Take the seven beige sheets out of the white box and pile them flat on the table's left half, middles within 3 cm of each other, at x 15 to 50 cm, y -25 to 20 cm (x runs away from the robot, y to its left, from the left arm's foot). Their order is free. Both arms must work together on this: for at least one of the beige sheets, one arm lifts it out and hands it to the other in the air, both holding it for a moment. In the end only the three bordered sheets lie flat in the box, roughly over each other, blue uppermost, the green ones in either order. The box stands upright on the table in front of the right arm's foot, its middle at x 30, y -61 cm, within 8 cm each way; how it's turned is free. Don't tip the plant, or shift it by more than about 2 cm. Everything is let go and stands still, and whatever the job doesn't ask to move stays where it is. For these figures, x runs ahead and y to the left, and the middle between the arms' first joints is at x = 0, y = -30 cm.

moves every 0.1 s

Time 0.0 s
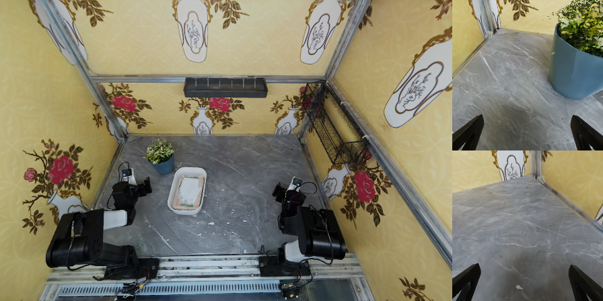C550 R579712366529536589594509466094 L393707371483539591598496520094

R492498500 L501496498495501500500
R484496500 L503491497490502500500
R475494500498499500500 L507484493484504500493
R473492499495501501500 L511482489479506499493
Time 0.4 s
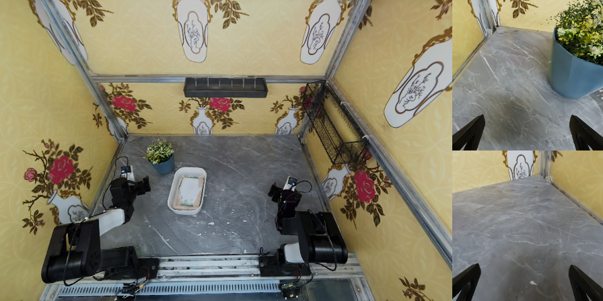C550 R571711366525536590595508470094 L393702370484544588598498519089

R473493498492502501500 L516494480472507499491
R474493499490503501500 L520508472466508498495
R475498497488503501495 L522517466463508498493
R476501495487504500495 L521517463463508498500
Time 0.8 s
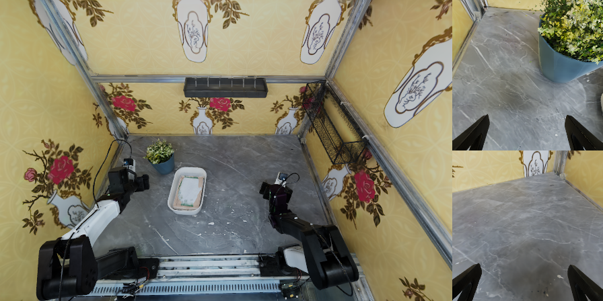C550 R561706367521540589596508474092 L397698368489562578599500514081

R476501494487504500495 L521514462465508498494
R476498495488504500500 L520512463466508499500
R477495495488503500500 L520513462466507499500
R476494495489503500500 L519513462466507499500
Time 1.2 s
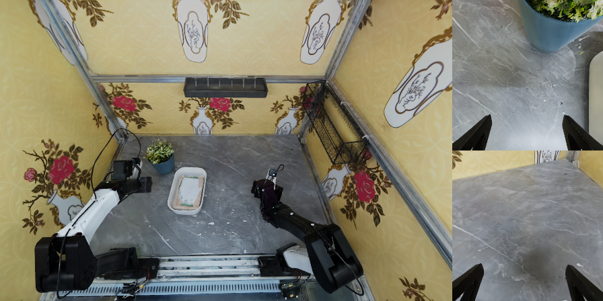C550 R548705367517551584597506476087 L405700359496584554600501505076

R476495495489503499500 L518510462467507499500
R475497495488503499500 L517507462467506499500
R475498495488503498500 L515505465471506499500
R475497495489503498500 L513504468474505499500
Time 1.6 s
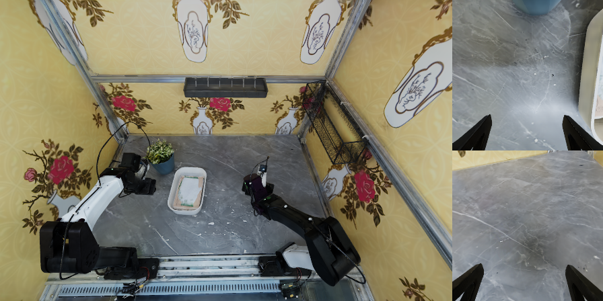C550 R537702367514560579598505479087 L410701353499596529600501498076

R475496494489502498495 L508503474482503499500
R476496495489502498495 L505502481488502499500
R475496495489502498500 L503500487493501499500
R474497495489502498500 L502498492495501499500
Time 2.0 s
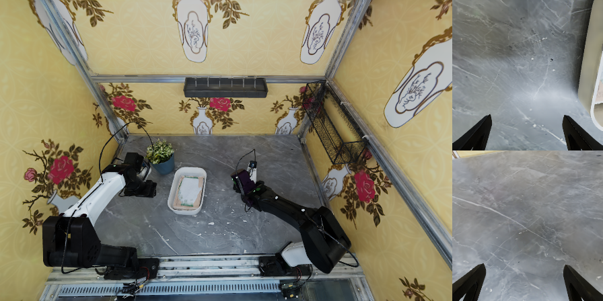C550 R526700367512567573598504481082 L411702348500598520600501496076

R473499494489502498500 L503498494496501499500
R474500494489501498500 L503498495497501499500
R473500494489501498495 L502499496
R472501494489500499495 L502500497
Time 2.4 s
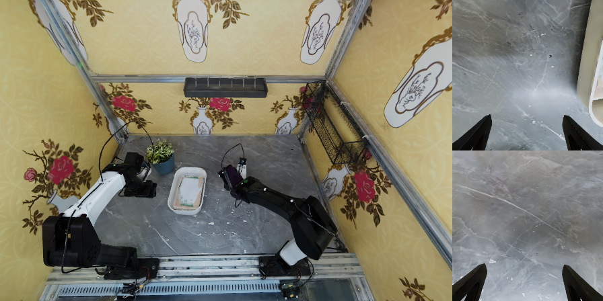C550 R515699366511573567598502482079 L411702347500598517600500496076

R470502494489499499500
R470503493488499499500
R469504493488499499500
R469504493488499499500
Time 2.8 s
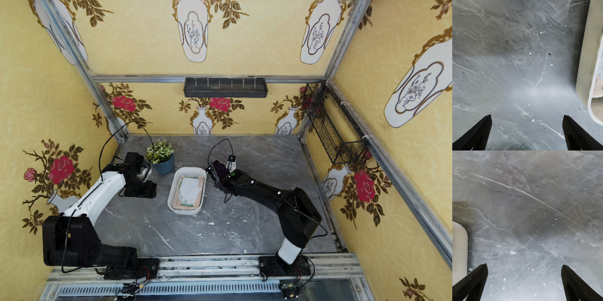C550 R504699367508579561599502485078 L411702347501599516600500496076

R469504492488499498500
R470505492488499498500
R470505492488498498500
R471505491488498498500
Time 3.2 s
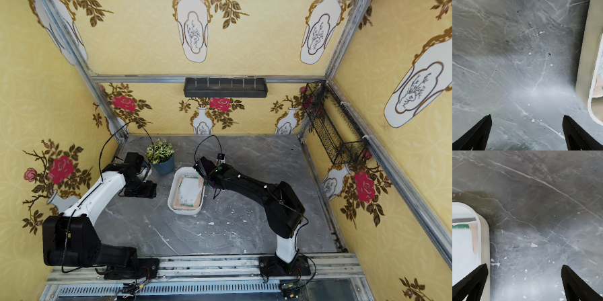C550 R492699367505584554599502488078 L411702347501599516600500495076

R471505491487498498500
R471505491487498497500
R471506490487498497500
R472507489487498496500
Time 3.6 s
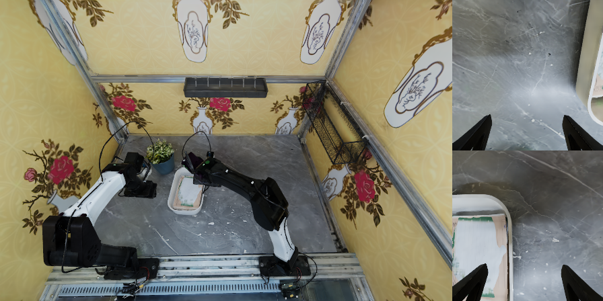C550 R481698367502588547600502491078 L411702347501599516600500495076

R473507489487498496500
R473507489487498496500
R474507488486498496500
R477508487486498495500
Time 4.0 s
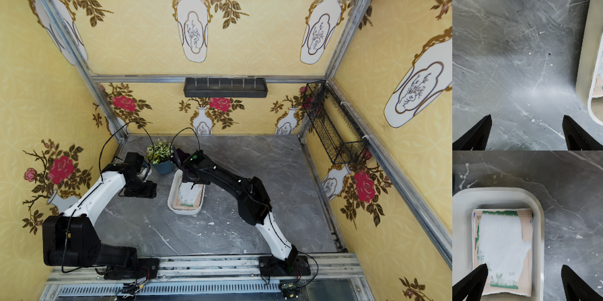C550 R468698367499592539600504494078 L411702347501599516600500495076

R488509486488499495500
R493509485491499496500
R496507485493499497500
R491504489496499500500
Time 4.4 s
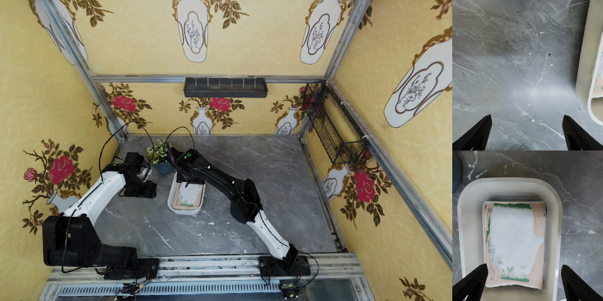C550 R461698366497594533600505496078 L411702347501599517600500495076

R489504492497499501500
R494506493497500500500
R494506495
R495507495499501499500
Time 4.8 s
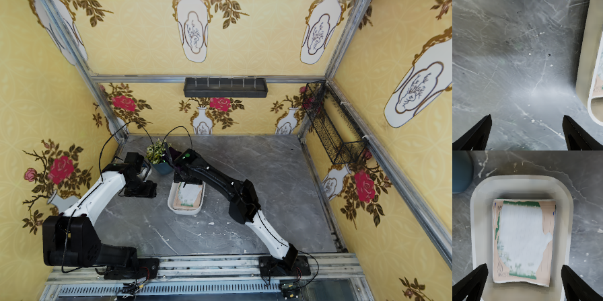C550 R458697365493594533600508497078 L412702347501599517600500495076

R493506496500501500500
R493507494
R493506495500501500500
R495506497
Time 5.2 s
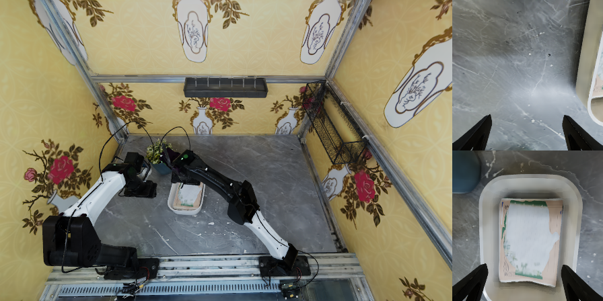C550 R456697365491594534599510497078 L412702347501599517600500495076

R497507498
R499507498
R500507498
R500507498
R500507498
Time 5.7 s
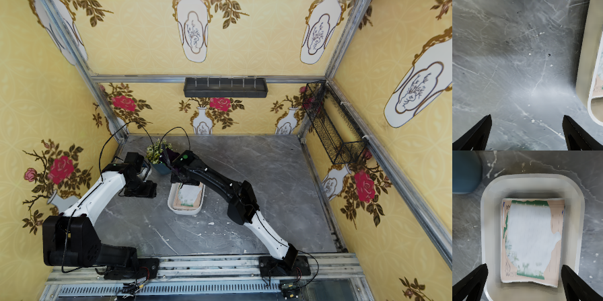C550 R455697364491594534599511497078 L412702347501599517600500495076

R500506498
R501504498
R502501499
R503499499
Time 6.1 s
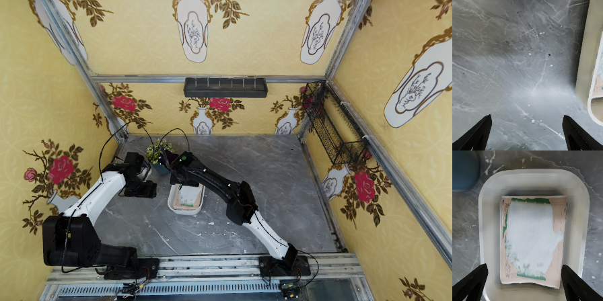C550 R455699364491594533599510496078 L412702347501599517600500495076

R503499500
R502499501
R502499501
hold
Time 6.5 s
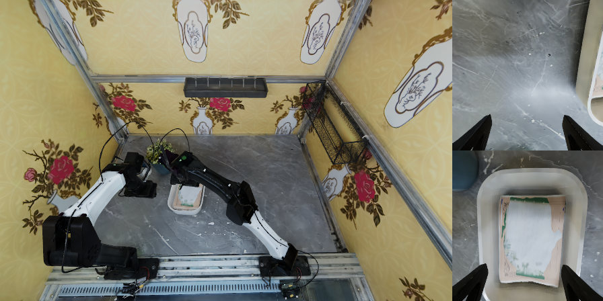C550 R455699364492594533599510496078 L412702347501599517600500495076

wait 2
R498506502
R496513502
R495524502499501499500
R495535502498501497500
R496541501496501496500
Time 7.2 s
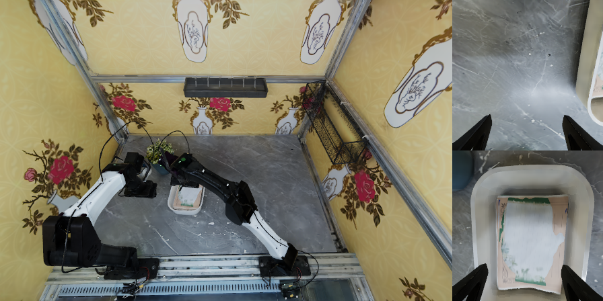C550 R454704364494594533600508495078 L412702347501599517600500495076

R497542500496501495500
R498532499497501496500
R499527499497501496500
R499523499497501497500
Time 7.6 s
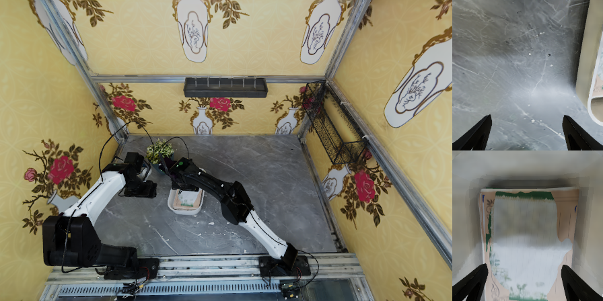C550 R454714365499596529600503494078 L412702347501599517600500495076

R498522499497501497500
R499518499497500497500
R499512499498500498500
R500509498
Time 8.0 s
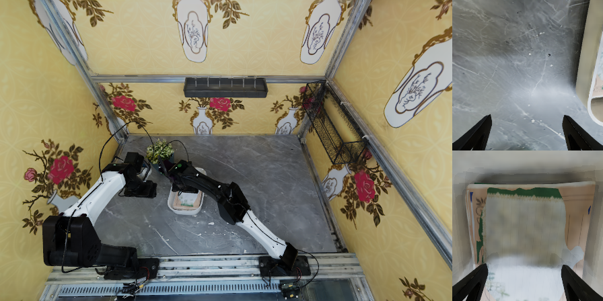C550 R454719365501596528600501494078 L412702347501599517600500495076

R501509497
R500511498498500499500
R501514497
R500513498
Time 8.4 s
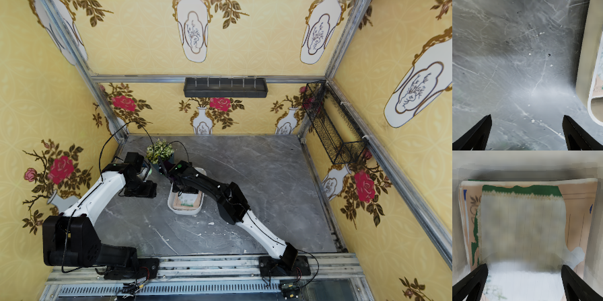C550 R454721365502596527600500494078 L412702347501599517600500495076

R500512498
R500510498
R500508498
R500508497
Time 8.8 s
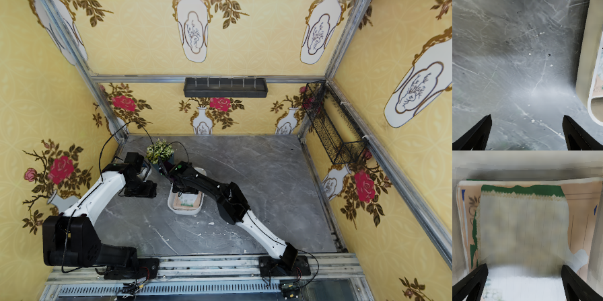C550 R454721365502596527600500494078 L412702347501599517600500495076

R501508497
R501508497
R501507497
R500505498
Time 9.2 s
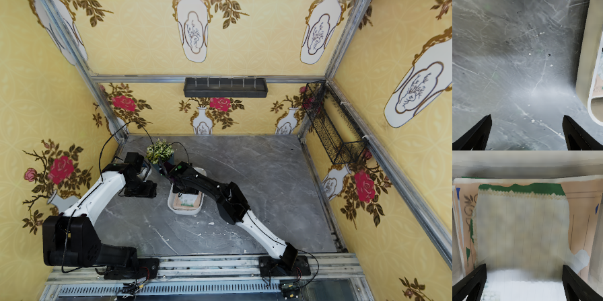C550 R454722365502596527600499494078 L412702347501599517600500495076

R500505498
R500504498
R500504498
R500504498
R500504498
R500504498
R500503498
R500503498
R500503498
R500503498
R501503498
R501503499
R502505498
R502506497
R503506497499500499494
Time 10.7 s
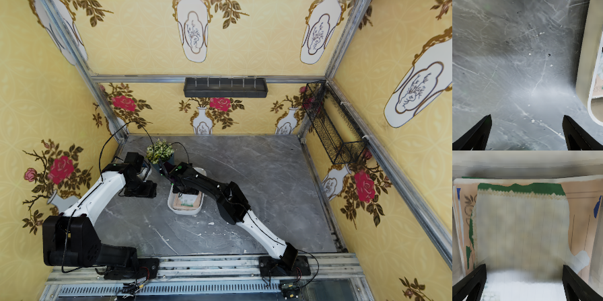C550 R454722365502596527600500494078 L412702347501599517600500495076

R503507497499500499494
R503507497499500498494
R503507496
R503507496498500498495
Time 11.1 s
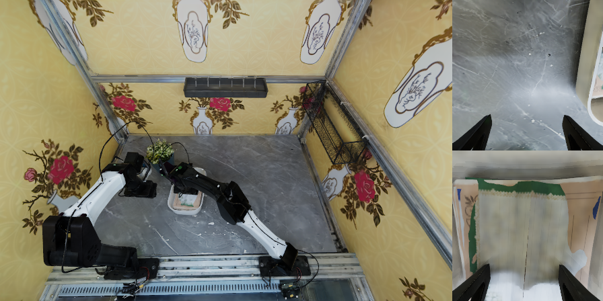C550 R454722365501596528600501494069 L412702347501599517600500495076

R503508496
R503508496498500498493
R503508496498500498494
R503508496498500498488
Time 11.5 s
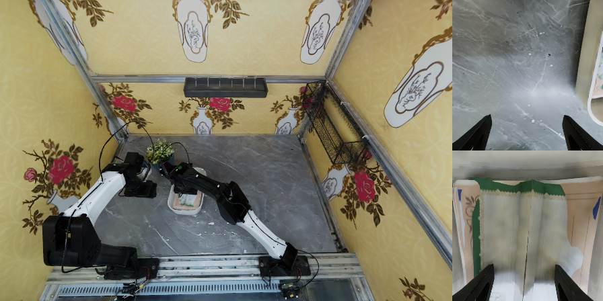C550 R454722365501596528600501494060 L412702347501599517600500495076

R503508496498500498490
R503507496498500498481
R503507495498500498485
R503507495498500498474
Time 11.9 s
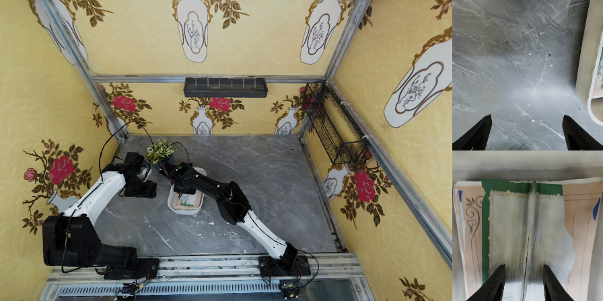C550 R454722365501596529600501493035 L412702347501599517600500495076

R503507495498500498481
R503507496497500498470
R502506496497499498479
R501506497497499498494
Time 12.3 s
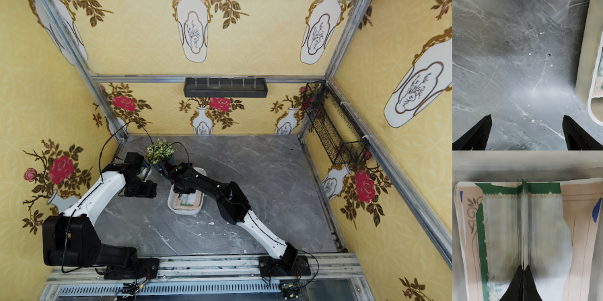C550 R454722365501596529600501493002 L412702347501599517600500495076

R501505497497499498500
R501496497
R502487497498499499500
R502470497501499502499
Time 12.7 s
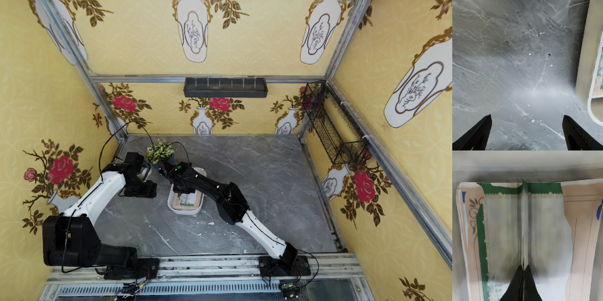C550 R453722365502596528600500493002 L412702347501599517600500495076

R502453497504499506499
R502439498506499508499
R500424500508500511499
R496429504509500511499
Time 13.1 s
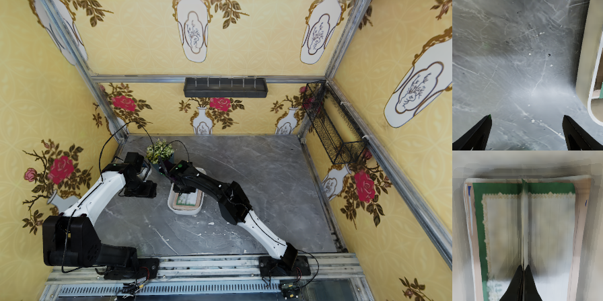C550 R454717363499596527600502494002 L412702347501599517600500495076

R497433505509500510499
R497436505509500510499
R498442505509500509499
R499443504508500509499
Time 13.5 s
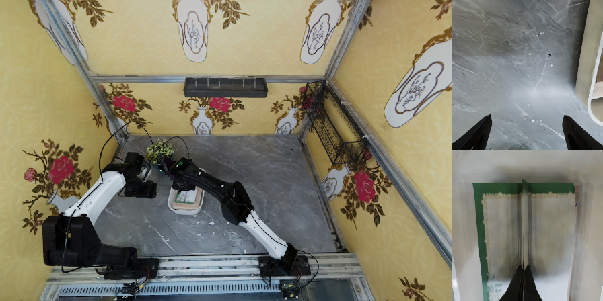C550 R454711363497596529600505494002 L412702347501599517600500495076

R498446505508500509499
R499451505508500508499
R498454505508500507499
R498454505508500507499
R499455505507500507499
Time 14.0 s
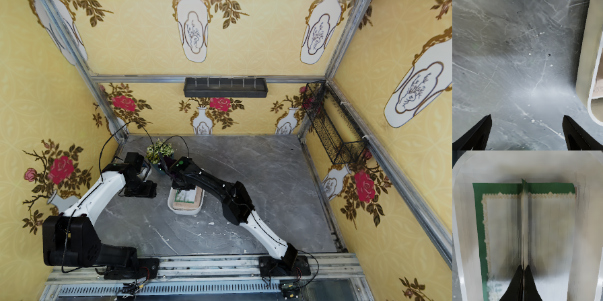C550 R454709363496595529600506494002 L412702347501599517600500495076

R498454506508500507499
R499457505507500507499
R500466505506500505499
R501481504504500502499
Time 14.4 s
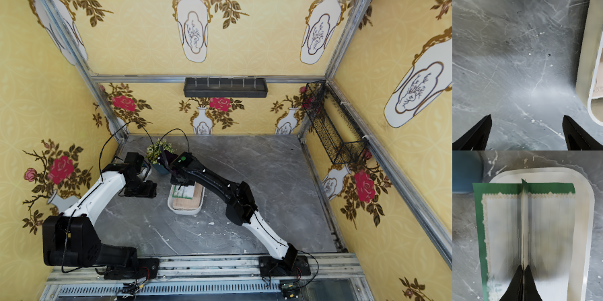C550 R453698364489593535599514494002 L412702347501599517600500495076

R501498503
R502509501
R502511500
R502510500
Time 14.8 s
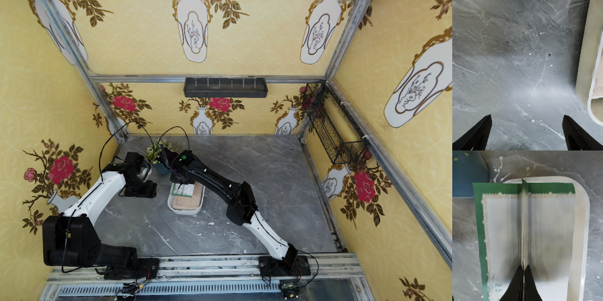C550 R453696365489592536599514494002 L412702347501599517600500495076

R502510500
R501510500
R501508500
R500507500
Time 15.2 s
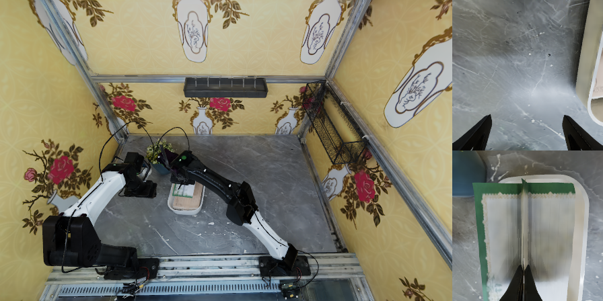C550 R453697364490593536599513494002 L412702347501599517600500495076

R500506501
R499505501
R499503501
R498503501
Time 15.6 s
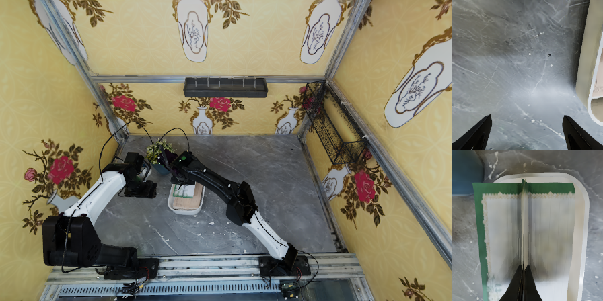C550 R454698364491593535599512494002 L412702347501599517600500495076

R499502501
hold
R498498501
R499498500
R507498503
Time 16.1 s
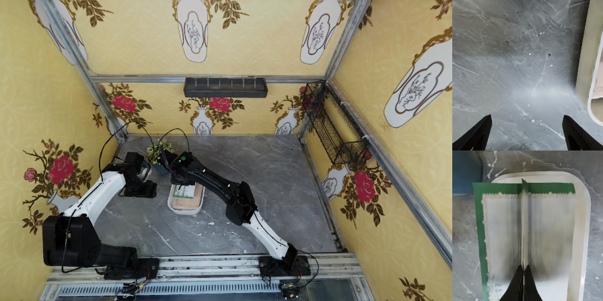C550 R454699364491593535599512495002 L412702347501599517600500495076

R515498506500500499499
R526496508499500499499
R532483513501501501499
R534473515502501503499
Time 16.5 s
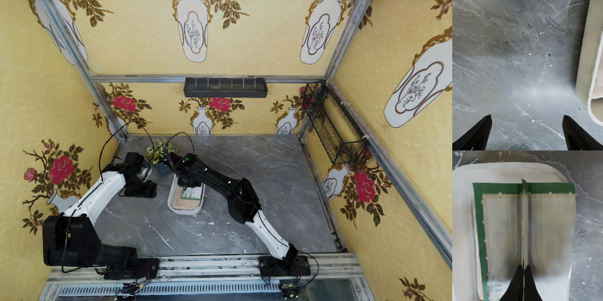C550 R461706365498595531600504494002 L412702347501599517600500495076

R532470515503500505499
R530475512502499504499 L508499503
R531481510500498503499 L516499506
R530484510500498502499 L526498511
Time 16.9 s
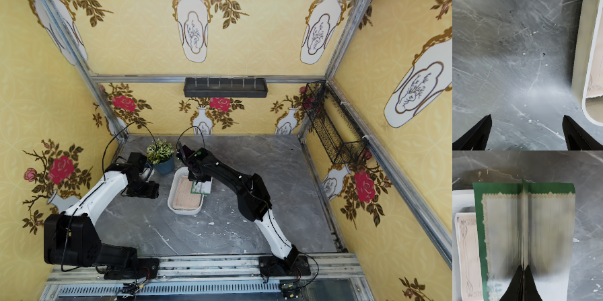C550 R474703371500595532600502492002 L415702347501599516600500493076

R531484510 L530496516
R531484509500498502499 L532494518501497500500
R531483509500498502499 L531494518501496500500
R530486509500498502499 L531495517501496500500
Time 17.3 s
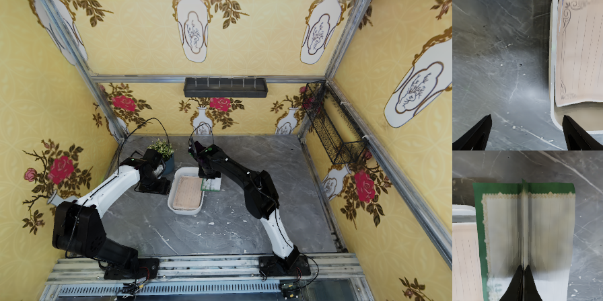C550 R485703375503595530600499492002 L427702352502599515600499490076

R530491508 L530496517501496500500
R528499507500498502499 L531496516501496501500
R525503506500498502499 L531496516501496501500
R517509506501498503499 L531495516501496501500
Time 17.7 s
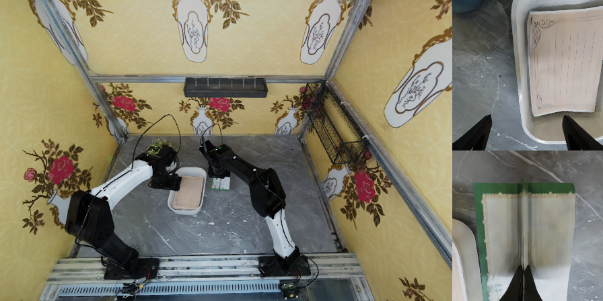C550 R494707378506596528600496492002 L437702356502599516599499490076

R512513505501498503499 L530496515500496501500
R505516504502498505499 L530496515500496501500
R500515504503499506499 L528497514500496501500
R497508503503499506499 L519497510500496501500
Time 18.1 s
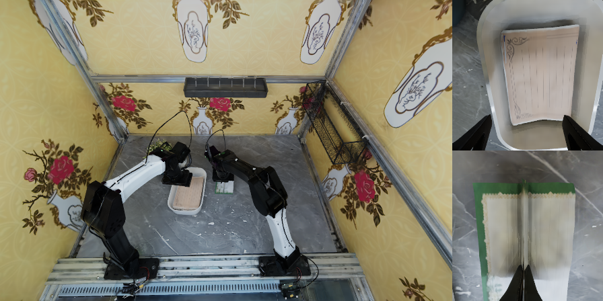C550 R499718378508596526600494493002 L449701362503599516599499489076

R495505504503499506499 L512498507500496501500
R494505504503500506499 L508498506500497501500
R496508502502500505499 L508498506500497501500
R497509500501500504499 L509498506
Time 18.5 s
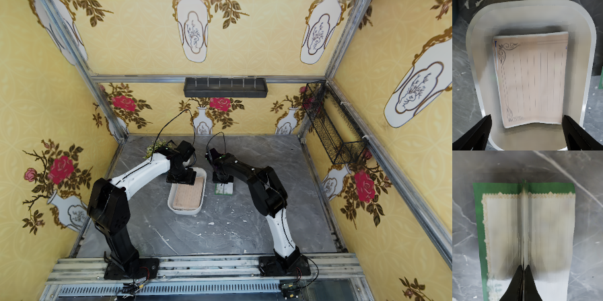C550 R499721379505596529600496494002 L453701363503599516600499491076

R497505500501500504499 L506498504
R497505500500500503499 L502499503
R498506499 L499499502
R498507499 L499499502
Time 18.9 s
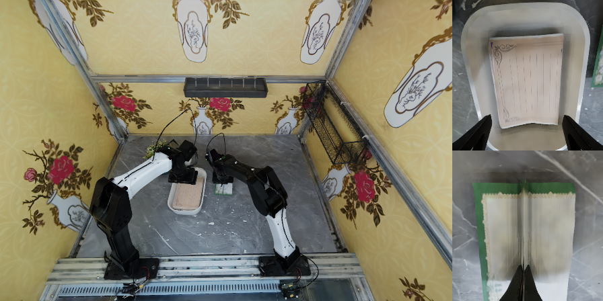C550 R498723380504595531600498494002 L454700363503599516600498491076

R499511497 L499499502
R500513496 L499499503
R500512496 L499500502
R499507497
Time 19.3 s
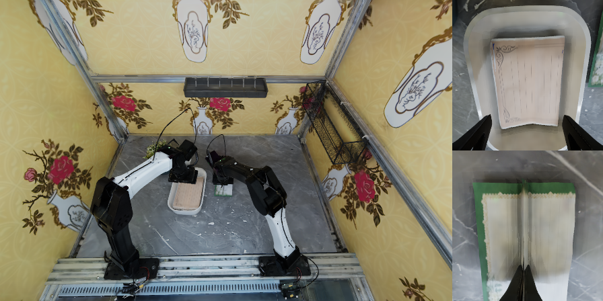C550 R498725380504595530600498494002 L454700364502599516600499492076

R499504497
R499503497
R499503497
R500503496
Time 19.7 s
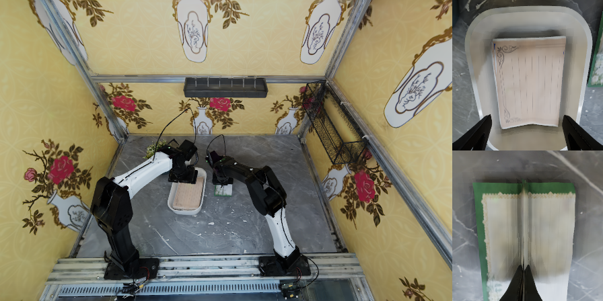C550 R498726380504595530600498494002 L454700364502599517600500493076

R500503496
R500502497
hold
hold
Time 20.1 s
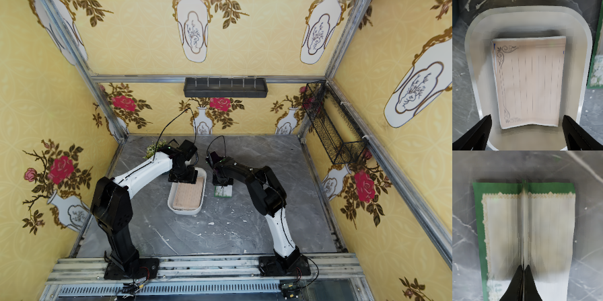C550 R498727379503596529600499494002 L454700364502599517600500493076

hold
hold
R501498501
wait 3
L501507499
L502515498
L502526497500499500500
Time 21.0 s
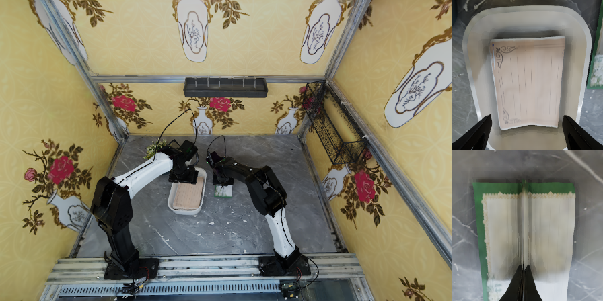C550 R498727379503596529600499494002 L454702364502599517600500492076

L501535497
L500539499500497500500
L501536503501497500500
L501526504502497499500
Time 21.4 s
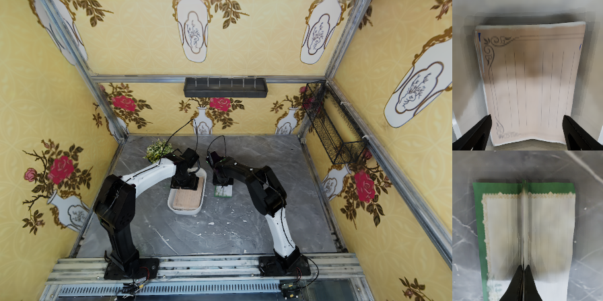C550 R498727379503596529600499494002 L454713362500599514600501494076

L502522505503498499500
L501519504503498499500
L500520502
L499520501
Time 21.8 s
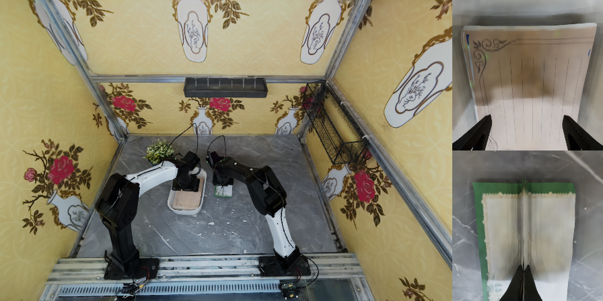C550 R498727379503596529600499494002 L454718363501599516600500495076

L499515500
L499513500
L499512500
L499514499
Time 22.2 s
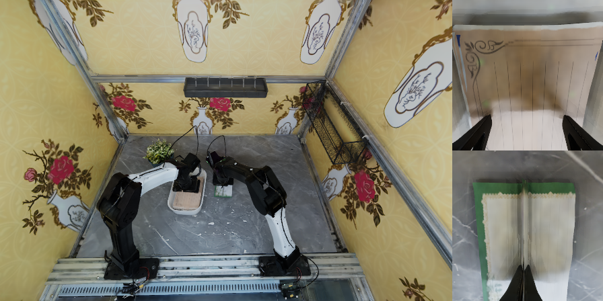C550 R498727379503596529600499494002 L455720363501599517600500495076

L498515498
L498514498
L498511498
L498508498
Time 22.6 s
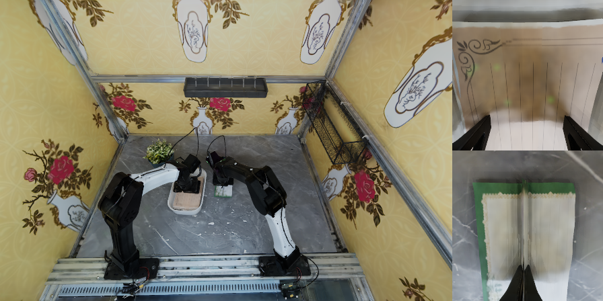C550 R498727379503596529600499494002 L455722364501599517600500495076

L498508497
L497508496
L497508496
L497508496
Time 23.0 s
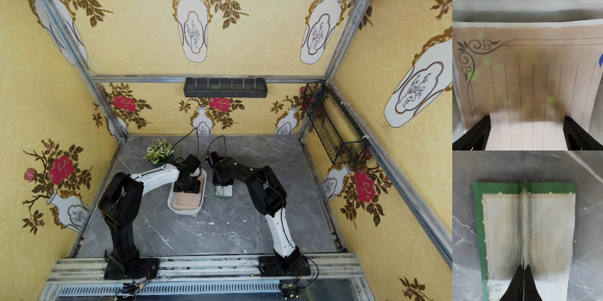C550 R498727379503596528600499494002 L455722364501598518600500495076

L497507496
L497507496
L497507496
R499499500500500500515 L497506496
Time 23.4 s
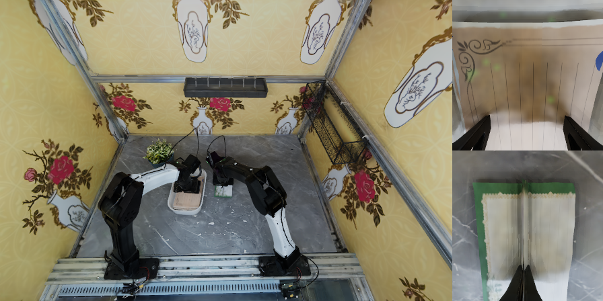C550 R498727379503596528600499494002 L455723364501598518600500495076

R500498500500500500515 L497506495
R500498501500500500527 L497506495
R499497501501500501517 L497507495
R499490501501500501511 L497507495498500500493
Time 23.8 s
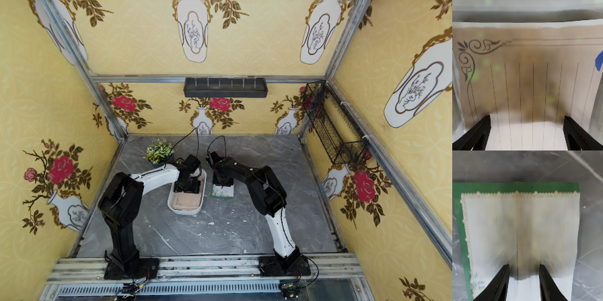C550 R498727378503596528600498494033 L455723364501598518600500495075

R499483502 L496507495498500500493
R499471500501500501512 L496508494498500501492
R498461500501500501511 L496508493497500501500
R498459493500500501517 L496508492497500501492
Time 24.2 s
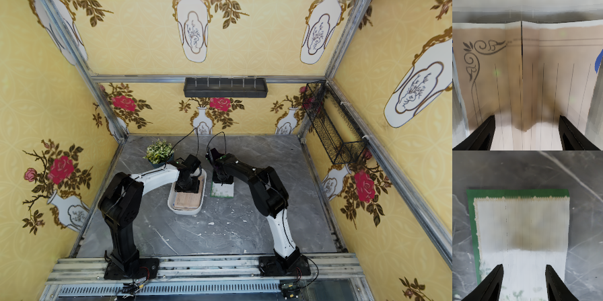C550 R498721379503596529600499494045 L455723365501598519600499495067

R499464486499499500511 L496509492497500501494
R500473476498499499516 L496508492496500501488
R500480470497499499511 L495508491496500501490
R497483467497498499515 L495508490496500501480
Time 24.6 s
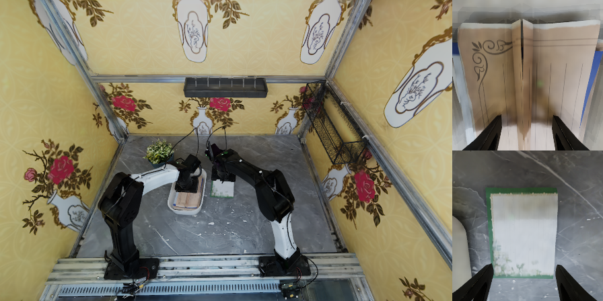C550 R498708374501595530600500495068 L455723365501598520600499496050

R499487465497498499510 L495508490496500501485
R501490465496499499505 L496507491496500501473
R501491465496500498500 L496506490495500501480
R500492469496500499500 L496507490495500501469
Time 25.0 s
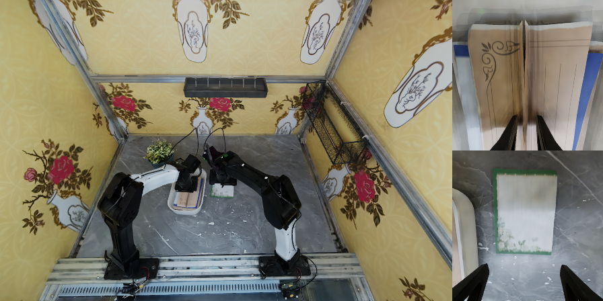C550 R497702365500596529600500497076 L455722366501598522600500496014

R500494472496499499500 L496506491495500501479
R502499480497500499500 L497506491495500501493
R502503486497500498500 L497506491495500501500
R501506491497501498500 L497497491495500501500
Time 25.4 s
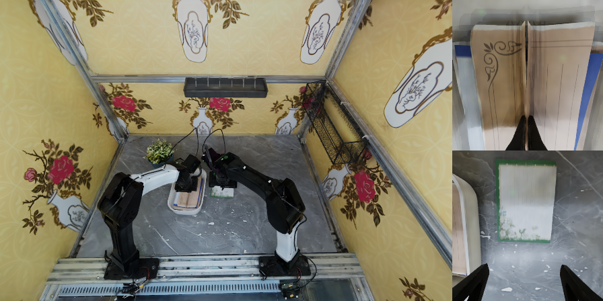C550 R497700361500596528600500498076 L455722366501598522600500496002

R501507492497500499500 L497488491495500501500
R500507494 L497473491495500501498
R500507494 L498461492495500500498
R499505495 L500459496
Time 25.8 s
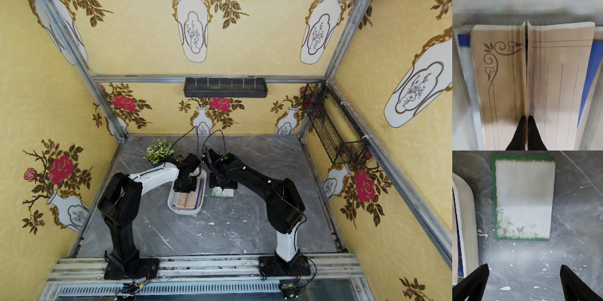C550 R498701360502596527600499497076 L454719362499599514600502495002

R498504496 L502456501
R498502498 L503456502503500497498
R499502499 L503455503504500497498
L504456505505500497498
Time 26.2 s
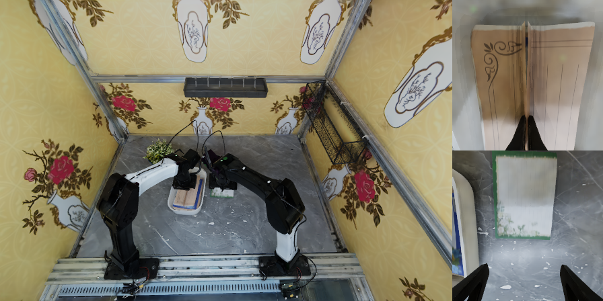C550 R497701359501597526600499498076 L454713362498599512600503495002

L503462505505500497498
L502466504505500497498
L502468504505500497498
L503466505506500496498
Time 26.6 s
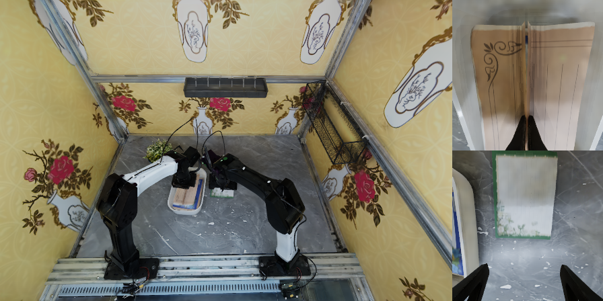C550 R497701359501597526600500498076 L454710361497599510600504495002

L504465507507500496498
L504466507507500496498
L504467507507500496498
L503468507507500496498
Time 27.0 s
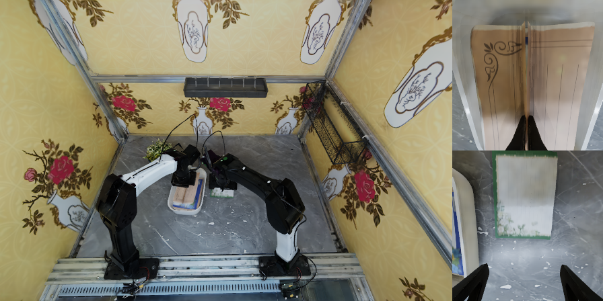C550 R497701359501597526600500498076 L454707362497599511600503495002

L503471507507500496498
L503472507507500496498
L503473507507500496498
L504474507507500496498
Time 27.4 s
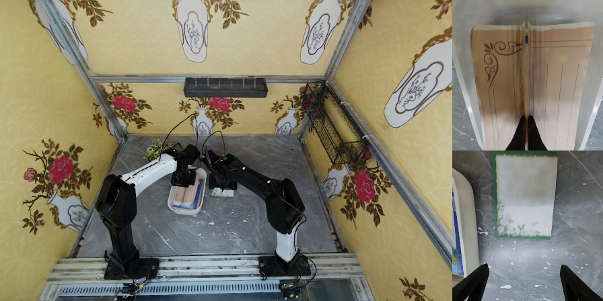C550 R497701359501597526600500498076 L454706361497599510600504495002

L504474507507500495498
L504474508507500495498
L504477507507500496498
L503485504504500497498
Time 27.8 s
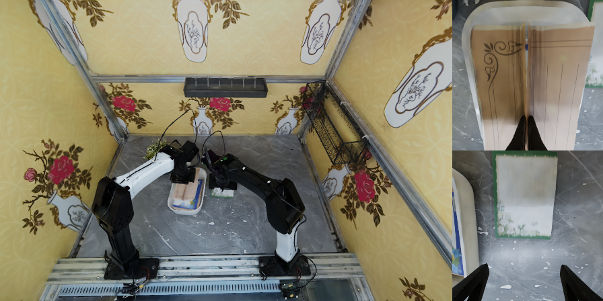C550 R497701359501597526600500498076 L455700363501599517600500495002

L501497501
L499503500
L500504500
L500504500
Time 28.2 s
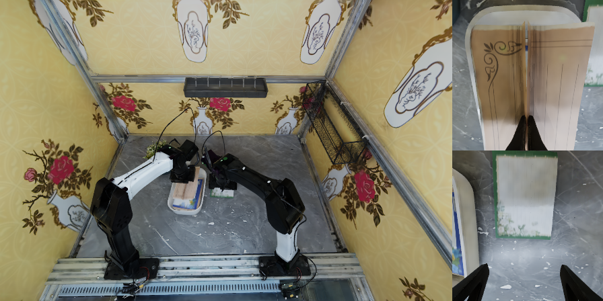C550 R497701359501597526600500498076 L455699363501599517600500495002

L500504500
L500504500
L500504500
L499504500
L499504500
L500504500
L500504500
L499503500
hold
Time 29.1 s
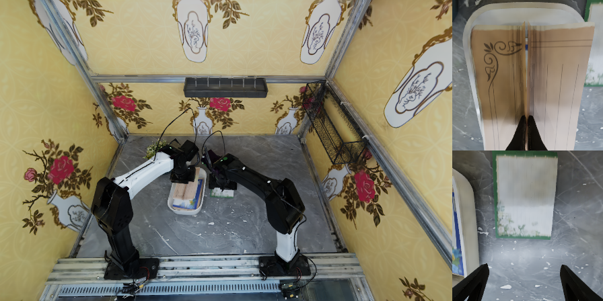C550 R497701359501597526600500498076 L455700363501599516600500495002

hold
hold
L492501498500501500498
L484501496501502500498
L474500493
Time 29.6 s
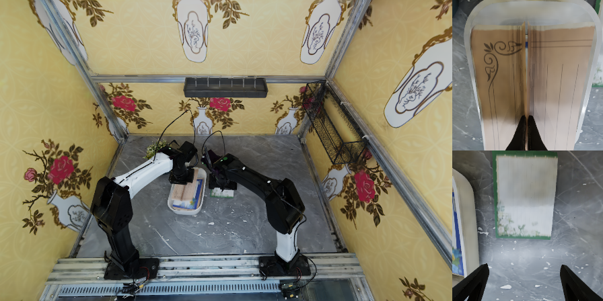C550 R497701359501597526600500498076 L452702362500599513600501496002

L469494492503504499498
L468487493505505498498
L468486494506506498498
R492499501 L469489494505507498498
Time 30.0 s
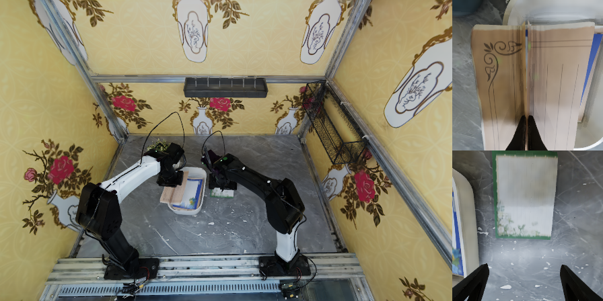C550 R497701359501597526600499498076 L440702359499599514600501495002

R484499501 L469492493504507499498
R473497503 L470493493504507499498
R466493503 L470493492504508499498
R464491503 L470493492504508499498
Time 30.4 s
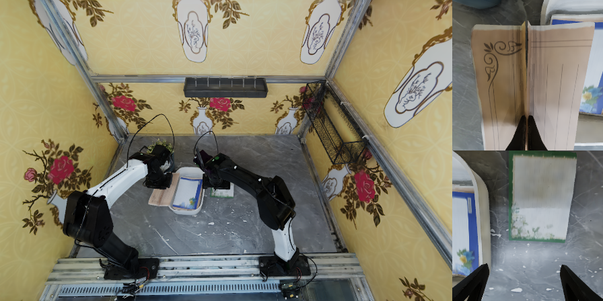C550 R488702360500597525600500500076 L428702356500599515600501493002

R466492502 L469493492504508499498
R468493502 L470494493504508499498
R470494502501503498500 L470494493504508499498
R471494502501503498500 L471497493505508499498
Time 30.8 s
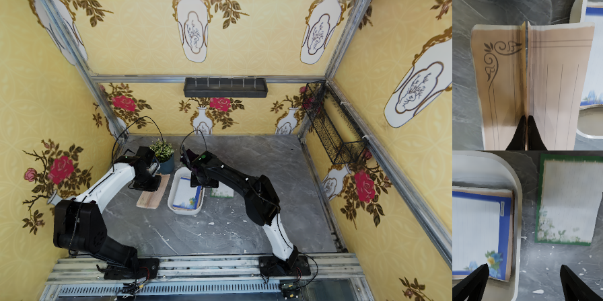C550 R475702362498597526600502500076 L417702354501599515600501490002

R472494501501503497500 L471500492505509499498
R473494501500502497500 L474506493504509499498
R473494500500502497500 L476510495505509499498
R474493499503502500500 L481516497505508499498
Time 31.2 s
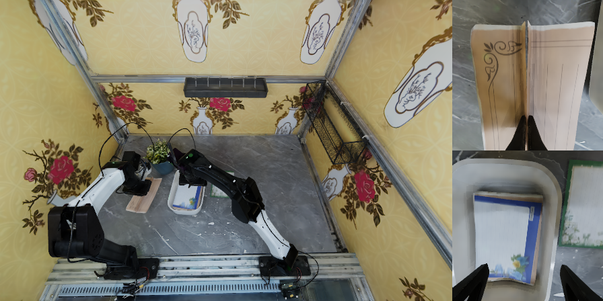C550 R463701364497596527600504500076 L406706350502599515599500487002

R476491498505503503500 L485520499505508499498
R480491498506503505500 L492523503506507499498
R480489502507502506500 L496524506506506499498
R486491504506502505500 L500517507506504499498
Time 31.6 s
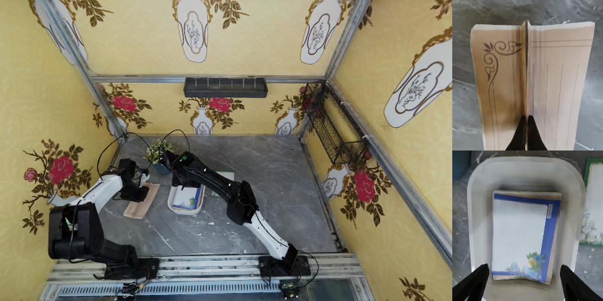C550 R457700362494596529600507499076 L403714348503599515599500484002

R490492506506502504500 L501516508505503499498
R495494505505502502500 L501515509505503499498
R497494504504502501500 L501516507504502499498
R498495503503502501500 L501515505503502499498
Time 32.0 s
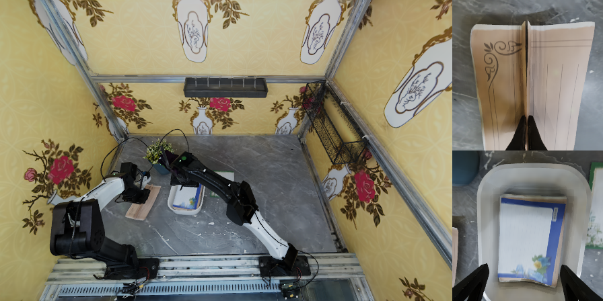C550 R455699363491594532600510499076 L403720348503599517599500483002

R498495502 L502509505503502499498
R499496502 L502507505503502499498
R499496502 L502507504503502499498
R499496501 L502508503
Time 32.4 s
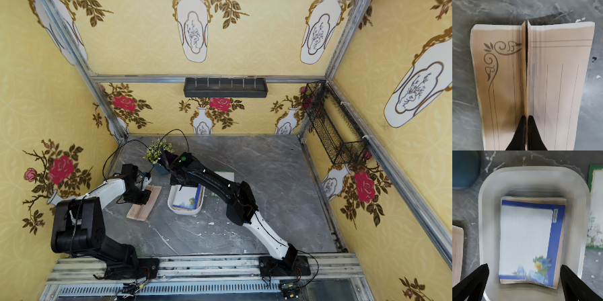C550 R454699363492594533599510498076 L402723349503598518598500483002

R500497501 L502509502
R500497500 L502509503
R500497500 L502507502
R500497500 L502504502
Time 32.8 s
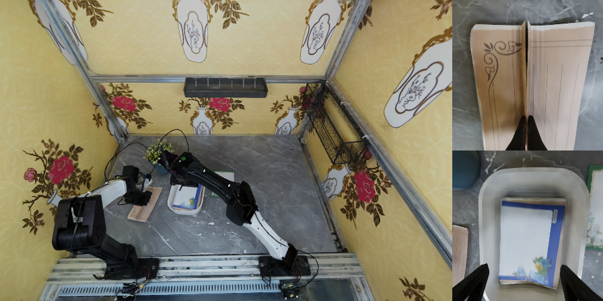C550 R454699363492594534599510497076 L403726349503598518598500483002

R500497500 L502501502
R500497500 L502500502
R500497500 L502500501
R500498500
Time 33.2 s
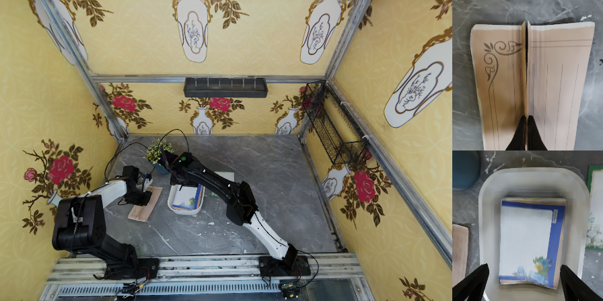C550 R454699363492594534599510497076 L403726350504598519598500482002

R500498500
R500498500
R500498500
R500498500
R500498500
R500498500
R500498500
R500498500
hold
hold
R500498500
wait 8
R498504500 L500500500500500500514
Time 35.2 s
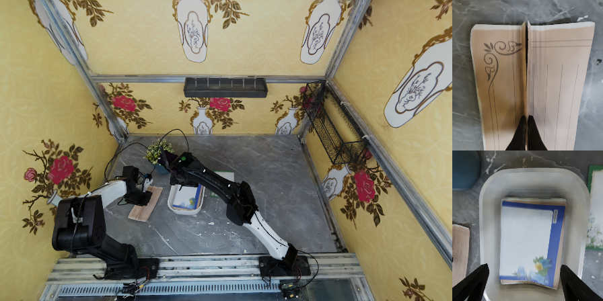C550 R454699363491594534599510497076 L403726350504598520598499481003

R496510501500501500500 L500499500500500500514
R496519502499502499500 L500499500500500500527
R496529502498502497500 L500498500500500500517
R498539501496502495500 L500491500500500500517
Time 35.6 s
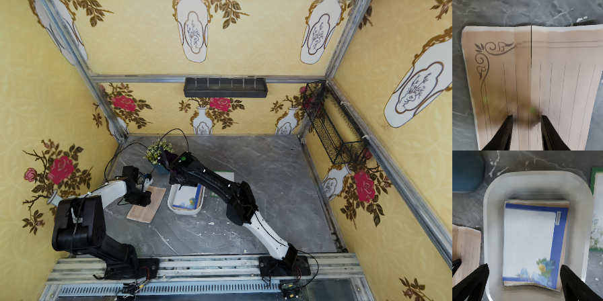C550 R453699364490593535599512497076 L403726350504598520598499481032

R499549500495503493500 L500484500499500500508
R500558499493503491500 L501470500499498500519
R501563498492502490500 L502458502500496501516
R502552498494502491500 L502465502500496501509
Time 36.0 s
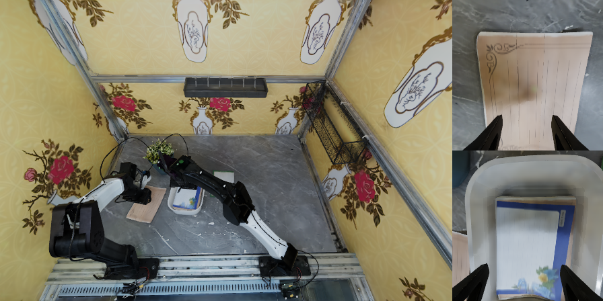C550 R453708364495595532600507495076 L403717350504598521598500482053

R502547497494501491500 L505469497498495501516
R502545497494501491500 L509473492495494501515
R503547497494501492500 L514471491495492501516
R507550494494501491500 L515466493497491501508
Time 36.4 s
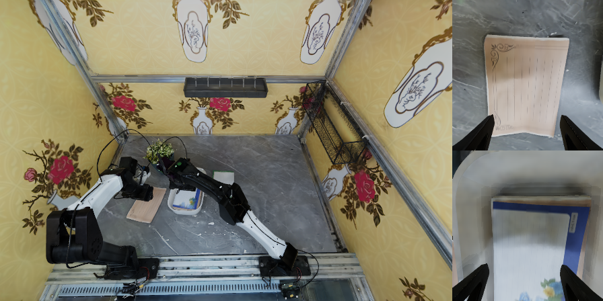C550 R451714365496595530600506494076 L407709349504598519599499486073

R510545492494501492500 L513470493497490501505
R509541493495500493500 L511475492496489502500
R508533493496500495500 L506485493496492502500
R506524494497500497500 L502491495497494502500
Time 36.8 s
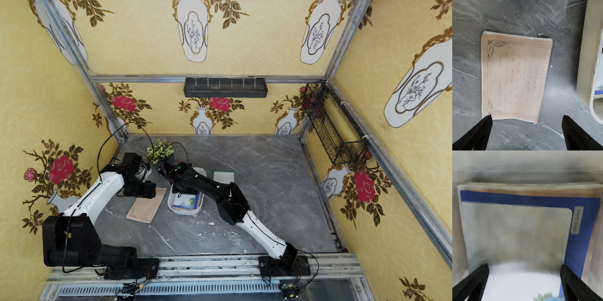C550 R453722364501596527600500494076 L411702347503598517600498493075

R504516495498500498493 L498494498498496502500
R503511496498500498493 L498494501500497502500
R503512496498500498493 L498494503
R503512496498500498500 L498494504
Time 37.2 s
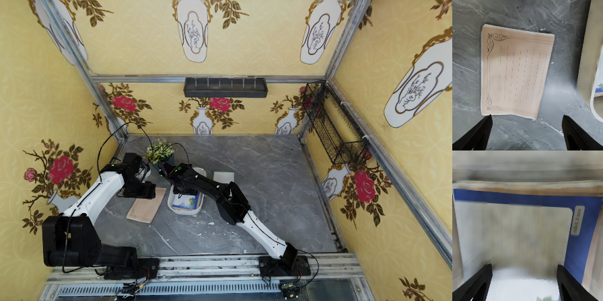C550 R453723364501596528600501494067 L411702346502599516600498495075

R504513495498500498494 L499495504
R504512496498500497495 L499497503
R503511496498500497488
R503511496498500498490
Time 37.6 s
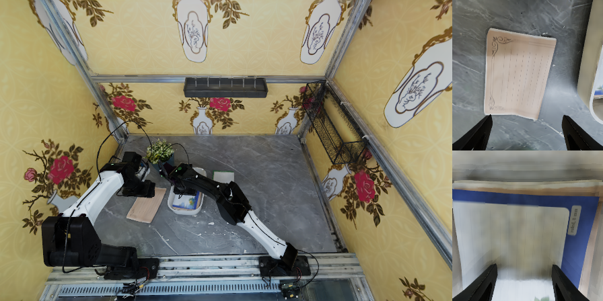C550 R454723364501596528600501494055 L410701347501599517600500496075

R502511496498500498481
R502510496498500498486
R502509496497500498475
R502509496497500498481
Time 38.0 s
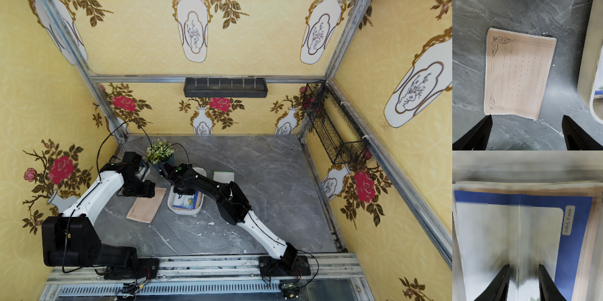C550 R454723364501596528600501494026 L410701347501599517600500496075

R501509497498500498470
R501508498498501498479
R500508499498501497494
R500508499498500497500
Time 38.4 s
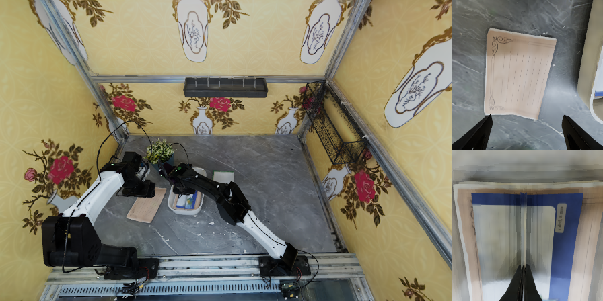C550 R453723364501596528600501494002 L410701347501599517600500496075

R501499499498500497500
R503490498498500497500
R502476498501500501499
R503465498503500504499
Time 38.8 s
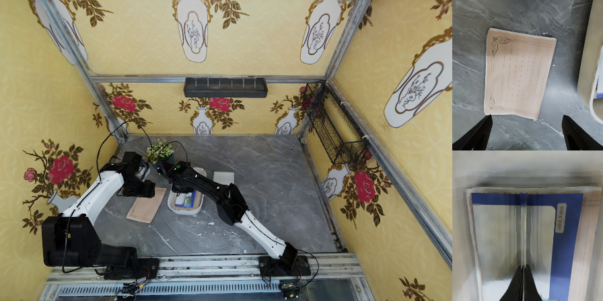C550 R453721364501596527600501494002 L410701347501599517600500496075

R505464497504500505499
R499452501506500508499
R495448503507500510499
R494453504507500509499
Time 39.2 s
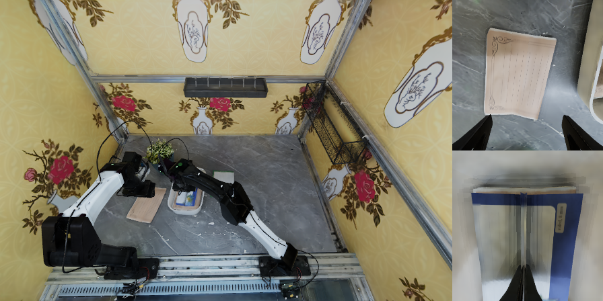C550 R454713363499596529600503494002 L410701347501599517600500496075

R495460503506500508499
R496467503505500506499
R496468503505500506499
R497468503505500506499
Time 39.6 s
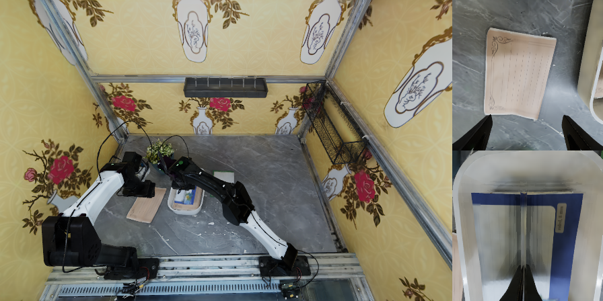C550 R454709363496595531600506494002 L410701347501599517600500496075

R497467503505500506499
R497466503505500506499
R498465503505500506499
R498467502505500506499
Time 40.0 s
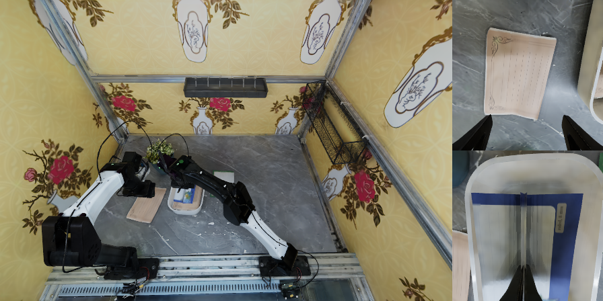C550 R453706364494595532599508494002 L410701347501599516600500496075

R499468502505500505499
R499471502504500505499
R499475502504500504499
R499476502504500504499
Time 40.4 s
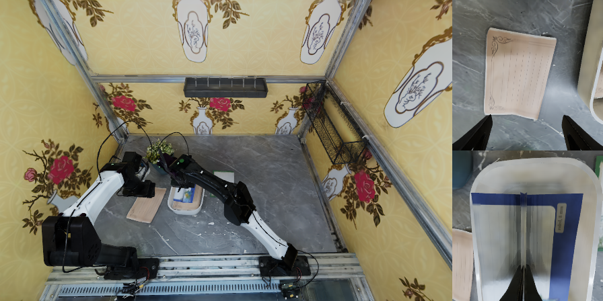C550 R453704364493594532599509494002 L410701347501599516600500496075

R499476502504500504499
R499476502504500504499
R499476502504500504499
R499478502504500504499
R499484502503500503499
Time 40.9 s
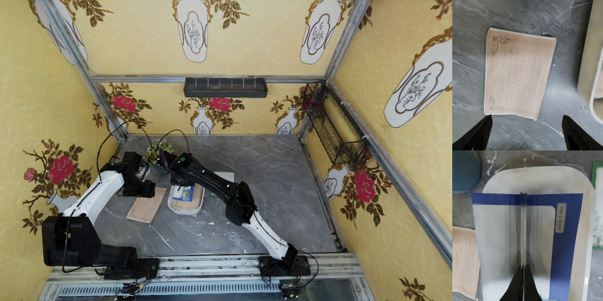C550 R453699364490593534599513494002 L410701347501599516600500496075

R500493502
R500502502
R500506502
R500506502
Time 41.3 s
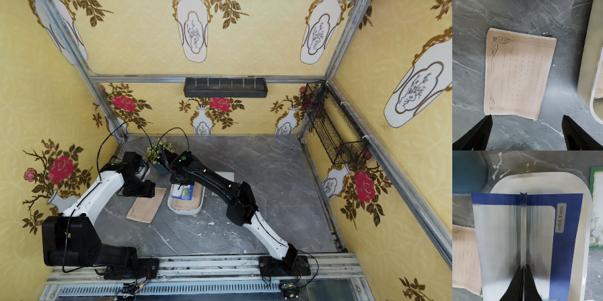C550 R453697364489593536599514494002 L410701347501599517600500496075

R500506501
R500506501
R500506501
R500506501
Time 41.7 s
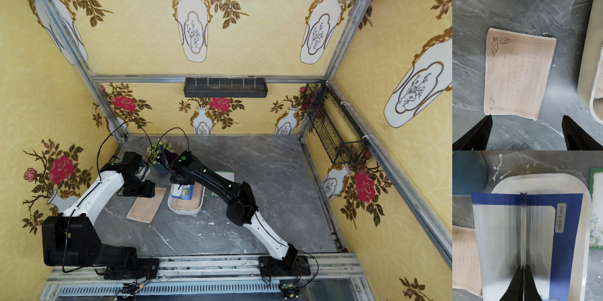C550 R453696364489593536599514494002 L410701347501599517600500496075

R500506500
R500506500
R501506500
R501506500
R501506500
R501504500
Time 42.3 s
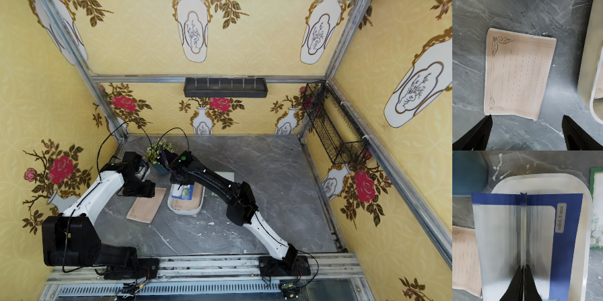C550 R453697364489593536599514494002 L410701347501599517600500496075

R500504500
R500504500
R500503500
hold
hold
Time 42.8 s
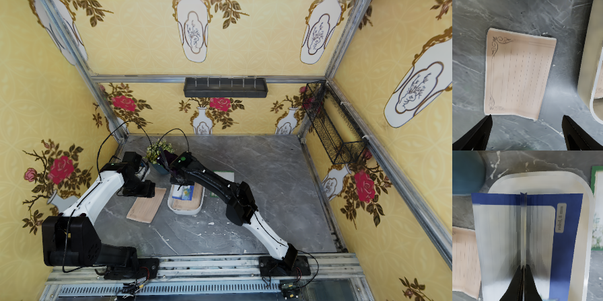C550 R453698364490593536599513494002 L410701347501599517600500496075

R500498500
R507498495500500499499
R514498490499500498499
R524497483
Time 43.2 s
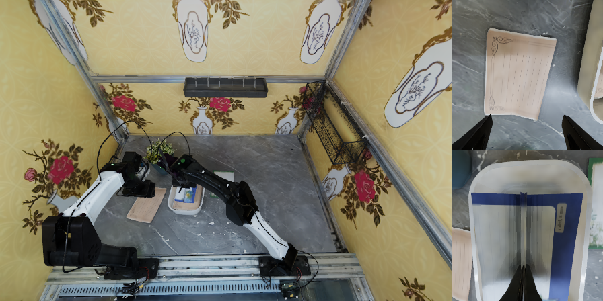C550 R456704362496595532600507494002 L410701347501599517600500496075

R526484481501500501499
R524471481503500505499
R520468483505500507499
R521476482504500505499 L507499502
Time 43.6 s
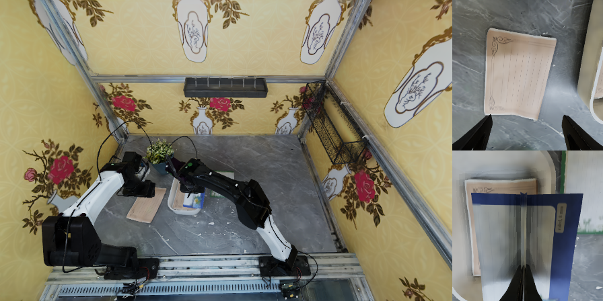C550 R466702355498595531600504494002 L410701347501599517600500496075

R524483481503500503499 L515499505
R525486481502501502499 L524499509
R526486481 L527499511
R526484481502501502499 L528499512500497500500
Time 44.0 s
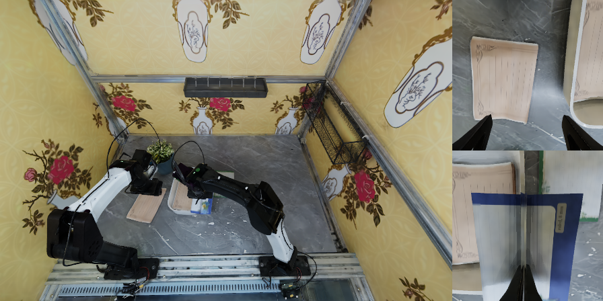C550 R476702349501595530600501494002 L419701350502599516600499492075

R527484480502501502499 L528498512500496500500
R527487479 L528498512500495500500
R529490478501500501499 L527498511500495501500
R528495479 L527499510500495501500
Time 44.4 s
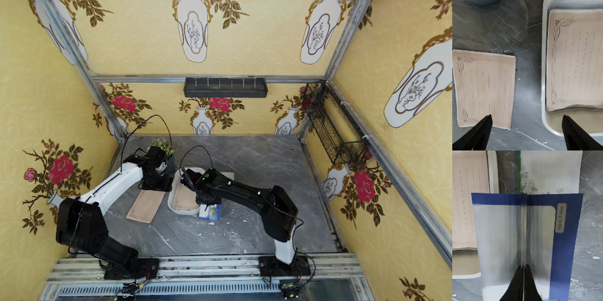C550 R485701342502596529600499494002 L430700354502599517600499492075

R526498481501501501499 L526500510500495501500
R525506482 L526500510499495501500
R522511484501501501499 L526500510499496501500
R516518488 L526499509499496501500
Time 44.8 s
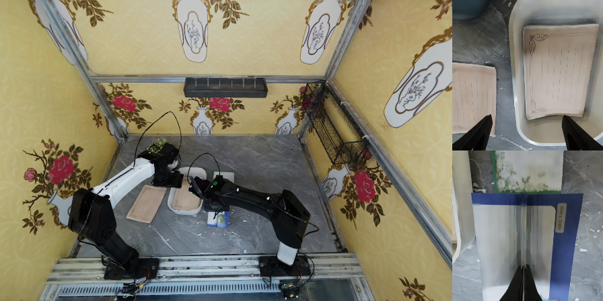C550 R494706336505596527600496494002 L440700359503598518600498492075

R510521492502501502499 L526500508499496502500
R504525496503500504499 L525500507498496502500
R500524499503500505499 L524501507498496502500
R497515501503500505499 L514502503498496502500
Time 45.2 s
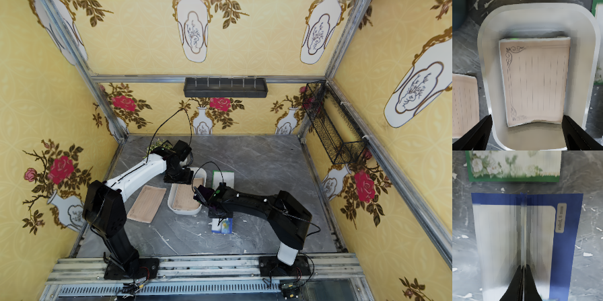C550 R497715334507596527600495494002 L450699363503598518600498493075

R495512502503501505499 L508502501498496502500
R495513502503501504499 L503501499498496503500
R498517500 L504501501498497503500
R500517499 L504502500498498503500
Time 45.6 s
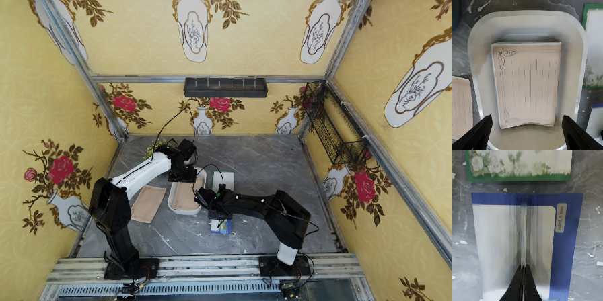C550 R496720334504596529600498494002 L454699364503598518600498494075

R500511499 L500503498498498502500
R500508500 L497503497498498502500
R500507499 L495502496498498502500
R501510499 L495502497498498502500
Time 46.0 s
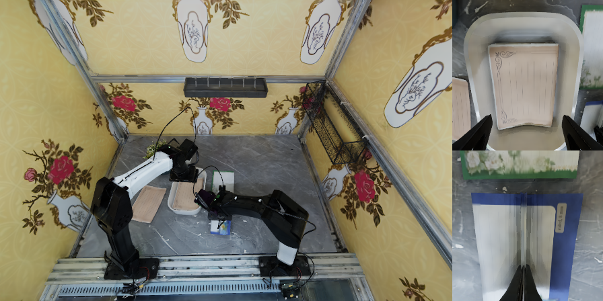C550 R495723335503596529600499493002 L455699365503598518600498494075

R502511498 L495502497498498503500
R503511498 L495503497498498502500
R503508498 L496502497498498502500
R502505498 L497502498
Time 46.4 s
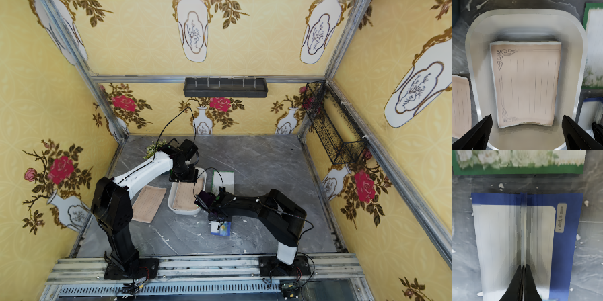C550 R496726335503596529600499493002 L454699364502599517600499496075

R502503498 L498502499
R502502498
R503502497
R504502497
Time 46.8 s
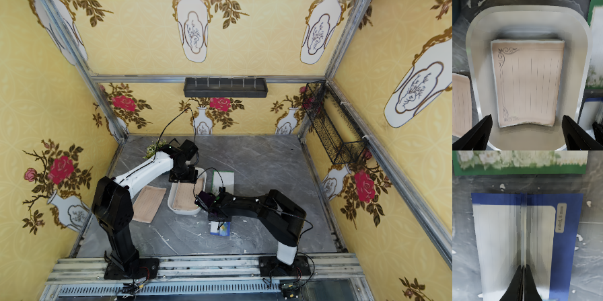C550 R495726335503595530600499493002 L454700364501599516600500496075

R503501498
R502500499
hold
hold
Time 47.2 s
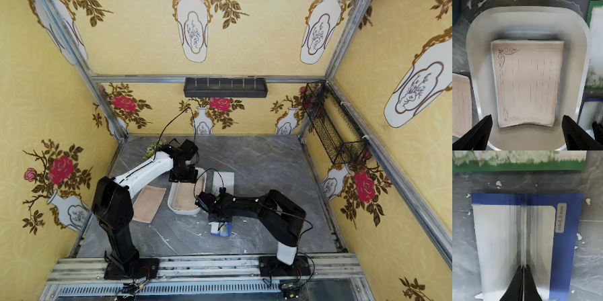C550 R496727334503596529600499493002 L454700364501599516600500496075

R501498500500500500515 L500508498
R501498500500499500515 L500516496
R500497500500499500527 L499528495
R499496500500499501517 L499536495
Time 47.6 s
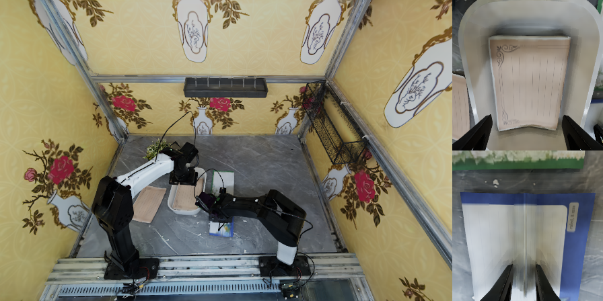C550 R496727334504596529600498493028 L453705363500599514600501497075

R499487501500500501512 L501538498501501499500
R499479501 L502538501
R499466503500499501512 L503538503503501499500
R496454507501499502511 L504538503
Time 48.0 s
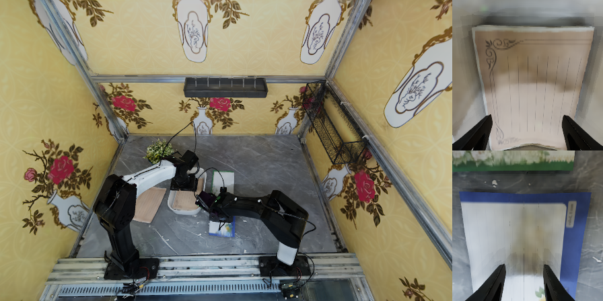C550 R497723334504596529600498493043 L453716362500599514600501497075

R496453516500499502516 L504533503
R499459521499498501511 L503527502
R504469527498498499516 L502519502
R505476528497497498511 L501514501
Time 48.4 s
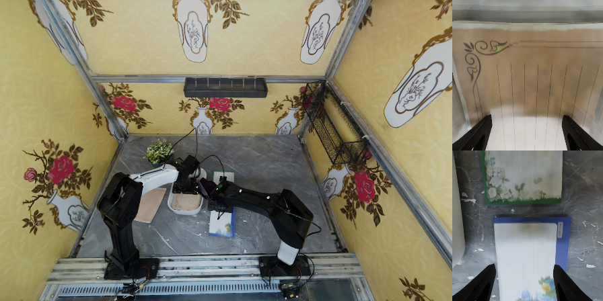C550 R496711341502595531600501491064 L454723363500599516600500496075

R503480528496496499515 L500510499
R501483529495495499510 L499509497
R500486528494495499505 L499508496499501500493
R499485528494495499500 L499509495499501500493
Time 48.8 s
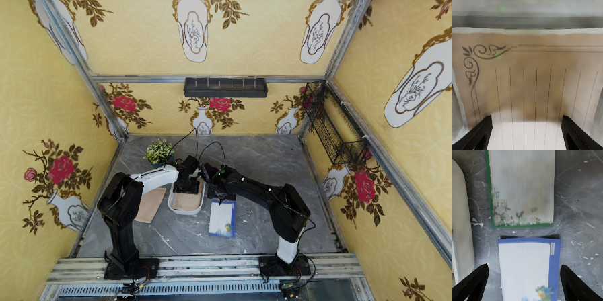C550 R497705352503595531600500492076 L454723363501598518600500496071

R498487525495495500500 L498509494498501500493
R499489521495494500500 L498509494
R499494511495495500500 L498509494498501500493
R498497505495496501500 L498510493498501500494
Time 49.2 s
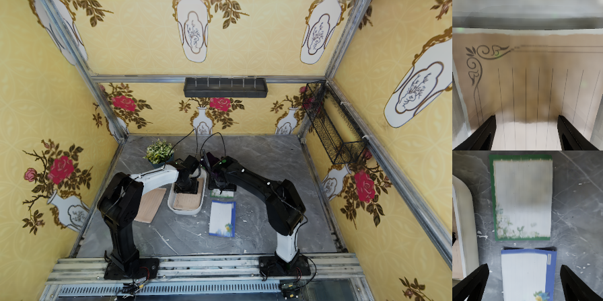C550 R497701359503595530600499494076 L454724364501598518600500496064

R497500500496496501500 L498509493498501500487
R496500500496497502500 L498508493498501501490
R496500501497498502500 L498508492497501501480
R496500502497498502500 L498508491496501501485
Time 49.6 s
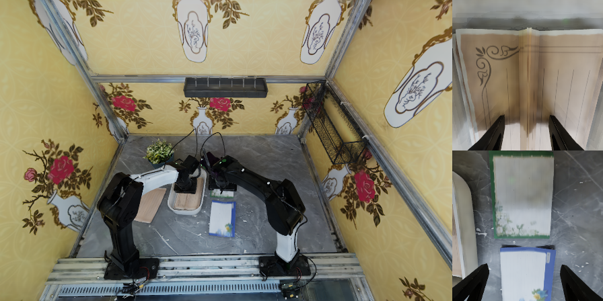C550 R497701358503596528600498495076 L454724364501598520600500497047

R496499502498498502500 L498508491496501501473
R497499502 L498507490496501501481
R498499500 L498507491496501501469
L498506491496501501479
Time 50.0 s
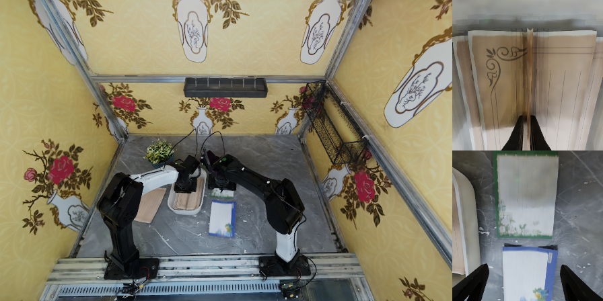C550 R497701359501597526600500497076 L454723365501598521600500497005

L498506491496501501493
L498506491496501501500
L498497491496501501500
L498487492496501501500
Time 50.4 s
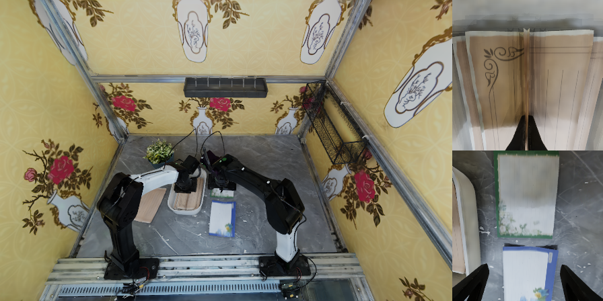C550 R496701359501597526600500497076 L454723365501598521600500496002

L498472492496501501498
L498459492496501501498
L500457496
L502452500
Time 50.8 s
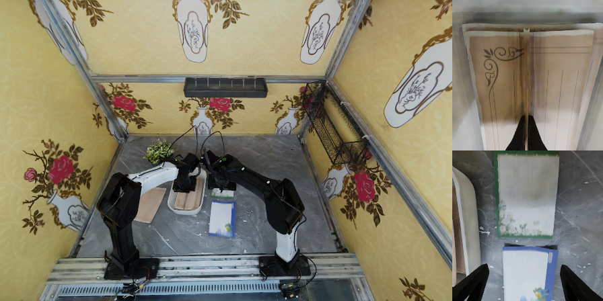C550 R496701359501597526600500497076 L453719362498599514600502496002

L502452502503500497498
L502453503504500497498
L503457503504500497498
L502464503504500497498
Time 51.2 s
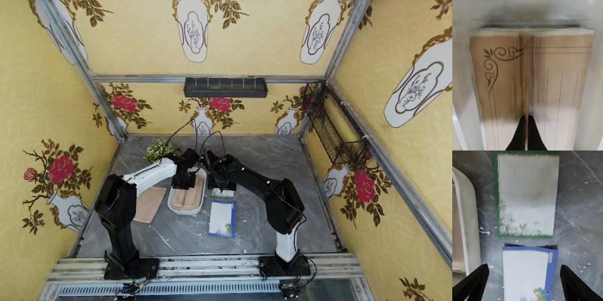C550 R496701359501597526600500497076 L453712362498599513600502496002

L502467503504500497498
L502468503504500497498
L503466505505500497498
L504465506506500496498
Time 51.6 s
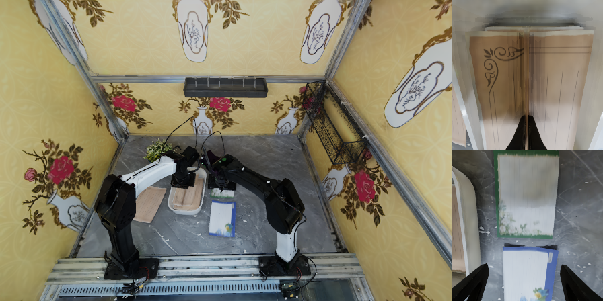C550 R496701359501597526600500497076 L453709361498599511600503496002

L503466506506500496498
L503468505506500496498
L503469505506500496498
L503471505506500496498
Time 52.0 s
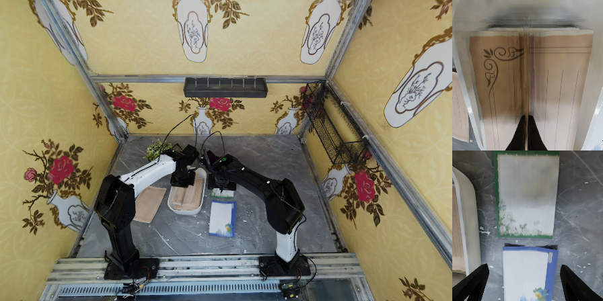C550 R496701359501597526600500497076 L453707361498599511600503496002

L503472505506500496498
L503473506506500496498
L503474506506500496498
L504474507507500496498
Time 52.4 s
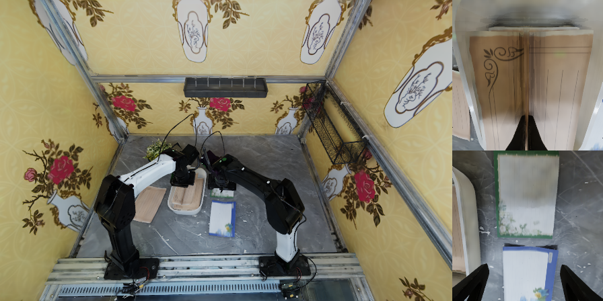C550 R496701359501597526600500497076 L453706361498599511600503496002

L504475506507500496498
L503478506506500496498
L502486504504500498498
L501496502
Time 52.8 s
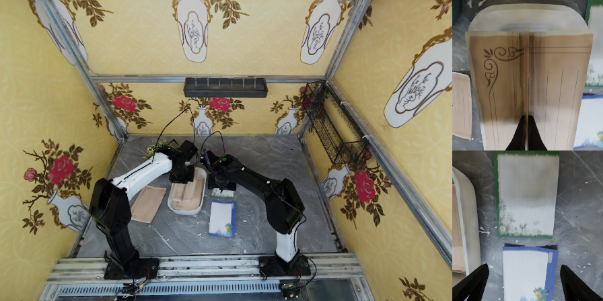C550 R496701359501597526600500497076 L454699363501598517600499496002

L500503499
L499504499
L499504500
L499504500
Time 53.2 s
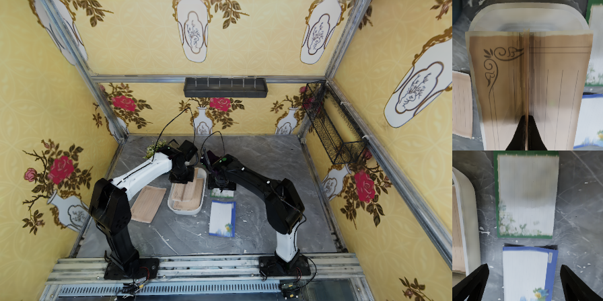C550 R497701359501597526600500497076 L454699362501599517600500496002

L499503500
L499503500
L499503500
L500503500
L500503500
L499503500
L499503500
L499503500
L500503500
L499502500
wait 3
L492501498500501500498
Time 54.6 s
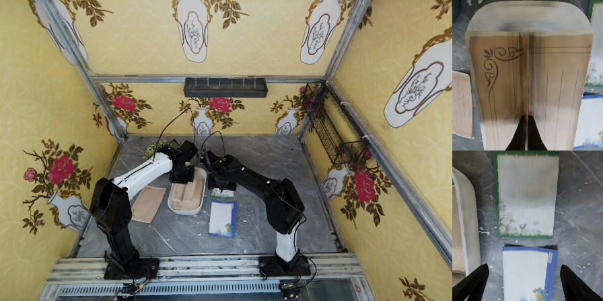C550 R497701359501597526600500497076 L454700362501599516600500496002

L485501496500502500498
L476500494501503500498
L470493495503503498498
L468487496505504497498
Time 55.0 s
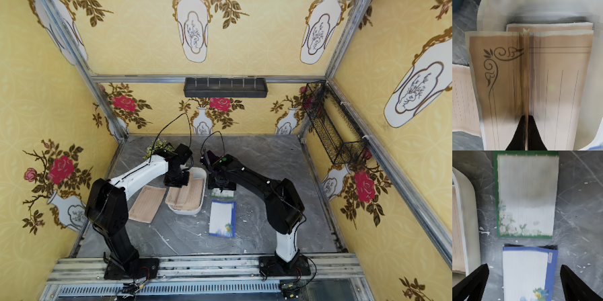C550 R497701359501597526600500497076 L445703359498599512600503495002

L469485497506505496498
R492500503 L471488496505505496498
R484500506 L472491495504506496498
R474499510 L472492495504506496498
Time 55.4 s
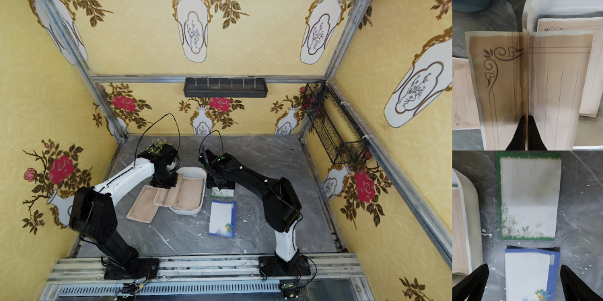C550 R494701361501597526600500497076 L434702357498599514600503493002

R468499510501501500500 L473492494504506496498
R466499509 L473491495505506496498
R468499508 L473491495505507496498
R470499509 L473492495505507496498
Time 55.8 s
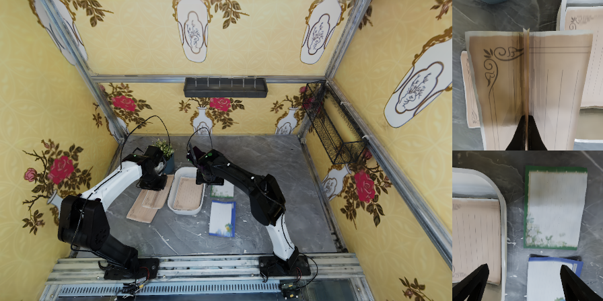C550 R481700365499596528600501498076 L423702355499599515600503490002

R471500509500502498500 L473494495505507497498
R471501507 L474497495504507497498
R471501506499501497500 L475500495505507497498
R472500505501501500500 L477505496505507496498
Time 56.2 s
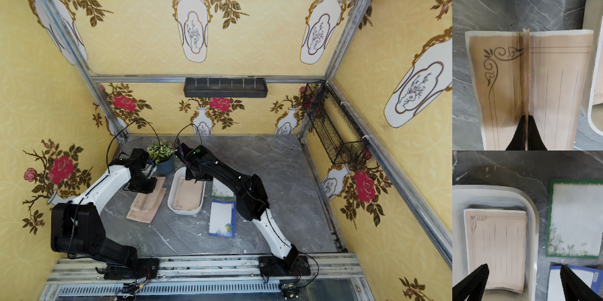C550 R469700370498595530600502498076 L412704352500599515599502488002

R473499506503501502500 L479509497505507496498
R474497505506502505500 L484514500506507496498
R470494508508502508500 L488518503506506497498
R470495509509502509500 L494521505507505497498
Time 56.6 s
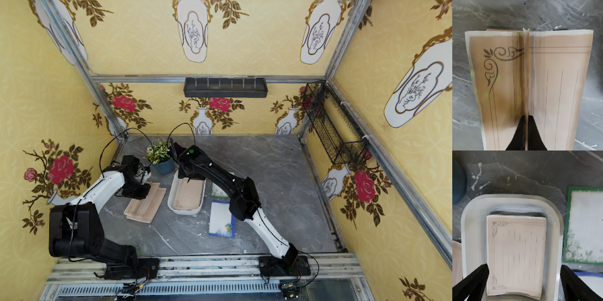C550 R462699372495594534600506498076 L405710349501599513599501485002

R471494511509501510500 L497521508507504497498
R478497510507501508500 L500514510507503497498
R486498508505501505500 L502513511507502497498
R491500505503501503500 L503513511506502497498
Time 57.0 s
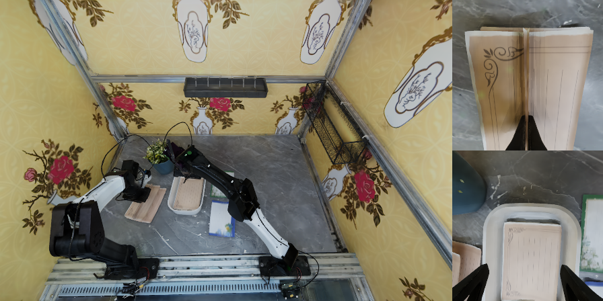C550 R456697374489591540599513498076 L404717349501599516598502482002

R493501503502501502500 L503515508505501497498
R494501502 L503513508504501497498
R494501502 L503507508504501497498
R494501502 L503505508504501497498
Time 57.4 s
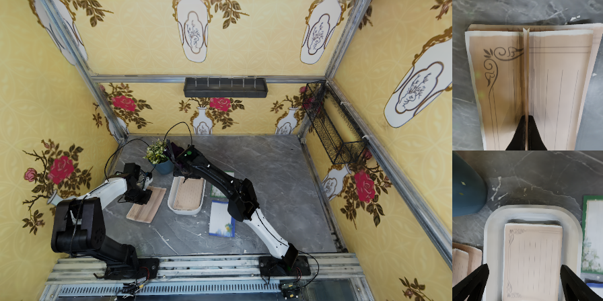C550 R455697374488590541599514498076 L403722349501599517598502482002

R494501501 L504505507504501497498
R496501501 L504508505503501497498
R498500501 L504508504503500497498
L504508505503500497498
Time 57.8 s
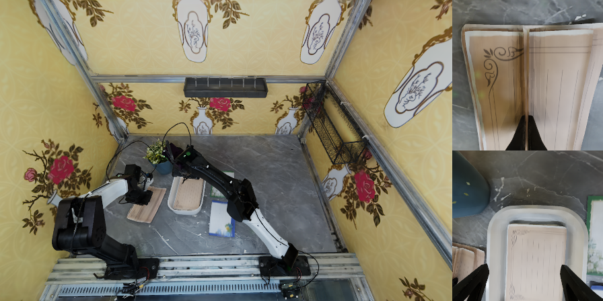C550 R454698375487590542599515498076 L403725349501599517598502482002

L504504505503500497498
L504501505503500497498
L504499505503500497498
L504499504502500497498
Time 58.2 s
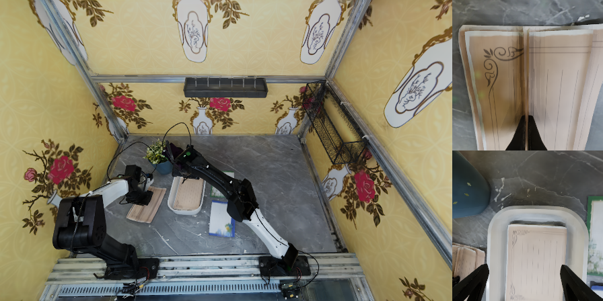C550 R454698375487590542599515498076 L403725350501598518598502482002

L504499503502500496498
L504499503502501496498
L503499503502500497498
L502499502
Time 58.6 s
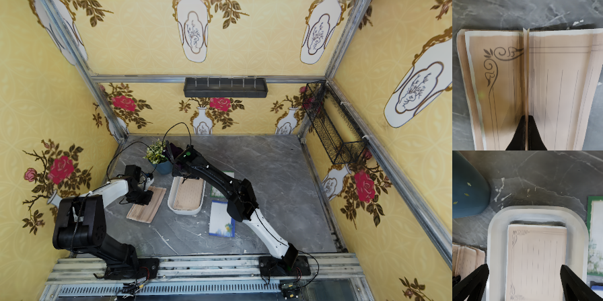C550 R454697375487590542599515498076 L404725350503598519598501482002

hold
hold
hold
hold
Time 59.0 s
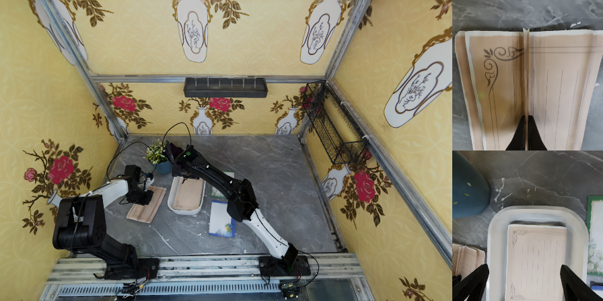C550 R454697375487590542599515498076 L405725350504598519598500482002

hold
R500506500 L499499500500500500514
R500512501499501500500 L499499500500500500514
R500522501498501498500 L500498500500500500527
R500527501497501497500 L500497500500501500517
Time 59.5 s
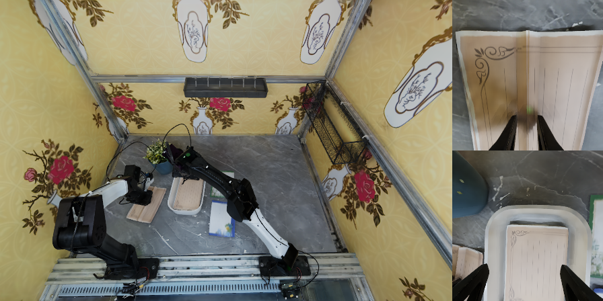C550 R454700375488590542599515497076 L404725350504598519598500482026

R500534500496501496500 L500490500500501500510
R501540499495501494500 L501483500
R502543498494501493500 L501468501502501500500
R503542498493501493500 L502454504504502499500
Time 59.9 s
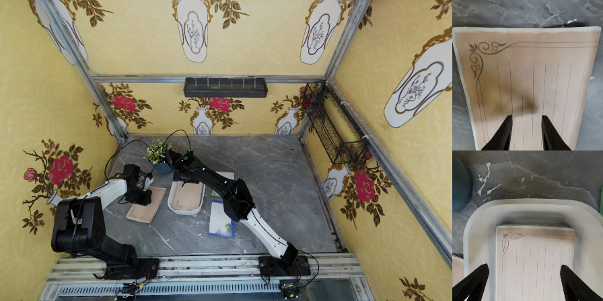C550 R453709375492592539599510496076 L404723349504598518598499482031

R502528498495501496500 L502462504504502499500
R503523497495501495500 L506465499507505498500
R504524497494501494500 L510470493509508496500
R503527497494501494500 L514467492513510494500
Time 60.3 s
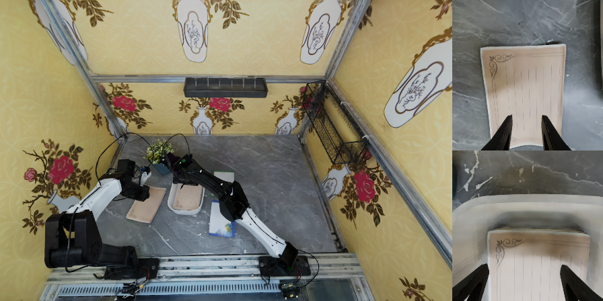C550 R451718377495593536600507496076 L406710351507595529597500477031

R508532493492501492500 L516467492515512494500
R513526490492501492500 L518471491515513493500
R512516491493500493500 L520473492515513493500
R511510491495500495500 L520472493516513493500
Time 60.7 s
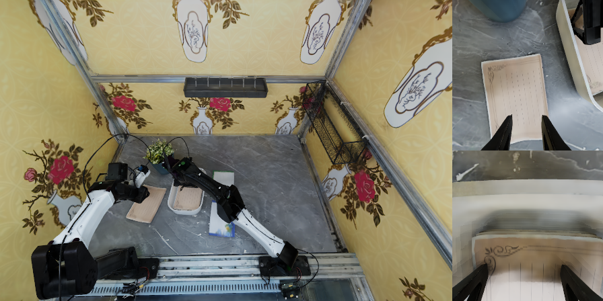C550 R452724376499594533600503495076 L410700348517588544594499467031

R510510491495500496500 L521470494517513493500
R509511492495500496493 L518473496517513493500
R509511492496500496493 L517476498518513493500
R508510492495500497493 L512485501513510495500
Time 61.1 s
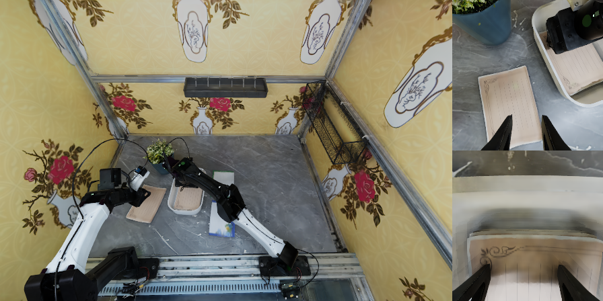C550 R453724376501594533600501495069 L415692346527579555590499457031

R506510492495500498500 L509490503508508496500
R505511493495500498493 L505493506505505498500
R506511492495500498495 L503495506504503499500
R505511492495500498488 L502496506503502499500
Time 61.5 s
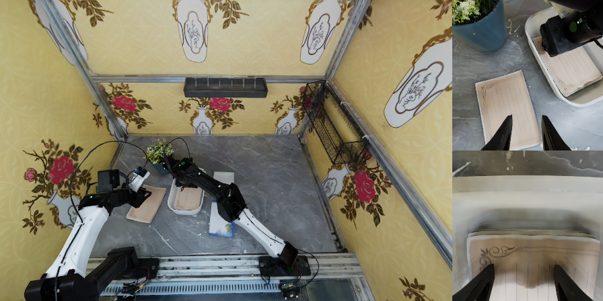C550 R454724376501594534600501495060 L416691346531576557588499453031

R505510492495500498490 L502496505503502500500
R504510493495500498481 L502497504
R504509493495500498486 L501497503
R504509493495500498475 L501498502
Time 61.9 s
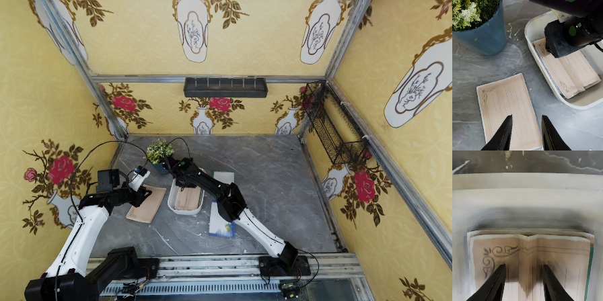C550 R454724376501594533600500495035 L416691347532575558588500452031

R504509494496500499481
R502509495496500499470
R501508496496500499479
R501508497496500499494
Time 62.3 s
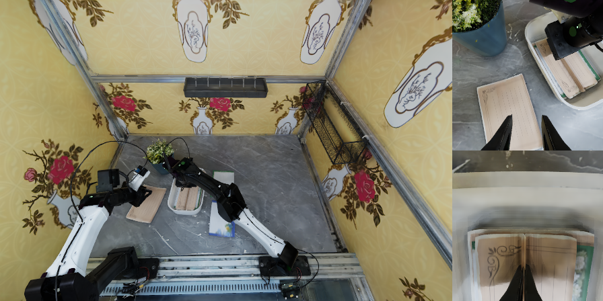C550 R454724375501594533600501495002 L416690347532575558588500452031

R501508497497500499500
R502497497498500500500
R501487497500500503500
R501472498502500505499
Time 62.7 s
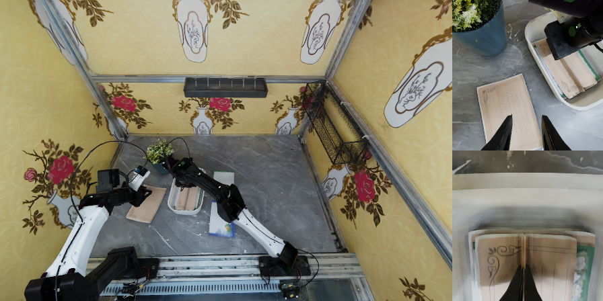C550 R454724375501594533600501495002 L416690347532575558588500452031

R501458498505500508499
R497450500507500511499
R491441505509500513499
R488439508510500514499
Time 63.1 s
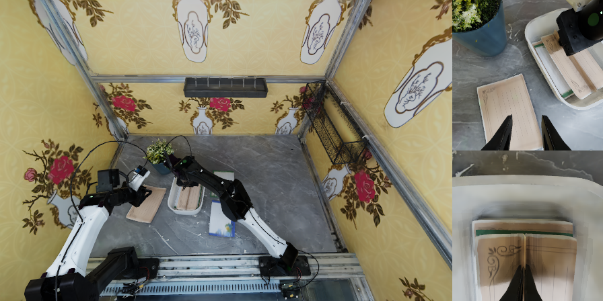C550 R456717374499594534600503495002 L416690347532575558588500452031

R490446506509500512499
R493451504507500510499
R495460503506500508499
R496463502505500507499
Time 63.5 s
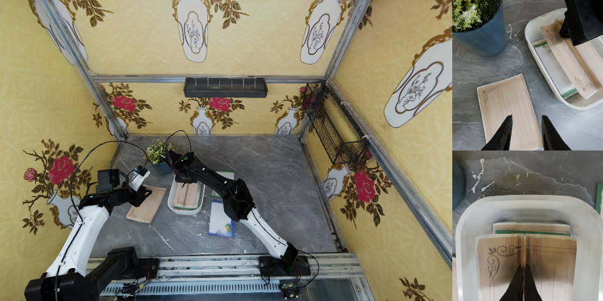C550 R455710374494593537600508495002 L416690347532575558588500452031

R496463502505500507499
R496461502506500507499
R496458502506500508499
R496456502506500508499
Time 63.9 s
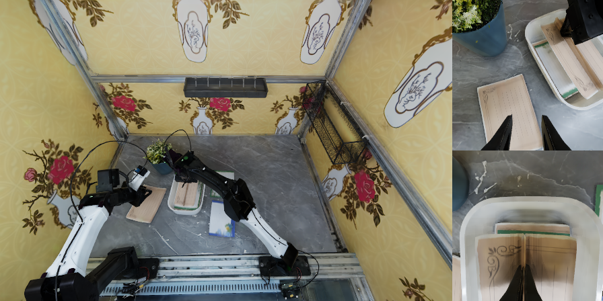C550 R455708375493592538599509495002 L416690347532575558588500452031

R497459502506500508499
R497461502505500507499
R497463501505500507499
R497467501505500506499
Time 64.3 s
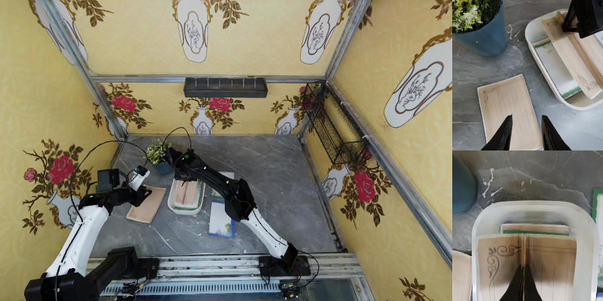C550 R454705375491591539599511496002 L416690347532575558588500452031

R498469501504500506499
R498470501504500506499
R498470501504500505499
R498470501504500505499
R498469501504500506499
R498474501504500505499
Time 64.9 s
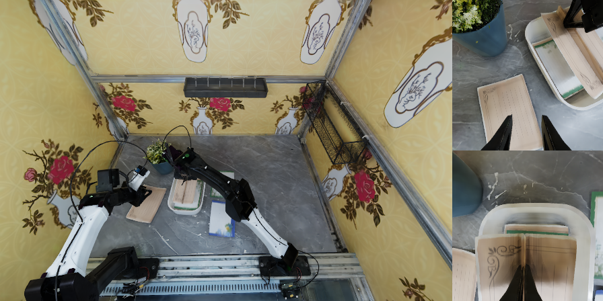C550 R454701375489591541599514496002 L416690347532575558588500452031

R499481500503500504499
R499493500
R499505501
R500511501
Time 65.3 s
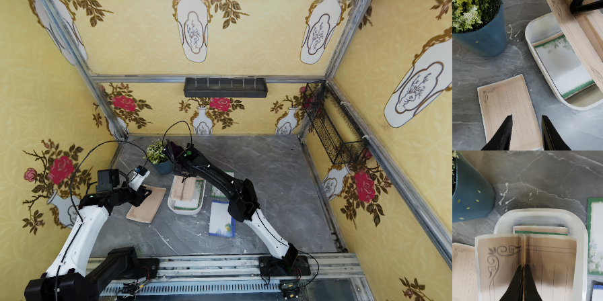C550 R454695375485589544598518496002 L416690347532575558588500452031

R500511500
R499510500
R499508500
R499506501
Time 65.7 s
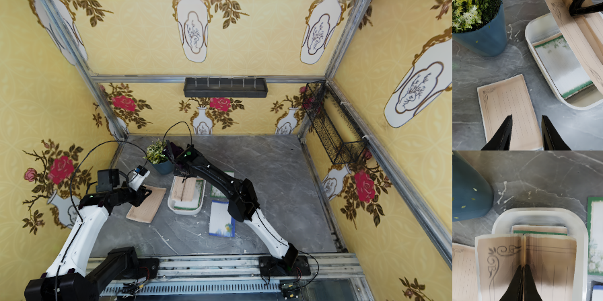C550 R454696375486589543598518496002 L416690347532575558588500452031

R499506501
R499506501
R499506501
R500505501
R500502500
hold
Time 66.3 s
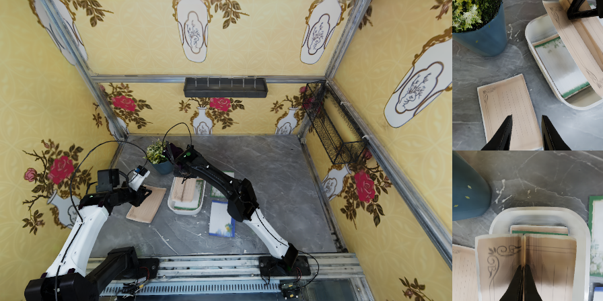C550 R454698375487589543599517496002 L416690347532575558588500452031

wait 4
R508498498499504499499 L507500498501500499500
R516498496497508498499 L515499496
R525498493495511496499 L524498493502500498500
R533497491494513494499 L528499491503498498500
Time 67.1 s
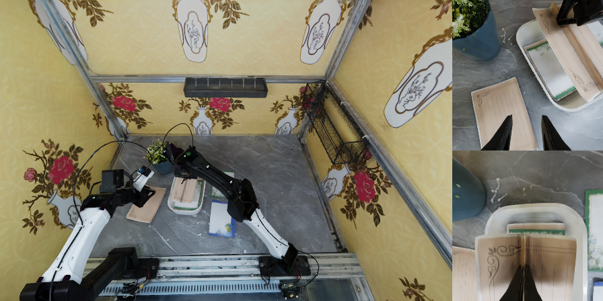C550 R456698374490591541598516490002 L422689345534574558586501449031

R539495491494515494499 L529502490503497497500
R543493491494515493499 L528504491502495497500
R544487491495516494499 L526503494502494497500
R543480491497515495499 L525503495502493498500
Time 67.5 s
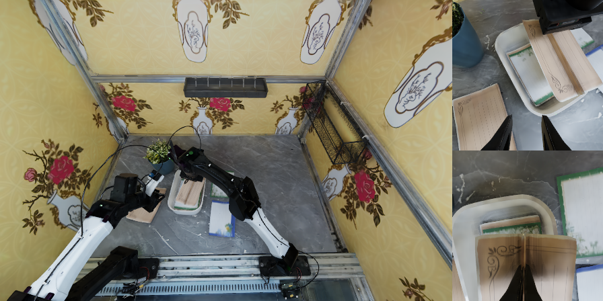C550 R465702372500594534597508476002 L434688341537572559585500447031

R543479491497515495499 L525502496503493498500
R543480490497515495499 L524502496503492498500
R543483490497515494499 L524501497504492497500
R544485488496515494499 L524501497504492497500
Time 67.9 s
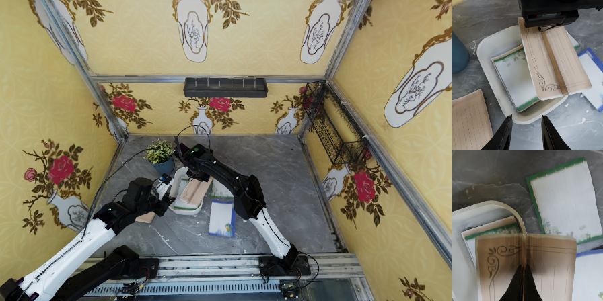C550 R474700370508595529593504462002 L445687337538570560584500446031

R541485489497512494499 L524501498504492497500
R538484489498509495499 L524502499504491497500
R529484492500506497499 L524501499504491497500
R520484494501504498499 L525499500505492496500
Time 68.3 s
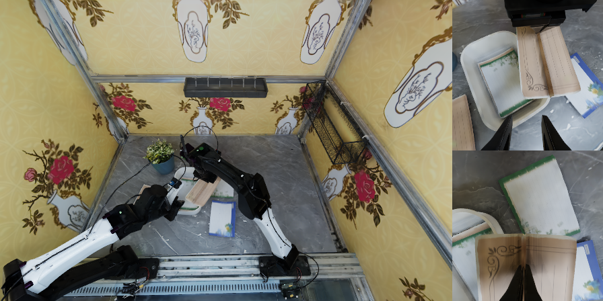C550 R482699368514596524589499454002 L455688334539569561584501446031

R513485497502502499499 L526499502505492496500
R510487497 L528497504505492496500
R510487497 L529498510505493496500
R510486498 L527498515505493495500
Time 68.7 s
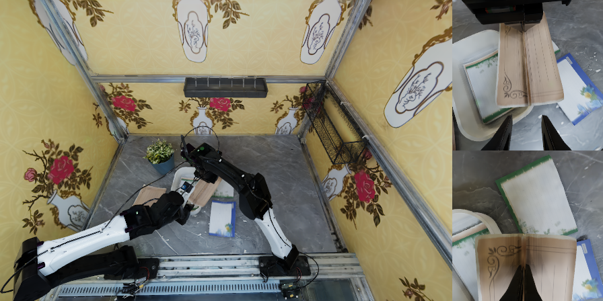C550 R483699367514596524589499454002 L464691332537569562585502447031

R509486499 L519496515505493495500
R508491499 L513497517505494495500
R506498499 L511497517504496495500
R504504498498500497499 L510500518504497495500
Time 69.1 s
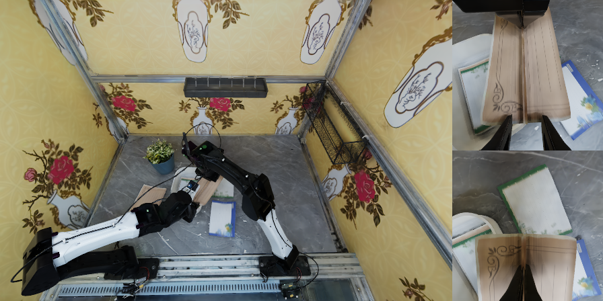C550 R485695368514595527588501453002 L469693336536568564587502450031

R502505499 L509501516503498496500
R499505497 L507500513503498497500
R497505497 L506502510502499498500
R496505498 L504504509
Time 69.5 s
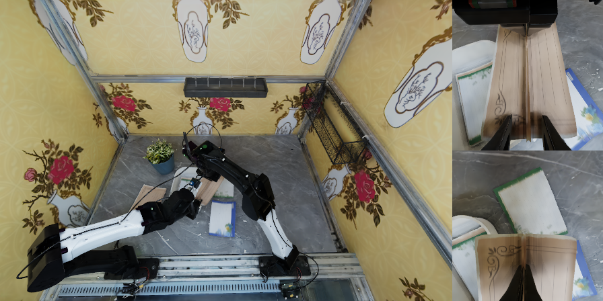C550 R487695368516595527588498453002 L471693339537566566587500451031

R495504499 L503506509
R495504500 L503507509
R496503500 L503507507
R497501500 L502506504
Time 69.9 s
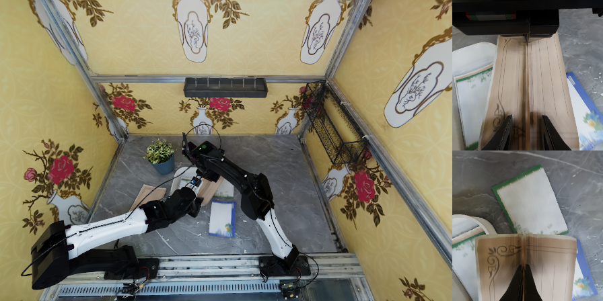C550 R486696367517595526588497453002 L472694341536565567588500452031

R498499500 L500504502
R498499500 L500504501500501500490
L499504501500501501490
L498504501500501501472
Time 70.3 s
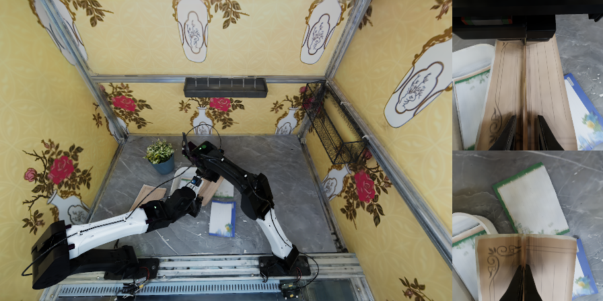C550 R486696367516596525588498453002 L473694342537565567588499452015

L498504501500500501477
L498505500500500501492
R500499502 L499505499
R500499502 L499505499
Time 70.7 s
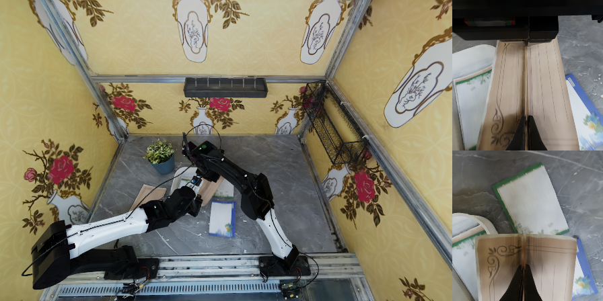C550 R486696367516596525588498453002 L473694342537564567588500452002

L499504499
L499504499
L499504498
L499504498
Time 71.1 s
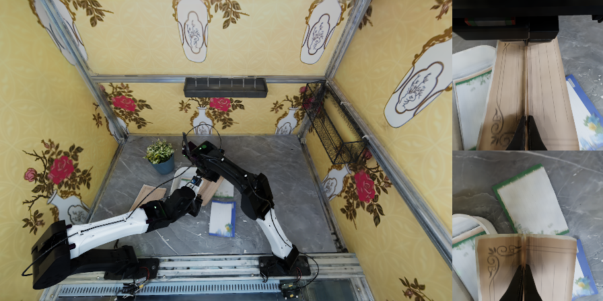C550 R486696367516595525588498453002 L473694342537564567588500452002

L498504498
L499504498
L499504498
L498503498
L498503498
L498503498
L498503498
L498503498
L498503498
L499503499
L498503499
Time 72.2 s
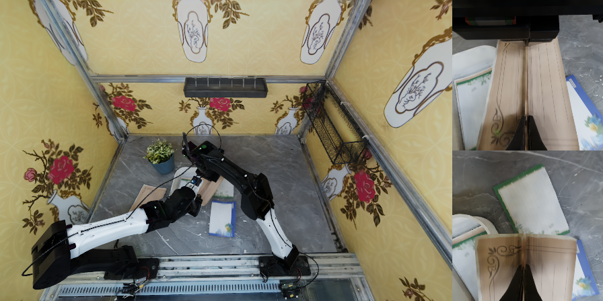C550 R486696368516595526588498453002 L473694343537564568588500452002

L499503498
L499503498
L499503498
L498503499
L499503499
L499502499
L500502498
L500502499
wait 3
R500499499500500500515
R500499499500500500515
R501498500500500500529
R503499499500501499519 L506484507504499495498
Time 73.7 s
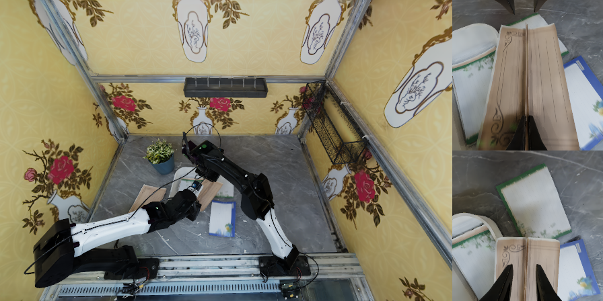C550 R485695368514596526588500453029 L470701339533572562587503450002

R503497499500501499527 L505482510507498492498
R503495499500501499518 L501489510507498492498
R503493499500501499533 L491495508507498492498
R503493498499501498525 L481501506506499493498
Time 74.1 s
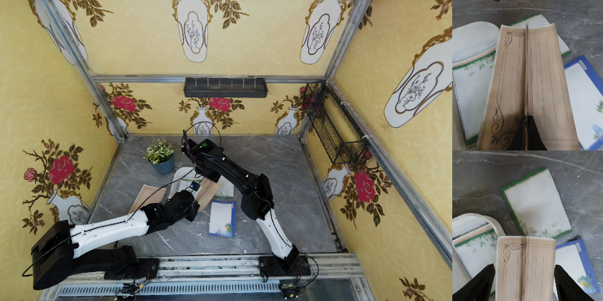C550 R484692368513595527588502453069 L467703339533571563587502451002

R504496497499501497513 L476495505506499494498
R505500497498501497500 L475488505506500493498
R506508497497501496500 L474485504506500494498
R505509498497501496500 L472488502505501495498
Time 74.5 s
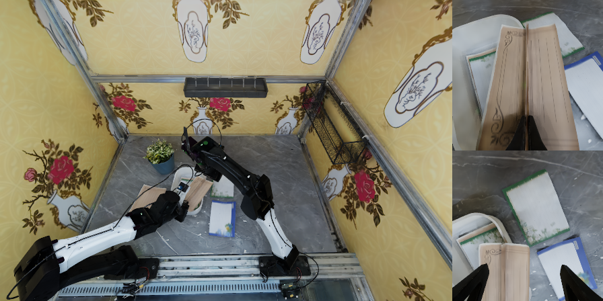C550 R485689368512595528588502453076 L456703340534568565588500453002

R503509498498501496500 L471491500504500497498
R503510499498501497500 L469494499503498498498
R495513498498497497500 L469495497502496499498
R486515497497492497500 L468496497502495499498
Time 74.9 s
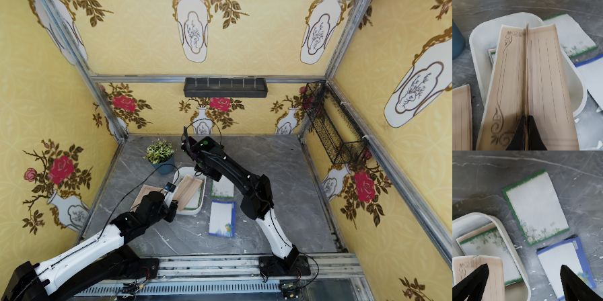C550 R484689368512595527589502454076 L445702339532566568591500458002

R475517496497488497500 L468496497502495499498
R466517495498486498500 L467498497501495500498
R463514493500485500500 L468498497501495500498
R465513493501485501500 L468498497501495500498
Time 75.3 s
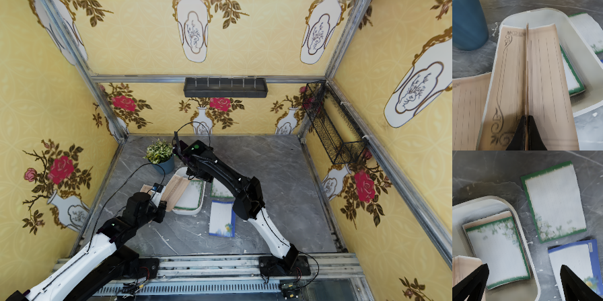C550 R474693367508596528594501467076 L433702338526566571594500466002

R465511495502485503500 L468498496501496500498
R462510498504485505500 L469498496502496500498
R459511500505485506500 L470497496502497499498
R457512500505485507500 L472499496502498499498
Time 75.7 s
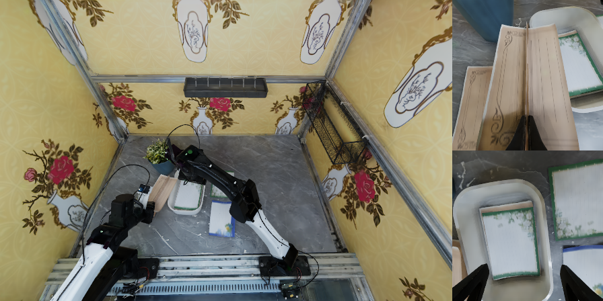C550 R464694364500595532598506482076 L420701337518566573597500476002

R460513500505486506500 L472499496502499499498
R464512501505488506500 L474498497503500500498
R475509502504492504500 L475501497503500500498
R485509502502496502500 L477504498504501500498
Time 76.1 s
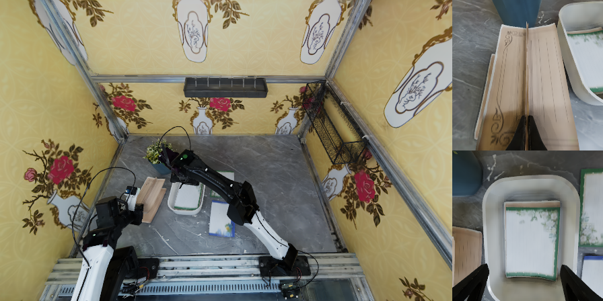C550 R455695364491593535599512494076 L408703335512567574599499485002

R492511502 L480511499504503500498
R495511502 L484516501504505501498
R495509502 L490521503505507501498
R495507501 L494520507507507502498
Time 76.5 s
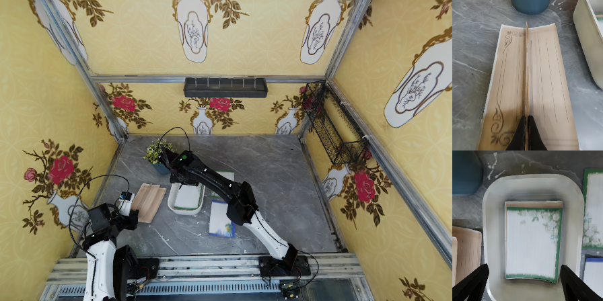C550 R455697364491593535599512495076 L402713332512570571599496487002

R496506501 L496509510509506503498
R497504500 L497504512510505504498
R498504499 L496501513510504504498
R500505499 L496504512509502504498
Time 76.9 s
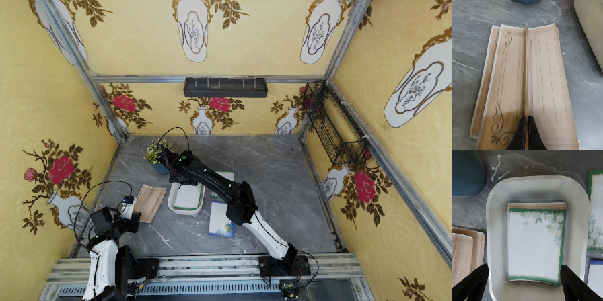C550 R453697365490593536599513495076 L402718332515569571598497483002

R501504499 L495504511508502503498
R501502499 L495498511508501503498
L495496511508501503498
L496498509507501503498
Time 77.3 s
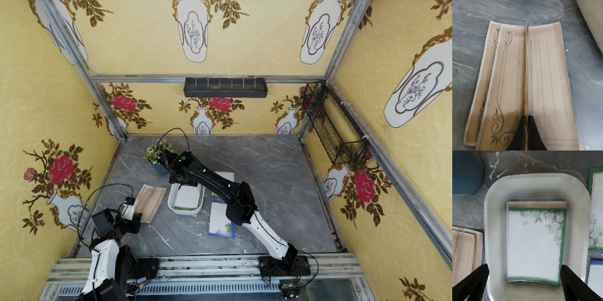C550 R453698364490593535599512495076 L402722333515568572598497482002

L496500508506501502498
L497501507505500502498
L497503506504500502498
L497503505504500501498
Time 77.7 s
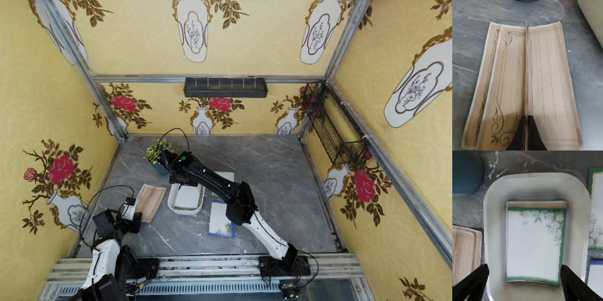C550 R453698364491593535599512495076 L402723334515566574598499481002

L497501504503499501498
L498500502
hold
hold
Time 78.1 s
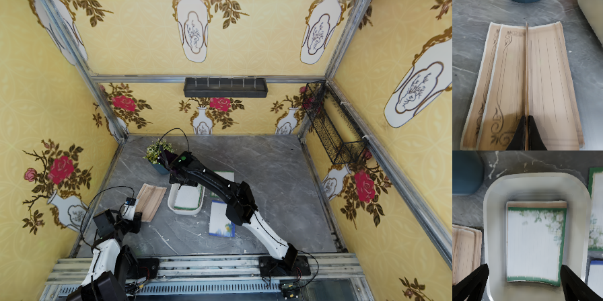C550 R453698364491593535599512495076 L402723334515565575598500481002

L498499501
L498499501
L498499501
L498499502
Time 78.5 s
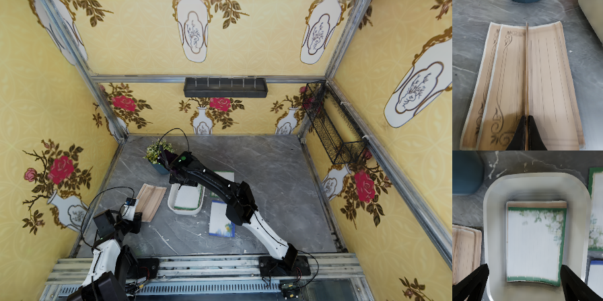C550 R453698364491593535599512495076 L402724334514565575598500481002

L499499502
L499499502
L499498502
L499498501
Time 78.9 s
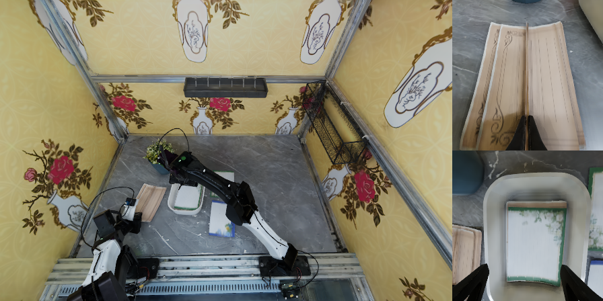C550 R453698364491593535599512495076 L401724334514564575598500481002

L499498501
L499498501
L499498501
L499499501
L499499501
L500498501
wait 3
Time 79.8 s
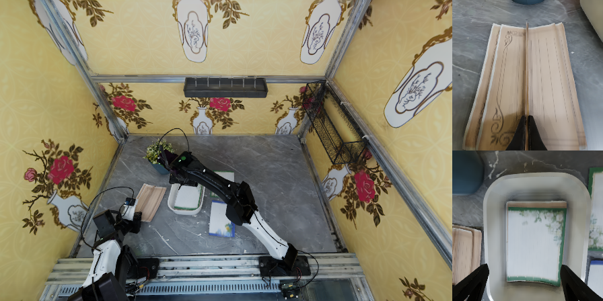C550 R453698364491593535599512495076 L401723334513564576598501482002

hold
hold
R500506500499499499500 L500500500500500500514
R500512499 L500499500500500500514
R499522499498499497500 L500499500500500500527
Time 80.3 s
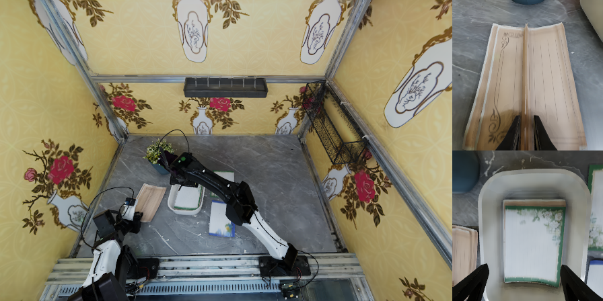C550 R455701364493594534599509495076 L401723334513564576598501482018

R498527500497500497500 L500498500500500500517
R494525503498499498500 L500492500500500499512
R494534503497499497500 L500486500
R495541502496499495500 L500475501498500500513
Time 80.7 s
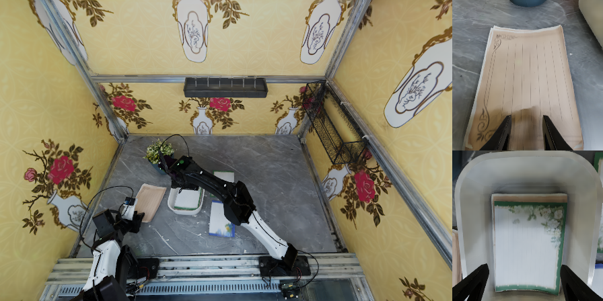C550 R455709363497595531600505495076 L401721335513564576598501482036

R496542501495499494500 L501468502496500500512
R496539501495499495500 L504469503487498500517
R495534502496499497500 L508476503479497500511
R497527501 L510485504473494500517
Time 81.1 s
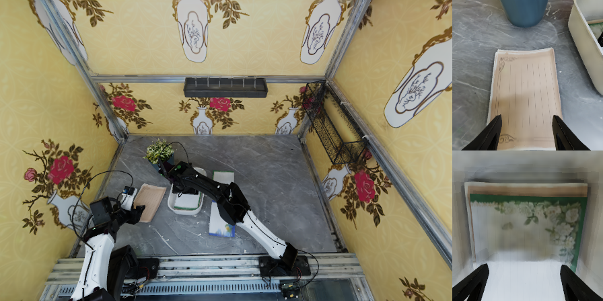C550 R454721363503596526600498495076 L403708339514570570598502479057

R497522501 L507491504470491501512
R498517501 L505494505470489503516
R499513500 L503493507471488505510
R500508500 L504492507472488505506
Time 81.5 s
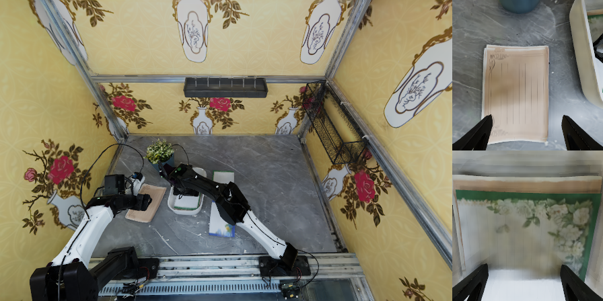C550 R454725363503596526600498495076 L408705344511586550598497482074

R501508499 L504491506472488505500
R501509499499500500493 L503492503472489505500
R501509499499500500493 L503495499471490505500
R501509499499500499493 L500500491478493504500
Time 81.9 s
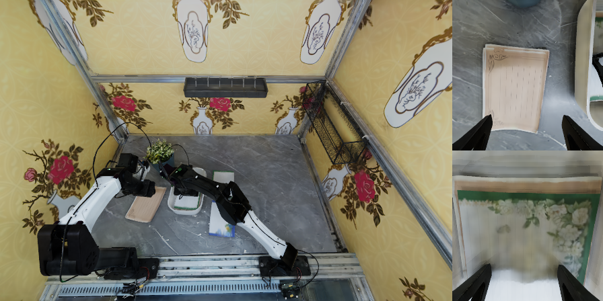C550 R454725364502596527600500495069 L411700351505596527600498491075

R501509498 L498503486485495504500
R502510498499499499493 L496504482491497503500
R502510498498499499494 L497503487494498502500
R502510498498499499488 L498502491496499502500
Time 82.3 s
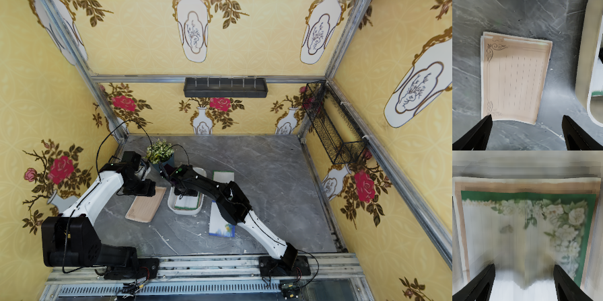C550 R454725364501596528600500495060 L410701348502598519600499495075

R501509498498499499491 L498501493496499501500
R501509497498499499481 L499501494497500501500
R502508497498500499485 L499501497
R502508497497499499474
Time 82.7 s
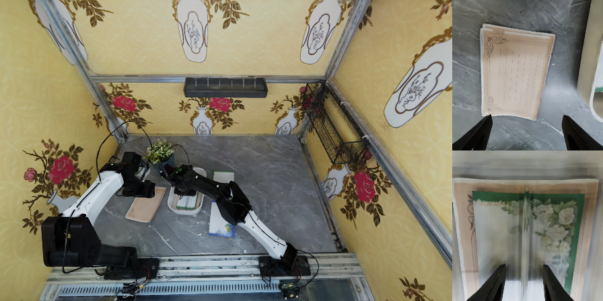C550 R454725364501596529600500495035 L410701347501599516600499495075

R501508497497499499481
R501508497497499499470
R500508498497499498479
R499507498497500498495
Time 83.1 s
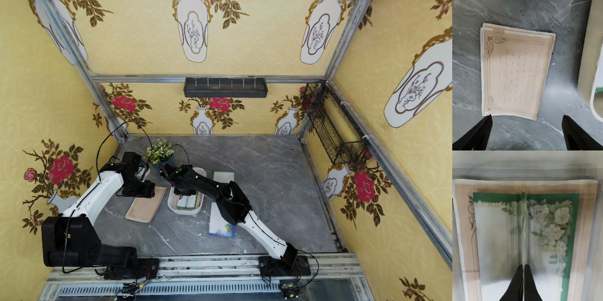C550 R454725364501596529600501495002 L410701347501599516600499495075

R499507499497500498500
R500497498497499499500
R501488498497499499500
R501474498499500501499
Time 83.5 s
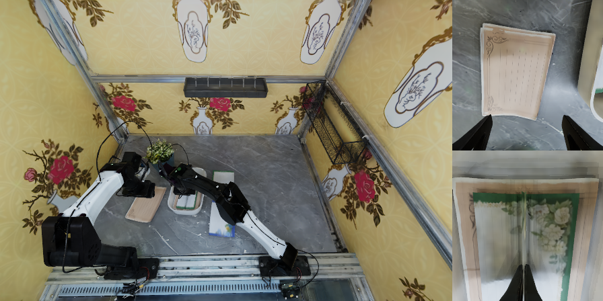C550 R453724364501596527600500495002 L410701347501599516600499495075

R500460500502500504499
R501456501504500505499
R499448502506500507499
R498440503507500509499
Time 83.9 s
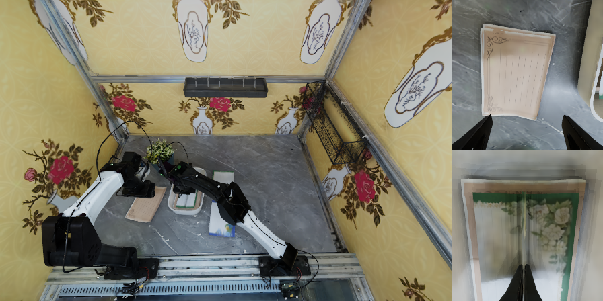C550 R454719363501596527600501495002 L410701347501599516600499495075

R498441503507500509499
R498448503507500508499
R499459503506500506499
R499463503505500506499
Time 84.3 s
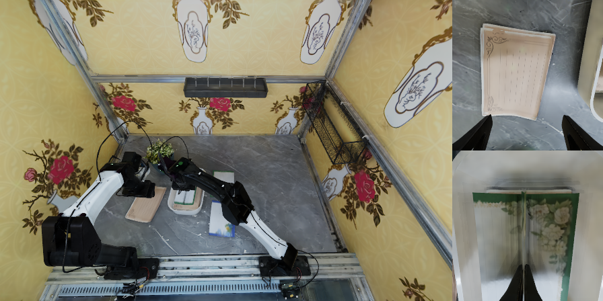C550 R454711363497595530600505495002 L410701347501599516600499495075

R498463503505500506499
R498461503506500506499
R498458504506500507499
R497456504507500508499
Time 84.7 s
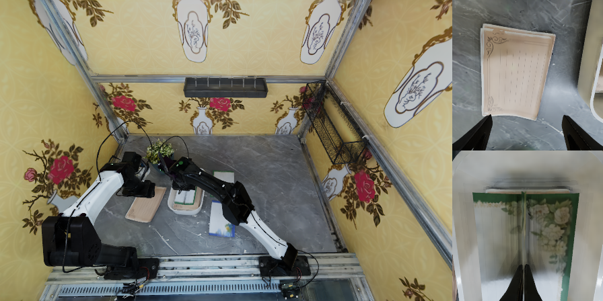C550 R454710363497596529600505495002 L410701347501599516600499495075

R496457504507500508499
R496459504507500507499
R497463504506500506499
R497466504506500506499
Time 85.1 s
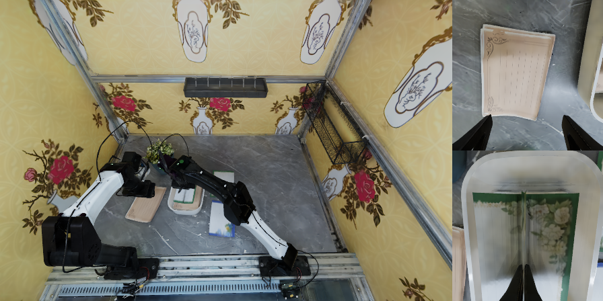C550 R454706363495595531600507495002 L410701347501599516600499495075

R498468504506500506499
R498470504505500505499
R498470504505500505499
R498470504505500505499
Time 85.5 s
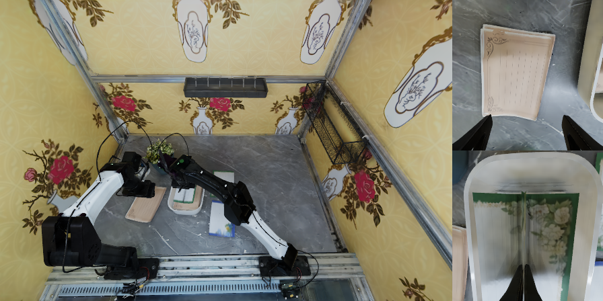C550 R454705363494595531600508495002 L410701347501599516600499495075

R497472504505500505499
R498475504505500505499
R499479504504500504499
R499486503503500502499
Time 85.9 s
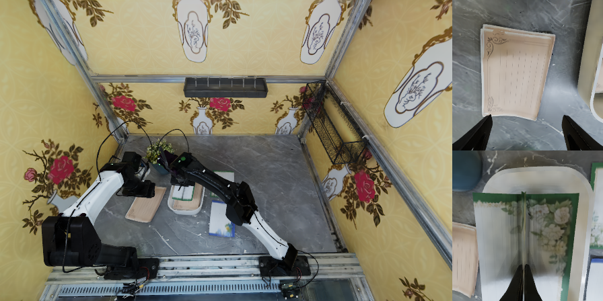C550 R453698363490593534599512496002 L410701347501599516600499495075

R500497503
R501505502
R502509500
R502509500
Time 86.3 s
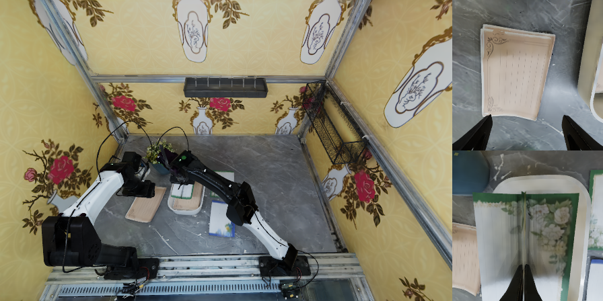C550 R453696364489593536599514496002 L410701347501599516600499495075

R501509500
R501509500
R501509500
R500508500
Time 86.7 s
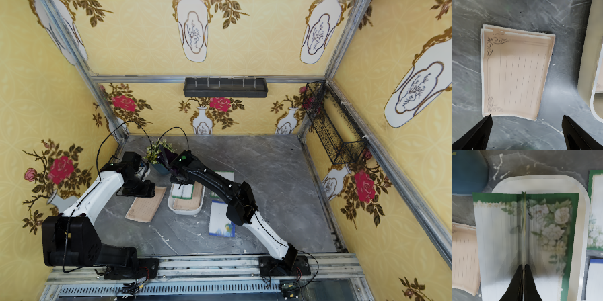C550 R453696364489593536599513496002 L410701347501599516600499495075

R500508500
R500507500
R500504500
hold
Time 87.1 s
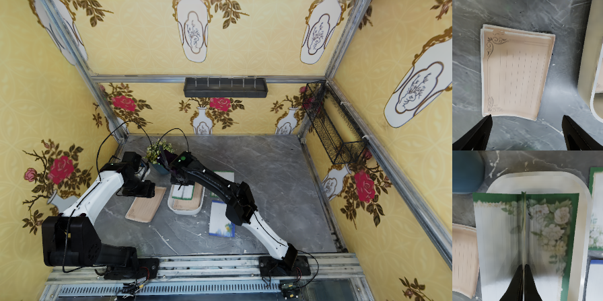C550 R453698364490593535599512496002 L410701347501599516600499495075

hold
hold
R508500499
R516501498
R526497497
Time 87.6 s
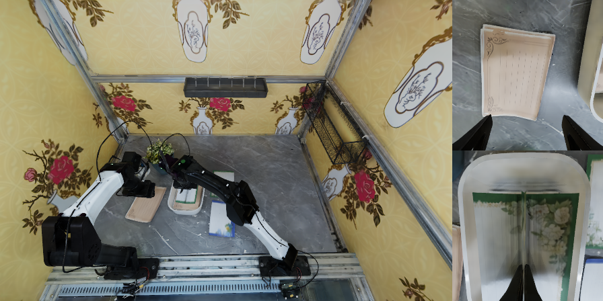C550 R458706361497595531600504496002 L410701347501599516600499495075

R527480501504500507499
R526469506506500511499
R525470507507500511499
R524477505505500510499 L508499503
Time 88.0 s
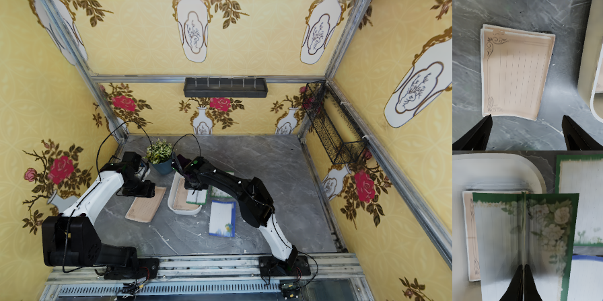C550 R470703361497594533600505495002 L410701347501599516600499495075

R525484502504499508499 L515499505
R525487501503499507499 L524499509
R526486500503499508499 L528499510
R526484500503498508499 L529499512500496500500
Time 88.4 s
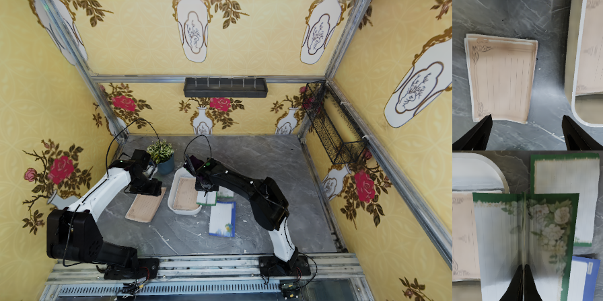C550 R481705360497594533600505495002 L418701350502599516600499491075

R526484499503498508499 L529499512500495500500
R526485500503498508499 L528498512500495500500
R526487499502498507499 L528498512500495500500
R523488499502498507499 L529498511500495500500
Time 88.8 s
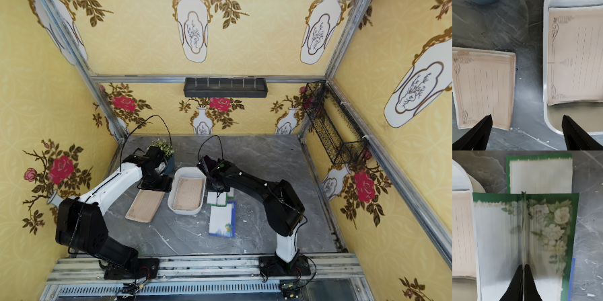C550 R493704359496594533600506494002 L429700354503599516600499490075

R519488499502498507499 L529499510500495501500
R508488500502498507499 L528500509500495501500
R500487501502498507499 L527500509499495501500
R494487501502498506499 L527500509499495501500
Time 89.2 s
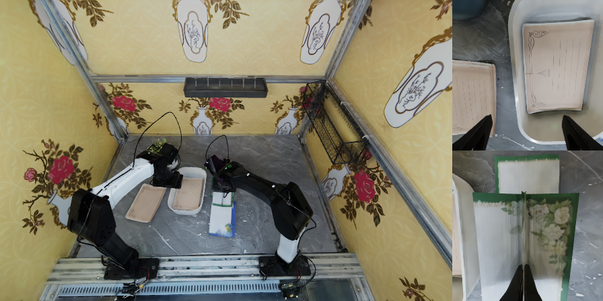C550 R497704359495594533600507495002 L440700359503598517600499491075

R495488500502499506499 L526500509499495501500
R496488500502499506499 L517501504498495502500
R496489500502499506499 L512501502498495502500
R496490500502499505499 L510501501498495502500
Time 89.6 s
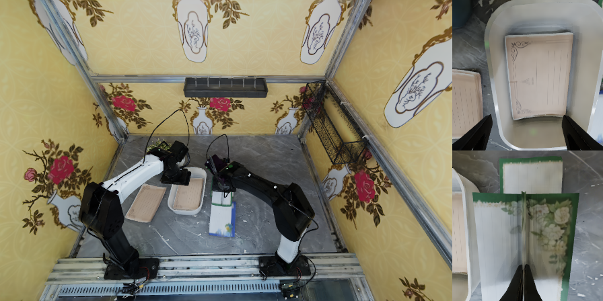C550 R497703359492594534599510496002 L447699362503598518600498492075

R498493501501500503499 L510501502498496502500
R499498501 L510501501498497502500
L505502499498497502500
L503502498498497502500
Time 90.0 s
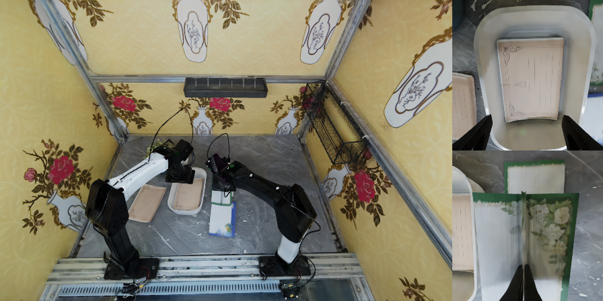C550 R496701359489593535599513496002 L451699363503598517600498493075

L503502498498497502500
L505502500499498502500
L506502500499498502500
L505502500498498502500
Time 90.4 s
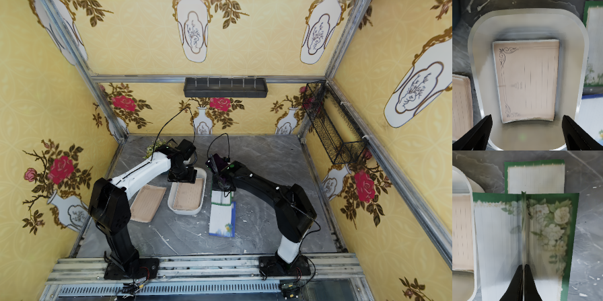C550 R496701359489593535599513496002 L454699364503598517600498493075

L502502499498497502500
L499503498498497502500
L497503496498498502500
L497503496498498502500
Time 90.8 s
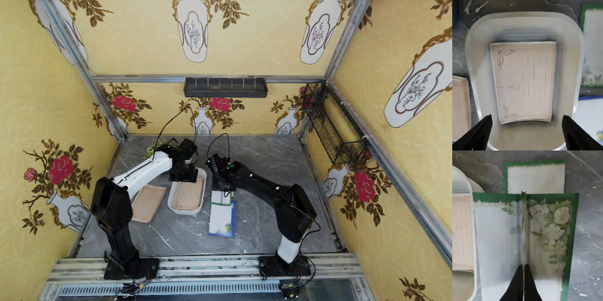C550 R496701359489593535599513496002 L455699365503598517600498493075

L497503496499498502500
L497503496498498502500
L497503496
L498503497
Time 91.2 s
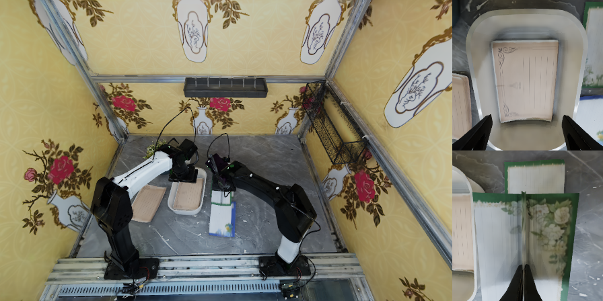C550 R496701359489593535599513496002 L454699364502599516600499495075

L498502498
hold
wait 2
L500507500
L500514499
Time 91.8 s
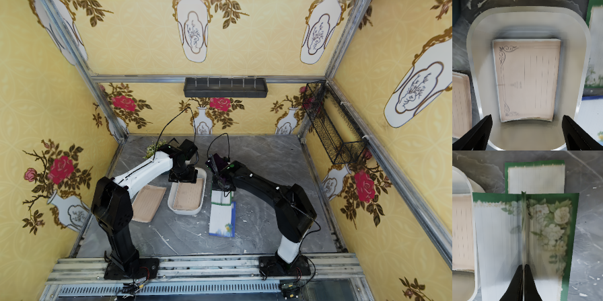C550 R496701359489593535599513496002 L454699364501599516600500495075

L499524498
L500530499
L501532502
L503532504
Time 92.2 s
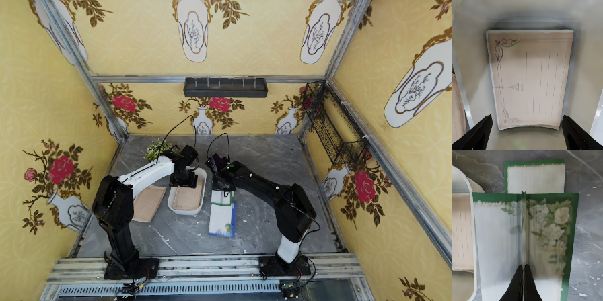C550 R496701359489593535599513496002 L453709362500599513600501495075

L504533505503500499500
L504532506503500499500
L504531506503500498500
L503529506503500498500
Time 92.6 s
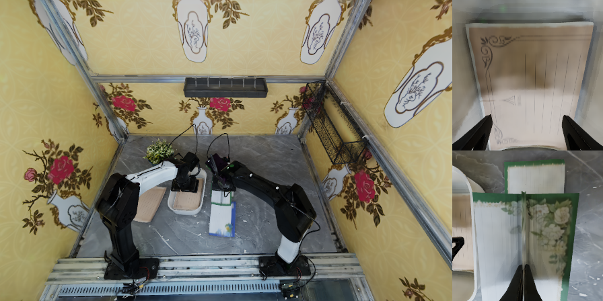C550 R496701359489593535599513496002 L453718362499599513600501495075

L503526505503500498500
L503522505503500498500
L502516505503500498500
L502511504
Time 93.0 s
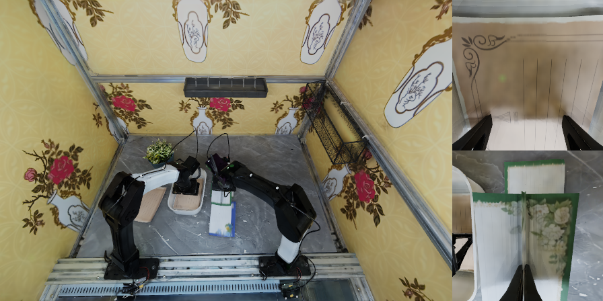C550 R496701359489593535599513496002 L453725362500599515600501495075

L501507503
L500508500
L499508498500500500493
L499508498500500500493
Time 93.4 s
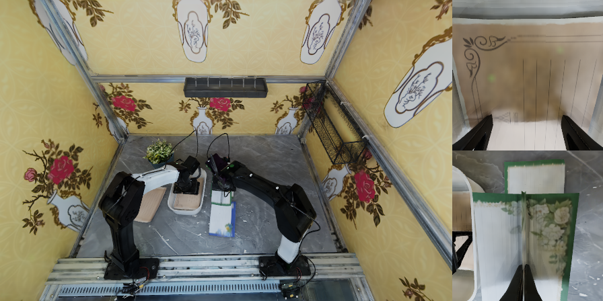C550 R496701359489593535599513496002 L454725363501599517600500495073

L499508497499500500492
L499509496
L499509496498500500493
L499509495498500500494
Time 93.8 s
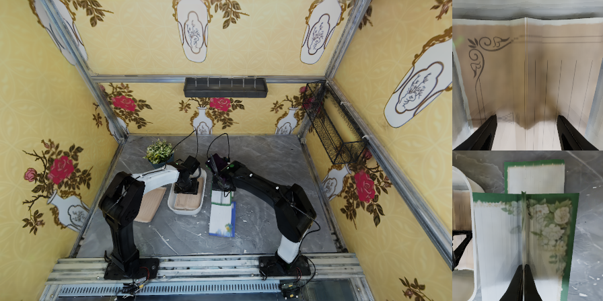C550 R496701359489593535599513496002 L454725364501598518600500495064

L499509495498500500487
L498509495498500500490
L498508494497500500481
L498508493497500500485
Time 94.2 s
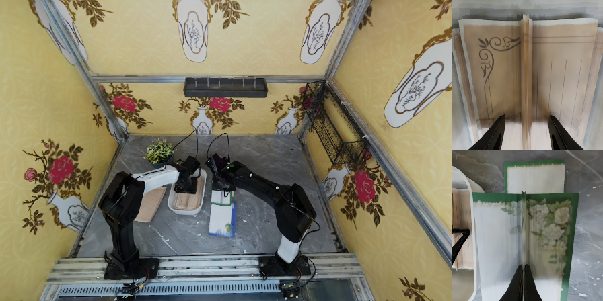C550 R496701359490593535599513496002 L454725365501598519600500496043

L498507492497500500473
L498507492496500500481
L498507492496501500469
L498507491496501501479
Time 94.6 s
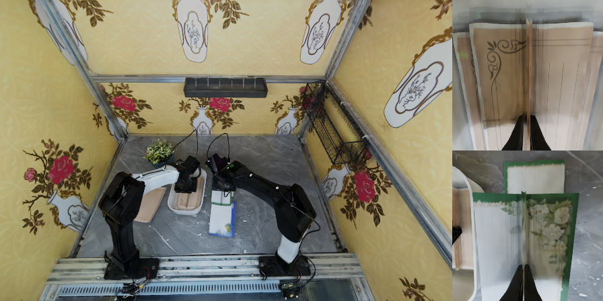C550 R496701359490593535599513496002 L454725366501598521600500496007

L498507491496501500493
L498506492496501501500
L498497491495501500500
L498487491495501501500
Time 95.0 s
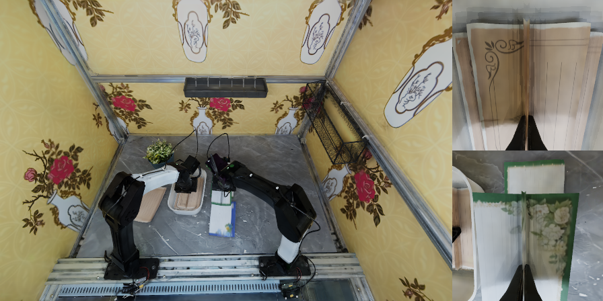C550 R496701359490593535599513496002 L454725366501598521600500496002

L498469492496501500498
L498452493496501500498
L501439497
L502431500
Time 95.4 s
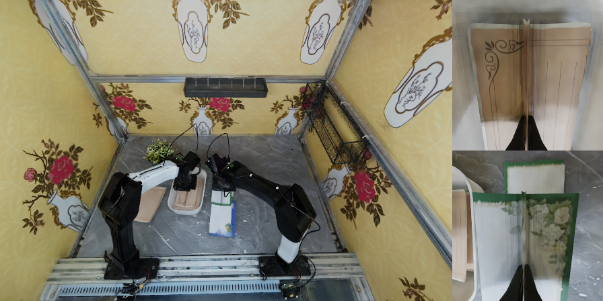C550 R496701359490593535599513496002 L454716364499599515600502496002

L501437498502501497498
L498448494
L497463492
L498472494
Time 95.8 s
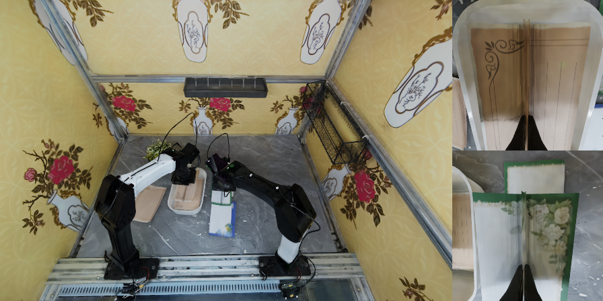C550 R496701359490593535599513496002 L454705364499599515600502496002

L500476496
L501478499502501497498
L502479501503501497498
L503479502504500496498
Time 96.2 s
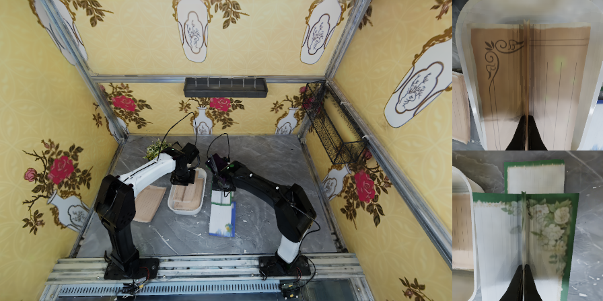C550 R496701359490593535599513496002 L453705363498599513600503495002

L503480503504501496498
L503482502504500497498
L502486502503501498498
L501494500
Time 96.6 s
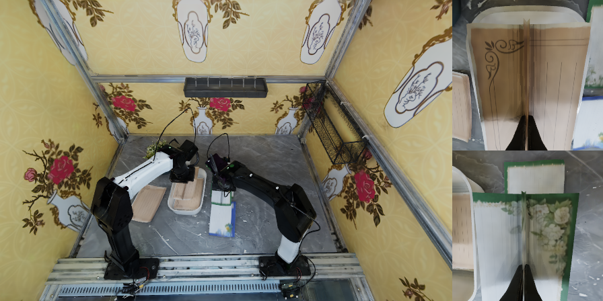C550 R496701359490593535599513496002 L454699364501599517600500495002

hold
L500503499
L500503500
L499503500
L499502500
L499502499
L500503499
L500502499
L499502499
L499502499
L499502499
L499502499
L499502499
L499502499
L499502499
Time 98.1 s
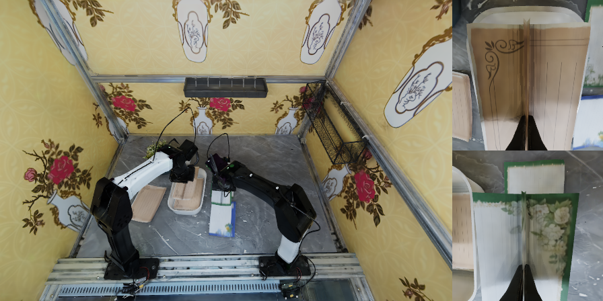C550 R496701359490593535599513496002 L454699363501599517600500495002

L500502500
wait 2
L492501498
L483501496500501500498
L473500493501502499498
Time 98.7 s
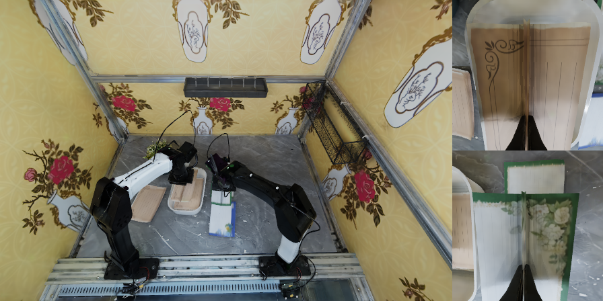C550 R496701359490593535599513496002 L452702362499599514600502494002

L467494494503503498498
L467489496505504497498
L469489497506505497498
L469493497505505497498
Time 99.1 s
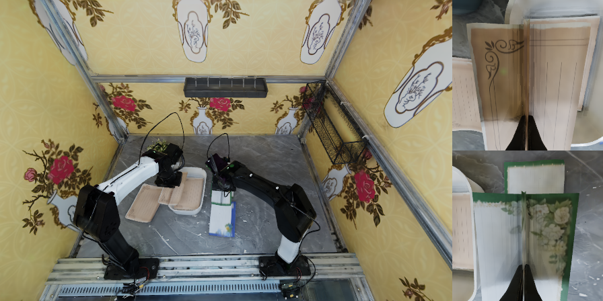C550 R496701359490593535599513496002 L438701358499599514600502493002

L469495497505505497498
L469495497505505498498
L469494497505506498498
L469493497505506498498
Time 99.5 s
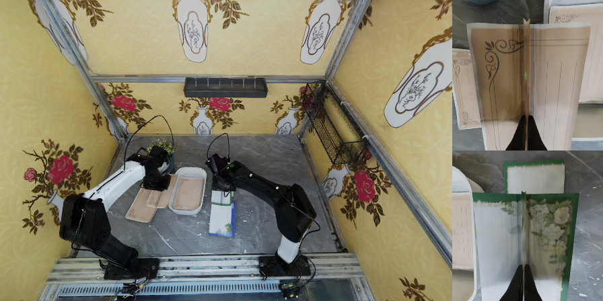C550 R496701359490593535599513496002 L427702354500599515600502490002

L469494497505506498498
L469496496504506498498
L470498496504507498498
L471503496504507498498
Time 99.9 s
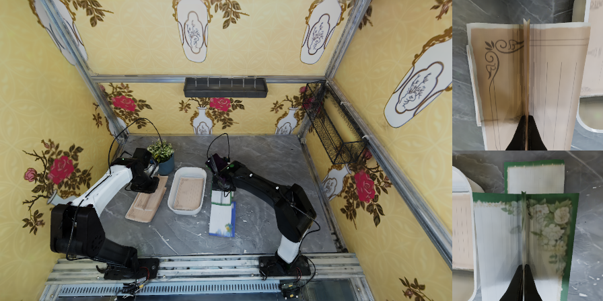C550 R496701359490593535599513496002 L415702351501599515599501488002

L472507497505507498498
L476514498505506498498
L479518501506506498498
L486523504506505498498
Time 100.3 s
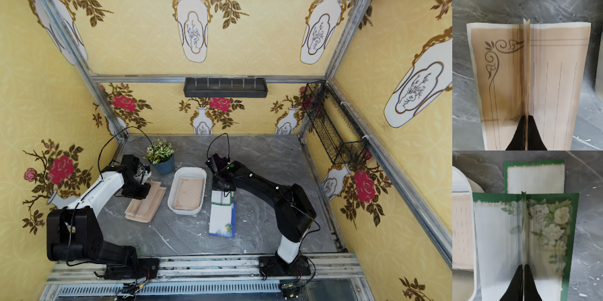C550 R496701359490593535599513496002 L406709347502599514599500485002

L491525508507505498498
L496516511507504499498
L499514513507502499498
L500514514506501499498
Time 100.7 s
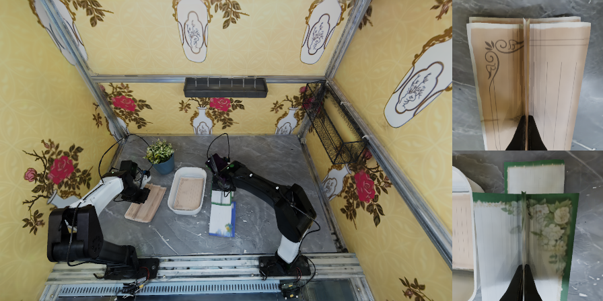C550 R496701359490593535599513496002 L404715347502599516598500482002

L500517511504500498498
L500517509503500498498
L500510509504500498498
L500507509504500498498
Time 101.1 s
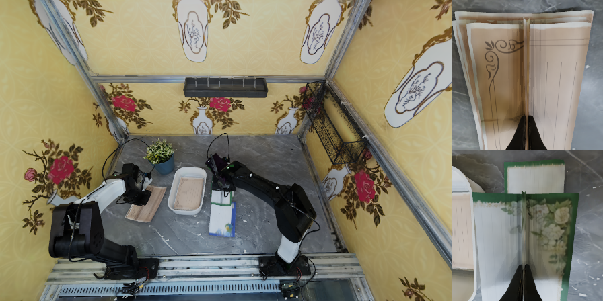C550 R496701359490593535599513496002 L404720347503599517598500481002

L501507509504500498498
L501509508503500498498
L501510506
L501510507
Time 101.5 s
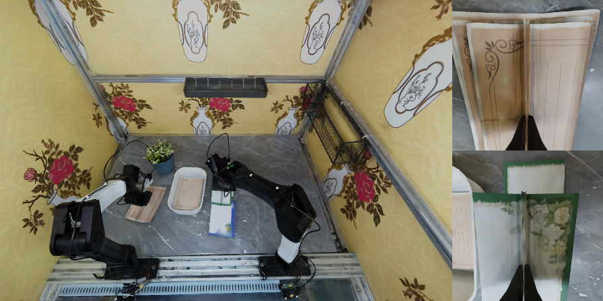C550 R496701359490593535599513496002 L404723347503598517598500481002

L501508507
L501505507
L501502506
L501501506
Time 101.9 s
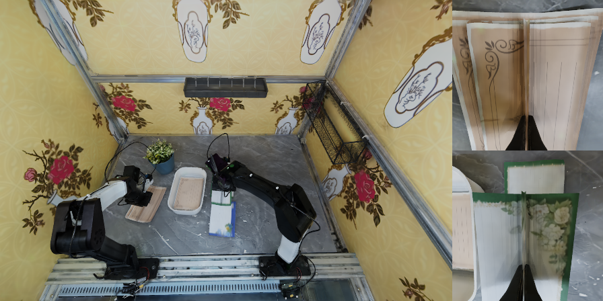C550 R496701359490593535599513496002 L404724348503598518598501481002

L501501505
L500501504
L500501502
hold
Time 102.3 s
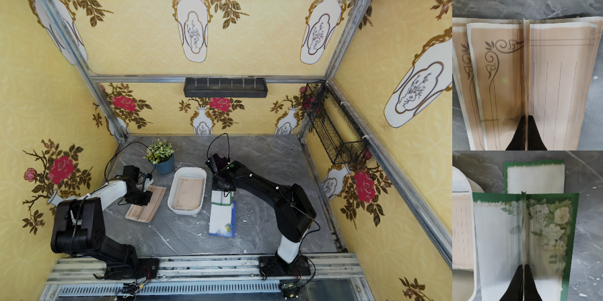C550 R496701359490593535599513496002 L404724349504598520598499481002

hold
hold
hold
L500500500500500501514
L500499500500500501514
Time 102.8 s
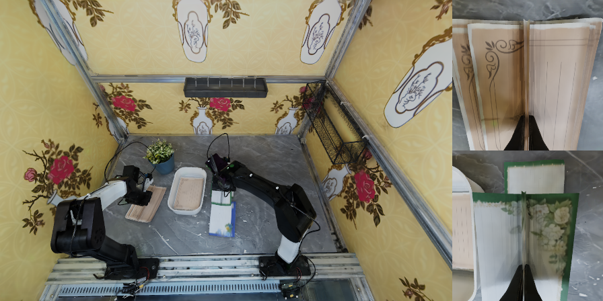C550 R496701359490593535599513496002 L404724349505598520598499481009

L500499500500500501527
L500498500500500501517
L500490500500500501509
L499481500
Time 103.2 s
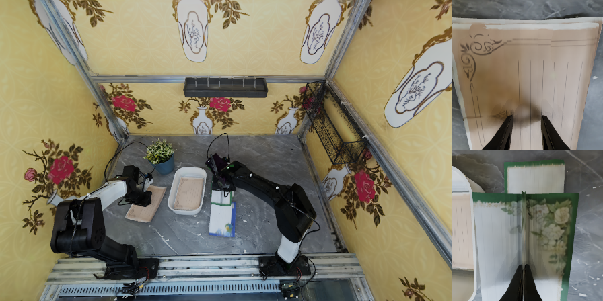C550 R496701359490593535599513496002 L404724349505598519598499481031

L499464500
L499446504
L503440505502499501500
L508444502
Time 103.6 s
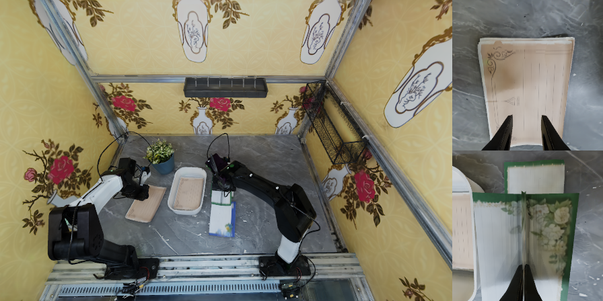C550 R496701359490593535599513496002 L404711352504598522598500481031

L516458497497497500509
L522467496496496500509
L527475498497495501513
L529481502498494501509
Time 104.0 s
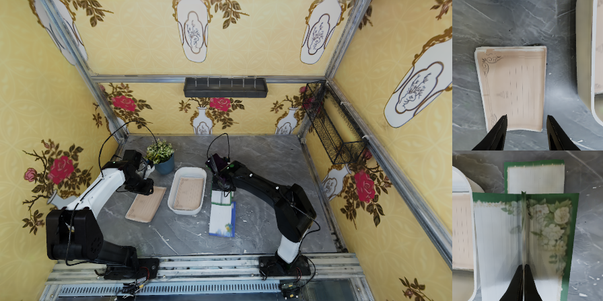C550 R496701359490593535599513496002 L413702352506598520598498480044

L530488504498493502514
L530493507498492502509
L530495509499491502513
L530494511500491502509
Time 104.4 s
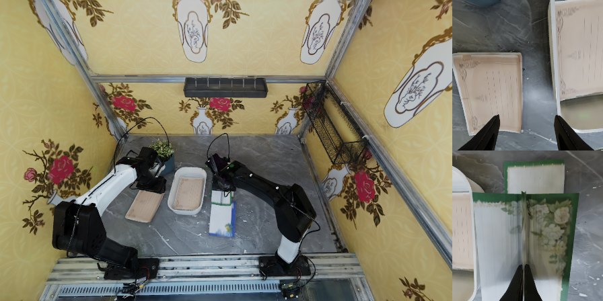C550 R496701359490593535599513496002 L423701353505598517598498481059

L530492512501491502514
L530492512501491502509
L530492512501491501508
L530493512501491501500
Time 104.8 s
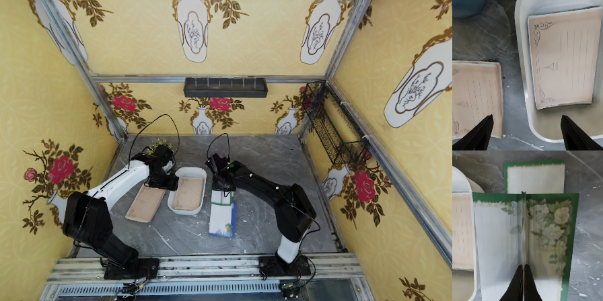C550 R496701359490593535599513496002 L436701357505599516599498485074

L530493512501492502500
L529494511501492502500
L519494508501493502500
L515494507501493502500
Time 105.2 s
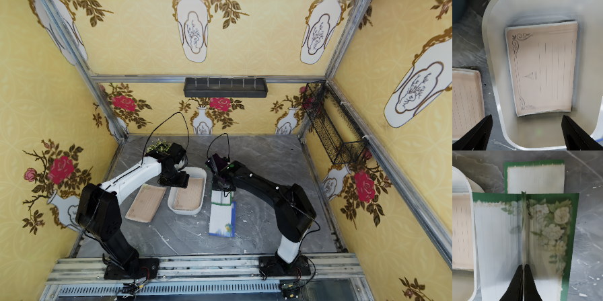C550 R496701359490593535599513496002 L446701360504599516599497488074

L513493507501494502500
L514493508501495502500
L513494506501496502500
L508494504501496502500
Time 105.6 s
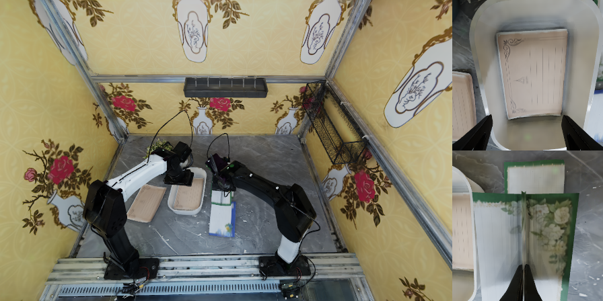C550 R496701359490593535599513496002 L450701361504599516600497491074

L505494503501496503500
L505494504501496503500
L506494504501497503500
L507495505501497502500
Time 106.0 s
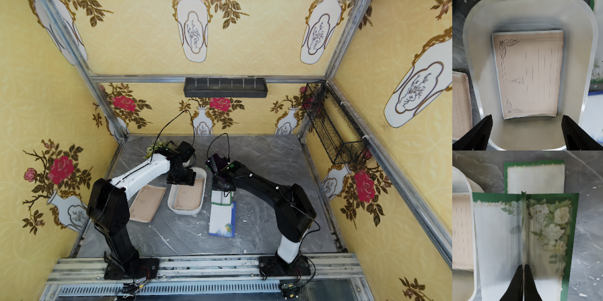C550 R496701359490593535599513496002 L453701362503599515600498492074

L507495505501497502500
L505495504502497502500
L503495503502498502500
L500494502502498502500
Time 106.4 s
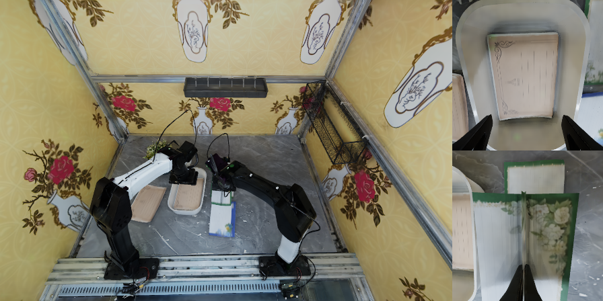C550 R496701359490593535599513496002 L455701362504599515600497493074

L499494502501498502500
L498494502501498502500
L499494503502498502500
L499496502501498502500
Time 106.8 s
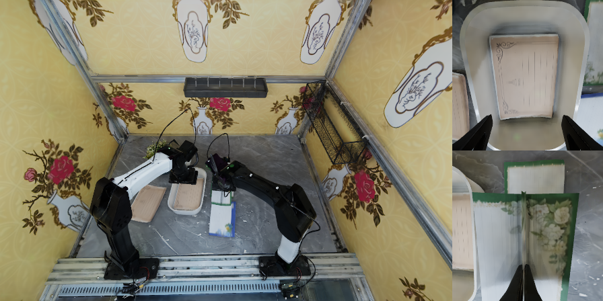C550 R496701359490593535599513496002 L455700363503599516600498494074

L499498501
hold
hold
hold
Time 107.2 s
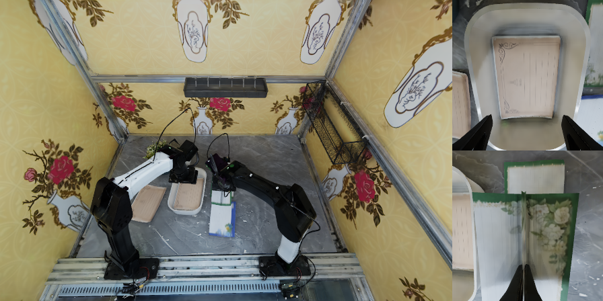C550 R496701359490593535599513496002 L454700363501599516600500495074

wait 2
L500507501
L500513502
L499524501
L499533501
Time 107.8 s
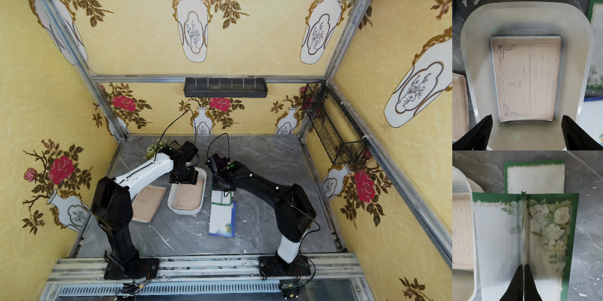C550 R496701359490593535599513496002 L454703363501599516600500495074

L499538500
L500537502
L501536503
L501535504503500499500
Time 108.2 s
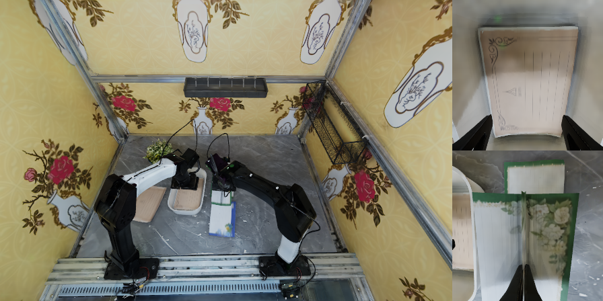C550 R496701359490593535599513496002 L454714362500599514600501495074

L501534504
L501533504
L502528504
L502525503
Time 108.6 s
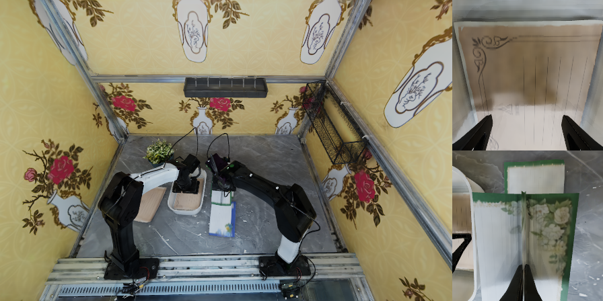C550 R496701359490593535599513496002 L454723363500599515600501495074

L501518501
L500514500
L500509499
L499508498
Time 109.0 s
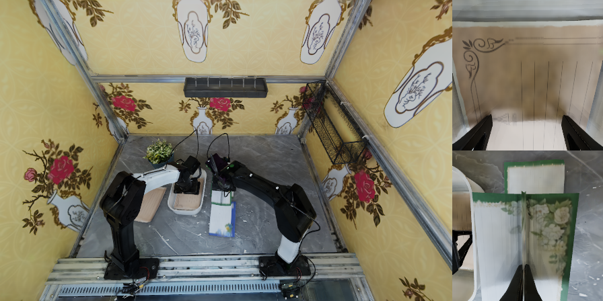C550 R496701359490593535599513496002 L454725364501599517600500495074

L498509496499500500494
L498509496499500500494
L498509495499500500493
L498509495
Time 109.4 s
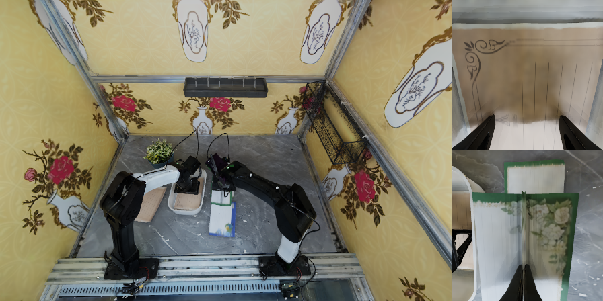C550 R496701359490593535599513496002 L454725364501598518600500495068

L498510494498500500492
L498510494498500500494
L498510493498500500487
L497509493497500500490
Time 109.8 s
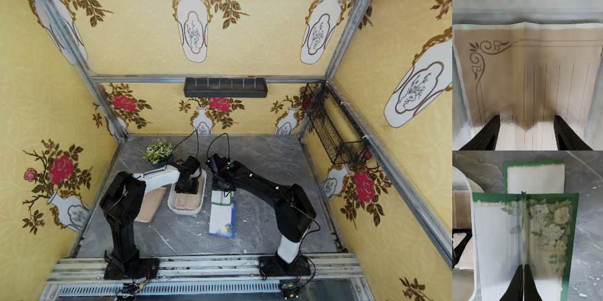C550 R496701359490593535599513496002 L454726365501598519600500496055

L497509492497500500480
L497508491497500500485
L497508491496500500474
L497508491496500500481
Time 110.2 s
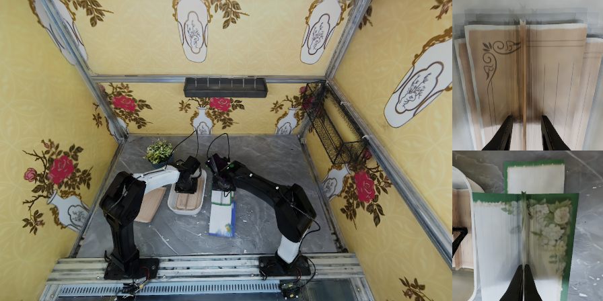C550 R496701359490593535599513496002 L454725366500598520600500496031

L497507491496500500469
L498507491496500500479
L498507491495500500493
L497507491495500501500
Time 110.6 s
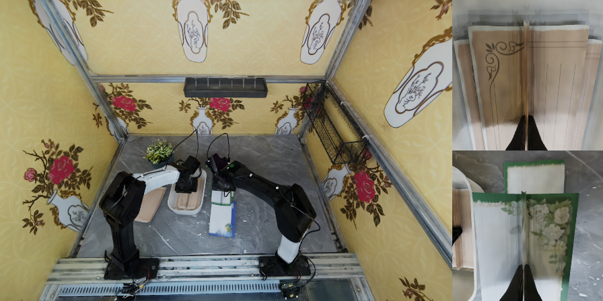C550 R496701359490593535599513496002 L455725366501598521600500496002

L498497491496500501500
L497487492496500500500
L497469492496500500498
L498451493496500500498
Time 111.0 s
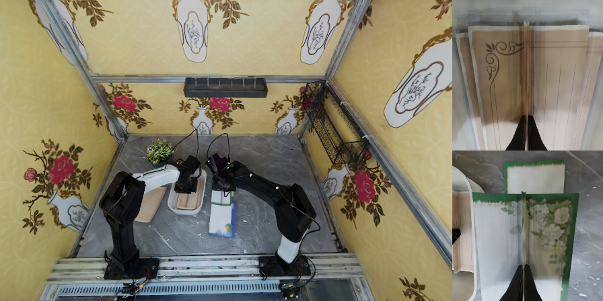C550 R496701359490593535599513496002 L454724364499599516600501496002

L500438496
L501430499
L499438496
L497450493
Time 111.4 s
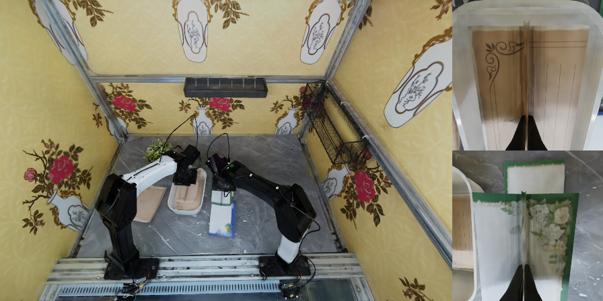C550 R496701359490593535599513496002 L455708366500598517600501496002

L496466491
L497474492
L499479495
L500480498502500497498
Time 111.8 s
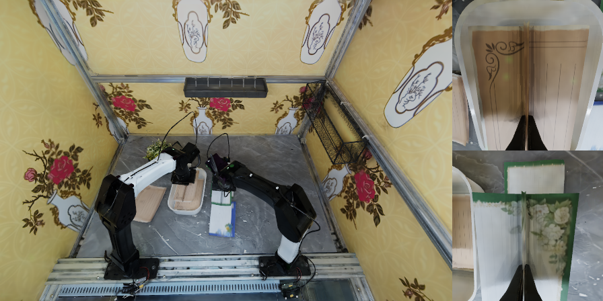C550 R496701359490593535599513496002 L454705363498599514600502496002

L501481500503500497498
L502481501503500497498
L502481502504500497498
L502481502504500496498
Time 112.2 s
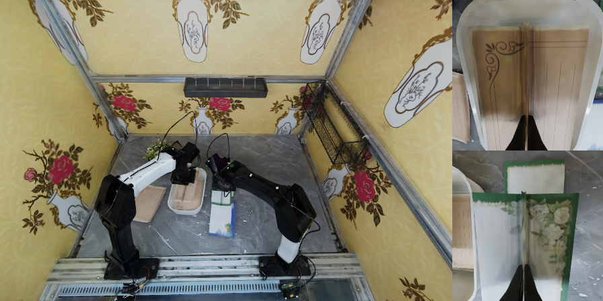C550 R496701359490593535599513496002 L454704363498599513600503496002

L502484502504500497498
L502488501502500497498
L502495501
hold
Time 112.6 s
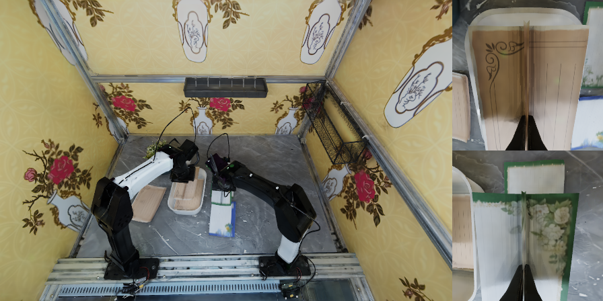C550 R496701359490593535599513496002 L455699364502599517600499495002

L499503499
L499503499
L499502500
L499502500
L499502500
L499502500
L499502500
L499502500
L499502500
L499502500
L499502500
L499502500
L500502499
L500502499
L500502499
L491502497500501501498
L483502495500502501498
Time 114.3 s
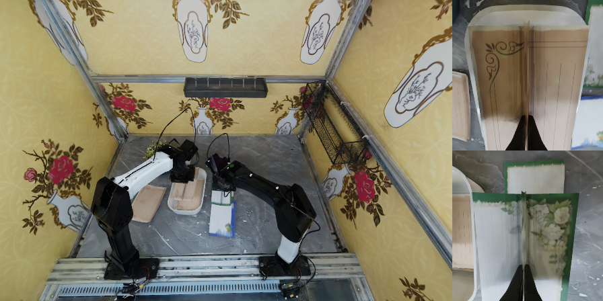C550 R496701359490593535599513496002 L453700363501599515600500496002

L472501492501503501498
L468495493503505499498
L468490494505506498498
L469490495506507497498
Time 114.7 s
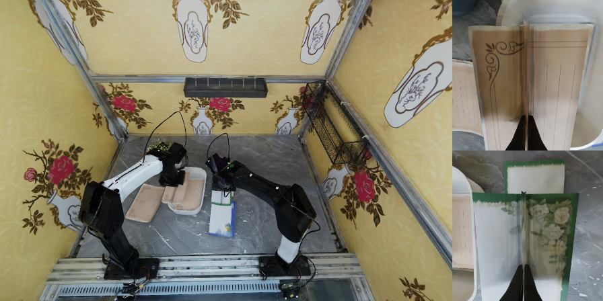C550 R496701359490593535599513496002 L441702359499599513600501495002

L470493495505507498498
L470495494505507498498
L470495495505507498498
L470495495505508499498
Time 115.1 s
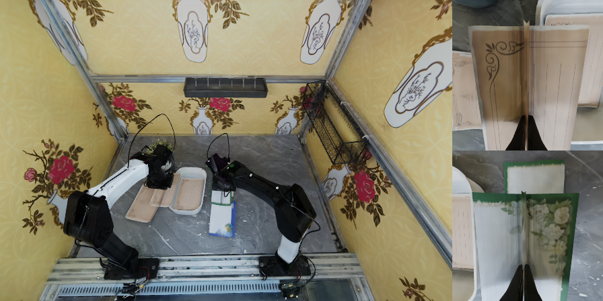C550 R496701359490593535599513496002 L430702356500599515600501493002

L470495495505508499498
L470496495505508499498
L470498494504508499498
L470498494504509499498
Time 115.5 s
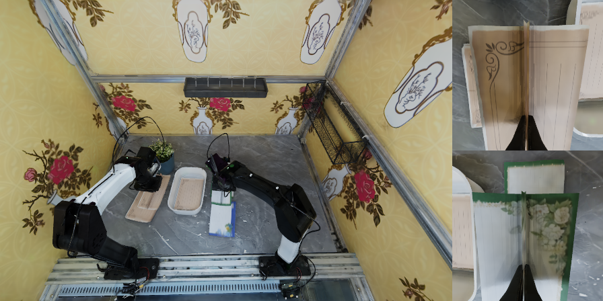C550 R496701359490593535599513496002 L418702353501599515600501490002

L472503495504509499498
L473507495505509499498
L477514496505509499498
L480518499505508499498
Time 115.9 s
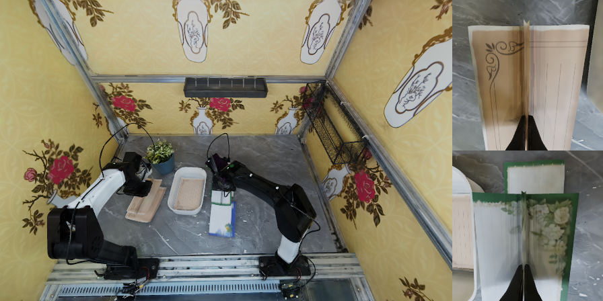C550 R496701359490593535599513496002 L408706349502599515599500487002

L486523503505508499498
L491525506506506499498
L497518508506505499498
L500518509506504499498
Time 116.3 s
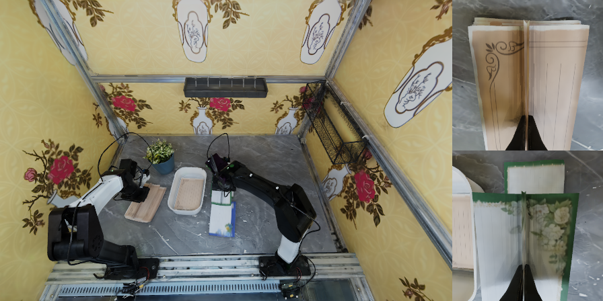C550 R496701359490593535599513496002 L404714347502599516599500484002

L501517511505504499498
L501519509504503499498
L501517508503502499498
L502510508504502499498
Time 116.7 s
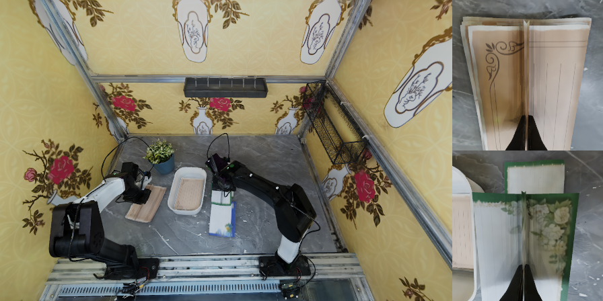C550 R496701359490593535599513496002 L404719348503599517598500483002

L502508508504502499498
L502508507503502499498
L502511505
L502512504
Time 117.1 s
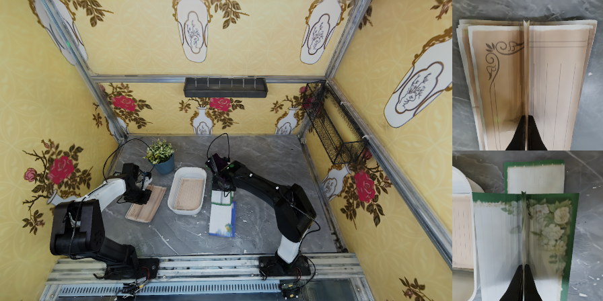C550 R496701359490593535599513496002 L404721349503598518598501482002

L502511503
L502509504
L502506505502501499498
L502503505
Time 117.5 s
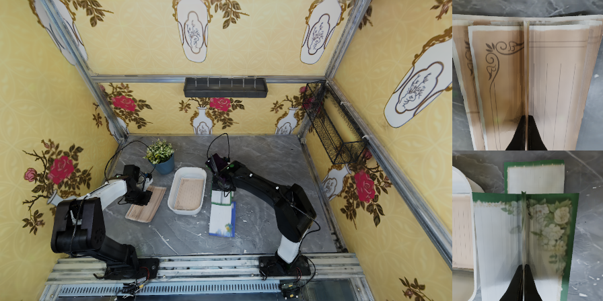C550 R496701359490593535599513496002 L404724349503598518598501482002

L502502504
L502502503
L502502503
L502502502
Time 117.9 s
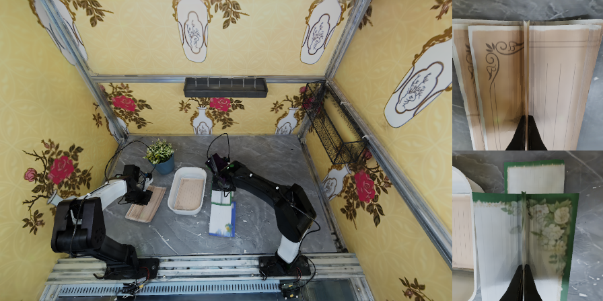C550 R496701359490593535599513496002 L404724349503598519598500482002

L502502501
hold
hold
hold
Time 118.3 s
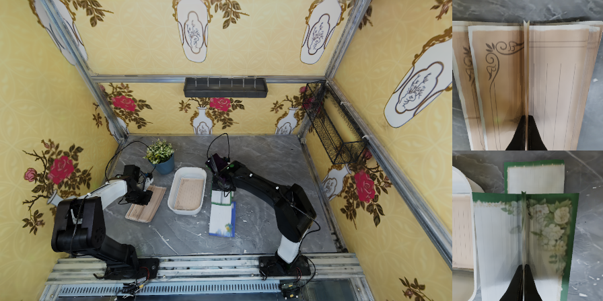C550 R496701359490593535599513496002 L404724350504598519598500482002

L500499500500501500514
L500499500500501500514
L500498499500500500527
L500498500500500500517
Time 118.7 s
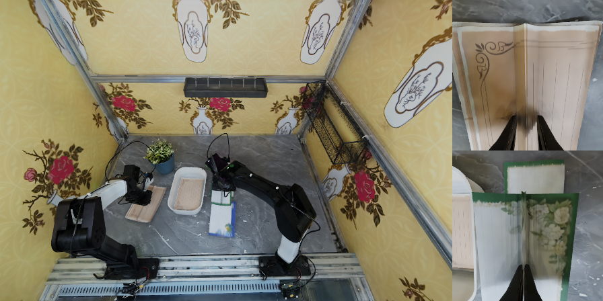C550 R496701359490593535599513496002 L404724350504598519598500481026

L500490499500500500509
L500481499
L500463500
L500446504
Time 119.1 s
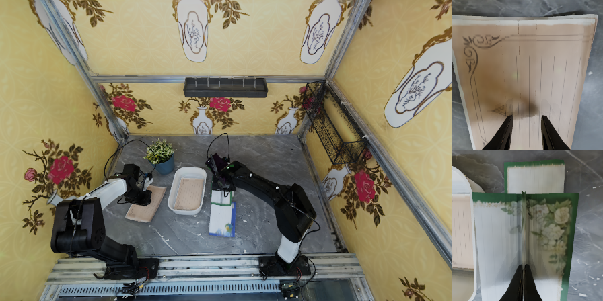C550 R496701359490593535599513496002 L404720349504598517598499481031

L504440506503499500500
L508445502
L517459497498497500509
L523467496496496500509
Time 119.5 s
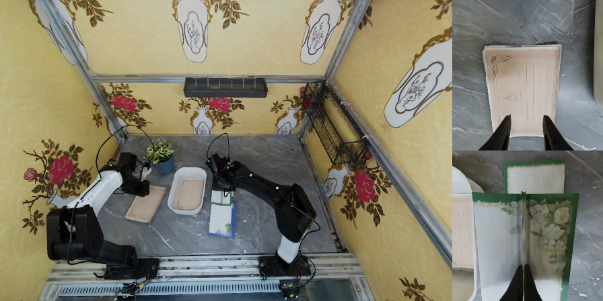C550 R496701359490593535599513496002 L408705353505598521598500480036

L528475498497494500513
L528481502498493501509
L529489504498491502514
L529493506498491502509
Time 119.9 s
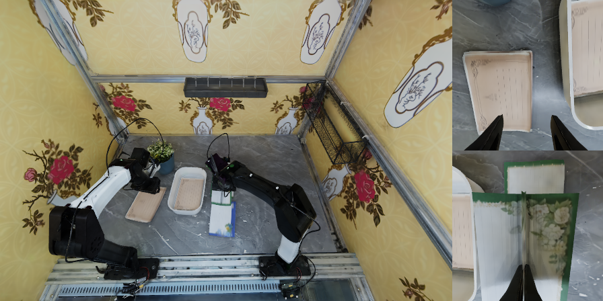C550 R496701359490593535599513496002 L419701353506598518598498480053

L528494508499490502513
L527493510500490502509
L528493512501490502514
L529493512501490502509
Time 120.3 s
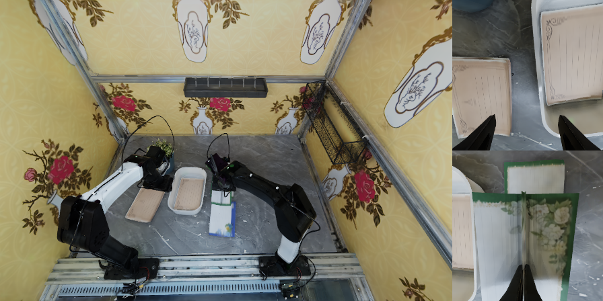C550 R496701359490593535599513496002 L431701356505599516599497484069

L529493512501491502508
L529493512501491502500
L528493512501491503500
L527493511501491503500
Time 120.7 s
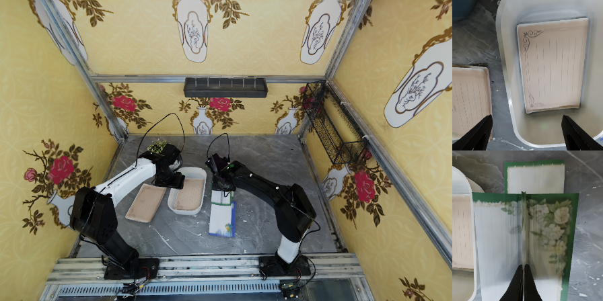C550 R496701359490593535599513496002 L442701359505599516599497487074

L517493508501492503500
L513493507501492503500
L511493506501493503500
L512494507501493503500
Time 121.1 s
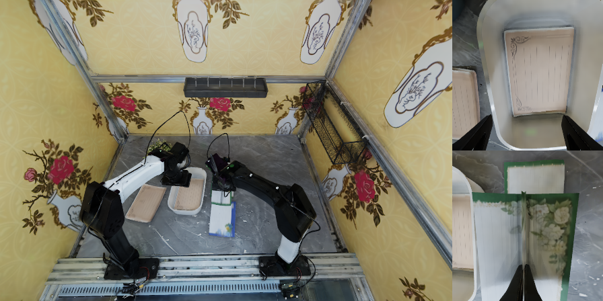C550 R496701359490593535599513496002 L448701360504599515600497491074

L512495506501494503500
L506494504501495503500
L503494505501496503500
L502494505502496503500
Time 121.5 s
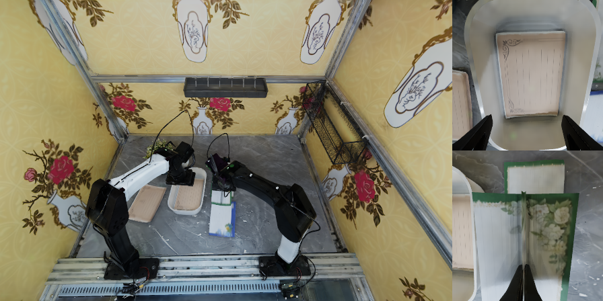C550 R496701359490593535599513496002 L452701361504599515600497493074

L505494505502496503500
L506495504502497502500
L506494505502497502500
L503494505502497502500
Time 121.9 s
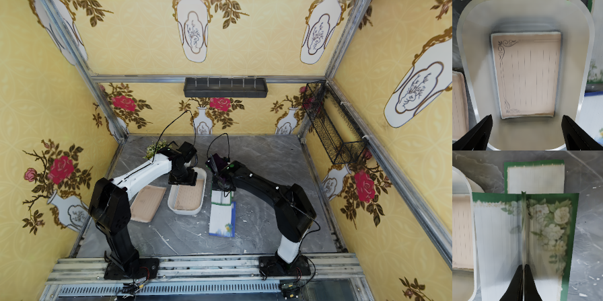C550 R496701359490593535599513496002 L454701362503599515600497494074

L502494505502497502500
L500494504501497503500
L498494503501497503500
L498495503502497503500
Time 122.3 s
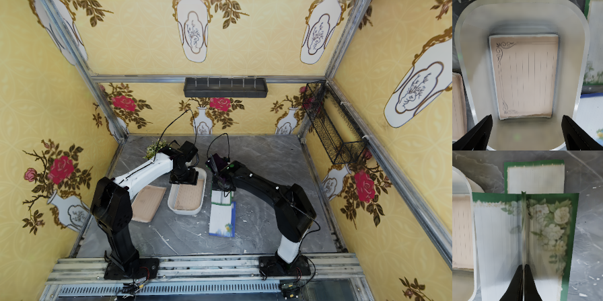C550 R496701359490593535599513496002 L455701362503599515600497494074

L497495502502497503500
L497495503502498503500
L498495502502498502500
L498496502
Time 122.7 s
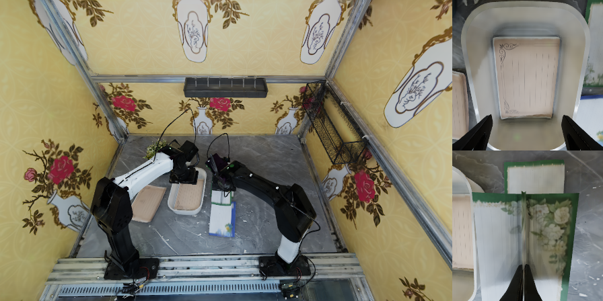C550 R496701359490593535599513496002 L455700363501599516600499496074

L499499501
hold
hold
hold
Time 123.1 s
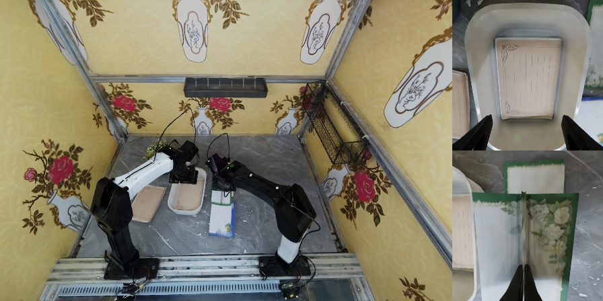C550 R496701359490593535599513496002 L454700363501599517600500497074

L500506500
L500513500
L499524499
L499534498
L500538499499501500500
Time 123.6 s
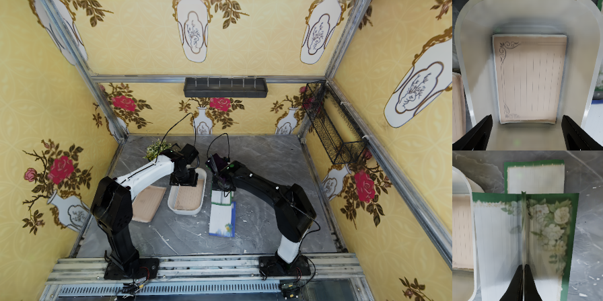C550 R496701359490593535599513496002 L454706362500599516600500497074

L501538501
L502538502
L502538502
L502536502
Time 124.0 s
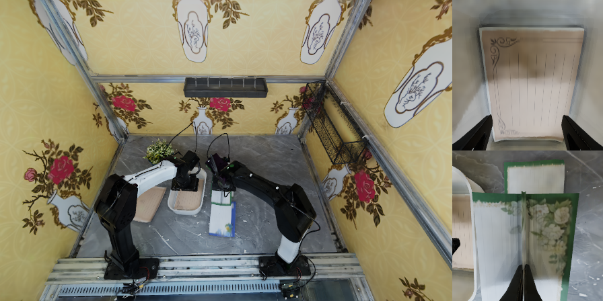C550 R496701359490593535599513496002 L454716362500599515600501497074

L503535503
L502531502
L502528501
L501521500
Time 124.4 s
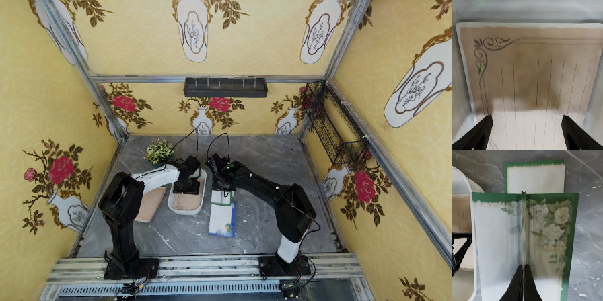C550 R496701359490593535599513496002 L454724363500599516600501497074

L501516499
L500512498
L499510497
L499510496499502500494
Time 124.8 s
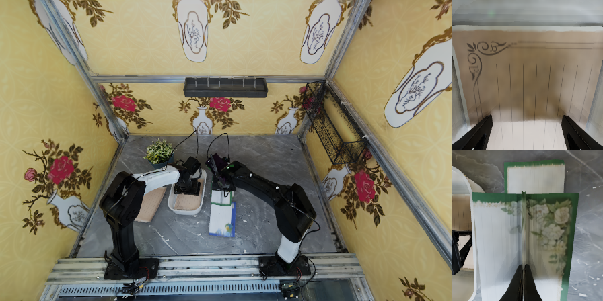C550 R496701359490593535599513496002 L455726363501599517600500497074

L498510495499502500494
L498510495498502500493
L498510494
L498509494498501500492
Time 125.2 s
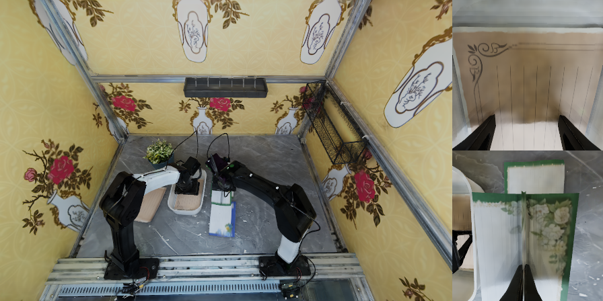C550 R496701359490593535599513496002 L454726364501598518600500497066

L498509494498501500494
L498509494498501500487
L499509493497501500490
L499509492497501500480
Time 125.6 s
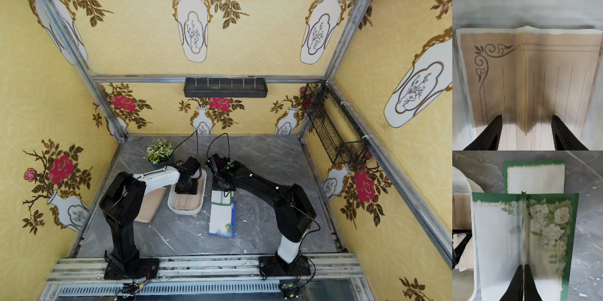C550 R496701359490593535599513496002 L454726365501598520600500497049

L498508492496501500485
L498508491496501500473
L498508491496501500481
L498507491496501500469
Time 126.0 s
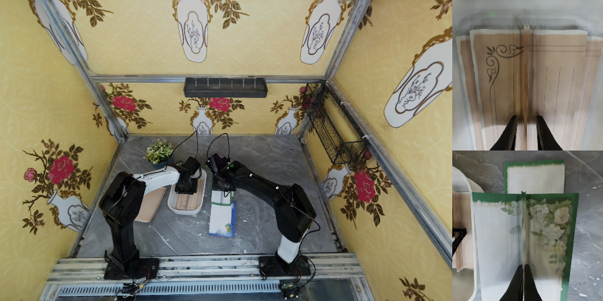C550 R496701359490593535599513496002 L454726365501598521600500497014

L498507491495501500479
L498507491495501501493
L498506491495501501500
L498497491495501501500
L498487491495501501500
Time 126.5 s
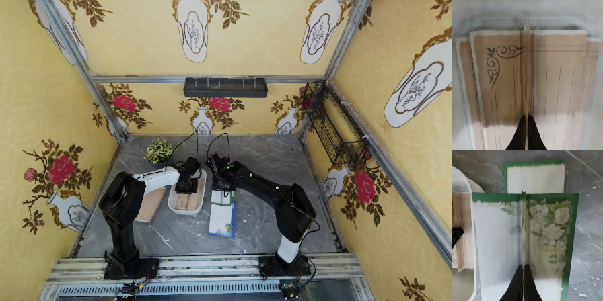C550 R496701359490593535599513496002 L455726365501598521600500497002

L498468491495501501498
L498450492496501501498
L499436496
L501427501
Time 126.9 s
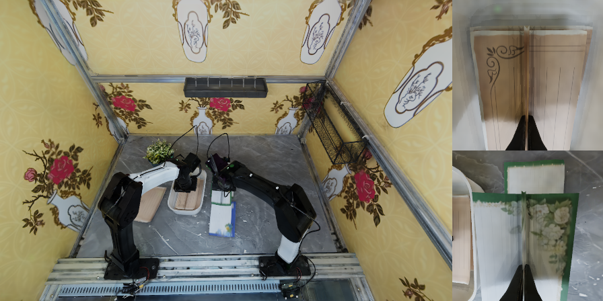C550 R496701359490593535599513496002 L454717363499599514600501496002

L501433501503501498498
L499444498
L497461495
L497470495
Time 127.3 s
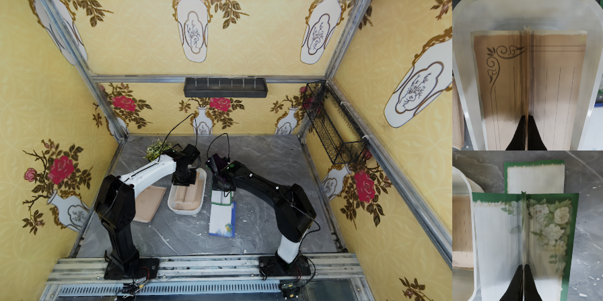C550 R496701359490593535599513496002 L454706363499599514600502496002

L499474498
L501475502503500497498
L502475504505500497498
L503476505505500496498
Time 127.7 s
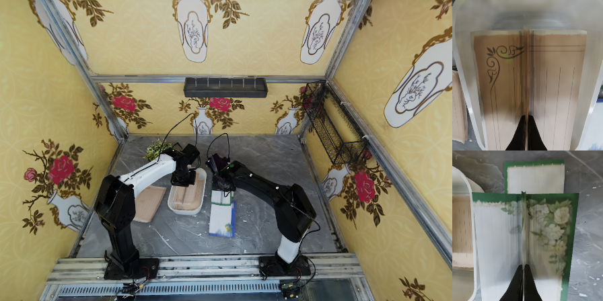C550 R496701359490593535599513496002 L454705362498599512600502496002

L502477505505500497498
L502477505505500497498
L502479505505500497498
L501485503504500498498
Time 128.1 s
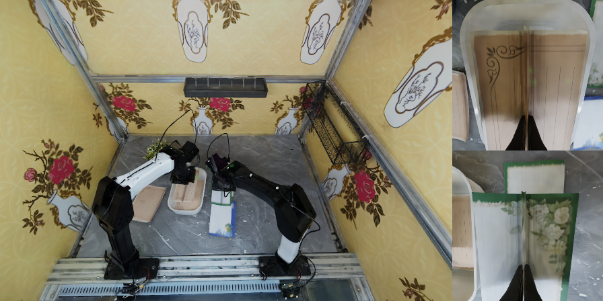C550 R496701359490593535599513496002 L455700363501599516600500496002

L500494501
hold
L500503500
L500503500
L500503500
L500503500
L500503500
L499503500
L499503500
L499503500
L500503500
L499503500
L499503500
L499503500
L500503499
L500503499
L499502500
L499502500
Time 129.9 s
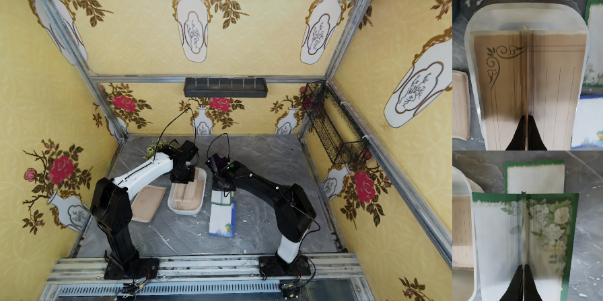C550 R496701359490593535599513496002 L455699363501599517600500496002

hold
hold
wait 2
L491500498500501500498
L483501496500502500498
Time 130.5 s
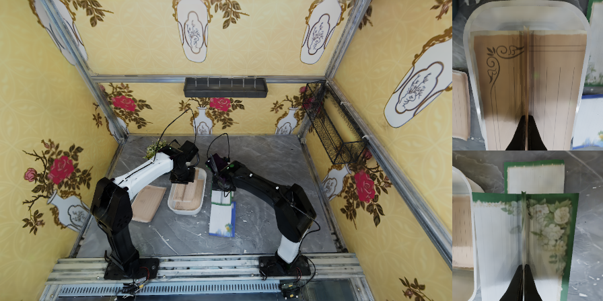C550 R496701359490593535599513496002 L454701362500599515600501495002

L473500493501503500498
L467493495503503498498
L467486496506504496498
L469484497507505496498
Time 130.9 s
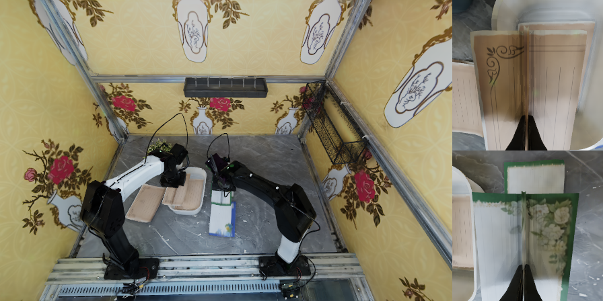C550 R496701359490593535599513496002 L442703359498599513600503494002

L470488496506506496498
L471490496505506496498
L470492496505506496498
L471491496505506496498
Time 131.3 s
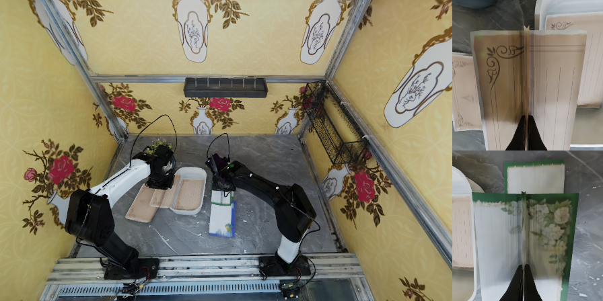C550 R496701359490593535599513496002 L430703356498599514600503492002

L471491496505507496498
L471491496505507496498
L471493495505507496498
L472495495505507496498
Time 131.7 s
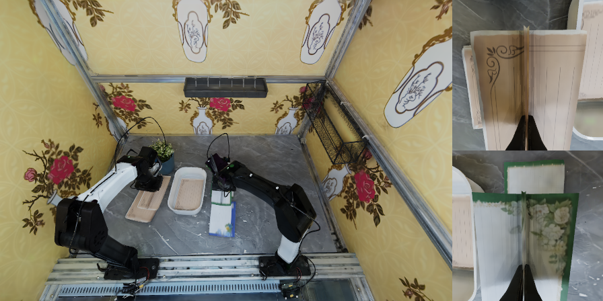C550 R496701359490593535599513496002 L419702354499599515599502489002

L473499495505507496498
L474502496506508496498
L478509498506507497498
L482514500506507497498
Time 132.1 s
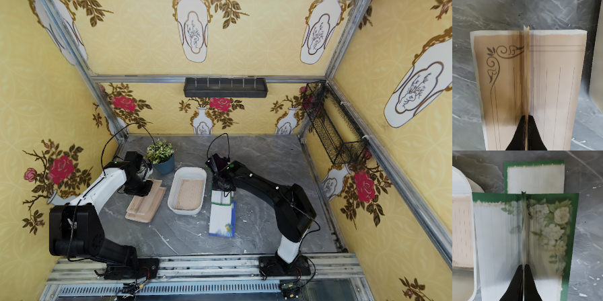C550 R496701359490593535599513496002 L408706350500599514599502487002

L488519503507506497498
L492521506507505497498
L498513509508504497498
L501511512508503497498
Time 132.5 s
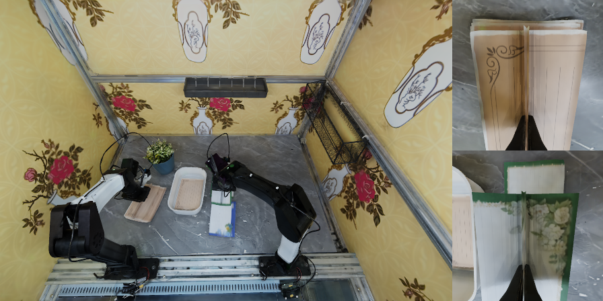C550 R496701359490593535599513496002 L404715348501599514598501483002

L503512512507502497498
L502514510505501497498
L502513508504501497498
L502507509505501497498
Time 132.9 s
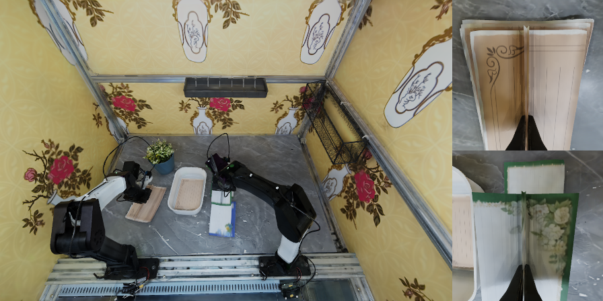C550 R496701359490593535599513496002 L404720349501599515598502481002

L503505508505500497498
L503504508505500497498
L503506507504500496498
L504507506503500496498
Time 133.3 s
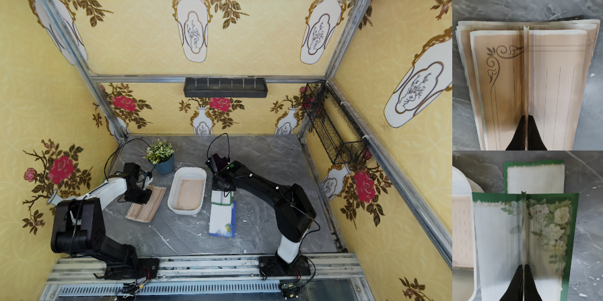C550 R496701359490593535599513496002 L404722349501599517598502481002

L504508506503500497498
L504505506503500497498
L503502506503500497498
L503500505503500497498
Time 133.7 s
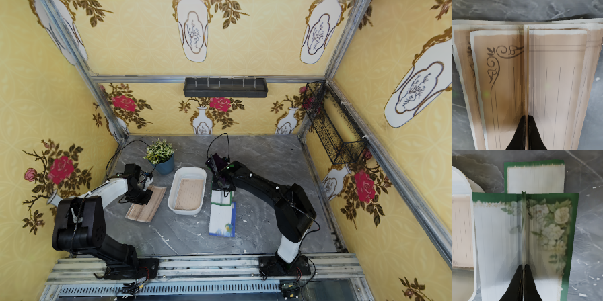C550 R496701359490593535599513496002 L404724350501599517598502481002

L504500504503500497498
L504500503503500497498
L504499503502500497498
L503499502502500497498
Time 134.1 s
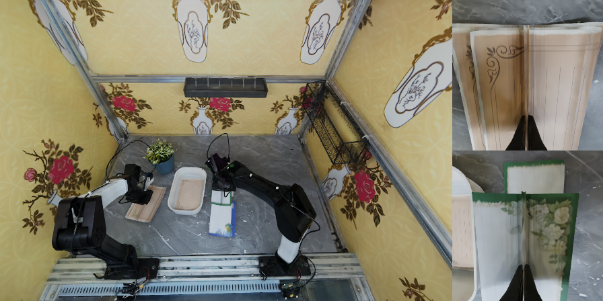C550 R496701359490593535599513496002 L404724350503598518598501481002

L502498501
L501498501
L500498502
L500498502
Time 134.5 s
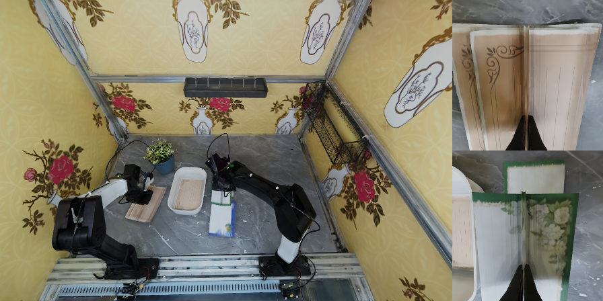C550 R496701359490593535599513496002 L405724350505598519598499481002

L500498502
L500498501
L500498501
L499498501
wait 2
L500499500500500501514
L500499500500500501514
L500498500500500501527
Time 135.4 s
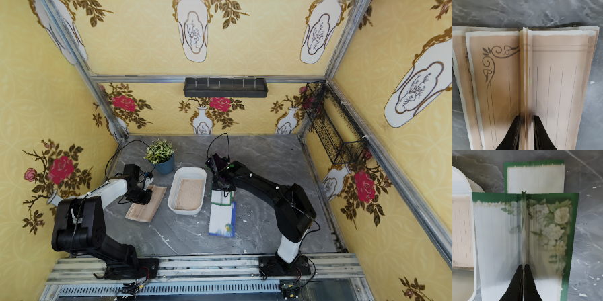C550 R496701359490593535599513496002 L404724351505598520598499481018

L500498500500500501517
L500490500499500501509
L500482500
L500466500
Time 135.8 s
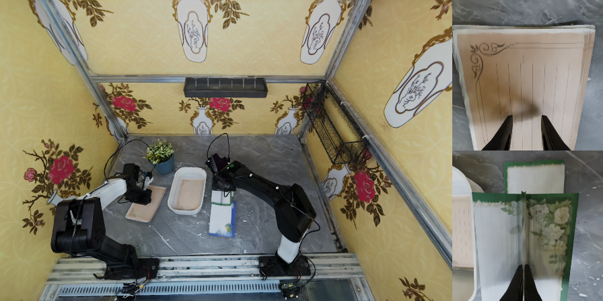C550 R496701359490593535599513496002 L405721350505598519598499481031

L500452502
L504449501
L508454498
L516467495495498500509
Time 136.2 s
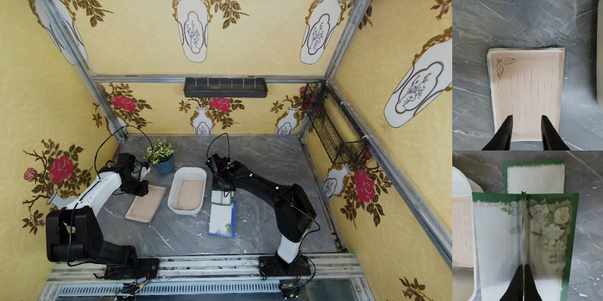C550 R496701359490593535599513496002 L406705354505597524598500480032

L523476495494496500509
L528484497494494501513
L530489501495493501509
L530495504496492501514
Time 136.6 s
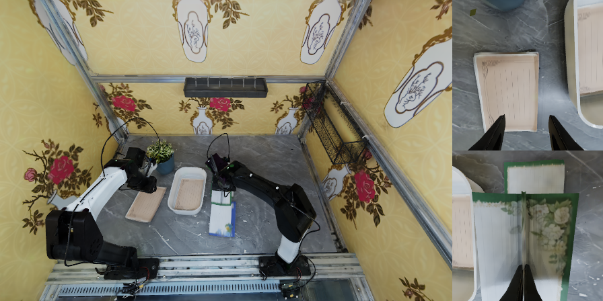C550 R496701359490593535599513496002 L416699354506597522598499480049

L530500506495492502509
L530502507495491502513
L530502509496491502509
L530501509498491502514
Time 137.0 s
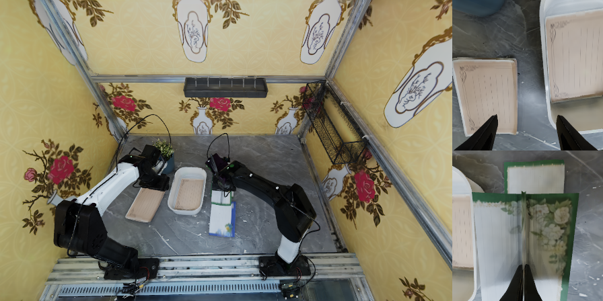C550 R496701359490593535599513496002 L428699356506598519599497483065

L530501509498491502509
L530501510498491503508
L530502511498491503500
L530502511498491503500
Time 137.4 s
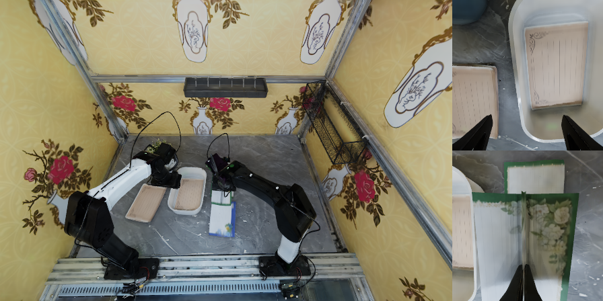C550 R496701359490593535599513496002 L439699358505598519599497487074

L528503509498492503500
L519503507498493503500
L515503506498493503500
L513503505498494504500
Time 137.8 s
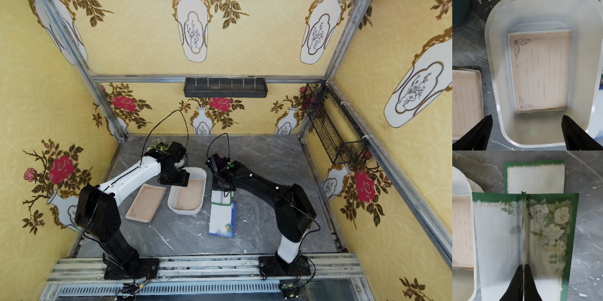C550 R496701359490593535599513496002 L446699360505598518599497490074

L514503506498494504500
L514504504498495504500
L507504503498496504500
L505504502498496504500
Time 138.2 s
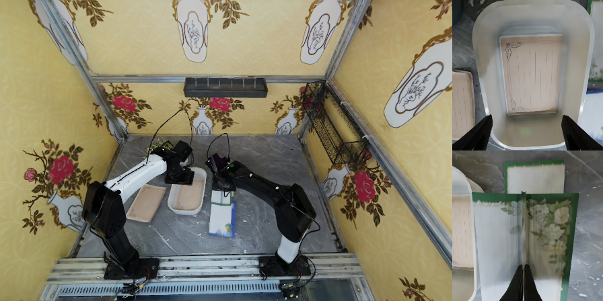C550 R496701359490593535599513496002 L451699361504598517600497493074

L504504503498496504500
L507504504499497504500
L508505504499497503500
L508505503499498504500
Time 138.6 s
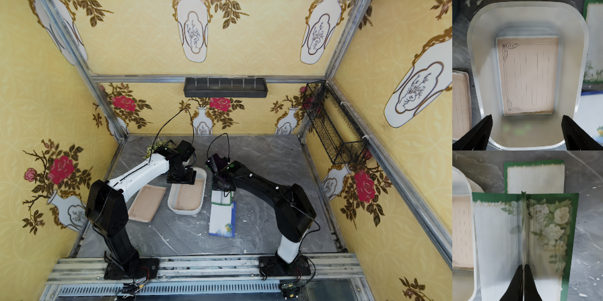C550 R496701359490593535599513496002 L453699362504598517600497494074

L505504503499498504500
L502504503499498504500
L500504502499497504500
L499505502498497504500
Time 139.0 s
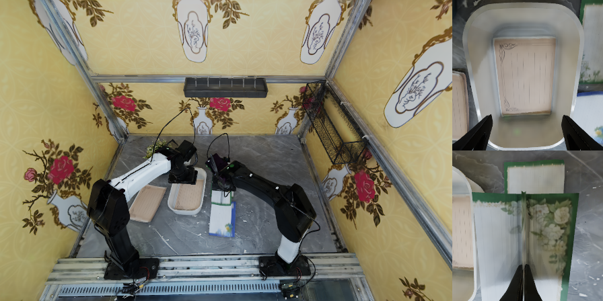C550 R496701359490593535599513496002 L455698362504598517600497494074

L499505502499498504500
L499505503499498504500
L499504501499499503500
L499502501
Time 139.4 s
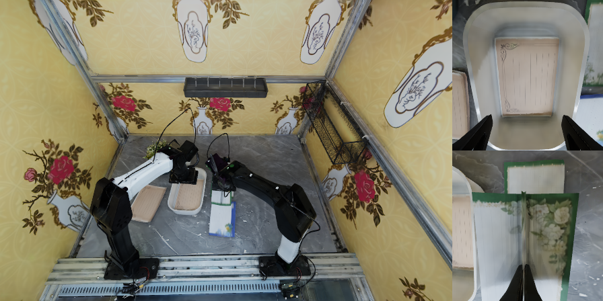C550 R496701359490593535599513496002 L455700363501599516600499496074

hold
hold
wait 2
L500507500
L500515500
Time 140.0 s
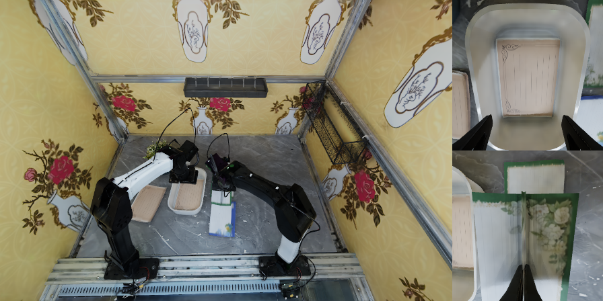C550 R496701359490593535599513496002 L454700363501599517600500496074

L500525498
L499535498
L500539499
L501539501
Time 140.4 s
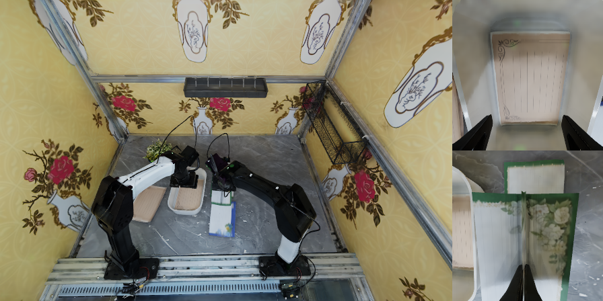C550 R496701359490593535599513496002 L454707362500599515600501496074

L502538503
L503536503
L503535503
L503534503
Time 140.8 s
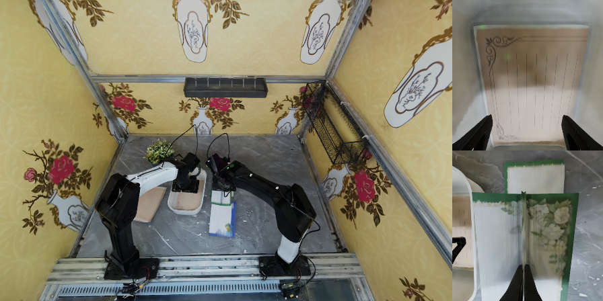C550 R496701359490593535599513496002 L454718362500599515600501496074

L502530502
L502526502
L501519501
L501514500
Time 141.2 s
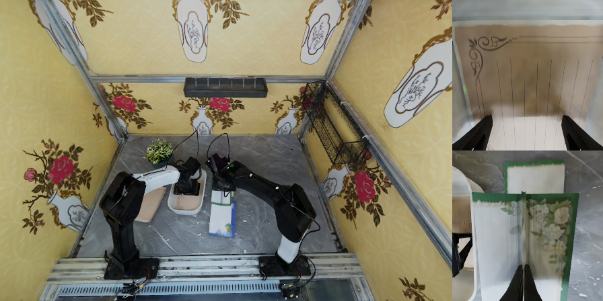C550 R496701359490593535599513496002 L454726363500599516600500496074

L500510499
L499509497
L498509496499500500494
L498509495499500500494
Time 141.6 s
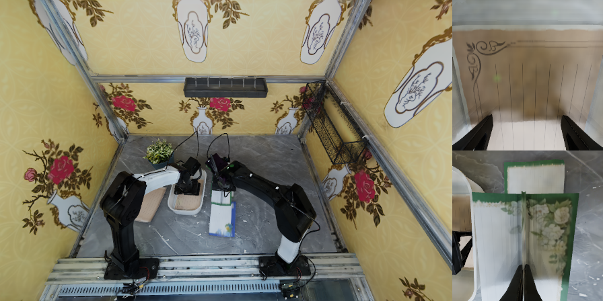C550 R496701359490593535599513496002 L455726363501599517600500496071

L498509495499500500493
L498509495
L498509495498500500492
L498510494498500500494
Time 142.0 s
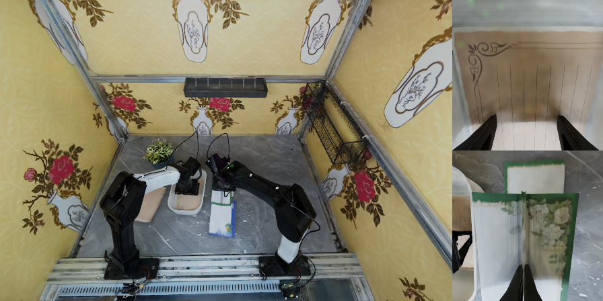C550 R496701359490593535599513496002 L455726364501598518600500496063

L498509494498500500487
L498509494498500500490
L498508493498500500480
L498508492497500500485
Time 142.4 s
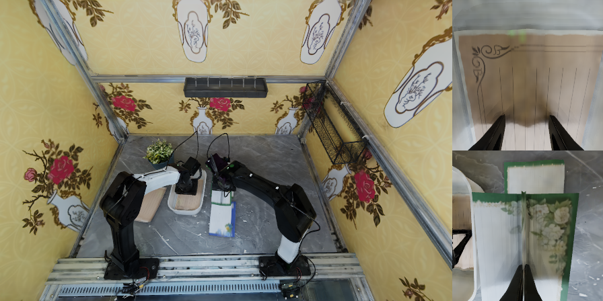C550 R496701359490593535599513496002 L454726364500598519600500496043

L498508492497500500474
L498507491496500500481
L498507491496500500469
L498507490496500500478
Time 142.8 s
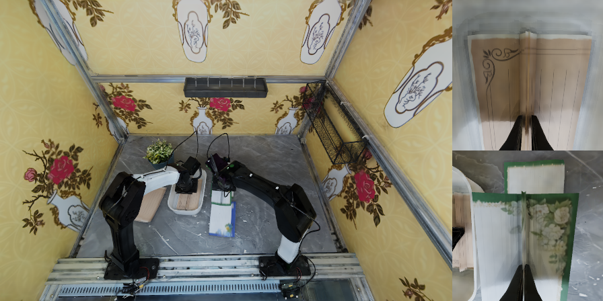C550 R496701359490593535599513496002 L455725365501598522600500497006

L497510489495501501490
L497512488494501501500
L497502488494501501500
L497491488494501501500
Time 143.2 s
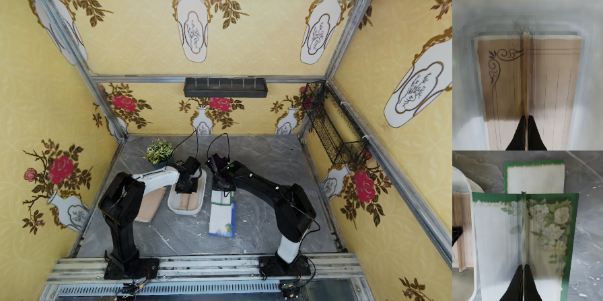C550 R496701359490593535599513496002 L455725365501598522600500497002

L497472489494501501498
L497454489494501501498
L499440493497501500498
L500432496
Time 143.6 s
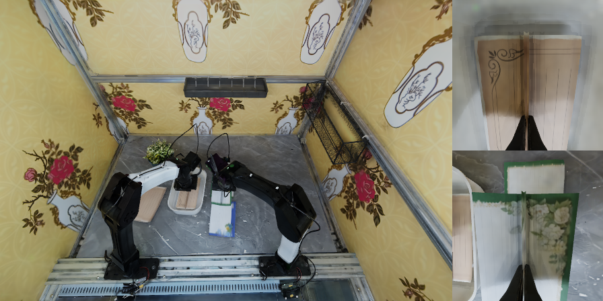C550 R496701359490593535599513496002 L455718364499599516600501496002

L499439494
L497449492
L496466490
L496475491
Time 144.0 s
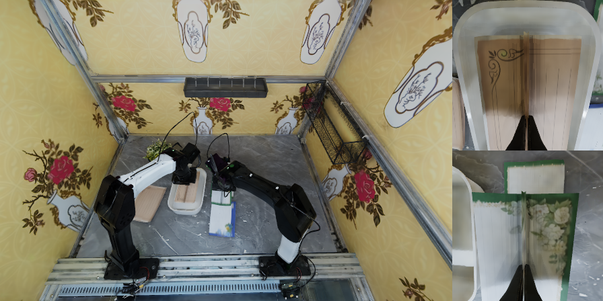C550 R496701359490593535599513496002 L455705364499599516600501496002

L497480493
L499481496
L501481499502500497498
L502481500503500497498
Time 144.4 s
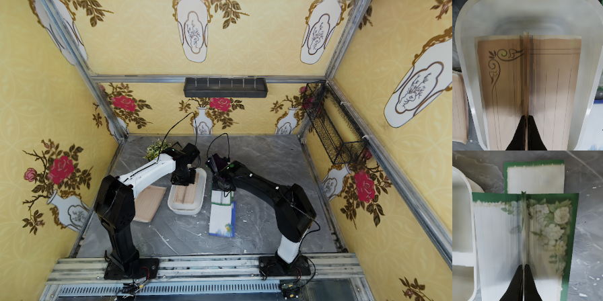C550 R496701359490593535599513496002 L454704363498599514600503496002

L502481501503500497498
L502482501503500497498
L502484501503500497498
L501489500502500497498
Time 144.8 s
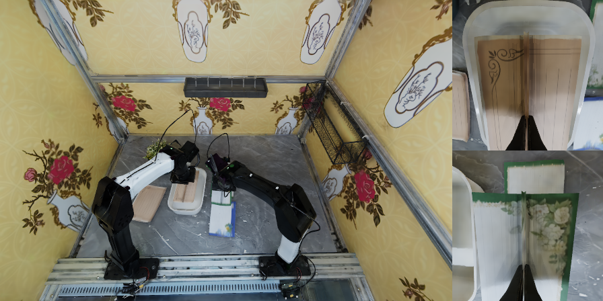C550 R496701359490593535599513496002 L454700363500599516600500496002

L500495499
hold
L500502500
L500502500
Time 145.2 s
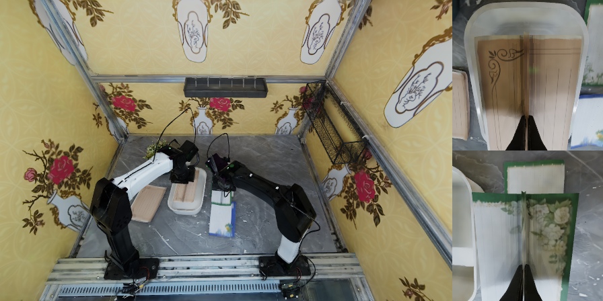C550 R496701359490593535599513496002 L455699362501599517600499496002

L500502501
L500502501
L500502500
L500502500
L500502500
L500502500
L500502500
L500502500
L499502500
L500502500
L500502500
hold
L499502500
L491502498500501501498
L483502496500502501498
L472503493500503501498
L465499493502504500498
L464493494504505498498
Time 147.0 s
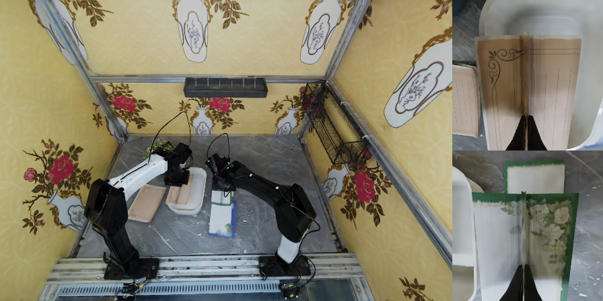C550 R496701359490593535599513496002 L446702360499599513600502495002

L466491495505506498498
R492500500 L467493495505506498498
R484500501499500498499 L467496494504506498498
R474499504499500497499 L467497493503507498498
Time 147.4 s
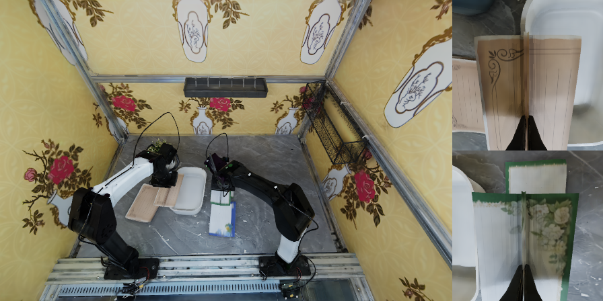C550 R494701360490593534599512496002 L434701358500599515600501493002

R467499505499500496499 L467497494504507498498
R467500503499500496499 L468497494504507499498
R469500502498501495499 L468497493504507499498
R471501502498502495499 L468498493504508499498
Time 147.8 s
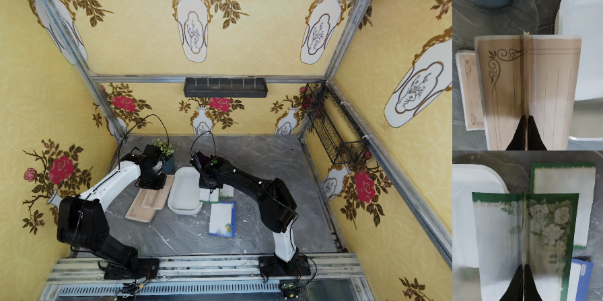C550 R481701362491594533599511498002 L422701355501599516600501490002

R471501502498502494499 L468500493504508498498
R472502501498502494499 L469504493504508498498
R473503500498501493499 L471508494504508499498
R474506500498501493499 L475514495504508499498
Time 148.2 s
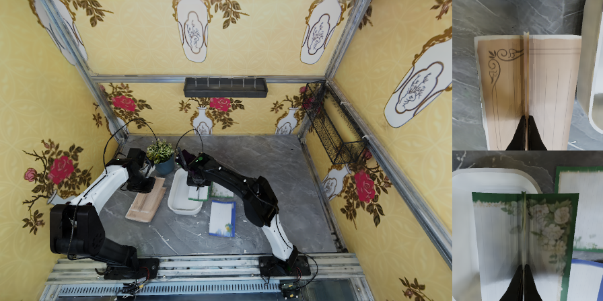C550 R469700364492594533600509499002 L411704352502599516599500487002

R475508499497501492499 L478519497504507499498
R477514499497502492499 L484524499504506499498
R479518498497502492499 L488527502505505499498
R485525496498502493499 L494530504506505499498
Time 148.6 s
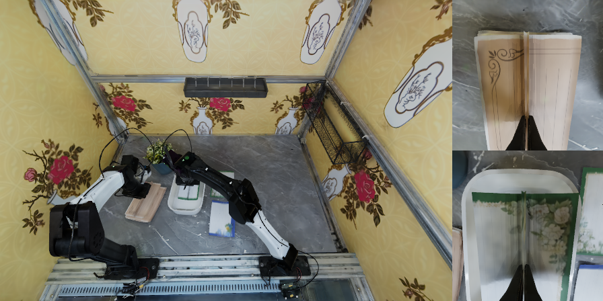C550 R458702365494594532600507499002 L405711350502599515599500484002

R489529496499501494499 L497533506505503499498
R495534496499501494499 L500532507505503499498
R495535499499501495499 L500528508504502499498
R497529501499501496499 L500518508505501499498
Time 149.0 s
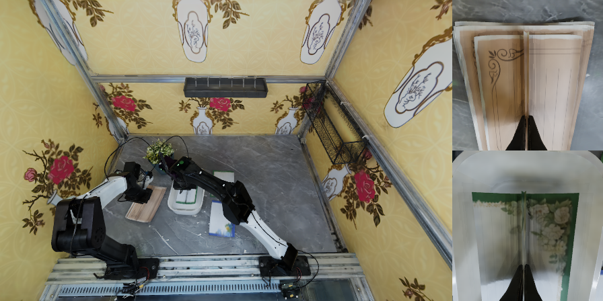C550 R455711364498595530600502499002 L404721350503599516598500482002

R499529501500501496499 L500509508505501499498
R499526500500501497499 L500505505503501499498
R500524500500501497499 L500504502
R500523499500501497499 L500504500
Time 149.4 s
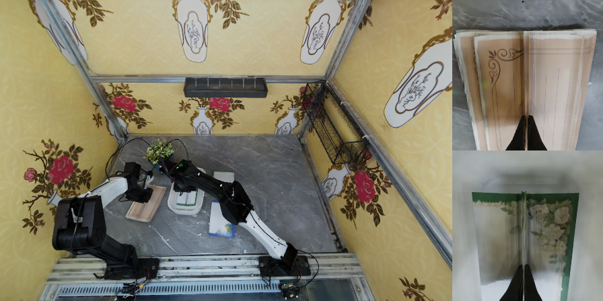C550 R454717364499596529600501498002 L404722351503598519598501481002

R500520499500501497499 L500503499
R502521498500501497499 L500503499
R502521498500500497499 L501503499
R502521498500500497499 L501503499
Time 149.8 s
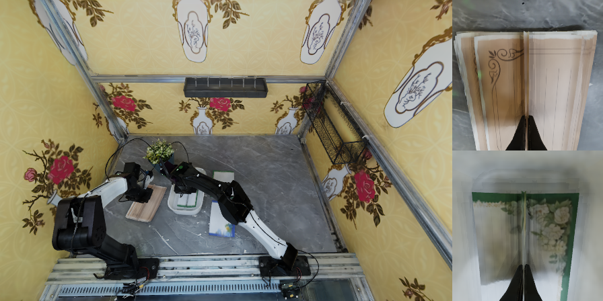C550 R455721364500596528600500498002 L404722352504598520598500481002

R501516499 L501502498
R500515499 L500502498
R501513498 L500501498
R501509498 L500501498
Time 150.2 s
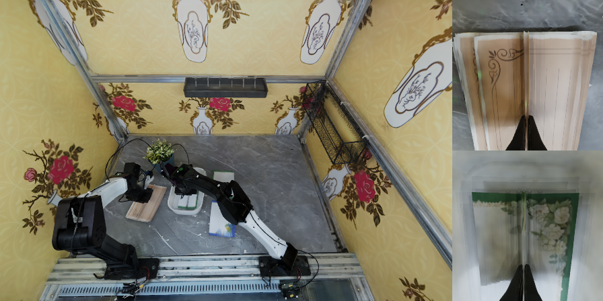C550 R455724364500596528600500498002 L405723352504598520598500481002

R500505499 L500501498
R501505498 L500501498
R502505498 L500501498
R502505498 L500501498
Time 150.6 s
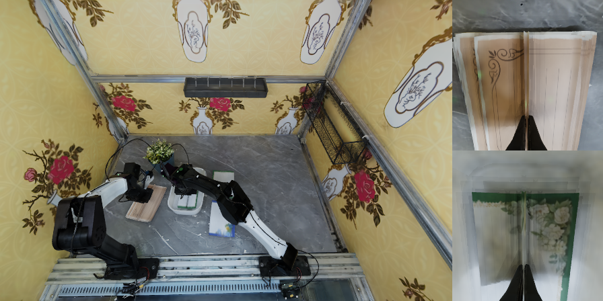C550 R454724365500596529600501498002 L405723352504598520598500481002

R502505498 L500501498
R502505498 L500501498
R502505499 L500501498
R502504500
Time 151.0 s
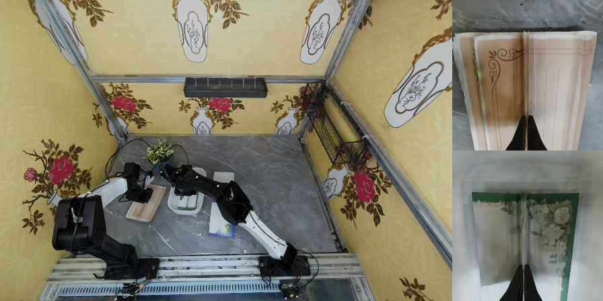C550 R454725364501596529600499498002 L405723352504598520598500481002

R501503500
R500502500
R500502500
hold
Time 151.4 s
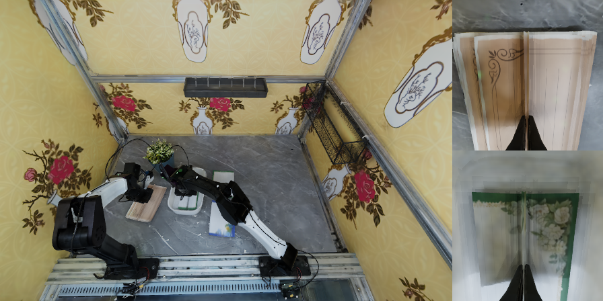C550 R455726364502596529600499498002 L405723352504598520598500481002

hold
hold
hold
R500498501500500500515 L499500499500499500514
R500498501500500500515 L499500499500499500514
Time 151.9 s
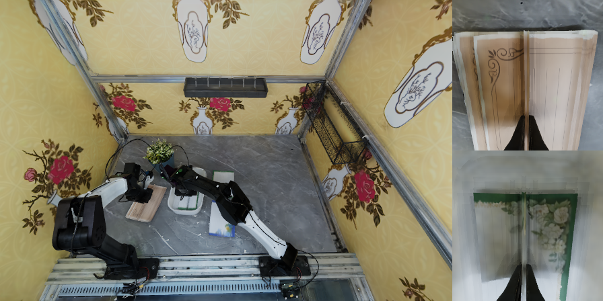C550 R455726364502596529600499498010 L405723351504598519598500481009

R499497501500500500527 L500499500500500500527
R499496501500500501517 L500495504502500500517
R499487501500500500508 L500486506503500500520
R500479500 L500479507503500500512
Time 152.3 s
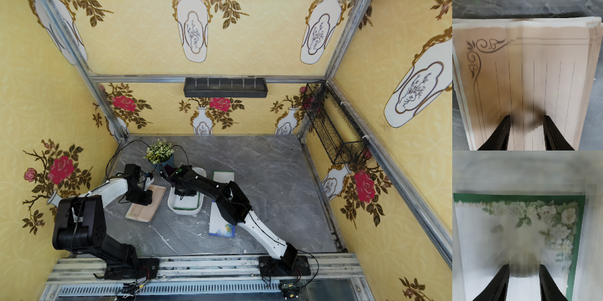C550 R454725364502596529600499498032 L405724349504599516598499481038

R500461501502500502500 L499465506502500500525
R504450499503500503500 L499452507503500500520
R511448500502501503500 L499443503503500501525
R515441502503501504500 L499443496502500501516
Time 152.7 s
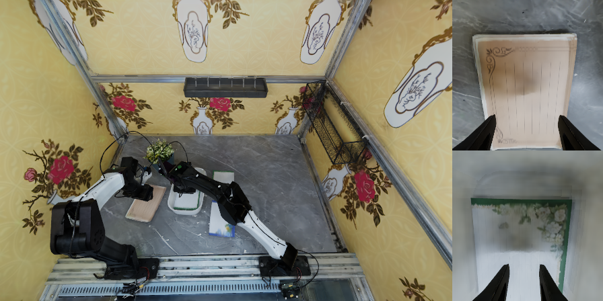C550 R455718364502596530600499498032 L404712351504598518598500481071

R520439507502501505511 L499454490499500500509
R527443511501501504511 L499465488
R534456514499501501515 L499478491
R538470514496501498510 L499485495
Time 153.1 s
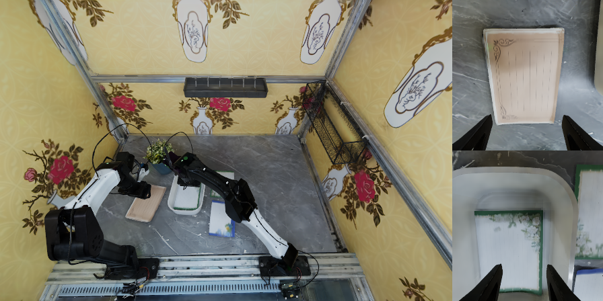C550 R462707368502595530600499494049 L404704348504599513598499481075

R538478511496499499514 L499487499
R537480508497498501509 L498487503504500501500
R536480507498498503514 L498486505505500501500
R532477511500498506509 L498488506505500501500
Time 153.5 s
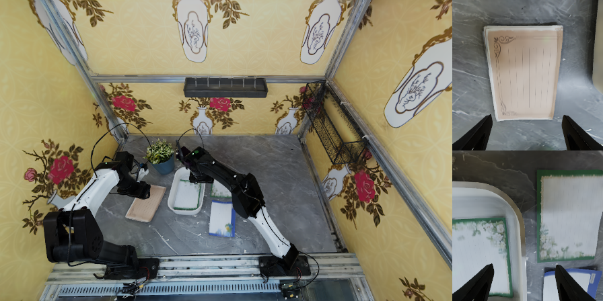C550 R475708371509596525599493492065 L404703347504599513598499481075

R528477514502498507511 L499492504503500500500
R529481514501498506507 L499498502
R528483514501497506500
R527484513501496506500
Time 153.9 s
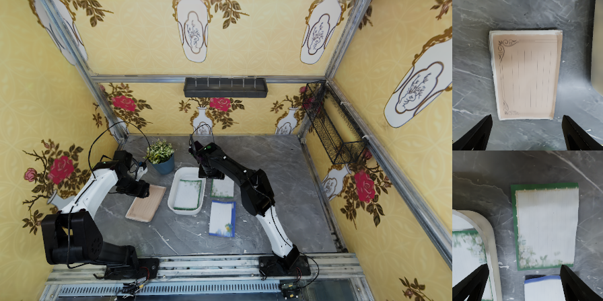C550 R487707376508597524599494490076 L404701348504599516598500481075

R518484508502496506500
R514484507503496506500
R511485506503496506500
R511487505502496505500
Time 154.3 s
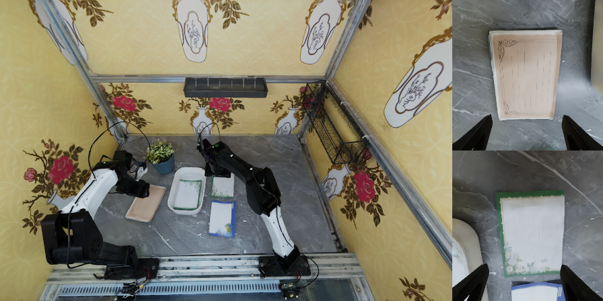C550 R493707378508597524599494491076 L404701348504599516598500481075

R511486506502497505500
R508485505502497505500
R505486503502497505500
R503487501502497505500
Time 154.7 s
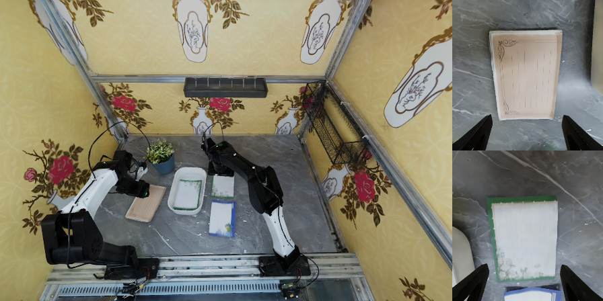C550 R496708380508597524599494491076 L404701348504599516598500481075

R504489500502497505500
R505490501502498505500
R505489502502498506500
R502487503503498506500
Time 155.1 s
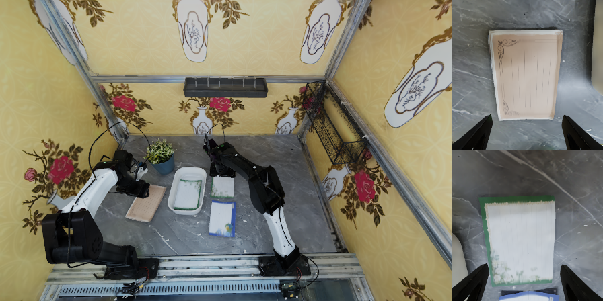C550 R498710380508597523599494492076 L404701348504599516598499481075

R500485502503498506500
R498483501503498505500
R498482500503498505500
R499483499502498505500
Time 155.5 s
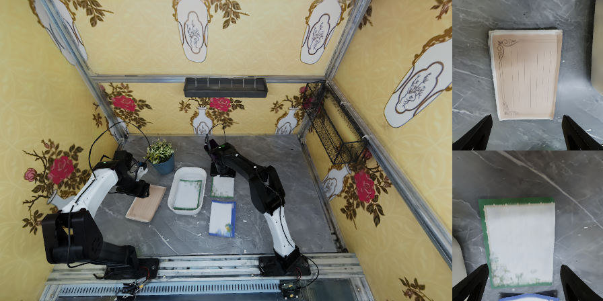C550 R498711381507597524600495492076 L404701348504599516598499481075

R499482499502498505500
R499484500502498504500
R499491500501499503500
hold
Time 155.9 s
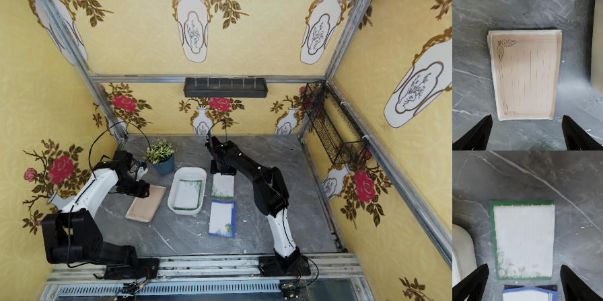C550 R498705381502596526600500493076 L404701348504599516598499481075

R500504499
R501504499
R501503500
R500502501
R500502501
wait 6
R498508497
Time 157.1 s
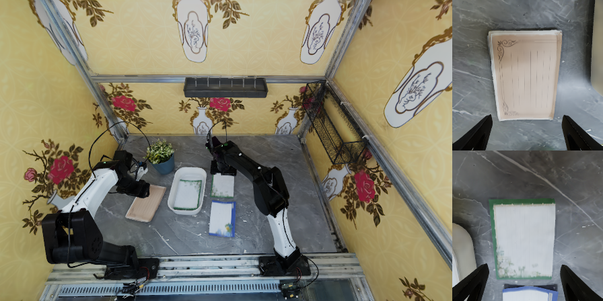C550 R498706381502597526600500493076 L404701348504599516598499481075

R497515494
R496526492
R496531492
R494531495502499500500
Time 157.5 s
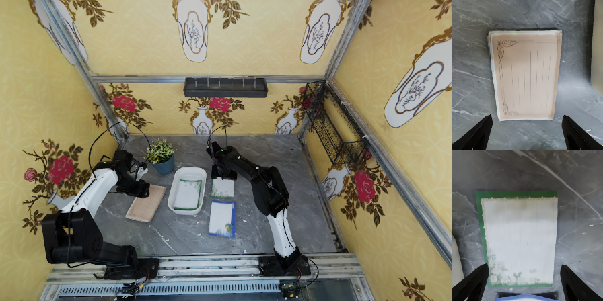C550 R499714378503597523600498494076 L404701348504599516598499481075

R493532499
R493532501
R494532503
R495531502
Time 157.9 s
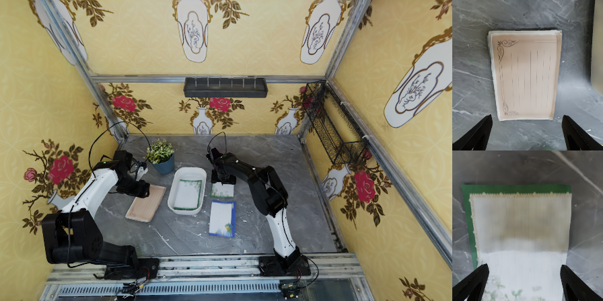C550 R498722378502597525600499494076 L404701348504599516598499481075

R496529501
R497521499
R497515498
R498511497
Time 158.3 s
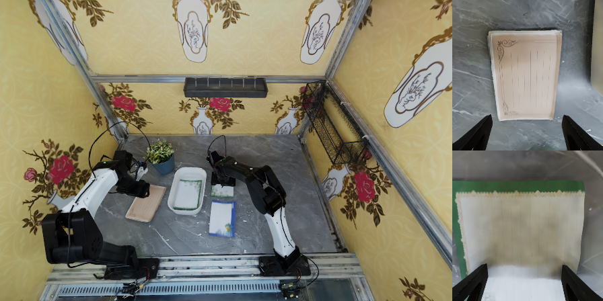C550 R498727379501596527600500494076 L404701348504599516598499481075

R500510495
R501511493498500499493
R501511492498500499493
R501512491497500499493
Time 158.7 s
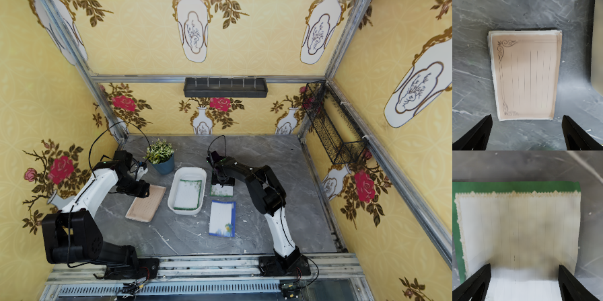C550 R498727380501596528600500494069 L404701348504599516598499481075

R501512490497500499500
R500512490497500499493
R501513490496500499494
R500512489496500499488
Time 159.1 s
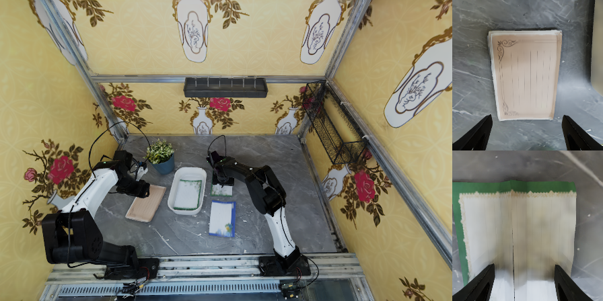C550 R498727380502596529600500494060 L404701348504599516598499481075

R500512489496500499491
R501511489496500499481
R501511489496500499485
R501511488495500499474
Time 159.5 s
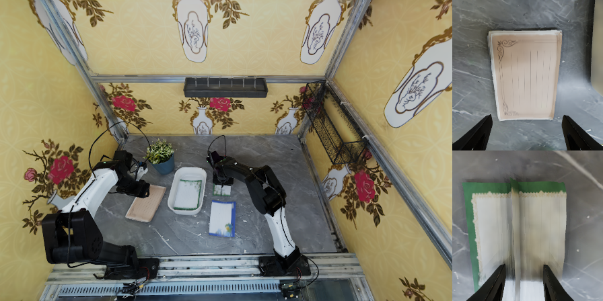C550 R498727381501595530600500494034 L404701348504599516598499481075

R501510488495500499481
R501510489495500499470
R501509490495500498480
R501510490495500498494
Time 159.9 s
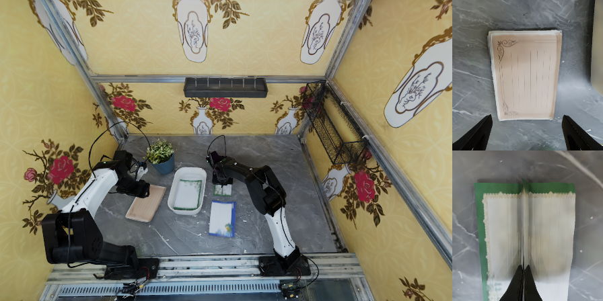C550 R497727381501595531600501494002 L404701348504599516598499481075

R502509491495500498500
R502499491495500498500
R502489491495500498500
R502470491495500498499
R501452492496500498499
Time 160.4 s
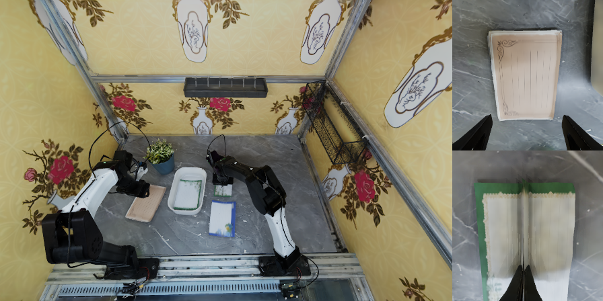C550 R497726379502596527600500494002 L404701348504599516598499481075

R499439496
R498430499
R500435498
R501443497
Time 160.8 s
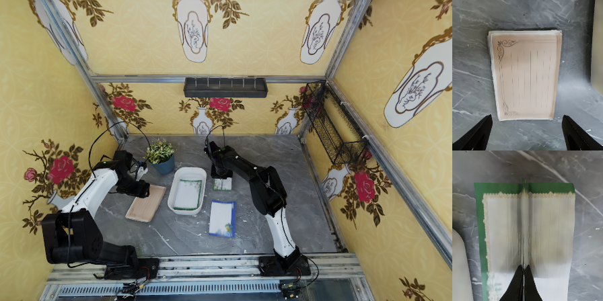C550 R496711380503597525600499495002 L404701348504599516598499481075

R503457495
R502467496
R502474497
R500475500503501502499
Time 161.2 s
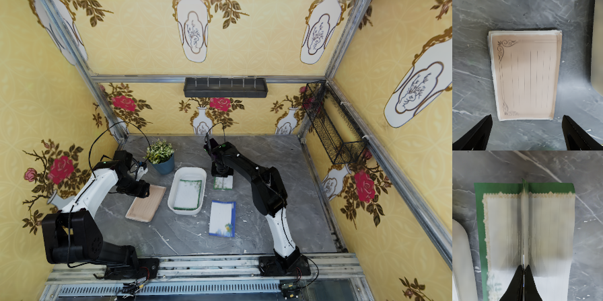C550 R498708378505597522600497495002 L404701348504599516598499481075

R498476502504501503499
R497476503505501503499
R497476504505501503499
R497476504505500503499
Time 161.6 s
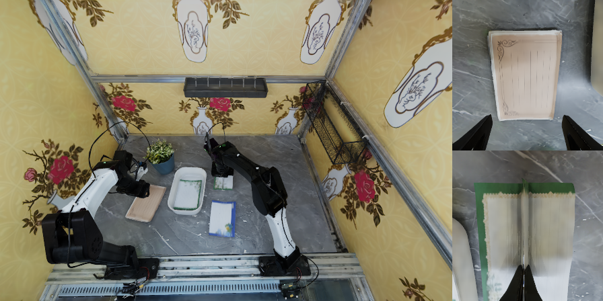C550 R498706378504597522600497494002 L404701348504599516598499481075

R497478504505500503499
R498484502504500502499
R499493501
hold
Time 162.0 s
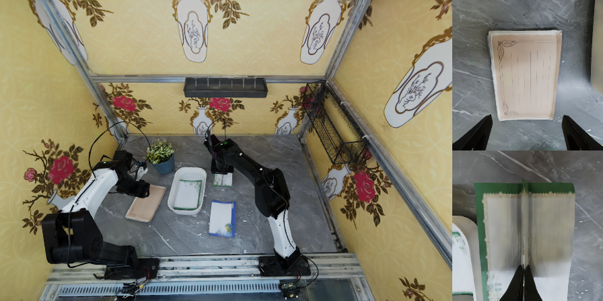C550 R497701378501597526600500494002 L404701348504599516598499481075

R501504501
R501504501
R501504501
R501503501
R501503501
R501503501
R501503501
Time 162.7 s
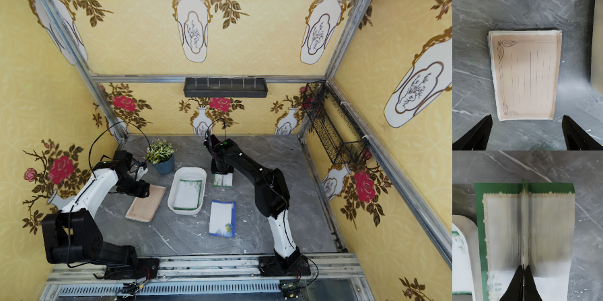C550 R497701378502597526600500494002 L404701348504599516598499481075

R501503501
R500503501
R500503501
R500503500
R500503500
R500503500
R500503500
R500503500
R500502500
hold
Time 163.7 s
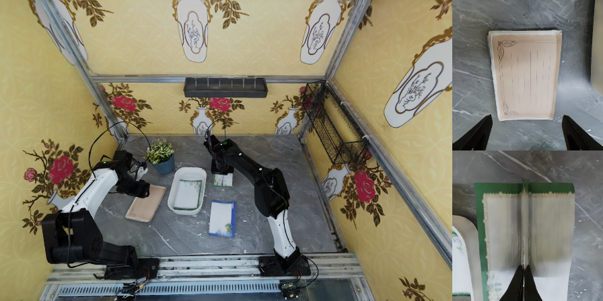C550 R497701378502597526600499494002 L404701348504599516598499481075

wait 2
R492501497
R484501494
R473500491
R467498488501499500499
R466496486
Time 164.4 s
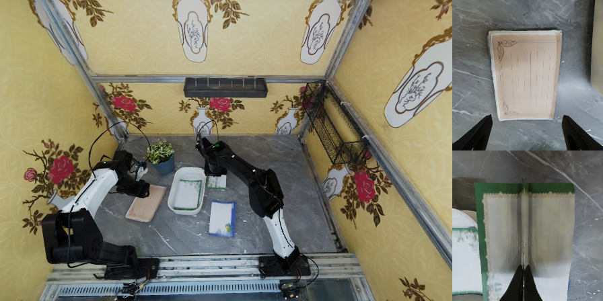C550 R488702376501596527600500497002 L404701348504599516598499481075

R469497485
R471497486
R472499485500502499499
R472499485
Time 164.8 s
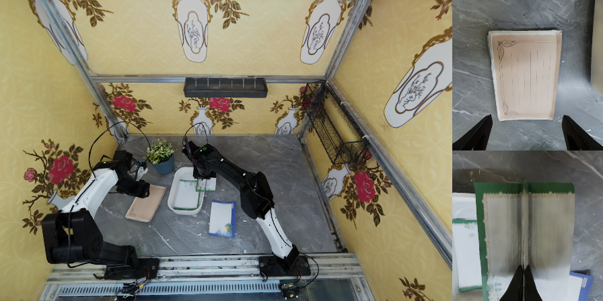C550 R476702372500596528600501498002 L404701348504599516598499481075

R472499484
R472500484500501498499
R474502484
R476506483500501499499
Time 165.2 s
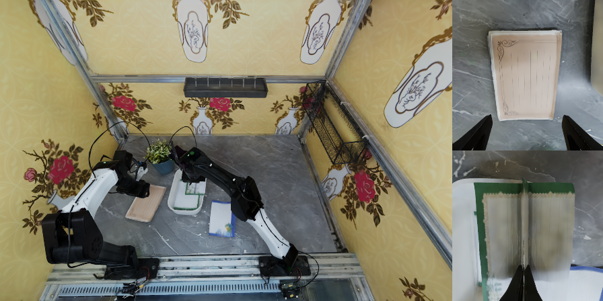C550 R465702369499595530600502499002 L404701348504599516598499481075

R477509484501502500499
R481516486
R480521490502502500499
R485529494500501498499
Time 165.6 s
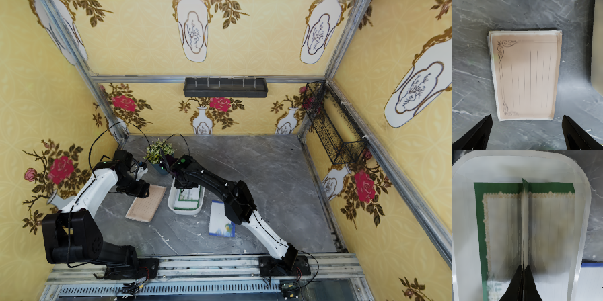C550 R457708363499595530600501499002 L404701348504599516598499481075

R489531497499501497499
R494526499499502497499
R497521501
R498514501
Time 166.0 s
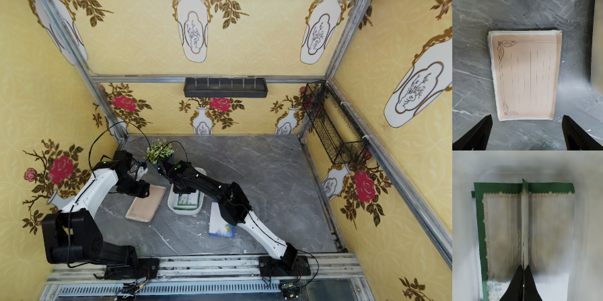C550 R455717362503596528600498498002 L404701348504599516598499481075

R498513501
R500513499
R499505500
R498501500
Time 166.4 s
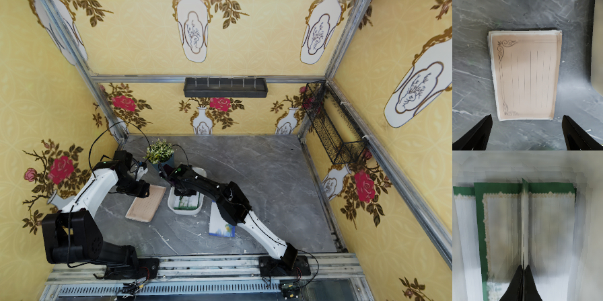C550 R455723362503596528600497498002 L404701348504599516598499481075

R498499500
R499502499
R501502498
R500500499
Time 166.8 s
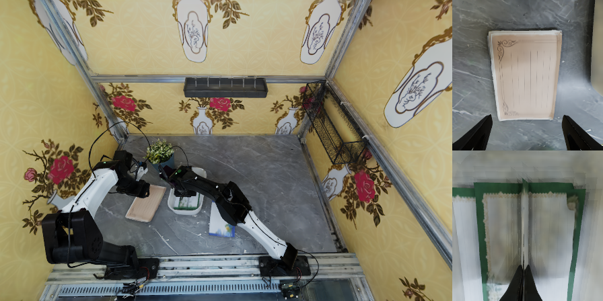C550 R454726363502596529600498497002 L404701348504599516598499481075

R501499498
R502498496
R503497495
R503497495
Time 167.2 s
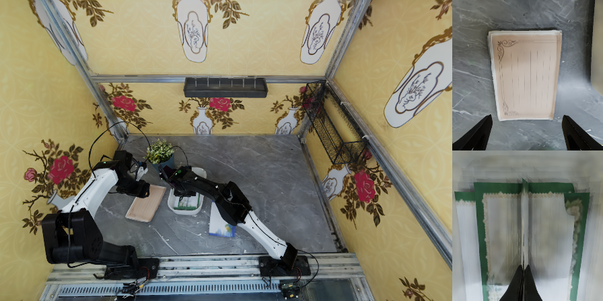C550 R454726364502595530600499497002 L404701348504599516598499481075

R504497495
R504497495
R503497495
R502497495
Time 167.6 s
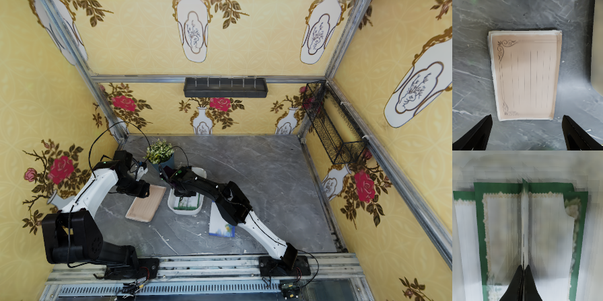C550 R454726363502595530600499497002 L404701348504599516598499481075

R502497496
R502497497
R502497497
R501498498
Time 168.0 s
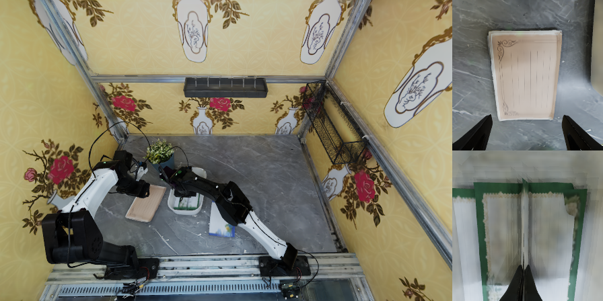C550 R454726363502595530600499497002 L404701348504599516598499481075

R501498499
hold
hold
hold
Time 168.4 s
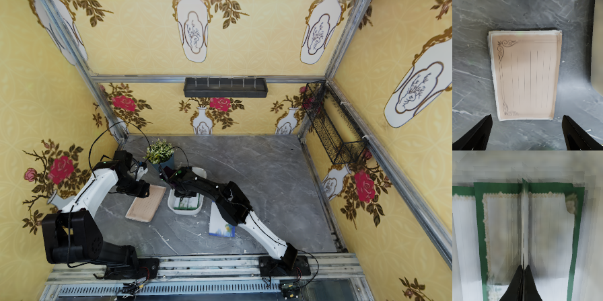C550 R455726362503595530600498497002 L404701348504599516598499481075

hold
hold
hold
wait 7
R499498500500500501515
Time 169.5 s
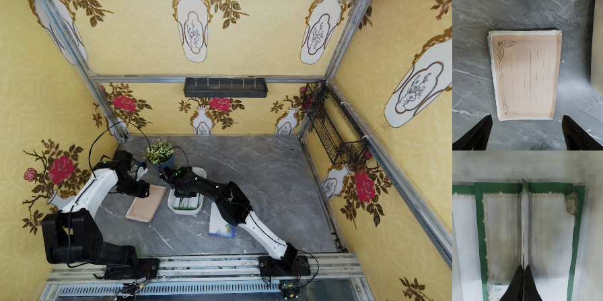C550 R455726362502596529600498497003 L404701348504599516598499481075

R499498500500500501515
R499498501501500501527
R500497502501500500517
R500488502501500500508
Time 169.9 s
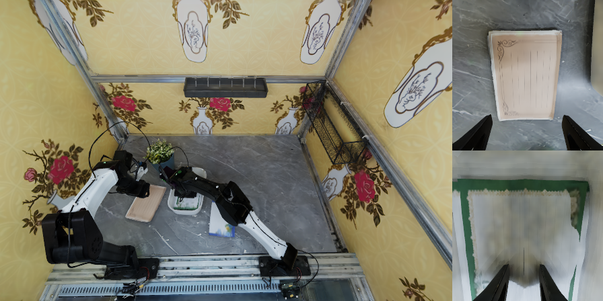C550 R455726362502596528600498497032 L404701348504599516598499481075

R499480502
R499463502502500502500
R499452502503500503500
R506453497
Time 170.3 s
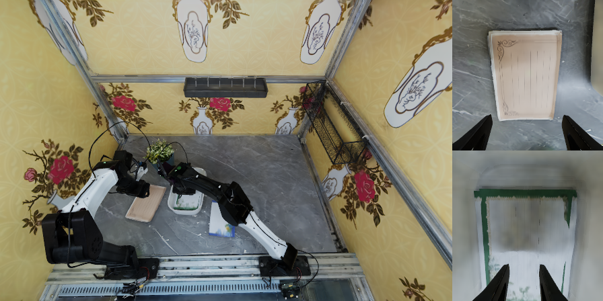C550 R454716362500596529600501497032 L404701348504599516598499481075

R510454494
R518464489500501498508
R522473486498501497508
R528484483498501497513
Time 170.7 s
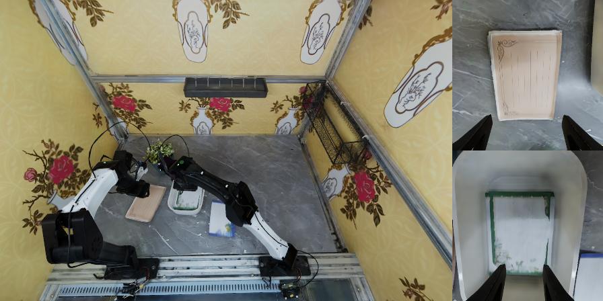C550 R459704359500596530600501497042 L404701348504599516598499481075

R531494480498502497509
R529500480499502498513
R523500483500502502509
R519501485501502503513
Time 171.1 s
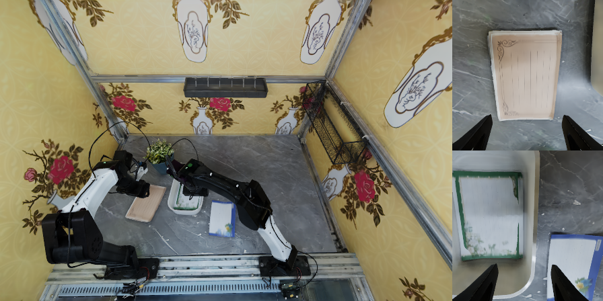C550 R470702352505596526600496496056 L404701348504599516598499481075

R518501485501502504508
R518501485501502504512
R519502483501502503509
R519502483501502503508
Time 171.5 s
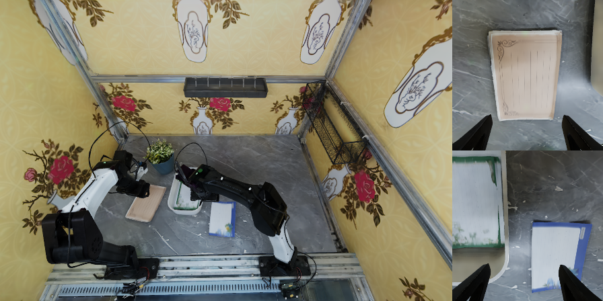C550 R481702345504597525600497495073 L404701348504599516598499481075

R519502483501502503500
R520503483
R519504484
R511504489
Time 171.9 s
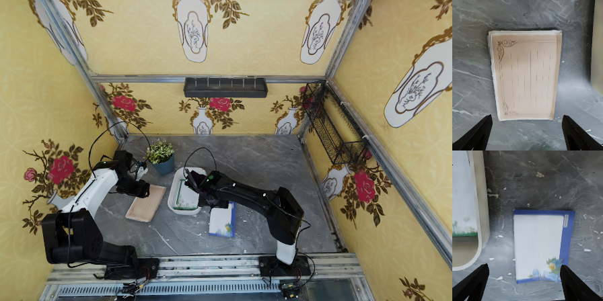C550 R490701338504597525600498494076 L404701348504599516598499481075

R508506491
R507508492
R509509491
R507507493
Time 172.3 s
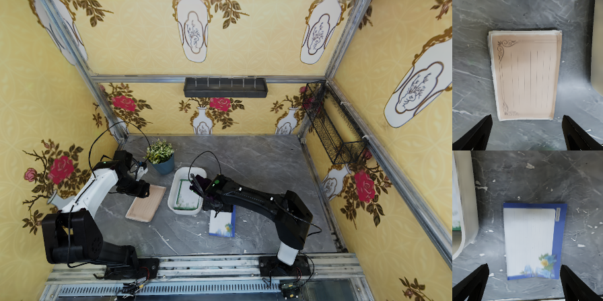C550 R494703335503597526600498494076 L404701348504599516598499481075

R502505496
R500507497
R500509498
R501511497
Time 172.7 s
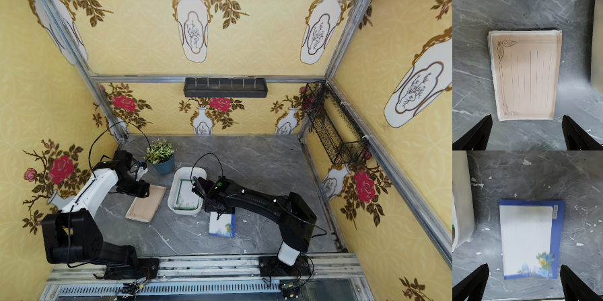C550 R495704334502597526600499494076 L404701348504599516598499481075

R502511497
R501510497
R499507499
R497505500
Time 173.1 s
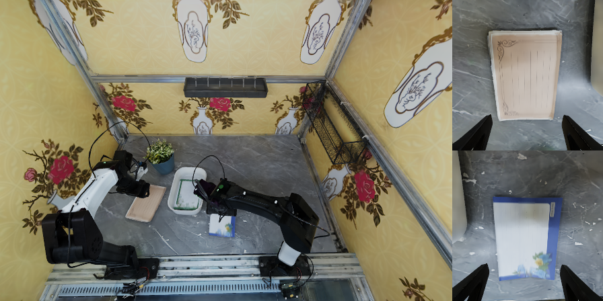C550 R497705333503597526600499494076 L404701348504599516598499481075

R496504501
R497504500
R497504500
R498504500
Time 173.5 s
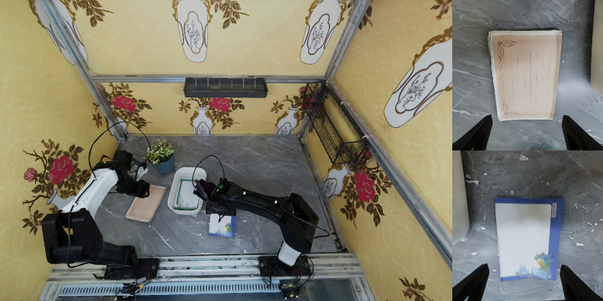C550 R496705333502596526600500494076 L404701348504599516598499481075

R498504500
R499504500
R500503500
R500503500
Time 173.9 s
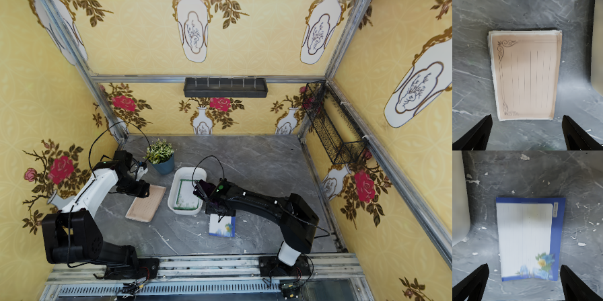C550 R496706333502596527600500493076 L404701348504599516598499481075

R501503500
R501503500
R501503501
R501502500
R500502500
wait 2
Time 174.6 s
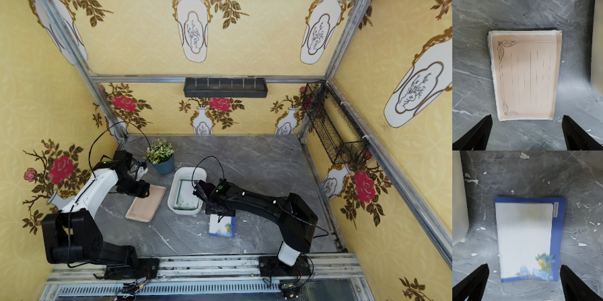C550 R496706333502596526600500493076 L404701348504599516598499481075

hold
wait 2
R502507500
R504514500
R505524500
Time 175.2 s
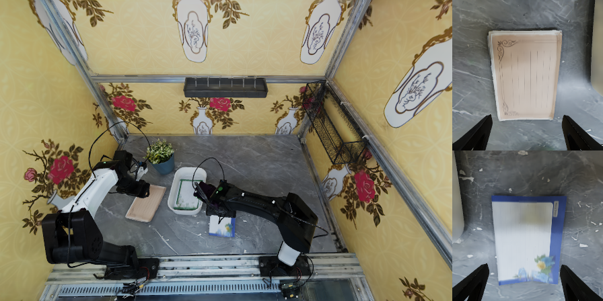C550 R497710332503597526600499493076 L404701348504599516598499481075

R504528501
R500530503
R498531504
R496530505
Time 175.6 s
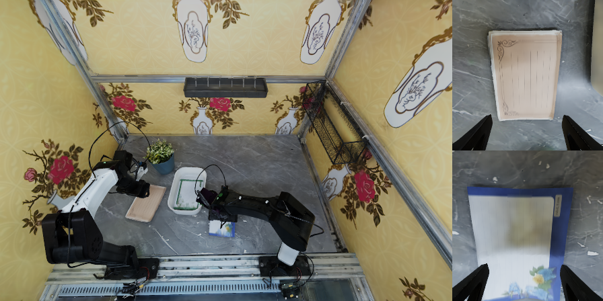C550 R499720331504597525600497493076 L404701348504599516598499481075

R495529505
R494524505502500502500
R495521505
R495513505
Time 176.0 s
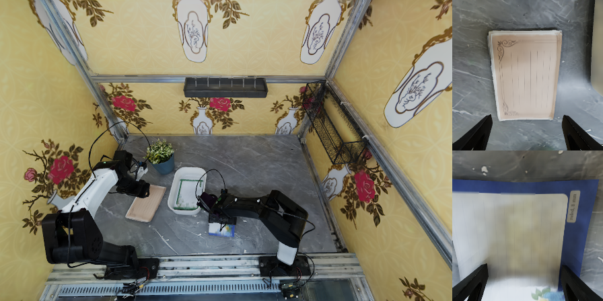C550 R497727332503597526600499493076 L404701348504599516598499481075

R498510503
R502510501
R503511499
R504511499499500499493
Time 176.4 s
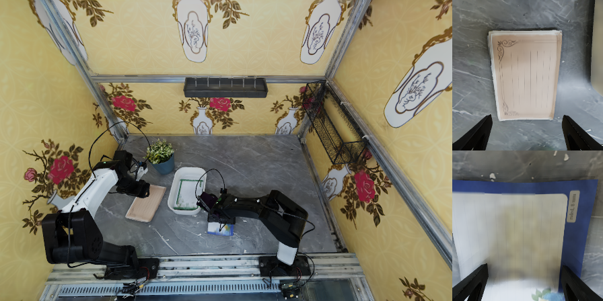C550 R497727333502596528600500493074 L404701348504599516598499481075

R504511498498500499493
R504512498498500499493
R504512497
R504512496497500499493
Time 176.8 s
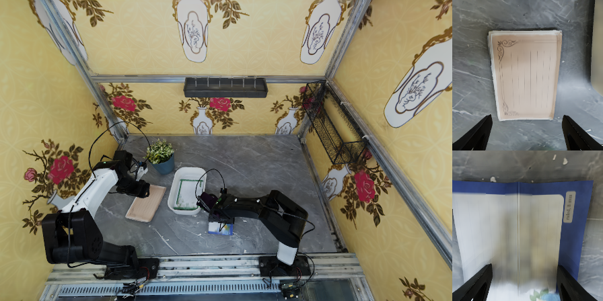C550 R497727334502596529600500493066 L404701348504599516598499481075

R504512496497500499495
R504512495497500499488
R504512495496500499490
R504512494496500499481
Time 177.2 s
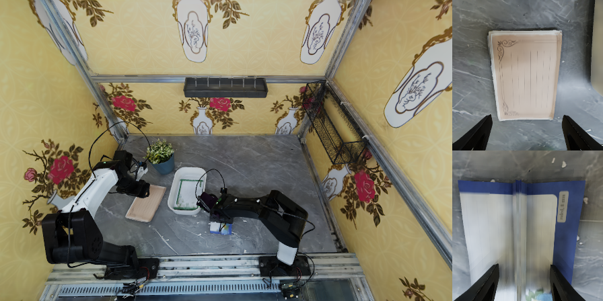C550 R497727334502595530600500493049 L404701348504599516598499481075

R503511494496500499485
R503511494496500499474
R504511493495500499481
R504510493495500499470
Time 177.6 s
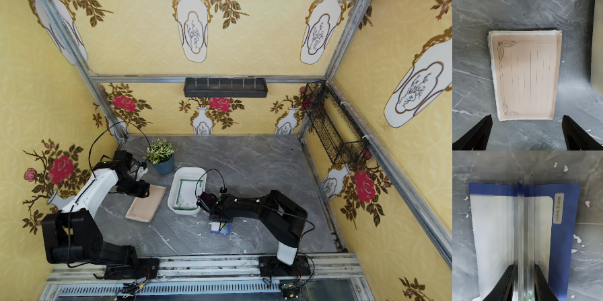C550 R496727335501595531600501493013 L404701348504599516598499481075

R505510492495500499479
R505510492494500498494
R506510491494500498500
R506500491494500498500
R506489491494500498500
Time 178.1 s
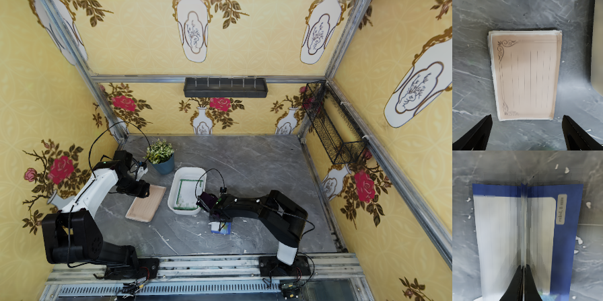C550 R496727335501595531600501493002 L404701348504599516598499481075

R506471491494500498499
R506453492495500498499
R504440495497500500499
R502434497
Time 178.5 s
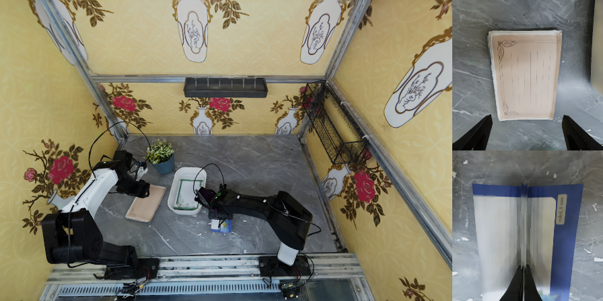C550 R496716334502596528600500493002 L404701348504599516598499481075

R505445496
R508458494497500499499
R509472494497500498499
R508480495
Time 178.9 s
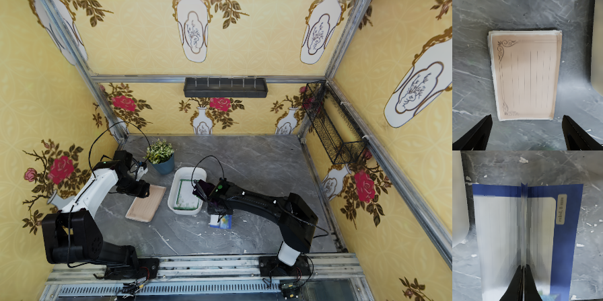C550 R496705333504596527600498493002 L404701348504599516598499481075

R505484497
R503486498
R500486499
R499486500500500503499
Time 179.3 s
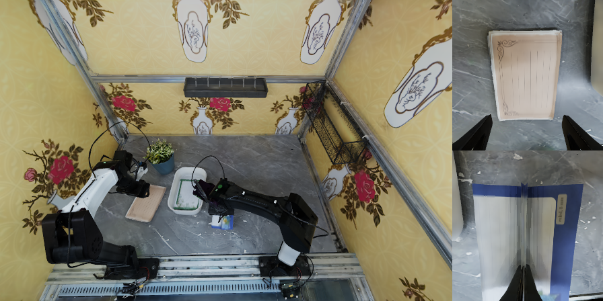C550 R498705332506596526600496493002 L404701348504599516598499481075

R498486501501500504499
R498487501501500504499
R498489500501499503499
R499492500
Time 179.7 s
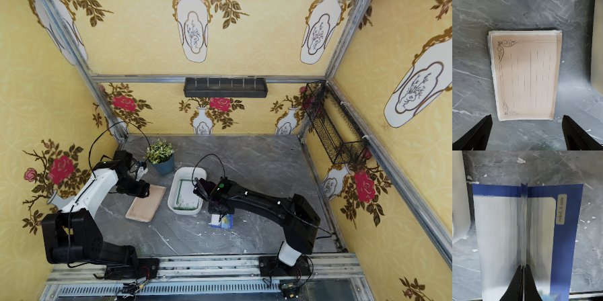C550 R497702332503596527600499493002 L404701348504599516598499481075

R500497500
hold
hold
hold
hold
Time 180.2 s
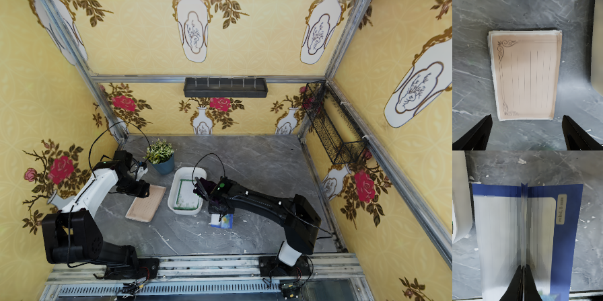C550 R497701332503596527600499493002 L404701348504599516598499481075

R493501506
R486501511
R477501517
R472505521
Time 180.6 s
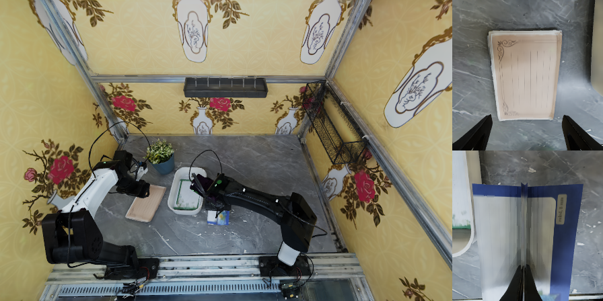C550 R492699336500596528600502494002 L404701348504599516598499481075

R472508521499499498499
R472508521
R473508521499499497499
R472508521499499497499
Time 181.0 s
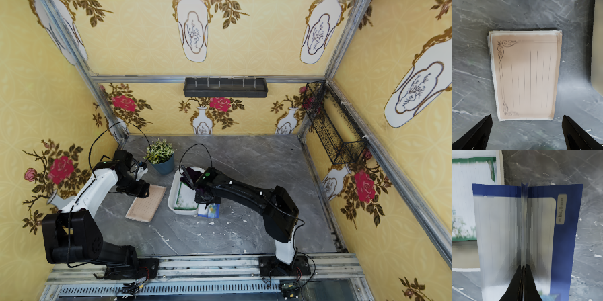C550 R481699343499596529600502495002 L404701348504599516598499481075

R473509521499499497499
R474510520499499496499
R474511520499499496499
R474511520499499496499
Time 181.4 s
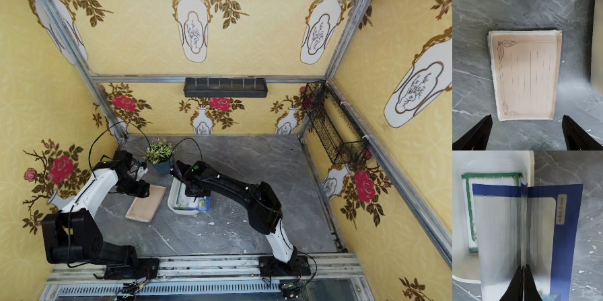C550 R471698350498596530600503496002 L404701348504599516598499481075

R476513520499499495499
R477515521499499495499
R478520520499499495499
R480525519499499494499
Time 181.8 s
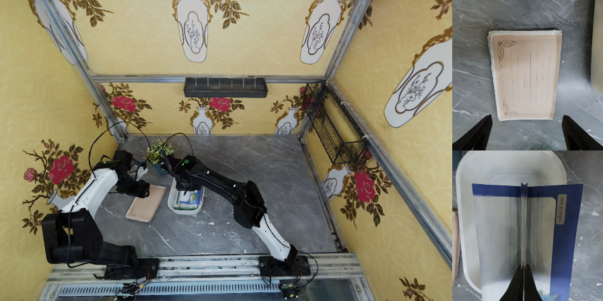C550 R460698357496595531600505497002 L404701348504599516598499481075

R483531517500500495499
R485536516501500496499
R491543512500500495499
R492545512500500495499
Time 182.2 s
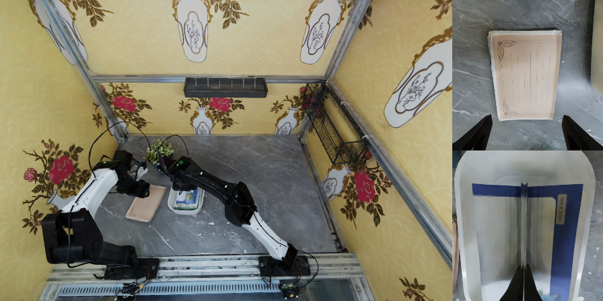C550 R456705360498596530600503498002 L404701348504599516598499481075

R493537511500500496499
R495534510501501497499
R497531508
R498531507
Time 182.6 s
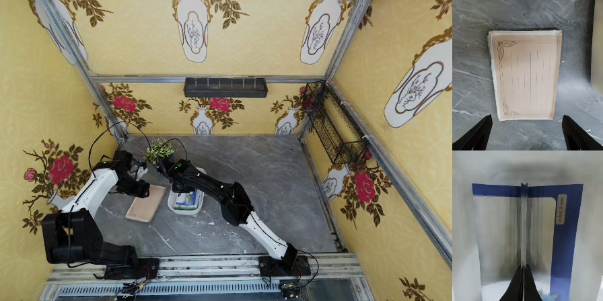C550 R454712361499596529600502499002 L404701348504599516598499481075

R500532505501501497499
R500524505
R500522505
R502525504501501497499
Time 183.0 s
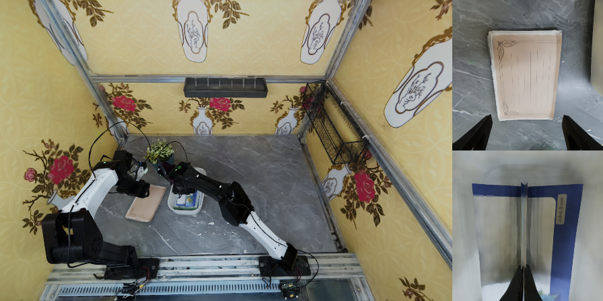C550 R454717362499596529600501499002 L404701348504599516598499481075

R502525504501501497499
R502524504
R502525504501501497499
R503524503501501497499
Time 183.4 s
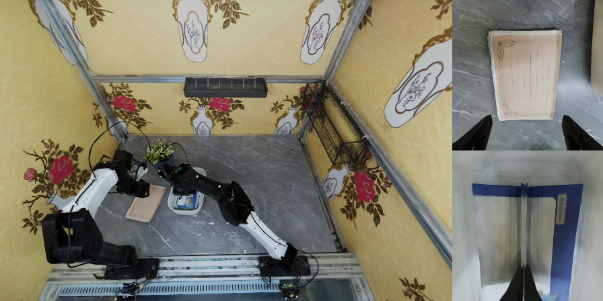C550 R454720362499596529600501499002 L404701348504599516598499481075

R502521503501501497499
R503519503500501497499
R503516503501501497499
R503516503501501497499
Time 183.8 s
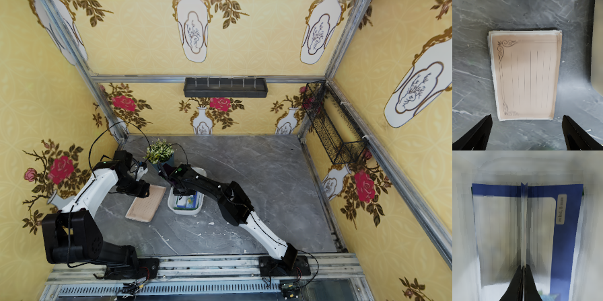C550 R454721362499596529600501499002 L404701348504599516598499481075

R503516503501501497499
R503516502500501497499
R504514501500501497499
R503510501
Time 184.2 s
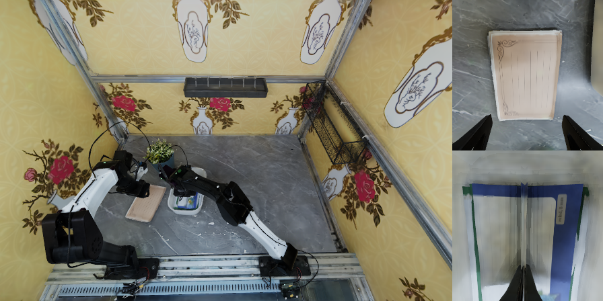C550 R454724362501596529600499498002 L404701348504599516598499481075

R502504501
hold
hold
hold
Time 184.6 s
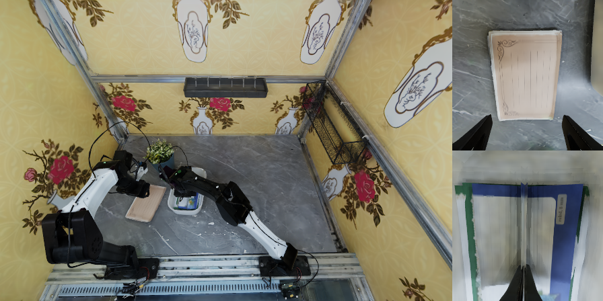C550 R454725362502596529600498498002 L404701348504599516598499481075

R500498500500500500515
R500498500500500500515
R500497500500500500527
R499496500500500501517
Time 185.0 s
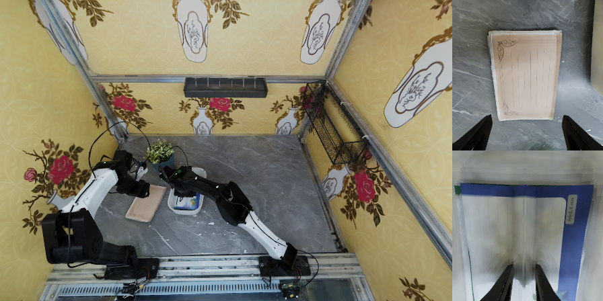C550 R454725362502596529600498498028 L404701348504599516598499481075

R499489500500500501508
R499482500
R499466501501500502500
R500455500501500503500
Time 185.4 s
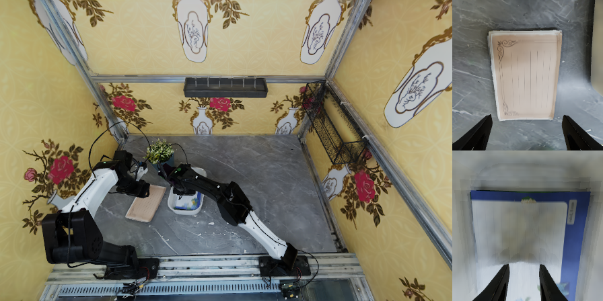C550 R453719363500595531600501498032 L404701348504599516598499481075

R506453498
R512455496500500502500
R521462495496499501506
R526462494493499501506
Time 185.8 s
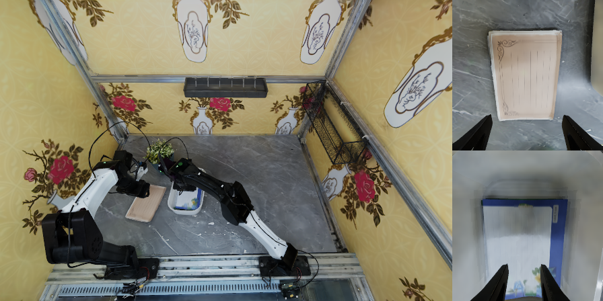C550 R455712364500595531600501497034 L404701348504599516598499481075

R529463494492498505506
R529467492492498507500
R520473490494497507500
R511476493497496510500
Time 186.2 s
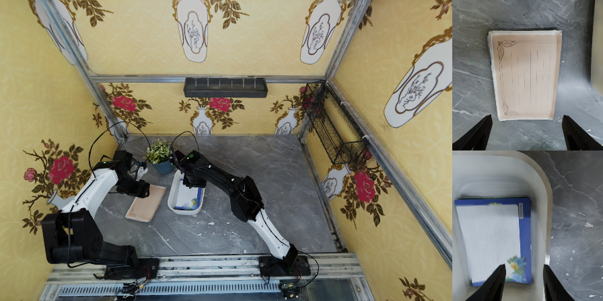C550 R468706364501597523600500494040 L404701348504599516598499481075

R506481494498495510500
R507485493497496509500
R505482496498496510500
R500481498499497510500
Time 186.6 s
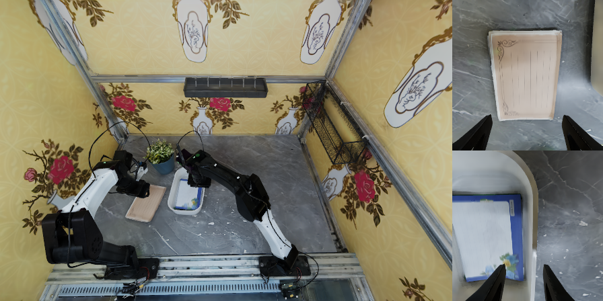C550 R471707363499598519600502495040 L404701348504599516598499481075

R500481496499497509500
R499481495499496509500
R502482494499496509500
R503481495498497509500
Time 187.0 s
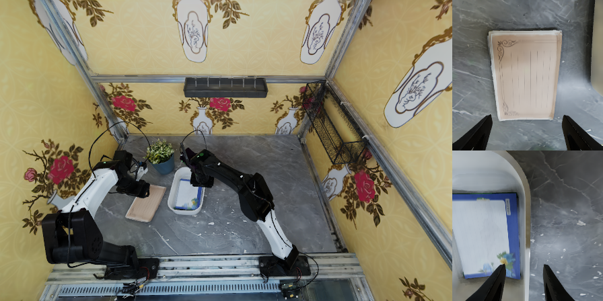C550 R474707363496599517600505495040 L404701348504599516598499481075

R502480496499497509500
R498481496500497508500
R496482494500497507500
R494482494500497506500
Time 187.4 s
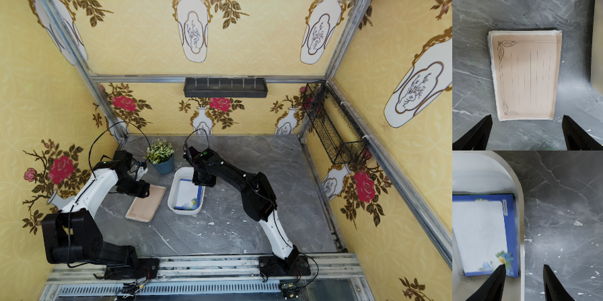C550 R475706364493599516600508495040 L404701348504599516598499481075

R495483494501497506500
R495483494501497506500
R495483494501497506500
R495484495501497505500
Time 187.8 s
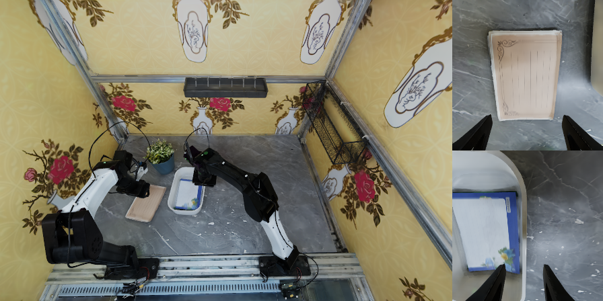C550 R475704363490598516599511496040 L404701348504599516598499481075

R496489497501498503500
R498497498
R499502499
R500503500
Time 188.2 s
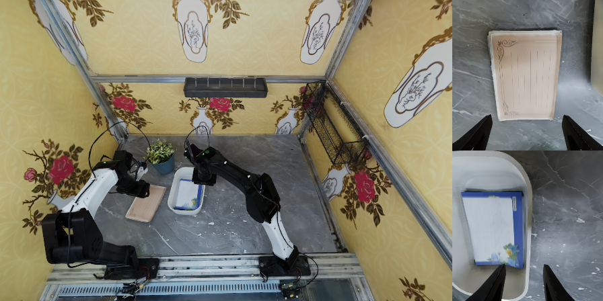C550 R474701362488598516599513497040 L404701348504599516598499481075

R500502500
R500502500
R500502500
R500502500
R500502500
R500502500
R500502500
R500502500
hold
R500502500
hold
R500502500
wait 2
R499508501
R498515502
R496524503499499500494
R496533502499499500494
R495537502
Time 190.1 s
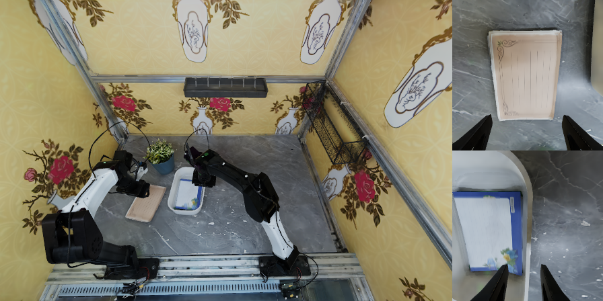C550 R474707363489598516599512497035 L404701348504599516598499481075

R494537502
R492530503
R492525502
R494516502501500502494
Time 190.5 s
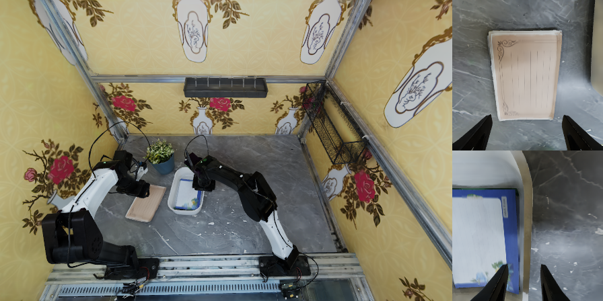C550 R473716363489598515599512498033 L404701348504599516598499481075

R496510502501500502494
R498506501501500501492
R499506500500500501495
R500505499
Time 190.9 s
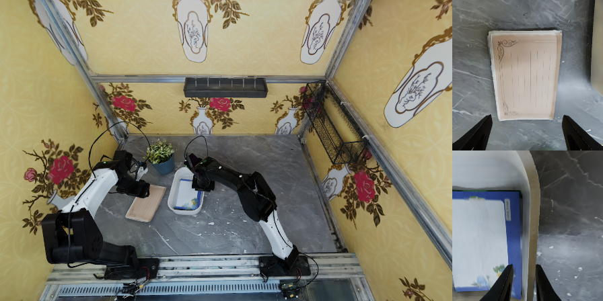C550 R472717363488598516599513498024 L404701348504599516598499481075

R501505499
R501504499
R500502499
R499500500500500500494
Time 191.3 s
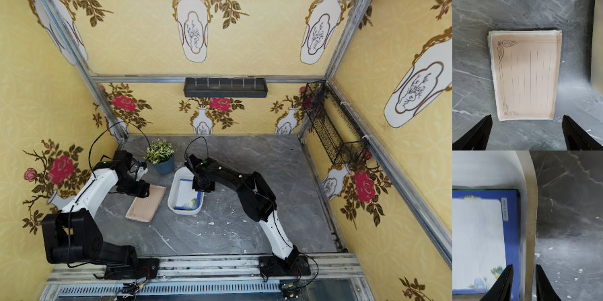C550 R472718363488598516599513498024 L404701348504599516598499481075

R499500500500500500494
R499500500500500500489
R500500500500500500490
R500500500500500500492
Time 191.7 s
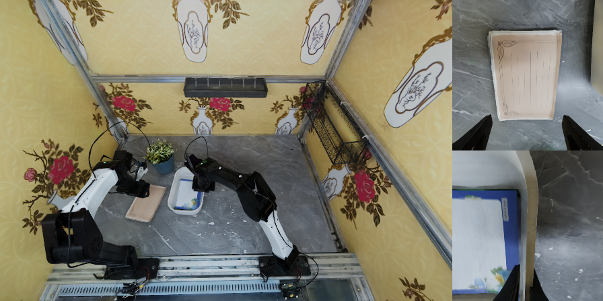C550 R472718363488598516599513498008 L404701348504599516598499481075

R500500500500500500495
R500500500500500500495
hold
hold
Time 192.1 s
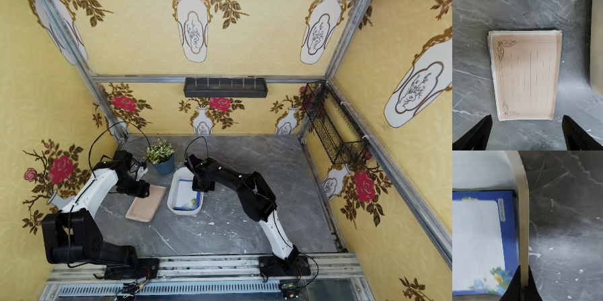C550 R472718363488598516599513498002 L404701348504599516598499481075

hold
R500497500500500500504
R500494500
R500488500
R500482500
R499477501
R498475502
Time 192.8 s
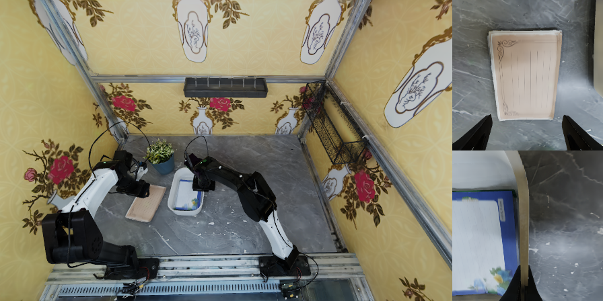C550 R473716362489598515599511498002 L404701348504599516598499481075

R496477503
R497481503
R497484503
R497486503
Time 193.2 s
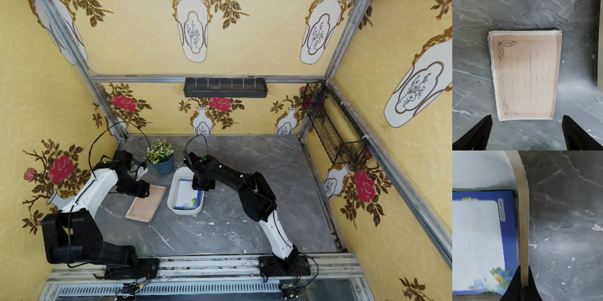C550 R473714362490599514599510498002 L404701348504599516598499481075

R496486504502500503500
R495486505503500503500
R494486505503500503500
R495487505503500503500
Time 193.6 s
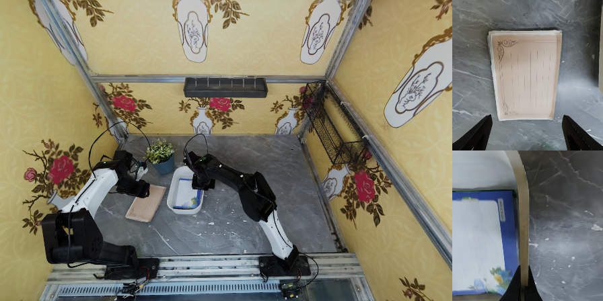C550 R473713362490598514599511498002 L404701348504599516598499481075

R497490503502500502500
R499494501
R499495501
R499495501
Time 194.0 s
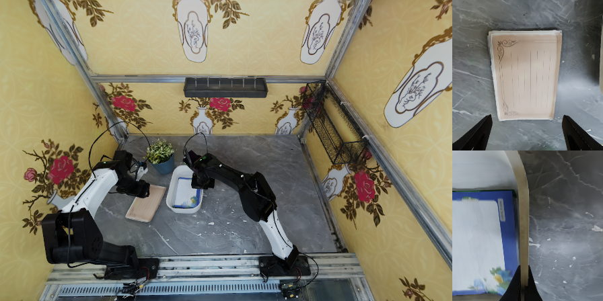C550 R472712363489598515599512498002 L404701348504599516598499481075

R499495501
R500497500
R500497500
R500497500
R500497500
R500497500
R500497500
R500497500
R500497500
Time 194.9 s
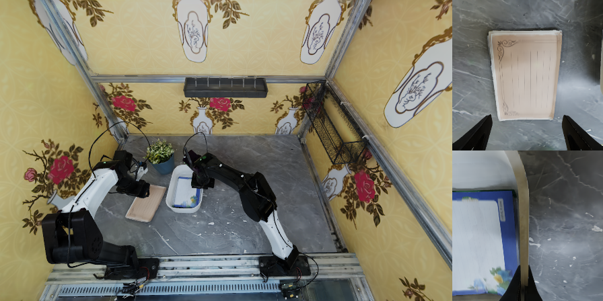C550 R472711363488598516599512498002 L404701348504599516598499481075

hold
hold
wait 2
R509501499
R517501499
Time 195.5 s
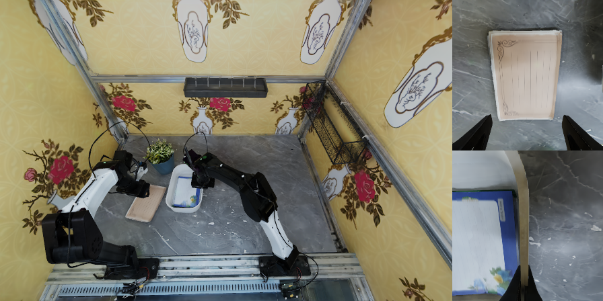C550 R473710363488598516599513498002 L404701348504599516598499481075

R528502498
R535504500
R538505503
R538506503
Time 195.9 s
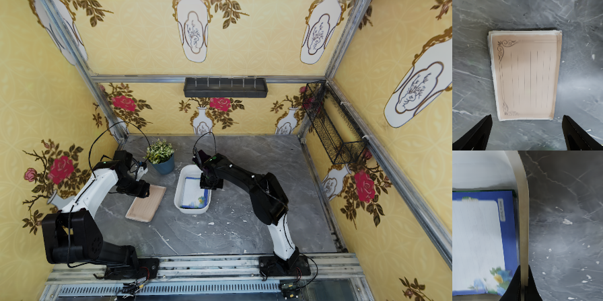C550 R484709361489598516599511497002 L404701348504599516598499481075

R535506502
R534507500
R533507500
R533507500
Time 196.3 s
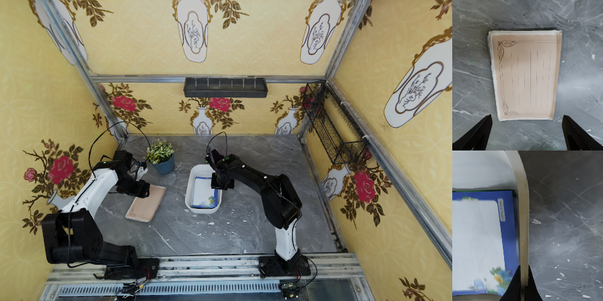C550 R496709361490598517599511496002 L404701348504599516598499481075

R533508500499498502500
R534508499499498502500
R534508498498497502500
R534508498498497502500
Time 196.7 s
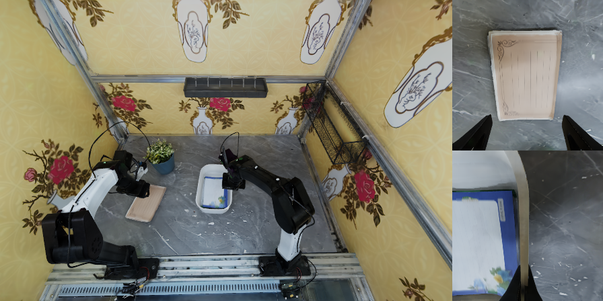C550 R507709361489598518599512496002 L404701348504599516598499481075

R533508498498497502500
R533509496498497501500
R533509496498497501500
R533509495498497501500
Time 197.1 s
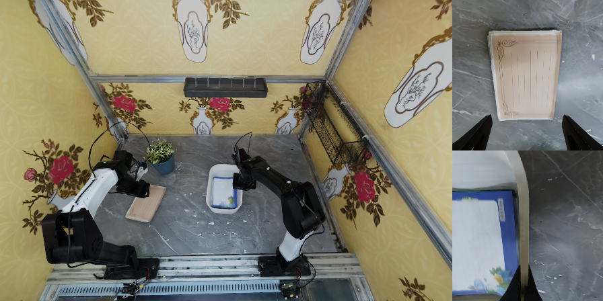C550 R520709361489598518599512495002 L404701348504599516598499481075

R533509496498497502500
R534510495498496502500
R533510495498496502500
R532510495497496502500
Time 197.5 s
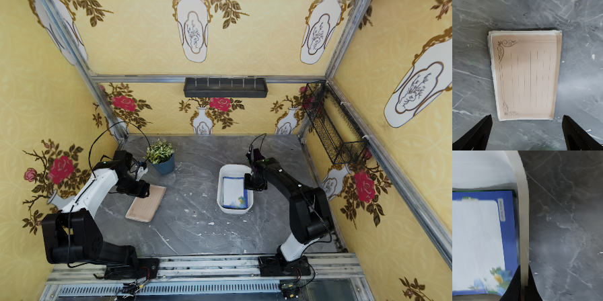C550 R532708361490598519599511495002 L404701348504599516598499481075

R531509495497496502500
R532510494497496502500
R532511491497496502500
R532511491496496503500
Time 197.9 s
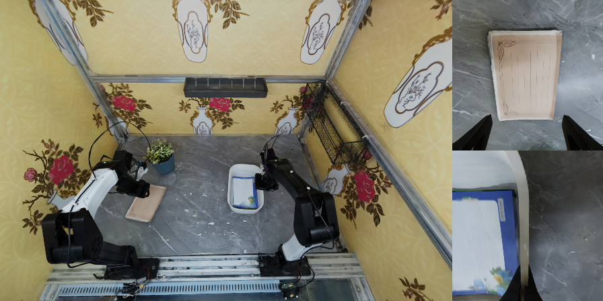C550 R544708361490598520599511495002 L404701348504599516598499481075

R531510491496495503500
R531510491496495503500
R530511489496495503500
R529511488495495504500
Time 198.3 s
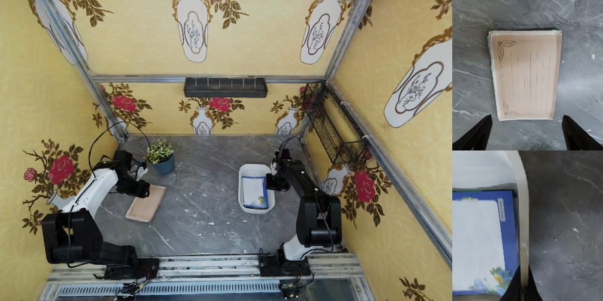C550 R557708361491597521599510495002 L404701348504599516598499481075

R529511488495495504500
R528511489495495504500
R528513489495495504500
R525514491496495505500
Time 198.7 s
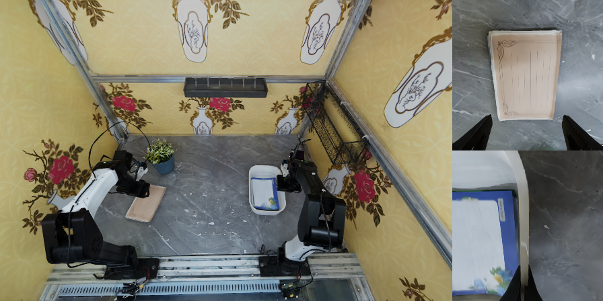C550 R569708360492598520599509495002 L404701348504599516598499481075

R515514493496495505500
R509518494495495506500
R505522495495496506500
R505524496495497506500
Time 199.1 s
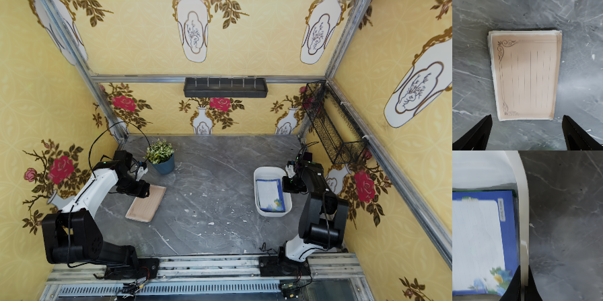C550 R574710359492598520600509497002 L404701348504599516598499481075

R505523496496498506500
R502521496496498506500
R498523495496498506500
R495525494495498507500
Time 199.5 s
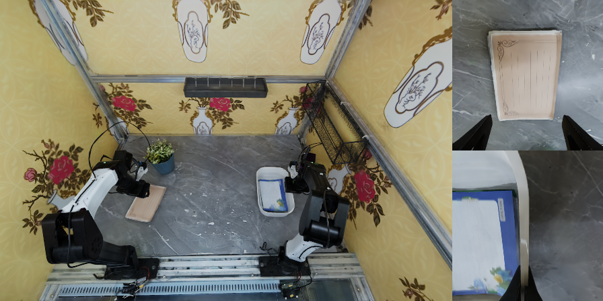C550 R577711360492598521600508498002 L404701348504599516598499481075

R494527493495499507500
R494528493495499507500
R494526493495499507500
R494522494495499507500
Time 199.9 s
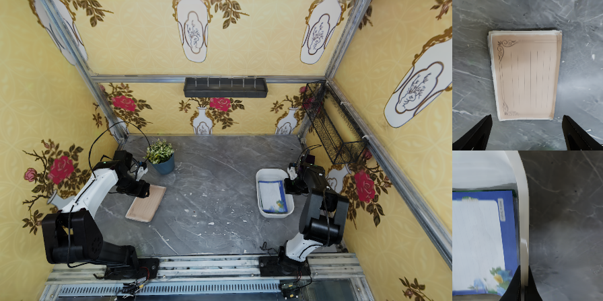C550 R577714360492598520600509498002 L404701348504599516598499481075

R493519494495499507500
R493518493495499506500
R493517493495500506500
R493517493495500507500
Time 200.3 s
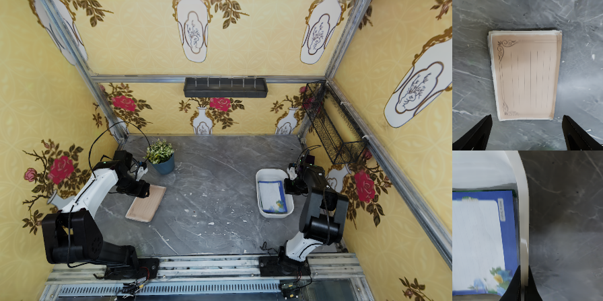C550 R577715360491598519599510498002 L404701348504599516598499481075

R494515493496500506500
R495509494497500504500
R497503497
R498502498
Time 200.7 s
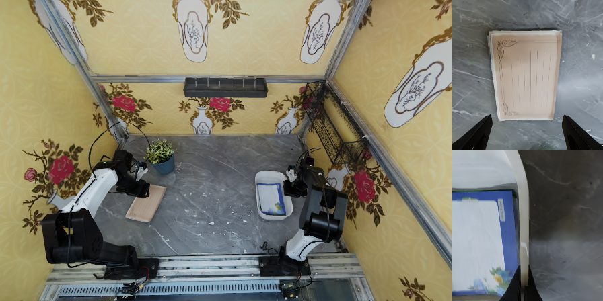C550 R576718358487598517599513498002 L404701348504599516598499481075

R498502498
R498502498
R498502498
R498502498
R498502498
R499502499
R499502498
R500502499
R500502498
R500501499499500500535
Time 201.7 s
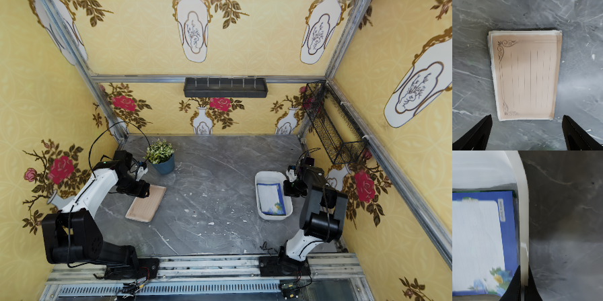C550 R576718358486598517599514498009 L404701348504599516598499481075

R499501499499500500535
R501500500500500499520
R504496502
R504496502
R504496502
R505487501
R506478499
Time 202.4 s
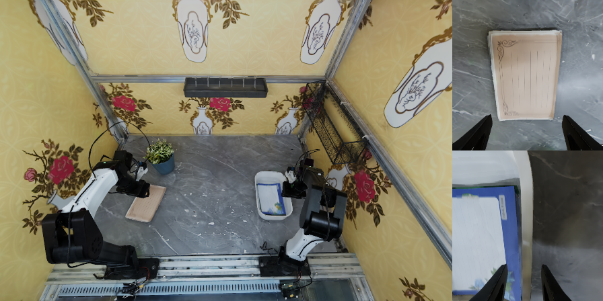C550 R575720358484598515599516498036 L404701348504599516598499481075

R508461496501500498508
R511446496502500498508
R510447494502499498500
R507456491
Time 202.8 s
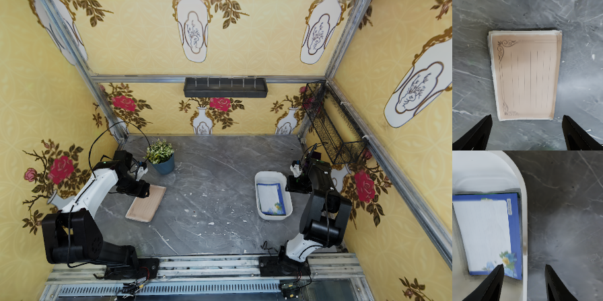C550 R578707358486597518599515497044 L404701348504599516598499481075

R502475489
R501487490
R501492494
R502492498
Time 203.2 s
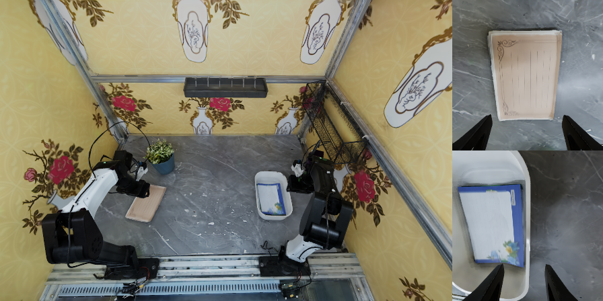C550 R578703355485598515599516497044 L404701348504599516598499481075

R503492500
R503492501502499498500
R503492502502500498500
R503494502502500498500
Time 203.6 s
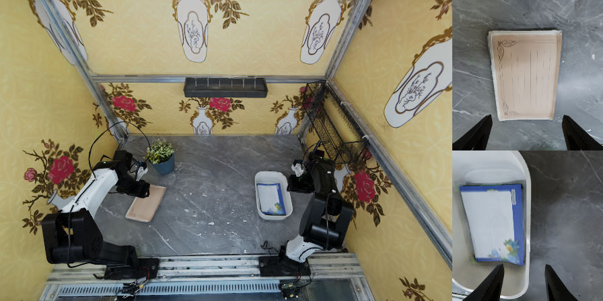C550 R578702355485598516599516498044 L404701348504599516598499481075

R502496501
hold
hold
hold
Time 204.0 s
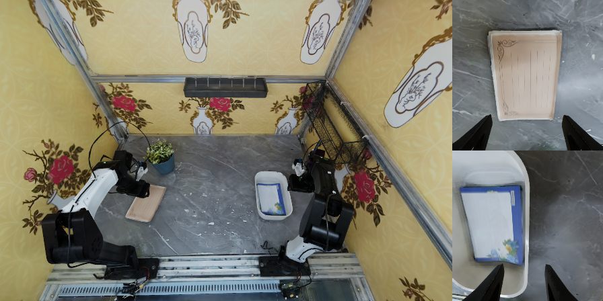C550 R578701355486598516599514498044 L404701348504599516598499481075

hold
hold
hold
hold
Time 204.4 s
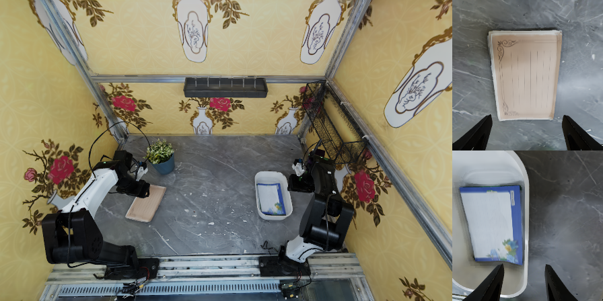C550 R578701355486598516599514498044 L404701348504599516598499481075

hold
hold
hold
hold
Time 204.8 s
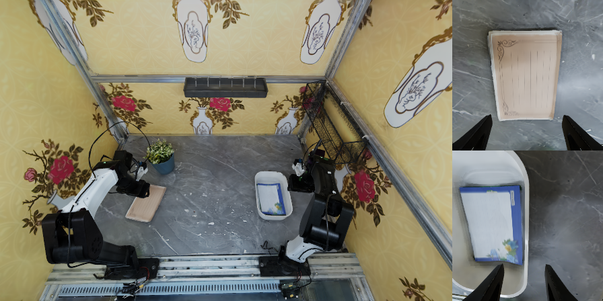C550 R578701355486598516599514498044 L404701348504599516598499481075

hold
hold
hold
hold
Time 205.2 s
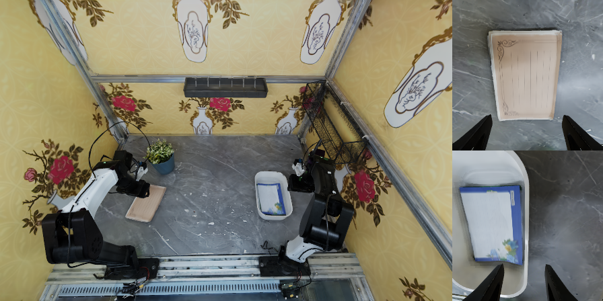C550 R578701355486598516599514498044 L404701348504599516598499481075

done
